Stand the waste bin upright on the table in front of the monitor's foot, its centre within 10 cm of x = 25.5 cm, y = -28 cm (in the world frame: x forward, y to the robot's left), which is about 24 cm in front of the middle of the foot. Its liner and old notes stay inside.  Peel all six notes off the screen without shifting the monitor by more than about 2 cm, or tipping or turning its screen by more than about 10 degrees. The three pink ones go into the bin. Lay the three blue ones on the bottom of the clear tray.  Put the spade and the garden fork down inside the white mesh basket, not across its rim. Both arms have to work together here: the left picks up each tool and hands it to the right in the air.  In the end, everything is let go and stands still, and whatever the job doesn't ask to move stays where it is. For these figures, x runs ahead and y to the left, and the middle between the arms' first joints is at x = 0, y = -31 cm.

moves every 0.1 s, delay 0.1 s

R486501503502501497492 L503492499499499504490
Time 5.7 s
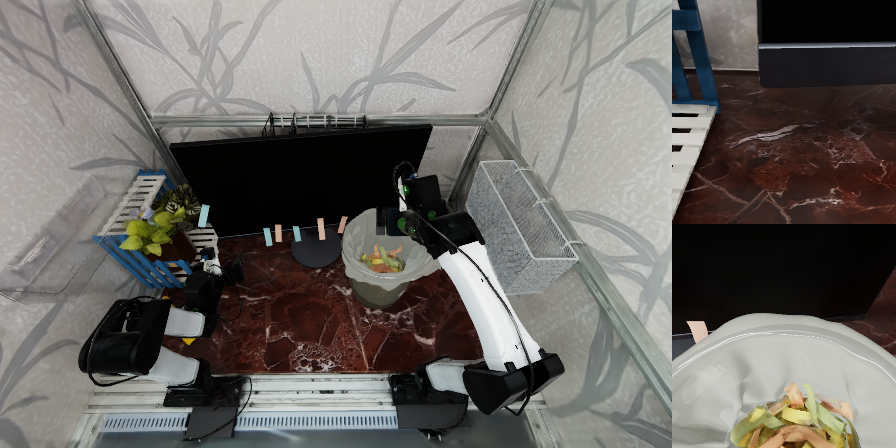C551 R536641368488568572599509508094 L403695375495523597600498506094

R471503506503502495492 L507483498498497508490
R469503507504502495495 L507480499498497509494
R470503512506505494491 L505476500498496511489
R472499514508508494492 L501481499495494512489
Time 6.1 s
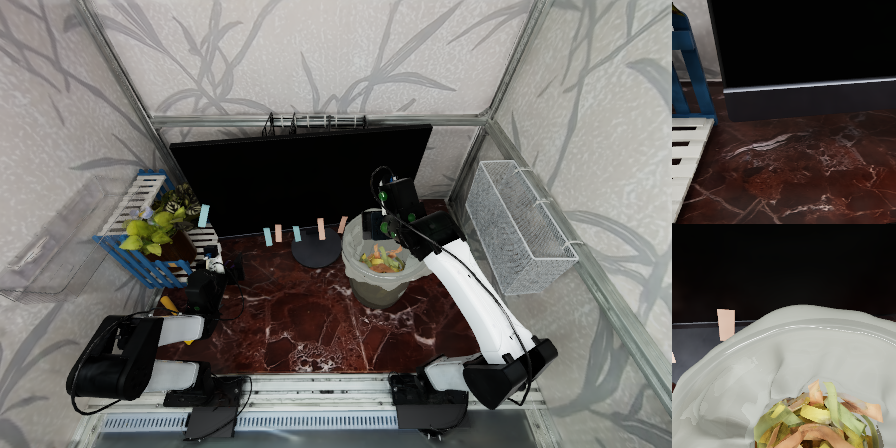C551 R525644367489569571599503513082 L406688375494521597600504506080

R468498515510509493500 L502482497493493513494
R476495513509508495500 L500486498494494510500
R478492514510509496492 L496484498494493510490
R476490514512510496491 L495483496492492511490
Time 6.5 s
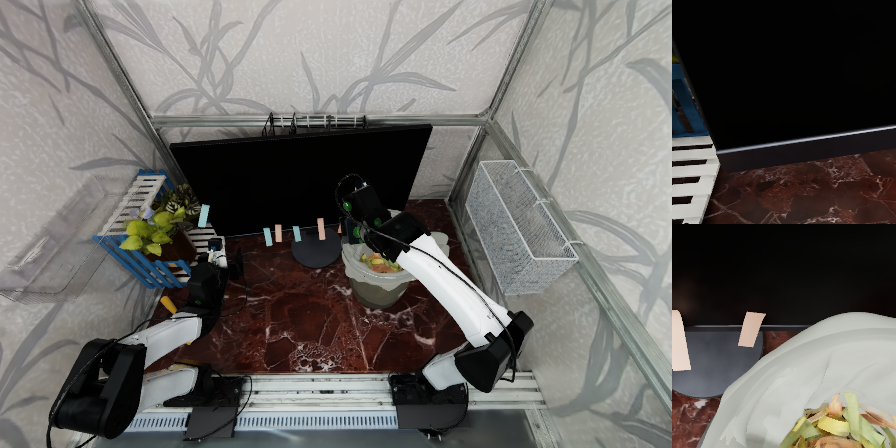C551 R514648369496568573599494511075 L408683374488524596599514509070

R468491515512509496495 L497475496493492512494
R474494512510507497500 L497477497495493510500
R476497512510508497492 L491478495494492510490
R475497512511508497492 L488480492492491510490
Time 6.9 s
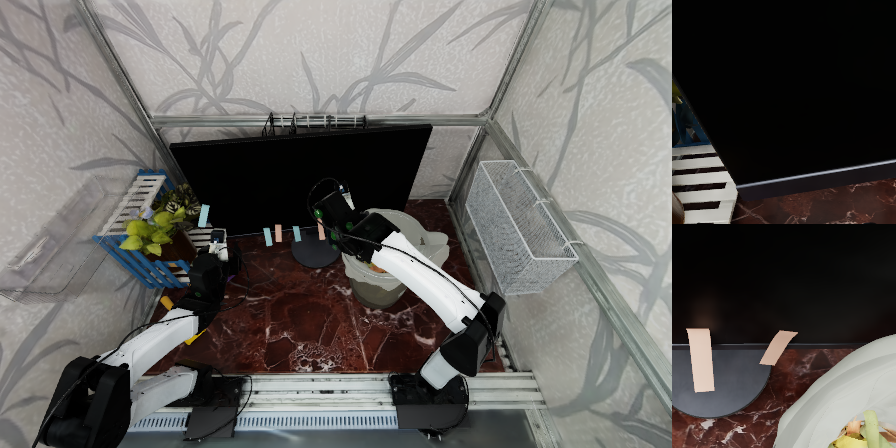C551 R503650371502564577599487509066 L409675374481526594596523513060

R468499513512508496500 L487471491492491510495
R473499510510506498500 L490473493495493507500
R476503509510507498491 L490474490494493507490
R477505509511507499491 L492477486492492508490
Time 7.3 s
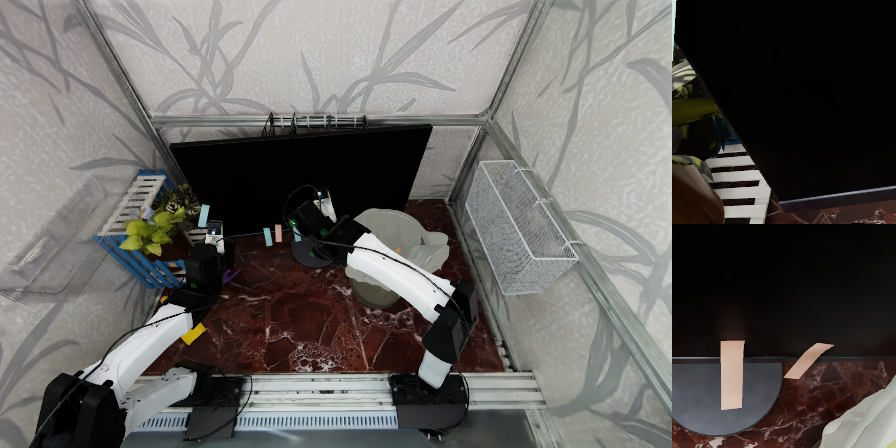C551 R492655373506559580598481507058 L406666372473529592594530518051

R471509510512507499500 L493470484492492509494
R476507508510505499500 L493473487495493507500
R481513507509505501492 L494472484494492508500
R486516507510505503492 L498471480491492510500
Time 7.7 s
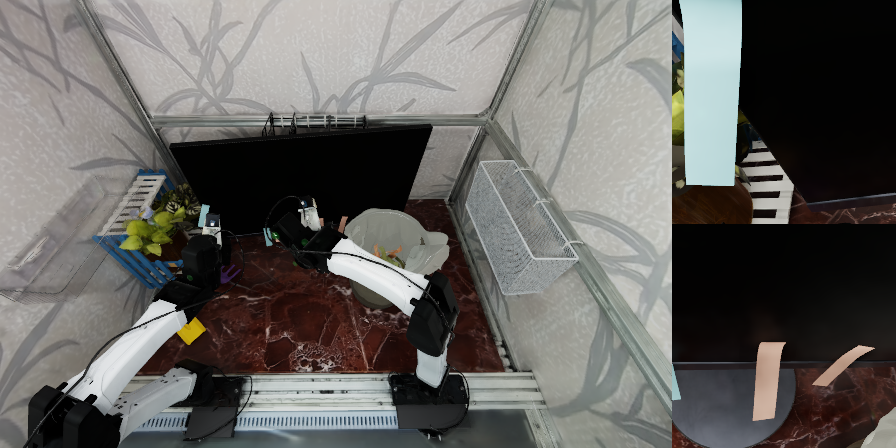C551 R484661374509555583597477504050 L406658370466532589590537521046

R488521506510505503500 L501467480492493510500
R493533504508503503500 L492475495493492509500
R497537503507502505500 L482491509493492508500
R501525504506503506500 L484503511493493507500
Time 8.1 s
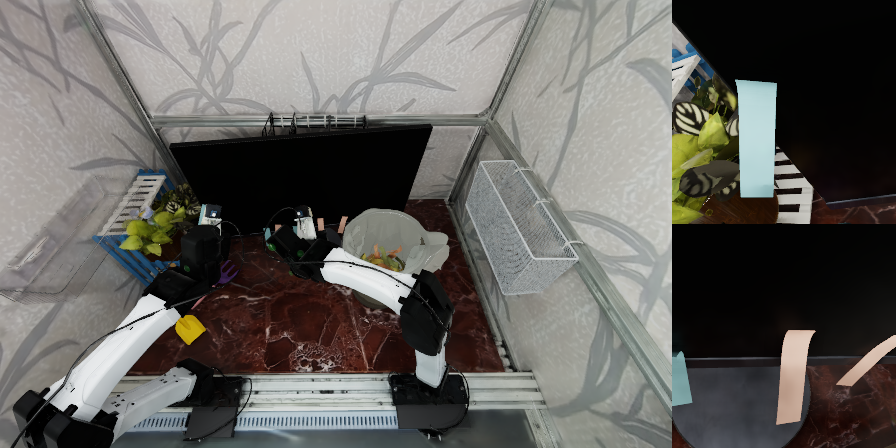C551 R482673374510552585597477503046 L407648368461533586587545522046

R503513507506502508500 L485504512495496505500
R505506510507502511500 L488500513499498502500
R506510515506501509500 L487497517
R507506521505501507500 L490496520503500500500
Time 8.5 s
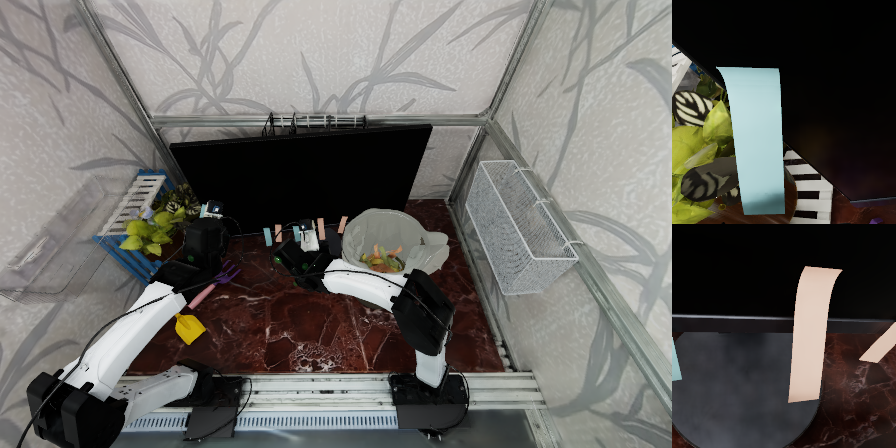C551 R484683375508551586598481502046 L402653372455538581583551522046

R502496521505501507500 L495493516504501500500
R499496520504500505500 L498490511505501499500
R499502516502499502500 L500489506505501499500
R499506516 L500490504504501499500
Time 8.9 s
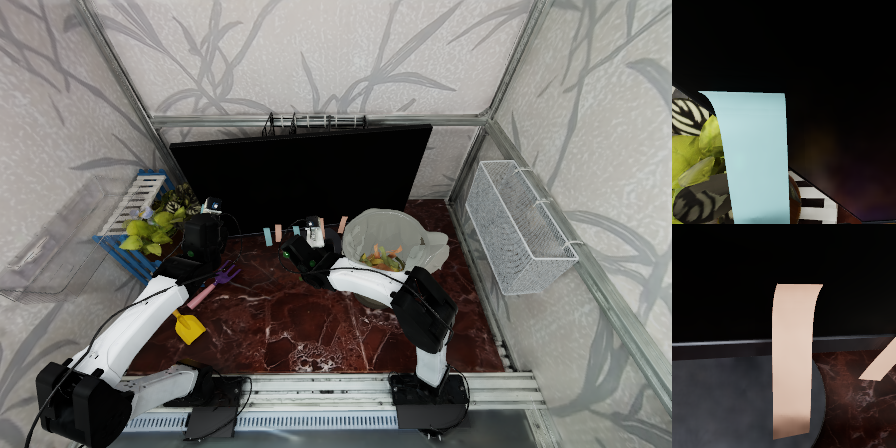C551 R485682380506548587599487501046 L401654375456537582583551522046

R500508513 L499491503503500499500
R500507512 L499492503
R499505511 L499492502
R500504512 L500493502
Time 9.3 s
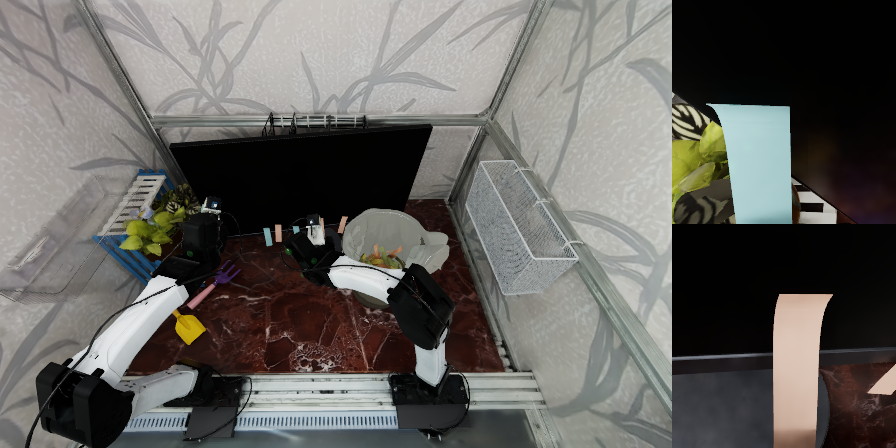C551 R485684383505549587599486502046 L401653376456536582584550522046

R500504513 L500494502
R500503513 L500497501
R499501511
R499498509
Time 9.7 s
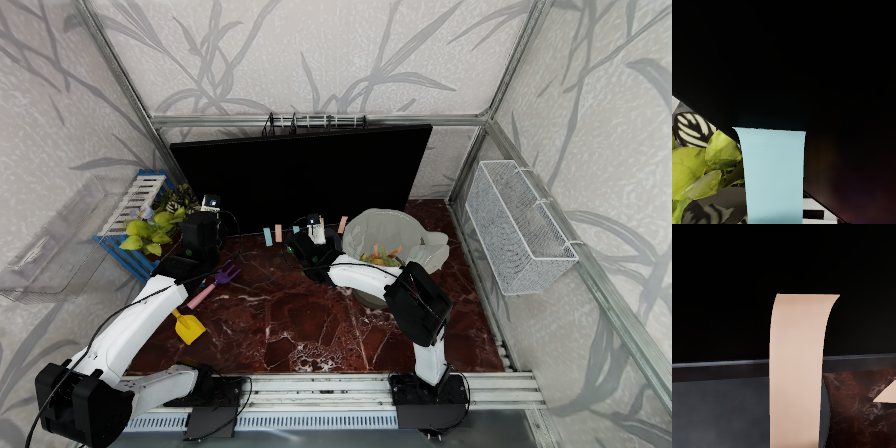C551 R485686385506549587599486502046 L401651376456535583584549523046

R498496507
R498496506
R499496506
R499496506
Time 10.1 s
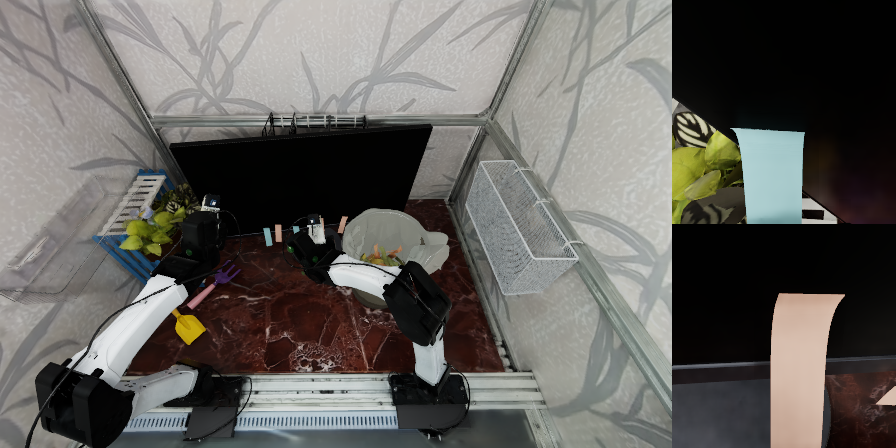C551 R485686385505549587599486502046 L401651376456535583584549523046

R499496506
R499497504
R500498502
hold
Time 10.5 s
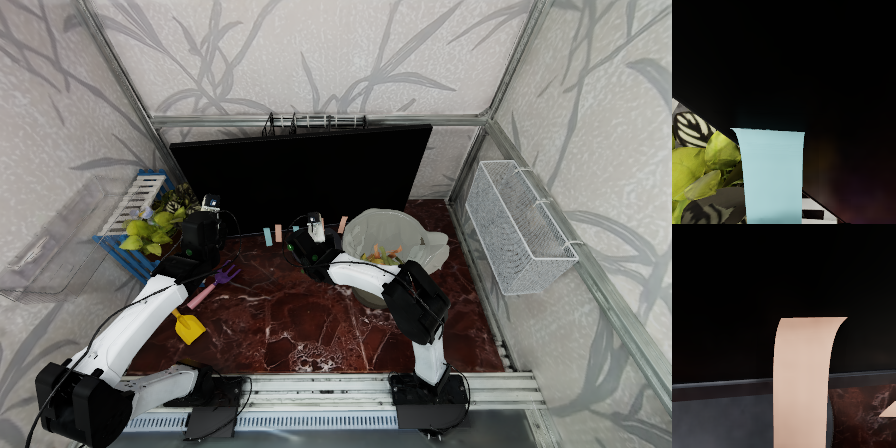C551 R485686387505548587599487501046 L401651376456535583584549523046

hold
hold
R501500500501501500464 L500501500500500500465
R501500500501501500464 L500500500500500500465
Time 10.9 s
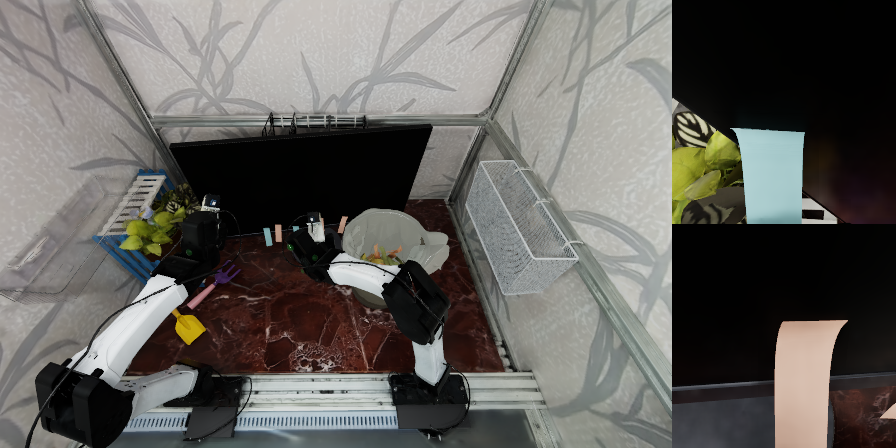C551 R485686387505548588599487501029 L401651376456535583584549523029

R501500500500501500482 L500500500500500500482
R500501500500500500494 L500501500500500500494
R500501500500500500494 L500501500500500500494
R500501500500500500494 L500501500500500500494
R500500500500500500504 L500501500500500500504
hold
R499496490 L504497491
R498491481 L509494483
R497481471499499499500 L507487473499499499500
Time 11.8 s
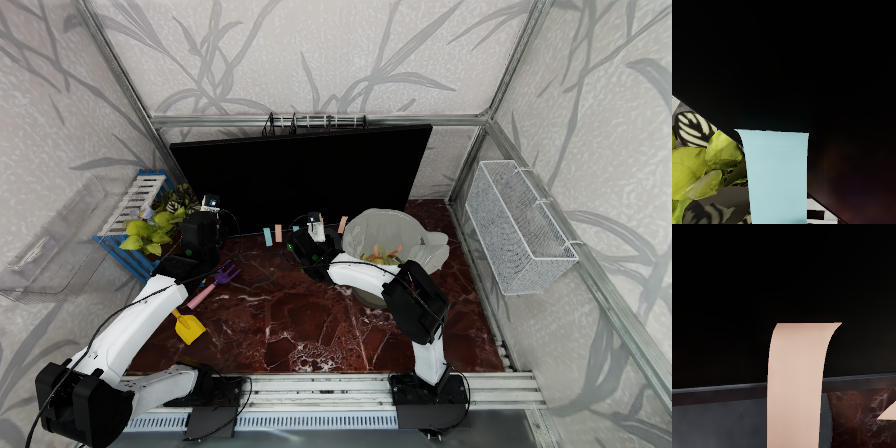C551 R485685387506547588599486500017 L402651376456535583584549524017

R496472462498499499500 L503481465499498498500
R498472467 L497482471499496498500
R498456473495497500500 L476477478497493495500
R497444479491494499500 L458475484494491493500
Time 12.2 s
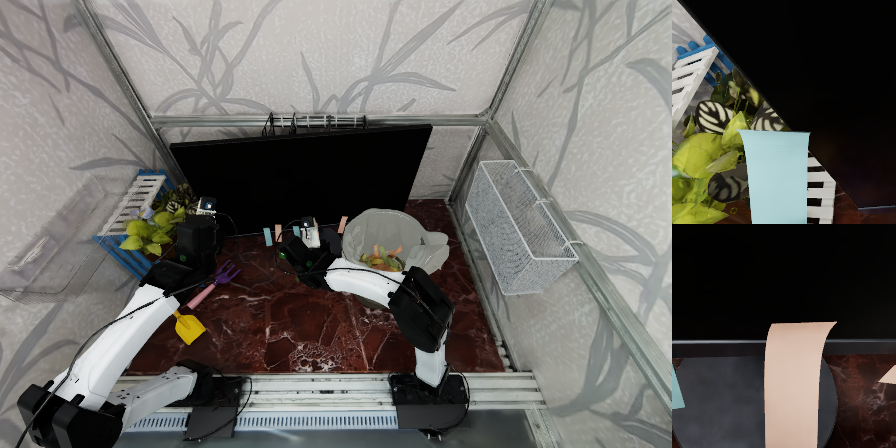C551 R481680378503549587599485505016 L403644368457536583585546525017

R507433482487487500500 L445471489492491490500
R519431481484482501500 L446473493491493488500
R542446480483478500500 L452479497490496487500
R557460483483476499500 L456484499488498487500
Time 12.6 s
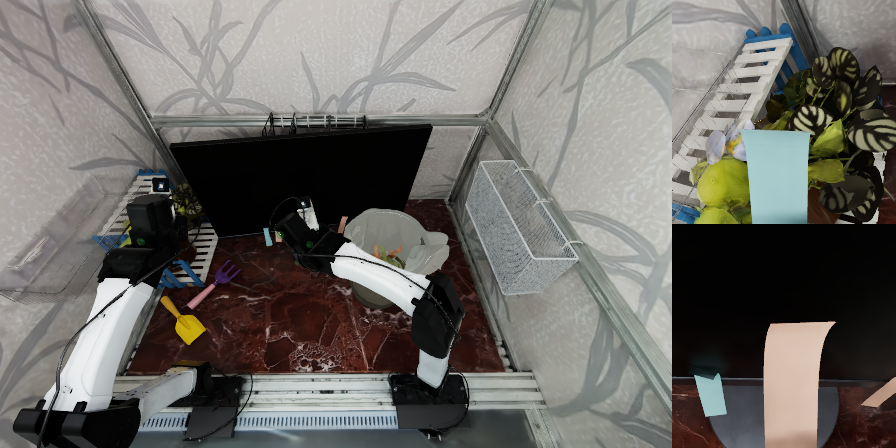C551 R483656377491556583598491517016 L380630366447541574584537539017

R556479481484478498500 L465489499489500488500
R546491478485479498500 L472491499490502489500
R535500476486480498500 L477495498490503490500
R520507477488483498500 L487500497491503492500
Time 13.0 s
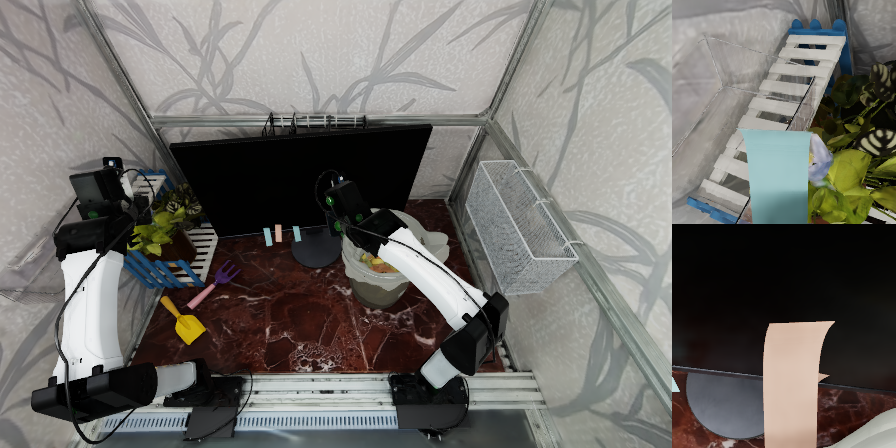C551 R503647377480563575595495530016 L365622367447550568585530543017

R523510475487487498500 L487503498491503492500
R529512473485490498500 L484505497491502491500
R538512472484492497500 L475501498491500491500
R529508474487493498500 L482504498493501493500
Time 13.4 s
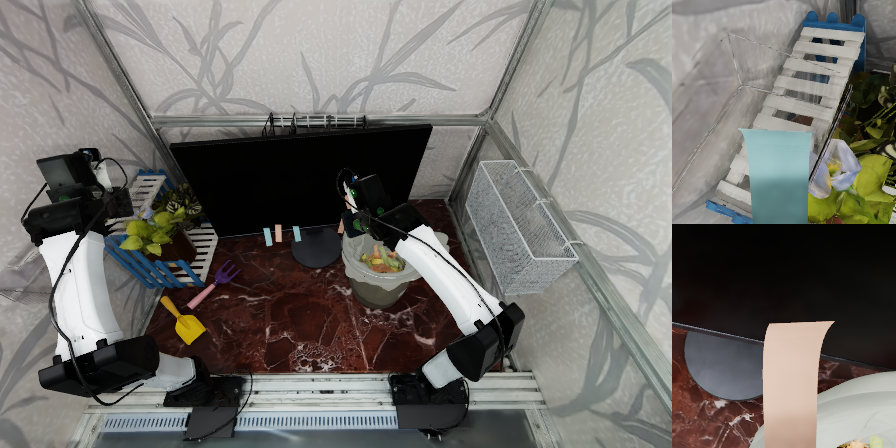C551 R513649374478572566593496535016 L355620368449557564585525545017

R523515472486493498500 L485514499491502491500
R520523472485494497500 L483523498489502489500
R524530471482495496500 L473525500489500487500
R521525474485497497500 L481523500490501490500
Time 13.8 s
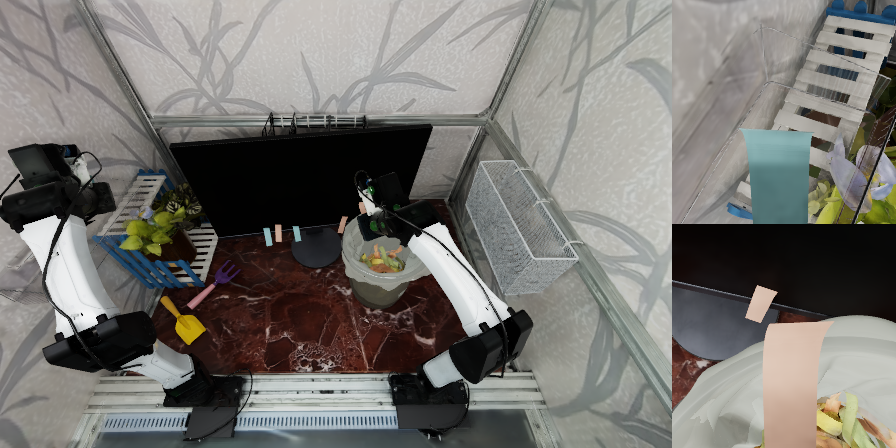C551 R522654371480580557593497537016 L346622368452564559586521547017

R516530474485496497500 L489529500490503489500
R512535475485496497500 L494532499489503489500
R515543475483496496500 L490533500489503488500
R512532478487497497500 L491528499491502490500
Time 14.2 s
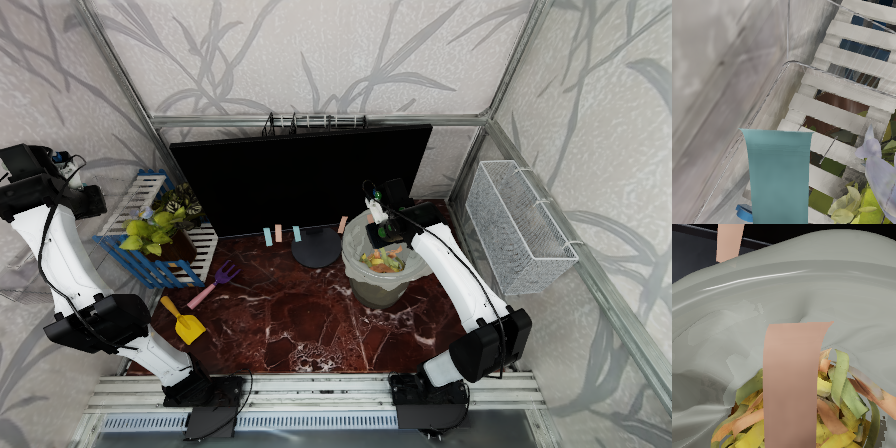C551 R527664367484587546593497537016 L339630369458573553587516547017

R509533479487496498500 L495529500491502490500
R507537480486496497500 L499528499491503491500
R508542480485496497500 L499525500492502492500
R508545481484496497500 L500520499493502493500
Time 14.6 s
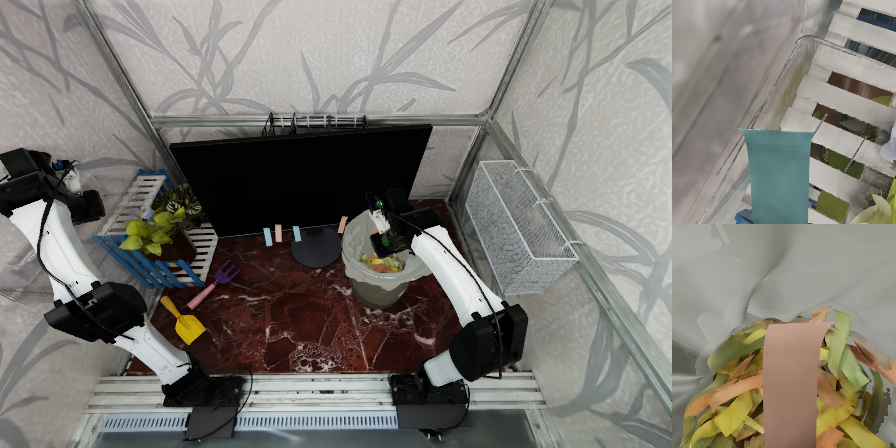C551 R531674364488592537592497538016 L336638370464580548588512547017

R507547481484496497500 L503514498495502495500
R503532484488497498500 L505507497497503497500
R502532484488497498500 L506504496498503498500
R502531485489497498500 L506504496498503498500
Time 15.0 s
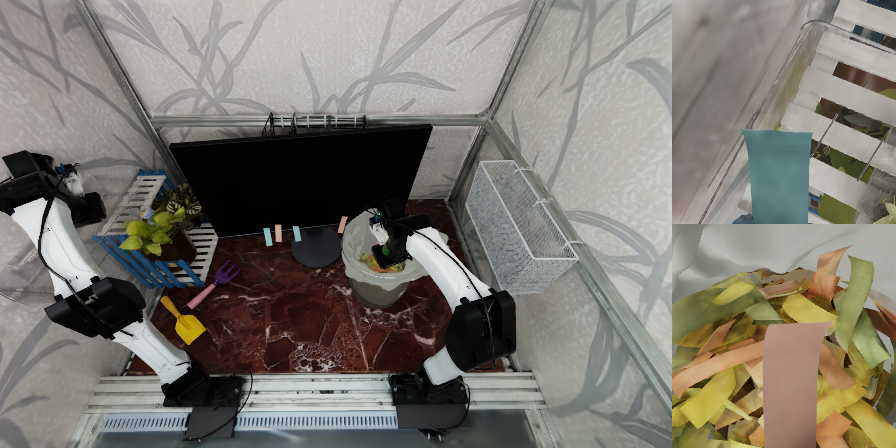C551 R534686361492596525592497540016 L335640371466582546588511546017

R502528484489497499500 L506504496498502498500
R503529484489497498500 L505503496498502498500
R503525485490497499500 L504502496
R503525484490497499500 L503500497
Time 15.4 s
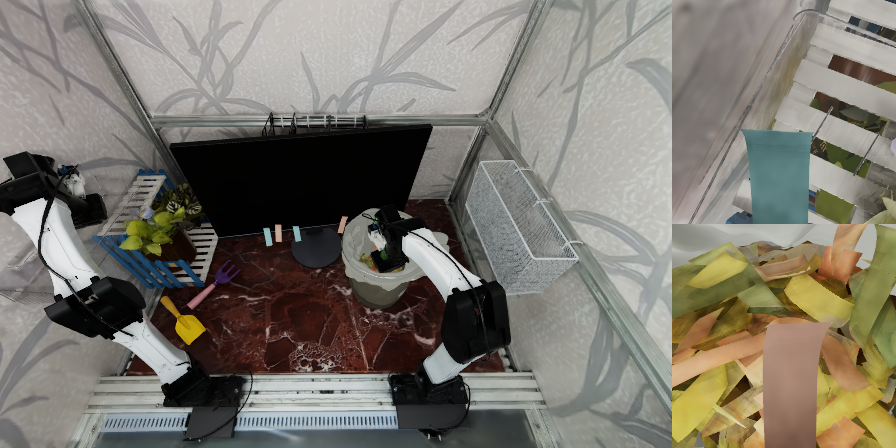C551 R534694360494598518591498542016 L336642370468584545589510545017

R502520485491498499500 L502499498
R502517485492498499500 L501498499
R501515485493498499500 L501497499
R502515484492498499500 L501496499
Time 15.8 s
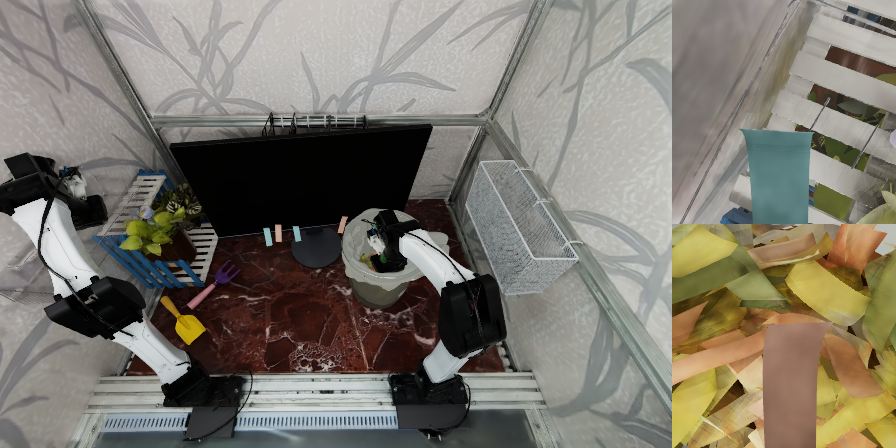C551 R535698359496599514590498543016 L336642370469584544589510544017

R502515484492498499500 L500496500
R501514484492498499500 L500496500
R501514484492498499500 L500497500
R501514484492498499500 L500498501
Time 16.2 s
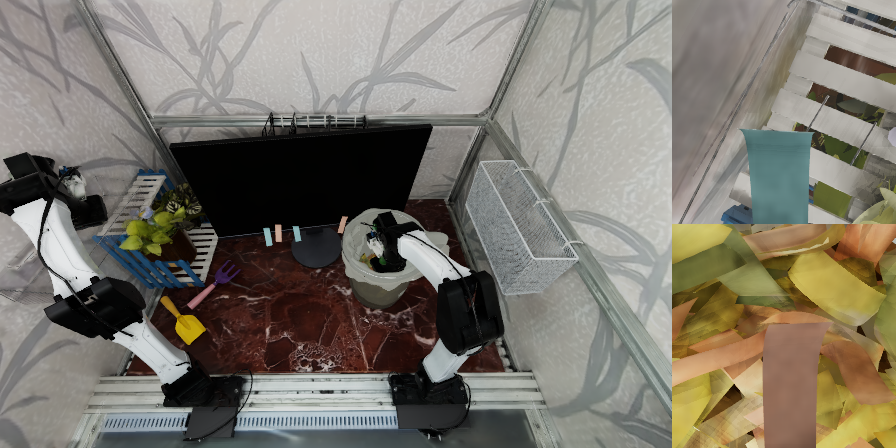C551 R535701358496599511590498543016 L337642369469584544589510544017

R501511484492498499500 L500498501
R501508484493498500500 L499498501
R501506485494499500500 L500498501
R501505485494499500500 L500498501
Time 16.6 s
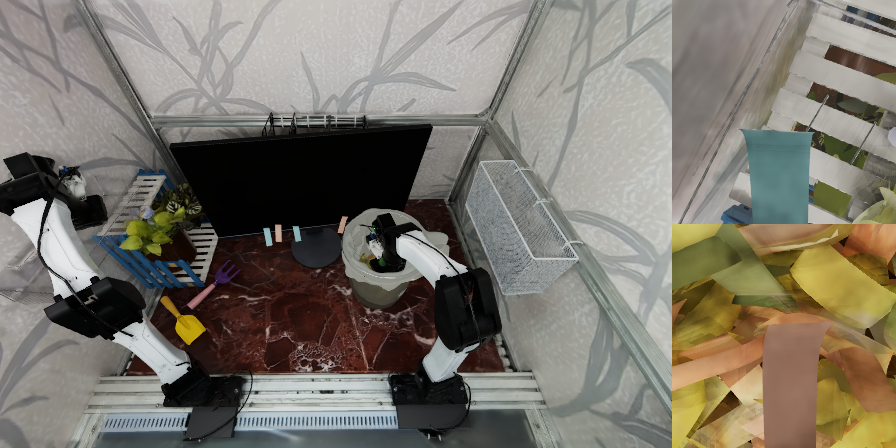C551 R535703358497599510590499544016 L336642370469584544589510544017

R501505485494499500500
R501505485494499500500
R501504486495499500500
R501502490496499500500
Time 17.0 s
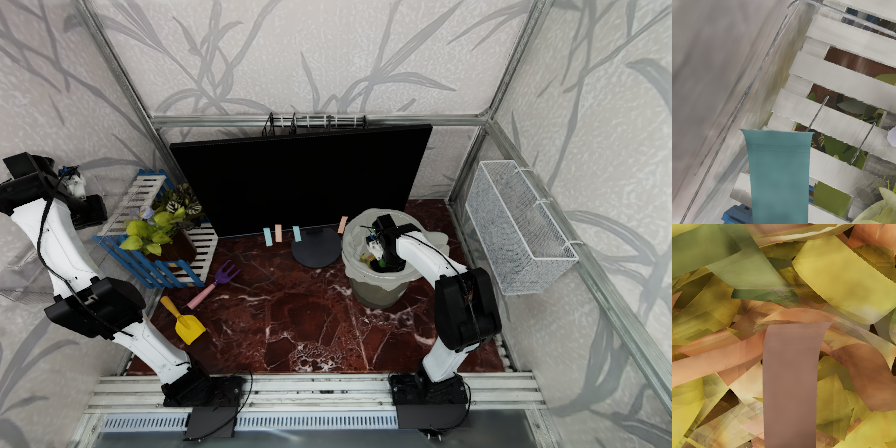C551 R536704357497600508590499544016 L336642369469584544589510544017

R500500492
R499498495
R499498497
R499498499
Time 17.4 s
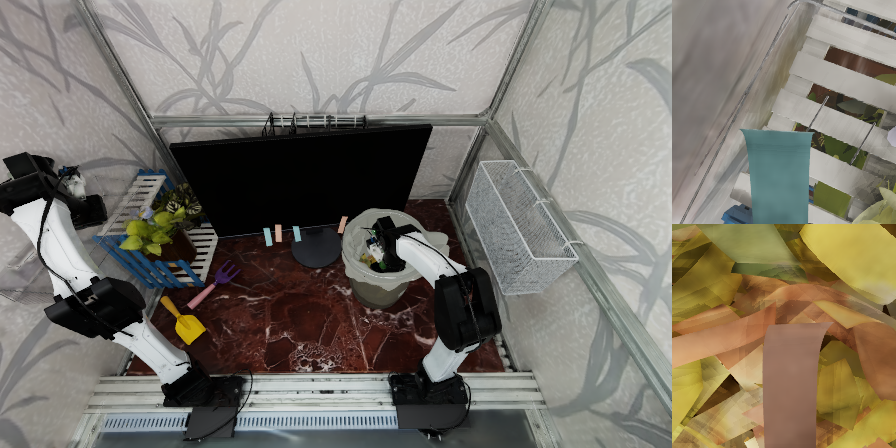C551 R536705355498600505590500544016 L336642369469584545589510544017

R499498500
R499498501
R499498501
R499498501
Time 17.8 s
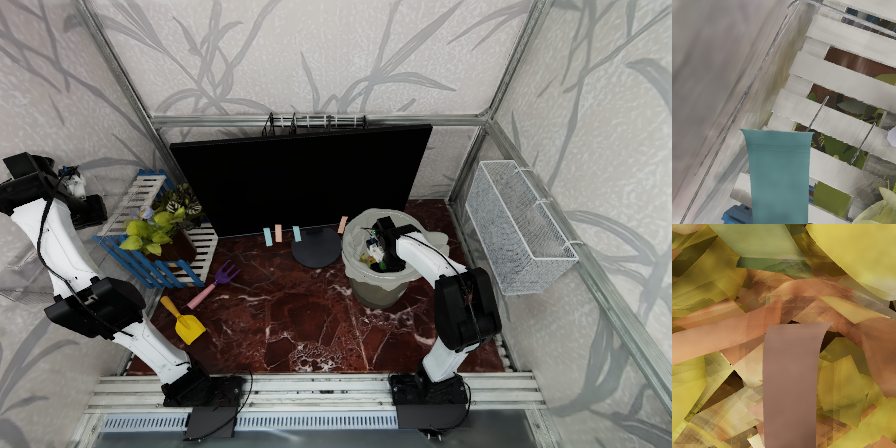C551 R536705355497600505590500544016 L336641370469584545589510544017

R499498501
R500498501
R500498501
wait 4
R500500501500500500519 L500500500500500500519
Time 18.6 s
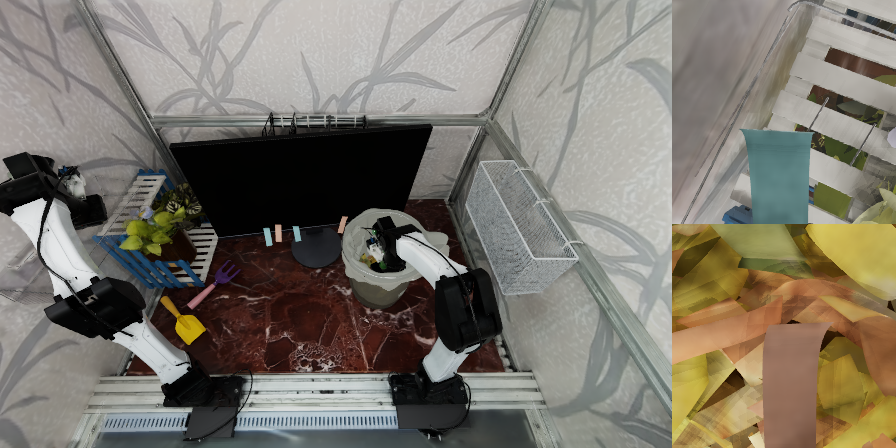C551 R536704355497600505590500544016 L336641370468584545589510544017

R500500501500500500519 L500500500500500500519
R500500501500500500512 L500500500500500500512
hold
hold
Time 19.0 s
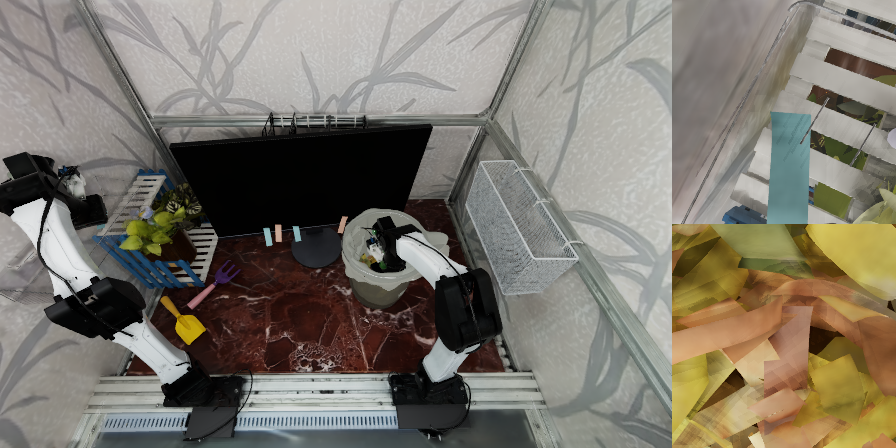C551 R536704355497600505590500544034 L336641370468584545589510544034

hold
L502489499503500501500
L505479499507501501500
L512469498511501502500
L520465497513502502500
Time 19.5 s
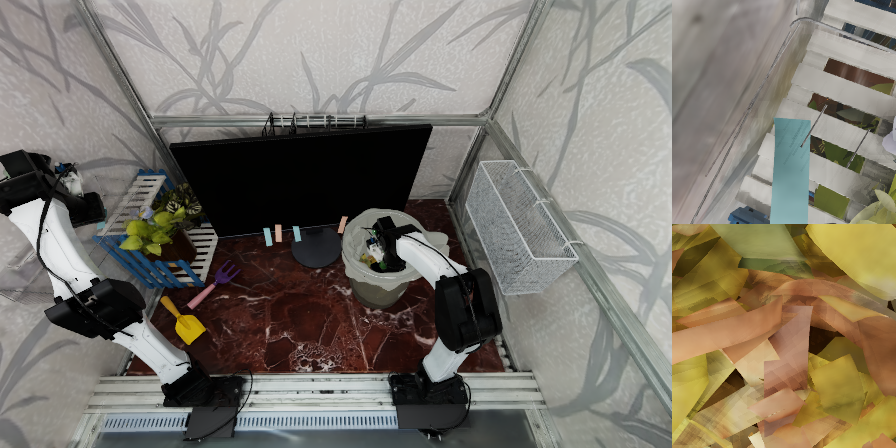C551 R536704355497600505590500544034 L337636370466580549589510544034

L529467498514502502500
L534473501515502501500
L532482506513503500500
L533491510512503500500
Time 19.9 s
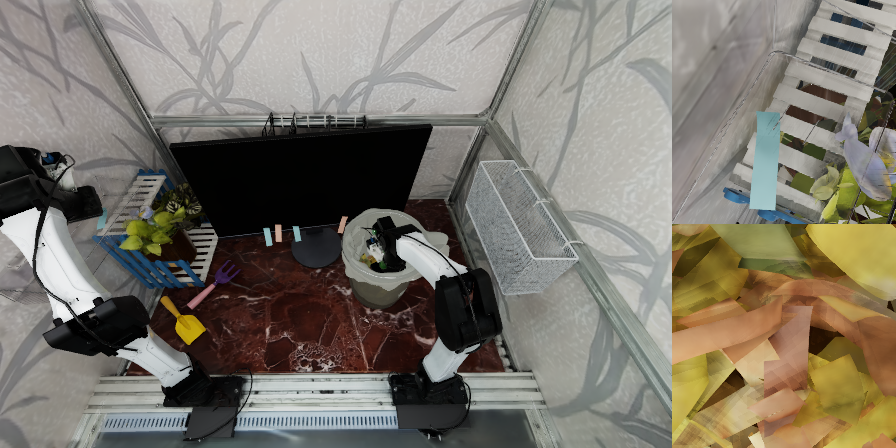C551 R536704355497600505590500544034 L348624366464570561589508544034

L534497512512503500500
L536503512511503500500
L535504511512502501500
L533507511512501501500
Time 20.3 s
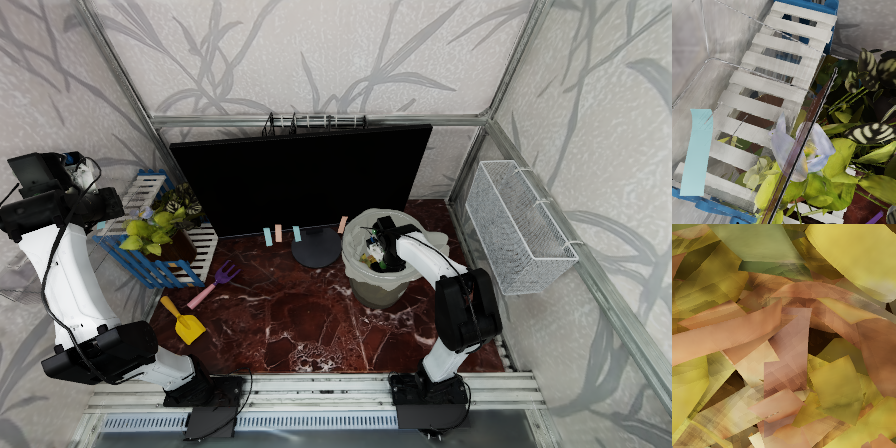C551 R536704355497600505590500544034 L362623367468563571592503539034

L531511511511501501500
L529515512511501501500
L528518513511500501500
L529522512510500500500
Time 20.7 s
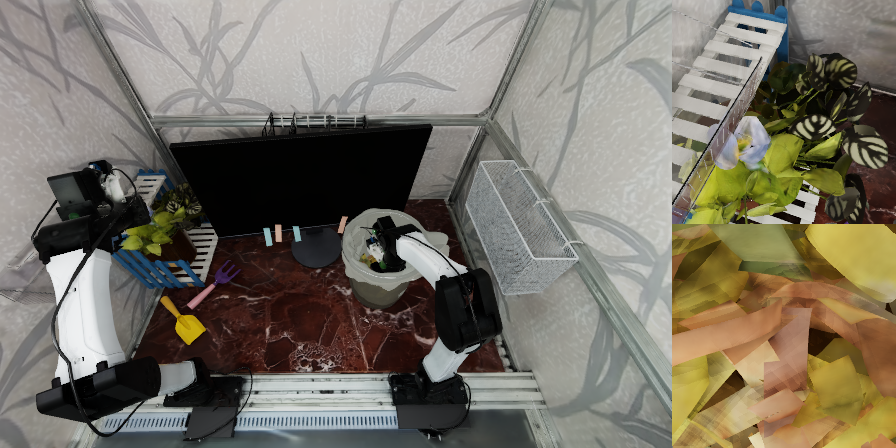C551 R536704355497600505590500545034 L375628367471556578594501534034

L518514511508499500500
L516514510508499500500
L519518510509500500500
L528528508509501500500
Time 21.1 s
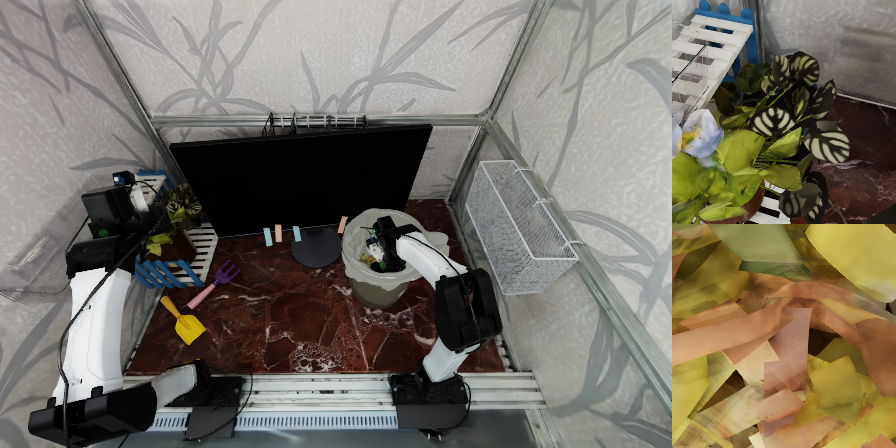C551 R536704355497600505590500545034 L383633368473549583595499532034

L521521508507501500500
L518518508508500500506
L519519509510500500506
L526529507509501500500
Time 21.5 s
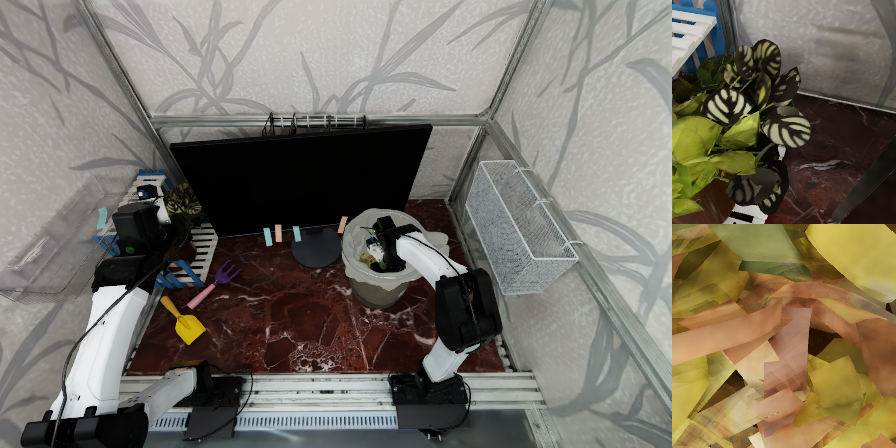C551 R536704355497600505590500545034 L392641368477543587596497527040

L520523506507501500500
L518519507508500500500
L520520507510500500500
L527528505509501500500
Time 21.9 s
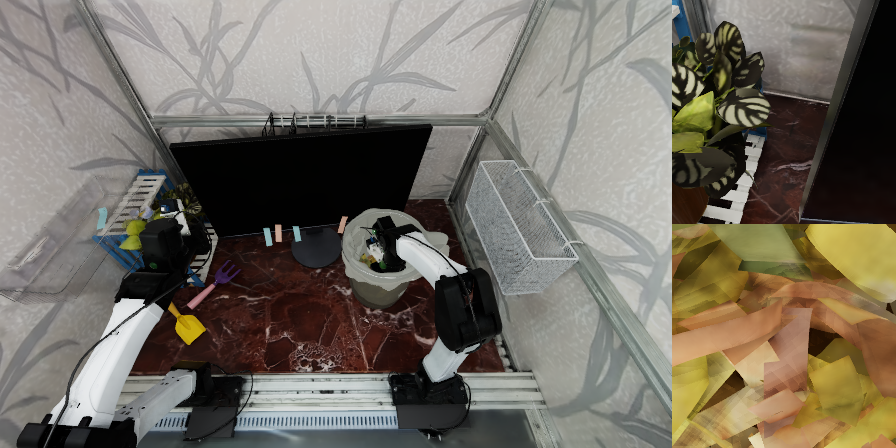C551 R536704355497600505590500545034 L401649369481537591597496522040

L520523505507501500500
L518520505508500499500
L521519505509500499500
L528527503509502499500
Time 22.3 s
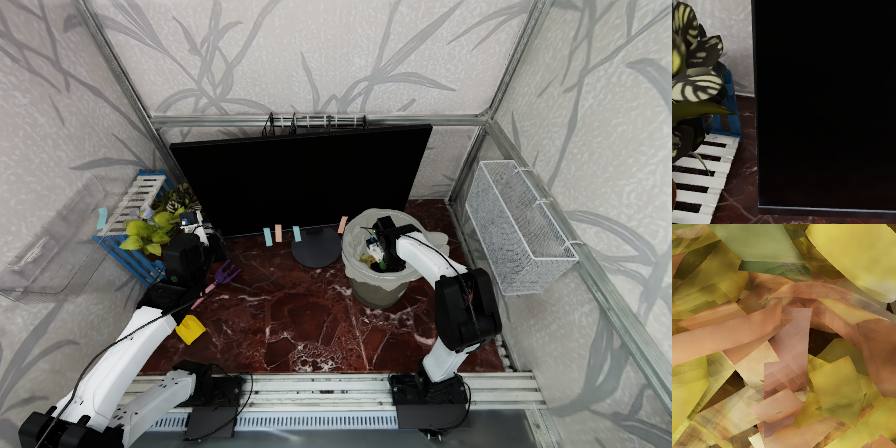C551 R536704355497600505590500545034 L410657369485532594598494518040

L521522503507501500500
L518522503507500500505
L521522503507500499505
L529531502506502500500
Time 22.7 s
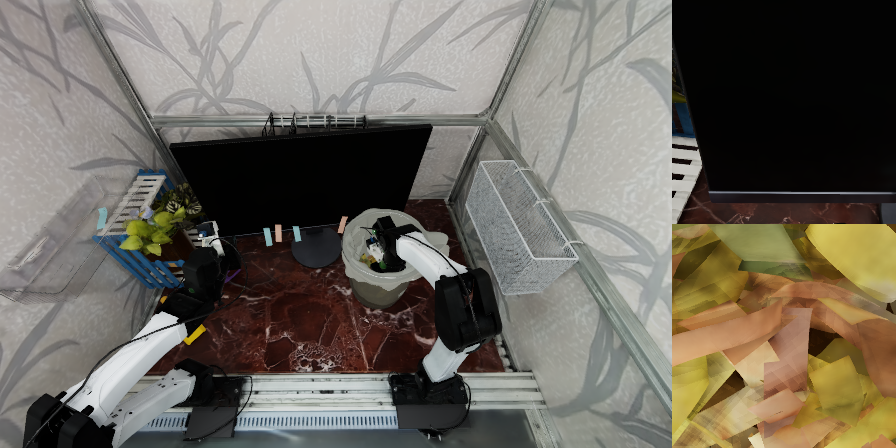C551 R536704355497600505590500545034 L418663369490525596599494512044

L520525502504501500500
L518523501505500499500
L521521499506501499500
L526528498505502499500
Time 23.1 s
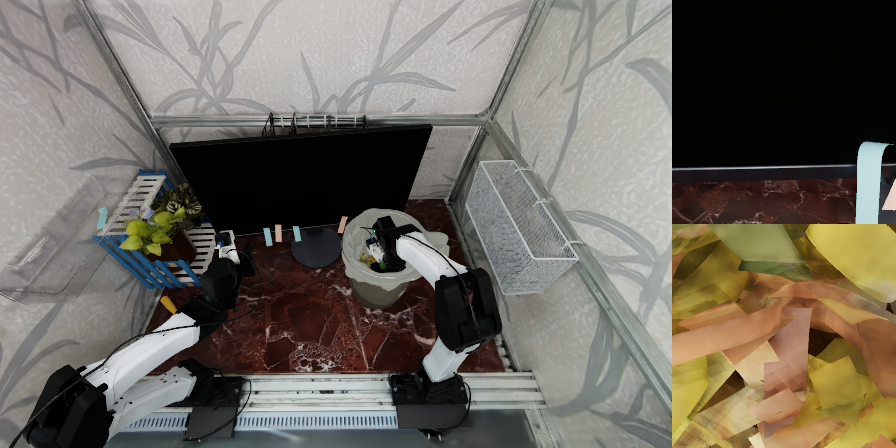C551 R536704355497600505590500545034 L427670368494521598599493508044

L528534499504503500500
L526532502505502499500
L522525503505501499500
L514517513505500498500
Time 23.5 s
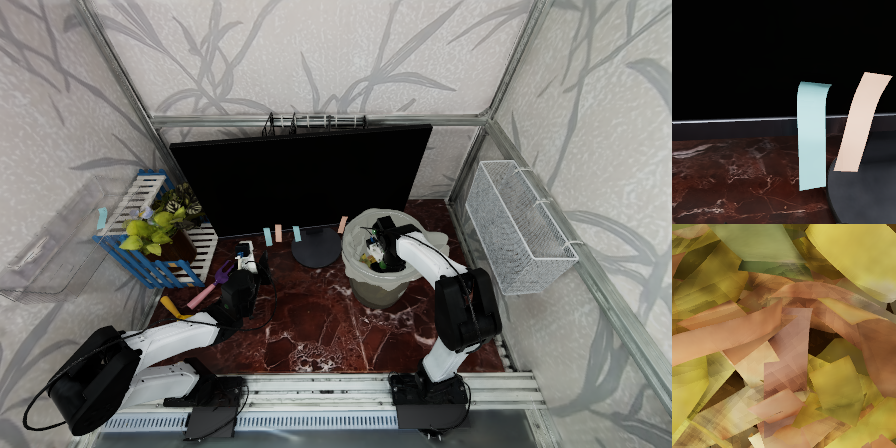C551 R536704355497600505590500545034 L438682369499521598600495502044

L506508521505499498500
L503507525504499499500
L503501519503500499500
L504499517503501500500
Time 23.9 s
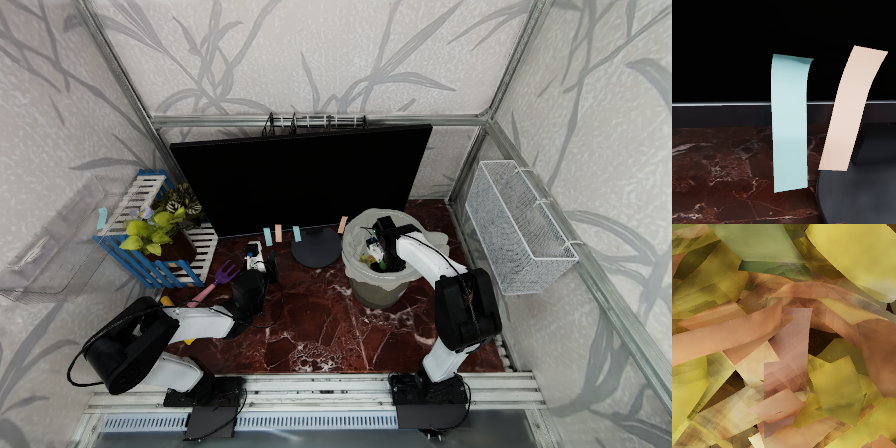C551 R536704355497600505590500545034 L439685375498518598600492503044

L503502515
L501507516
L501509512499501503500
L501509510499502502500
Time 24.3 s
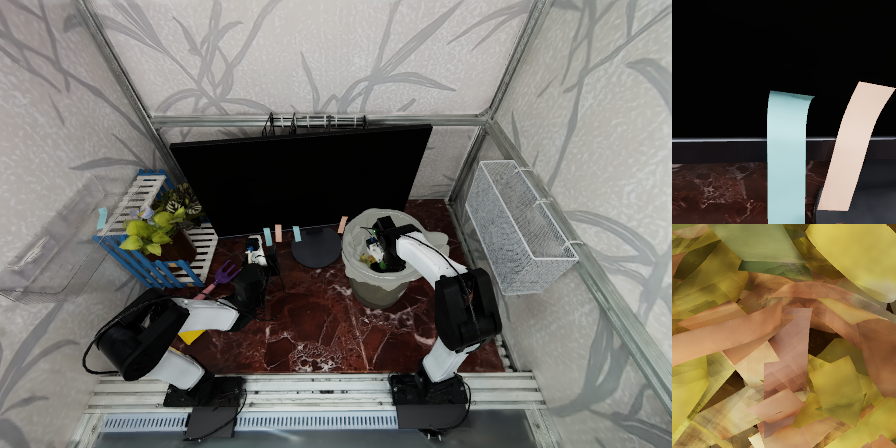C551 R536704355497600505590500545034 L439684379498515599599491503044

L502509509499502502500
L501510510498501503500
L501510511498501503500
L501510511498501503500
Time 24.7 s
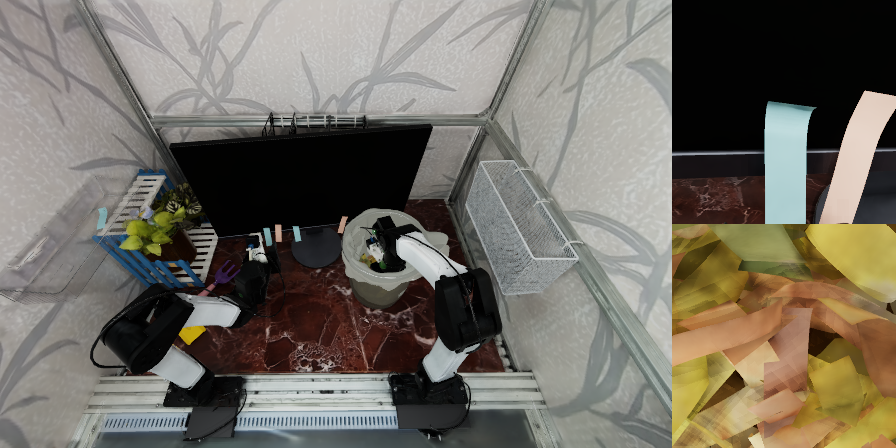C551 R536704355497600505590500545034 L440684381499514599599490503044

L500511508498501503500
L501511504498501503500
L501510502498501503500
L501510502498501503500
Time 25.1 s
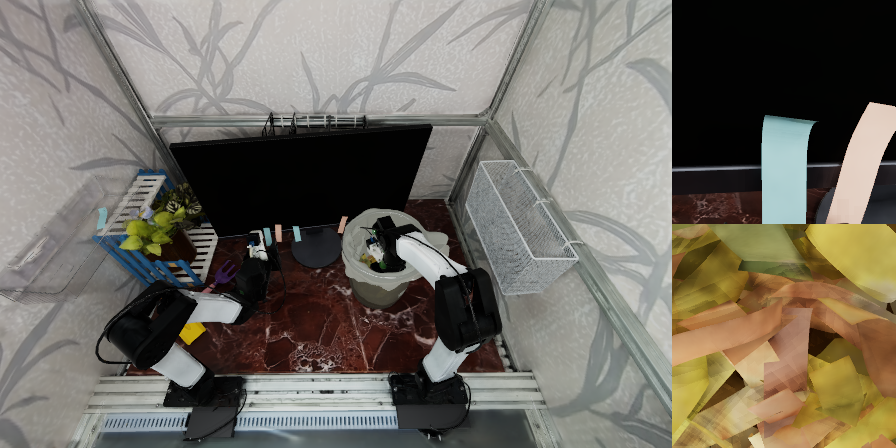C551 R536704355497600505590500545034 L440684383499514599599490503044

L501510502498501503500
L501510502498501503500
L500509501498501503500
L500505501
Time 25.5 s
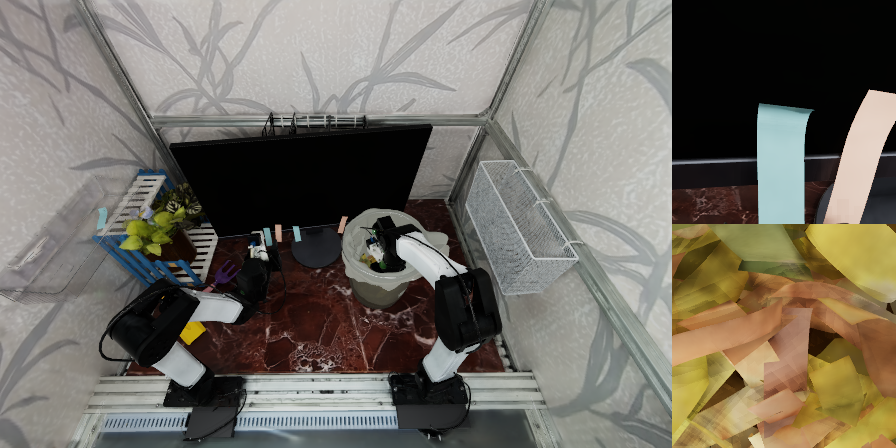C551 R536704355497600505590500545034 L440686383499516599600492502044

hold
hold
hold
hold
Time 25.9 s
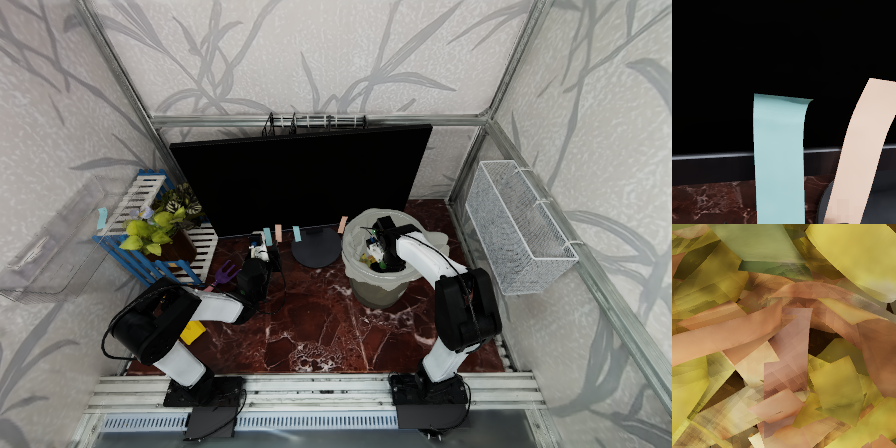C551 R536704355497600505590500545034 L440686383500516599600493501044

hold
L499500500500499500466
L499500500500500500466
L499500500500500500481
L500500500500500500494
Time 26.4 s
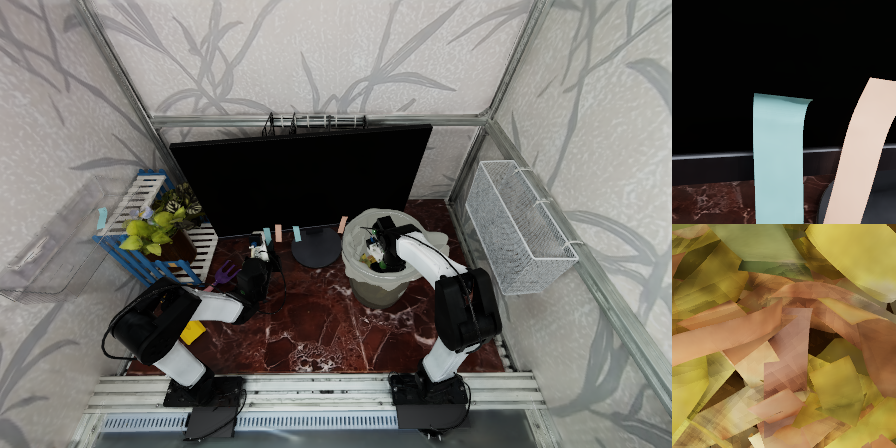C551 R536704355497600505590500545034 L440686383500516599600493501016

L500500500500500500494
L500500500500500500494
L500500500500500500504
hold
L500499489
L500497478
L495492466498500500500
L489486458497499499500
L488489468497498500500
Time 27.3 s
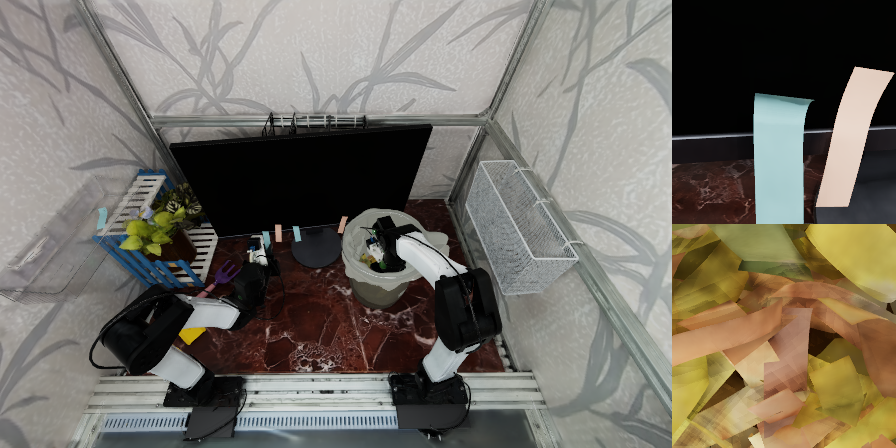C551 R536704355497600505590500545034 L439682376501515599600493500016

L481493476493498501500
L476501481488499503500
L469497481485499503500
L466493483484500502500
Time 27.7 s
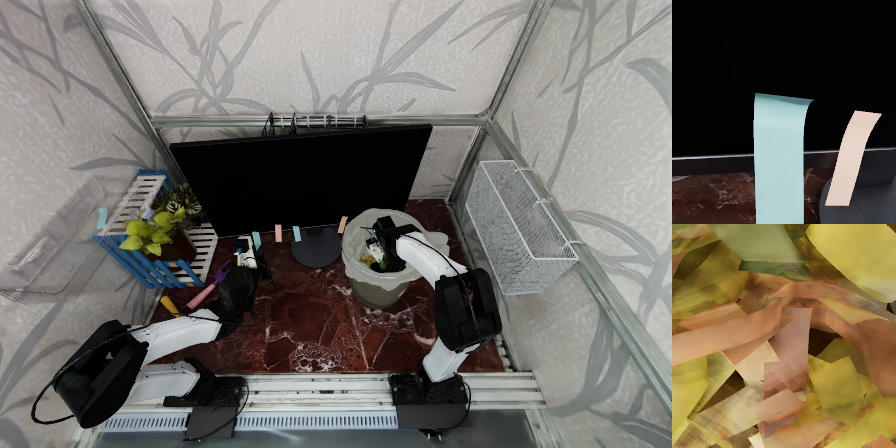C551 R536704355497600505590500545034 L432673370499515599600491502016

L467493485481501503500
L469492486480503503500
L467491484478503502500
L466490481476504502500
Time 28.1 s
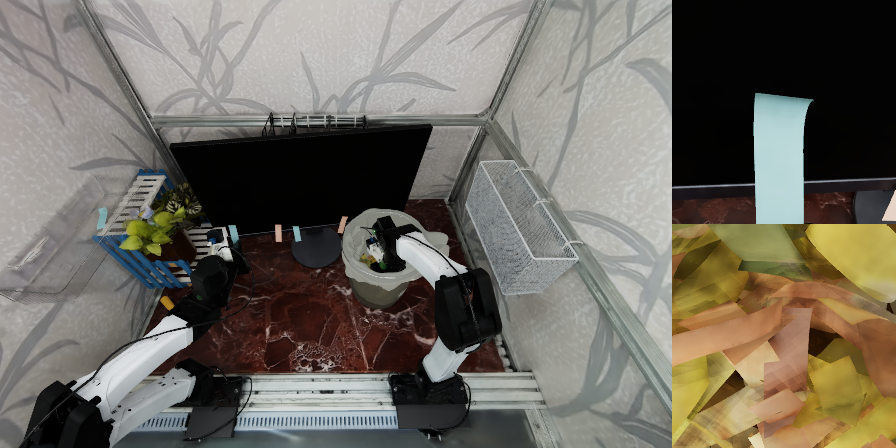C551 R536704355497600505590500545034 L419663368496525597599492507016

L463487478474504502500
L462484475473504502500
L461483473473504502500
L462483472472504501500
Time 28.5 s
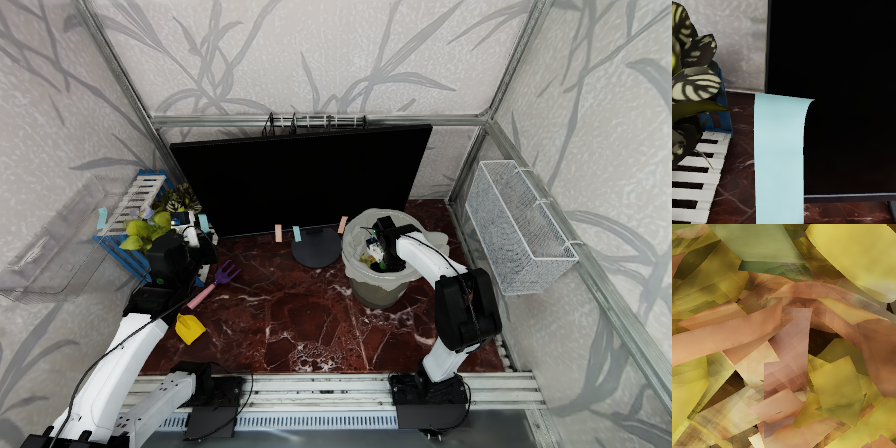C551 R536704355497600505590500545034 L401649365490539591599494513016

L462485472472503500500
L463484472473503499500
L463482472475502499500
L464480474478501498500
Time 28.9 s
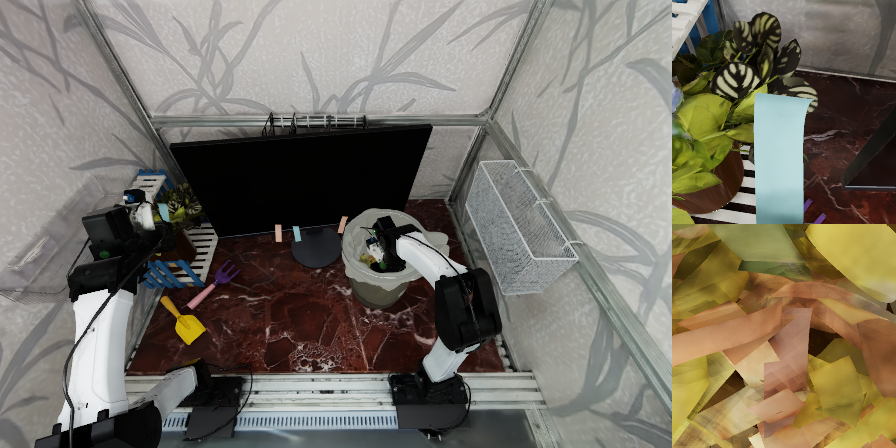C551 R536704355497600505590500545034 L382636361484556581598500520016

L464481475480500498500
L464482476482498498500
L468488478485498498500
L473494480487498498500
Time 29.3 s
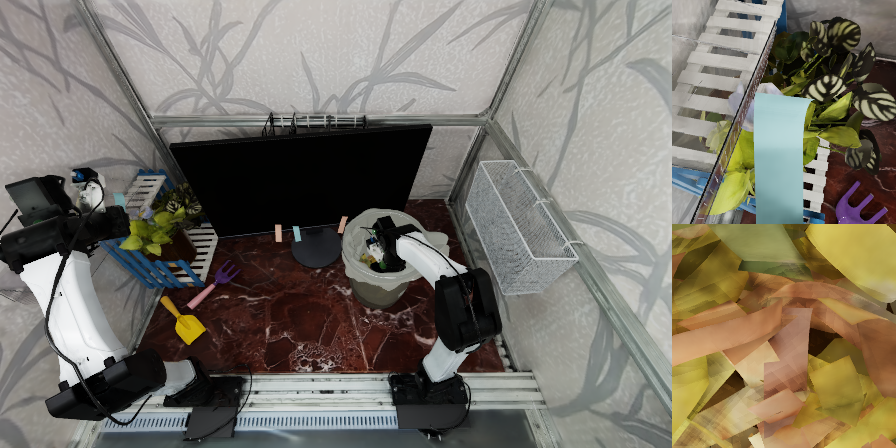C551 R536704355497600505590500545034 L364623358476565572596505528016

L476498482488497497500
L489502486490499497500
L486510488491498496500
L481519488489496496500
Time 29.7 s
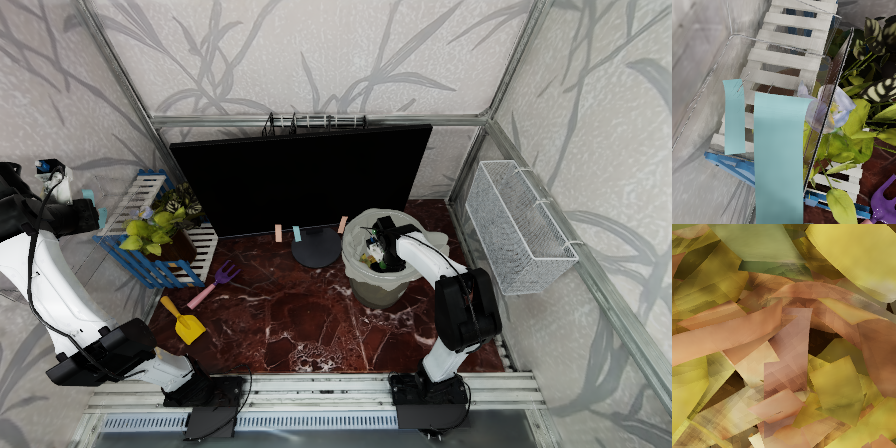C551 R536704355497600505590500545034 L354621355472569566595508531016

L470521488489493496500
L478517492491495497500
L484524493491495497500
L489526493491495497500
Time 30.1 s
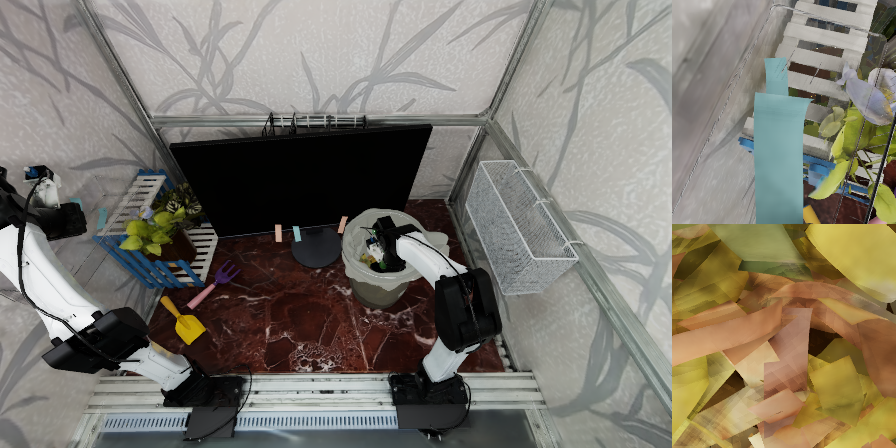C551 R536704355497600505590500545034 L344626354470575559593509537016

L488528493492495497500
L486526494493495498500
L489518496495496499500
L491515497496497500500
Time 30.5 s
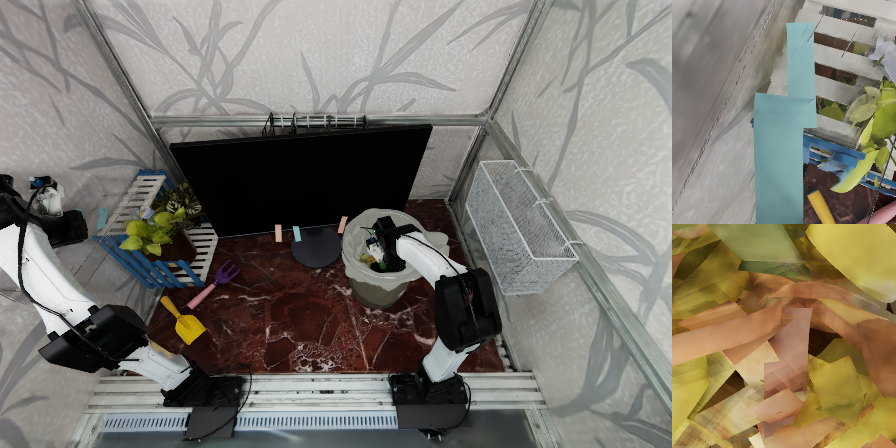C551 R536704355497600505590500545034 L341634352469580552591509541016

L493514498496497499500
L494516497496497499500
L495515497496498499500
L495515497496498498500
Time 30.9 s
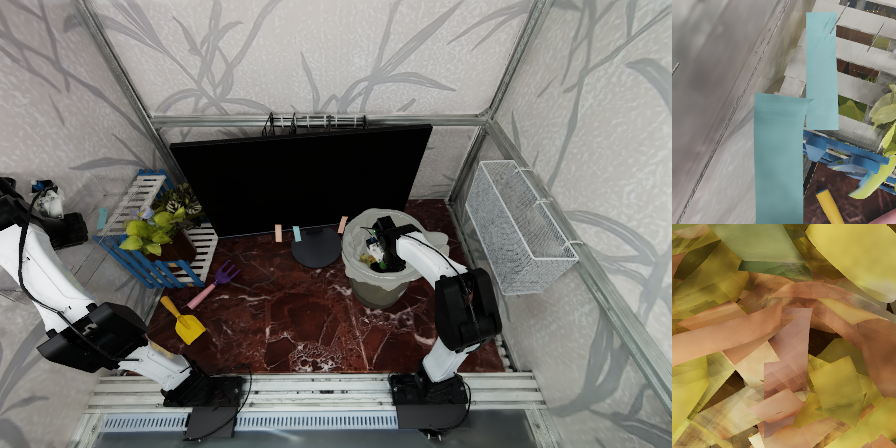C551 R536704355497600505590500545034 L338637352468581550590510542016

L496512497496498498500
L496512498496498499500
L497513498496498498500
L498512498497498498500
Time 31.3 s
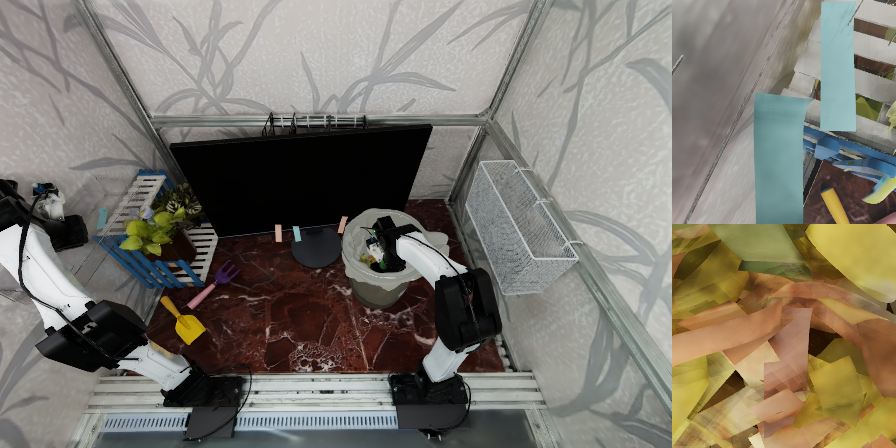C551 R536704355497600505590500545034 L337639352467581548590511543016

L500510498498499498500
L501509497498499498500
L502507497498499498500
L502505497
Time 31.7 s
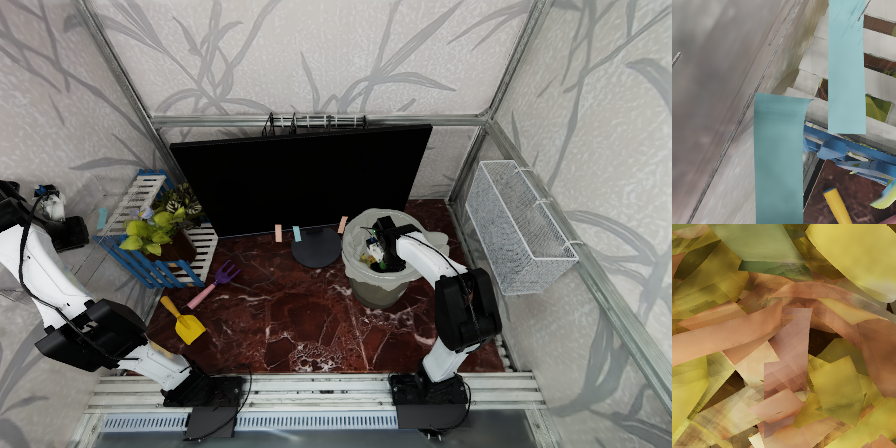C551 R536704355497600505590500545034 L336640352467582547589511543016

L502505497
L502505497
L502504497
L502502498
L502501498
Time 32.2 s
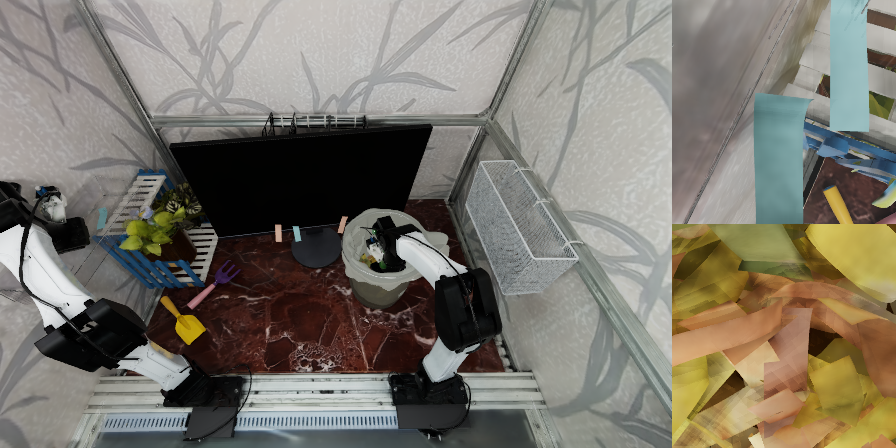C551 R536704355497600505590500545034 L336641352467582546589511543016

L502501498
L502501498
L502501498
L502500499
hold
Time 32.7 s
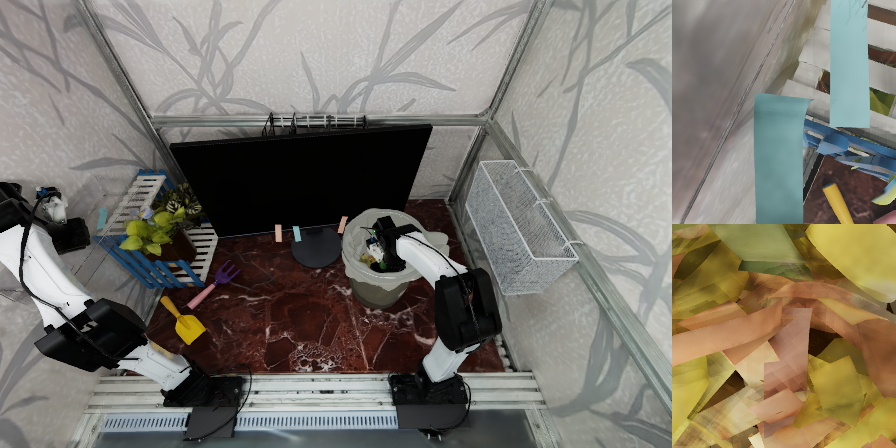C551 R536704355497600505590500545034 L336641352468583546589511543016

hold
hold
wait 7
L500499500500500501519
L500499500500500501519
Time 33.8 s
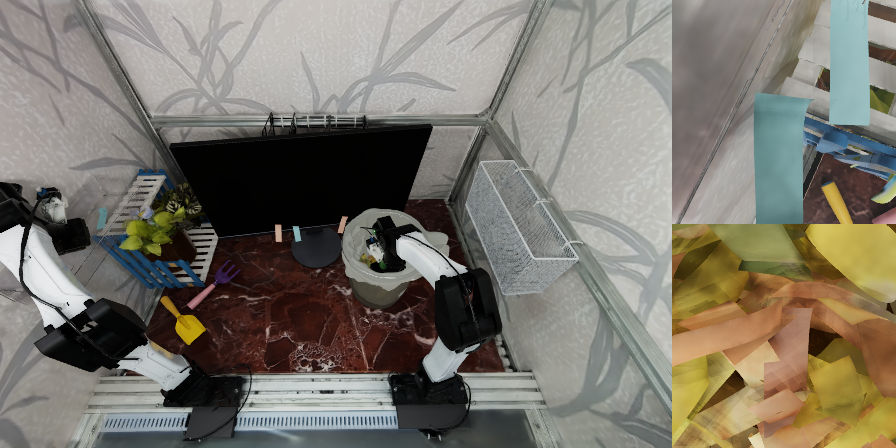C551 R536704355497600505590500545034 L336641351468583545589510544022

L500499500500500500513
hold
hold
hold
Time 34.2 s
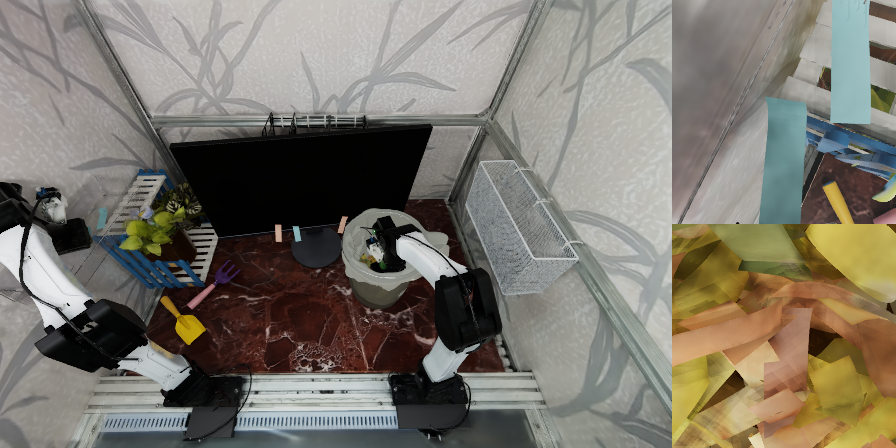C551 R536704355497600505590500545034 L336641351468583545589511544034

L503489503503500500500
L506479504505500501500
L513468507509500502500
L518465510510500501500
L533467514512500500500
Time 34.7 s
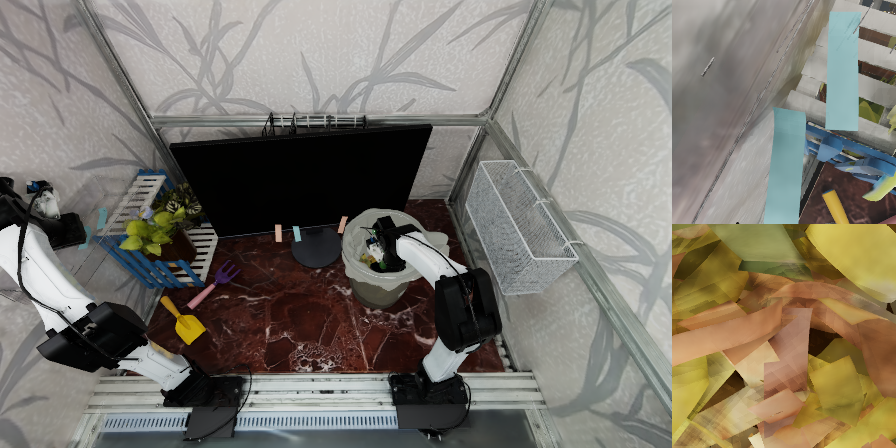C551 R536704355497600505590500545034 L338634352465580549588511546034

L543465516515500501500
L548475515514500502500
L544483514514499503500
L537491515513497504500
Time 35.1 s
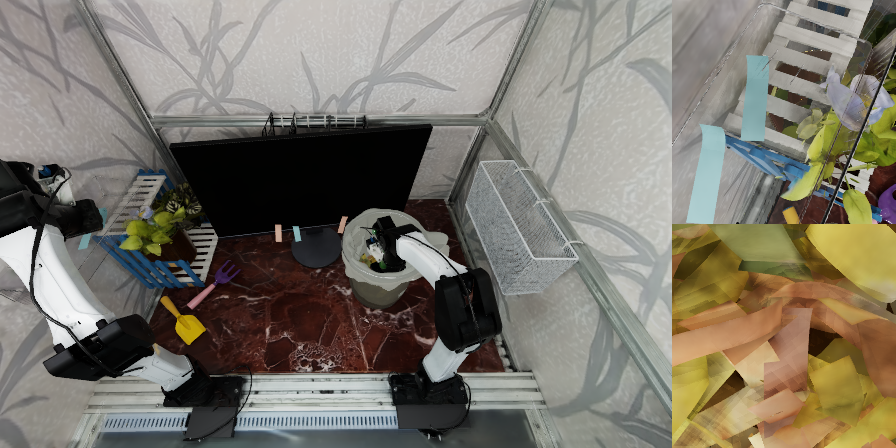C551 R536704355497600505590500545034 L356625356466571561590506543034

L520494515510496504500
L518498517510496504500
L520502518510496504500
L528507518510497505500
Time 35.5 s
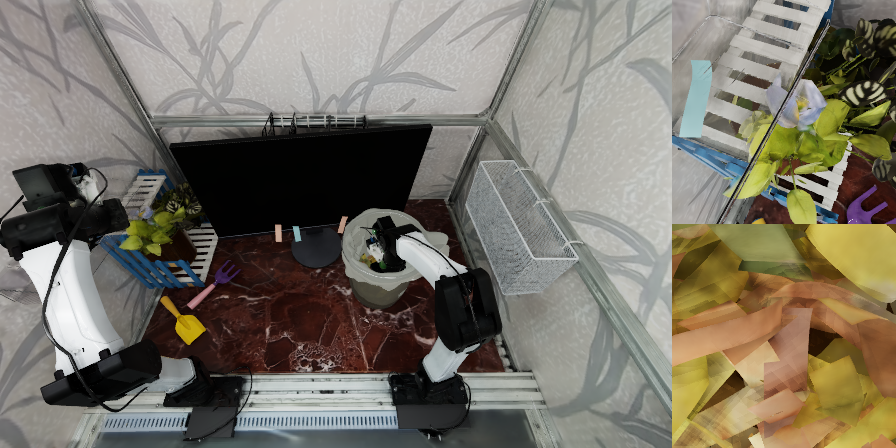C551 R536704355497600505590500545034 L367627359465567566590504543034

L521500515510497505500
L518499515511496505500
L519502516511496505500
L526510517511497504500
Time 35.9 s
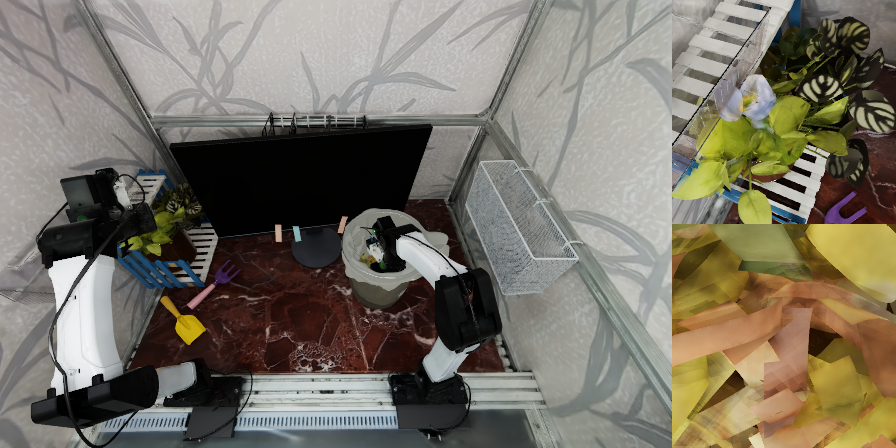C551 R536704355497600505590500545034 L376630361465562570591505541034

L520506514509497504500
L518504514510495504500
L520504515511495504500
L528511516511497503500
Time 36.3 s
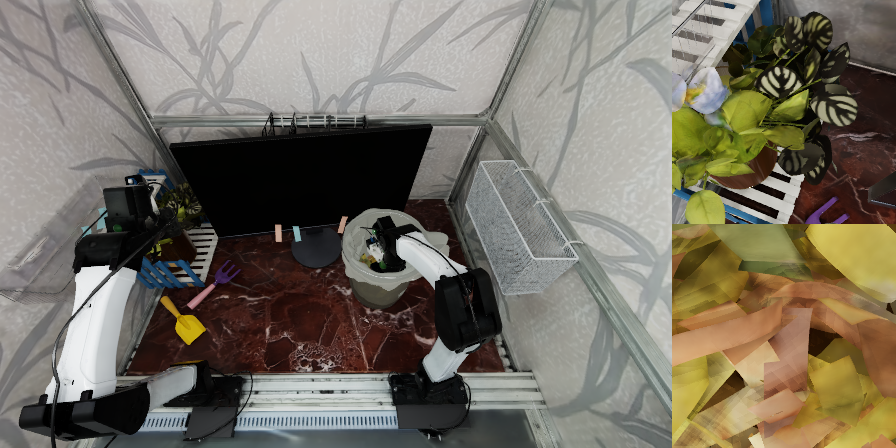C551 R536704355497600505590500545034 L388636365465557574592506540034

L519508513510496503500
L518507513510495502505
L521507513511495502505
L529511514511497502500
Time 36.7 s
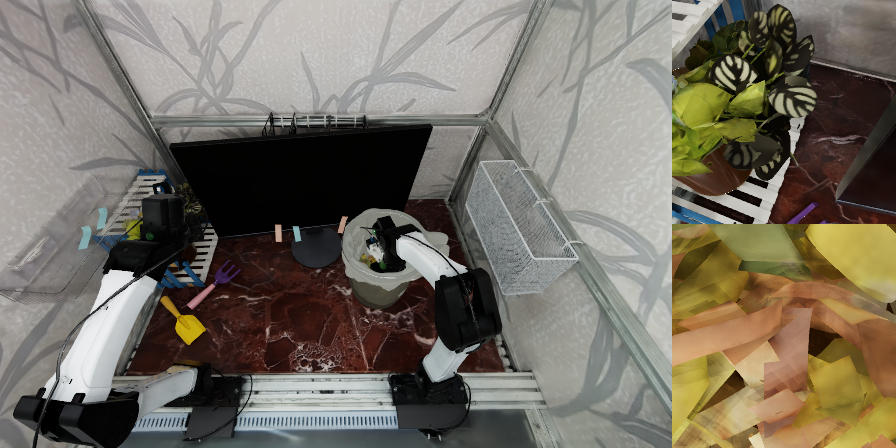C551 R536704355497600505590500545034 L398642367464553577592506539039

L521508512510497502500
L519508512510496502500
L522509512510496502500
L530515513510497502500
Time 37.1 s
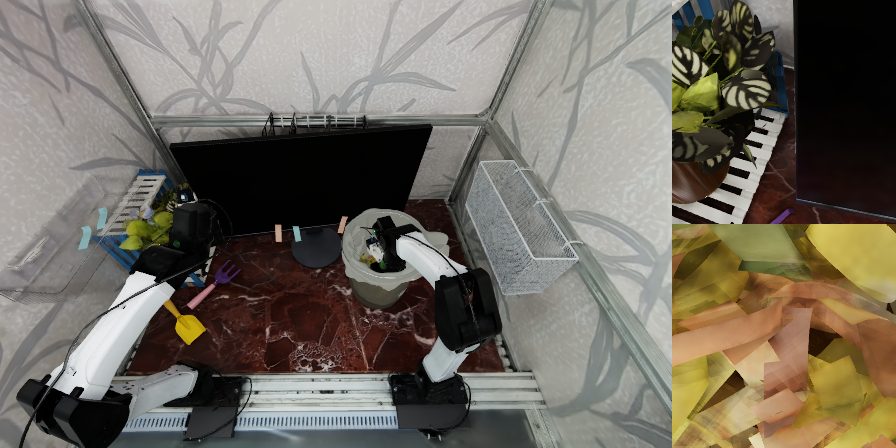C551 R536704355497600505590500545034 L407647369465548581593505537039

L524514512508497501500
L522515512507496501500
L524515511508496501500
L531520511508498501500
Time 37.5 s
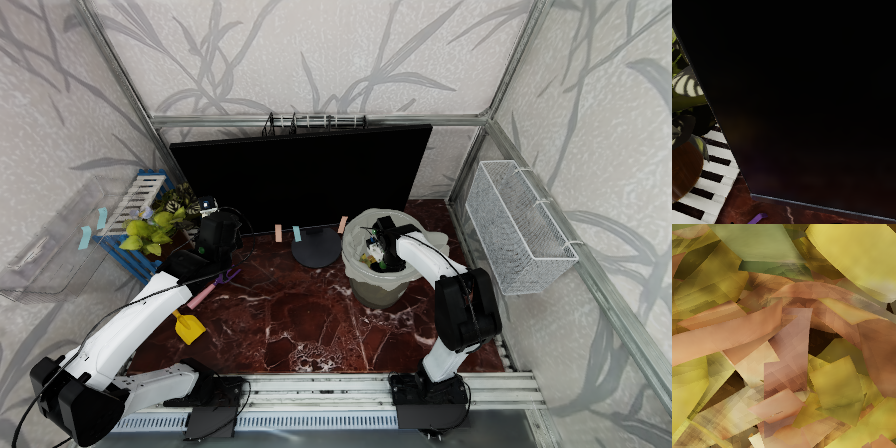C551 R536704355497600505590500545034 L417652372466543583593504536039

L525518509506498501500
L524517508506497501506
L526516507508497500506
L533522507507499500500
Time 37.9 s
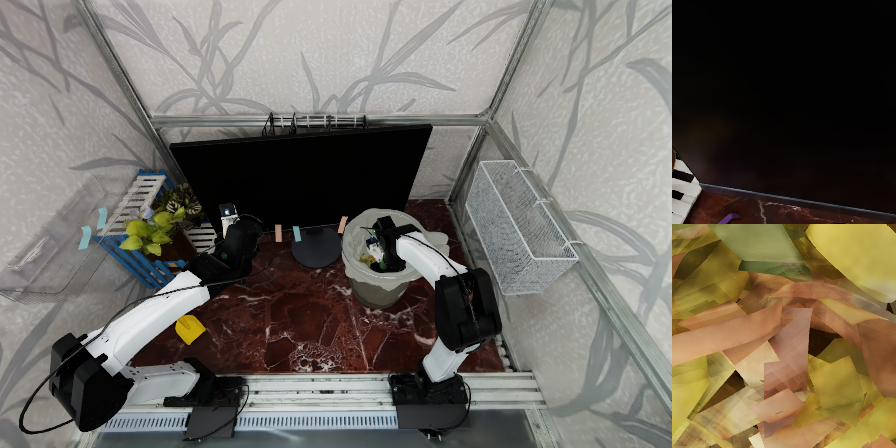C551 R536704355497600505590500545034 L427658373467540586594504534044

L525520506505498501500
L524519505506498501500
L526518504507498500500
L533523503506499500500
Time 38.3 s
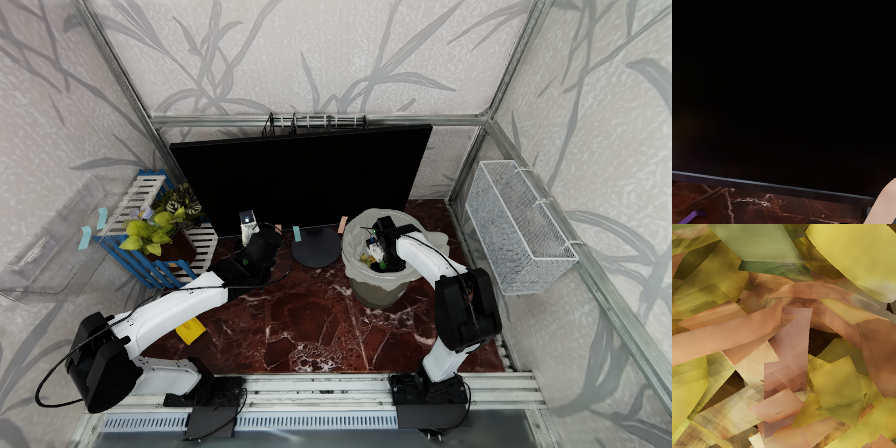C551 R536704355497600505590500545034 L437665374469537588595503532044

L526520503504499500500
L525520503504498500500
L526519502505498500500
L533524502505499501500
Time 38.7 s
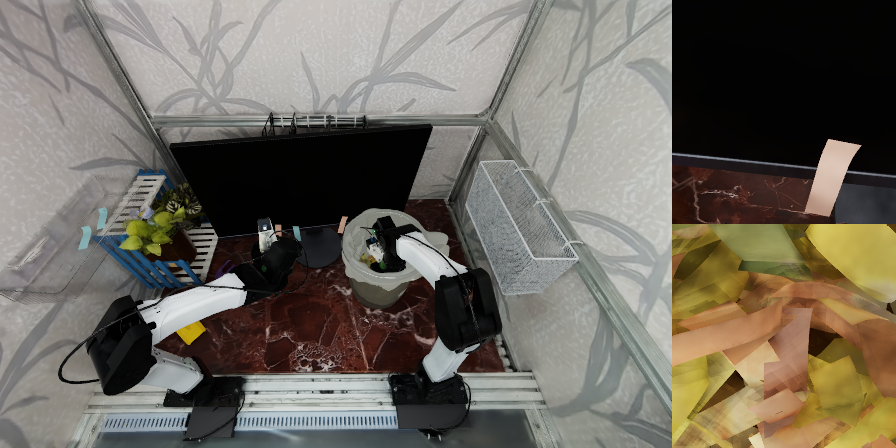C551 R536704355497600505590500545034 L447672374471535589595502530044

L527519502505499501500
L526516505505498500500
L528514508506498498500
L534519509506499499500
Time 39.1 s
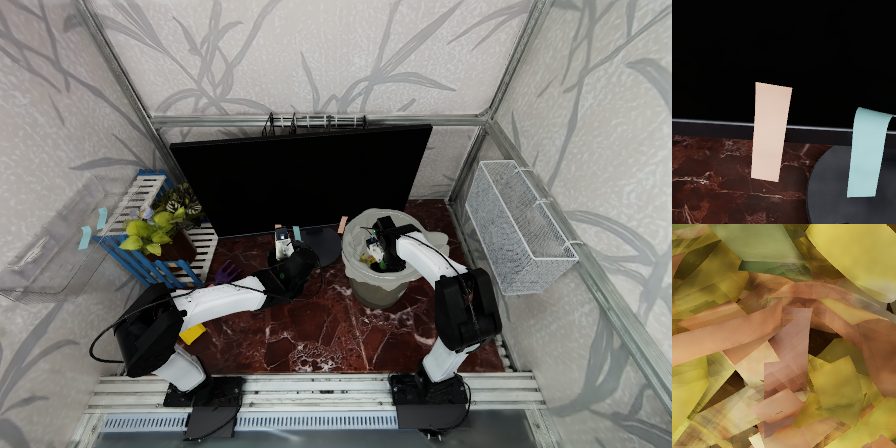C551 R536704355497600505590500545034 L456680375472534590596504528044

L527515507505499499500
L516513516504499499500
L507508524505498498500
L506508529505498499500
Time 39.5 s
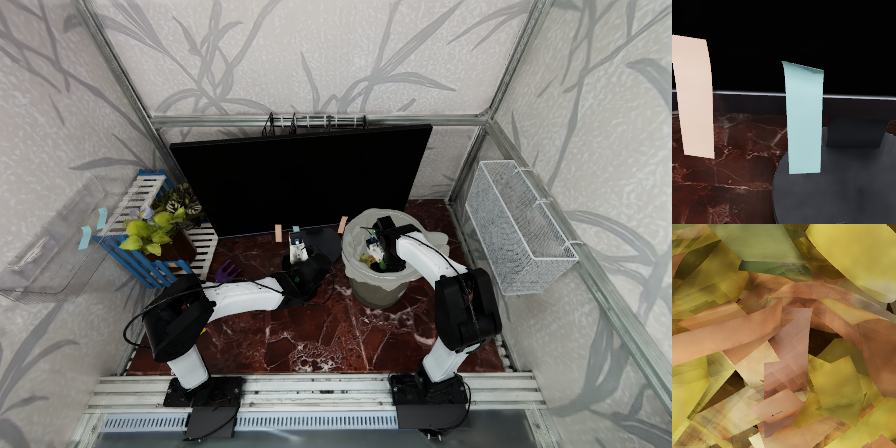C551 R536704355497600505590500545034 L464685377474532591596501527044

L503507523503499500500
L501505520
L501503518
L500504518
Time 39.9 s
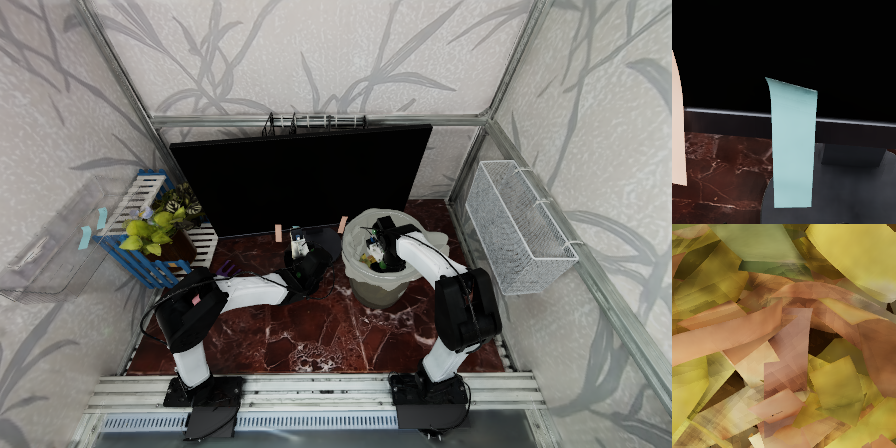C551 R536704355497600505590500545034 L463687383474530592596499528044

L500506516
L501507514
L501506513
L501506513
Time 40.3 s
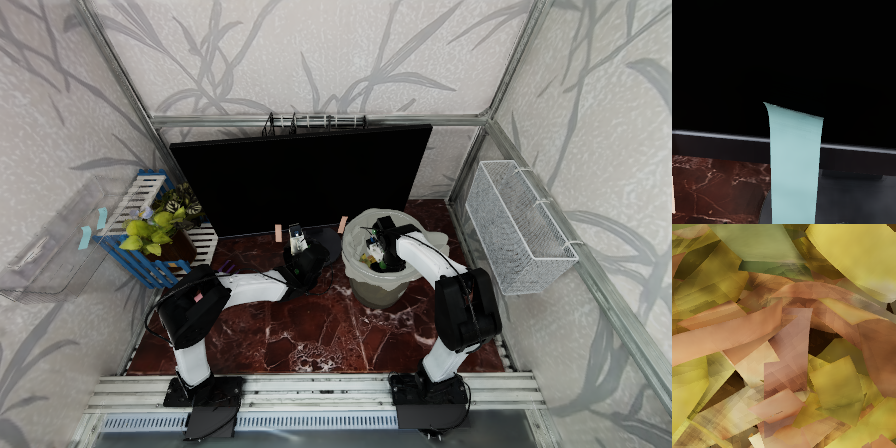C551 R536704355497600505590500545034 L462688386474530592596499528044

L500506514
L500506514
L501506511
L502505508
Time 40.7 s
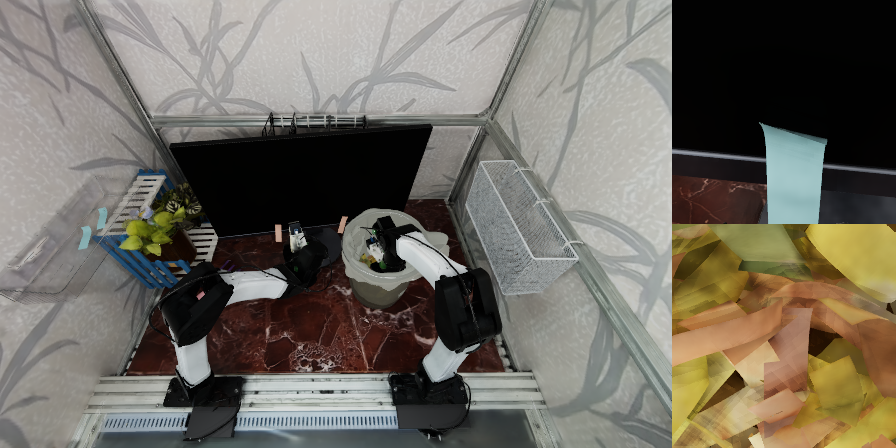C551 R536704355497600505590500545034 L461688389474530592596499528044

L503505506
L502505505
L502505505
L502505505
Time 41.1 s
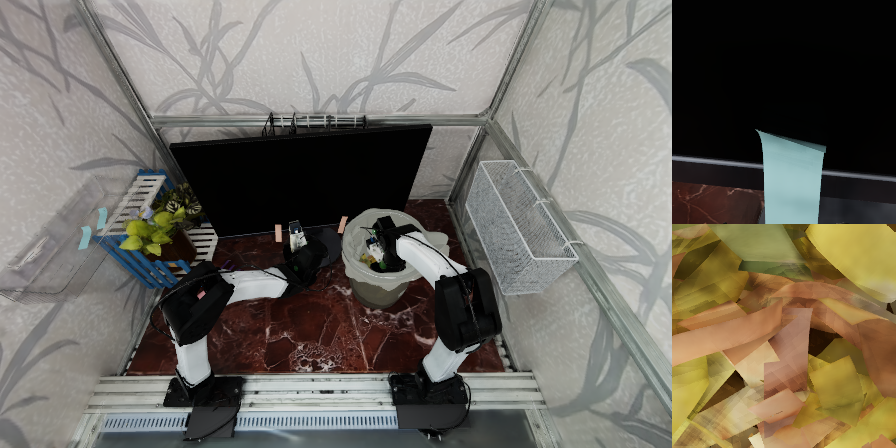C551 R536704355497600505590500545034 L462689389474530592596499527044

L501504504
L500502503
hold
hold
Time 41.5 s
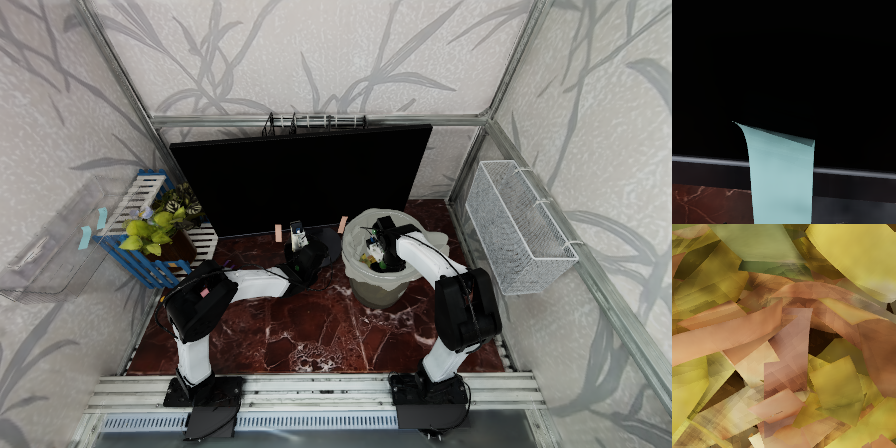C551 R536704355497600505590500545034 L462690390474530592596501527044

hold
hold
hold
R498488503503502501500 L500501500500500500466
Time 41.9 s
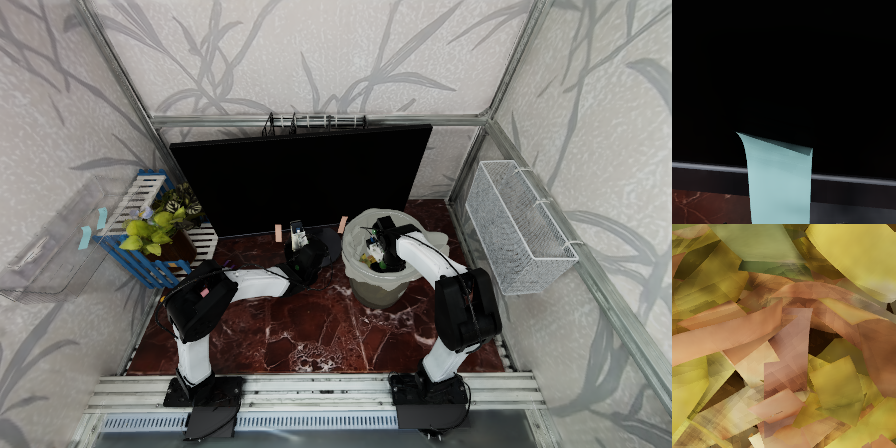C551 R536704355497600505590500545034 L462689391474529592596501527044

R495476506507503502500 L500500499500500500466
R493464508510504504500 L500500500500500500481
R492455510512505505500 L500500499500500500494
R491451509513505505500 L502497490500500500494
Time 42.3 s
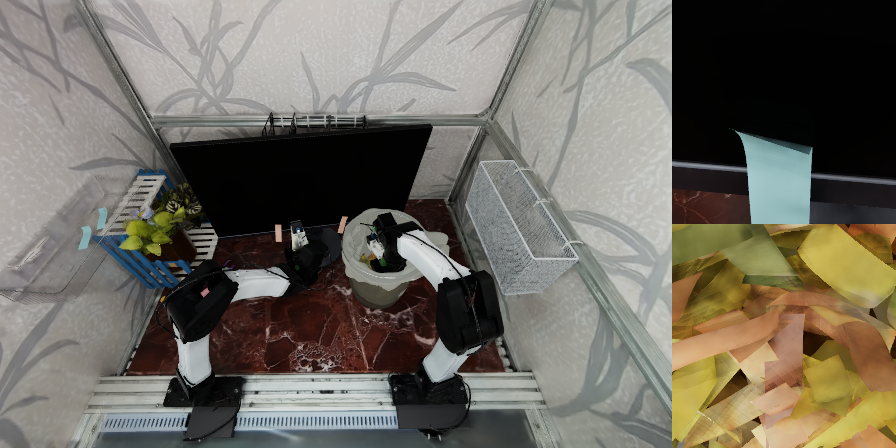C551 R535697357495599512591499542034 L462690391474529592596501527017

R490451507513505505500 L505495480500500500494
R490453505512505505500 L501488468499499501504
R491453504512505505500 L495480458498499501500
R493462504510504505500 L490478462
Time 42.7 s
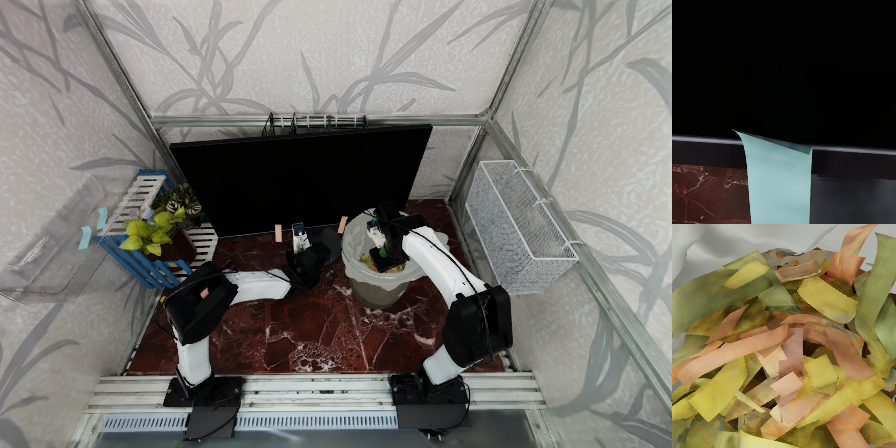C551 R531684360491597523592499539034 L465688385475531592597502525017

R490453505514503506500 L468471468497497500500
R486442506517503507500 L451471472494496501500
R481437506520501508500 L444473474493497503500
R479438506520501509500 L448475479493498502500
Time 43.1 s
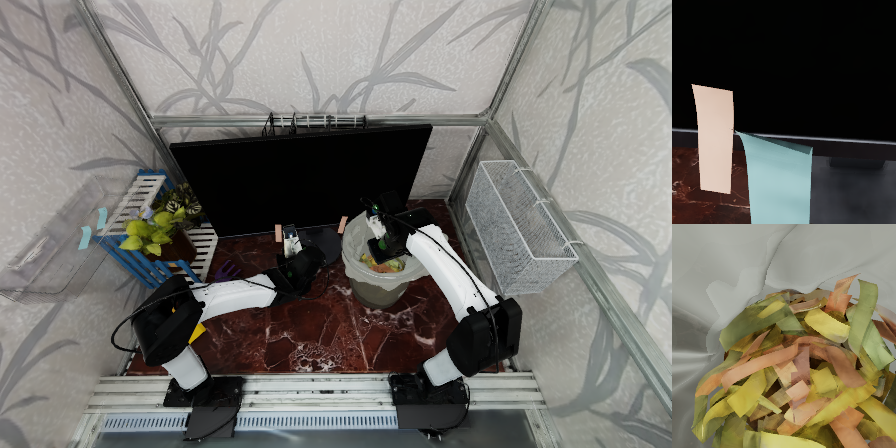C551 R526669362485592536592500539034 L455676377474532591596500527017

R481447504518501508500 L455484481491499503500
R487462505514501506500 L469496484491501504500
R474462508517500507505 L462493482489501505500
R459457512521499509505 L452486479488501505500
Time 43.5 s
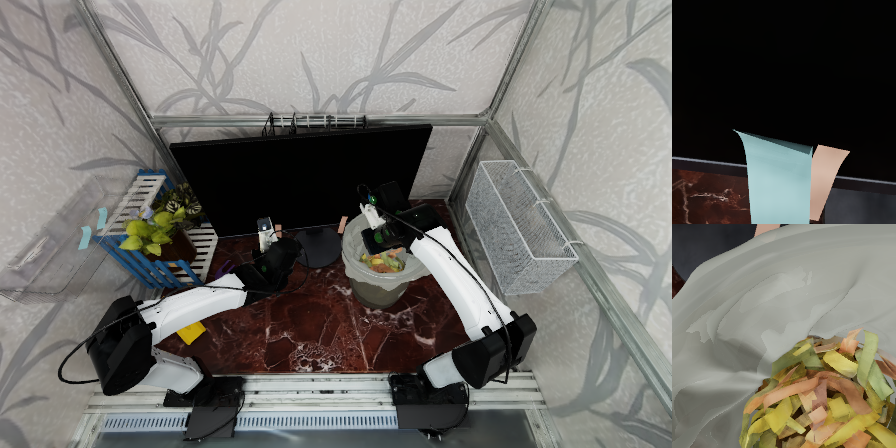C551 R521659361479586546591501541037 L444669374473536589596500529017

R449458517524498511500 L447481478488501505500
R450464521523500511500 L451480478489501504500
R455473524520502511500 L461486480488502504500
R467480523516504509500 L475493485489503504500
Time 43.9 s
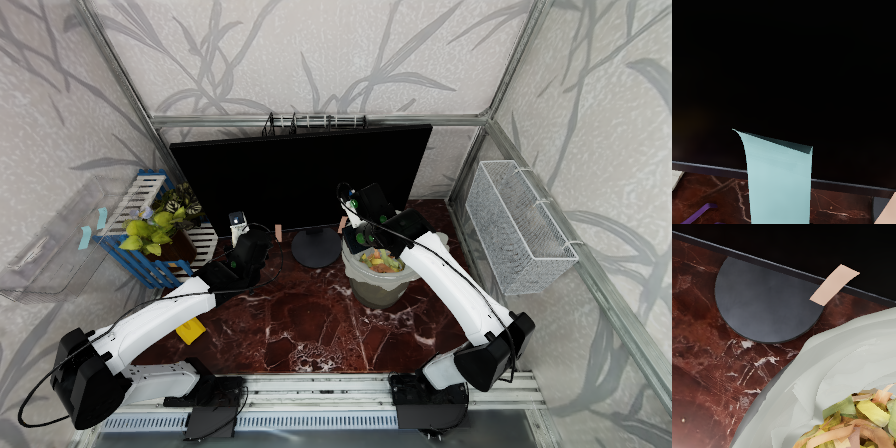C551 R505651363469576558588500547039 L427661370470542586595503532017

R466489525514504508500 L475490485490503503500
R465495526514505508500 L472486484491502503500
R459499527514505508500 L465480482491501502500
R466500523512505507500 L473482484494501502500
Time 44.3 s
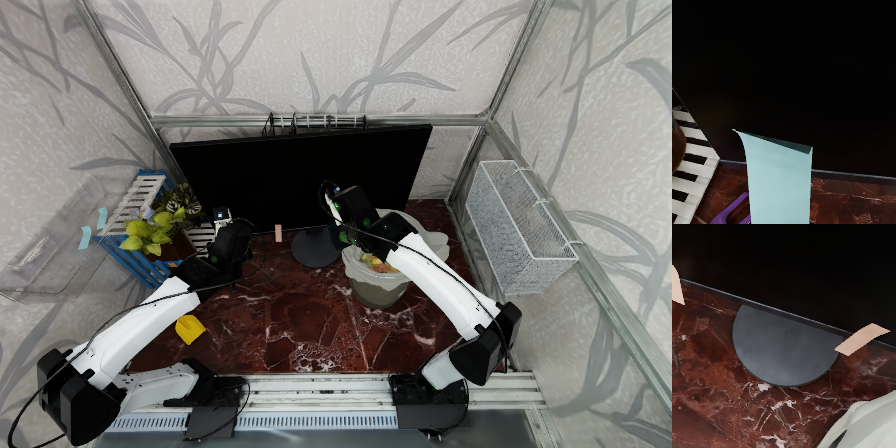C551 R494652367466569564588499547039 L418657368468548582594508532017

R468502524512506508506 L474484483493502502500
R469504525512508509506 L473486482492502502500
R464508527513508510500 L466483482491501502500
R470506523511507509500 L475484483493501501500
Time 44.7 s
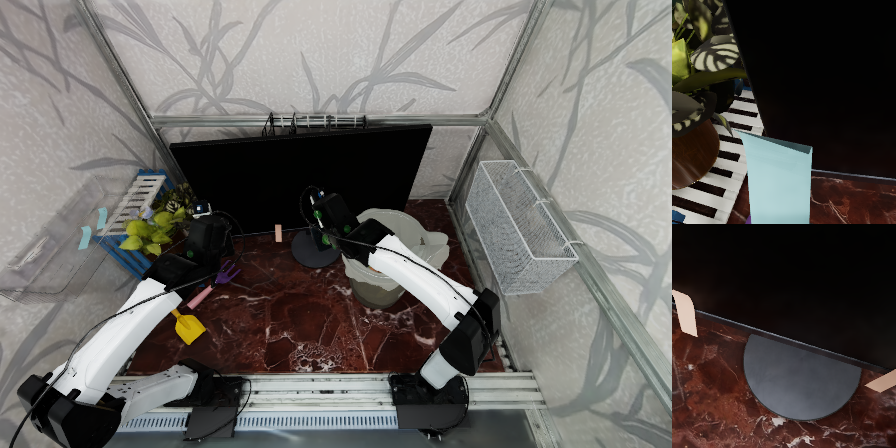C551 R484657372466564569589499545044 L407651365466552578594510534017

R470508521511508510500 L476484482493502501500
R470507520512509511500 L475486482492502501500
R465510520513509512500 L468483481491501501500
R471509517511508511500 L477485483493502501500
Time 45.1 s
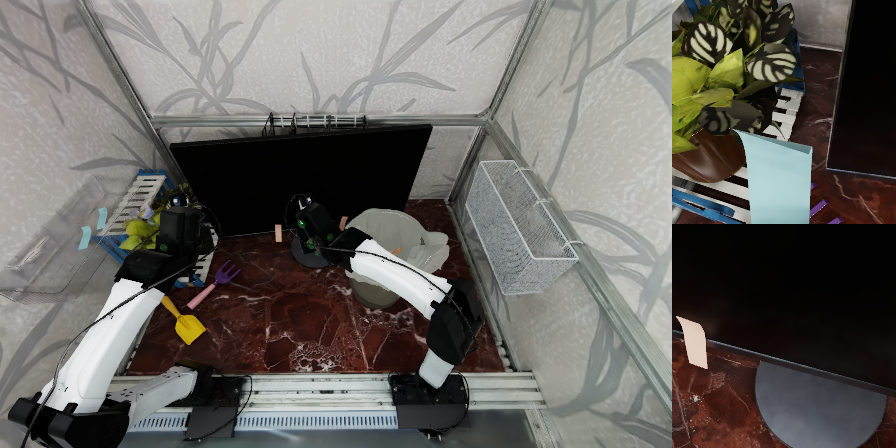C551 R474664376467559574591500541044 L397644362463556574592513536017

R473510513511508512500 L479486483493503501500
R472510510511509513500 L478489482492503501500
R468514508512509514500 L471486481491501501500
R473511507510508513500 L480489485493502500500
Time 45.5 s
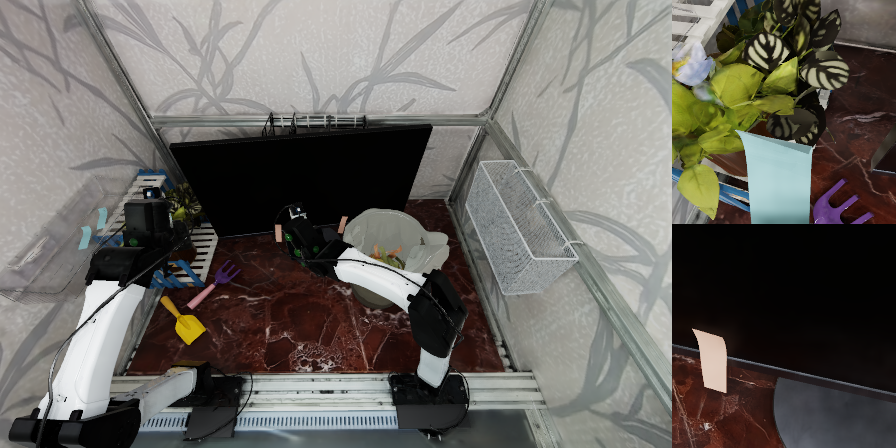C551 R465672377467552578593503538044 L387638358461559571591515538017

R477513503510509513500 L482489486493503500500
R478511500511510515500 L480490484492503500500
R474514496512511517500 L473486483492501500500
R479511496510509515500 L482488485494502500500
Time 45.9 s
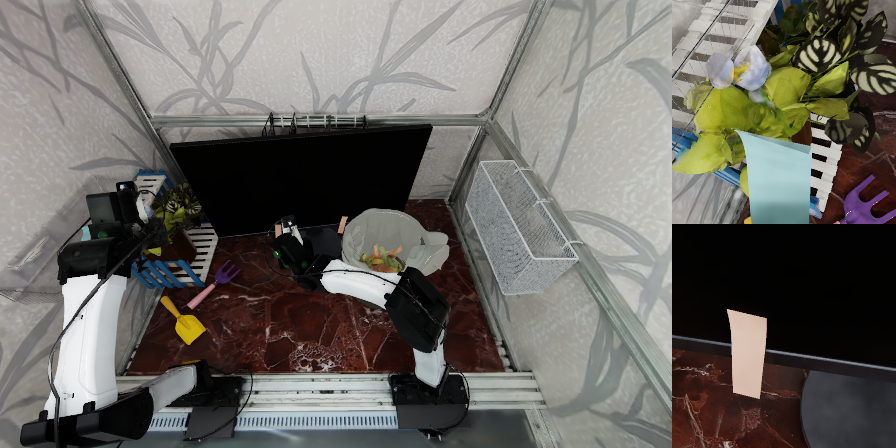C551 R458681375467546582594507534044 L376632355458562566590517540017

R484507508509508513500 L484490485493504499500
R489501521508507512500 L480490484492503499500
R488500529508507511500 L473486483492502499500
R491495525507506510500 L484491486494503499500
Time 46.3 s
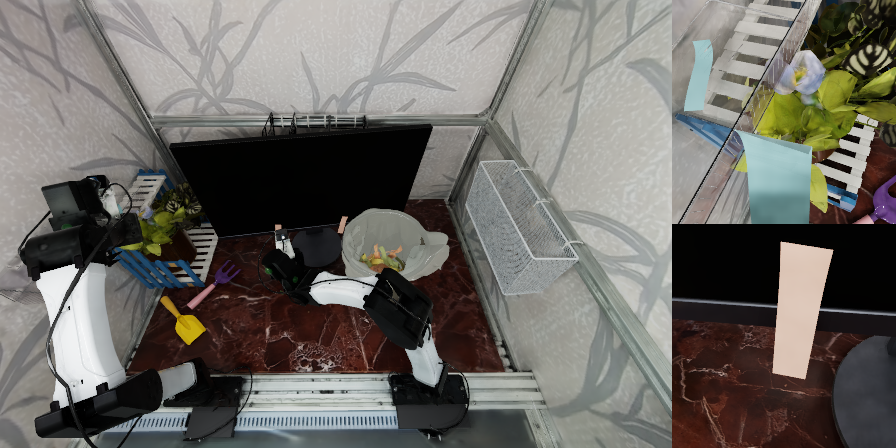C551 R452690375467542584594510532044 L366626352455565562588520543017

R493489524506505509500 L486495485493504498500
R494484522506505509500 L483496483492504498500
R493484524506504509500 L473492481492502498500
R495488520505504507500 L483496485494503498500
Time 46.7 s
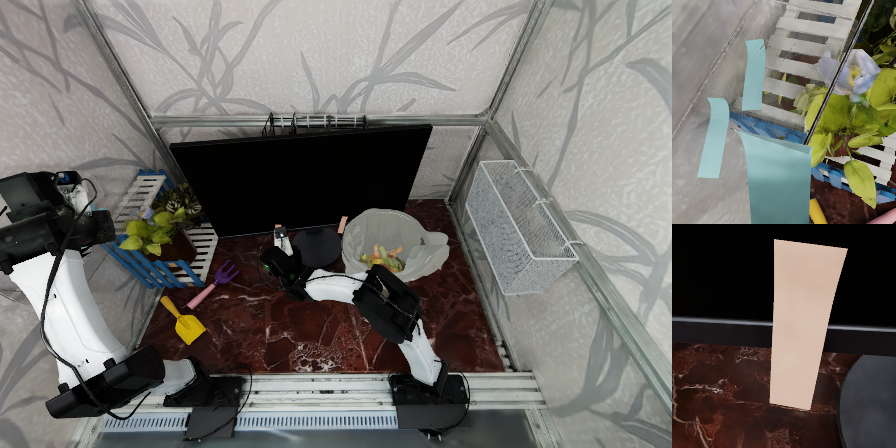C551 R450690381468540586595512530044 L355622347454568557587523544017

R496493518504503506500 L487507485493505496500
R495494518504502505500 L486514482491505494500
R493494519504502505500 L477515479490504493500
R495493516504501505500 L478523481489504493500
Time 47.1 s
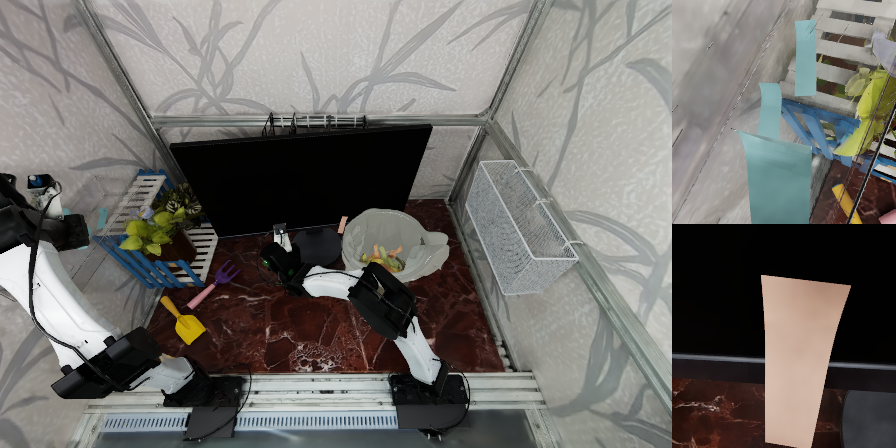C551 R449691384469539587595513528044 L345624342455573551587524543017

R496491512504501505500 L487530484490506492500
R497489508504501505500 L496531486491506492500
R497488507504501505500 L498528489492506492500
R497488507504501505500 L502520494495505494500
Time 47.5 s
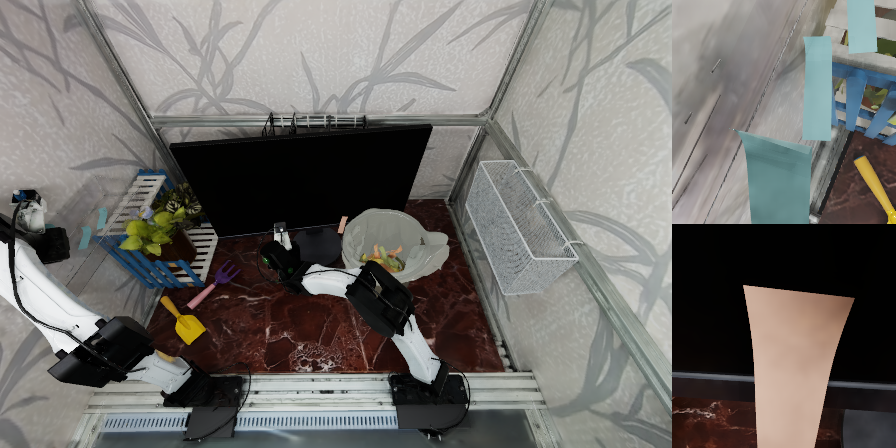C551 R449692385469539587595513528044 L338631337459580544589523540017

R497488507504501505500 L503519496496504494500
R497489507504501505500 L504518495496504494500
R498493505503501503500 L503516495497503494500
R499497503 L503516495497502494500
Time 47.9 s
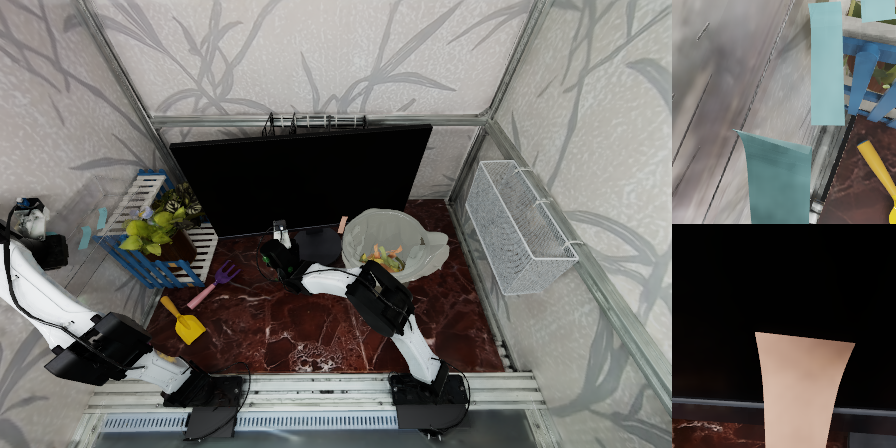C551 R448689387468535588595516528044 L336635335462583542590523537017

L504516496497502494500
L505516497497502494500
L504515496497502494500
L504515496497502494500
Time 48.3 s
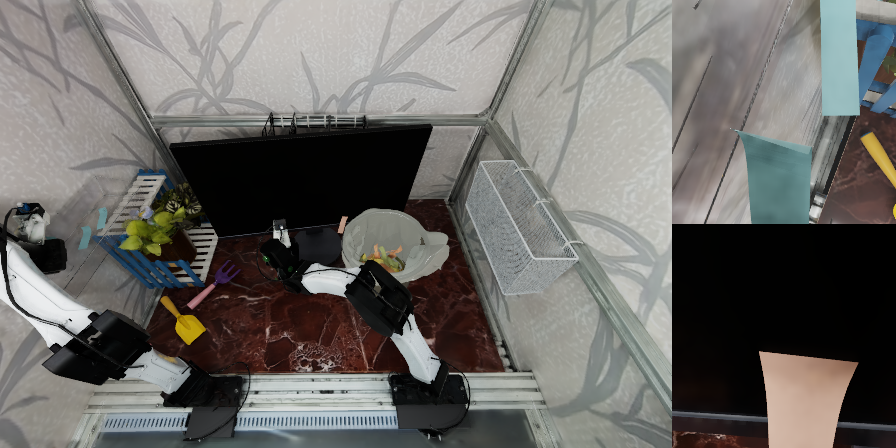C551 R448689387468535588595516528044 L335638334464584540591522536017

L505512497498502495500
L508510498499502495500
L509508499499502495500
L509507499500501496500
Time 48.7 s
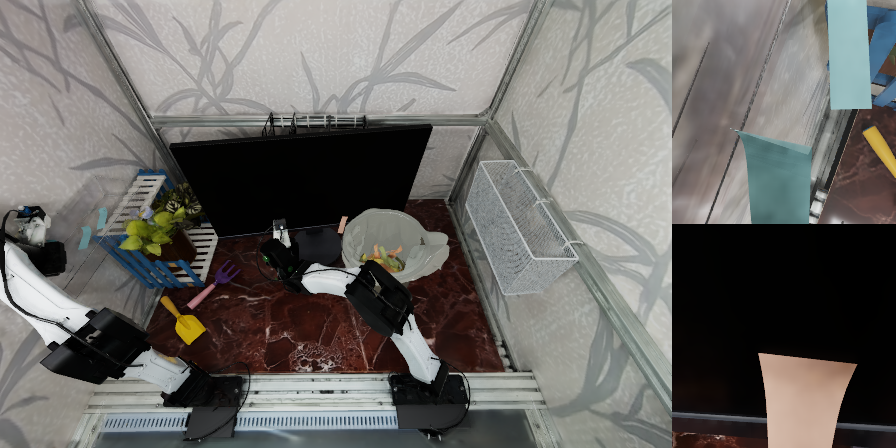C551 R448689387468535588595516528044 L335639334465585539591521535017

L508506499500501496500
L508506499500501496500
L507502499501501497500
L506501499
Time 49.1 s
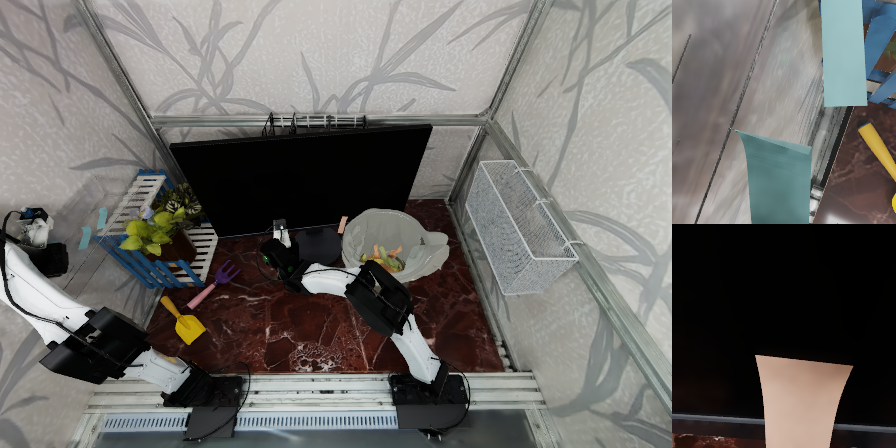C551 R448689388468535588595516528044 L335641334468586539592519534017

L505500499
L504499499
L503498499
L502497499
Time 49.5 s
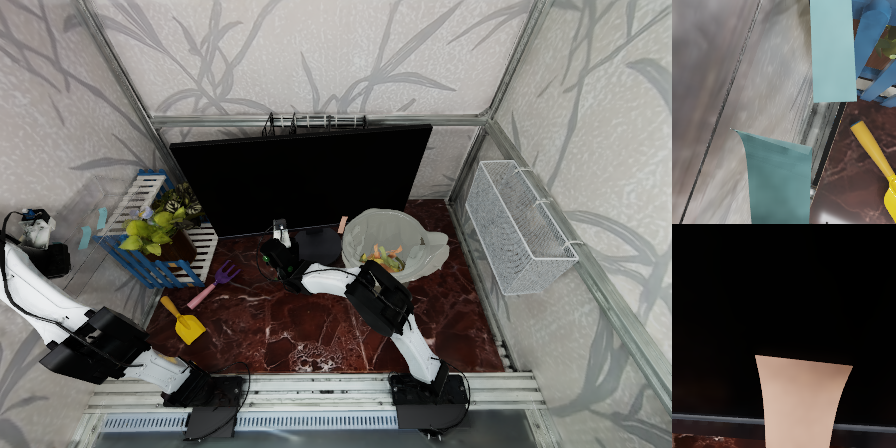C551 R448689388468535588595516528044 L336642333469587539592517534017

L501498500
hold
hold
hold
R501501500500500500466 L499499500500500501519
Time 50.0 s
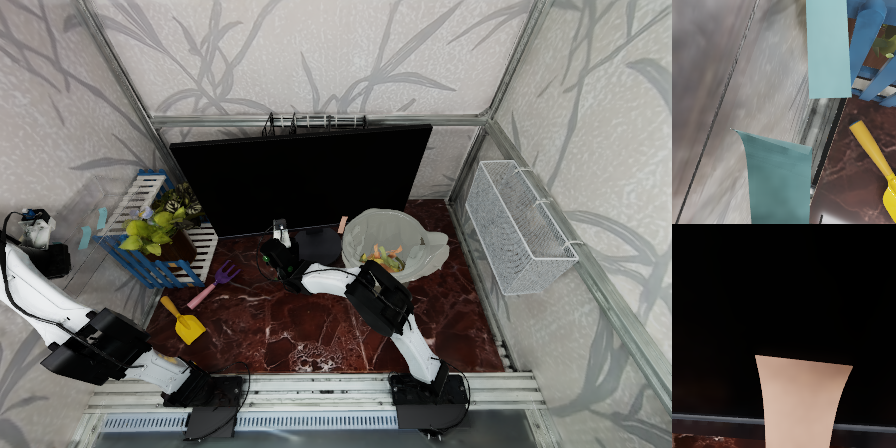C551 R448689388468535588595516528044 L337641333469587539592518534017

R500501499500500500466 L499499500500500501519
R500500499500500500482 L499499500500500501512
R500501499500499500494
R500501499500499500494
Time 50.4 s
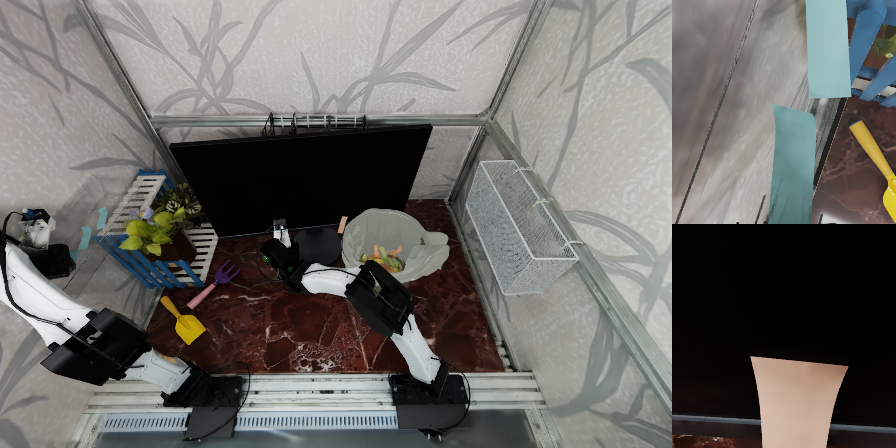C551 R448689388469534589595516527017 L337641333469587539592518534034

R500501499500499500494
R500501499500499500504 L500489502502501503500
L501478504504502507500
R503498491 L507465506506503511500
R506495483 L513456507508504513500
R507492481 L514462506507504512500
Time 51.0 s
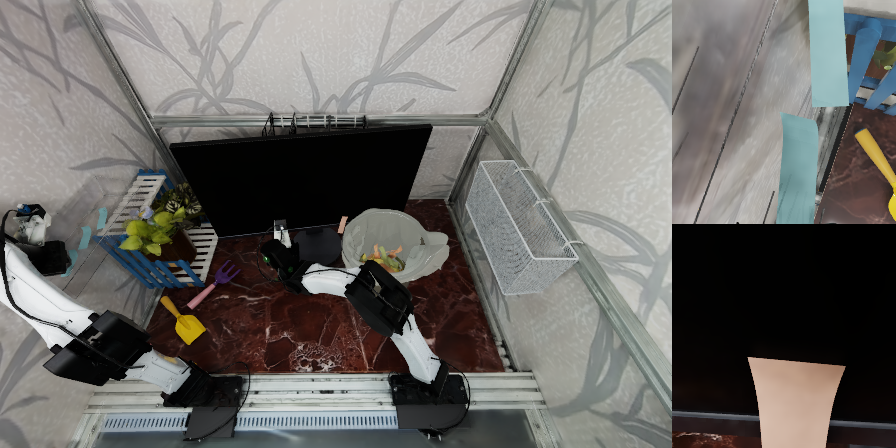C551 R449690387469535588595515527017 L337636334465583543592522534034

R511478479500500501500 L522468505505505511500
R513462477501500502500 L528474505503505510500
R519456475501500502500 L533474508502506511500
R516464482 L522481504502503508500
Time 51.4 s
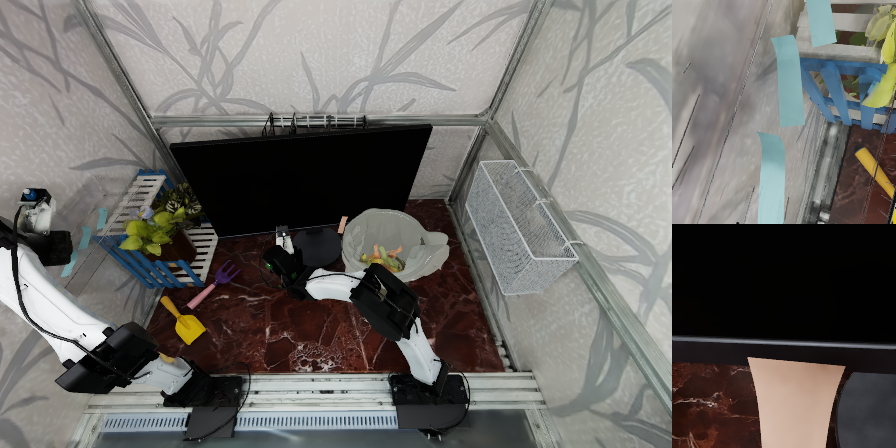C551 R451689381468538587595513529017 L346625337459576550591531528034

R521467490498499498500 L522492503500502507500
R526469496496498494500 L525503504498503505500
R533466497494496491500 L533510508496505505500
R529467498495497493500 L523506506498503505500
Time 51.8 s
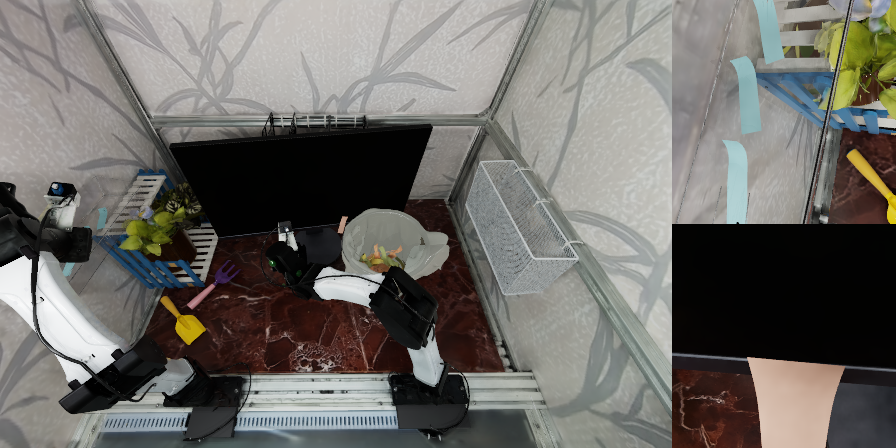C551 R457679377467540585594510531017 L360624338459574554591538517034

R529465498495496493500 L517510506498501505500
R528464496495495493500 L516517508496501505500
R531461494494493493500 L520525510494503504500
R527463495495495495500 L514518509496502504500
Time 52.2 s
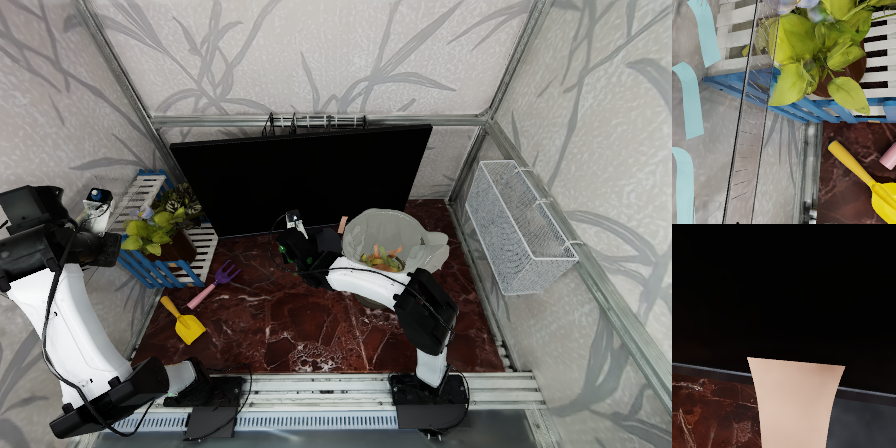C551 R466671378468547582594505534017 L370630340462576553591542506034

R528462493495495496500 L509520508497500504505
R530465490494494495500 L509523509497501504505
R536466488492493494500 L513531511495503504500
R531468490494495495500 L508523510497501504500
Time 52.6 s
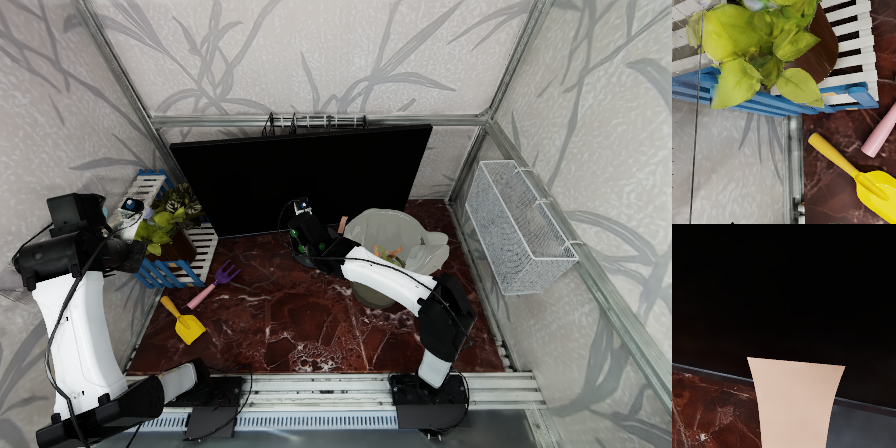C551 R475663378467553578593502538017 L377640341464579550590544496039

R532468486494495496500 L505523511497500504500
R533473480493494496500 L504526511497501504500
R539474477492494495500 L507533512496503504500
R533475480494495497500 L505526510497501503500
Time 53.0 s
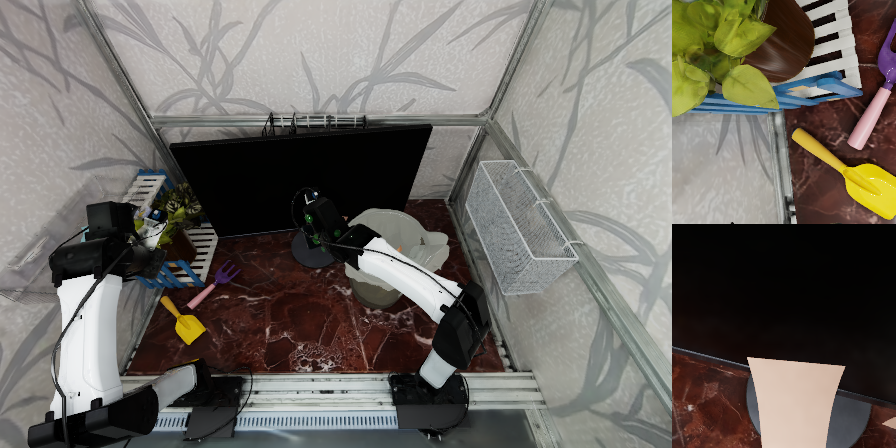C551 R484656375467560573591500541017 L381651343465582545588545487039

R534477480494496498500 L504525512497502503500
R537482478492497497500 L503527513497502504500
R544485477490498496500 L505536513495503504500
R536485480492498497500 L503528511497502503500
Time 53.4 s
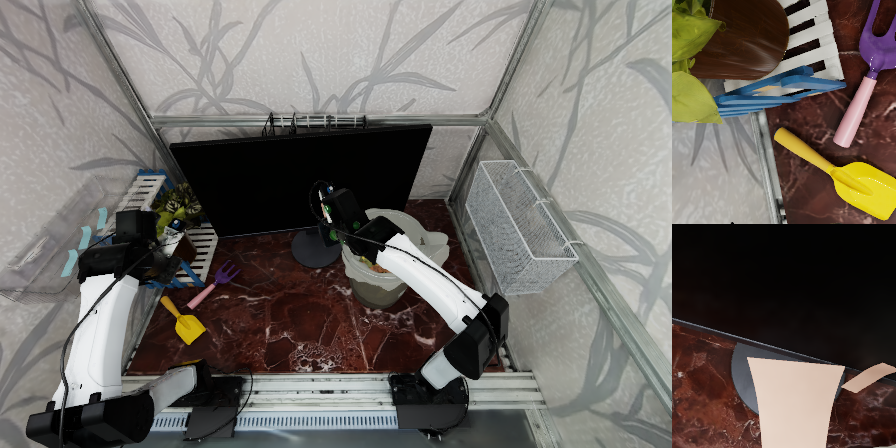C551 R495651372469566568590499543017 L384662345466585541587545479039

R537490479492499497500 L503527512497502504500
R539497479490499496500 L503529513497503504500
R545502480488501496500 L506538514494505504500
R536499482490501497500 L503531512495503504500
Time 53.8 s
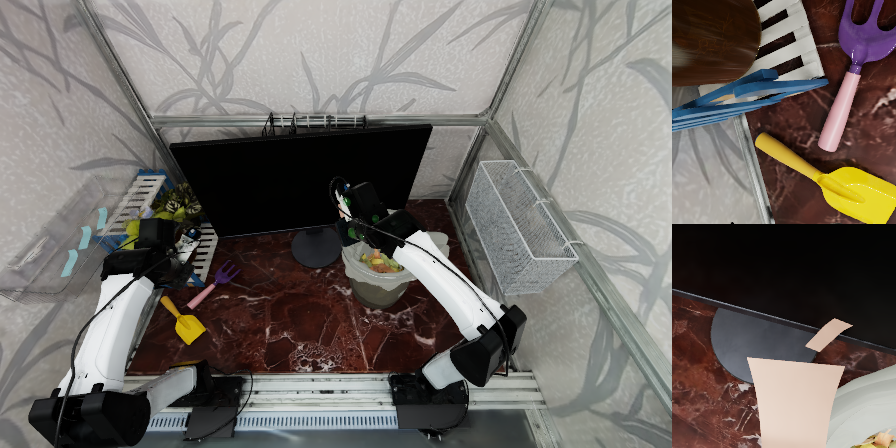C551 R508651369473573563591498541017 L387673347467586538585545472039

R532505482489500497500 L504530514495504504500
R530512481488500496500 L505532514495504504500
R534520482486501496500 L506539515493505504500
R528517483489501497500 L504533512494504504500
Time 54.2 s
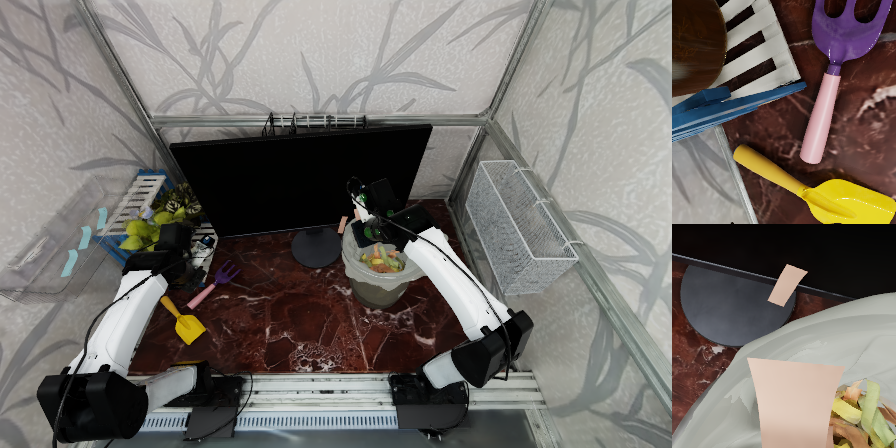C551 R518655367479581555592498538017 L390684349467588533582544464039

R523525482487500496500 L503532514495504504500
R519531481486500496500 L502532516495505504500
R521537482485500495500 L503539517493505505500
R517531485487500496500 L502533514493504504500
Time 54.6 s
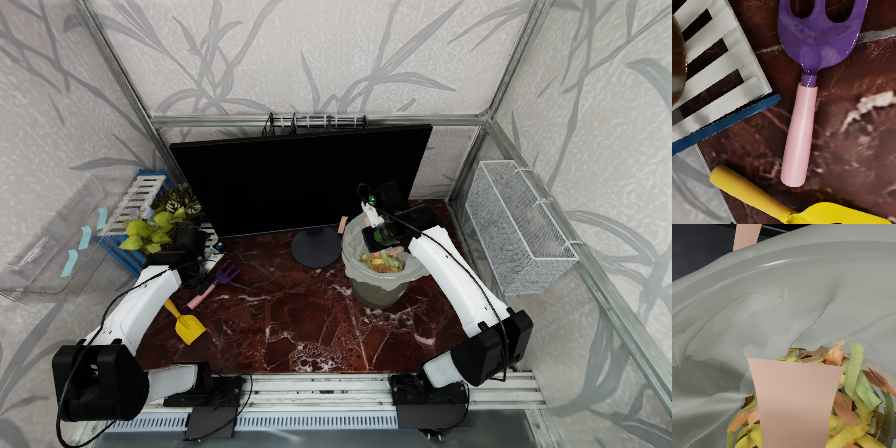C551 R524663365483587547593498537017 L391693352468590530580543458039

R514533486487500496500 L500531515494504504500
R512537486487499497500 L498529518494504504500
R513542486486499496500 L497533518493504504500
R512544487486499496500 L497525512494503504500
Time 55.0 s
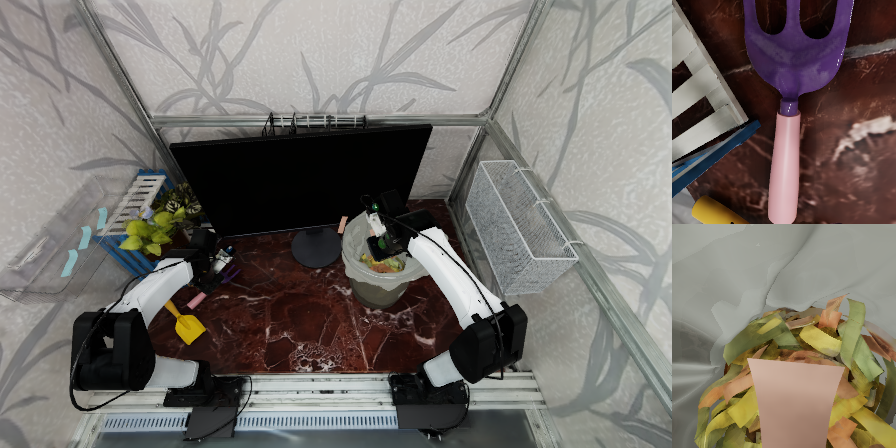C551 R529674362488593536593498537017 L392704356467591524577540451039

R510542489487498496500 L497512507498502503500
R508541489487497497500 L497502504500501503500
R508540489488497497500 L497502502
R505527492491498499500 L497502500
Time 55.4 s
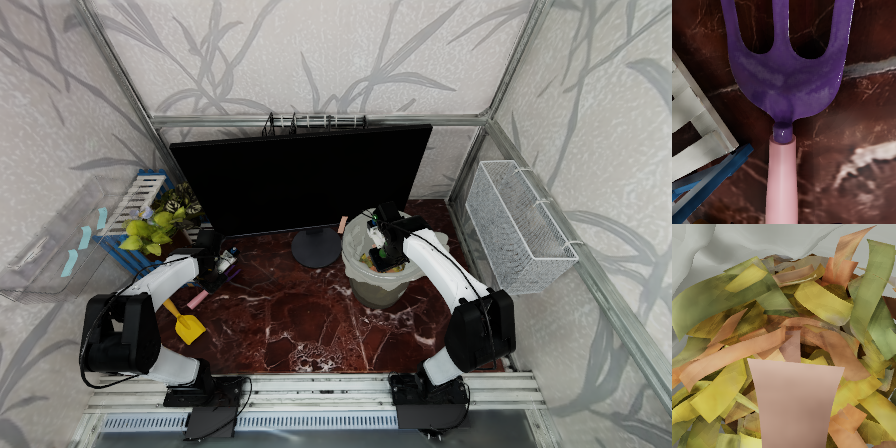C551 R533689359494598521592497540017 L392708359467592523576540449039

R505523491492498499500 L498502499
R504520492493498499500 L498503499
R505522490492498499500 L499503499
R504518490493499499500 L499503499
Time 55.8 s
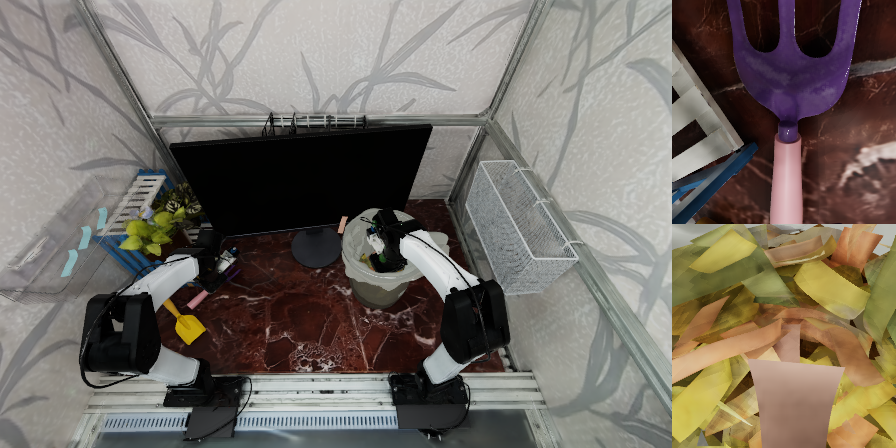C551 R534695358495599516591498542017 L392708359466591523575541449039

R504515491494499500500 L500502499
R503512491494499500500
R503512491494499500500
R503513490494499500500
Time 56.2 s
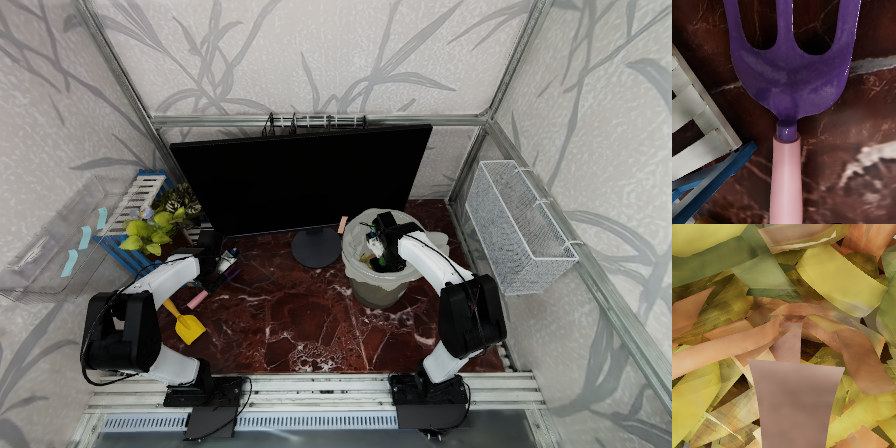C551 R535700357497599512590498544017 L391708359465591522575541448039

R503512489494500500500
R503511490494500500500
R503511490493500500500
R503509490494500500500
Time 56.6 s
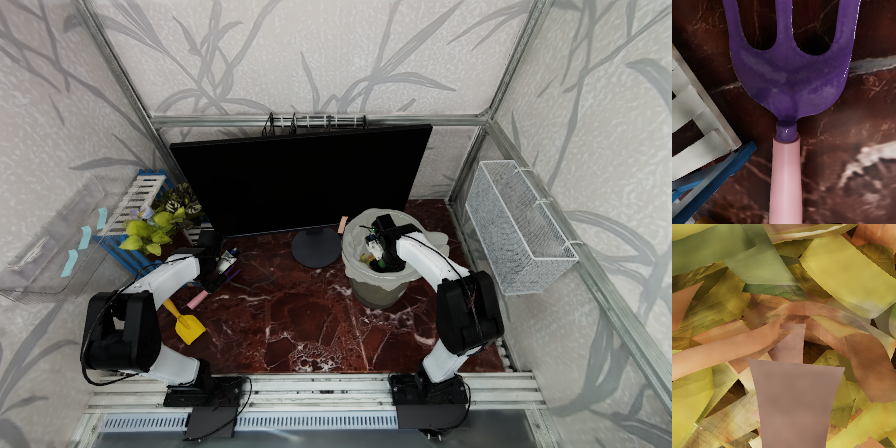C551 R535703357497599510589498545017 L391708359465591522575541448039

R503507490495500500500
R502504490496500500500
R502502490496501500500
R502502490496501500500
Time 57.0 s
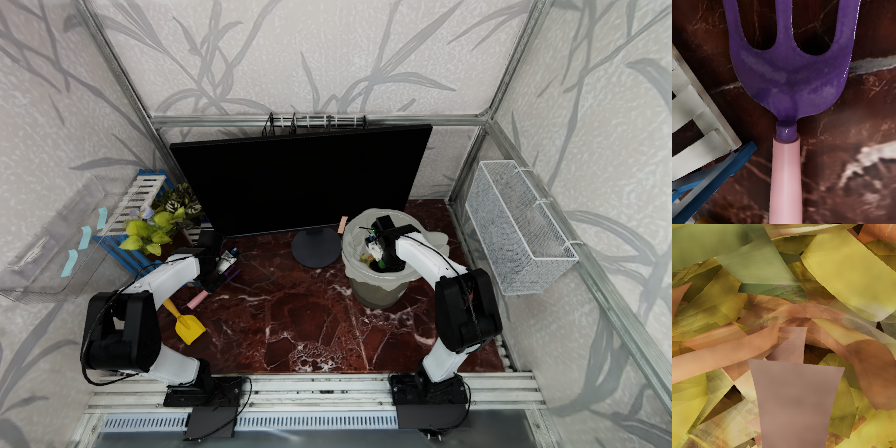C551 R535704357498600509589498545017 L391708359465591522575541448039

R502502490496501500500
R502502491496501500500
R501500493497501501500
R501500495
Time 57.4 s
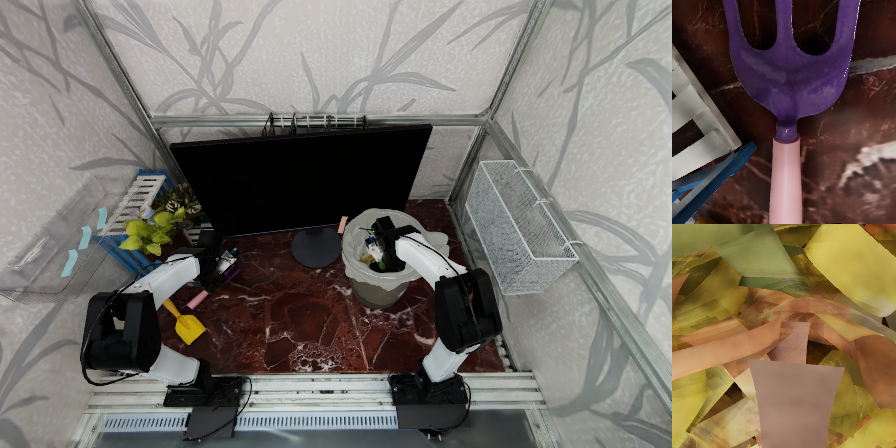C551 R535704356497600507589499545017 L391708359465591522575541448039

R501499496
R501499497
R500499499
hold
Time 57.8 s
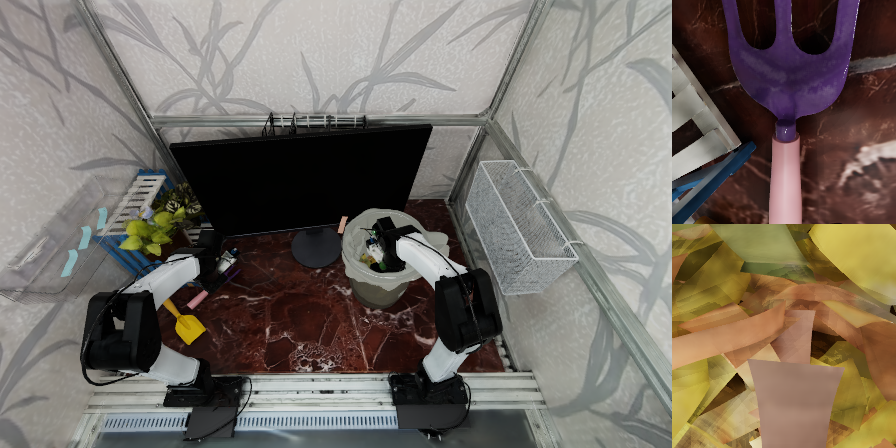C551 R536705355497600506589500545017 L391708359465591522575541448039

hold
hold
R500499501500500500519 L496513504
R500499501500500500519 L492523506500501499500
R500499501500500500512 L491527508
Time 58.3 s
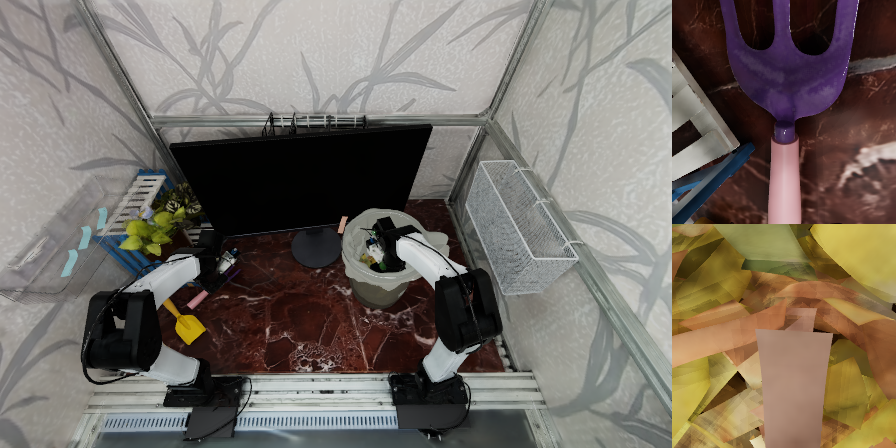C551 R536705355497600505589500545034 L391711359465591521575541447039

L491525509
L492518512504502500500
L493515512504502500500
L493513510504501500500
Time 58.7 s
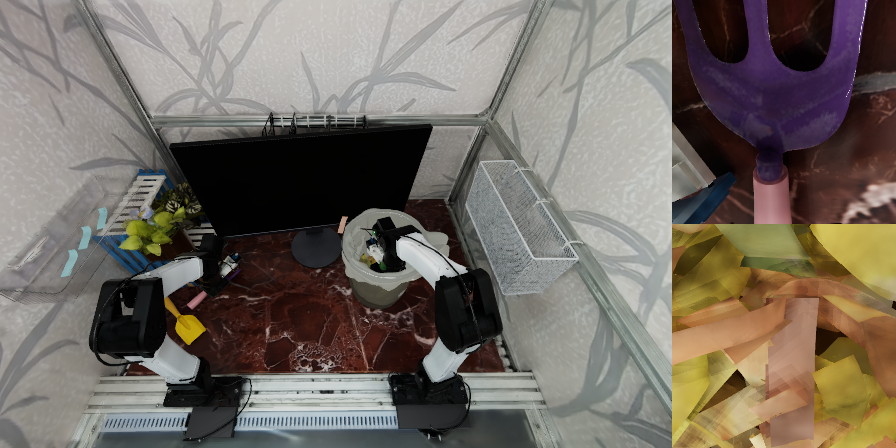C551 R536705354497600505589500545035 L389719360465592520574540446039

L494510509503501500500
L495509507503501499500
R499499502 L495508506
R499499502 L495509505
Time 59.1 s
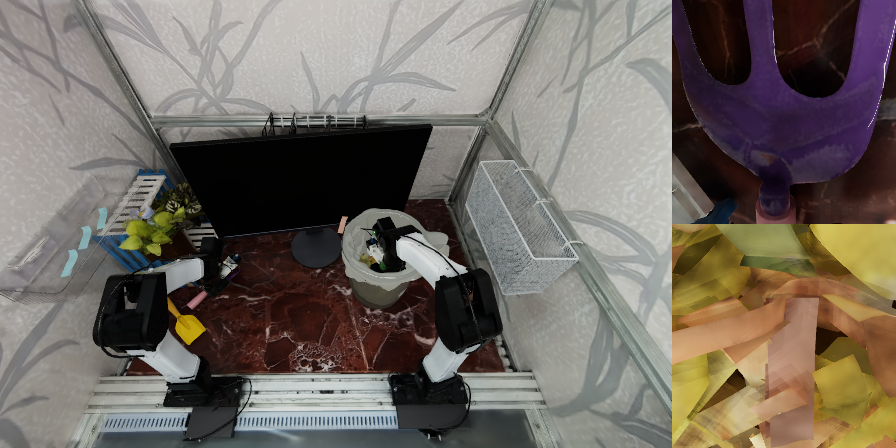C551 R536705354497600505589500545035 L388721362466591521574540446039

L495510505
L496509504
L496506503
L497503502
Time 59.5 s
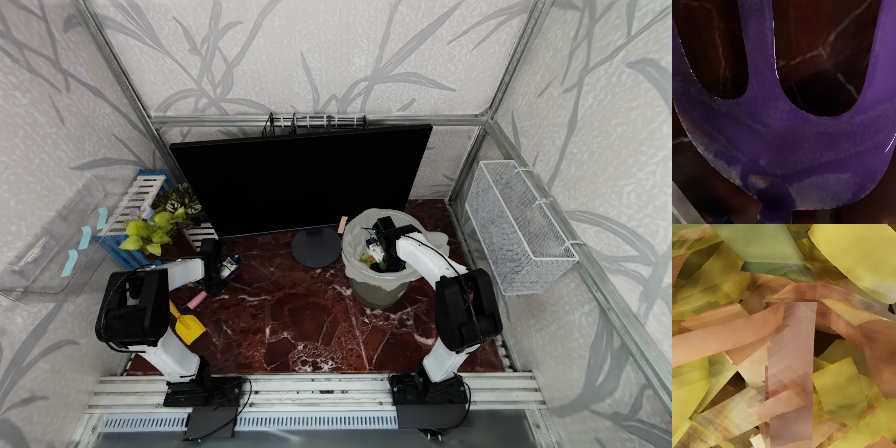C551 R536704355497600506589500545035 L387724362466592521574540446039

L497501502
L498502501
L498502501
L498501501
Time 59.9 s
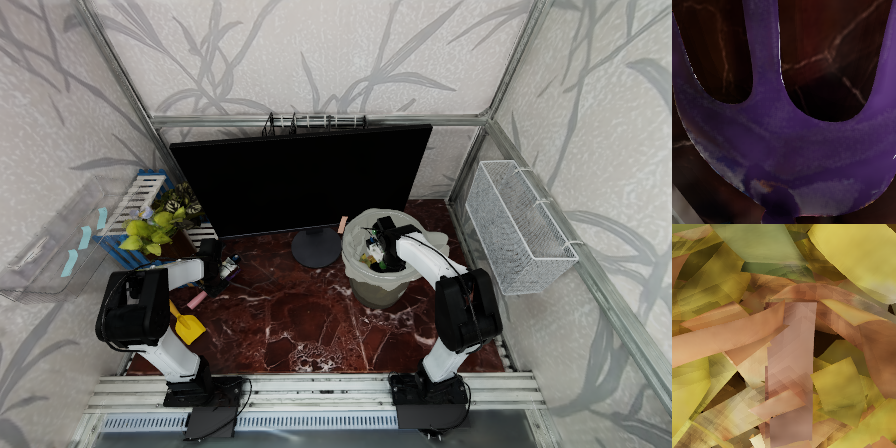C551 R536704355497600506589500545035 L387724363466591522574540446039

hold
hold
hold
hold
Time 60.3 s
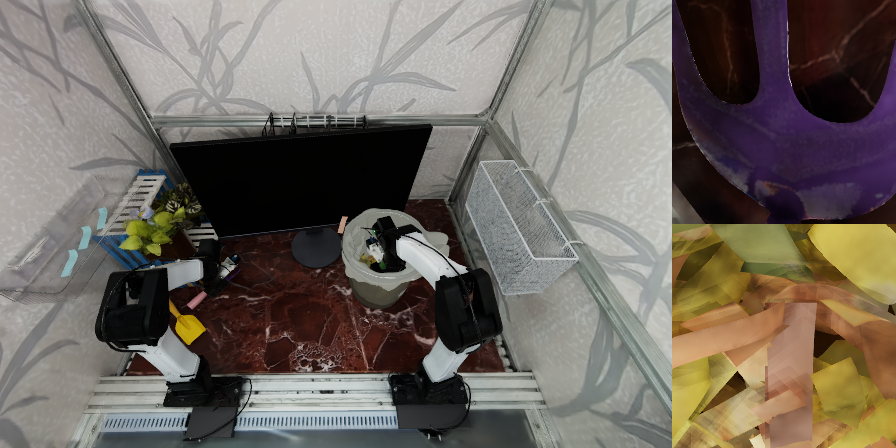C551 R536704355497600506589500545035 L386724363466591523574541447039

hold
hold
R500487500501497500500 L500501499500500501469
R499473501502494500500 L500501499500500501469
R498460501503492501500 L500500499500500500484
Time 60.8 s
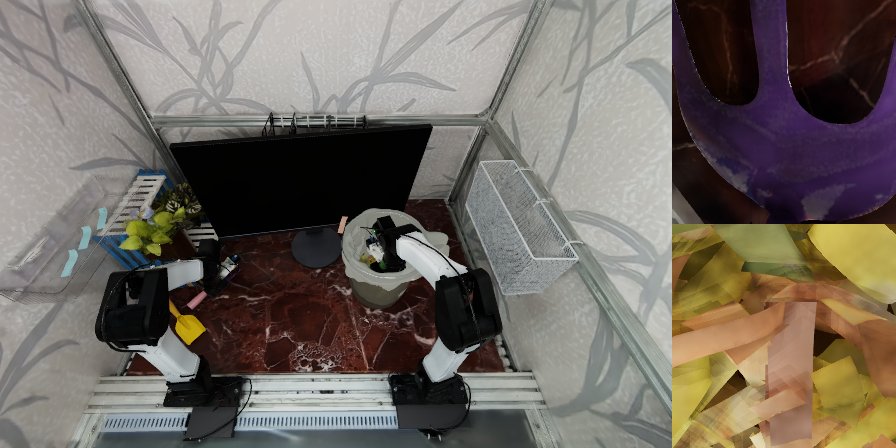C551 R535702356497600506589500546035 L387724363466591523574541447017

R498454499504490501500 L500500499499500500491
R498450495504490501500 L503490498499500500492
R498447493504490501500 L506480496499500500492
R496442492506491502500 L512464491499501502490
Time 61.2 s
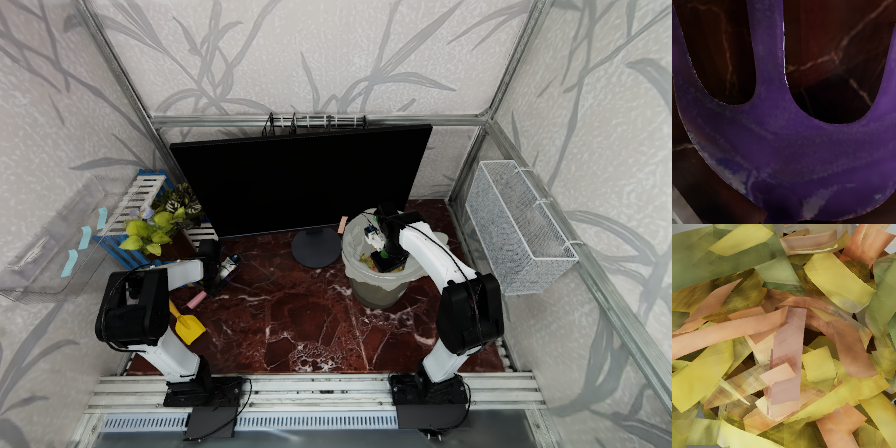C551 R534687359495599511585499552035 L387724363466592522574540446017

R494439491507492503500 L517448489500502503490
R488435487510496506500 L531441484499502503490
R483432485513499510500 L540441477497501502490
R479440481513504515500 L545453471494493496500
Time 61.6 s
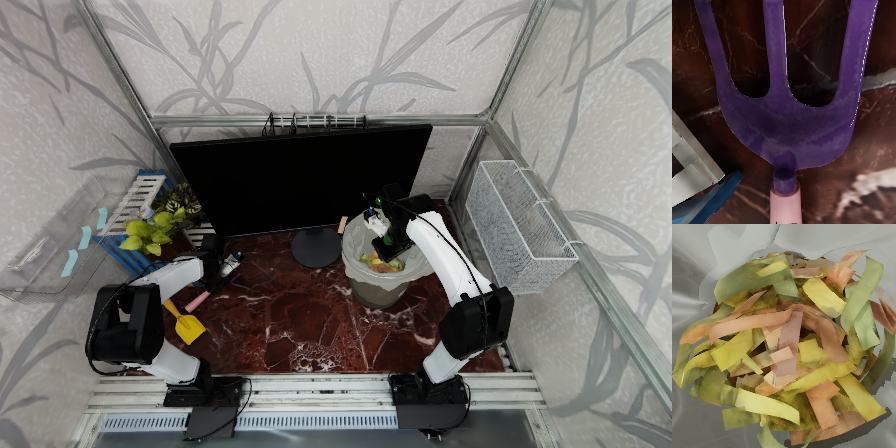C551 R531668358489597522583497556035 L396709360467591524570541441003

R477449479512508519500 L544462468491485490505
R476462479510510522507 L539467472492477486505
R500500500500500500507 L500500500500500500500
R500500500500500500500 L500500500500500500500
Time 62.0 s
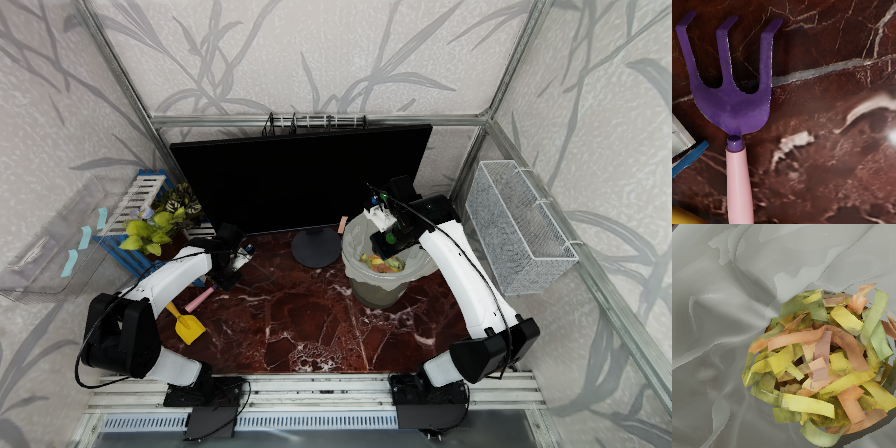C551 R526654352476591533585504552041 L409700356473594518577533446006

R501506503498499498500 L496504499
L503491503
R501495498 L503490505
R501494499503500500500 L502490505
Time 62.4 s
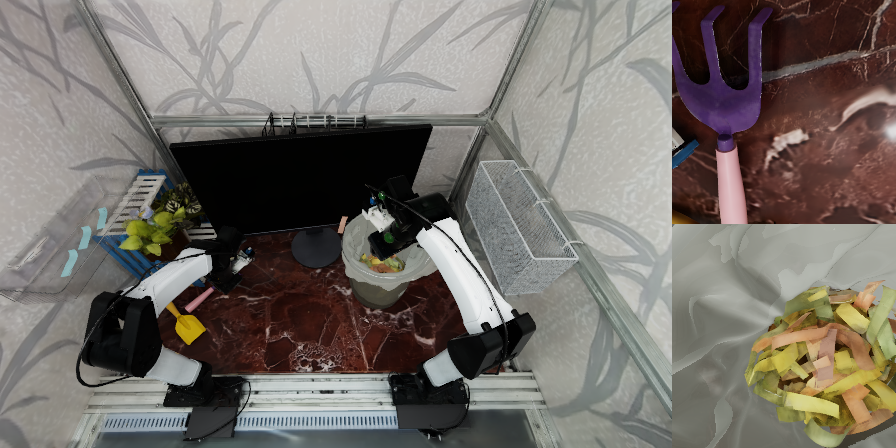C551 R526657354478593529585504552041 L406703354472595516576532444006

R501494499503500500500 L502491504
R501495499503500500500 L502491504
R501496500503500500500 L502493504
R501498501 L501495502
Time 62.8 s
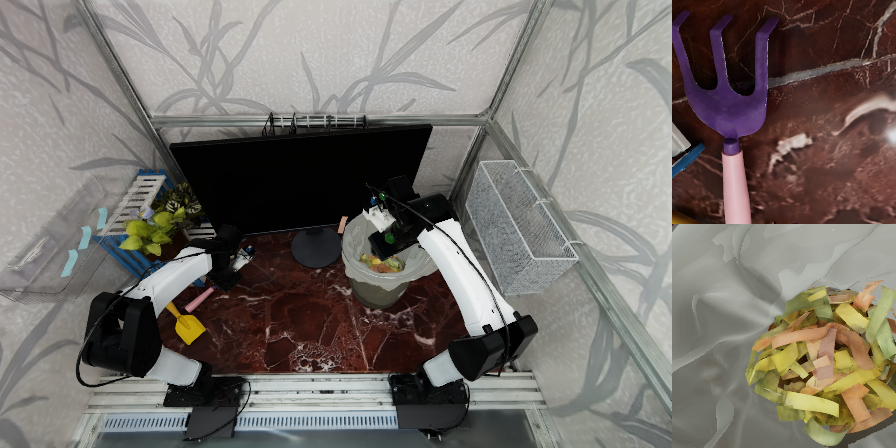C551 R526656353477593530585504553041 L407702356472594518576533444006

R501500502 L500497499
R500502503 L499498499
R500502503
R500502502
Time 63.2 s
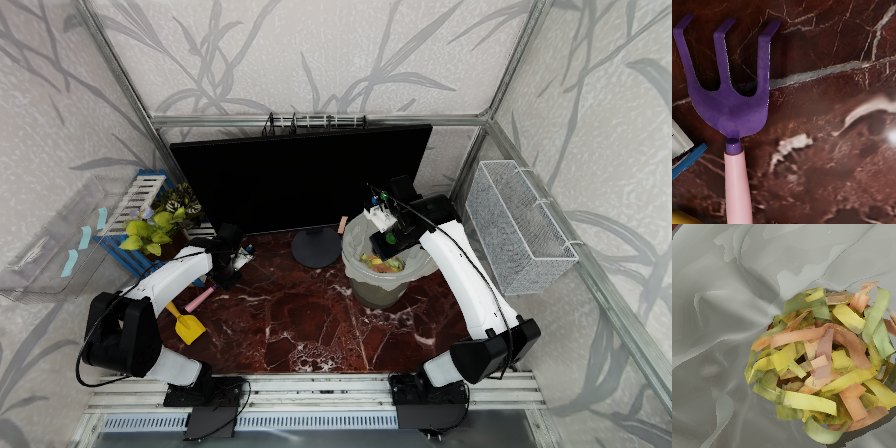C551 R526656353478592531585503552041 L407701355472594518576533444006

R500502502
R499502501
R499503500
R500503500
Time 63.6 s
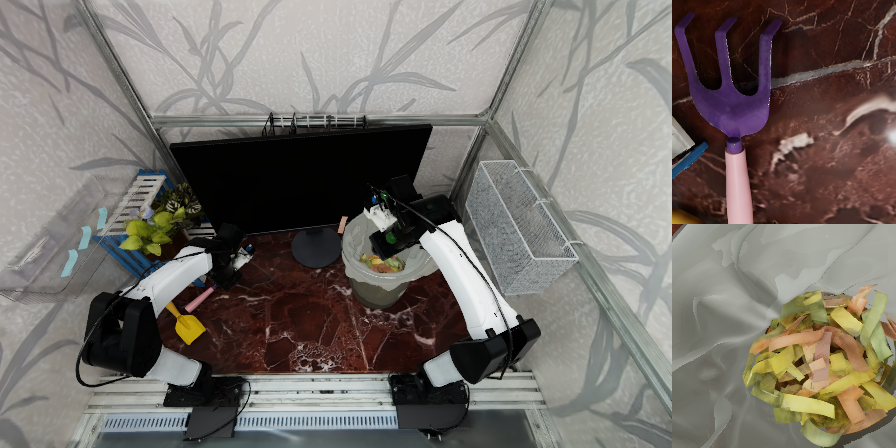C551 R526655353477592532585503552041 L407701356471594518576534445006

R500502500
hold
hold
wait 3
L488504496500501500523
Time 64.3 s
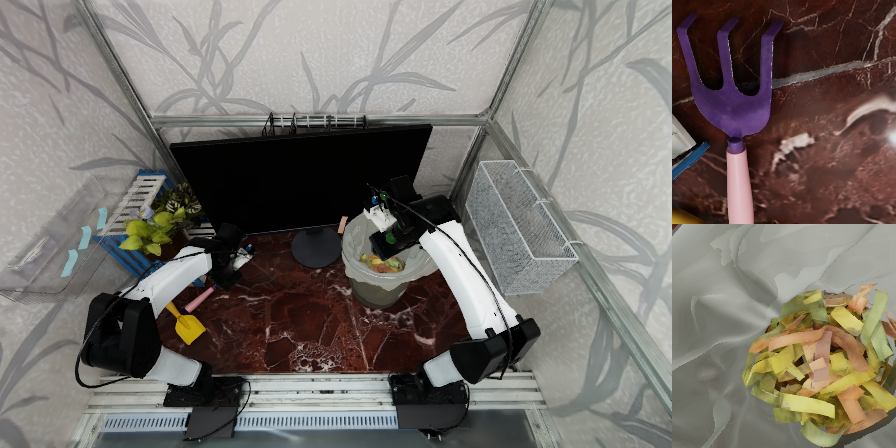C551 R526656353478592532585503552041 L407701356471594518576534445006

L476508493500502499523
L467513490500503500526
L467518489499504500515
L475518494499506499508
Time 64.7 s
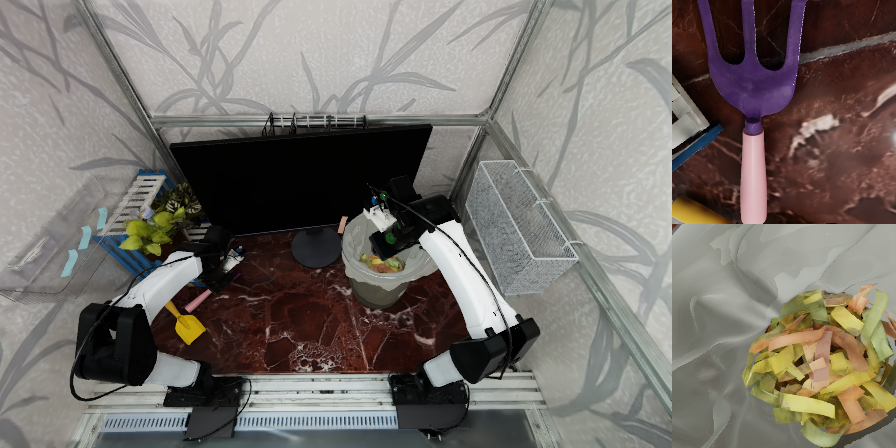C551 R526656353478592531585503552041 L399701353470594519577535447038

L481516497499507499500
L490512500500506498500
L493511499500506498500
L493511499500505498500
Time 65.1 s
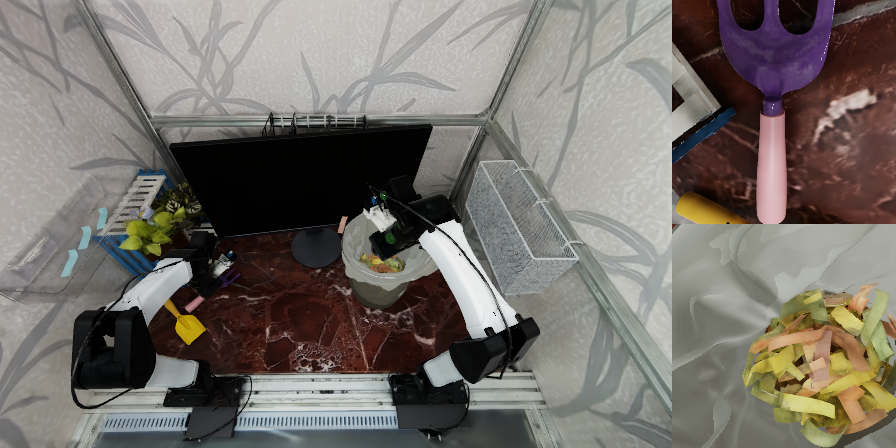C551 R526656353478592531585503552041 L392704352470593520576535445042

L492511497499504499500
L492511497499504499500
L494511497499504499500
L494511496499503499500
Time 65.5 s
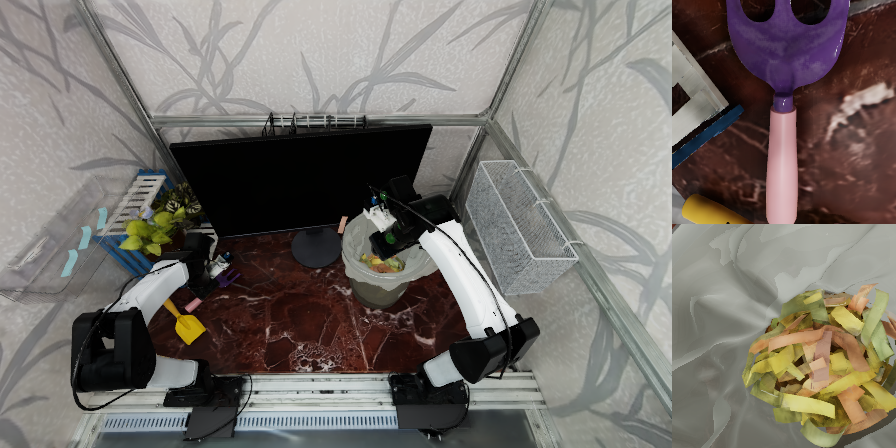C551 R526656353478592531585503552041 L389705352470593520575536444042

L494511497500503498500
L495510497500503498500
L497509497500503498500
L501508498499503498500
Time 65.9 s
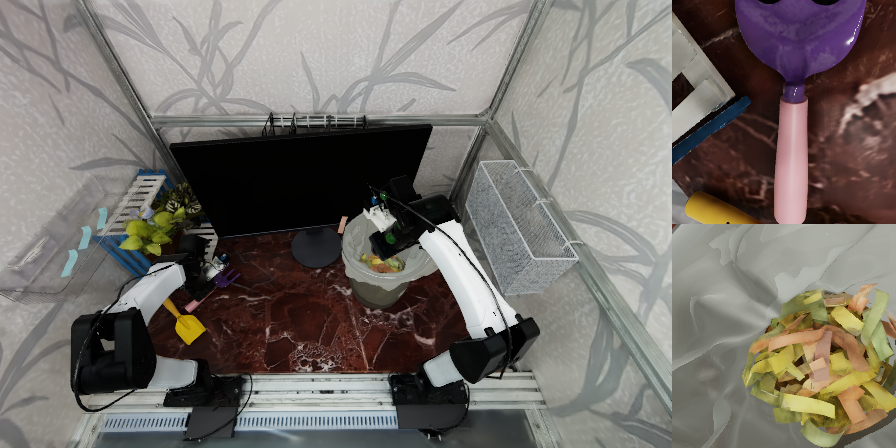C551 R526656353478592531585503552041 L386706352470593521575537444042

L502508498499503498500
L502508498499503498500
L502508498499502498500
L502507498
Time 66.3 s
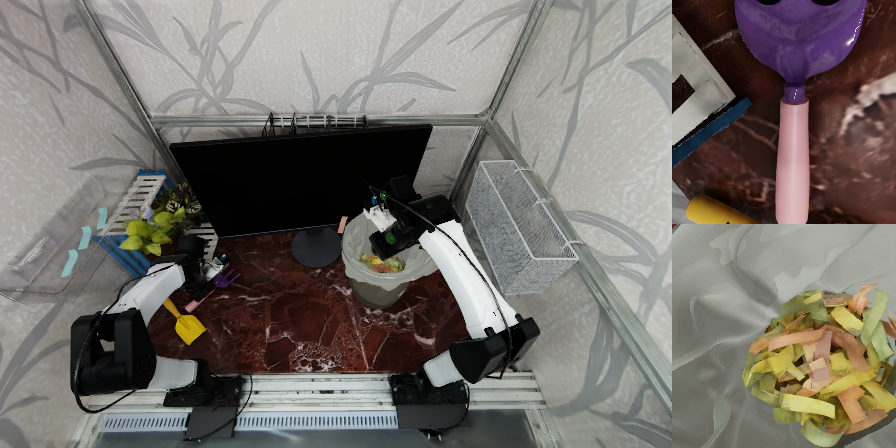C551 R526656353478592531585503552041 L386707351471593521574536443042

L501505499
L501503499
L500502499
hold
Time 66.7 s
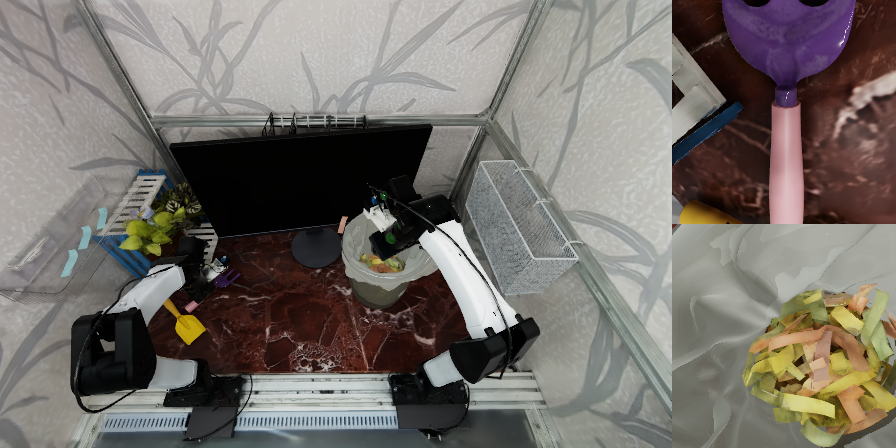C551 R526656353478592531585503552041 L387708351472594521574535442042

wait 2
L497514503
L494525506
L493529508
L494526509
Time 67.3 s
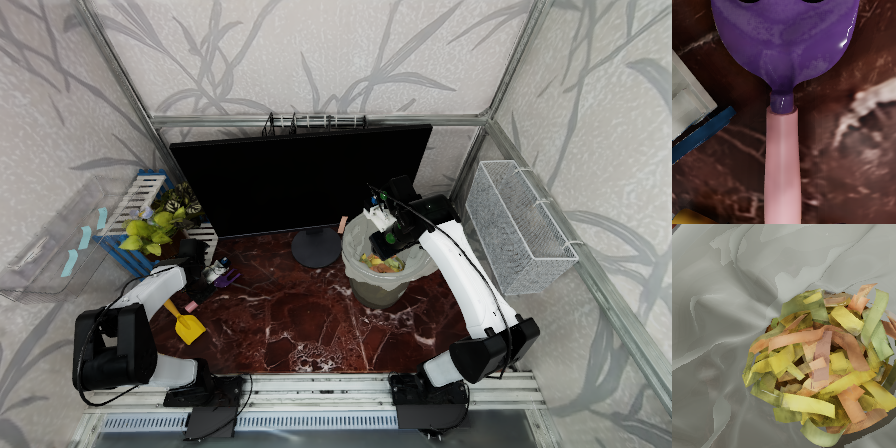C551 R526656353478592531585503552041 L386712351472594519574534442042

L494519512502500501500
L495515512
L495514509
L496511507
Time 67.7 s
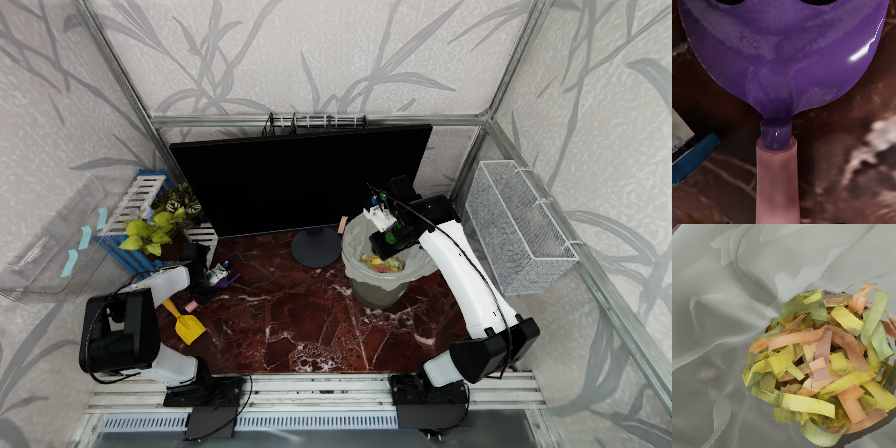C551 R526656353478592531585503552041 L384720353472594519574534443042

L497509505
L497509505
L497510504
L497511503
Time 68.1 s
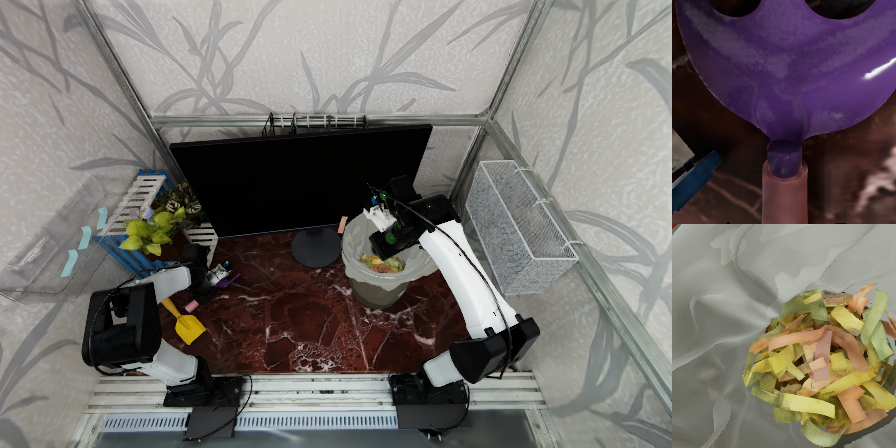C551 R526656353478592531585503552041 L383722355472594520574535443042

L498510502
L499507501
L499504501
L499503501
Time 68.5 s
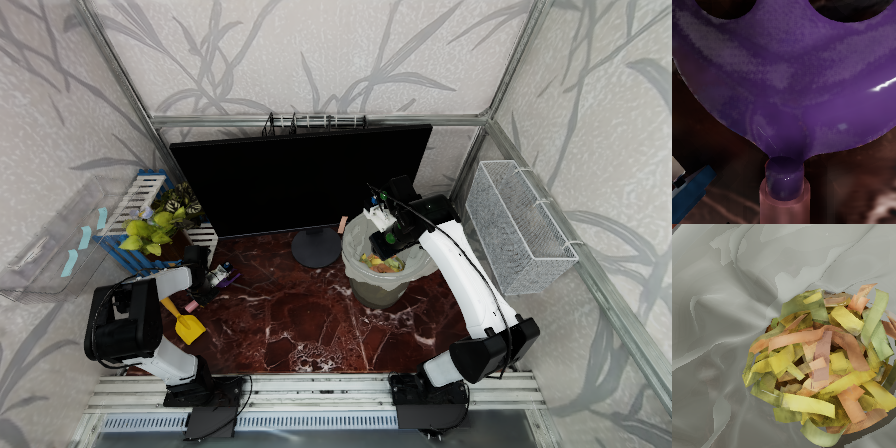C551 R526656353478592531585503552041 L383724355471594521574535443042

L500503500
L500503500
L500503499
L500502499
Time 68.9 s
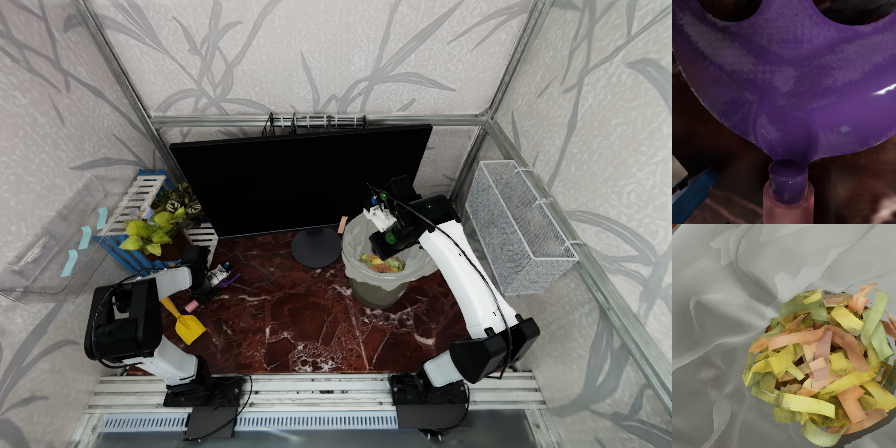C551 R526656353478592531585503552041 L383724355471594521574535443042

hold
hold
R495493496504502504500 L500501500500500500466
R490486492508504507500 L500501500500500500466
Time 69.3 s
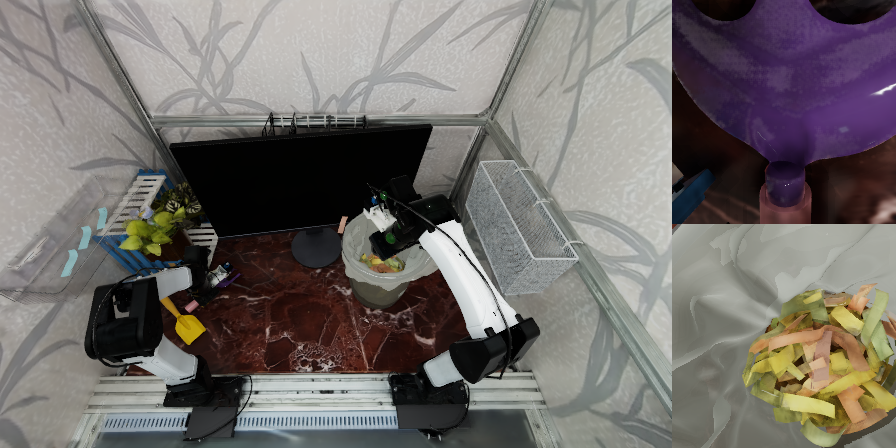C551 R526656353478592531585503552041 L383724355471594520574535443026

R481478487514507511500 L500501500500500500482
R476472483518509514500 L500500499500500500489
R473472483520511516505 L503491499499500500489
R472474486521512517505 L507482499500500500489
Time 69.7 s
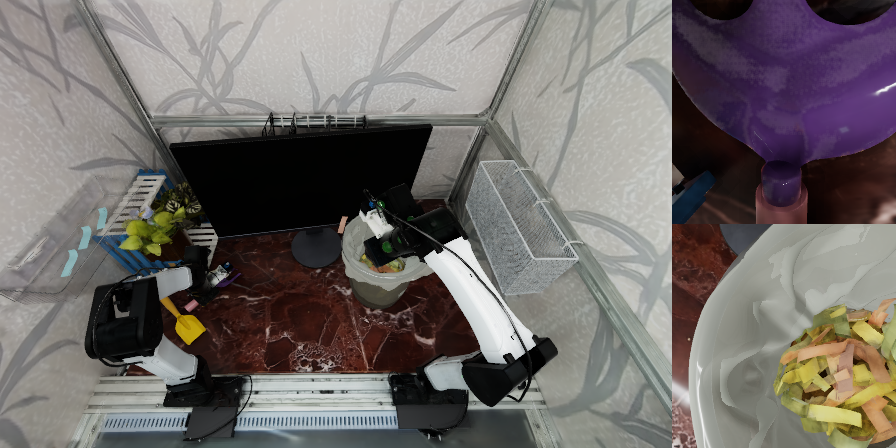C551 R518649346468584544586505551043 L383724355472594521574535443019

R474479490519513518500 L512468498499499499490
R475480493518514518500 L517455499
R482482499515514516500 L516455503502497499490
R484484500514513516500 L521457499501493495490
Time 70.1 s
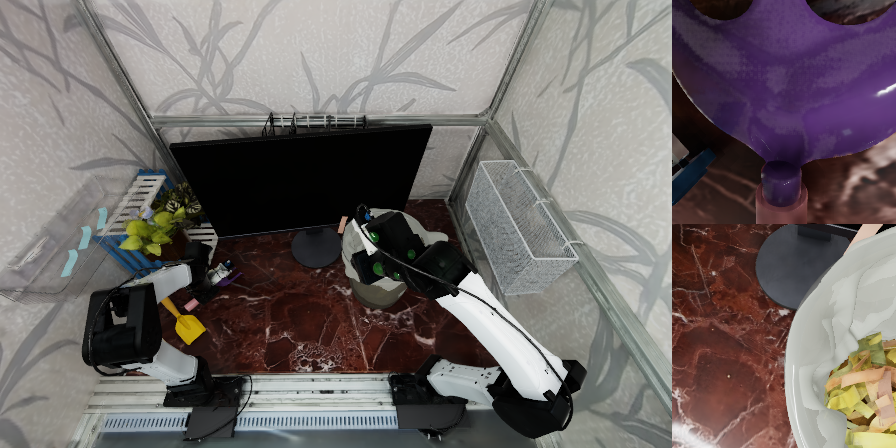C551 R509645338460572557587510548046 L386716355473594520574534441019

R486486499514513516500 L526463490497489492490
R485487496514512516500 L531463487495487489490
R483486494515512518500 L536462486495485487490
R482486496515514520500 L539463484495483486490
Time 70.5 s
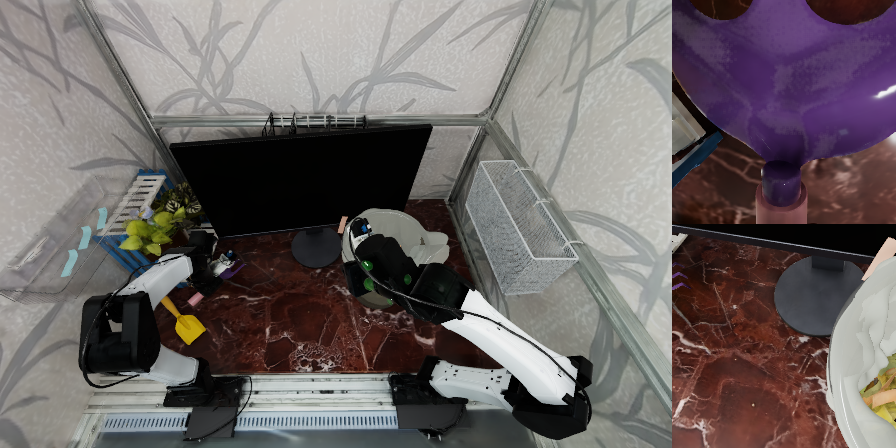C551 R503644334456561566588515545046 L394707354479597514581526447019

R485488499514514519500 L535469483495485487490
R483491501514515520500 L536471482494484486490
R482494503514517521500 L538470482494482485490
R484494503513515519500 L534472485495484487490
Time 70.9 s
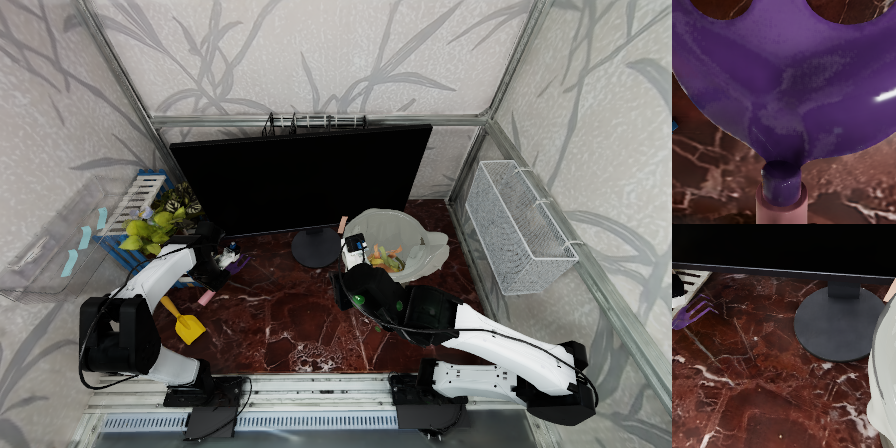C551 R497645330454549574589520542046 L403701352488599508588514455019

R484495506512516519500 L537473486494484486490
R483497508512516519500 L539473484493483485490
R486499507510514517500 L535476486494485487490
R493496507507511513500 L537477488493484487490
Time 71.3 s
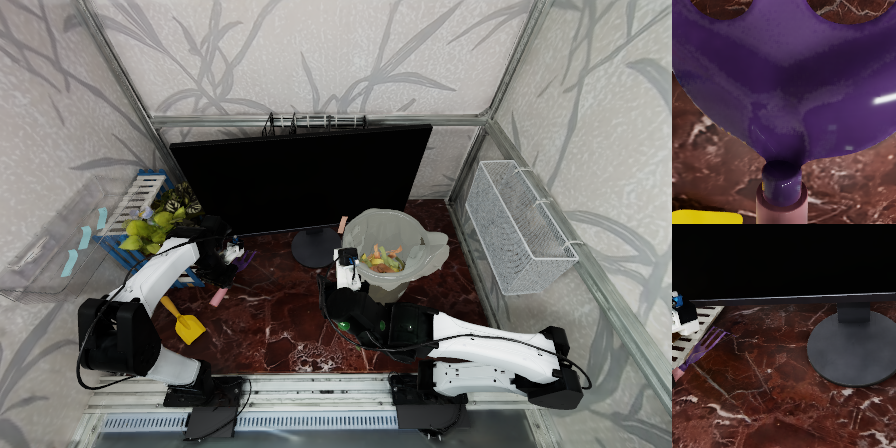C551 R489649329457535583590527535046 L415694349502600502595498468019

R500489507505508511500 L540477488491482486490
R503488505504506509500 L533479490492485488490
R503493504503505507500 L536478491492483486490
R504495503502504505500 L538476490491482485490
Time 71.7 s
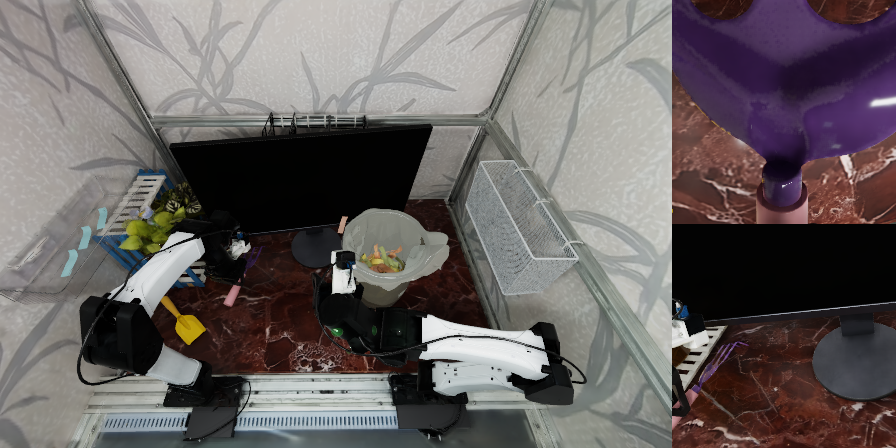C551 R488647331459530586589531532046 L424689347514599498597486482019

R504497502502504505500 L532480492492485488490
R503498501501503503500 L535477494492484487490
R503499501 L537476494490482486490
R502498500 L543472496489480484490
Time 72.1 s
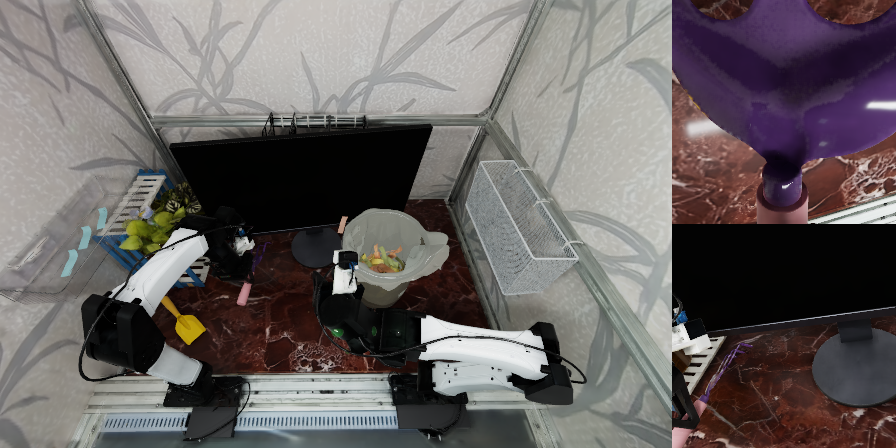C551 R489647331460528587589533530046 L434685346527596494596473497019

L545470498489479482490
L545470498488478482490
L544470499488477481490
R499502500 L544469502488477481490
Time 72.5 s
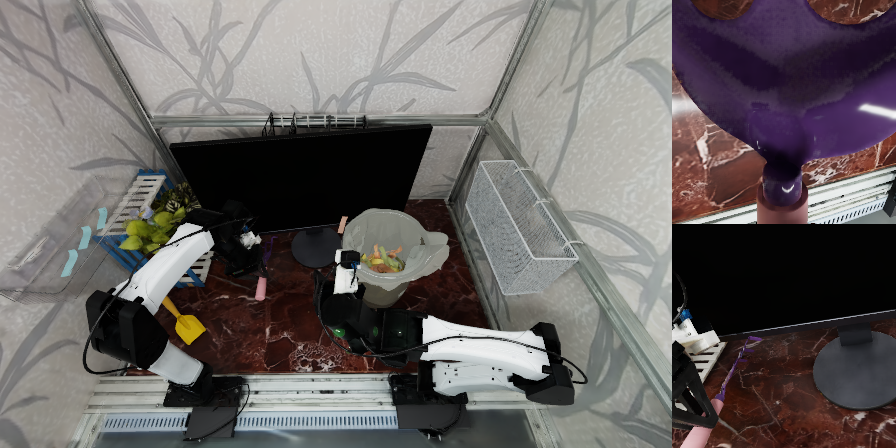C551 R489646331461527588589534529046 L446678346543590492589459519019

R499502500 L544468504488478481490
L544467507489478481490
L544467508489478480490
L543467509488478480490
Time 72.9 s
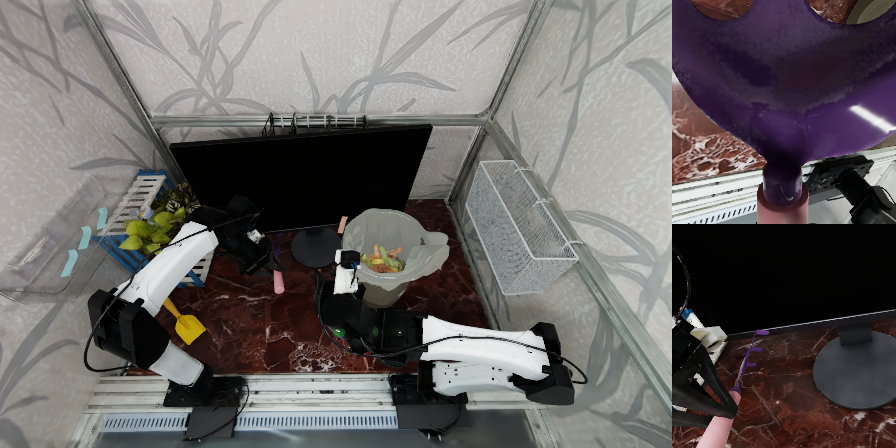C551 R489646331461527588589534529046 L458673347558581493576450541019

L542466509489479480490
L532470507493485484490
L529471506494486485490
L525472504495488487490
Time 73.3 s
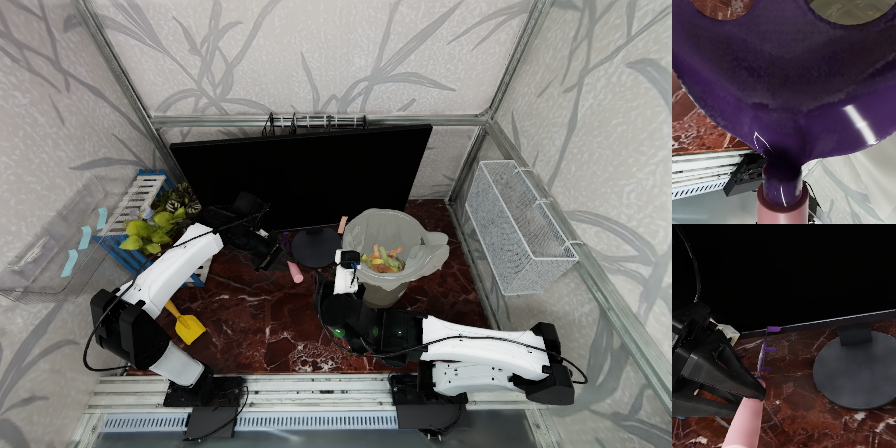C551 R489646331461527588589534529046 L467668350569572497560446559019

L524473502495489487490
L521475500496491488490
L518476499497492489490
L515477498498493490490
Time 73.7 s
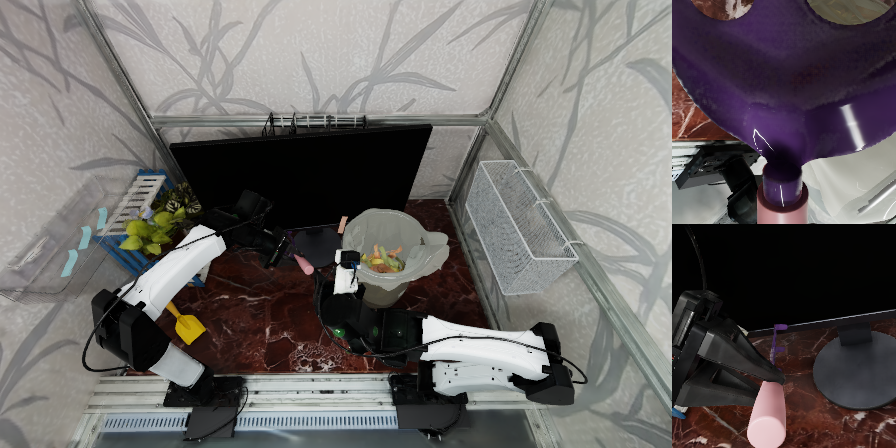C551 R489646331461527588589534529046 L472665352574567500549445568019

L514477498499495491490
L513477497499495491490
L513477497500496491490
L513477497500496491490
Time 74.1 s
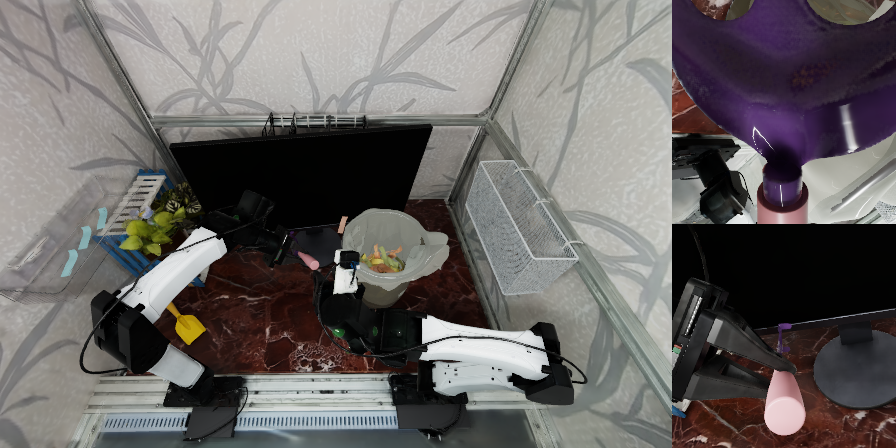C551 R489646331460527588589534530046 L475664352577564503542446573019

L511479496501497493490
L508480496502499494490
L506482495502500495490
L504483495503500495490
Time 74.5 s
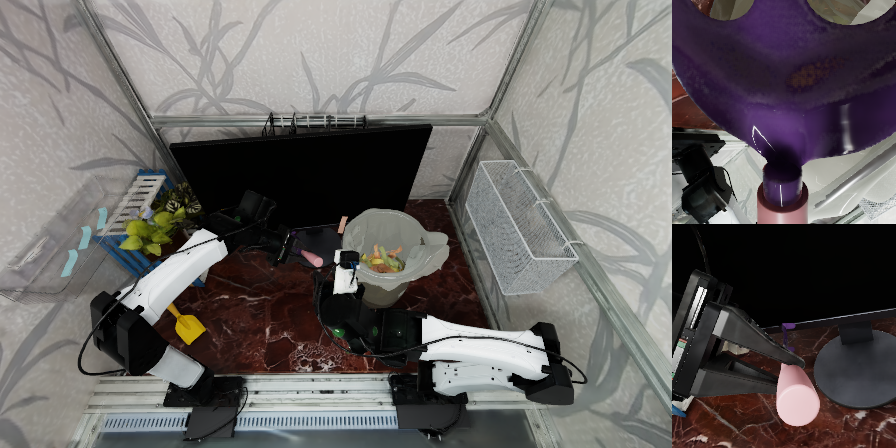C551 R489646331460527588589534530046 L477663353579562504539446575019

L504483494503501495490
L504484494503501496490
L503485495503501496490
L503490497502501497490
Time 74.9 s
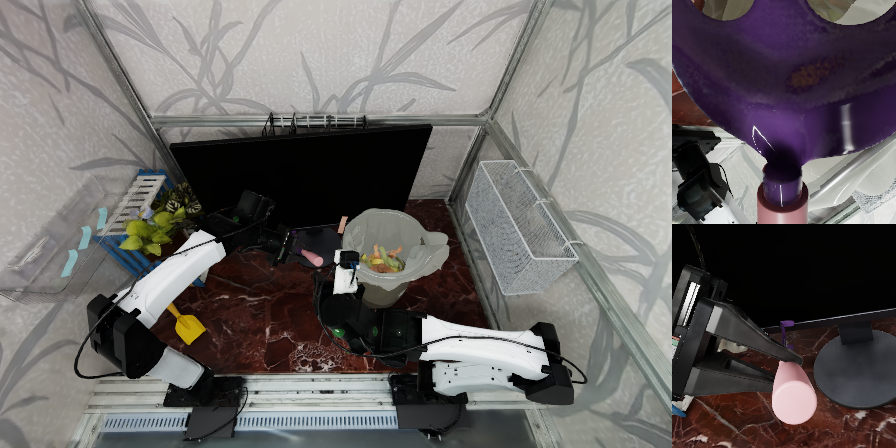C551 R489646331460527588589534530046 L478660352580560505537444574019

L502495499
hold
hold
hold
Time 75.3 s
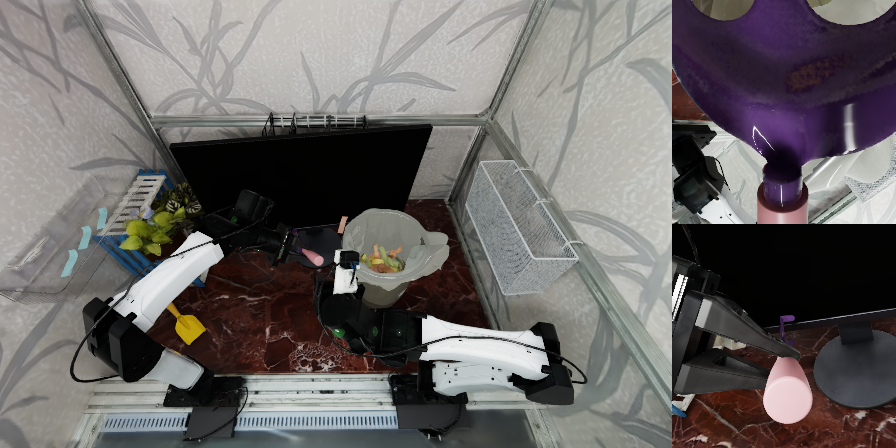C551 R489646331460528588589534530046 L478658351581558505537442573019

hold
R496503510
R492505519501500500500
R490504520
R489501519502498501500
R488496515503497503500
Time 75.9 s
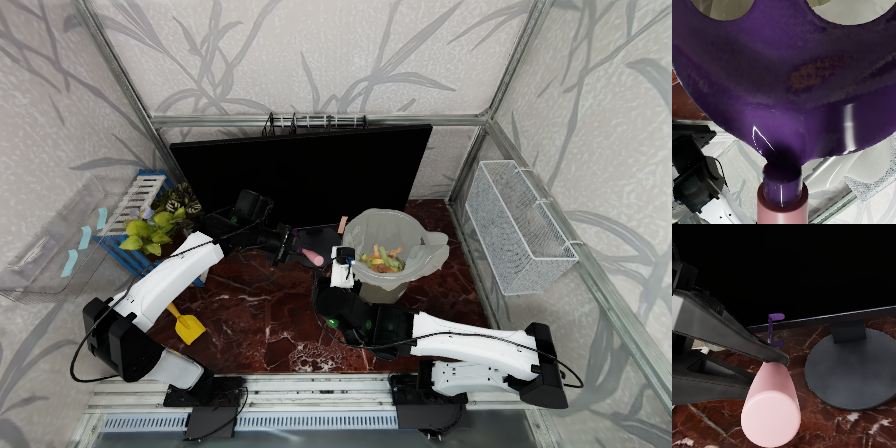C551 R488650337462530588591532528046 L478658351581558505537442573019

R489494514503498503500
R490495512502498503500
R492494509502498503500
R494492508502499503500
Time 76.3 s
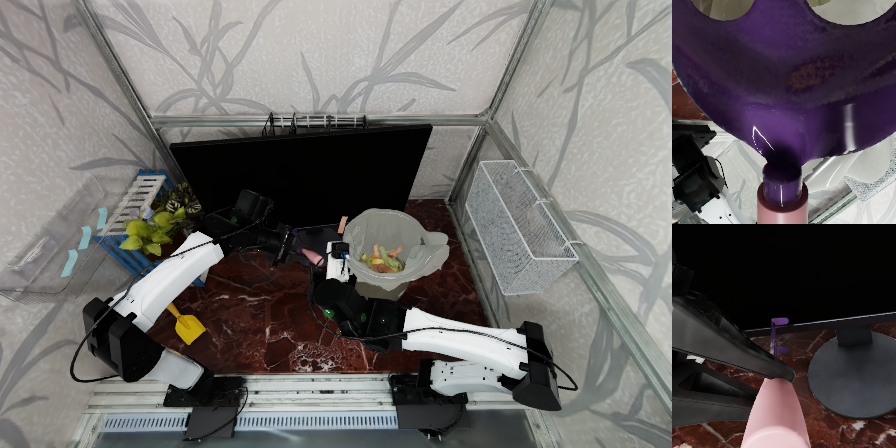C551 R485652340461530587590532529046 L478658351581558505537442573019

R494492508503499503500
R493493509502499503500
R493493510502499503500
R494492509502499503500
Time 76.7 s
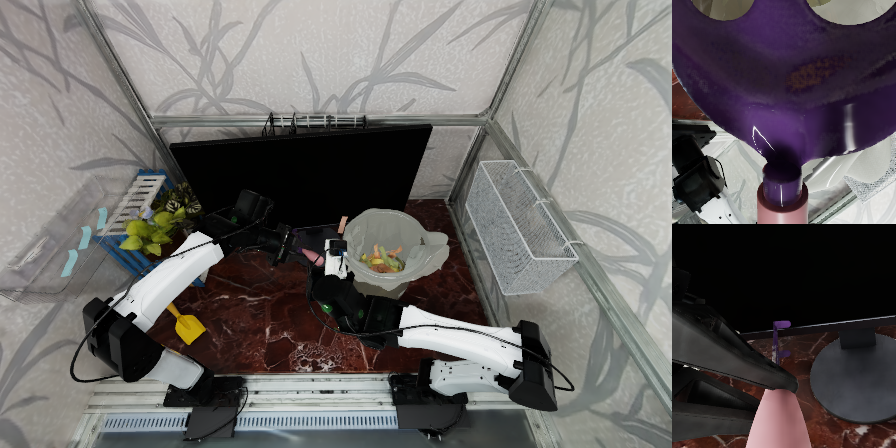C551 R484653342461530587590532529046 L478658351581558505537442573019

R495490506503499503500
R497489504503499504500
R497488503503500504500
R498489503502500503500
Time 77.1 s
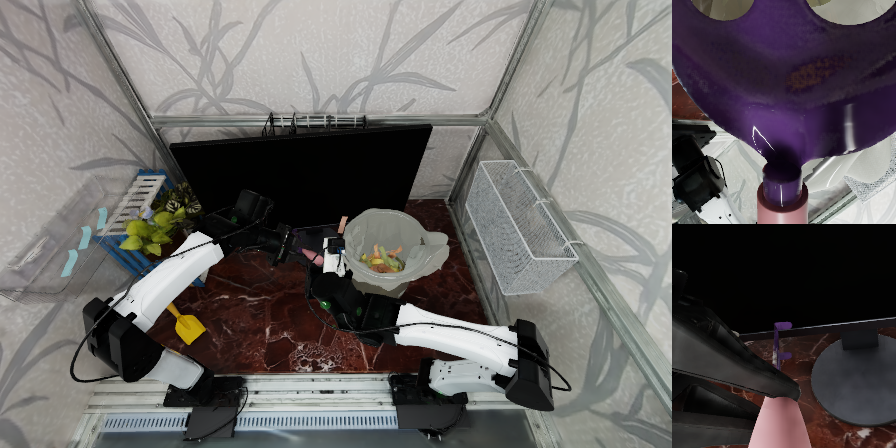C551 R484653343460530587590532530046 L478658351581558505537442573019

R499490503502500503500
R499491502502500503500
R499491502502500503500
R499492501
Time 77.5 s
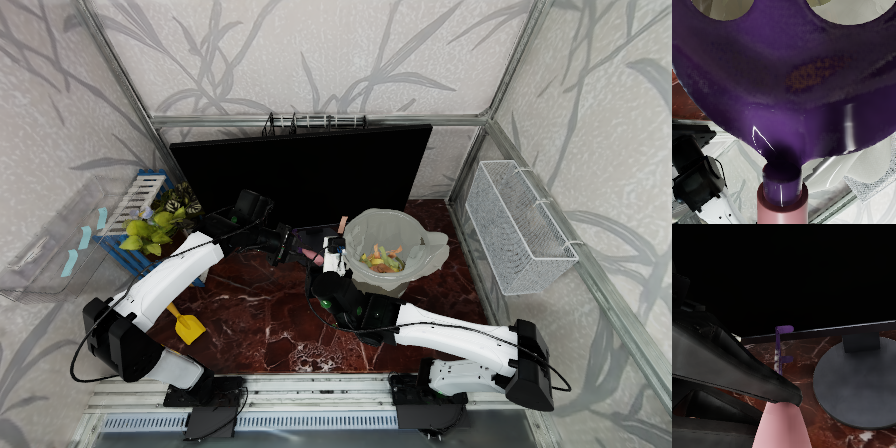C551 R483652344460528587589533530046 L478658351581558505537442573019

R499494501
R500495501
R500496500
R500497500
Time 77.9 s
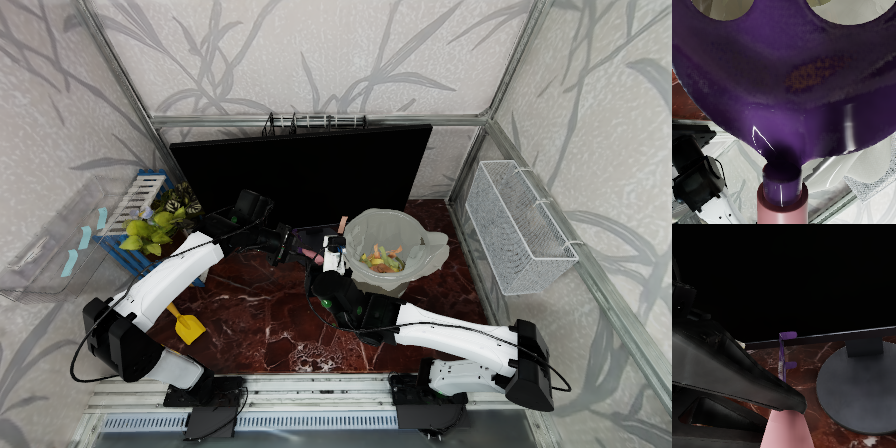C551 R483651344460527587589533531046 L478658351581558505537442573019

R500497500
R500497500
R500497500
hold
hold
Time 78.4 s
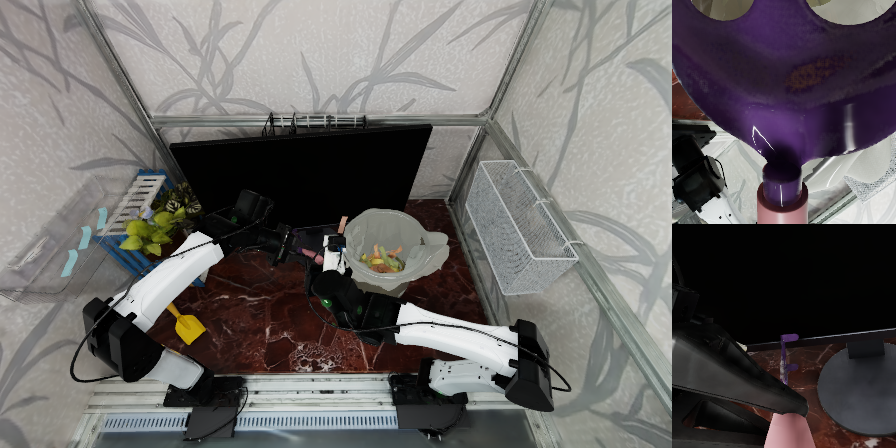C551 R483650344460527587589534531046 L478658351581558505537442573019

hold
hold
R500500500500500500462
R500500500500500500462
R500500500500500499482
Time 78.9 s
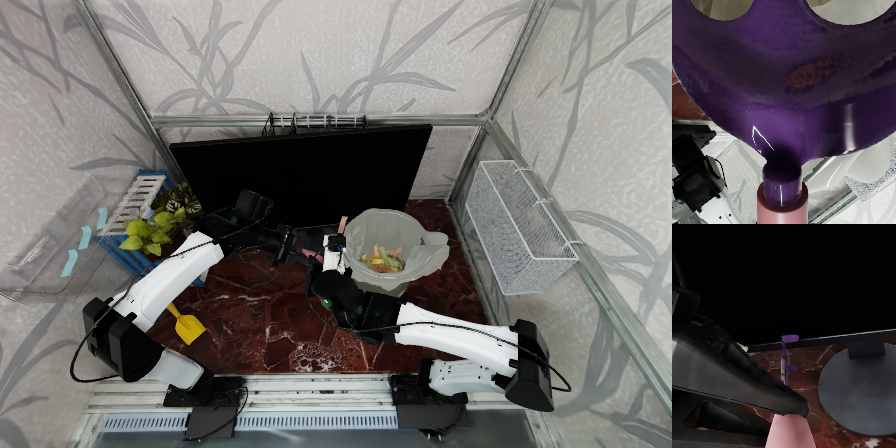C551 R483650344460527587589534531024 L478658351581558505537442573019

R500500500500500500485
R500500500500500500485
R500500499500500500485
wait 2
L500500500500500500524
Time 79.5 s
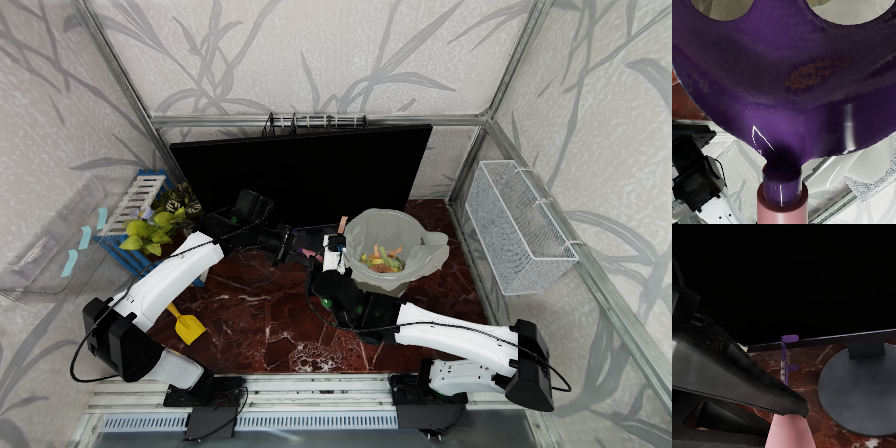C551 R483650344460527587589534531024 L478658351581558505537442573019

L500500500500500500524
L500500500500500500518
hold
hold
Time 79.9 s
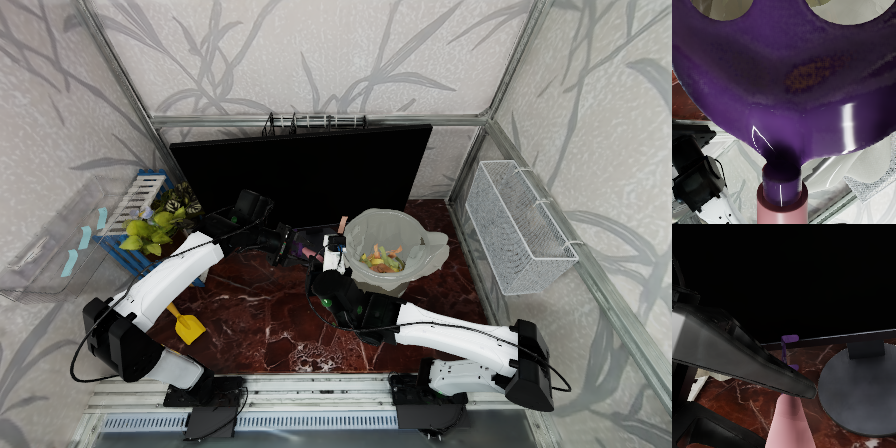C551 R483650344460527587589534531024 L478658351581558505537442573042

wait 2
L487492499
L475483498
L475481496
R512485500501502499490 L462469494501501500500
R523470499501503499490 L453462488
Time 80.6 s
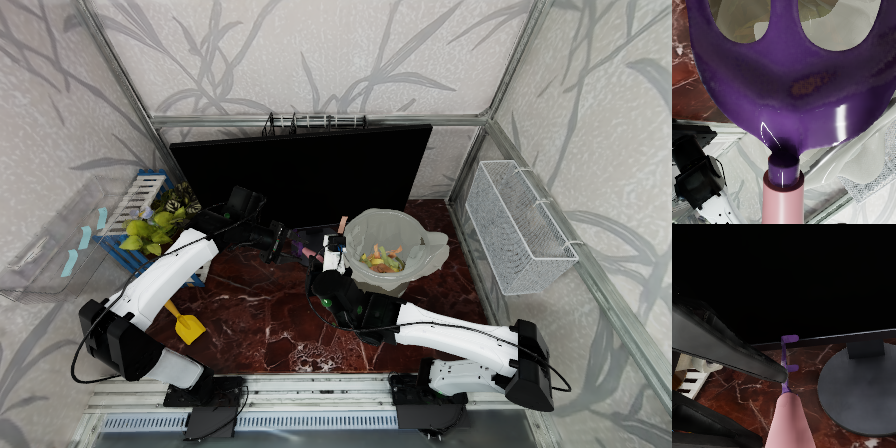C551 R483650344460528587589533531024 L472656353581559505536443574042

R531459499502504499490 L449474484502501504500
R536458500502505499490 L452492479503501508500
R536467501501506496490 L459511473501502511500
R527485501499505493490 L469514477501502510500
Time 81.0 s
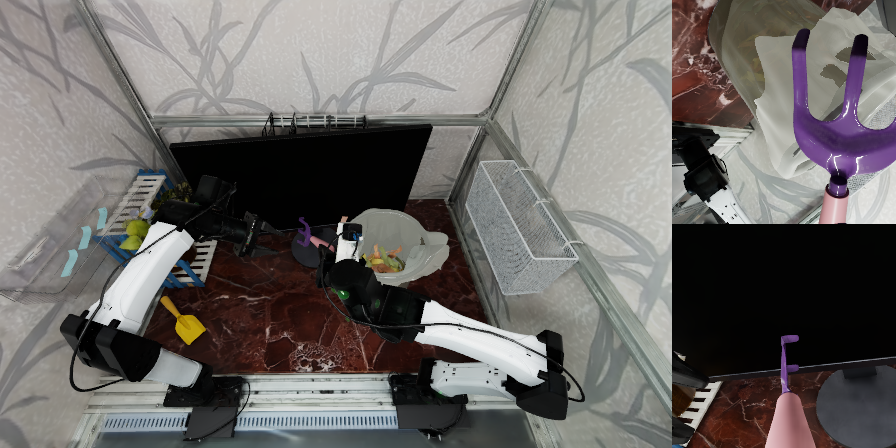C551 R493634343461523589589536529024 L458649351578562510537441572042

R527488502499505492490 L468521481501500512500
R530487503499505492490 L467525483503498514500
R535479503499506493490 L463528483504497515500
R529481501500504495490 L469521486504498513500
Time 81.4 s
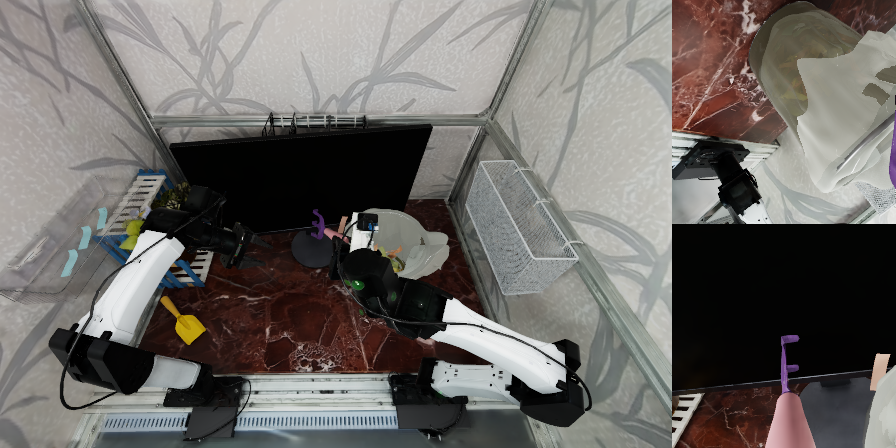C551 R501627344467525591591532524024 L449657347571570512542445572042

R529483500500504495490 L469520488504498513500
R531487502499505493490 L468523488504498514500
R535484503499505493490 L463529486504497516500
R527487502499504494490 L470522488504498514500
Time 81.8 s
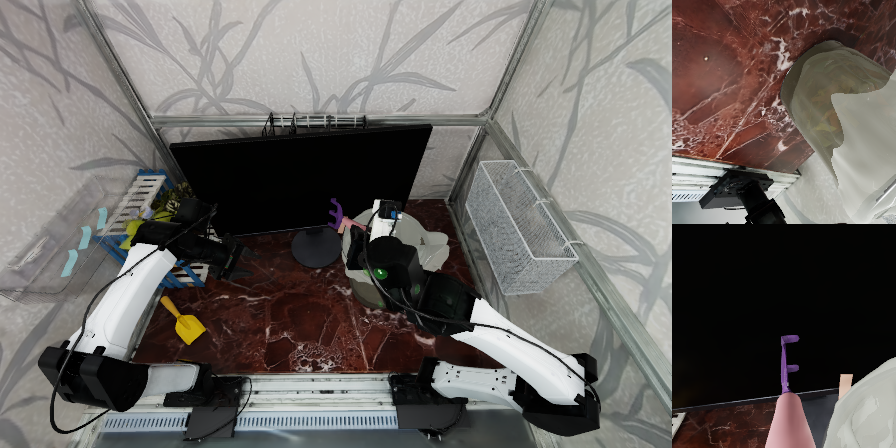C551 R511619345474524593593530519024 L440664344562577516546448572042

R528489501499503494490 L469520489505499514500
R529490502498503493490 L467522490505499515500
R534488504498504492490 L461527489504498517500
R526491502498502494490 L469520491504499514500
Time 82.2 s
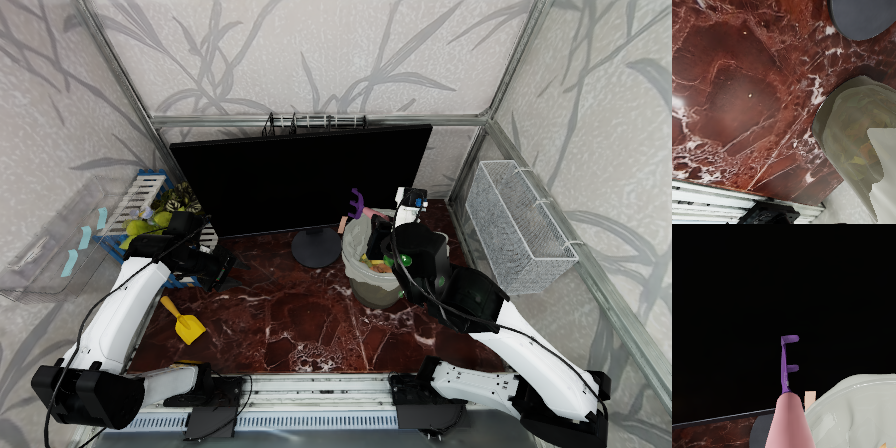C551 R523612346481524595595527512024 L431671340551584520550452572042

R526493501498502494490 L468519492504499515500
R527495502498502493490 L465521492504499516500
R533492504498504492490 L460525490504498518500
R524493503498501494490 L468519492503499515500
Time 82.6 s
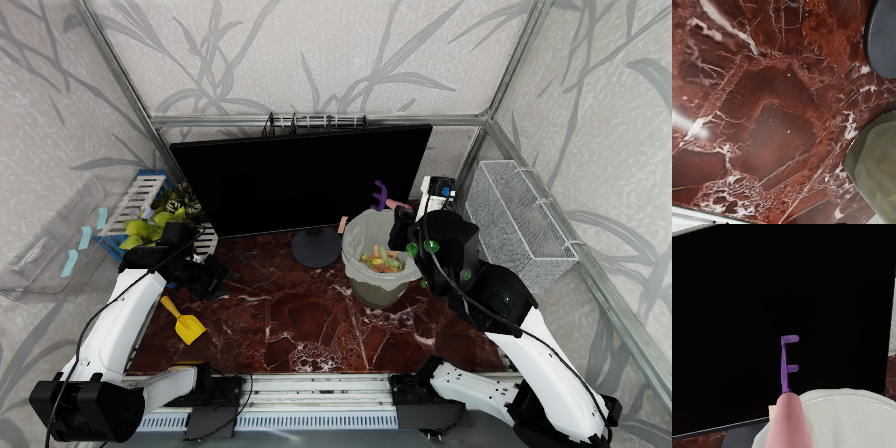C551 R535607347490524596597523504024 L422678338539589524554457572042

R523493502498501494490 L467519493503500515500
R524495503498500494490 L463520494503500516500
R531493504498502493490 L457526492502498518500
R518496504498499495490 L468518493502500515500
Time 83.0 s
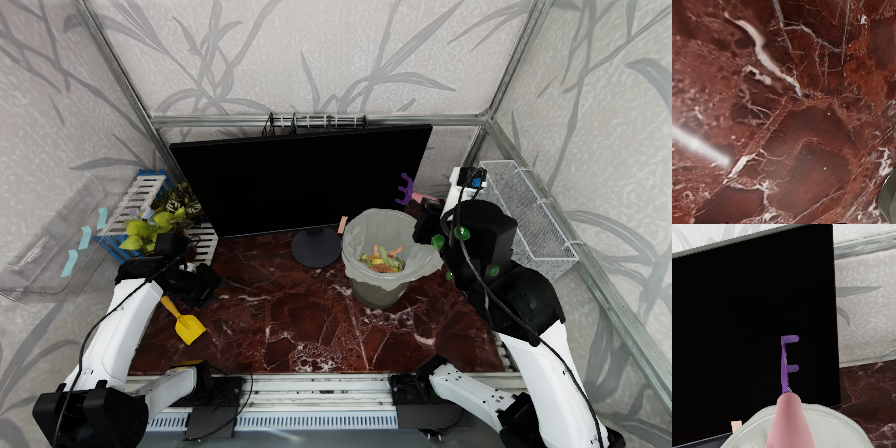C551 R548603347499524597598520496024 L412685336527593526558462573042

R514496504498498495490 L468517494502500516500
R514497507498497495490 L464518496502500517500
R523495509498500494490 L457523494501498519500
R514497508499498496490 L466517495500499515500
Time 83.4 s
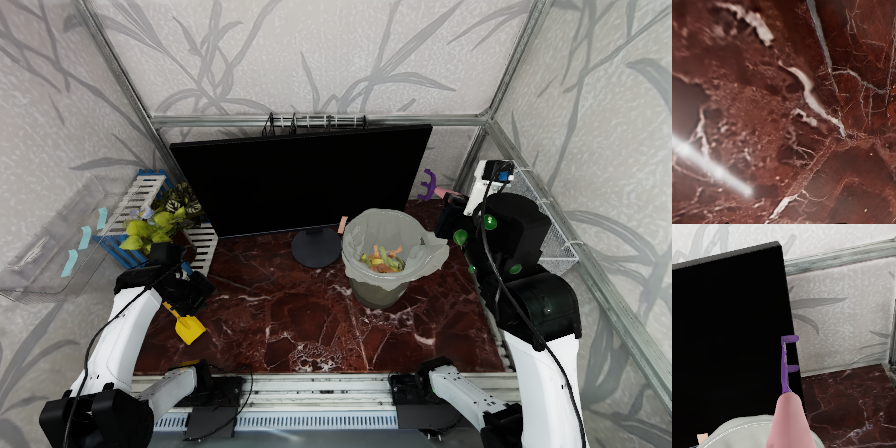C551 R558599346507523597598515489024 L403691334514595528561470574042

R511496507499496496490 L466515496501500516500
R515495508499497496490 L462516497501500517500
R525491508499500495490 L456522495500498519500
R515494509499498496490 L466515496500499516500
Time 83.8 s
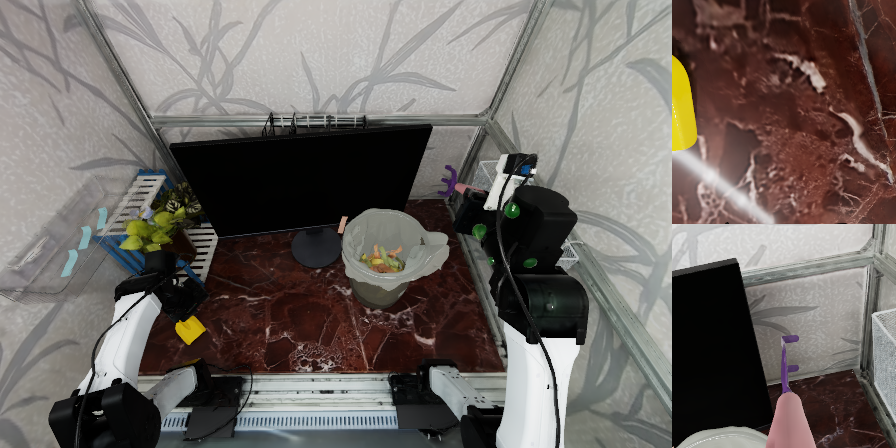C551 R567596347514523596598512483024 L393698333501596528562478575042

R515496509499496496490 L465514498500500517500
R520496509499497496490 L461514500500499518500
R532492509500500495490 L453519498499498520500
R519494509500497496490 L464514498499499516500
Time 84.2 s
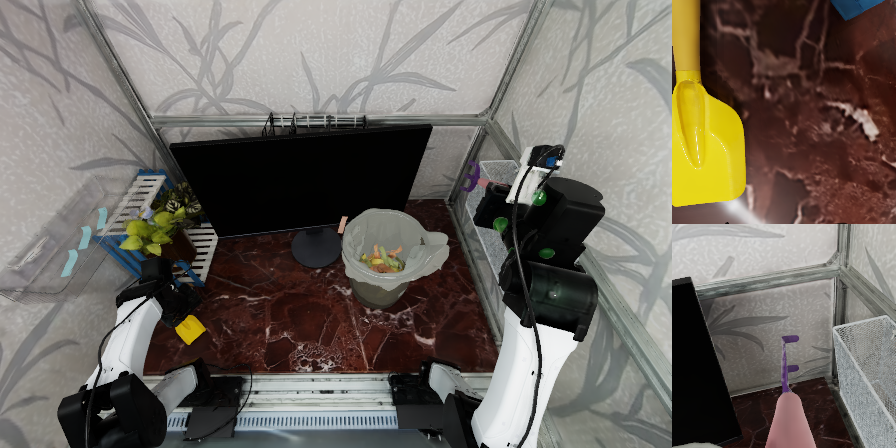C551 R577593347521522595597508477024 L383704332488595527563486576042

R518495510499496497490 L467511499499499515500
R523495510499496497490 L467509501500499515500
R534491508500499496490 L463512499499498515500
R526497509499498497490 L470510498498499513500
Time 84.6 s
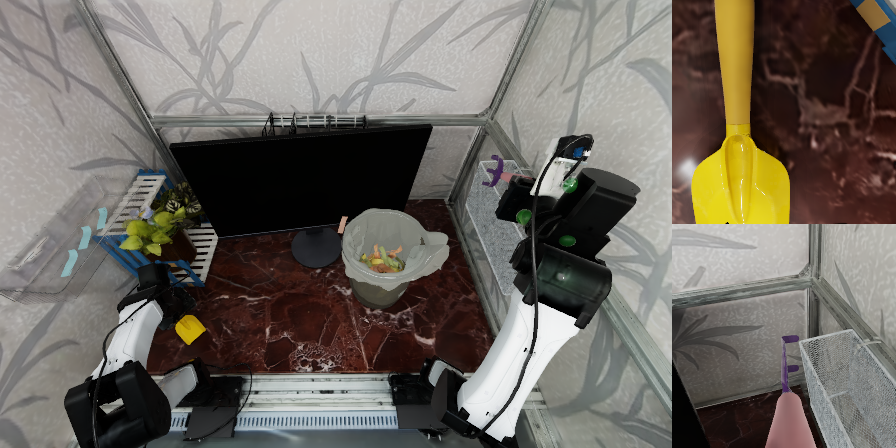C551 R588590348526521594596504473024 L375708332477593527563494577042

R524502510497496498490 L479504499499500510500
R528506511496495498490 L487499500499500507500
R536503507496497498490 L490498499499500505500
R526505507496496498490 L492499497498499504500
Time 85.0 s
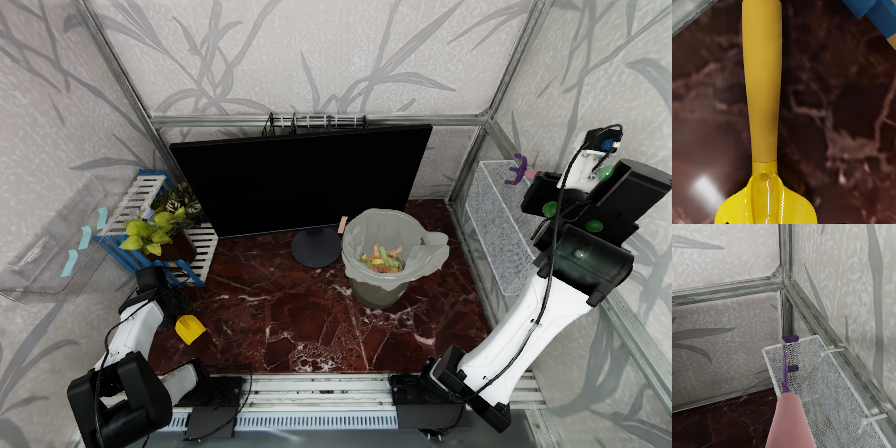C551 R600590349529524593595501470024 L372709333471592527564497577042

R521518510493493501490 L493500496498499503500
R519529510489491503490 L494500496498499503500
R524536509487491505490 L495500496498499502500
R518531509489492505490 L497500497
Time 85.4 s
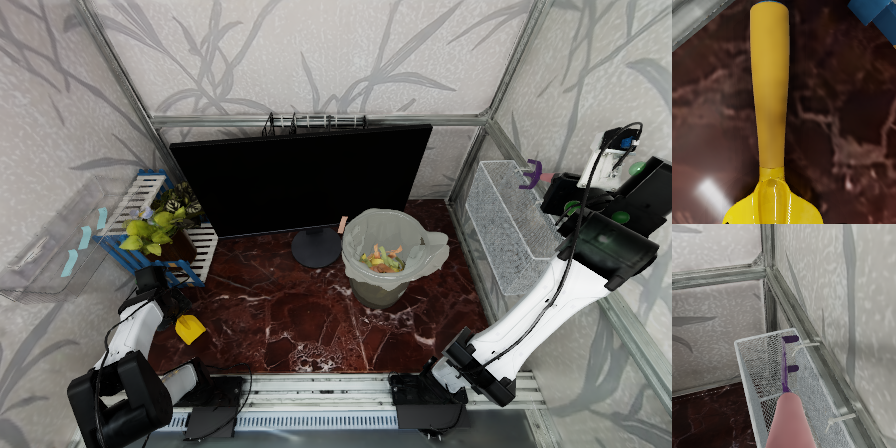C551 R609595351527531591596498472024 L370709333469591526563499577042

R511538509488492506490 L498500498
R505541508487492506490
R505545507486492506490
R506540507488493506490
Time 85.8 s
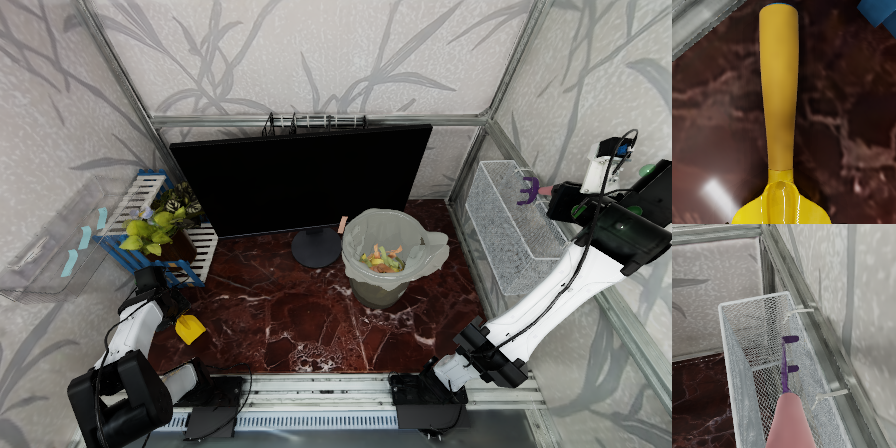C551 R612604352522543588597498476024 L370709332469591525563500578042

R508546509487494507490
R509550509486496507490
R509552509485497507490
R508543508488498506490
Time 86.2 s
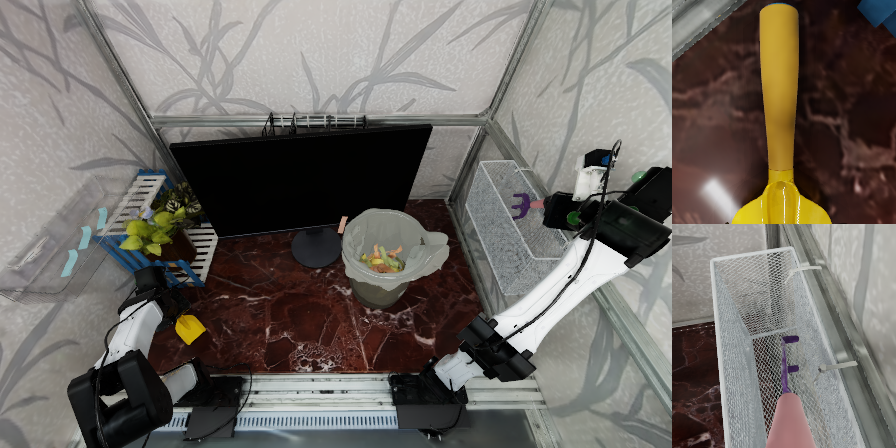C551 R615615353518554582598499479024 L370709332469591525563500578043

R506538508489498505490
R505534507491498504490
R504533507491499504490
R505531507492499504490
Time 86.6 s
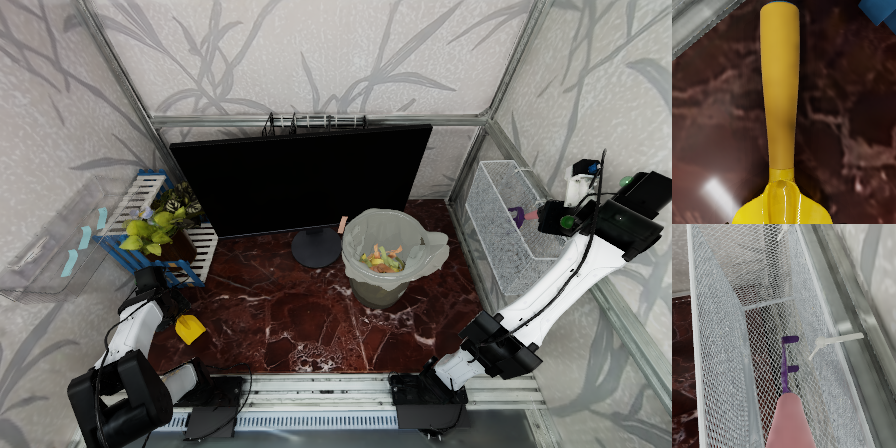C551 R616623354517561577598499479024 L370709332469592525563500578043

R504526508494499504490
R505523507495499503490
R505523508495499503490
R505522508496498503490
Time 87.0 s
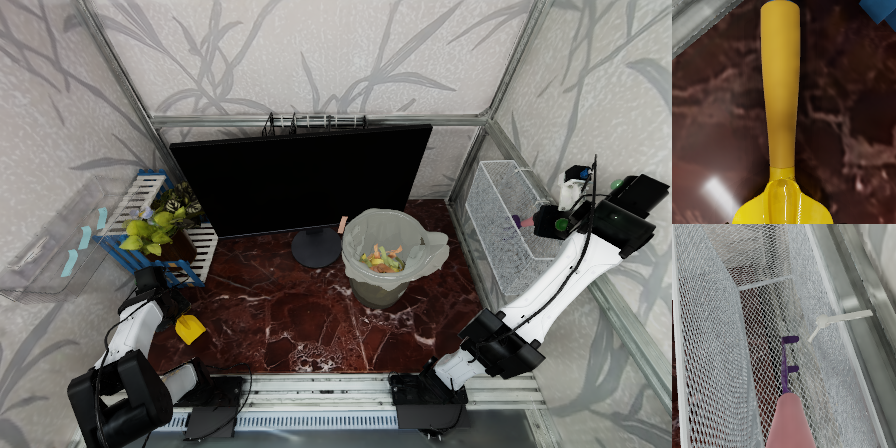C551 R617628354517566573598499478024 L370709332469592525563500578043

R505521509496498503490
R504520509496498503490
R503517508497498503490
R502514508498498503490
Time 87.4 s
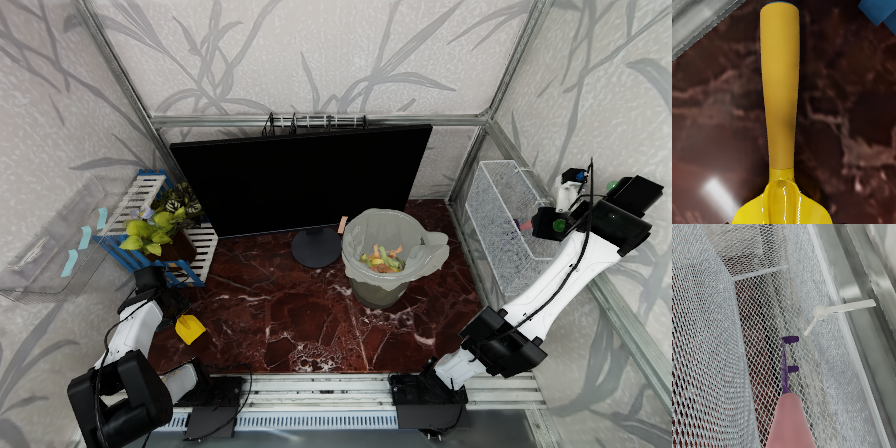C551 R618630355517568572598499478024 L370709332469592525563500578043

R502513507499498502490
R502512507499498502490
R502512507499498503490
R501508505
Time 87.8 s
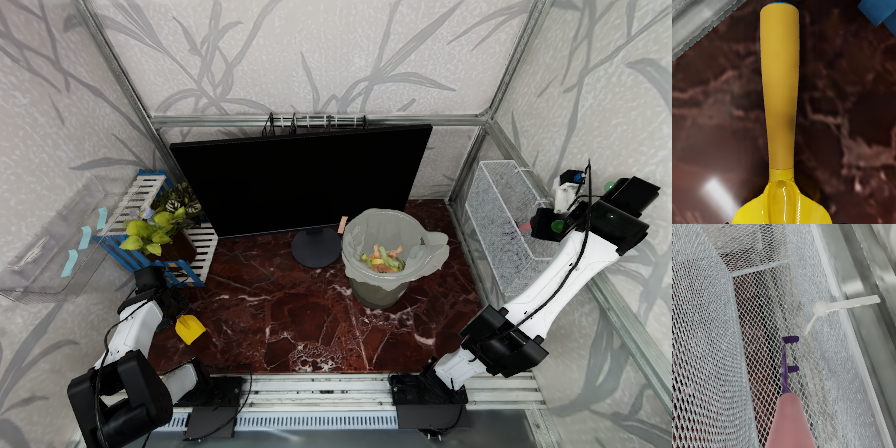C551 R618632356516569571598499478024 L370709332469592525563500578043

R500505504
R499503503
R498502502
R497501501
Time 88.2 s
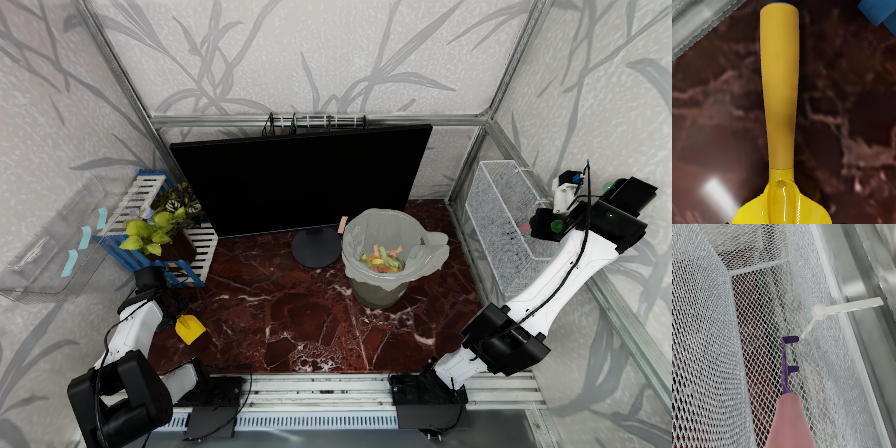C551 R619633356516569571598499479024 L370709332469592525563500578043

R498501500
R498502500
R498501500
R499501499
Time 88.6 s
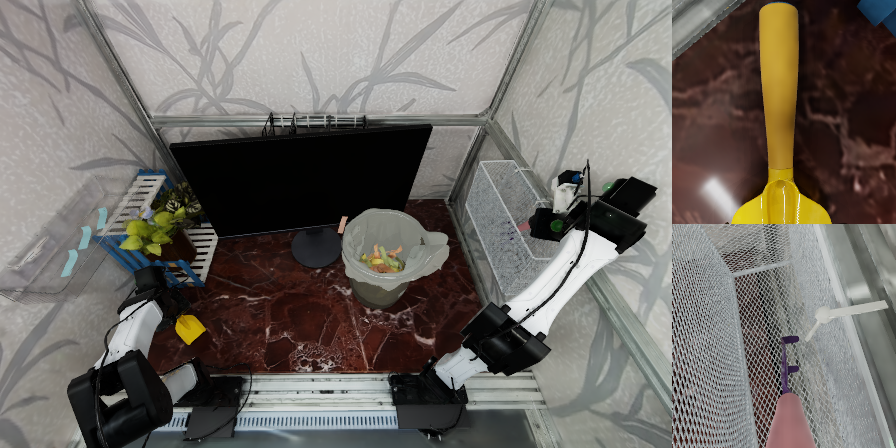C551 R618633357515568571598500480024 L370709332469592525563500578043

hold
hold
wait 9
R499501499499501500520 L495513503
R499501499499501500520 L491523506
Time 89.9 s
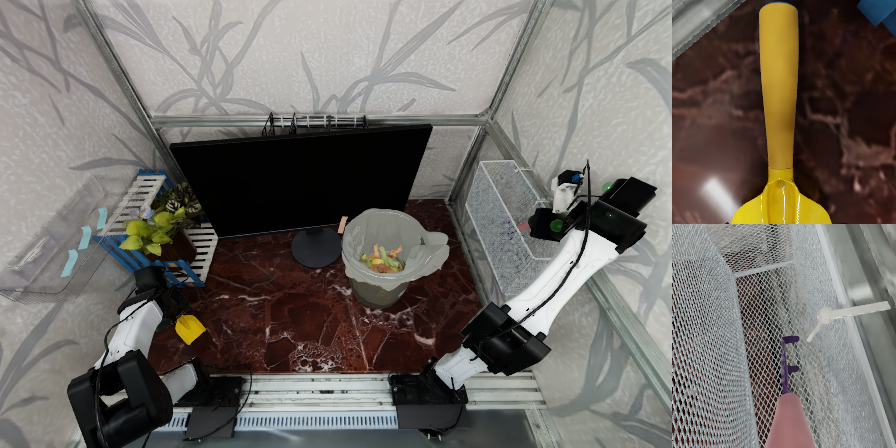C551 R618633357514569571598500480028 L369709332469592525563500578043

R500500499499501500515 L490527508501499501500
R501498501 L492527507
R502497502 L492522508
R503496502 L492518508502501502500
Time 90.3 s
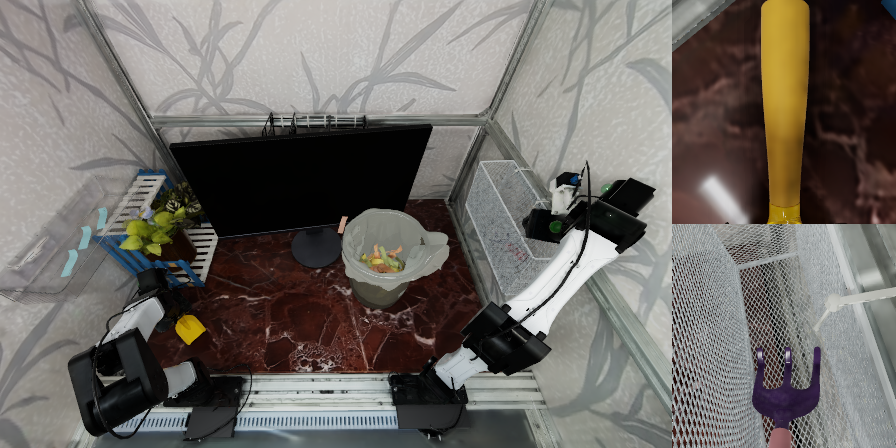C551 R617634356513570570598502480043 L367717334469592523561500579043

R503496501 L494516506
R503496501 L496513504
R503496501 L497513502
R502496501 L498513500
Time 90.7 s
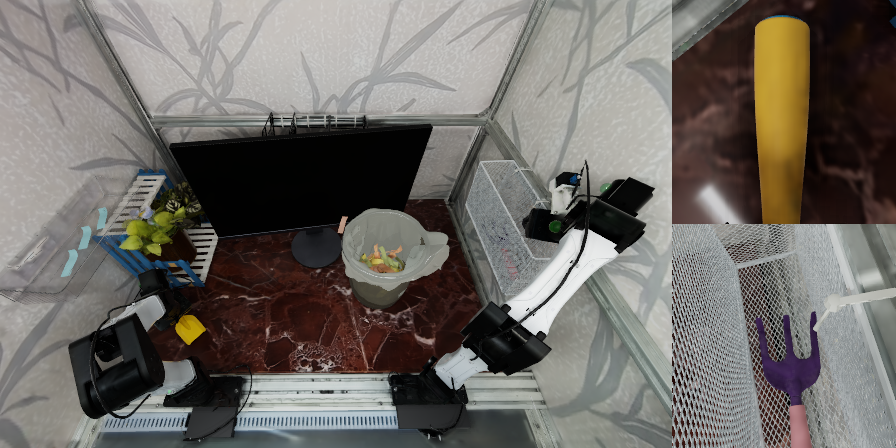C551 R618634356514570570598501479043 L364720337468592525562500579043

R502497501 L499514499
R501498501 L500514499
L500513499
L501510498
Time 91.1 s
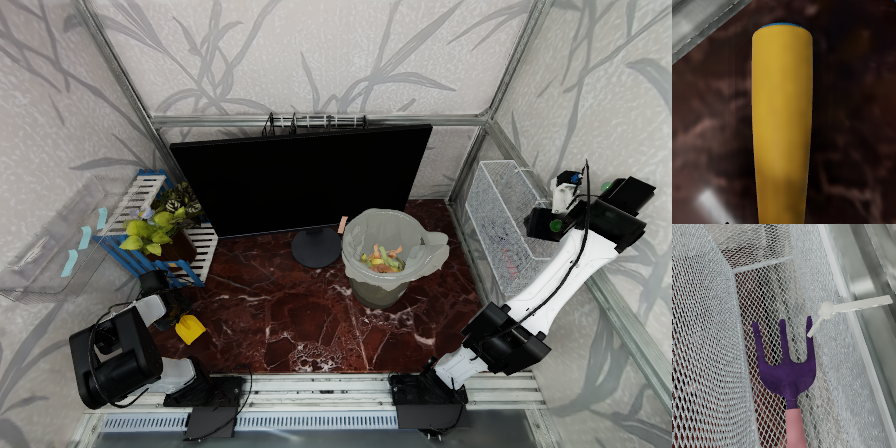C551 R618634357515569570598500479043 L363723337468591525562500579043

L502508497
L502506496
L503506496
L503507495
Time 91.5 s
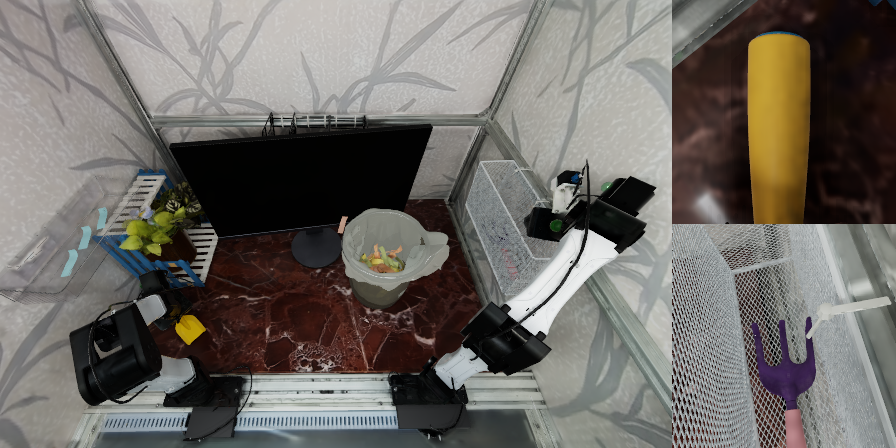C551 R618634357515569571598500479043 L363723338468591526562500579043

L504507495
L503506495
L502503498
hold
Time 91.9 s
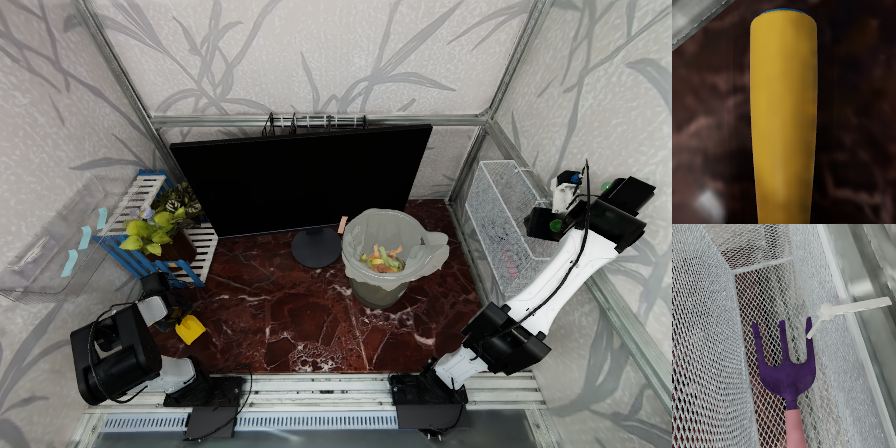C551 R618634357515569571598500479043 L364725337468592525562500578043

hold
hold
hold
R499490496504499499500 L500501499500500500465
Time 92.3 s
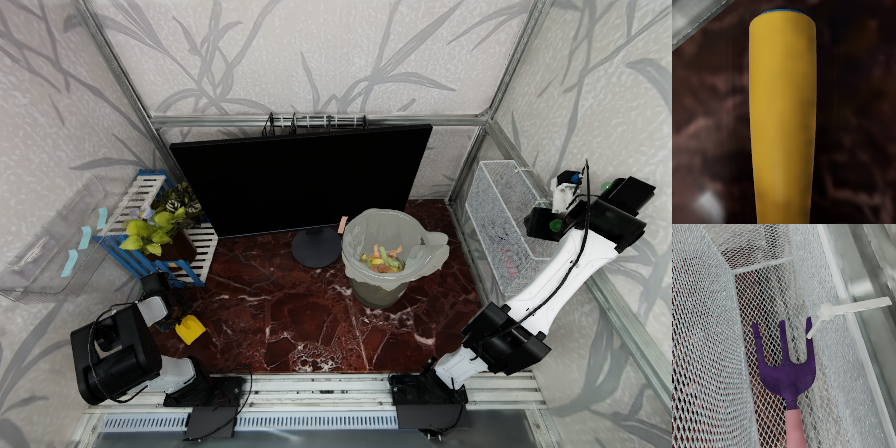C551 R618634357515569571598500479043 L364725337468591525562500578043

R499479492507499499500 L500501499500500500465
R492467487509498498500 L501501499500500500482
R483459483509496498500 L500501499500500500492
R480470485506495500500 L500500499500500500492
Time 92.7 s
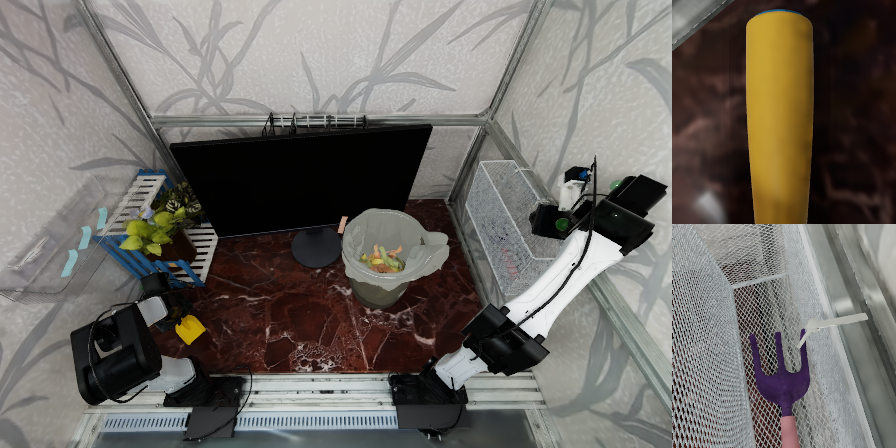C551 R619626355518563575598498478043 L364725337468591525562500578016

R467485489502492503500 L500494499500499500492
R457500492499490505500 L501487499
R449506493497488505500 L501481499
R456506494497489504500 L500481500
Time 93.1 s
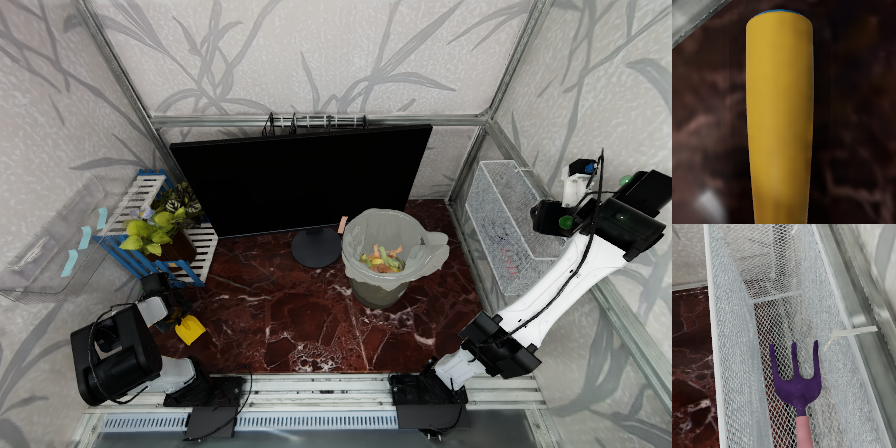C551 R609621353513562578599499485043 L364724336469592524562501578016

R457507494497488504500 L501472503502501501490
R457511496496488505500 L503465504503502501490
R451516497495486506500 L506458504504503502490
R459513497496489505500 L505464504504503501490
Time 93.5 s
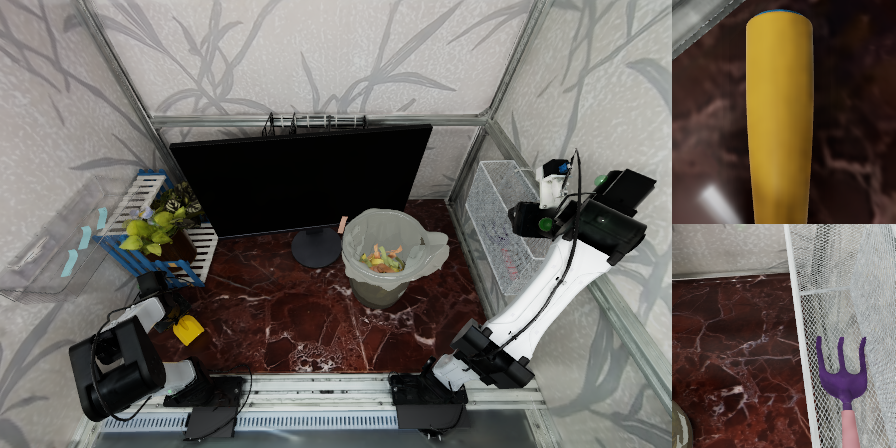C551 R596621353503563577600501496043 L365717335468591526563500578016

R460512495496489504500 L515469502505506501490
R458512495496489504500 L524473499506510501490
R453515496495487505500 L531471499508513503490
R464513495495491504500 L526479498507510502490
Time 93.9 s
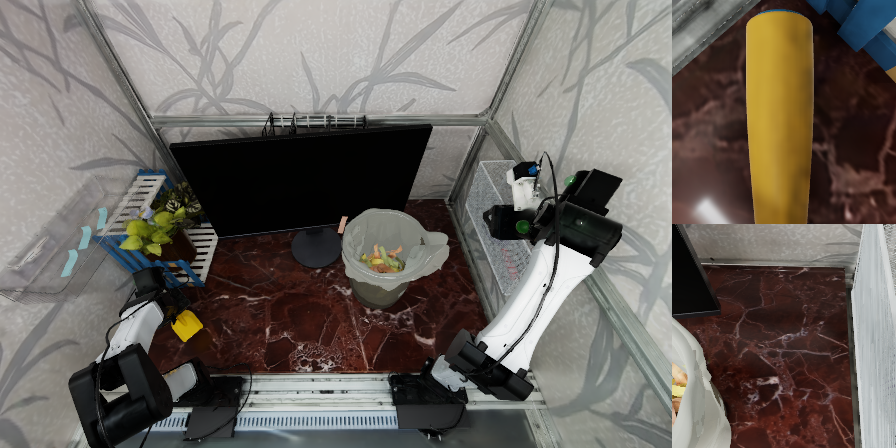C551 R583623353491564576599502510043 L370707337468587536569495572016

R466513494495491505500 L526486496505510501490
R464514494494491505500 L527489496505510501490
R457517494493489505500 L532485497507512502490
R466514494494492504500 L525485498507510502490
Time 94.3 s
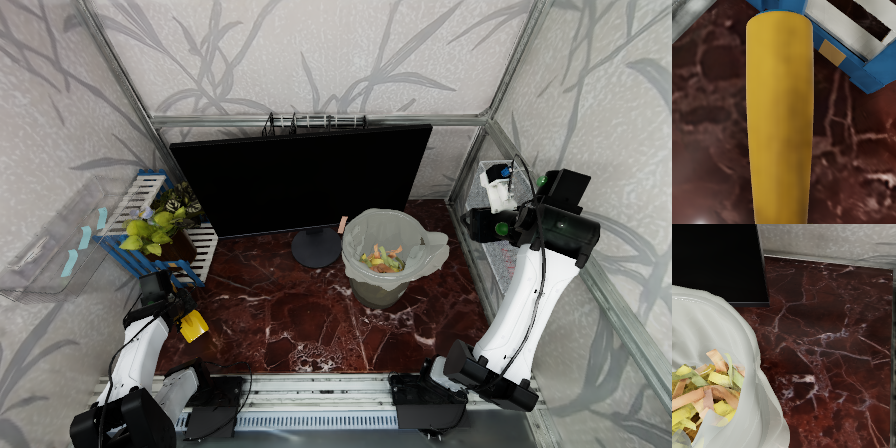C551 R570625353479566572597505523043 L379703336471584546578493562016

R467514493493492504500 L523486499507509502490
R466514494493491504500 L524488499507509501490
R458516494491489505500 L529487500508511502490
R468515493492492504500 L521487500507507501490
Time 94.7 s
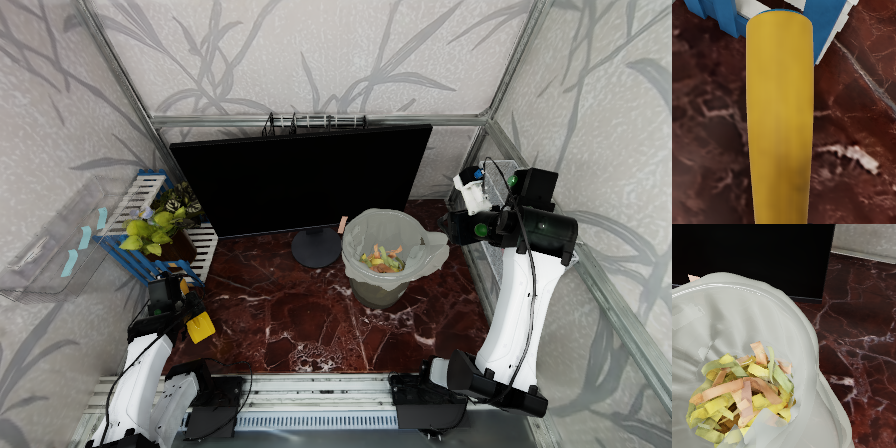C551 R557627352468568567593509535043 L388700336476579557586490550016

R470514492492492504505 L519487501508506502490
R467515492491491504505 L519486501508506502490
R460516492490489504500 L524485502509508503490
R469515493491492503500 L517487502508505502490
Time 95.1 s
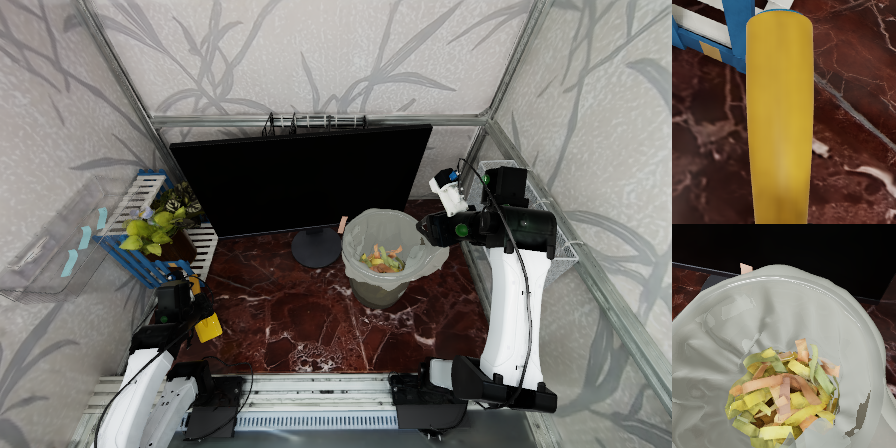C551 R547628351460569560589513544047 L395697337482575564591489540016

R471517494490493503500 L515486503509504502490
R468518495489492503500 L516485503510505502490
R460519495488489503500 L522483505512508503490
R471516497490492503500 L516483505511505502490
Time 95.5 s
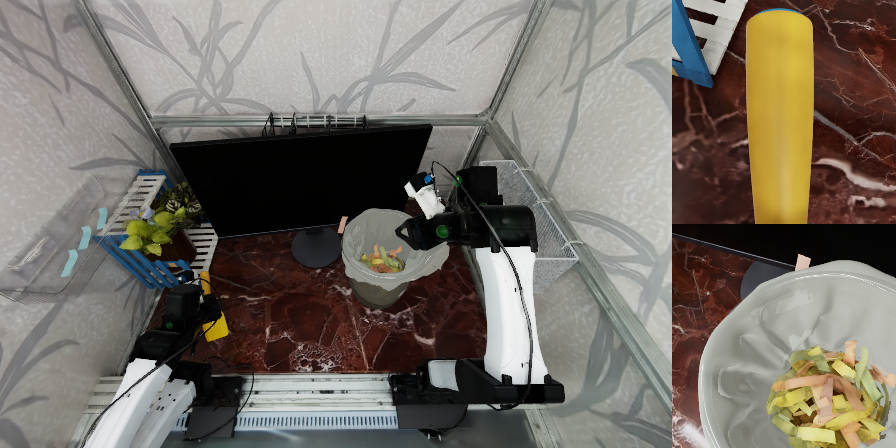C551 R533631349449571548580520556047 L404694337489569572596489525016

R472516497490492503500 L515481507512504501490
R469515496490491503500 L517479509513505501490
R459516494489488503500 L522476510515507501490
R468513496490490503500 L517478509513505500490
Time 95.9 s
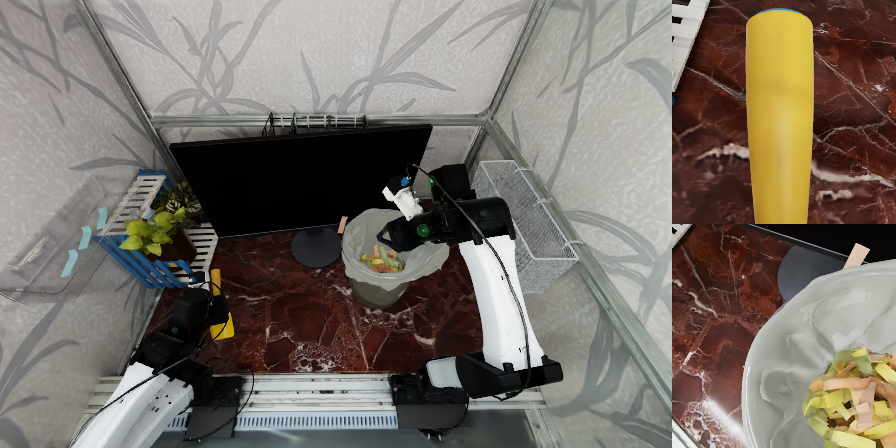C551 R522635348443574536573526563047 L411692338496564577599491513016

R468510496491491504500 L516477510514504500490
R465507495492490505500 L518476510515505500490
R457507493491487506500 L524474510516507500490
R465505494493489505500 L518476509514505499490
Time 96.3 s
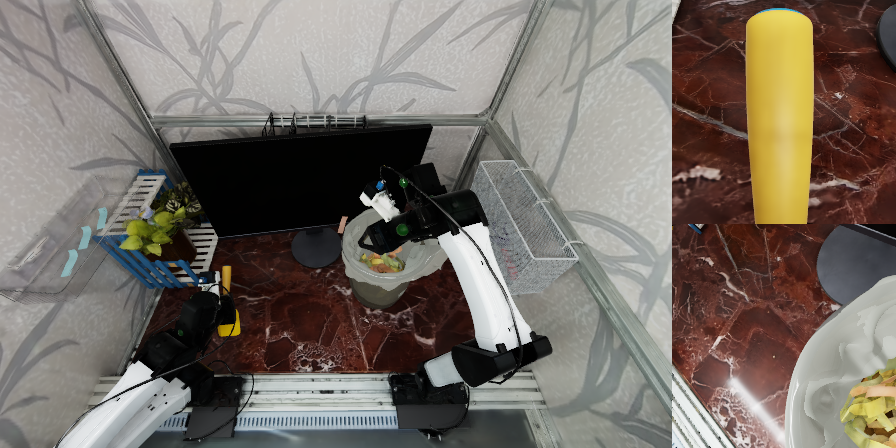C551 R511638346438575523565533568047 L419689339503558582600492502016

R466506496492490505500 L518474509514505499490
R464506494492490505500 L520475509515506500490
R456507492492487506500 L526474508515509501490
R465507493492490505500 L521477507513507500490
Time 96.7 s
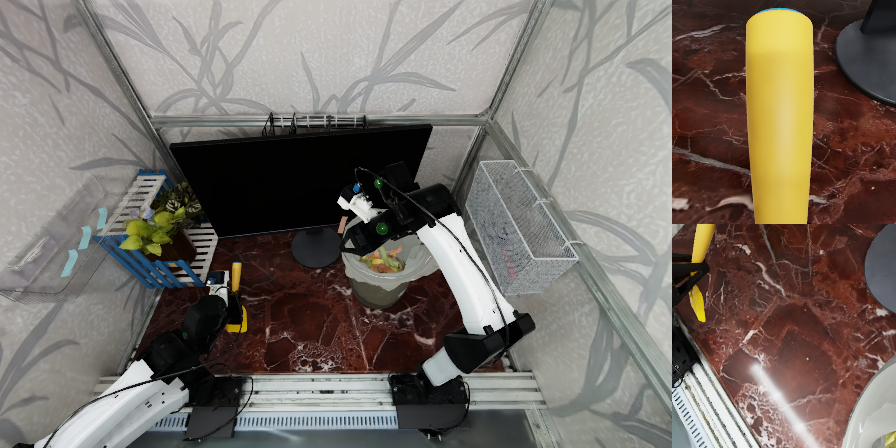C551 R500641345434575511556539573047 L426686340511550586599494491016

R465507494492490505500 L523473507515508500490
R463506494492489506500 L529471507517510500490
R464505494493489506500 L530472506516510500490
R476504495494493505500 L533469505517511500490
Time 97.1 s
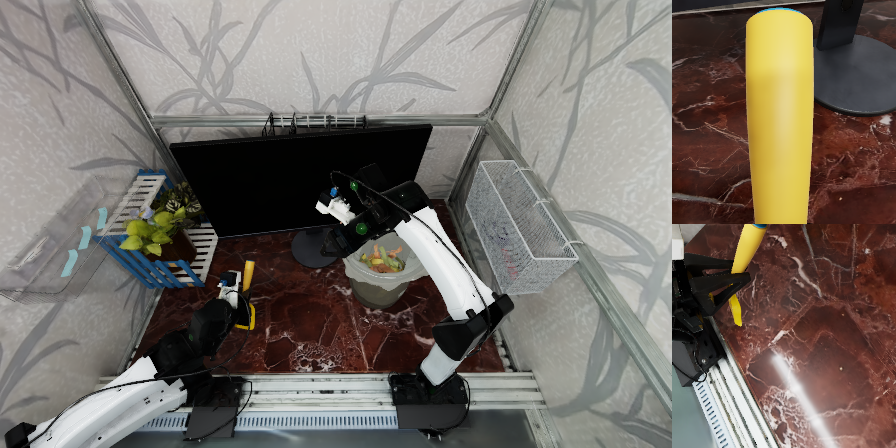C551 R488643343431573498546546576047 L435683340521543588597499477016

R489501497496497503500 L536466505518512500490
R496498497498499503500 L531467504517511499490
R498498497498499502500 L533466504517512498490
R498499497498498502500 L537464503518513498490
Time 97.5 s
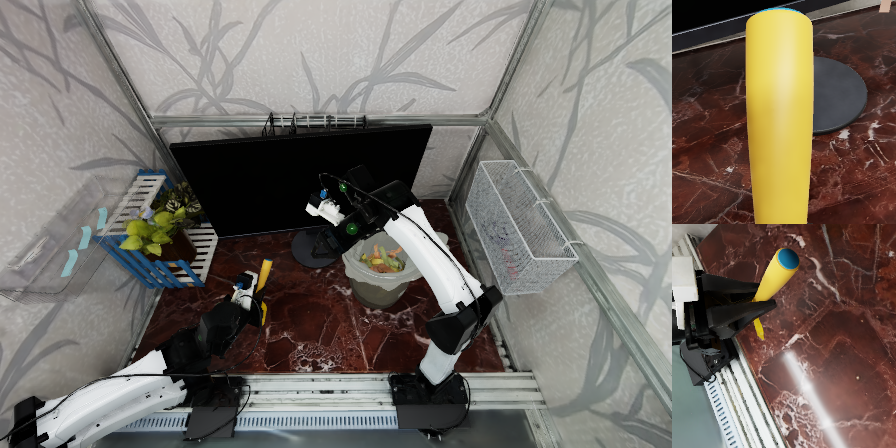C551 R486644344430572497545547576047 L445680341531535589593507465016

R499499496498498502500 L534466501516512497490
R499499496498498502500 L536466500516513497490
R500500497 L533466500516513496490
L532465499515513495490
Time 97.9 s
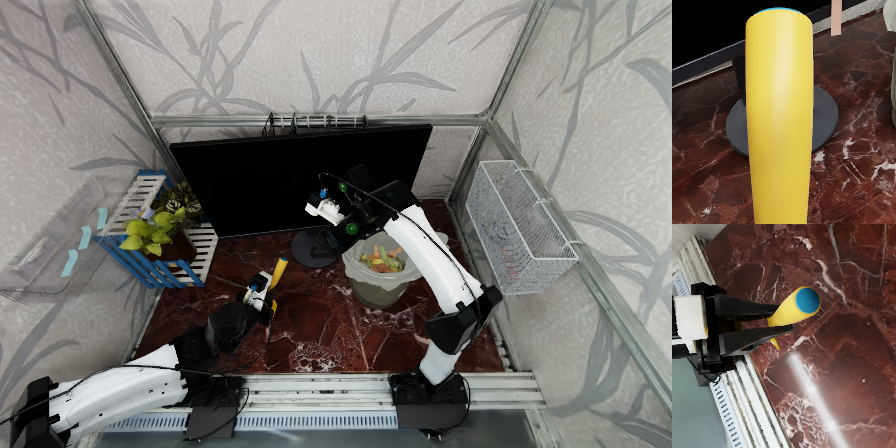C551 R485643343429570495543549576047 L455676341541528587587516454016

R501502499 L528467498513511495490
R501502500 L524469497512510495490
R501503500 L521469497511508495490
R501503499 L518470498510507494490
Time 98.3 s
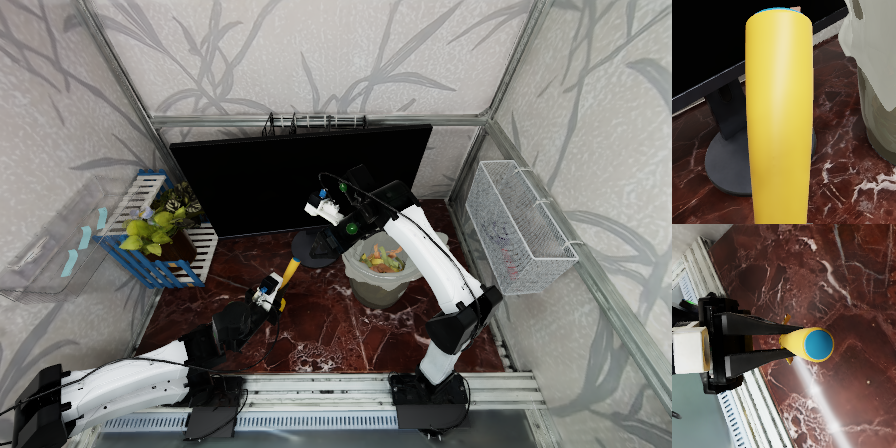C551 R485643343428570494542550576047 L461674341549523584582521447016

R501502499 L517471498509506494490
R501503499 L516471499508506493490
R501502500 L516470499508506493490
R501502500 L515470499508506493490
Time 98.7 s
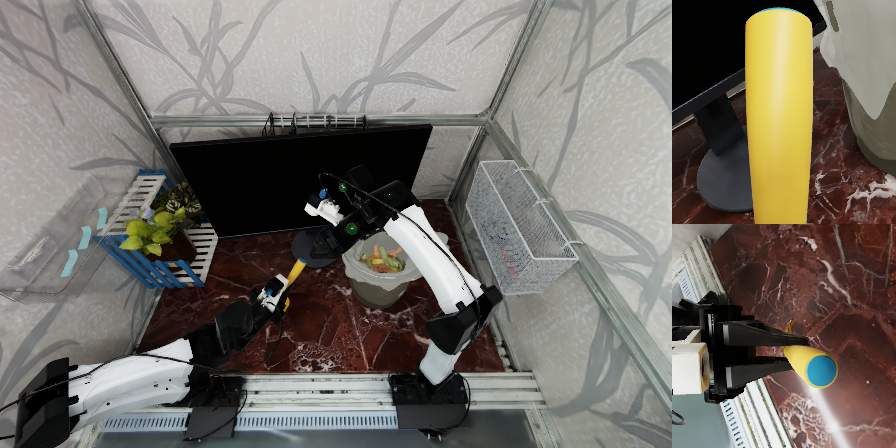C551 R485644343429570494542550576047 L465674340552521583579524444016

L514469499508505493490
L511469499507504492490
L509470499506503492490
L507470499506502491490
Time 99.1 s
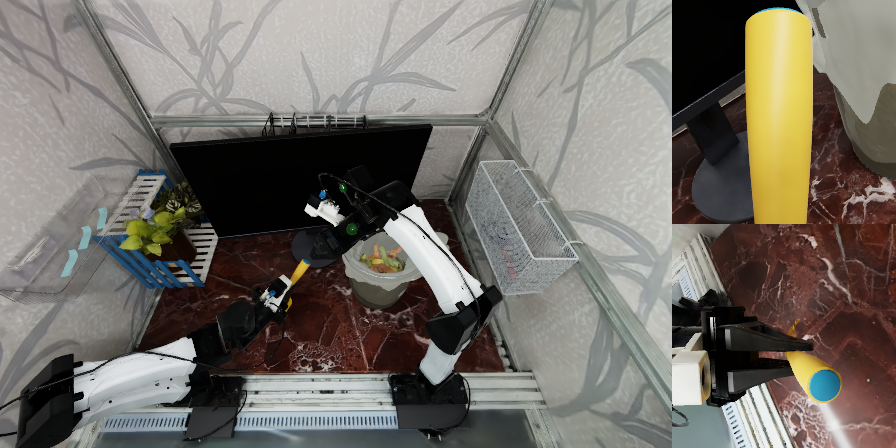C551 R485644342429570493542550576047 L466673340554519582577526442016

L507471499505502492490
L506471500505502492490
L506472499505502492490
L505474500505501492490
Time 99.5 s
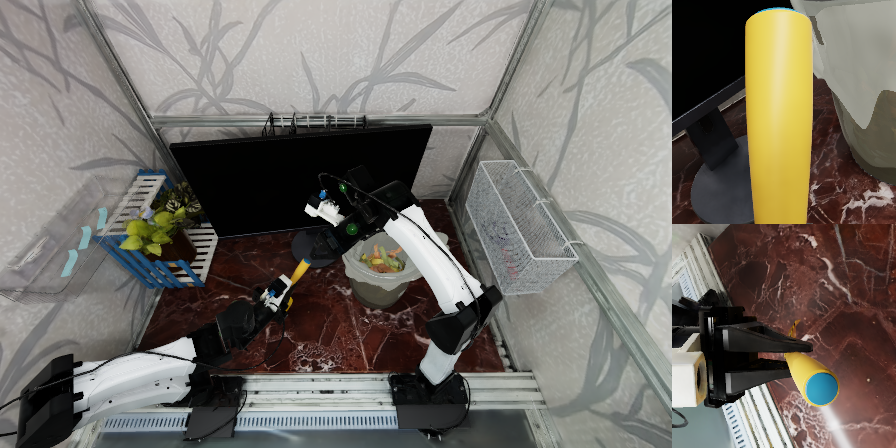C551 R485644342429570493542550576047 L467671340555517581577526442016

L504480499504501494490
L502488500502500496490
L500495500
hold
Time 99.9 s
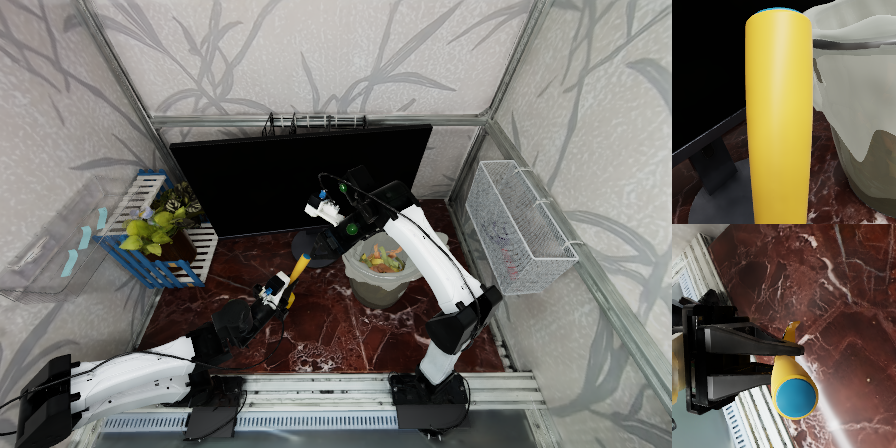C551 R485644342429570493542550576047 L468666340557511581578523442016

hold
L500502500
L500503500
L500503500
L500503500
L500503500
L500502500
L500502500
L500502500
L500502500
L499502500
L499503500
L499502500
L499502500
R491508500 L500502500
R485515500501501499500
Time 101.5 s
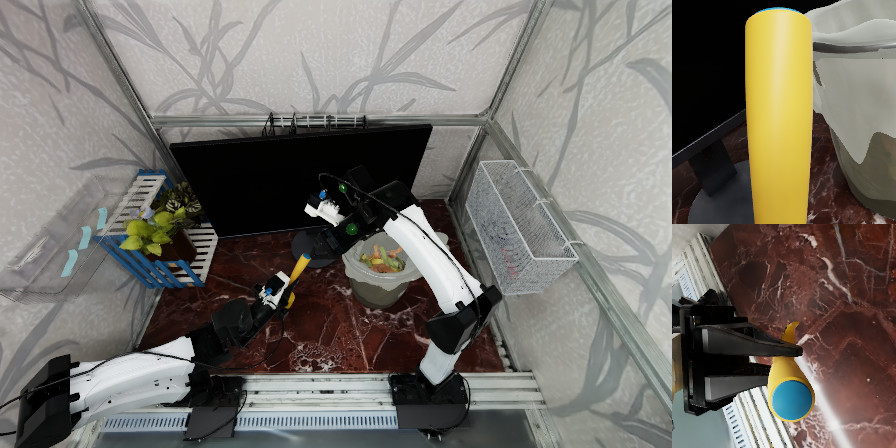C551 R485644342429570493542550576047 L468666340557511581578523442016

R483517501
R482512501
R485506504504502502500
R487505505504503502500
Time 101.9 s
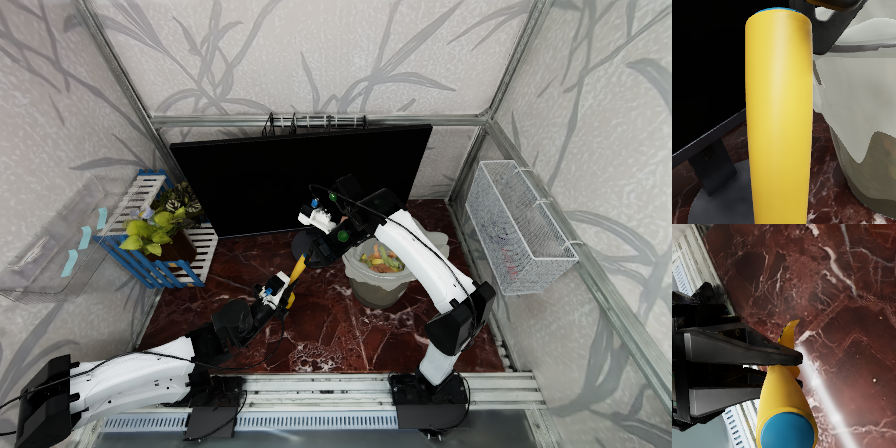C551 R480651341431572491542551575047 L468666340557511581578523442016

R489503504503503502500
R491499503503502502500
R492498502503502502500
R492500502503502502500
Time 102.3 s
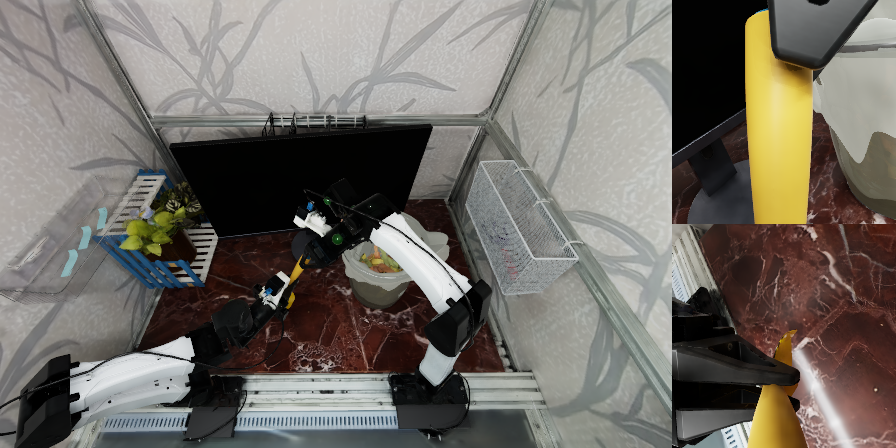C551 R478653342430571492543550575047 L468666340557511581578523442016

R492503501503502501500
R492502501503502501500
R493499502503502501500
R495497502503502502500
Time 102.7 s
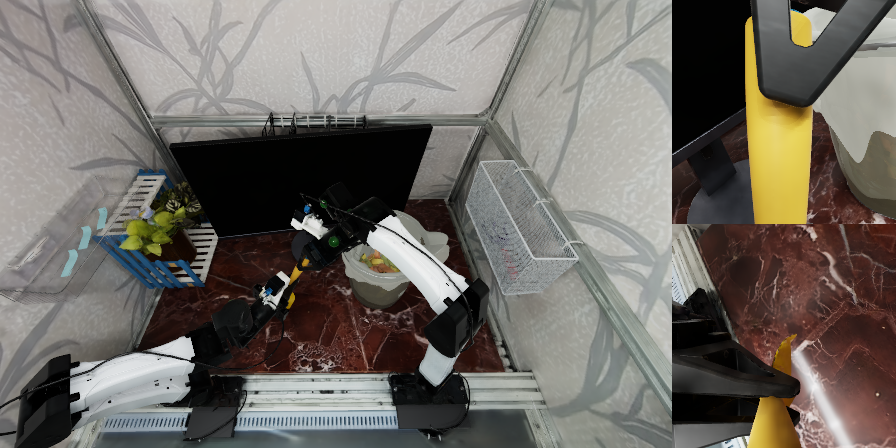C551 R476655342431572492543550575047 L468666340557511581578523442016

R497496502503502502500
R498497502
R498495501
R498494501
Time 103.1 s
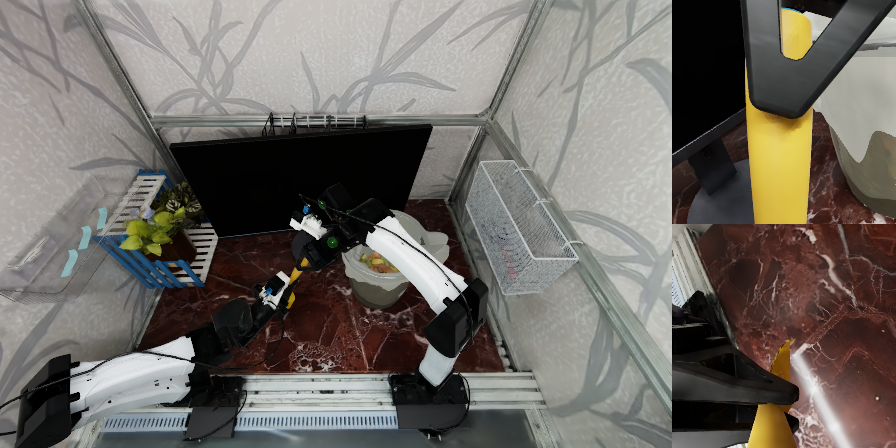C551 R475656342430571493543550575047 L468666340557511581578523442016

R499494500
R500494499
R501495499
R501497499
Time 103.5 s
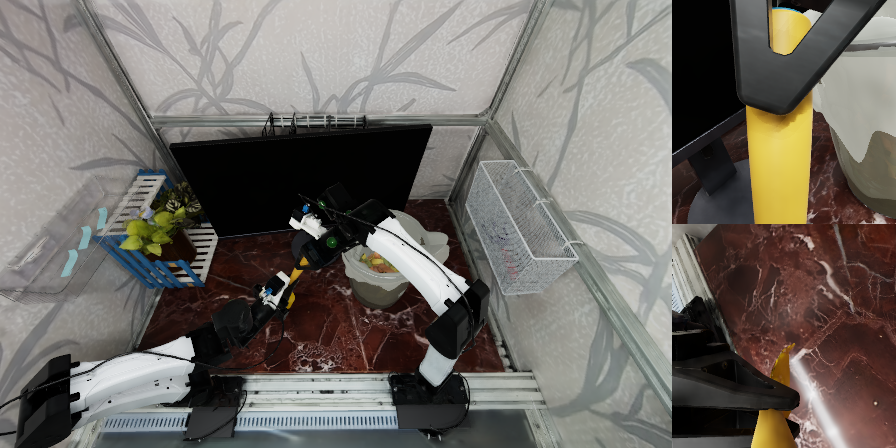C551 R475654342429571495544549576047 L468666340557511581578523442016

hold
hold
hold
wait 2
R500501500499499499461
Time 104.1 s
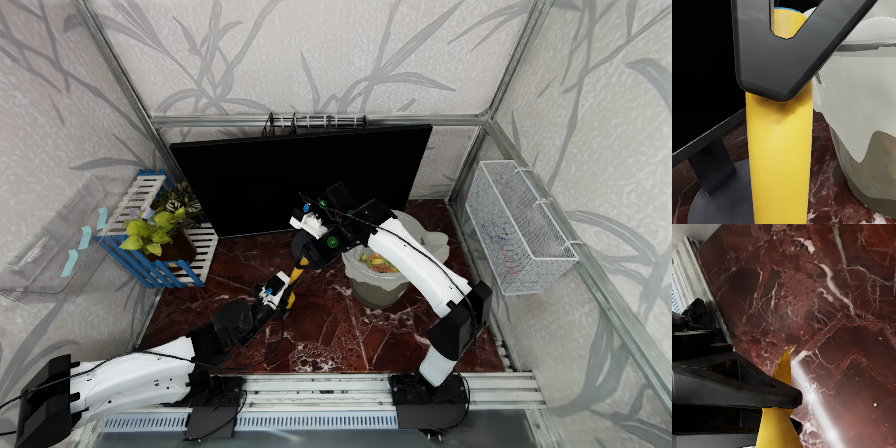C551 R475654342429571495544549576047 L468666340557511581578523442016

R500501500499499499461
R500501500499500499481
R501502502500500498485
R501502502500500499485
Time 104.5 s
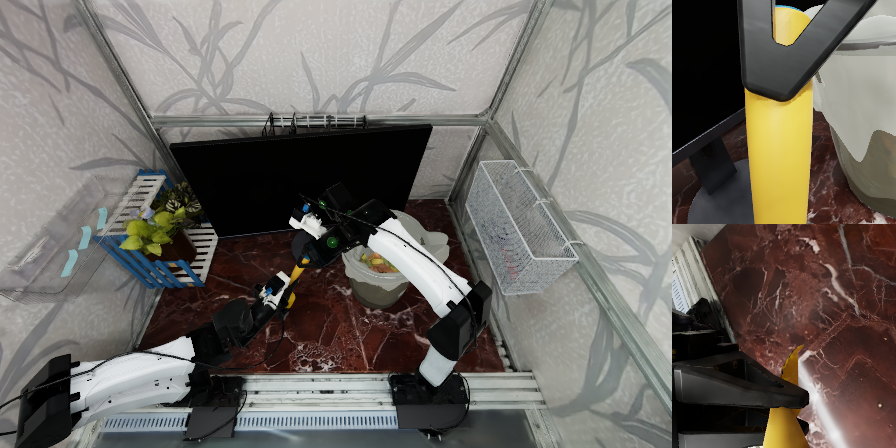C551 R475654342429570494543550576024 L468666340557511581578523442016

R501502502500500499485
R501502502
R500502502
R500502501 L499500500500500500527
R500502501 L499500500500500501527
L500500500500500501520
R498498499
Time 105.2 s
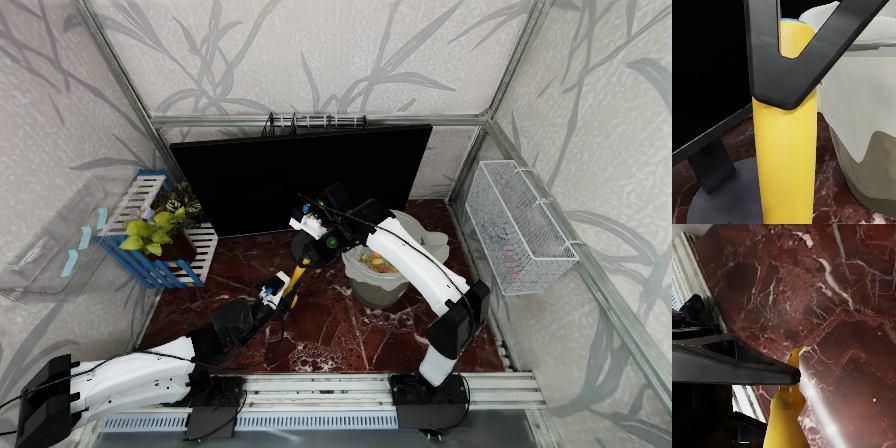C551 R475655342431572495545548575024 L468666340557511581578523442042

R498496499
R498496499
R498496499
R498496498 L491499488
R498496498 L482497476
R498497499 L480498474
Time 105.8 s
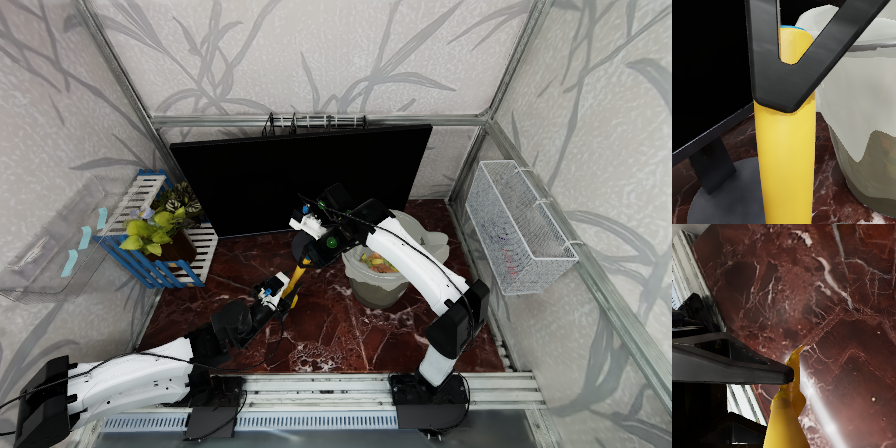C551 R475655342431572494544549576024 L467662336559509581578522441042

R505486501502503502490 L474509475498498503500
R513477503503506502490 L472522476495496507500
R519469504504508503490 L471528476494496509500
R527460505505511503490 L465528492493491507500
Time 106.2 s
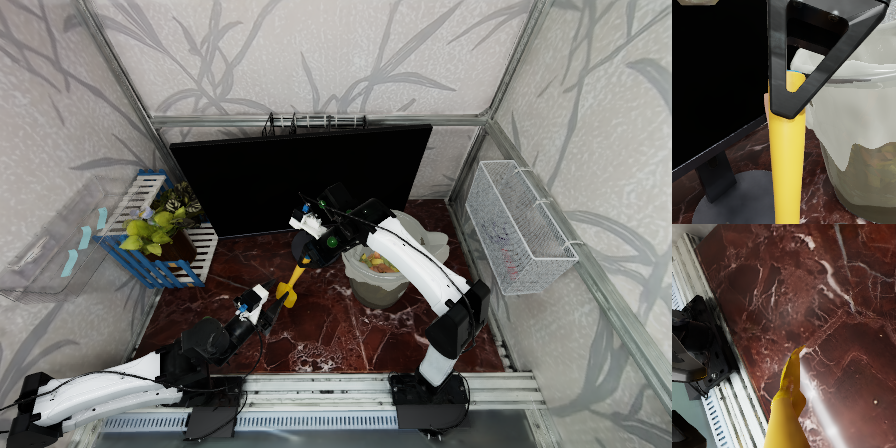C551 R476653343429570496544548576024 L460657326561504579577519440042

R531456505506513503490 L458530511492485505500
R534457504505514502490 L456535523490482506500
R527470503503512500490 L467532518491486505500
R529473503503513499490 L473529516491490503500
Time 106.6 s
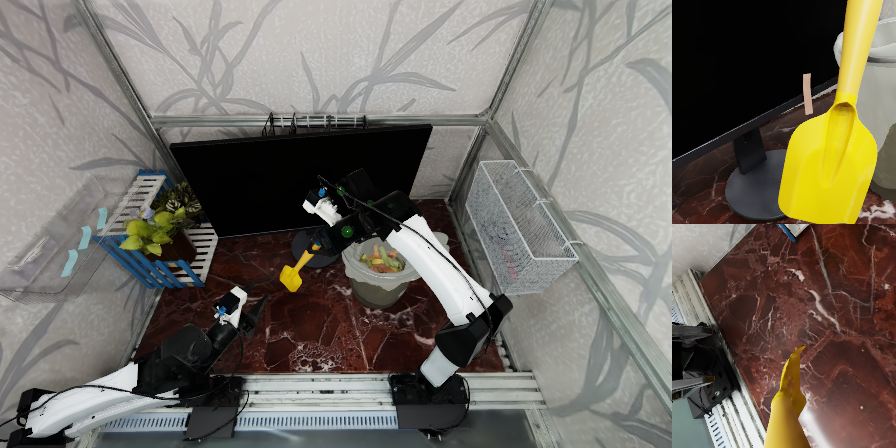C551 R484639345425566508548546575024 L445660330545506589587515454042

R532474504503514499490 L475528515491491502500
R537469506504516499490 L470527519491489500500
R531474504504514499490 L481523512492494500500
R532474503504514500490 L484523510492496499500
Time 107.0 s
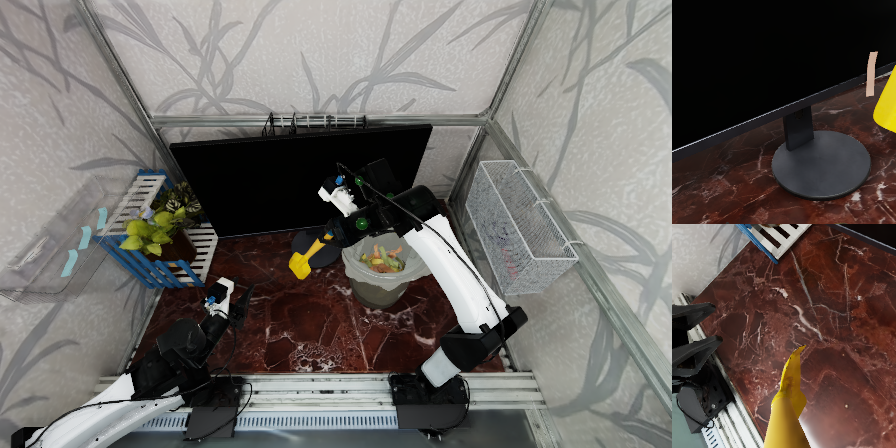C551 R491630347425564519556543571024 L434663336532510594594512467042

R535476503504515499490 L483523511492496499500
R541473506505518499490 L477523514492493498500
R532477504504514499490 L485521510493496498500
R534478502505514499490 L487521509494497497500
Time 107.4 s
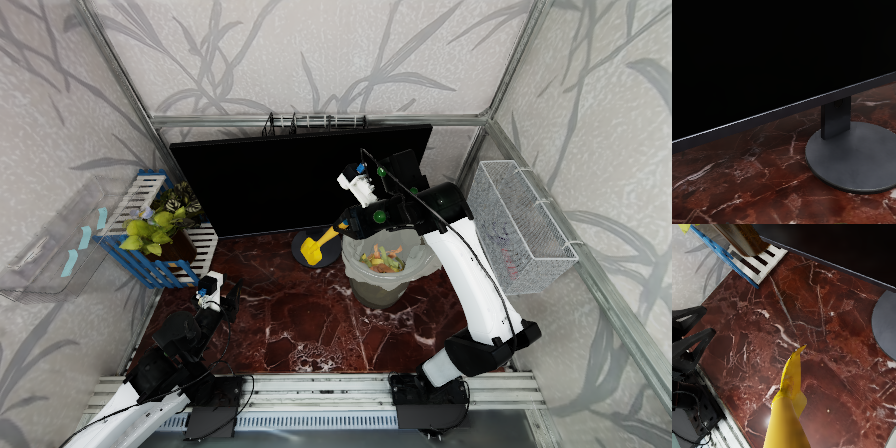C551 R500623348427561531563541566024 L425666340521513597597510477042

R537479502505516499490 L484521510494496497500
R543478505506518498490 L475521513494492496500
R535481503505515498490 L483516510495495496500
R535481502506515498490 L483517509495496496500
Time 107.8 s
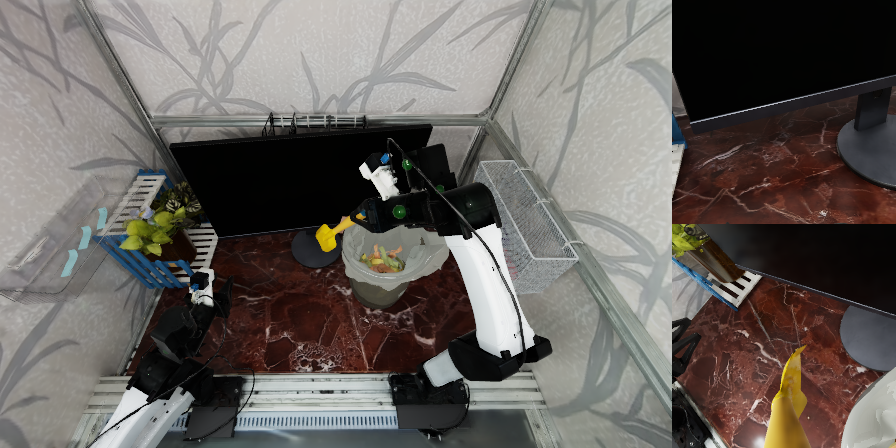C551 R510616350432558544571537560024 L416669343511516598599507488042

R539484502505516498490 L479518511495494495500
R546482504506518498490 L469520513496490495500
R536485503506514498490 L480517510497494495500
R535485501507513497490 L484515507498496496500
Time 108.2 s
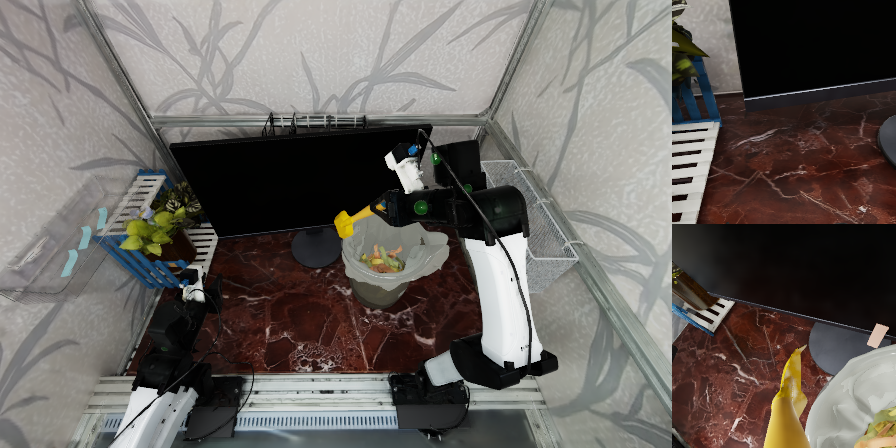C551 R521610352439555556578535551024 L406674346499521598600504500042

R538486501507513496490 L482512506499495496500
R546483503508516496490 L474514506499492496500
R535487501507513496490 L481514505499494496500
R533488499507511496490 L494510503500499497500
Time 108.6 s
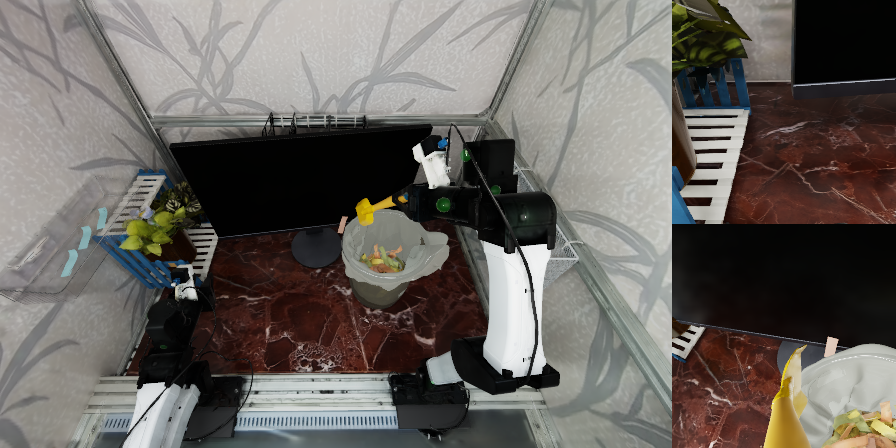C551 R533606353448552568585530543024 L398677347490522597599502510042

R537487499507512495490 L502505502501502497500
R546484502509514494490 L504504502501502498500
R533487500507510495490 L503504502
R530490501506508495490 L502505502
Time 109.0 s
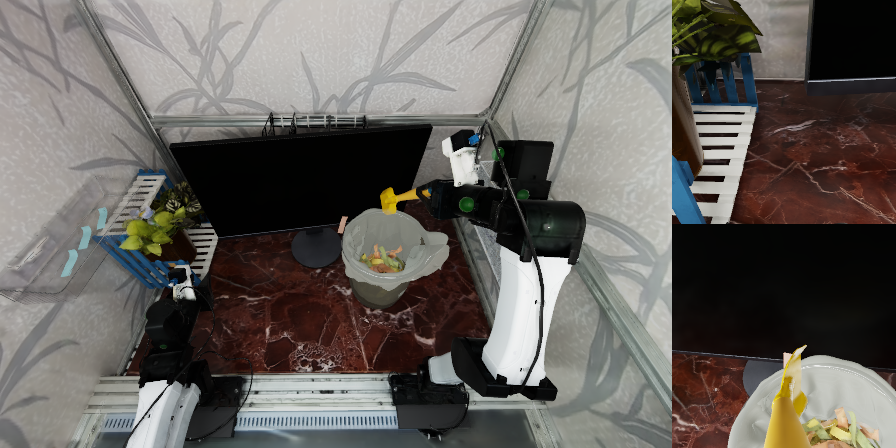C551 R545601353460548578591523533024 L398677348491521597600501509042

R533491502506509495490 L501505501
R542488503507511495490 L501504501
R531491503506508495490 L501502501
R530489503506507495490
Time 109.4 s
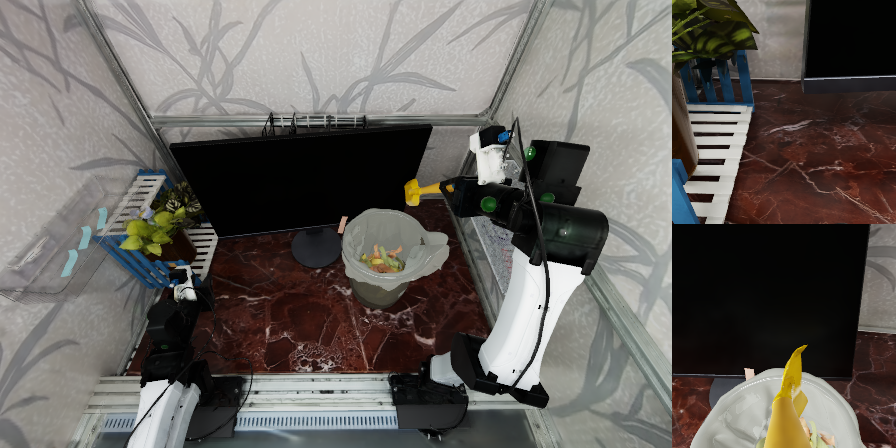C551 R556598353471544585595518524024 L399678348492521597600500508042

R533489503506507495490
R542486504508510494490
R531492503505507495490
R530492504506506494490
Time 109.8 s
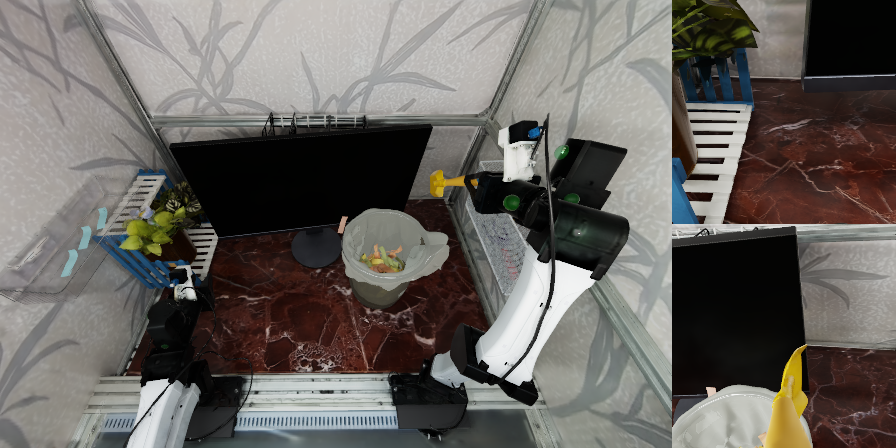C551 R567595354480540589598513516024 L399678348492521597600500508042

R535488505507506493490
R545485506509509492490
R534488507507506493490
R533490507507505493490
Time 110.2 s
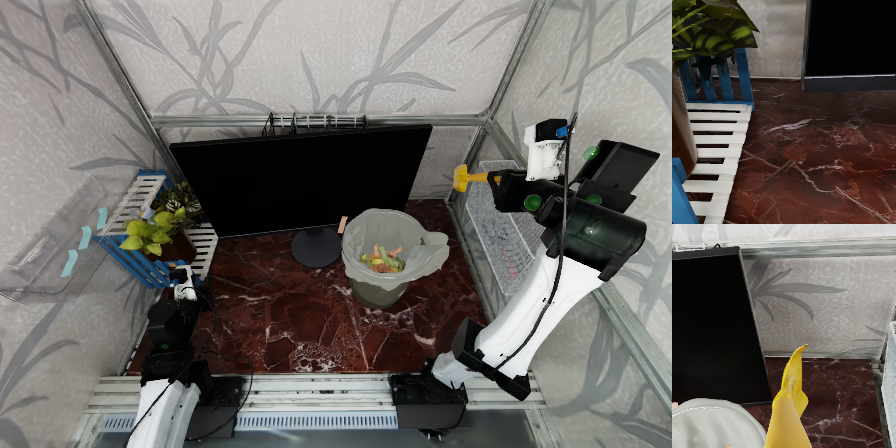C551 R578593354490536593599508508024 L399678348492521597600500508042

R536489506507506492490
R546488505507508491490
R537491506505506492490
R537495507504505492490
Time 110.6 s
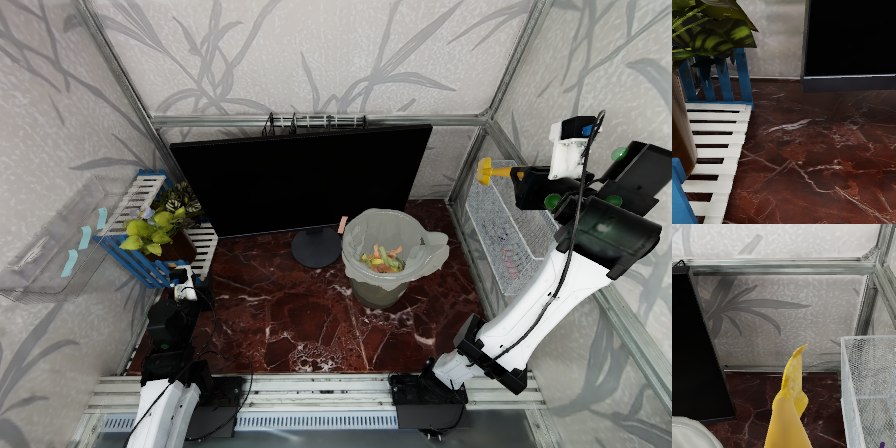C551 R589591355498532595600502502024 L399678348492521597600500508042

R539496506504505491490
R546496505505506490490
R537498506503505492490
R535511508498503494490
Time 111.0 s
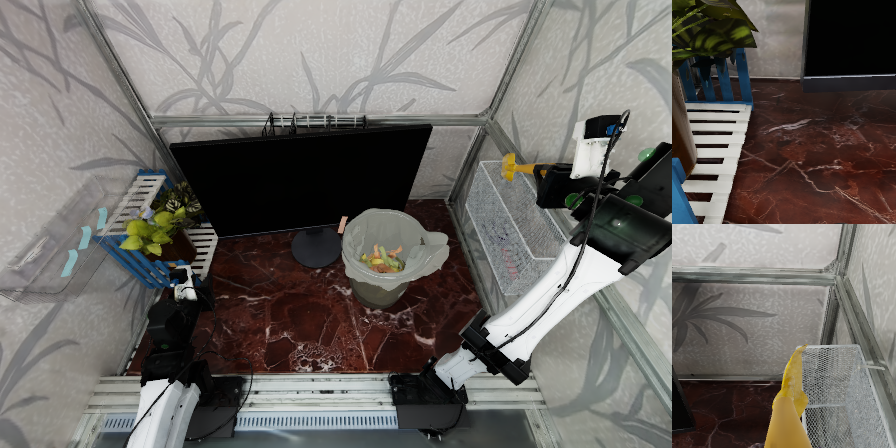C551 R599590355504529596600496497024 L399678348492521597600500508042

R533520508495501494490
R537527507492501493490
R531537506489502496490
R523545505486502500490
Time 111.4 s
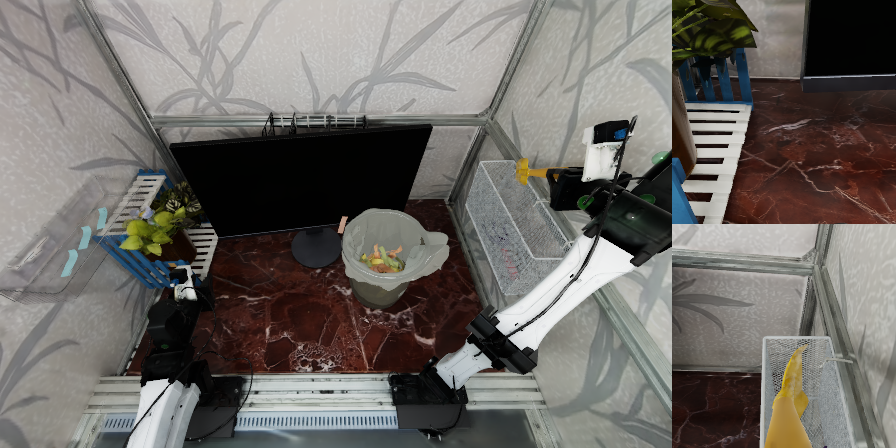C551 R609597358506534594599490497024 L399678348492521597600500508042

R517550502484503502490
R511535499488504500490
R510536497488507501490
R507536496488509502490
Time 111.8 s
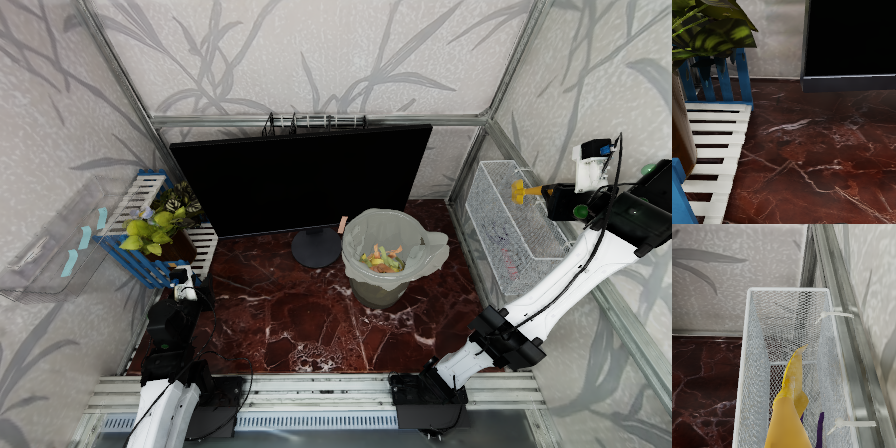C551 R614611359505546588600495497024 L399678348492521597600500508042

R505535496488509502490
R506522497492508499490
R508517497493509499490
R509516497494510500490
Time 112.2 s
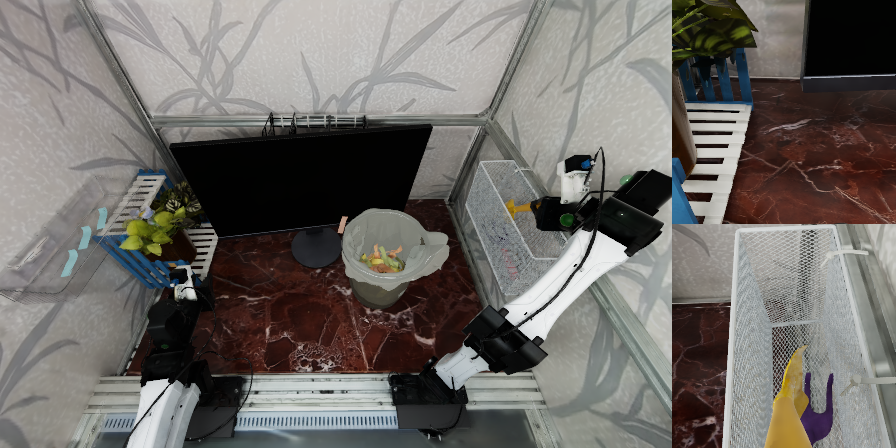C551 R614622359507556582600498493024 L399678348492521597600500508042

R507515498495510500490
R507513497496510500490
R507509497497509500490
R507506497497509499490
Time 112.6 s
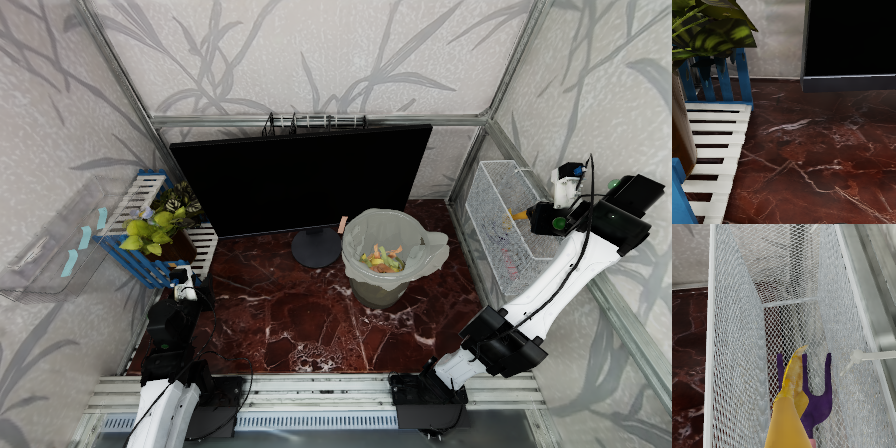C551 R615627359509561579599500488024 L399678348492521597600500508042

R506506498498508500490
R505507498497508500490
R505507497497508500490
R505505497498507499490
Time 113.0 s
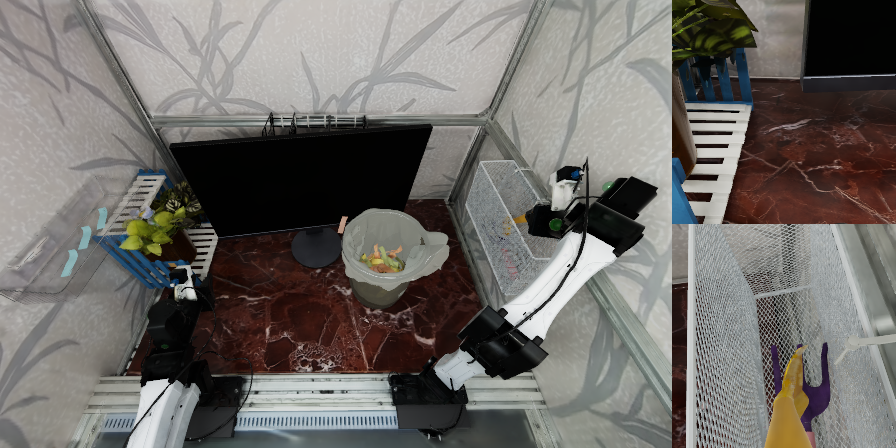C551 R616630359512563577599501484024 L399678348492521597600500508042

R505502497499506499490
R504499497500505498490
R504497498500505498490
R503497497500505498490
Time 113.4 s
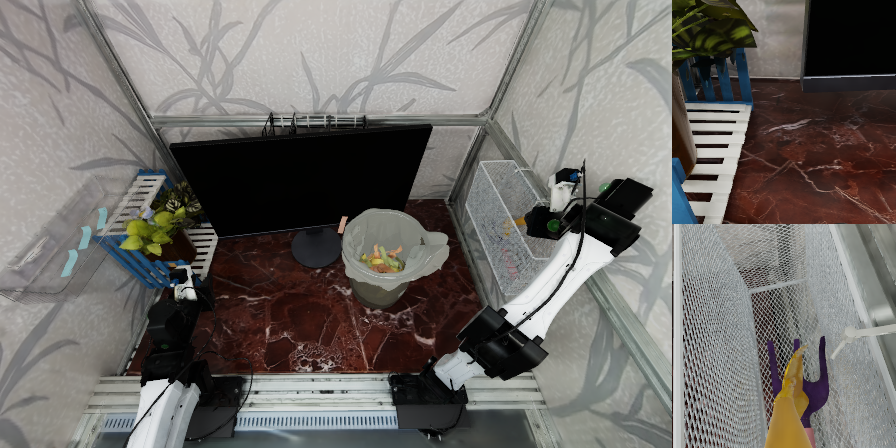C551 R616632359513564576598501482024 L399678348492521597600500508042

R503497497500504498490
R502497497500504498490
R502498498500503499490
R502499499
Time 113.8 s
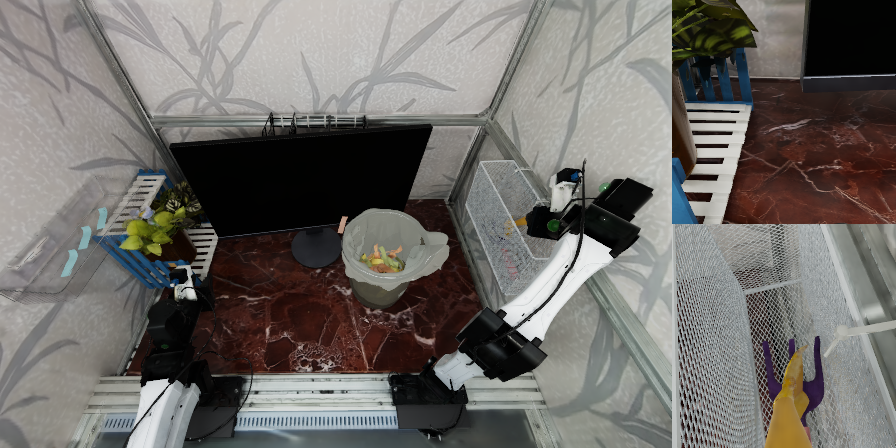C551 R616631358515563576598500480024 L399678348492521597600500508042

hold
hold
hold
hold
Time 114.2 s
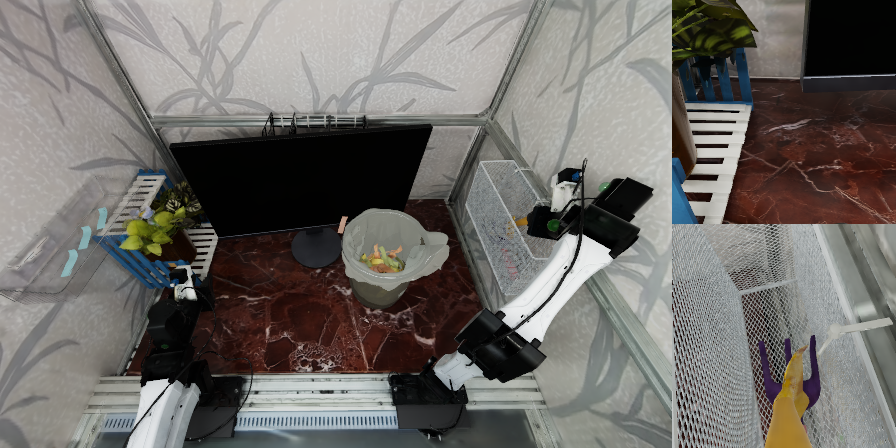C551 R617631358517564575598500479024 L399678348492521597600500508042

hold
R500500501500500500520
R500500501500500500520
R500501501500500500516
hold
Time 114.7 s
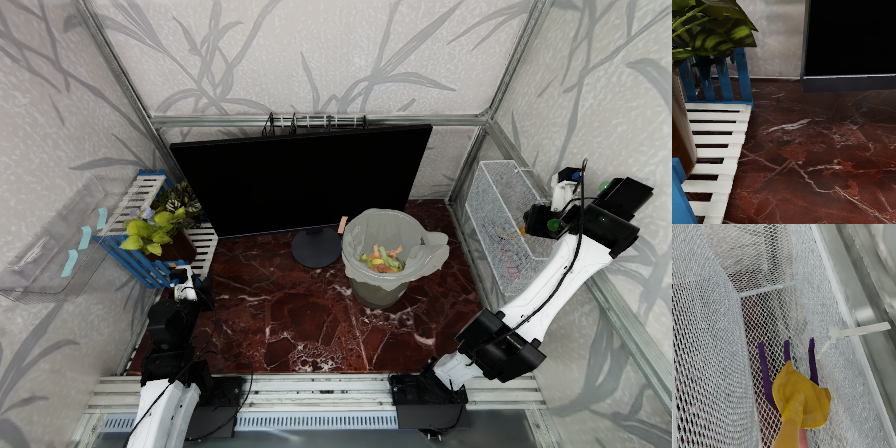C551 R617630358517563576598499479043 L399678348492521597600500508042

R499502499
R499503499
R498488494503500500500
R498474488507500499500
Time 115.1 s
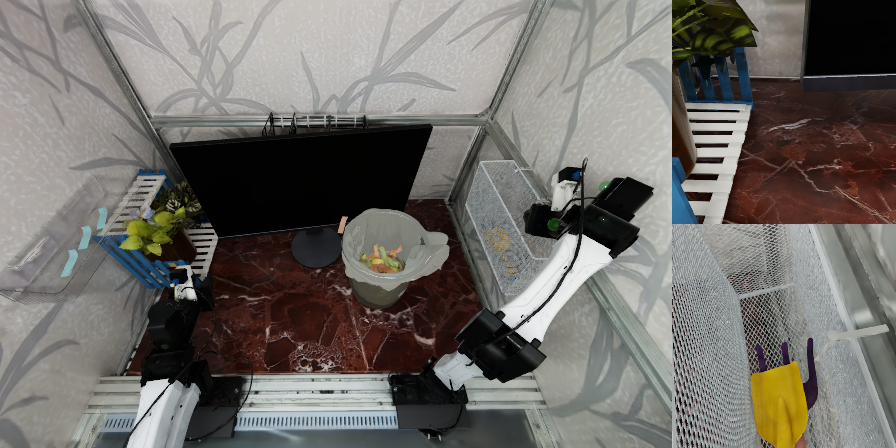C551 R617630358517563576598499479043 L399678348492522597600500508042

R485468484507497498500
R471466481505495497500
R466476484502494498500
R460490487499492498500
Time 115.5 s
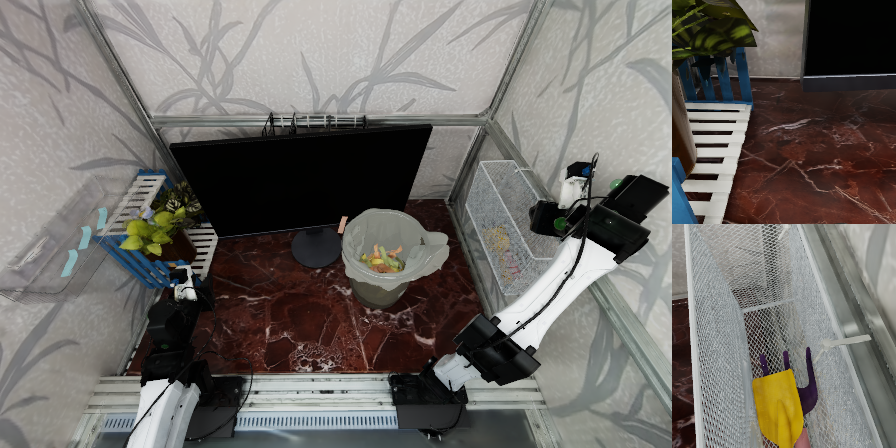C551 R613621354519557580598497479043 L399678348492522597600500508042

R456504491497490498500
R452514493494489498500
R467514494494493498500
R470514494494494497500
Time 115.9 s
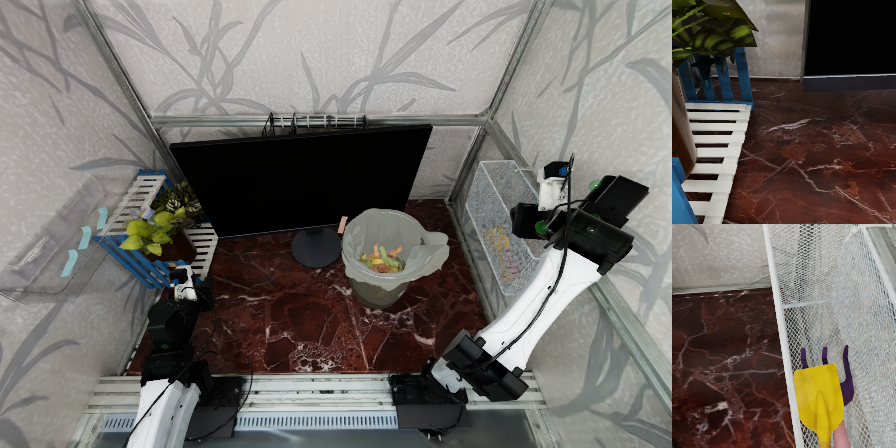C551 R598621353511558581599494490043 L399678348492522597600500508042

R470517494494494497500
R463521494493492496500
R474513494495495496500
R475511493496495496505
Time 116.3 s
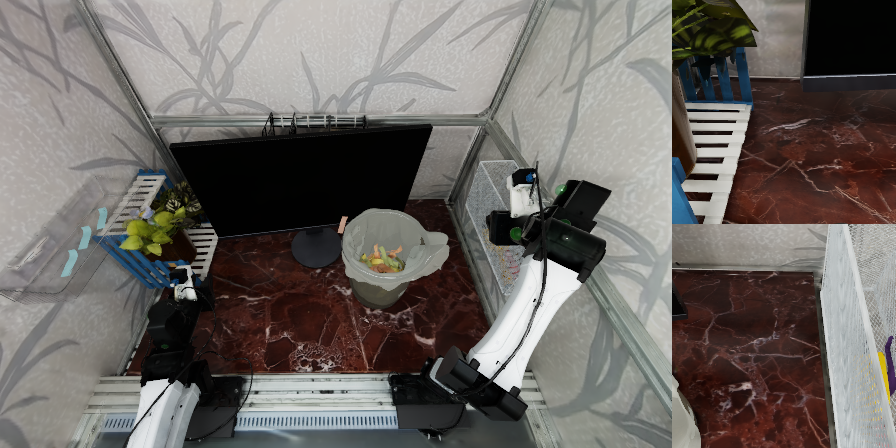C551 R586625351505562579600492500043 L399678348492522597600500508042

R473513494495495496505
R465518494494492496500
R476513495496495497500
R478512493496496497500
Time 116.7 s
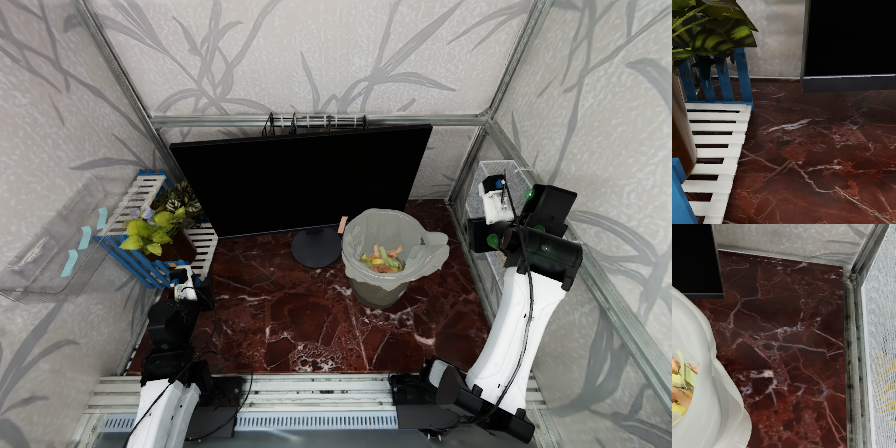C551 R575629350499564577599488511048 L399678348492521597600500508042

R474513493495496498500
R465516494494493498500
R476512494496496498500
R479513493496498498506
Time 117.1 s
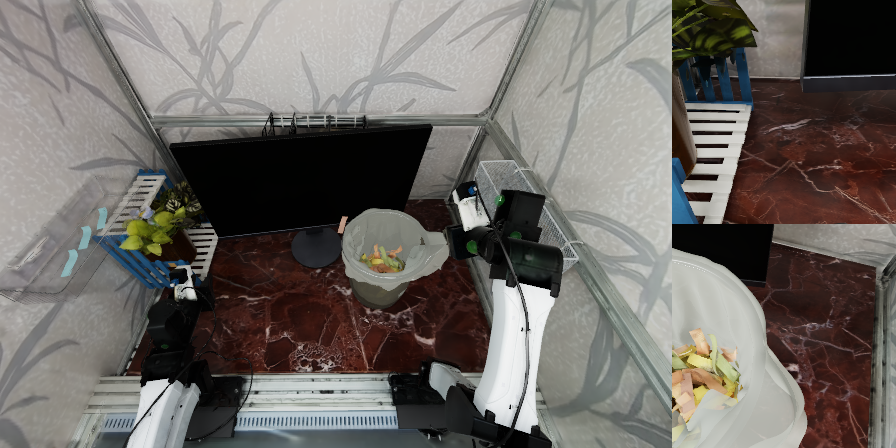C551 R563632348493567574597486522048 L399678348492521597600500508042

R476515493495497498506
R466517493495494498500
R478512495496497499500
R480513495497498499500
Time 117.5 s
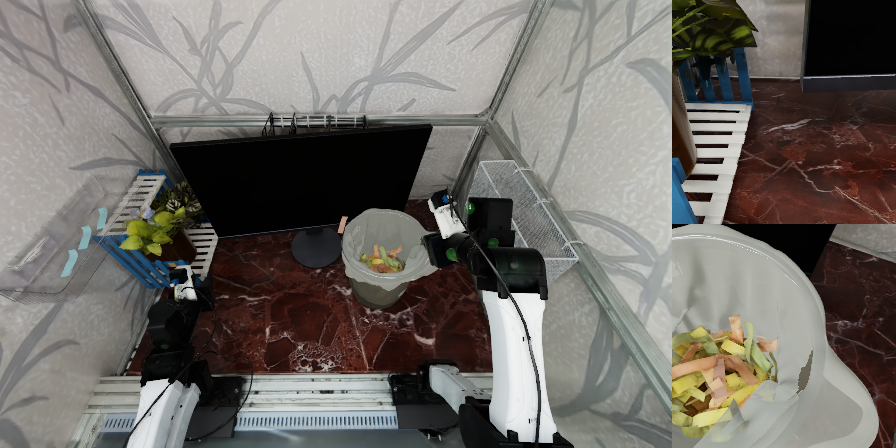C551 R552636345486570570594486532053 L399678348492521597600500508042

R478513495497498498500
R467516494497494498500
R478510497498497499500
R480511499499499499500
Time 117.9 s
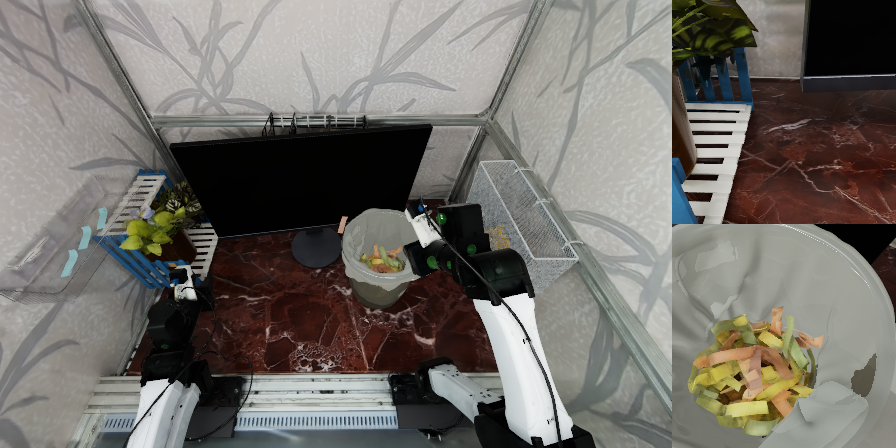C551 R542640343481572566590486541053 L399678348492521597600500508042

R477511499499498499500
R466515497499495498500
R477510499
R478511501500499499500
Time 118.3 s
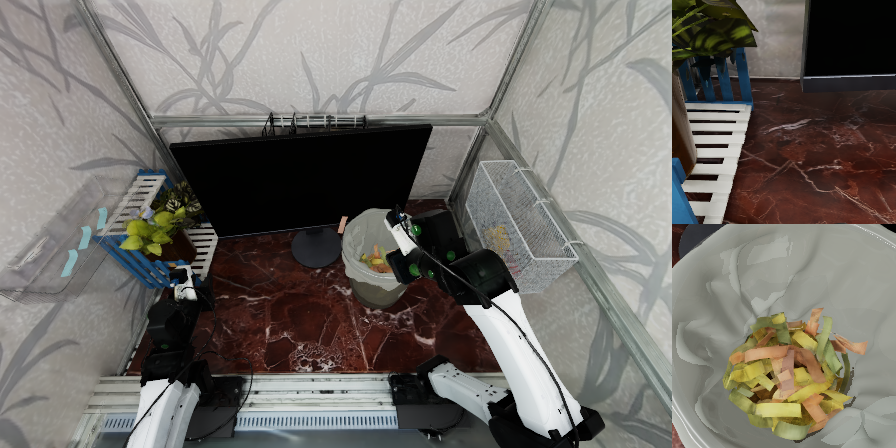C551 R530644340475574562585487550053 L399678348492521597600500508042

R477511502500499499500
R472513501499497498500
R474512501499497498500
R480510503500499498500
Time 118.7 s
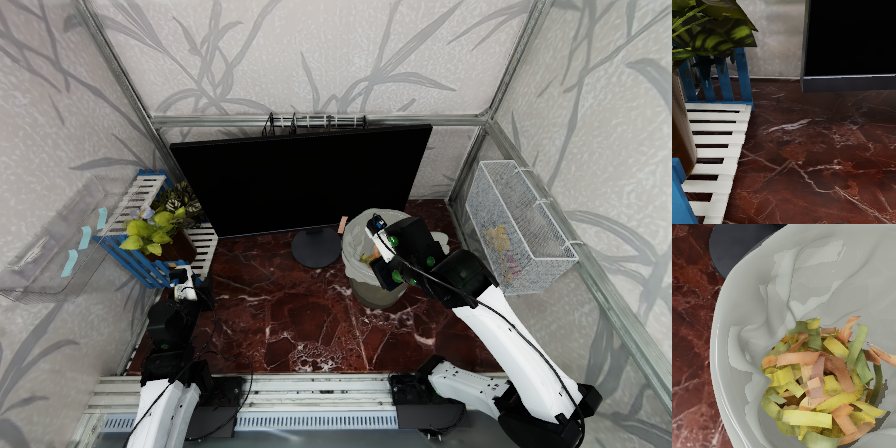C551 R521648338472576559582487556053 L399678348492521597600500508042

R485508503
R488506503501501499500
R491506503501501499500
R493506504
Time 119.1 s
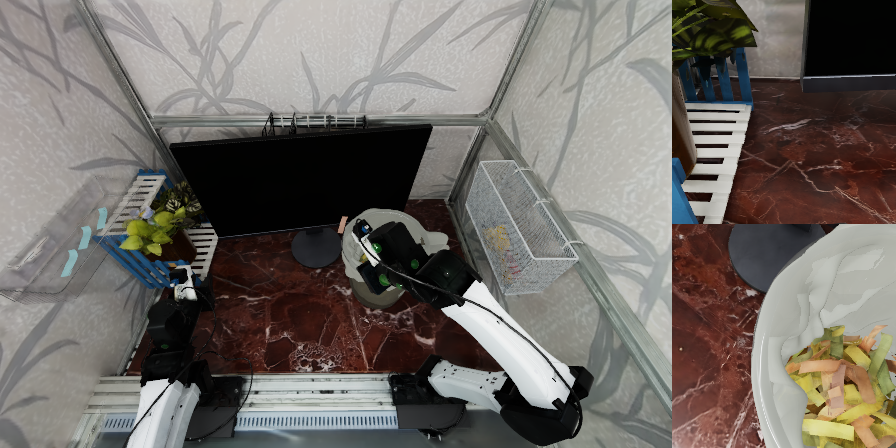C551 R516649337470576558580487558053 L399678348492521597600500508042

R493506503501501498500
R493505504500500498500
R493506504
R494505503
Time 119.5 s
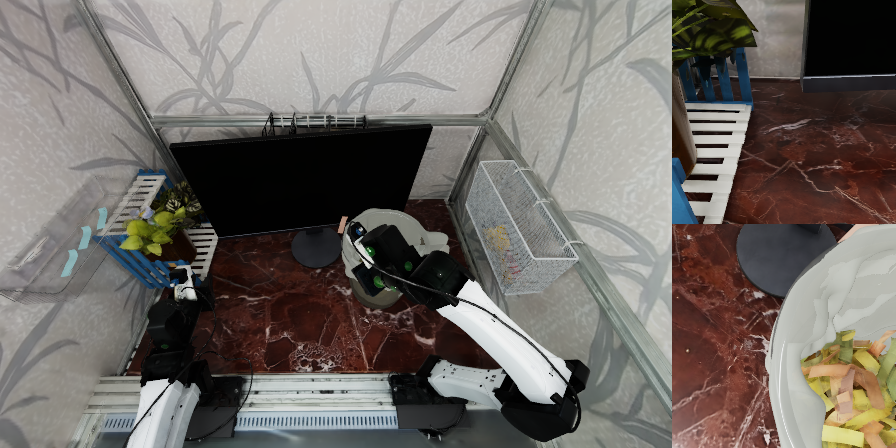C551 R514651337470576558580487559053 L399678348492521597600500508042

R496504503
R499503503
R501503505
R502503504
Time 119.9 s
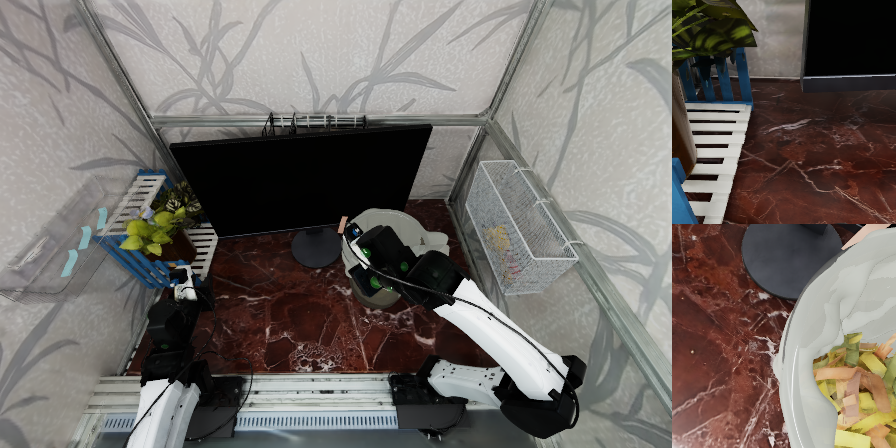C551 R512651337469576557579487560053 L399678348492521597600500508042

R501503504
R501503504
R501503504
R501502502
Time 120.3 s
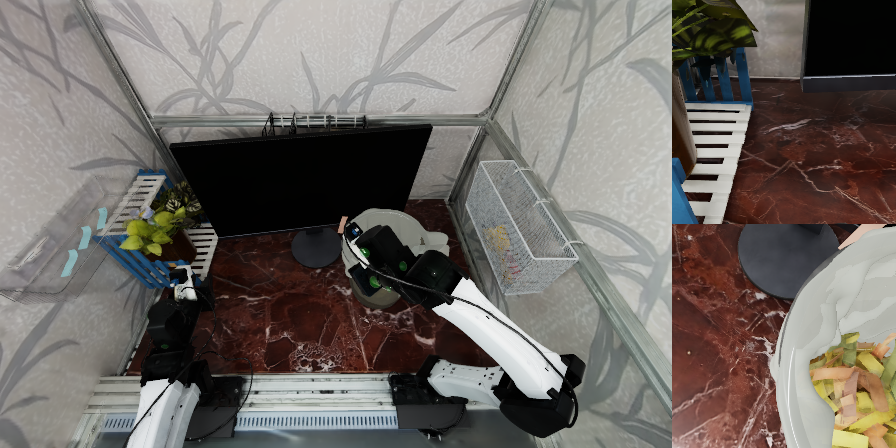C551 R512651338471576558580486559053 L399678348492521597600500508042

hold
hold
hold
hold
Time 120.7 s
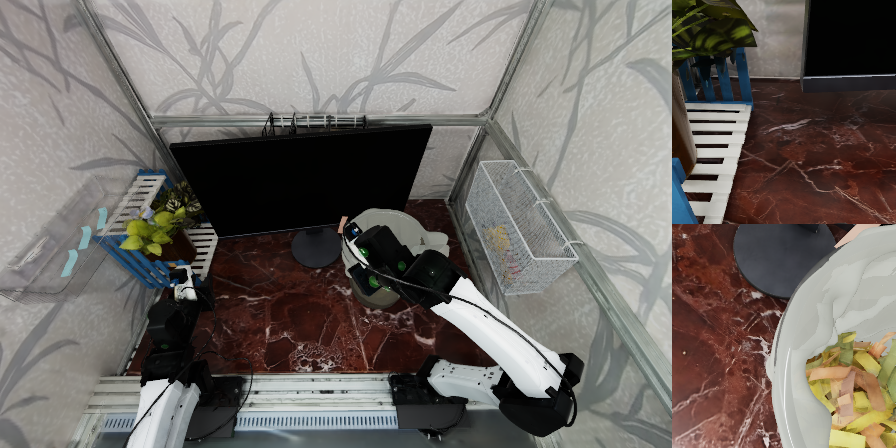C551 R513651338472576558580485558053 L399678348492521597600500508042

R496511509
R492522517500499500500
R488530524
R485530527
R483523526502497502500
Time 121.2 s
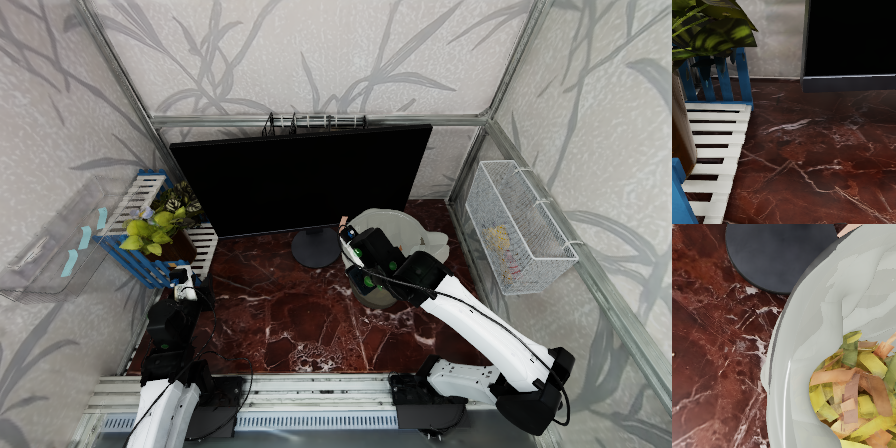C551 R511662343475578557581484557053 L399678348492521597600500508042

R484519524503497503500
R488508516503497503460
R492501510502497503460
R494496505502497503466
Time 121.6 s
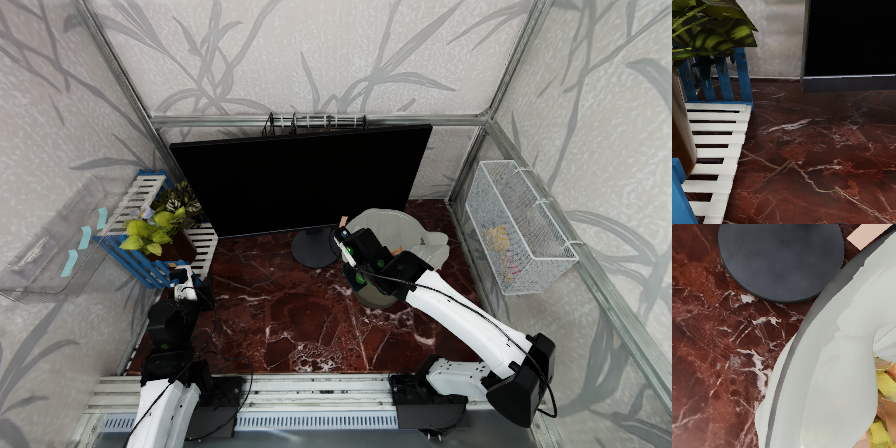C551 R508667349473576559580484558015 L399678348492521597600500508042

R497499502500498501486
R498500500499498501489
R498500500499498501490
R498500500499498501490
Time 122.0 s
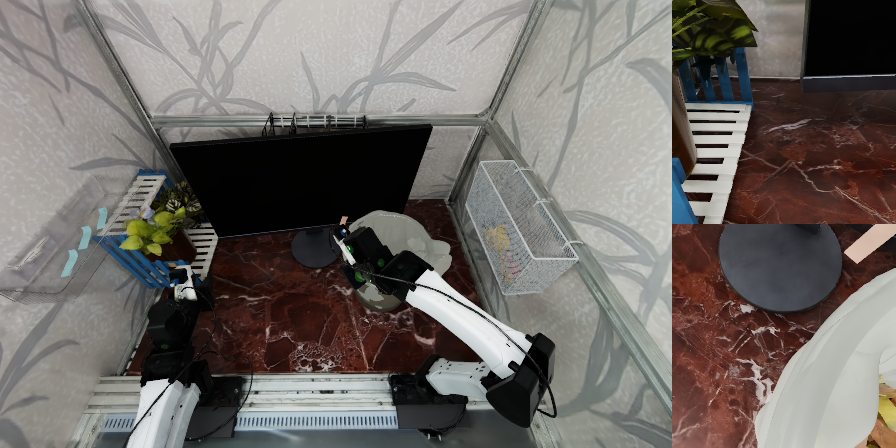C551 R508666349473576559580484557011 L399678348492521597600500508042

R497491499
R495483498
R484475492500498501490
R474468486500497501490
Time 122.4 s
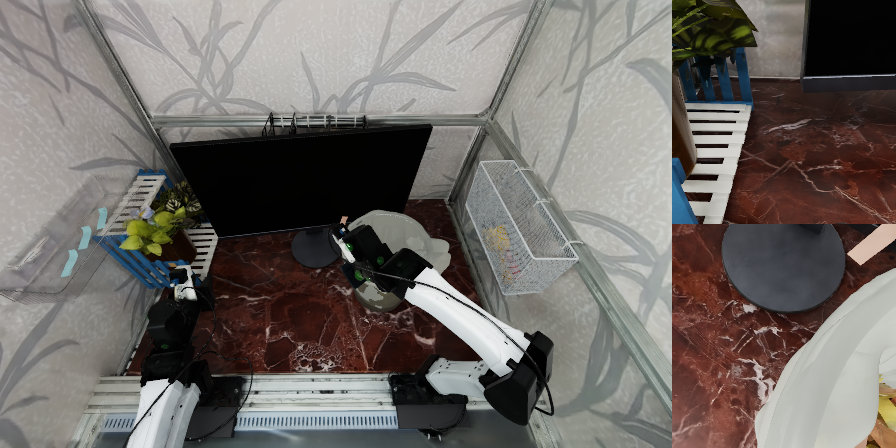C551 R506665349472577557580486559011 L399678348492521597600500508042

R466471481502496501490
R464475481504496501490
R469481484505498500490
R469484486505498500490
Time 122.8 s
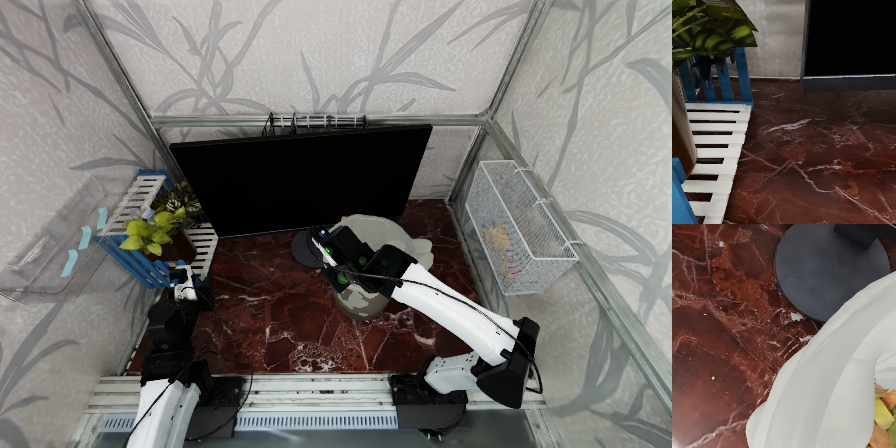C551 R492661341466579552573487567011 L399678348492521597600500508042

R466485487504497501490
R466485487505496502490
R465483486505494502490
R463483485505494503490
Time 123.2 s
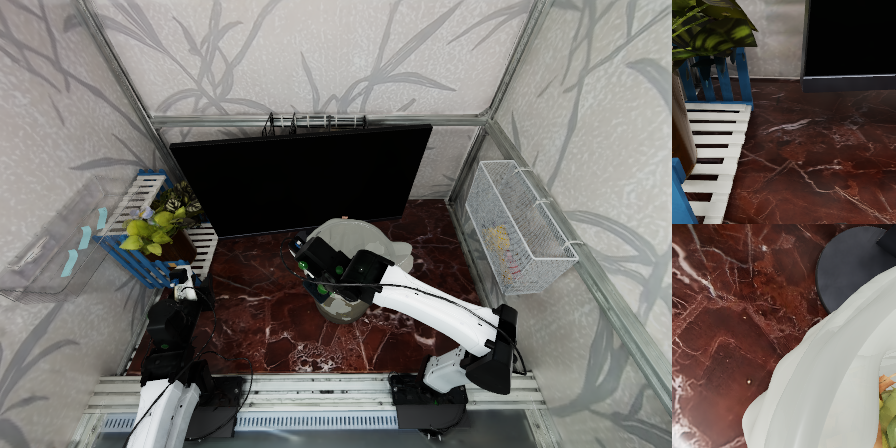C551 R481662335463580548566486574011 L399678348492521597600500508042

R462482485504493504490
R461482485505494504490
R460483485505494504490
R459483484504494504490
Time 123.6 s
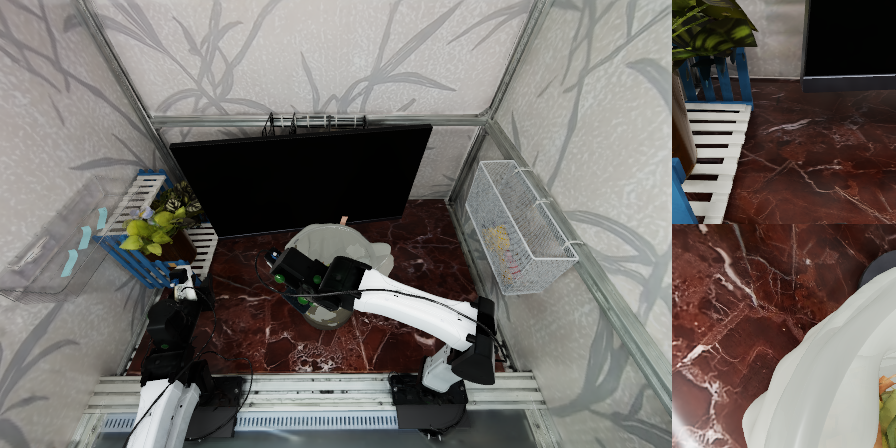C551 R468662329459580544558486580011 L399678348492521597600500508042

R462486486504496505490
R467489488504498505490
R473491490504500505490
R475490492503501506490
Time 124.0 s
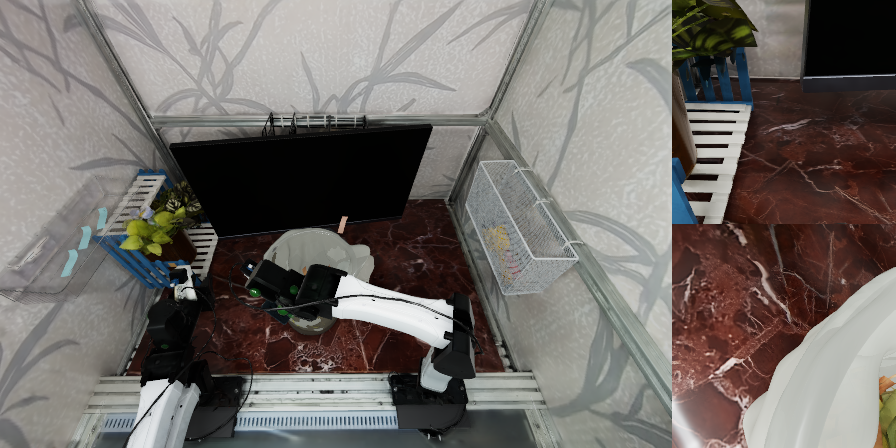C551 R459663324457580543553483583011 L399678348492521597600500508042

R478492495502501506490
R481494496501502507490
R484496497501502507490
R484497497501502508490
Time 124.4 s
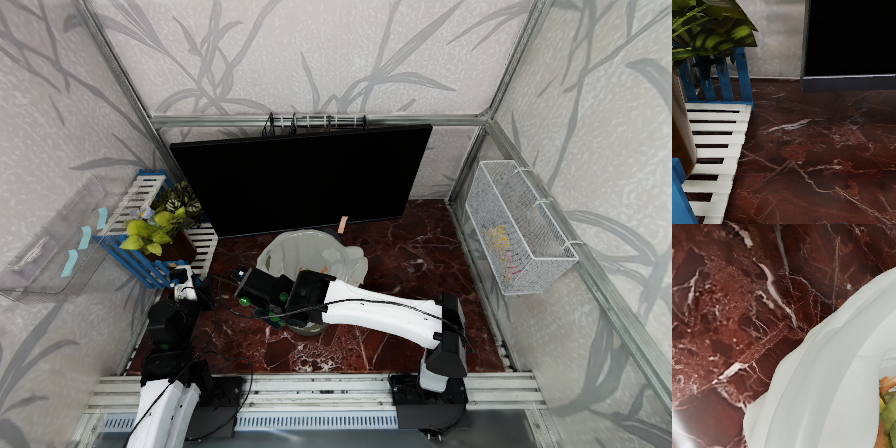C551 R456664323458579544552481583011 L399678348492521597600500508042

R485497497501502508490
R486500497500502507490
R487502498499502507490
R487505498499502507490
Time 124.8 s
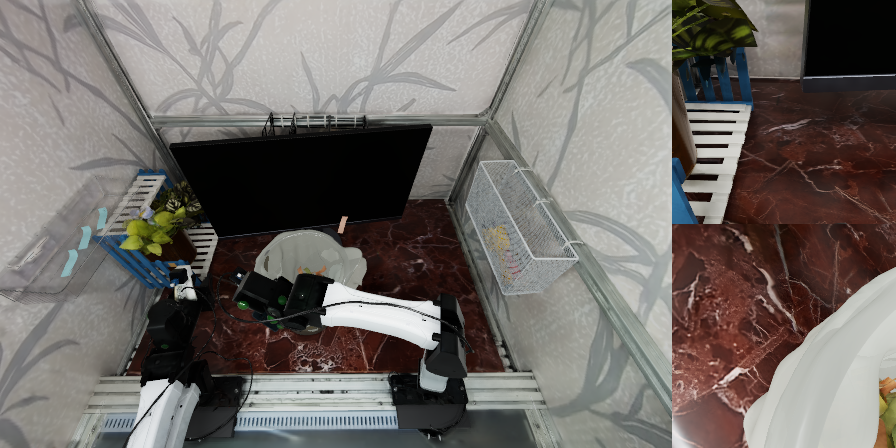C551 R455665323458578546553480583011 L399678348492521597600500508042

R488505498499501506490
R489504497498501506490
R490502497498501506490
R491502498498502506490
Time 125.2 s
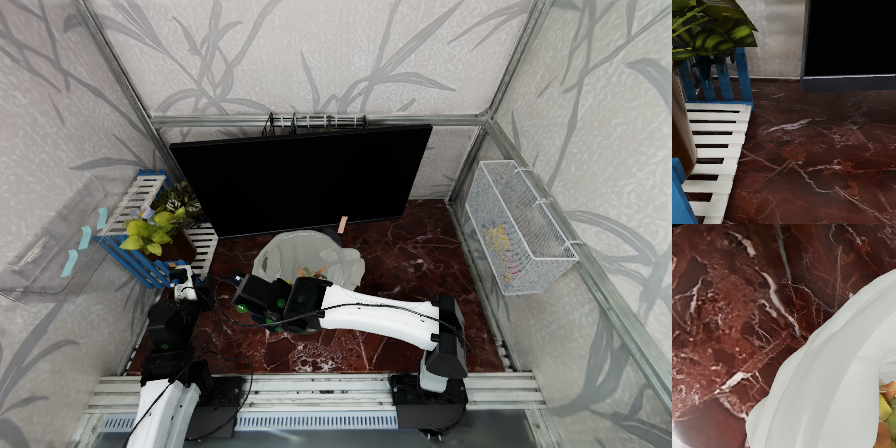C551 R454665322456577546552480583011 L399678348492521597600500508042

R491502498498502505490
R492502497498502505490
R492502497497502505490
R492501497497502505490
R493501498497502505490
R493501498497502505536
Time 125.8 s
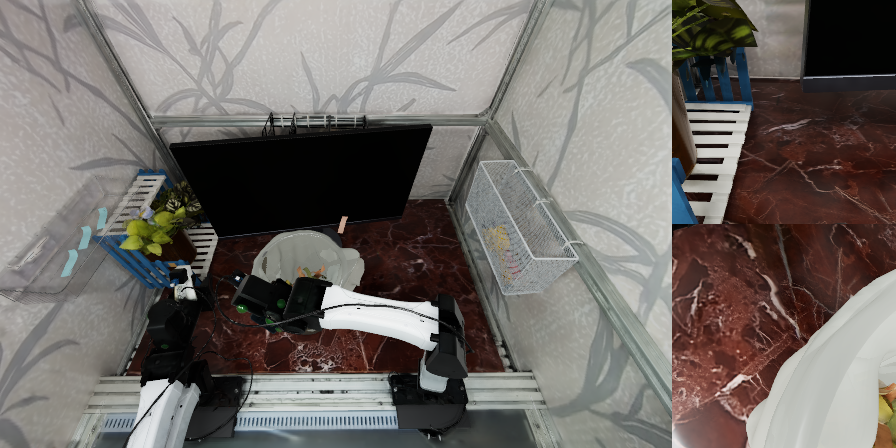C551 R454666322456577546552480583011 L399678348492521597600500508042

R493501497497502505536
R495500498498501503526
hold
R503501501
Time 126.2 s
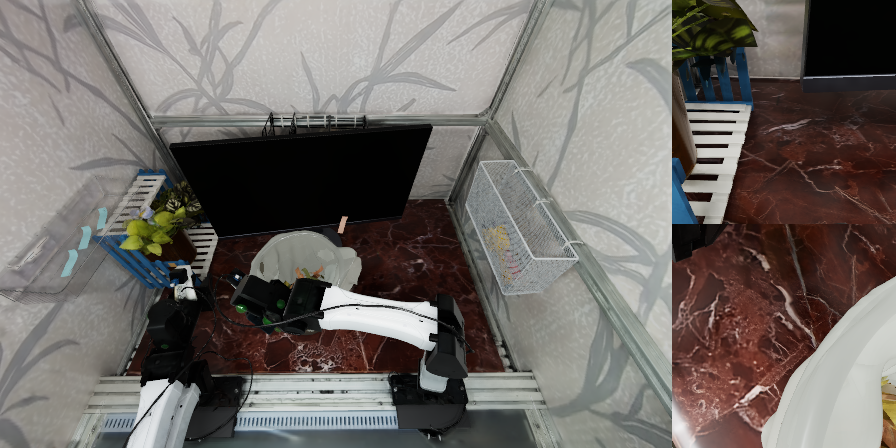C551 R451666321452576544554487583046 L399678348492521597600500508042

R503502501502500497500
R503501501
R509492496
R515484492
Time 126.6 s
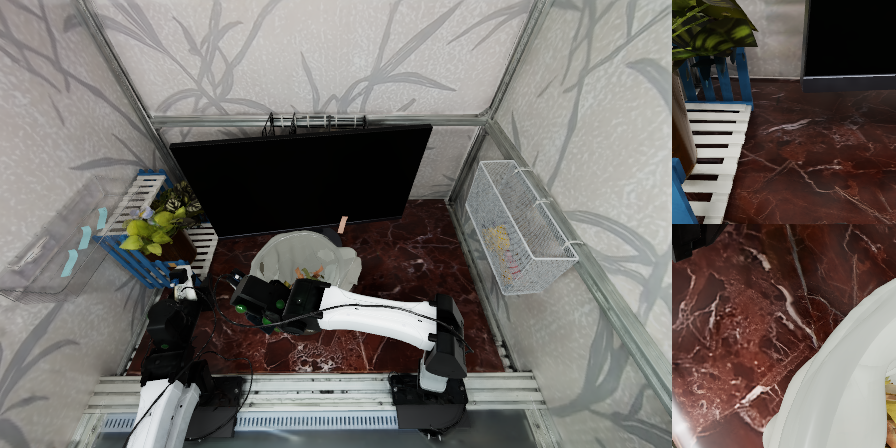C551 R451666321452576544555487583046 L399678348492521597600500508042

R519474487
R521464484
R530451493501501505500
R540444504500502507500
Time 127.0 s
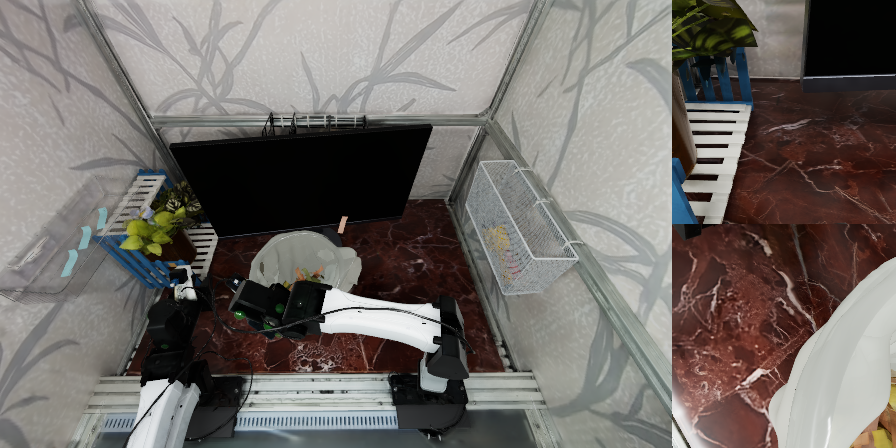C551 R454662317454578543553485584046 L399678348492521597600500508042

R541452518500503509500
R537462530499503510500
R531475534499501509500
R520488523499498505500
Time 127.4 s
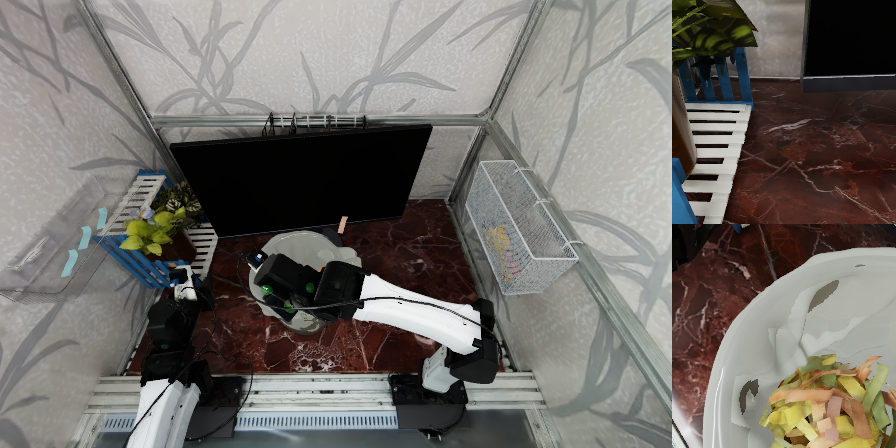C551 R466649327449573546561492579046 L399678348492521597600500508042

R515491521499497506500
R515488523499496509500
R519484529500497511500
R516481524501497511500
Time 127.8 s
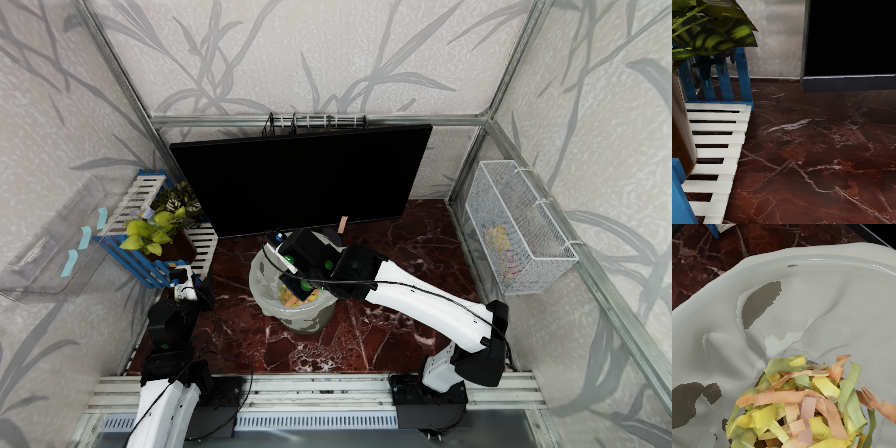C551 R473649337448572545563497577046 L399678348492521597600500508042

R514479521502496512500
R514482522502495512500
R518483527502496513500
R515483522503497511500
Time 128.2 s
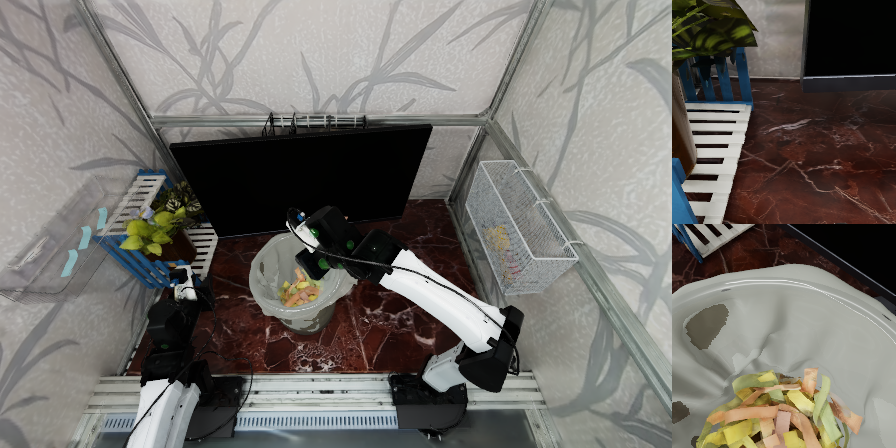C551 R480647347443568546566504575046 L399678348492521597600500508042

R513483519503496512500
R515483520504496513500
R519484525504497514500
R516483521504497512500
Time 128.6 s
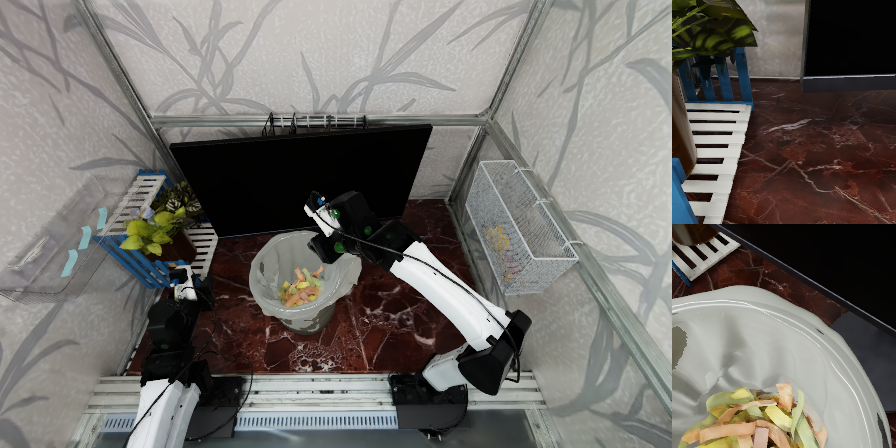C551 R487646357439563548568511573046 L399678348492521597600500508043

R514484519505496513500
R515487520506496513500
R520492525505498514500
R515489519506498512500
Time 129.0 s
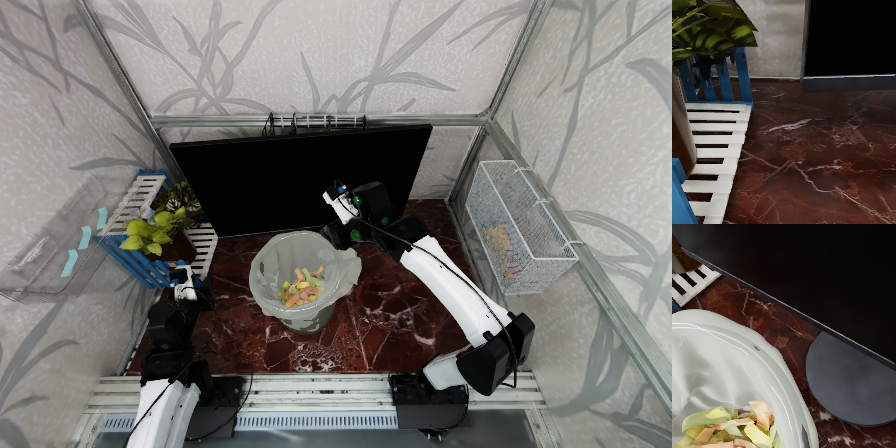C551 R493647365435558549569517571046 L399678348492521597600500508043

R513491518508498513500
R513496518508499513500
R518502522508501514500
R515495518508501512500
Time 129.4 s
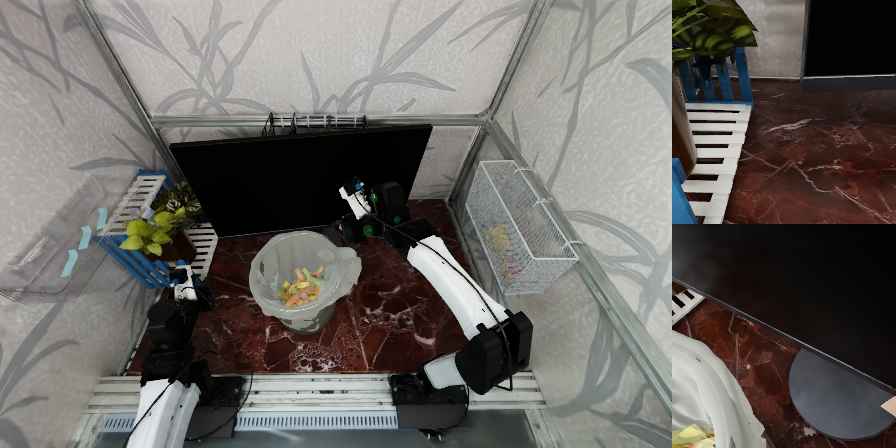C551 R501652374432551553570524567046 L399678348492521597600500508043

R512496516510502513500
R510501515511502514500
R512507514510503513500
R512509514511506513500
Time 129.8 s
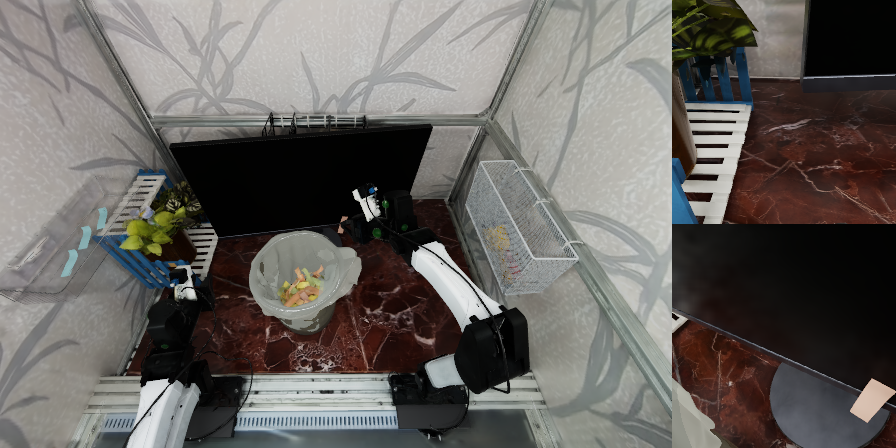C551 R507661379431544558572529563046 L399678348492521597600500508043

R509508514514507513500
R505503510513506511500
R504505509513508510500
R504507510515510509500
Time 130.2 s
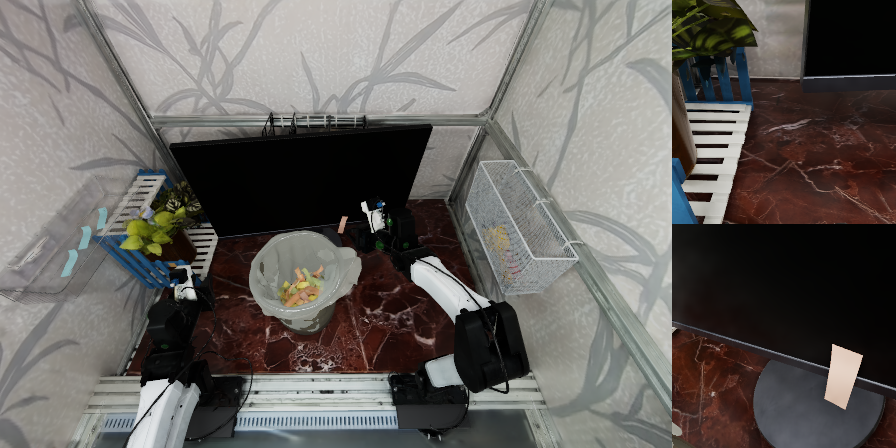C551 R509669381432535565574533559046 L399678348492521597600500508043

R503508508512509507500
R501514507511510507500
R496513506513511508500
R496508504512510507500
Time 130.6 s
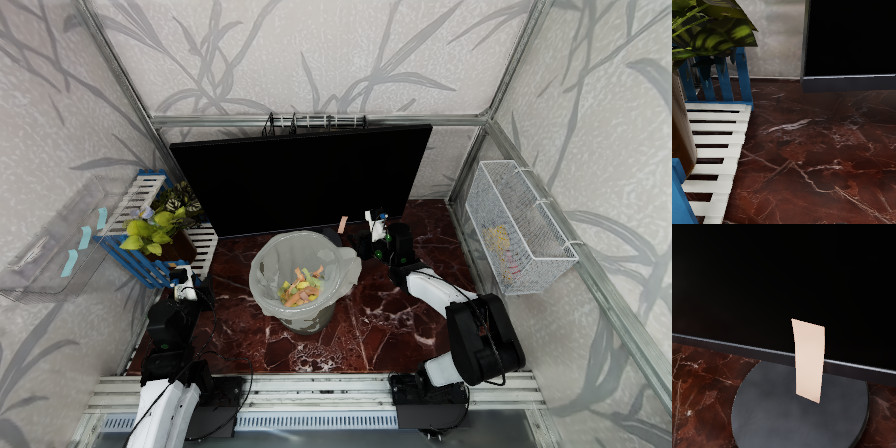C551 R510680382437528572577534554046 L399678348492521597600500508043

R495512505512511506500
R494509508514513507500
R495504507513511506500
R492502514511509506500
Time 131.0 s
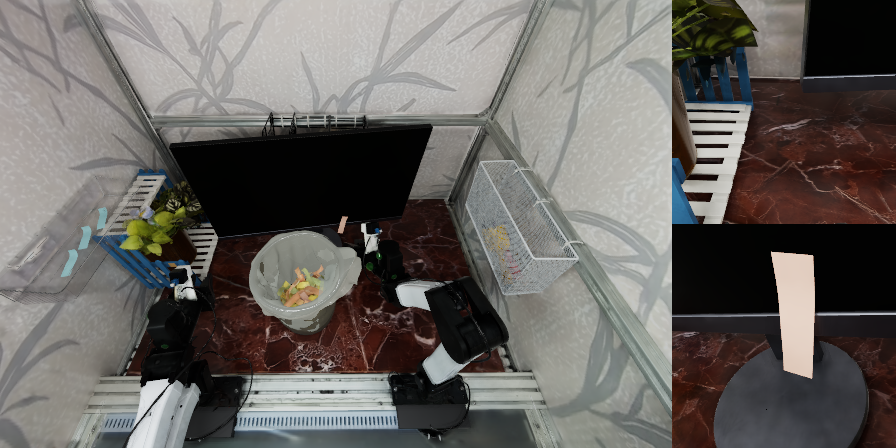C551 R506693381443526578581534548046 L399678348492521597600500508043

R491490522512508506500
R488488526511507505500
R489484519510504504500
R491480518509503504500
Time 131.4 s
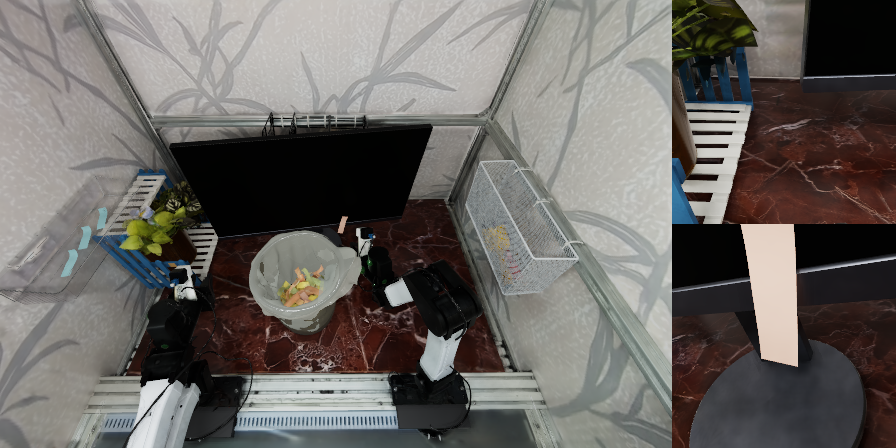C551 R503697387448522582583533544046 L399678348492521597600500508043

R493480517508502504500
R491484517506501503500
R492488512505500502500
R493490510504500502500
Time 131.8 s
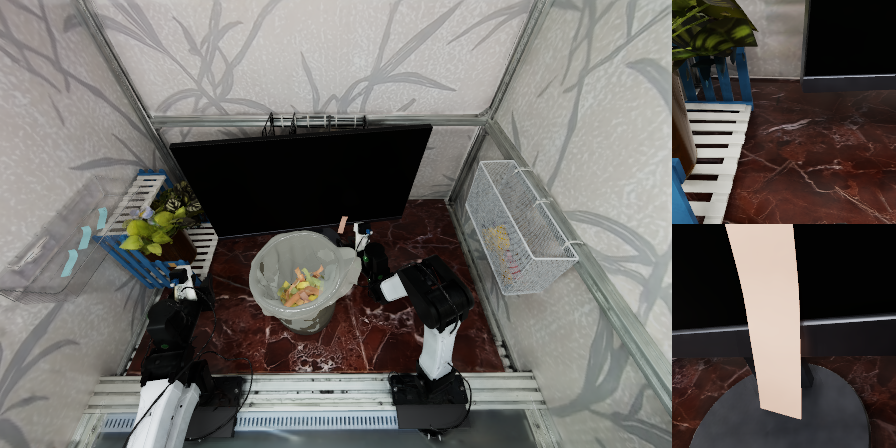C551 R502694391449518584583533544046 L399678348492521597600500508043

R493491509504500501500
R492491510504500501500
R492490510504500501500
R492491510503500501500
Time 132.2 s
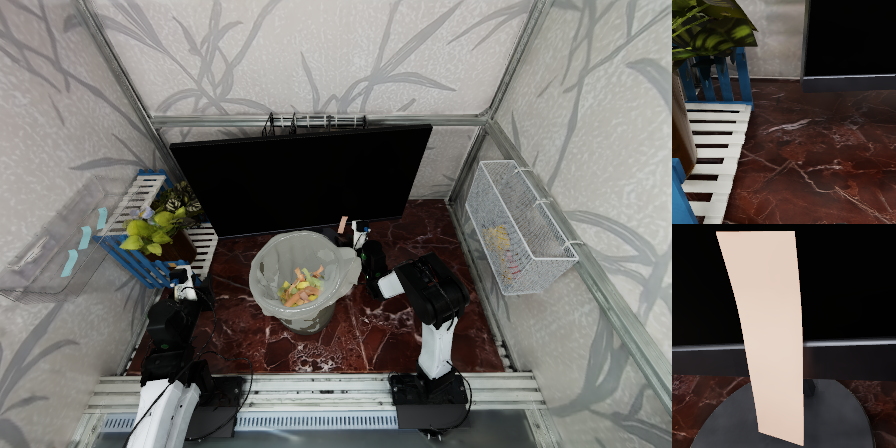C551 R500694394448517584583533544046 L399678348492521597600500508043

R494492507503500501500
R496494504
R497495502
R497494502
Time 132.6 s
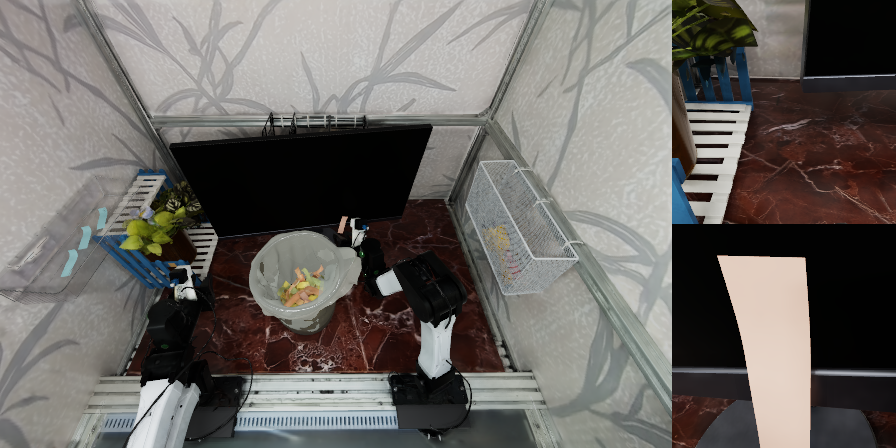C551 R499694395448516584583533545046 L399678348492521597600500508043

R497494502
R497494502
R497494502
R498495502
R499497501
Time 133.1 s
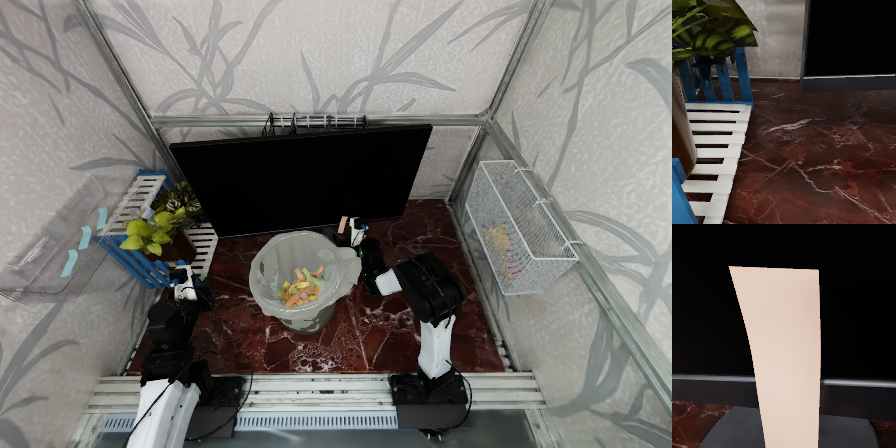C551 R499693395448515584583533545046 L399678348492521597600500508043

hold
hold
hold
hold
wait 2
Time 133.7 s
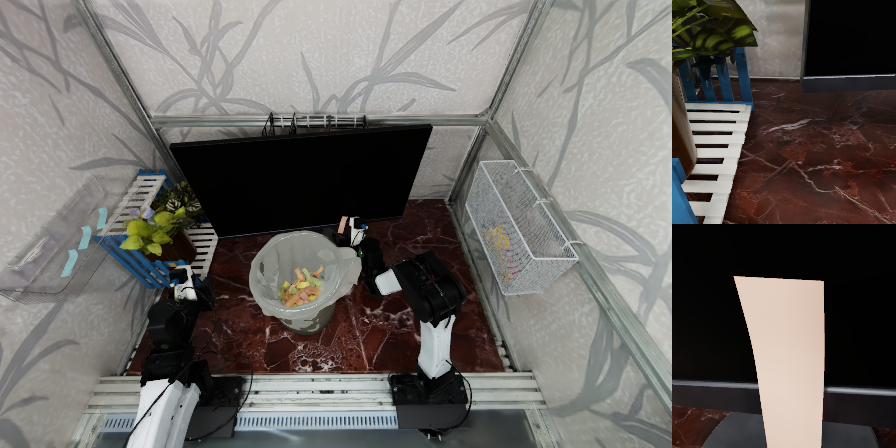C551 R499693396448514584583533545046 L399678348492521597600500508043

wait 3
R502496502500500499500
R504491504501499497500
R503492504
R502494502
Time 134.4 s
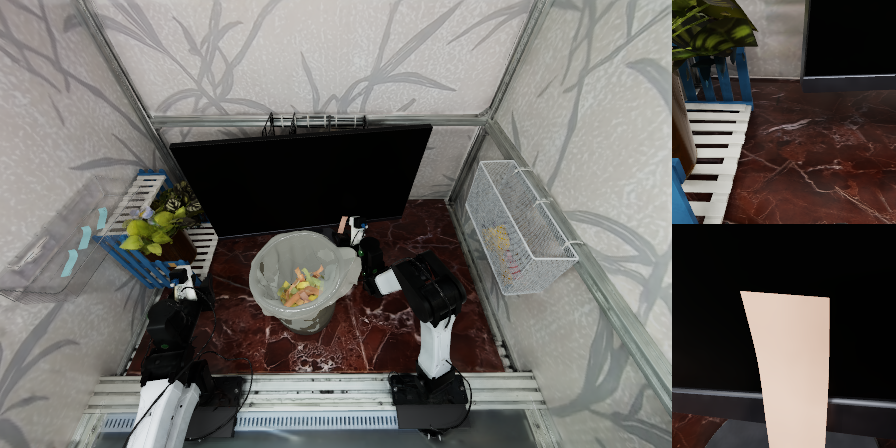C551 R498692396448514585583532545046 L399678348492521597600500508043

R503495500
R503495500
R503495500500500499464
R503494500501500499464
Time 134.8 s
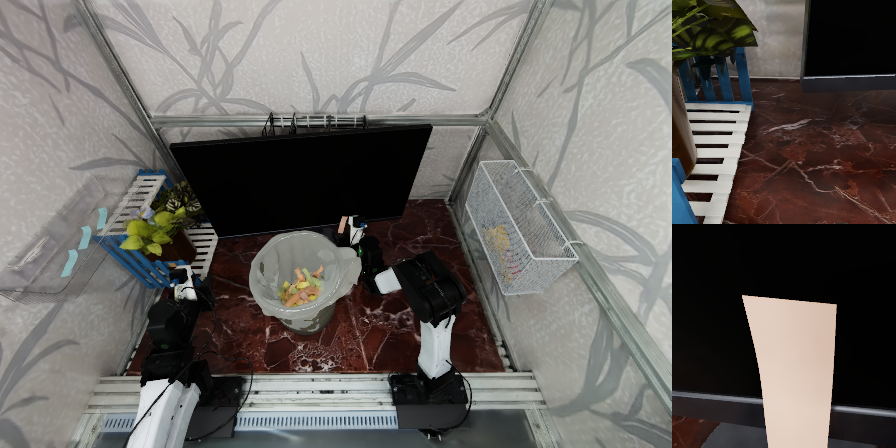C551 R498692396448515584583531545037 L399678348492521597600500508043

R502493500501500500482
R502494500501500500495
R501495500501500501495
R501495501502500501495
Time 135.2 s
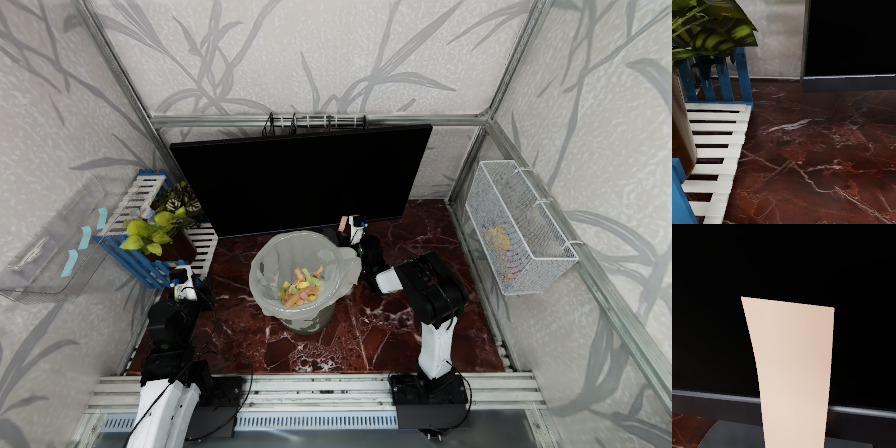C551 R499692396448517584584531546016 L399678348492521597600500508043

R501495501502500501505
R500495501
R506494492
R512492483
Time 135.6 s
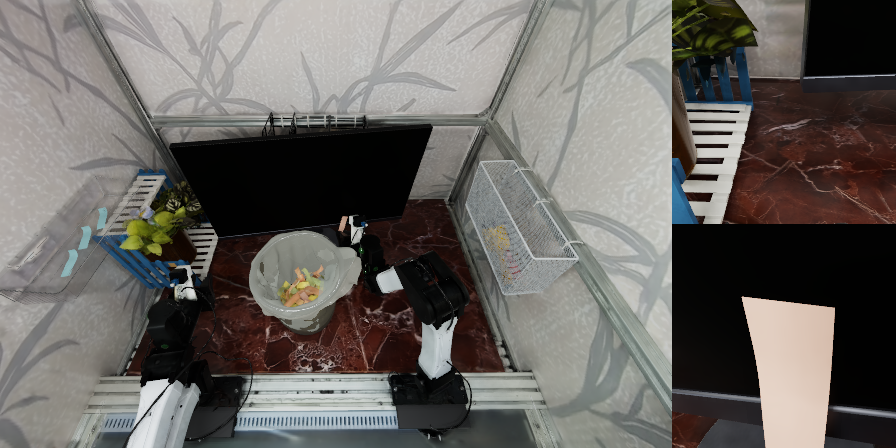C551 R499692396448517584583531546016 L399678348492521597600500508043

R517485472503497499500
R517483466503494496500
R508481473504487491500
R499482481503482487500
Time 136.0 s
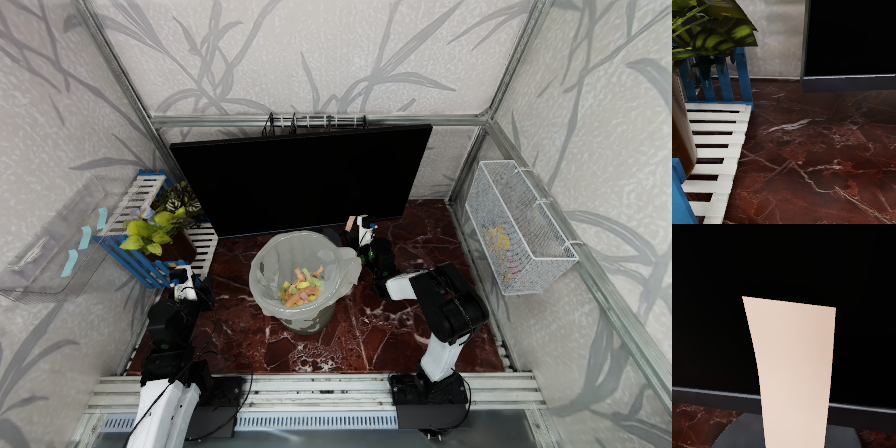C551 R505679389446507584582526551016 L399678348492521597600500508043

R490490488501478483500
R484495492500476481500
R480499493499474480500
R479503492498474479500
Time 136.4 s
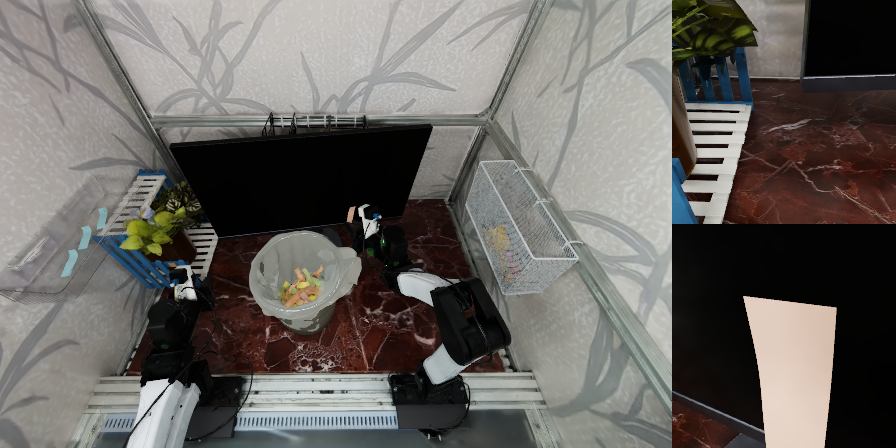C551 R504667388432508573574509567016 L399678348492521597600500508043

R479506490497474479500
R479507488497474479500
R480507486496474480500
R481507485494475480500
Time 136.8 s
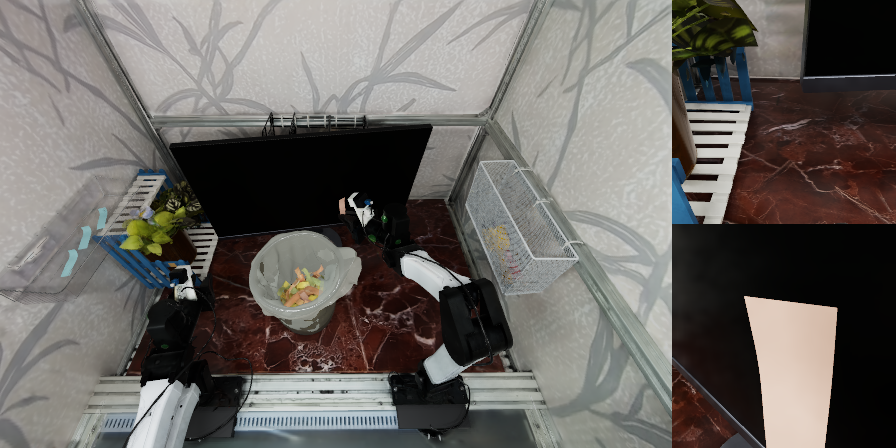C551 R499657388420515558557490582016 L399678348492521597600500508043

R483507484492477480500
R485510484489479480500
R487511482486482481500
R488510480484484482500
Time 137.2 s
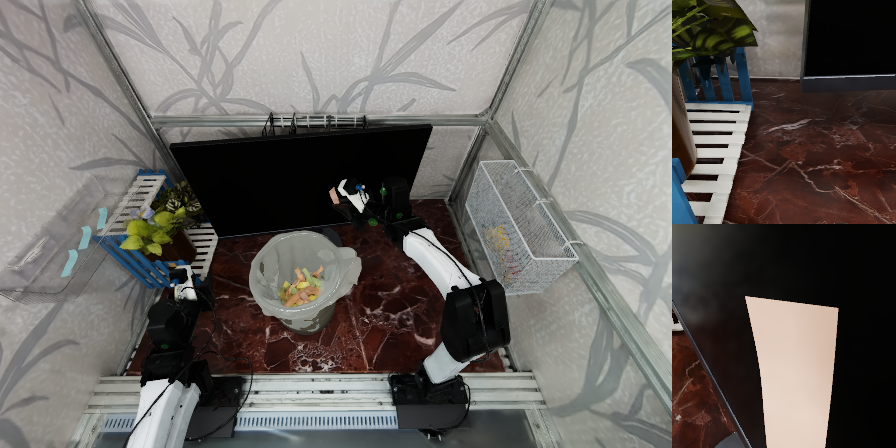C551 R495645387414525544539476589016 L399678348492521597600500508043

R488508477482486482500
R489505476481488483500
R487507473479490483500
R488509473478492483500
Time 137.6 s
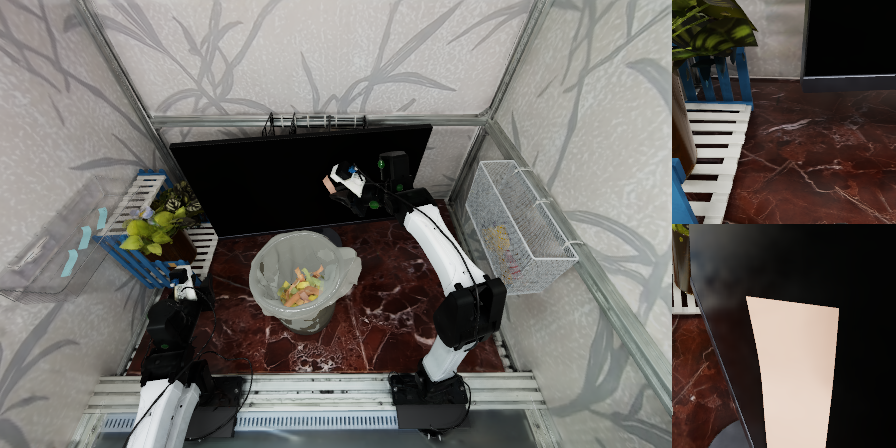C551 R493632384414537536527472592016 L399678348492521597600500508043

R487517473476495481500
R487524473474498480500
R482543470471504477500
R479558468468508475500
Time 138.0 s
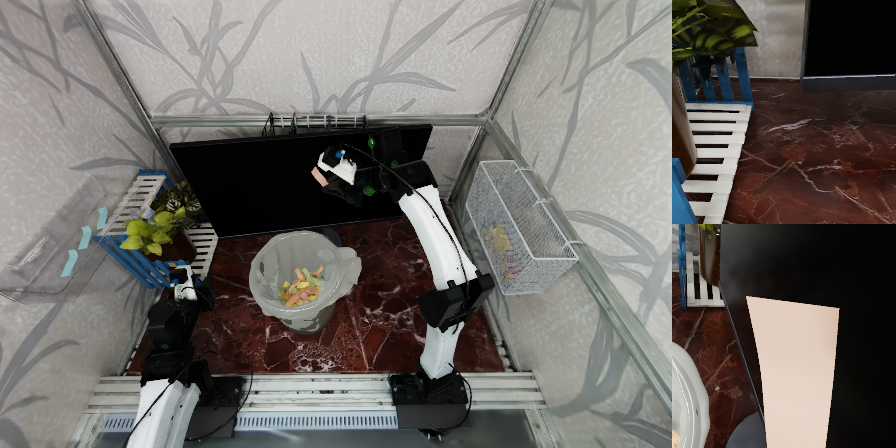C551 R488624379418549531521475595016 L399678348492521597600500508043

R478569469470511474500
R479570473474513474500
R484566478478513476500
R484563478483512476500
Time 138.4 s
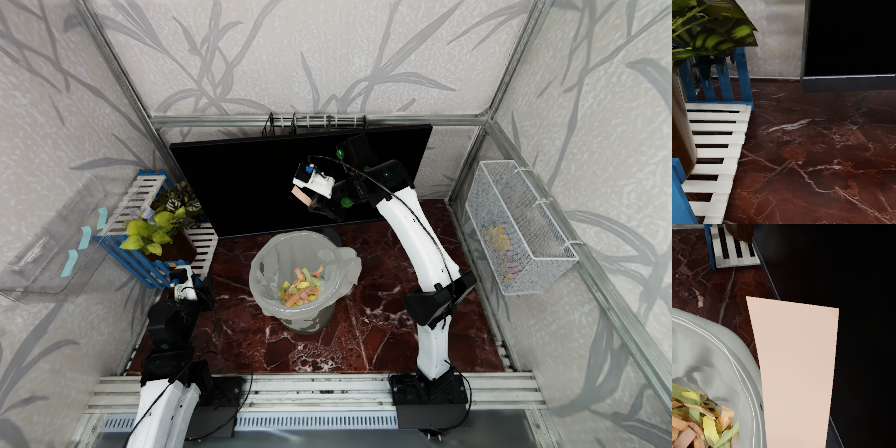C551 R479635369431568527523486596016 L399678348492521597600500508043

R483562476486511475500
R483560476488510474500
R487560473489509475500
R494562472490510475500
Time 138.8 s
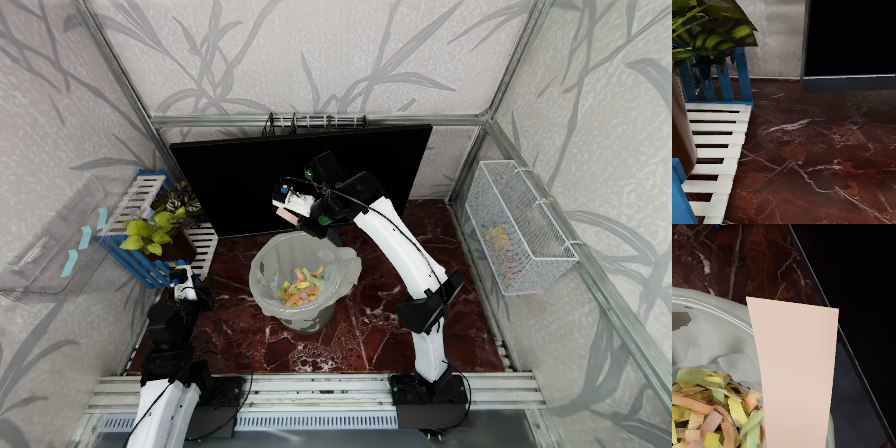C551 R472644361445579527526485595016 L399678348492521597600500508043

R499562470491511475500
R503547477492509481500
R507540478493510485500
R511542477492511486500
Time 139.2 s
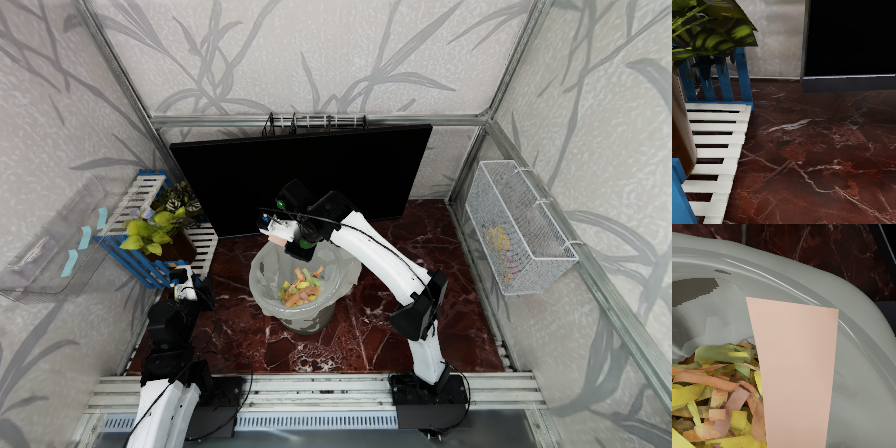C551 R469656353460588525528486595016 L399678348492521597600500508043

R513550473491512485500
R508540476493509488500
R507539478493509490500
R510540480492511491500
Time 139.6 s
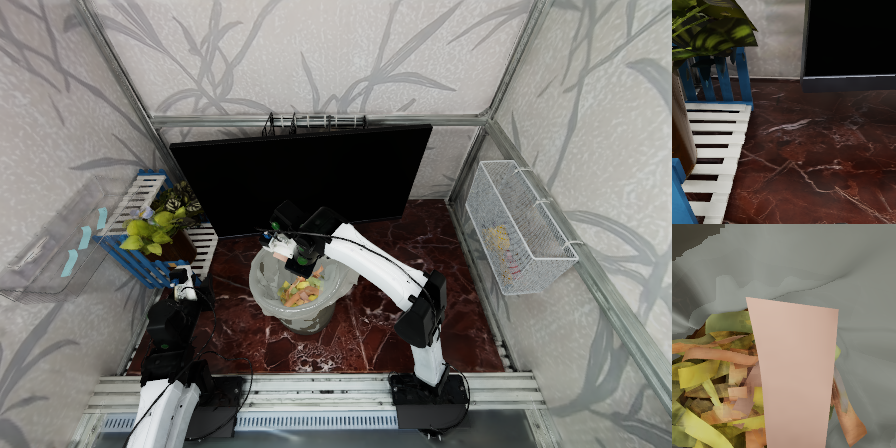C551 R471669347472593522535488593016 L399678348492521597600500508043

R512543480491511491500
R511546479490511491500
R511548479490511491500
R509537483492509493500
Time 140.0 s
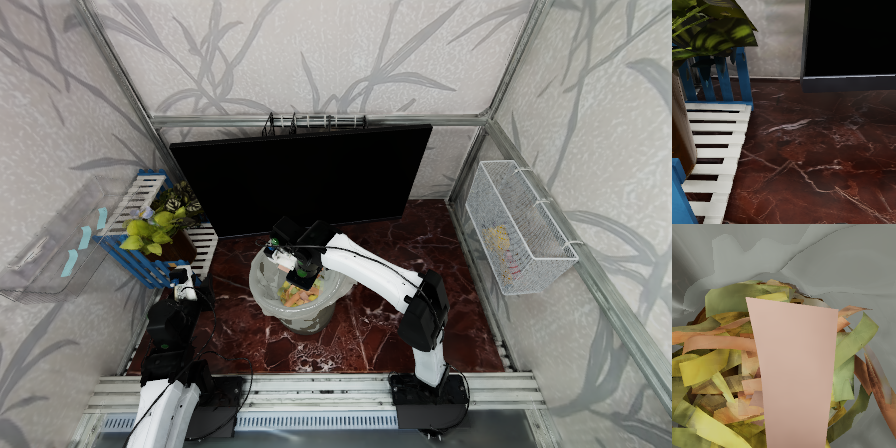C551 R473679343479596518542492591016 L399678348492521597600500508043

R509537485492509493500
R509537486492509493500
R509534485492507493500
R510535485492507492500
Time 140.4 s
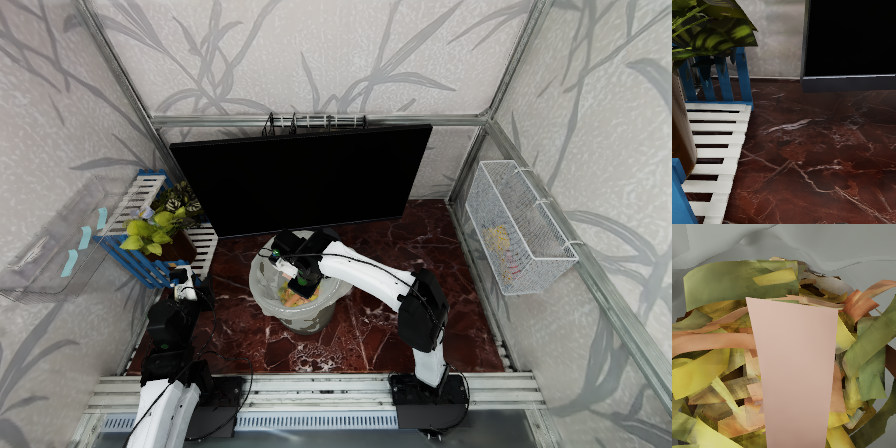C551 R475689341483597515549495587016 L399678348492521597600500508043

R509534487492506493500
R509536486491506492500
R509532487491504492500
R509531487491504492500
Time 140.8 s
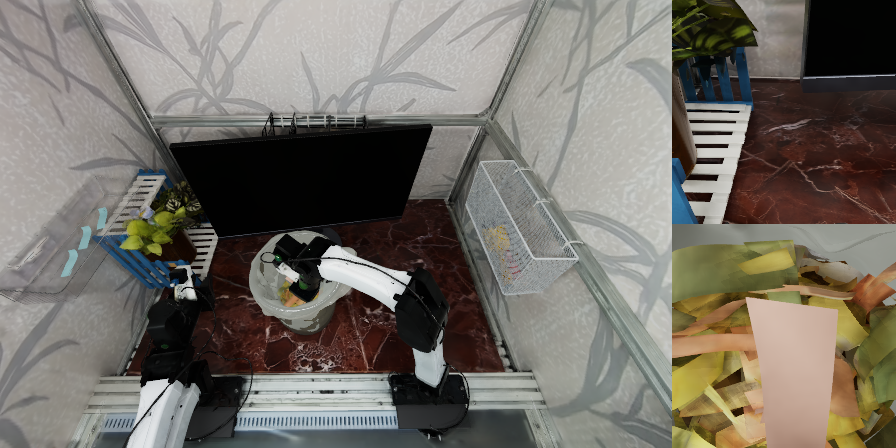C551 R475692341484598514553496585016 L399678348492521597600500508043

R509533487491503491500
R510536486490503490500
R511535486490503490500
R511534486490503491500
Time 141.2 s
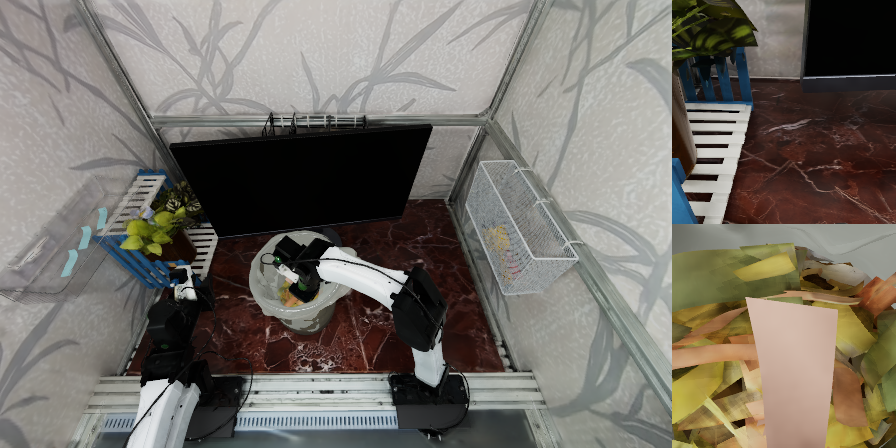C551 R475695341484598513554497584016 L399678348492521597600500508043

R512533486490503491500
R512533486490503491500
R512531487491503491500
R513528487491503491500
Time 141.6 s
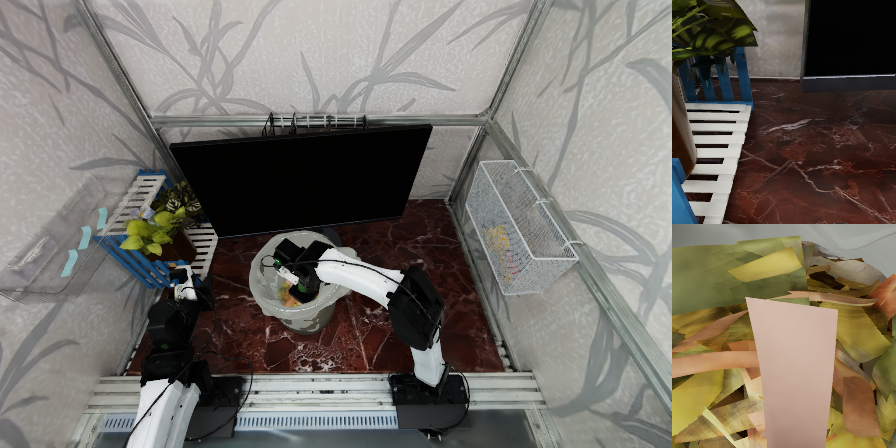C551 R475698340485598512555499583016 L399678348492521597600500508043

R513525487491502491500
R513524487492502491500
R513524487492502491500
R513524487492502490500
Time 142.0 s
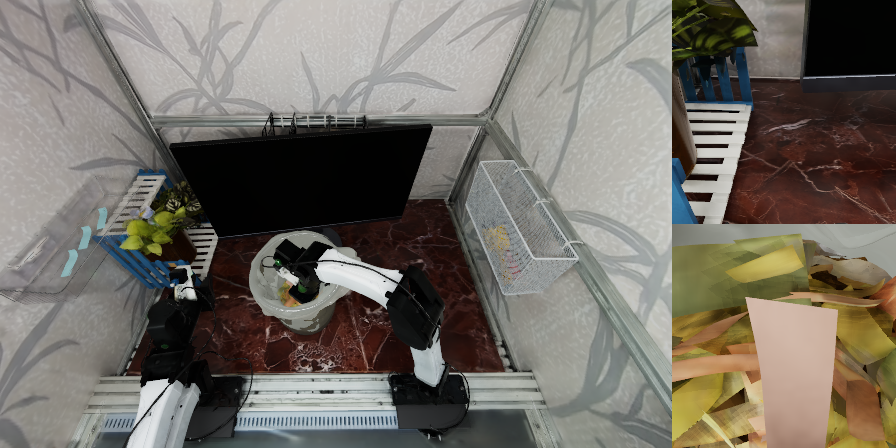C551 R475699340485598511556499583016 L399678348492521597600500508043

R512521488492501491500
R510513490494501494500
R507504493497500497500
R504500496
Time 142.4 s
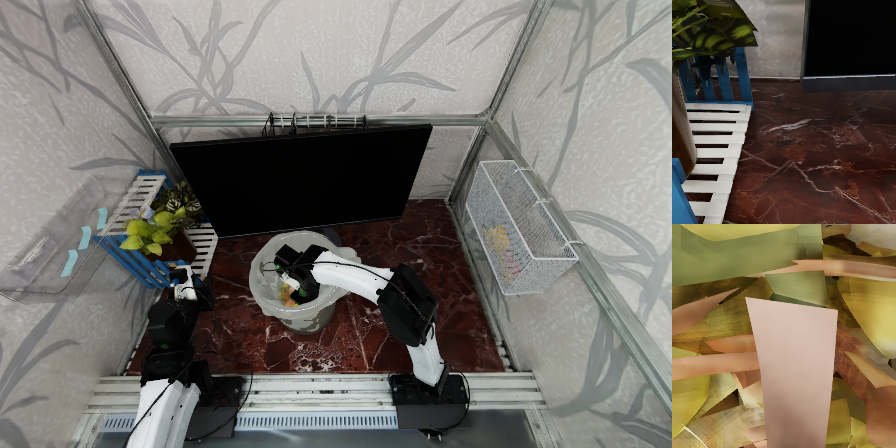C551 R477705338492600505557501582016 L399678348492521597600500508043

R501497499
R499497500
R499497500
R499497500
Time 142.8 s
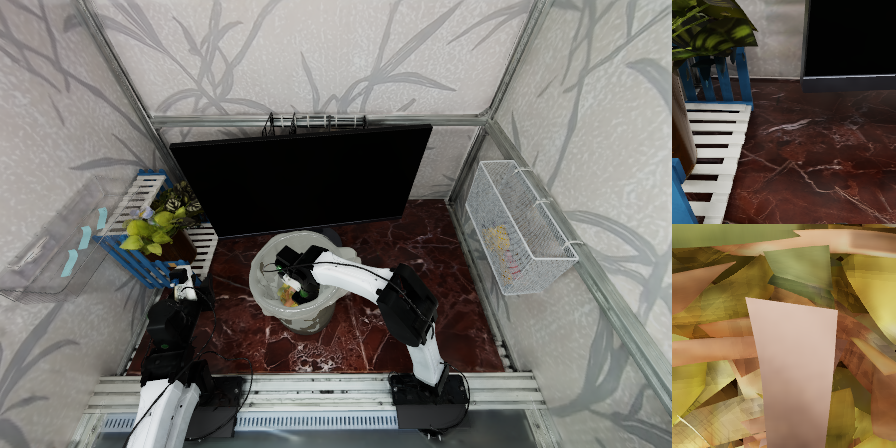C551 R478705337492600504557501582016 L399678348492521597600500508043

R499497501
R499497501
R499497501
R499497500
R499497501
R499497501
R499498501
R499498501
R499498501
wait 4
R500500500500500500520
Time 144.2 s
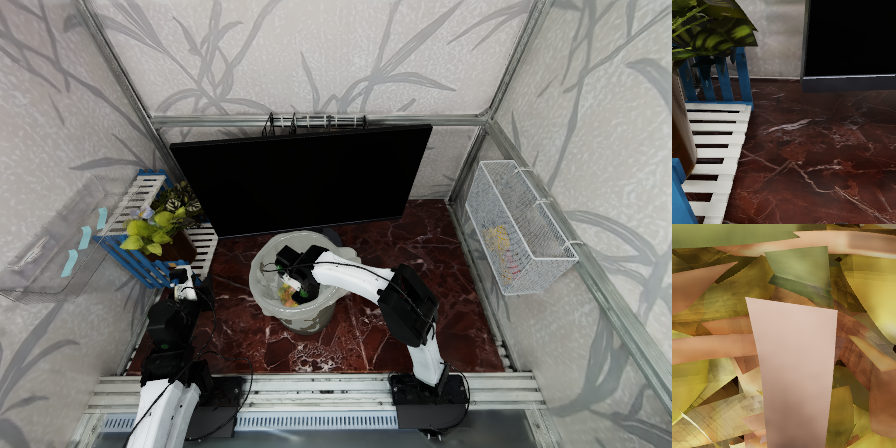C551 R478705337492600505557501582016 L399678348492521597600500508043

R500500500500500500520
R500500500500500500512
hold
hold
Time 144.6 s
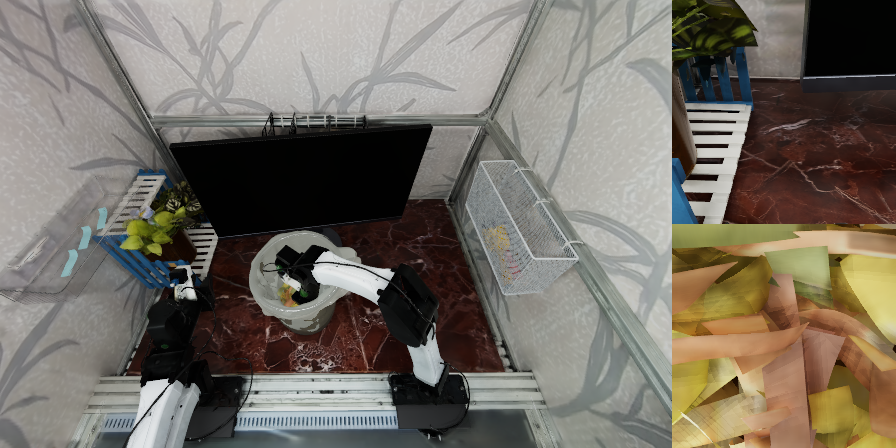C551 R478705337492600505557501582035 L399678348492521597600500508043

hold
R499488500501498500500
R497476501503496501500
R495463502505495502500
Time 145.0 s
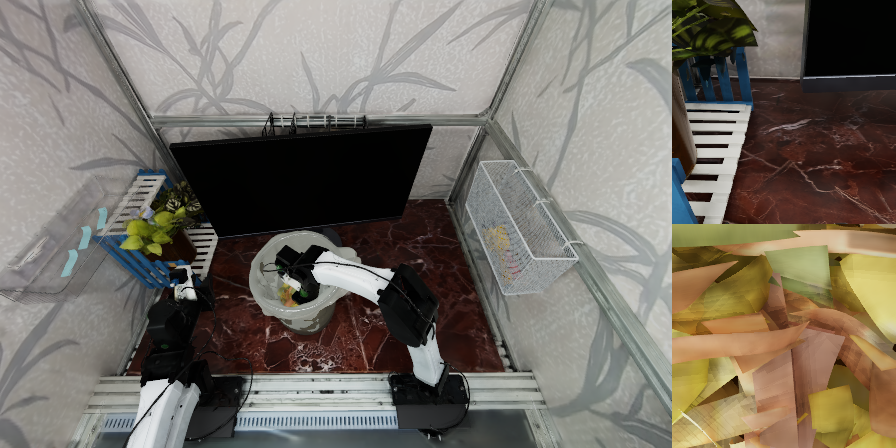C551 R478704337492600505557501582035 L399678348492521597600500508043

R495455503506493503500
R497452501506492502500
R499453500506492501500
R501451499507492501500
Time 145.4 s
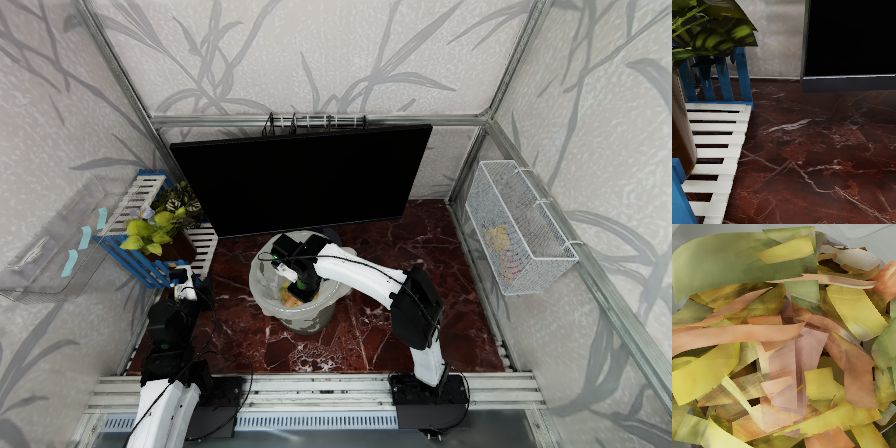C551 R475688339485598510552499585035 L399678348492521597600500508043

R502448498507491501500
R503439498509492503500
R504432497510492505500
R509430494510495508500
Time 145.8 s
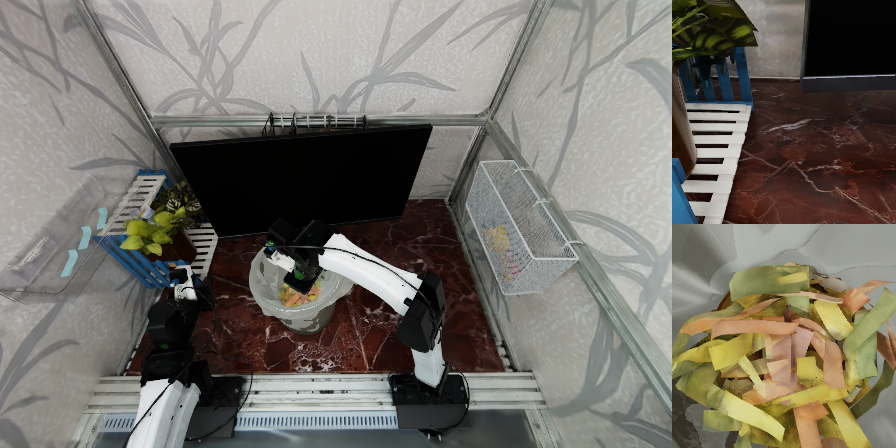C551 R473669339478596517546495588035 L399678348492521597600500508043

R514430492510497511500
R520446490508503514500
R523460489506507517500
R518481492503509514500
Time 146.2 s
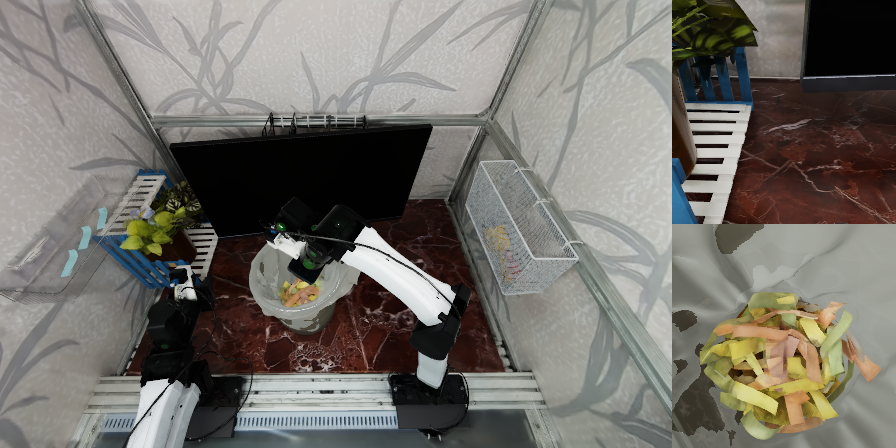C551 R480649335464590526547493588035 L399678348492521597600500508043

R507493499501509512500
R497500506500508510500
R494505508499508509500
R495503506500507509500
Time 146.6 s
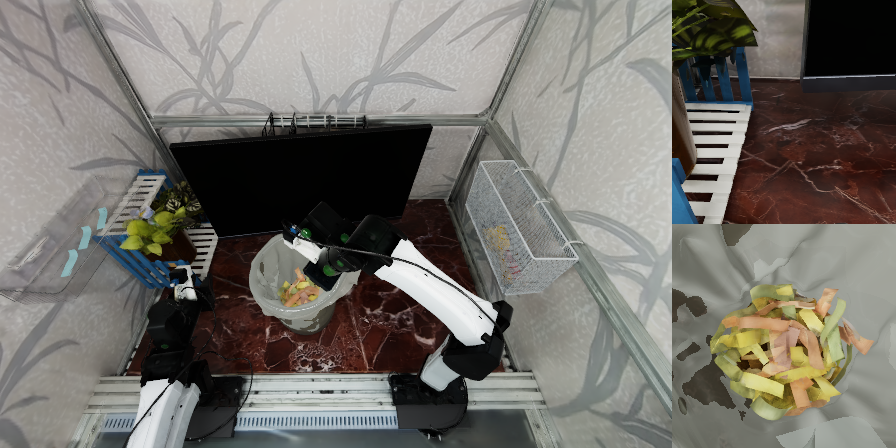C551 R484648332459586529553497585035 L399678348492521597600500508043

R495498506501506508500
R493495507501504507500
R491496508501503506500
R491499508501502504500
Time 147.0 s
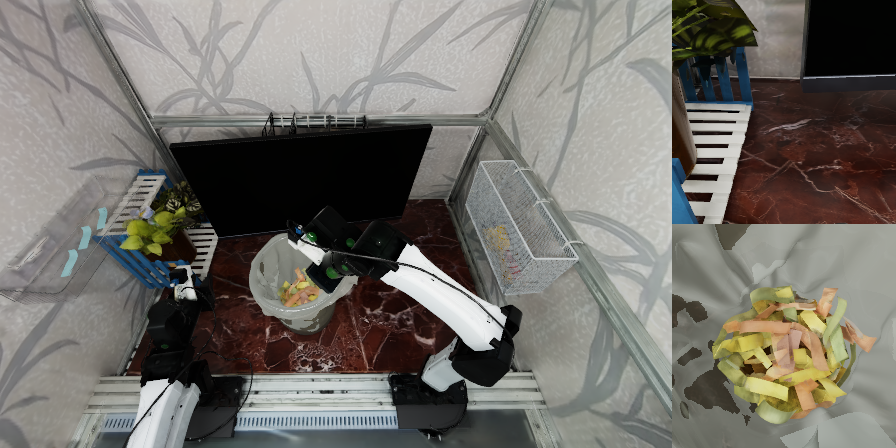C551 R485647332456584531556499583035 L399678348492521597600500508043

R492500508501502503500
R493500507500502503500
R494501506
R496502504
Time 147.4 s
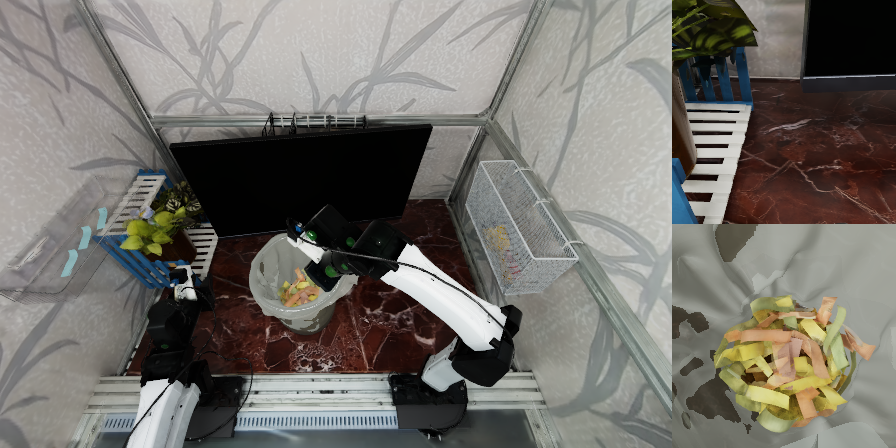C551 R484646333454583532557500582035 L399678348492521597600500508043

R497503503
R498504501
R498503501
R499503501
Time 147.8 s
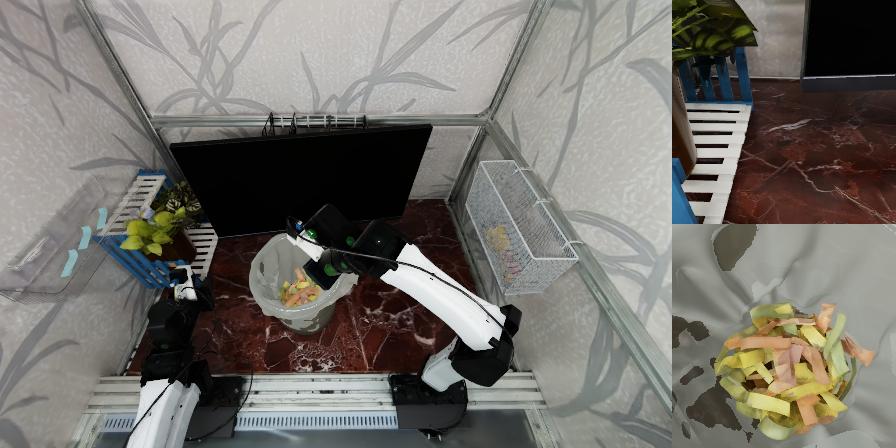C551 R483647333454583532557501582035 L399678348492521597600500508043

hold
hold
hold
hold
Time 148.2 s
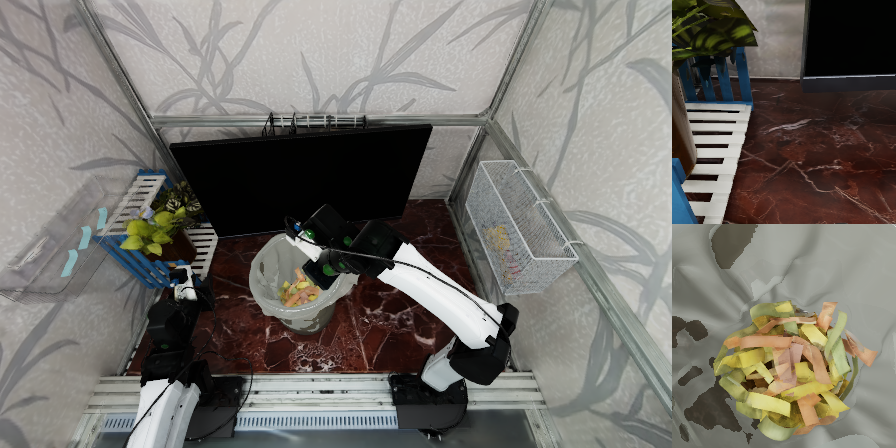C551 R483648334454583532557501582035 L399678348492521597600500508043

hold
hold
hold
hold
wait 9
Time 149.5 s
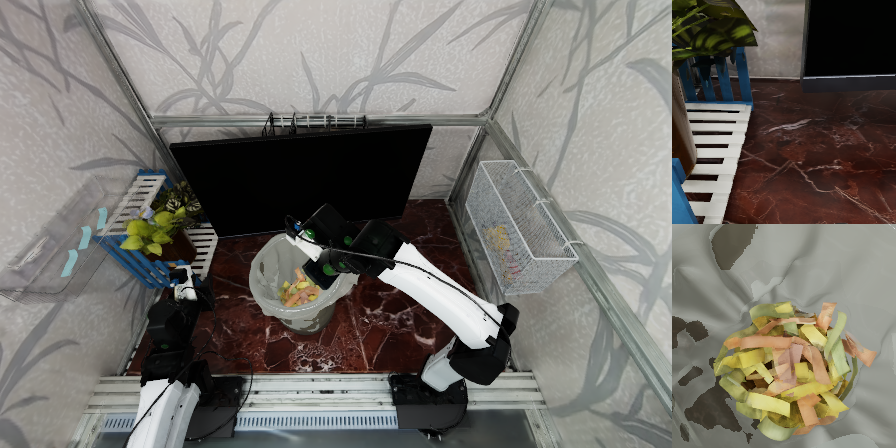C551 R483647334454583532557501582035 L399678348492521597600500508043

hold
hold
hold
hold
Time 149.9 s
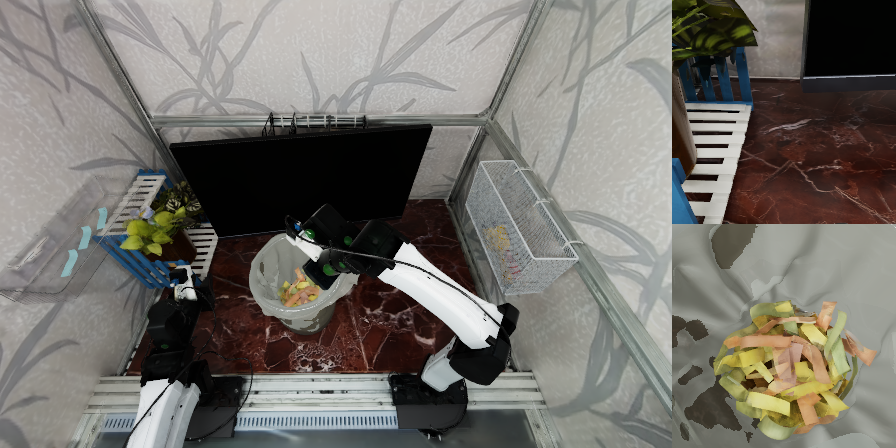C551 R483647334454583532557501582035 L399678348492521597600500508043

hold
hold
hold
hold
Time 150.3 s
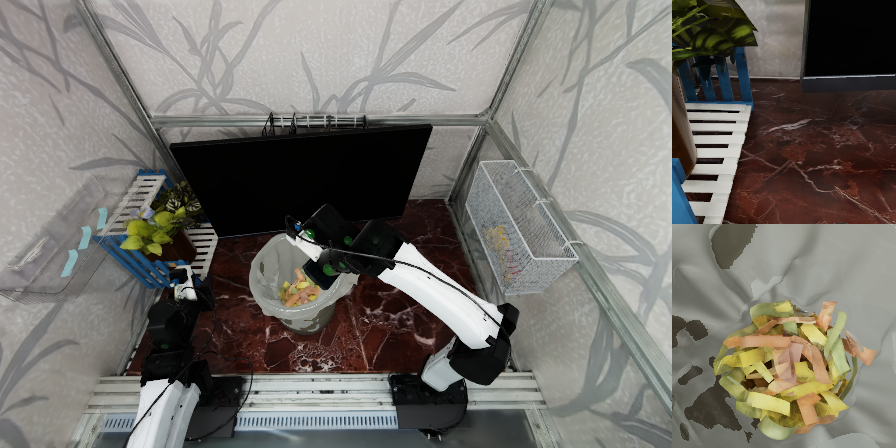C551 R483647334454583532558501582035 L399678348492521597600500508043

hold
hold
hold
hold
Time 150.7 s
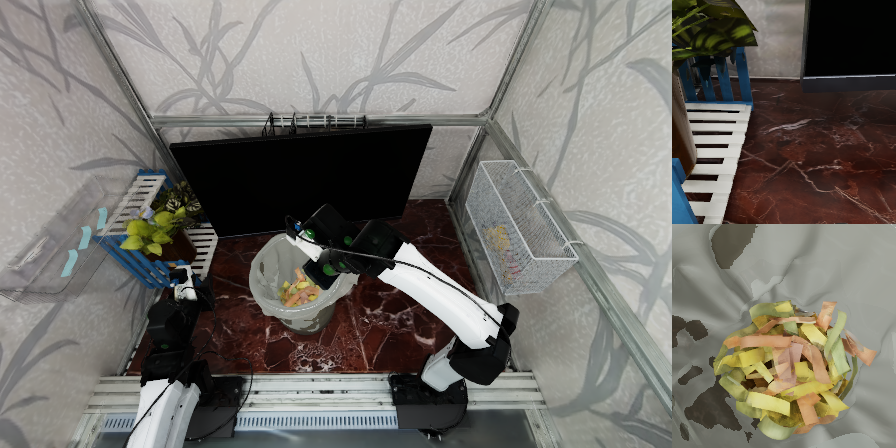C551 R483647334454583532558501582035 L399678348492521597600500508043

done
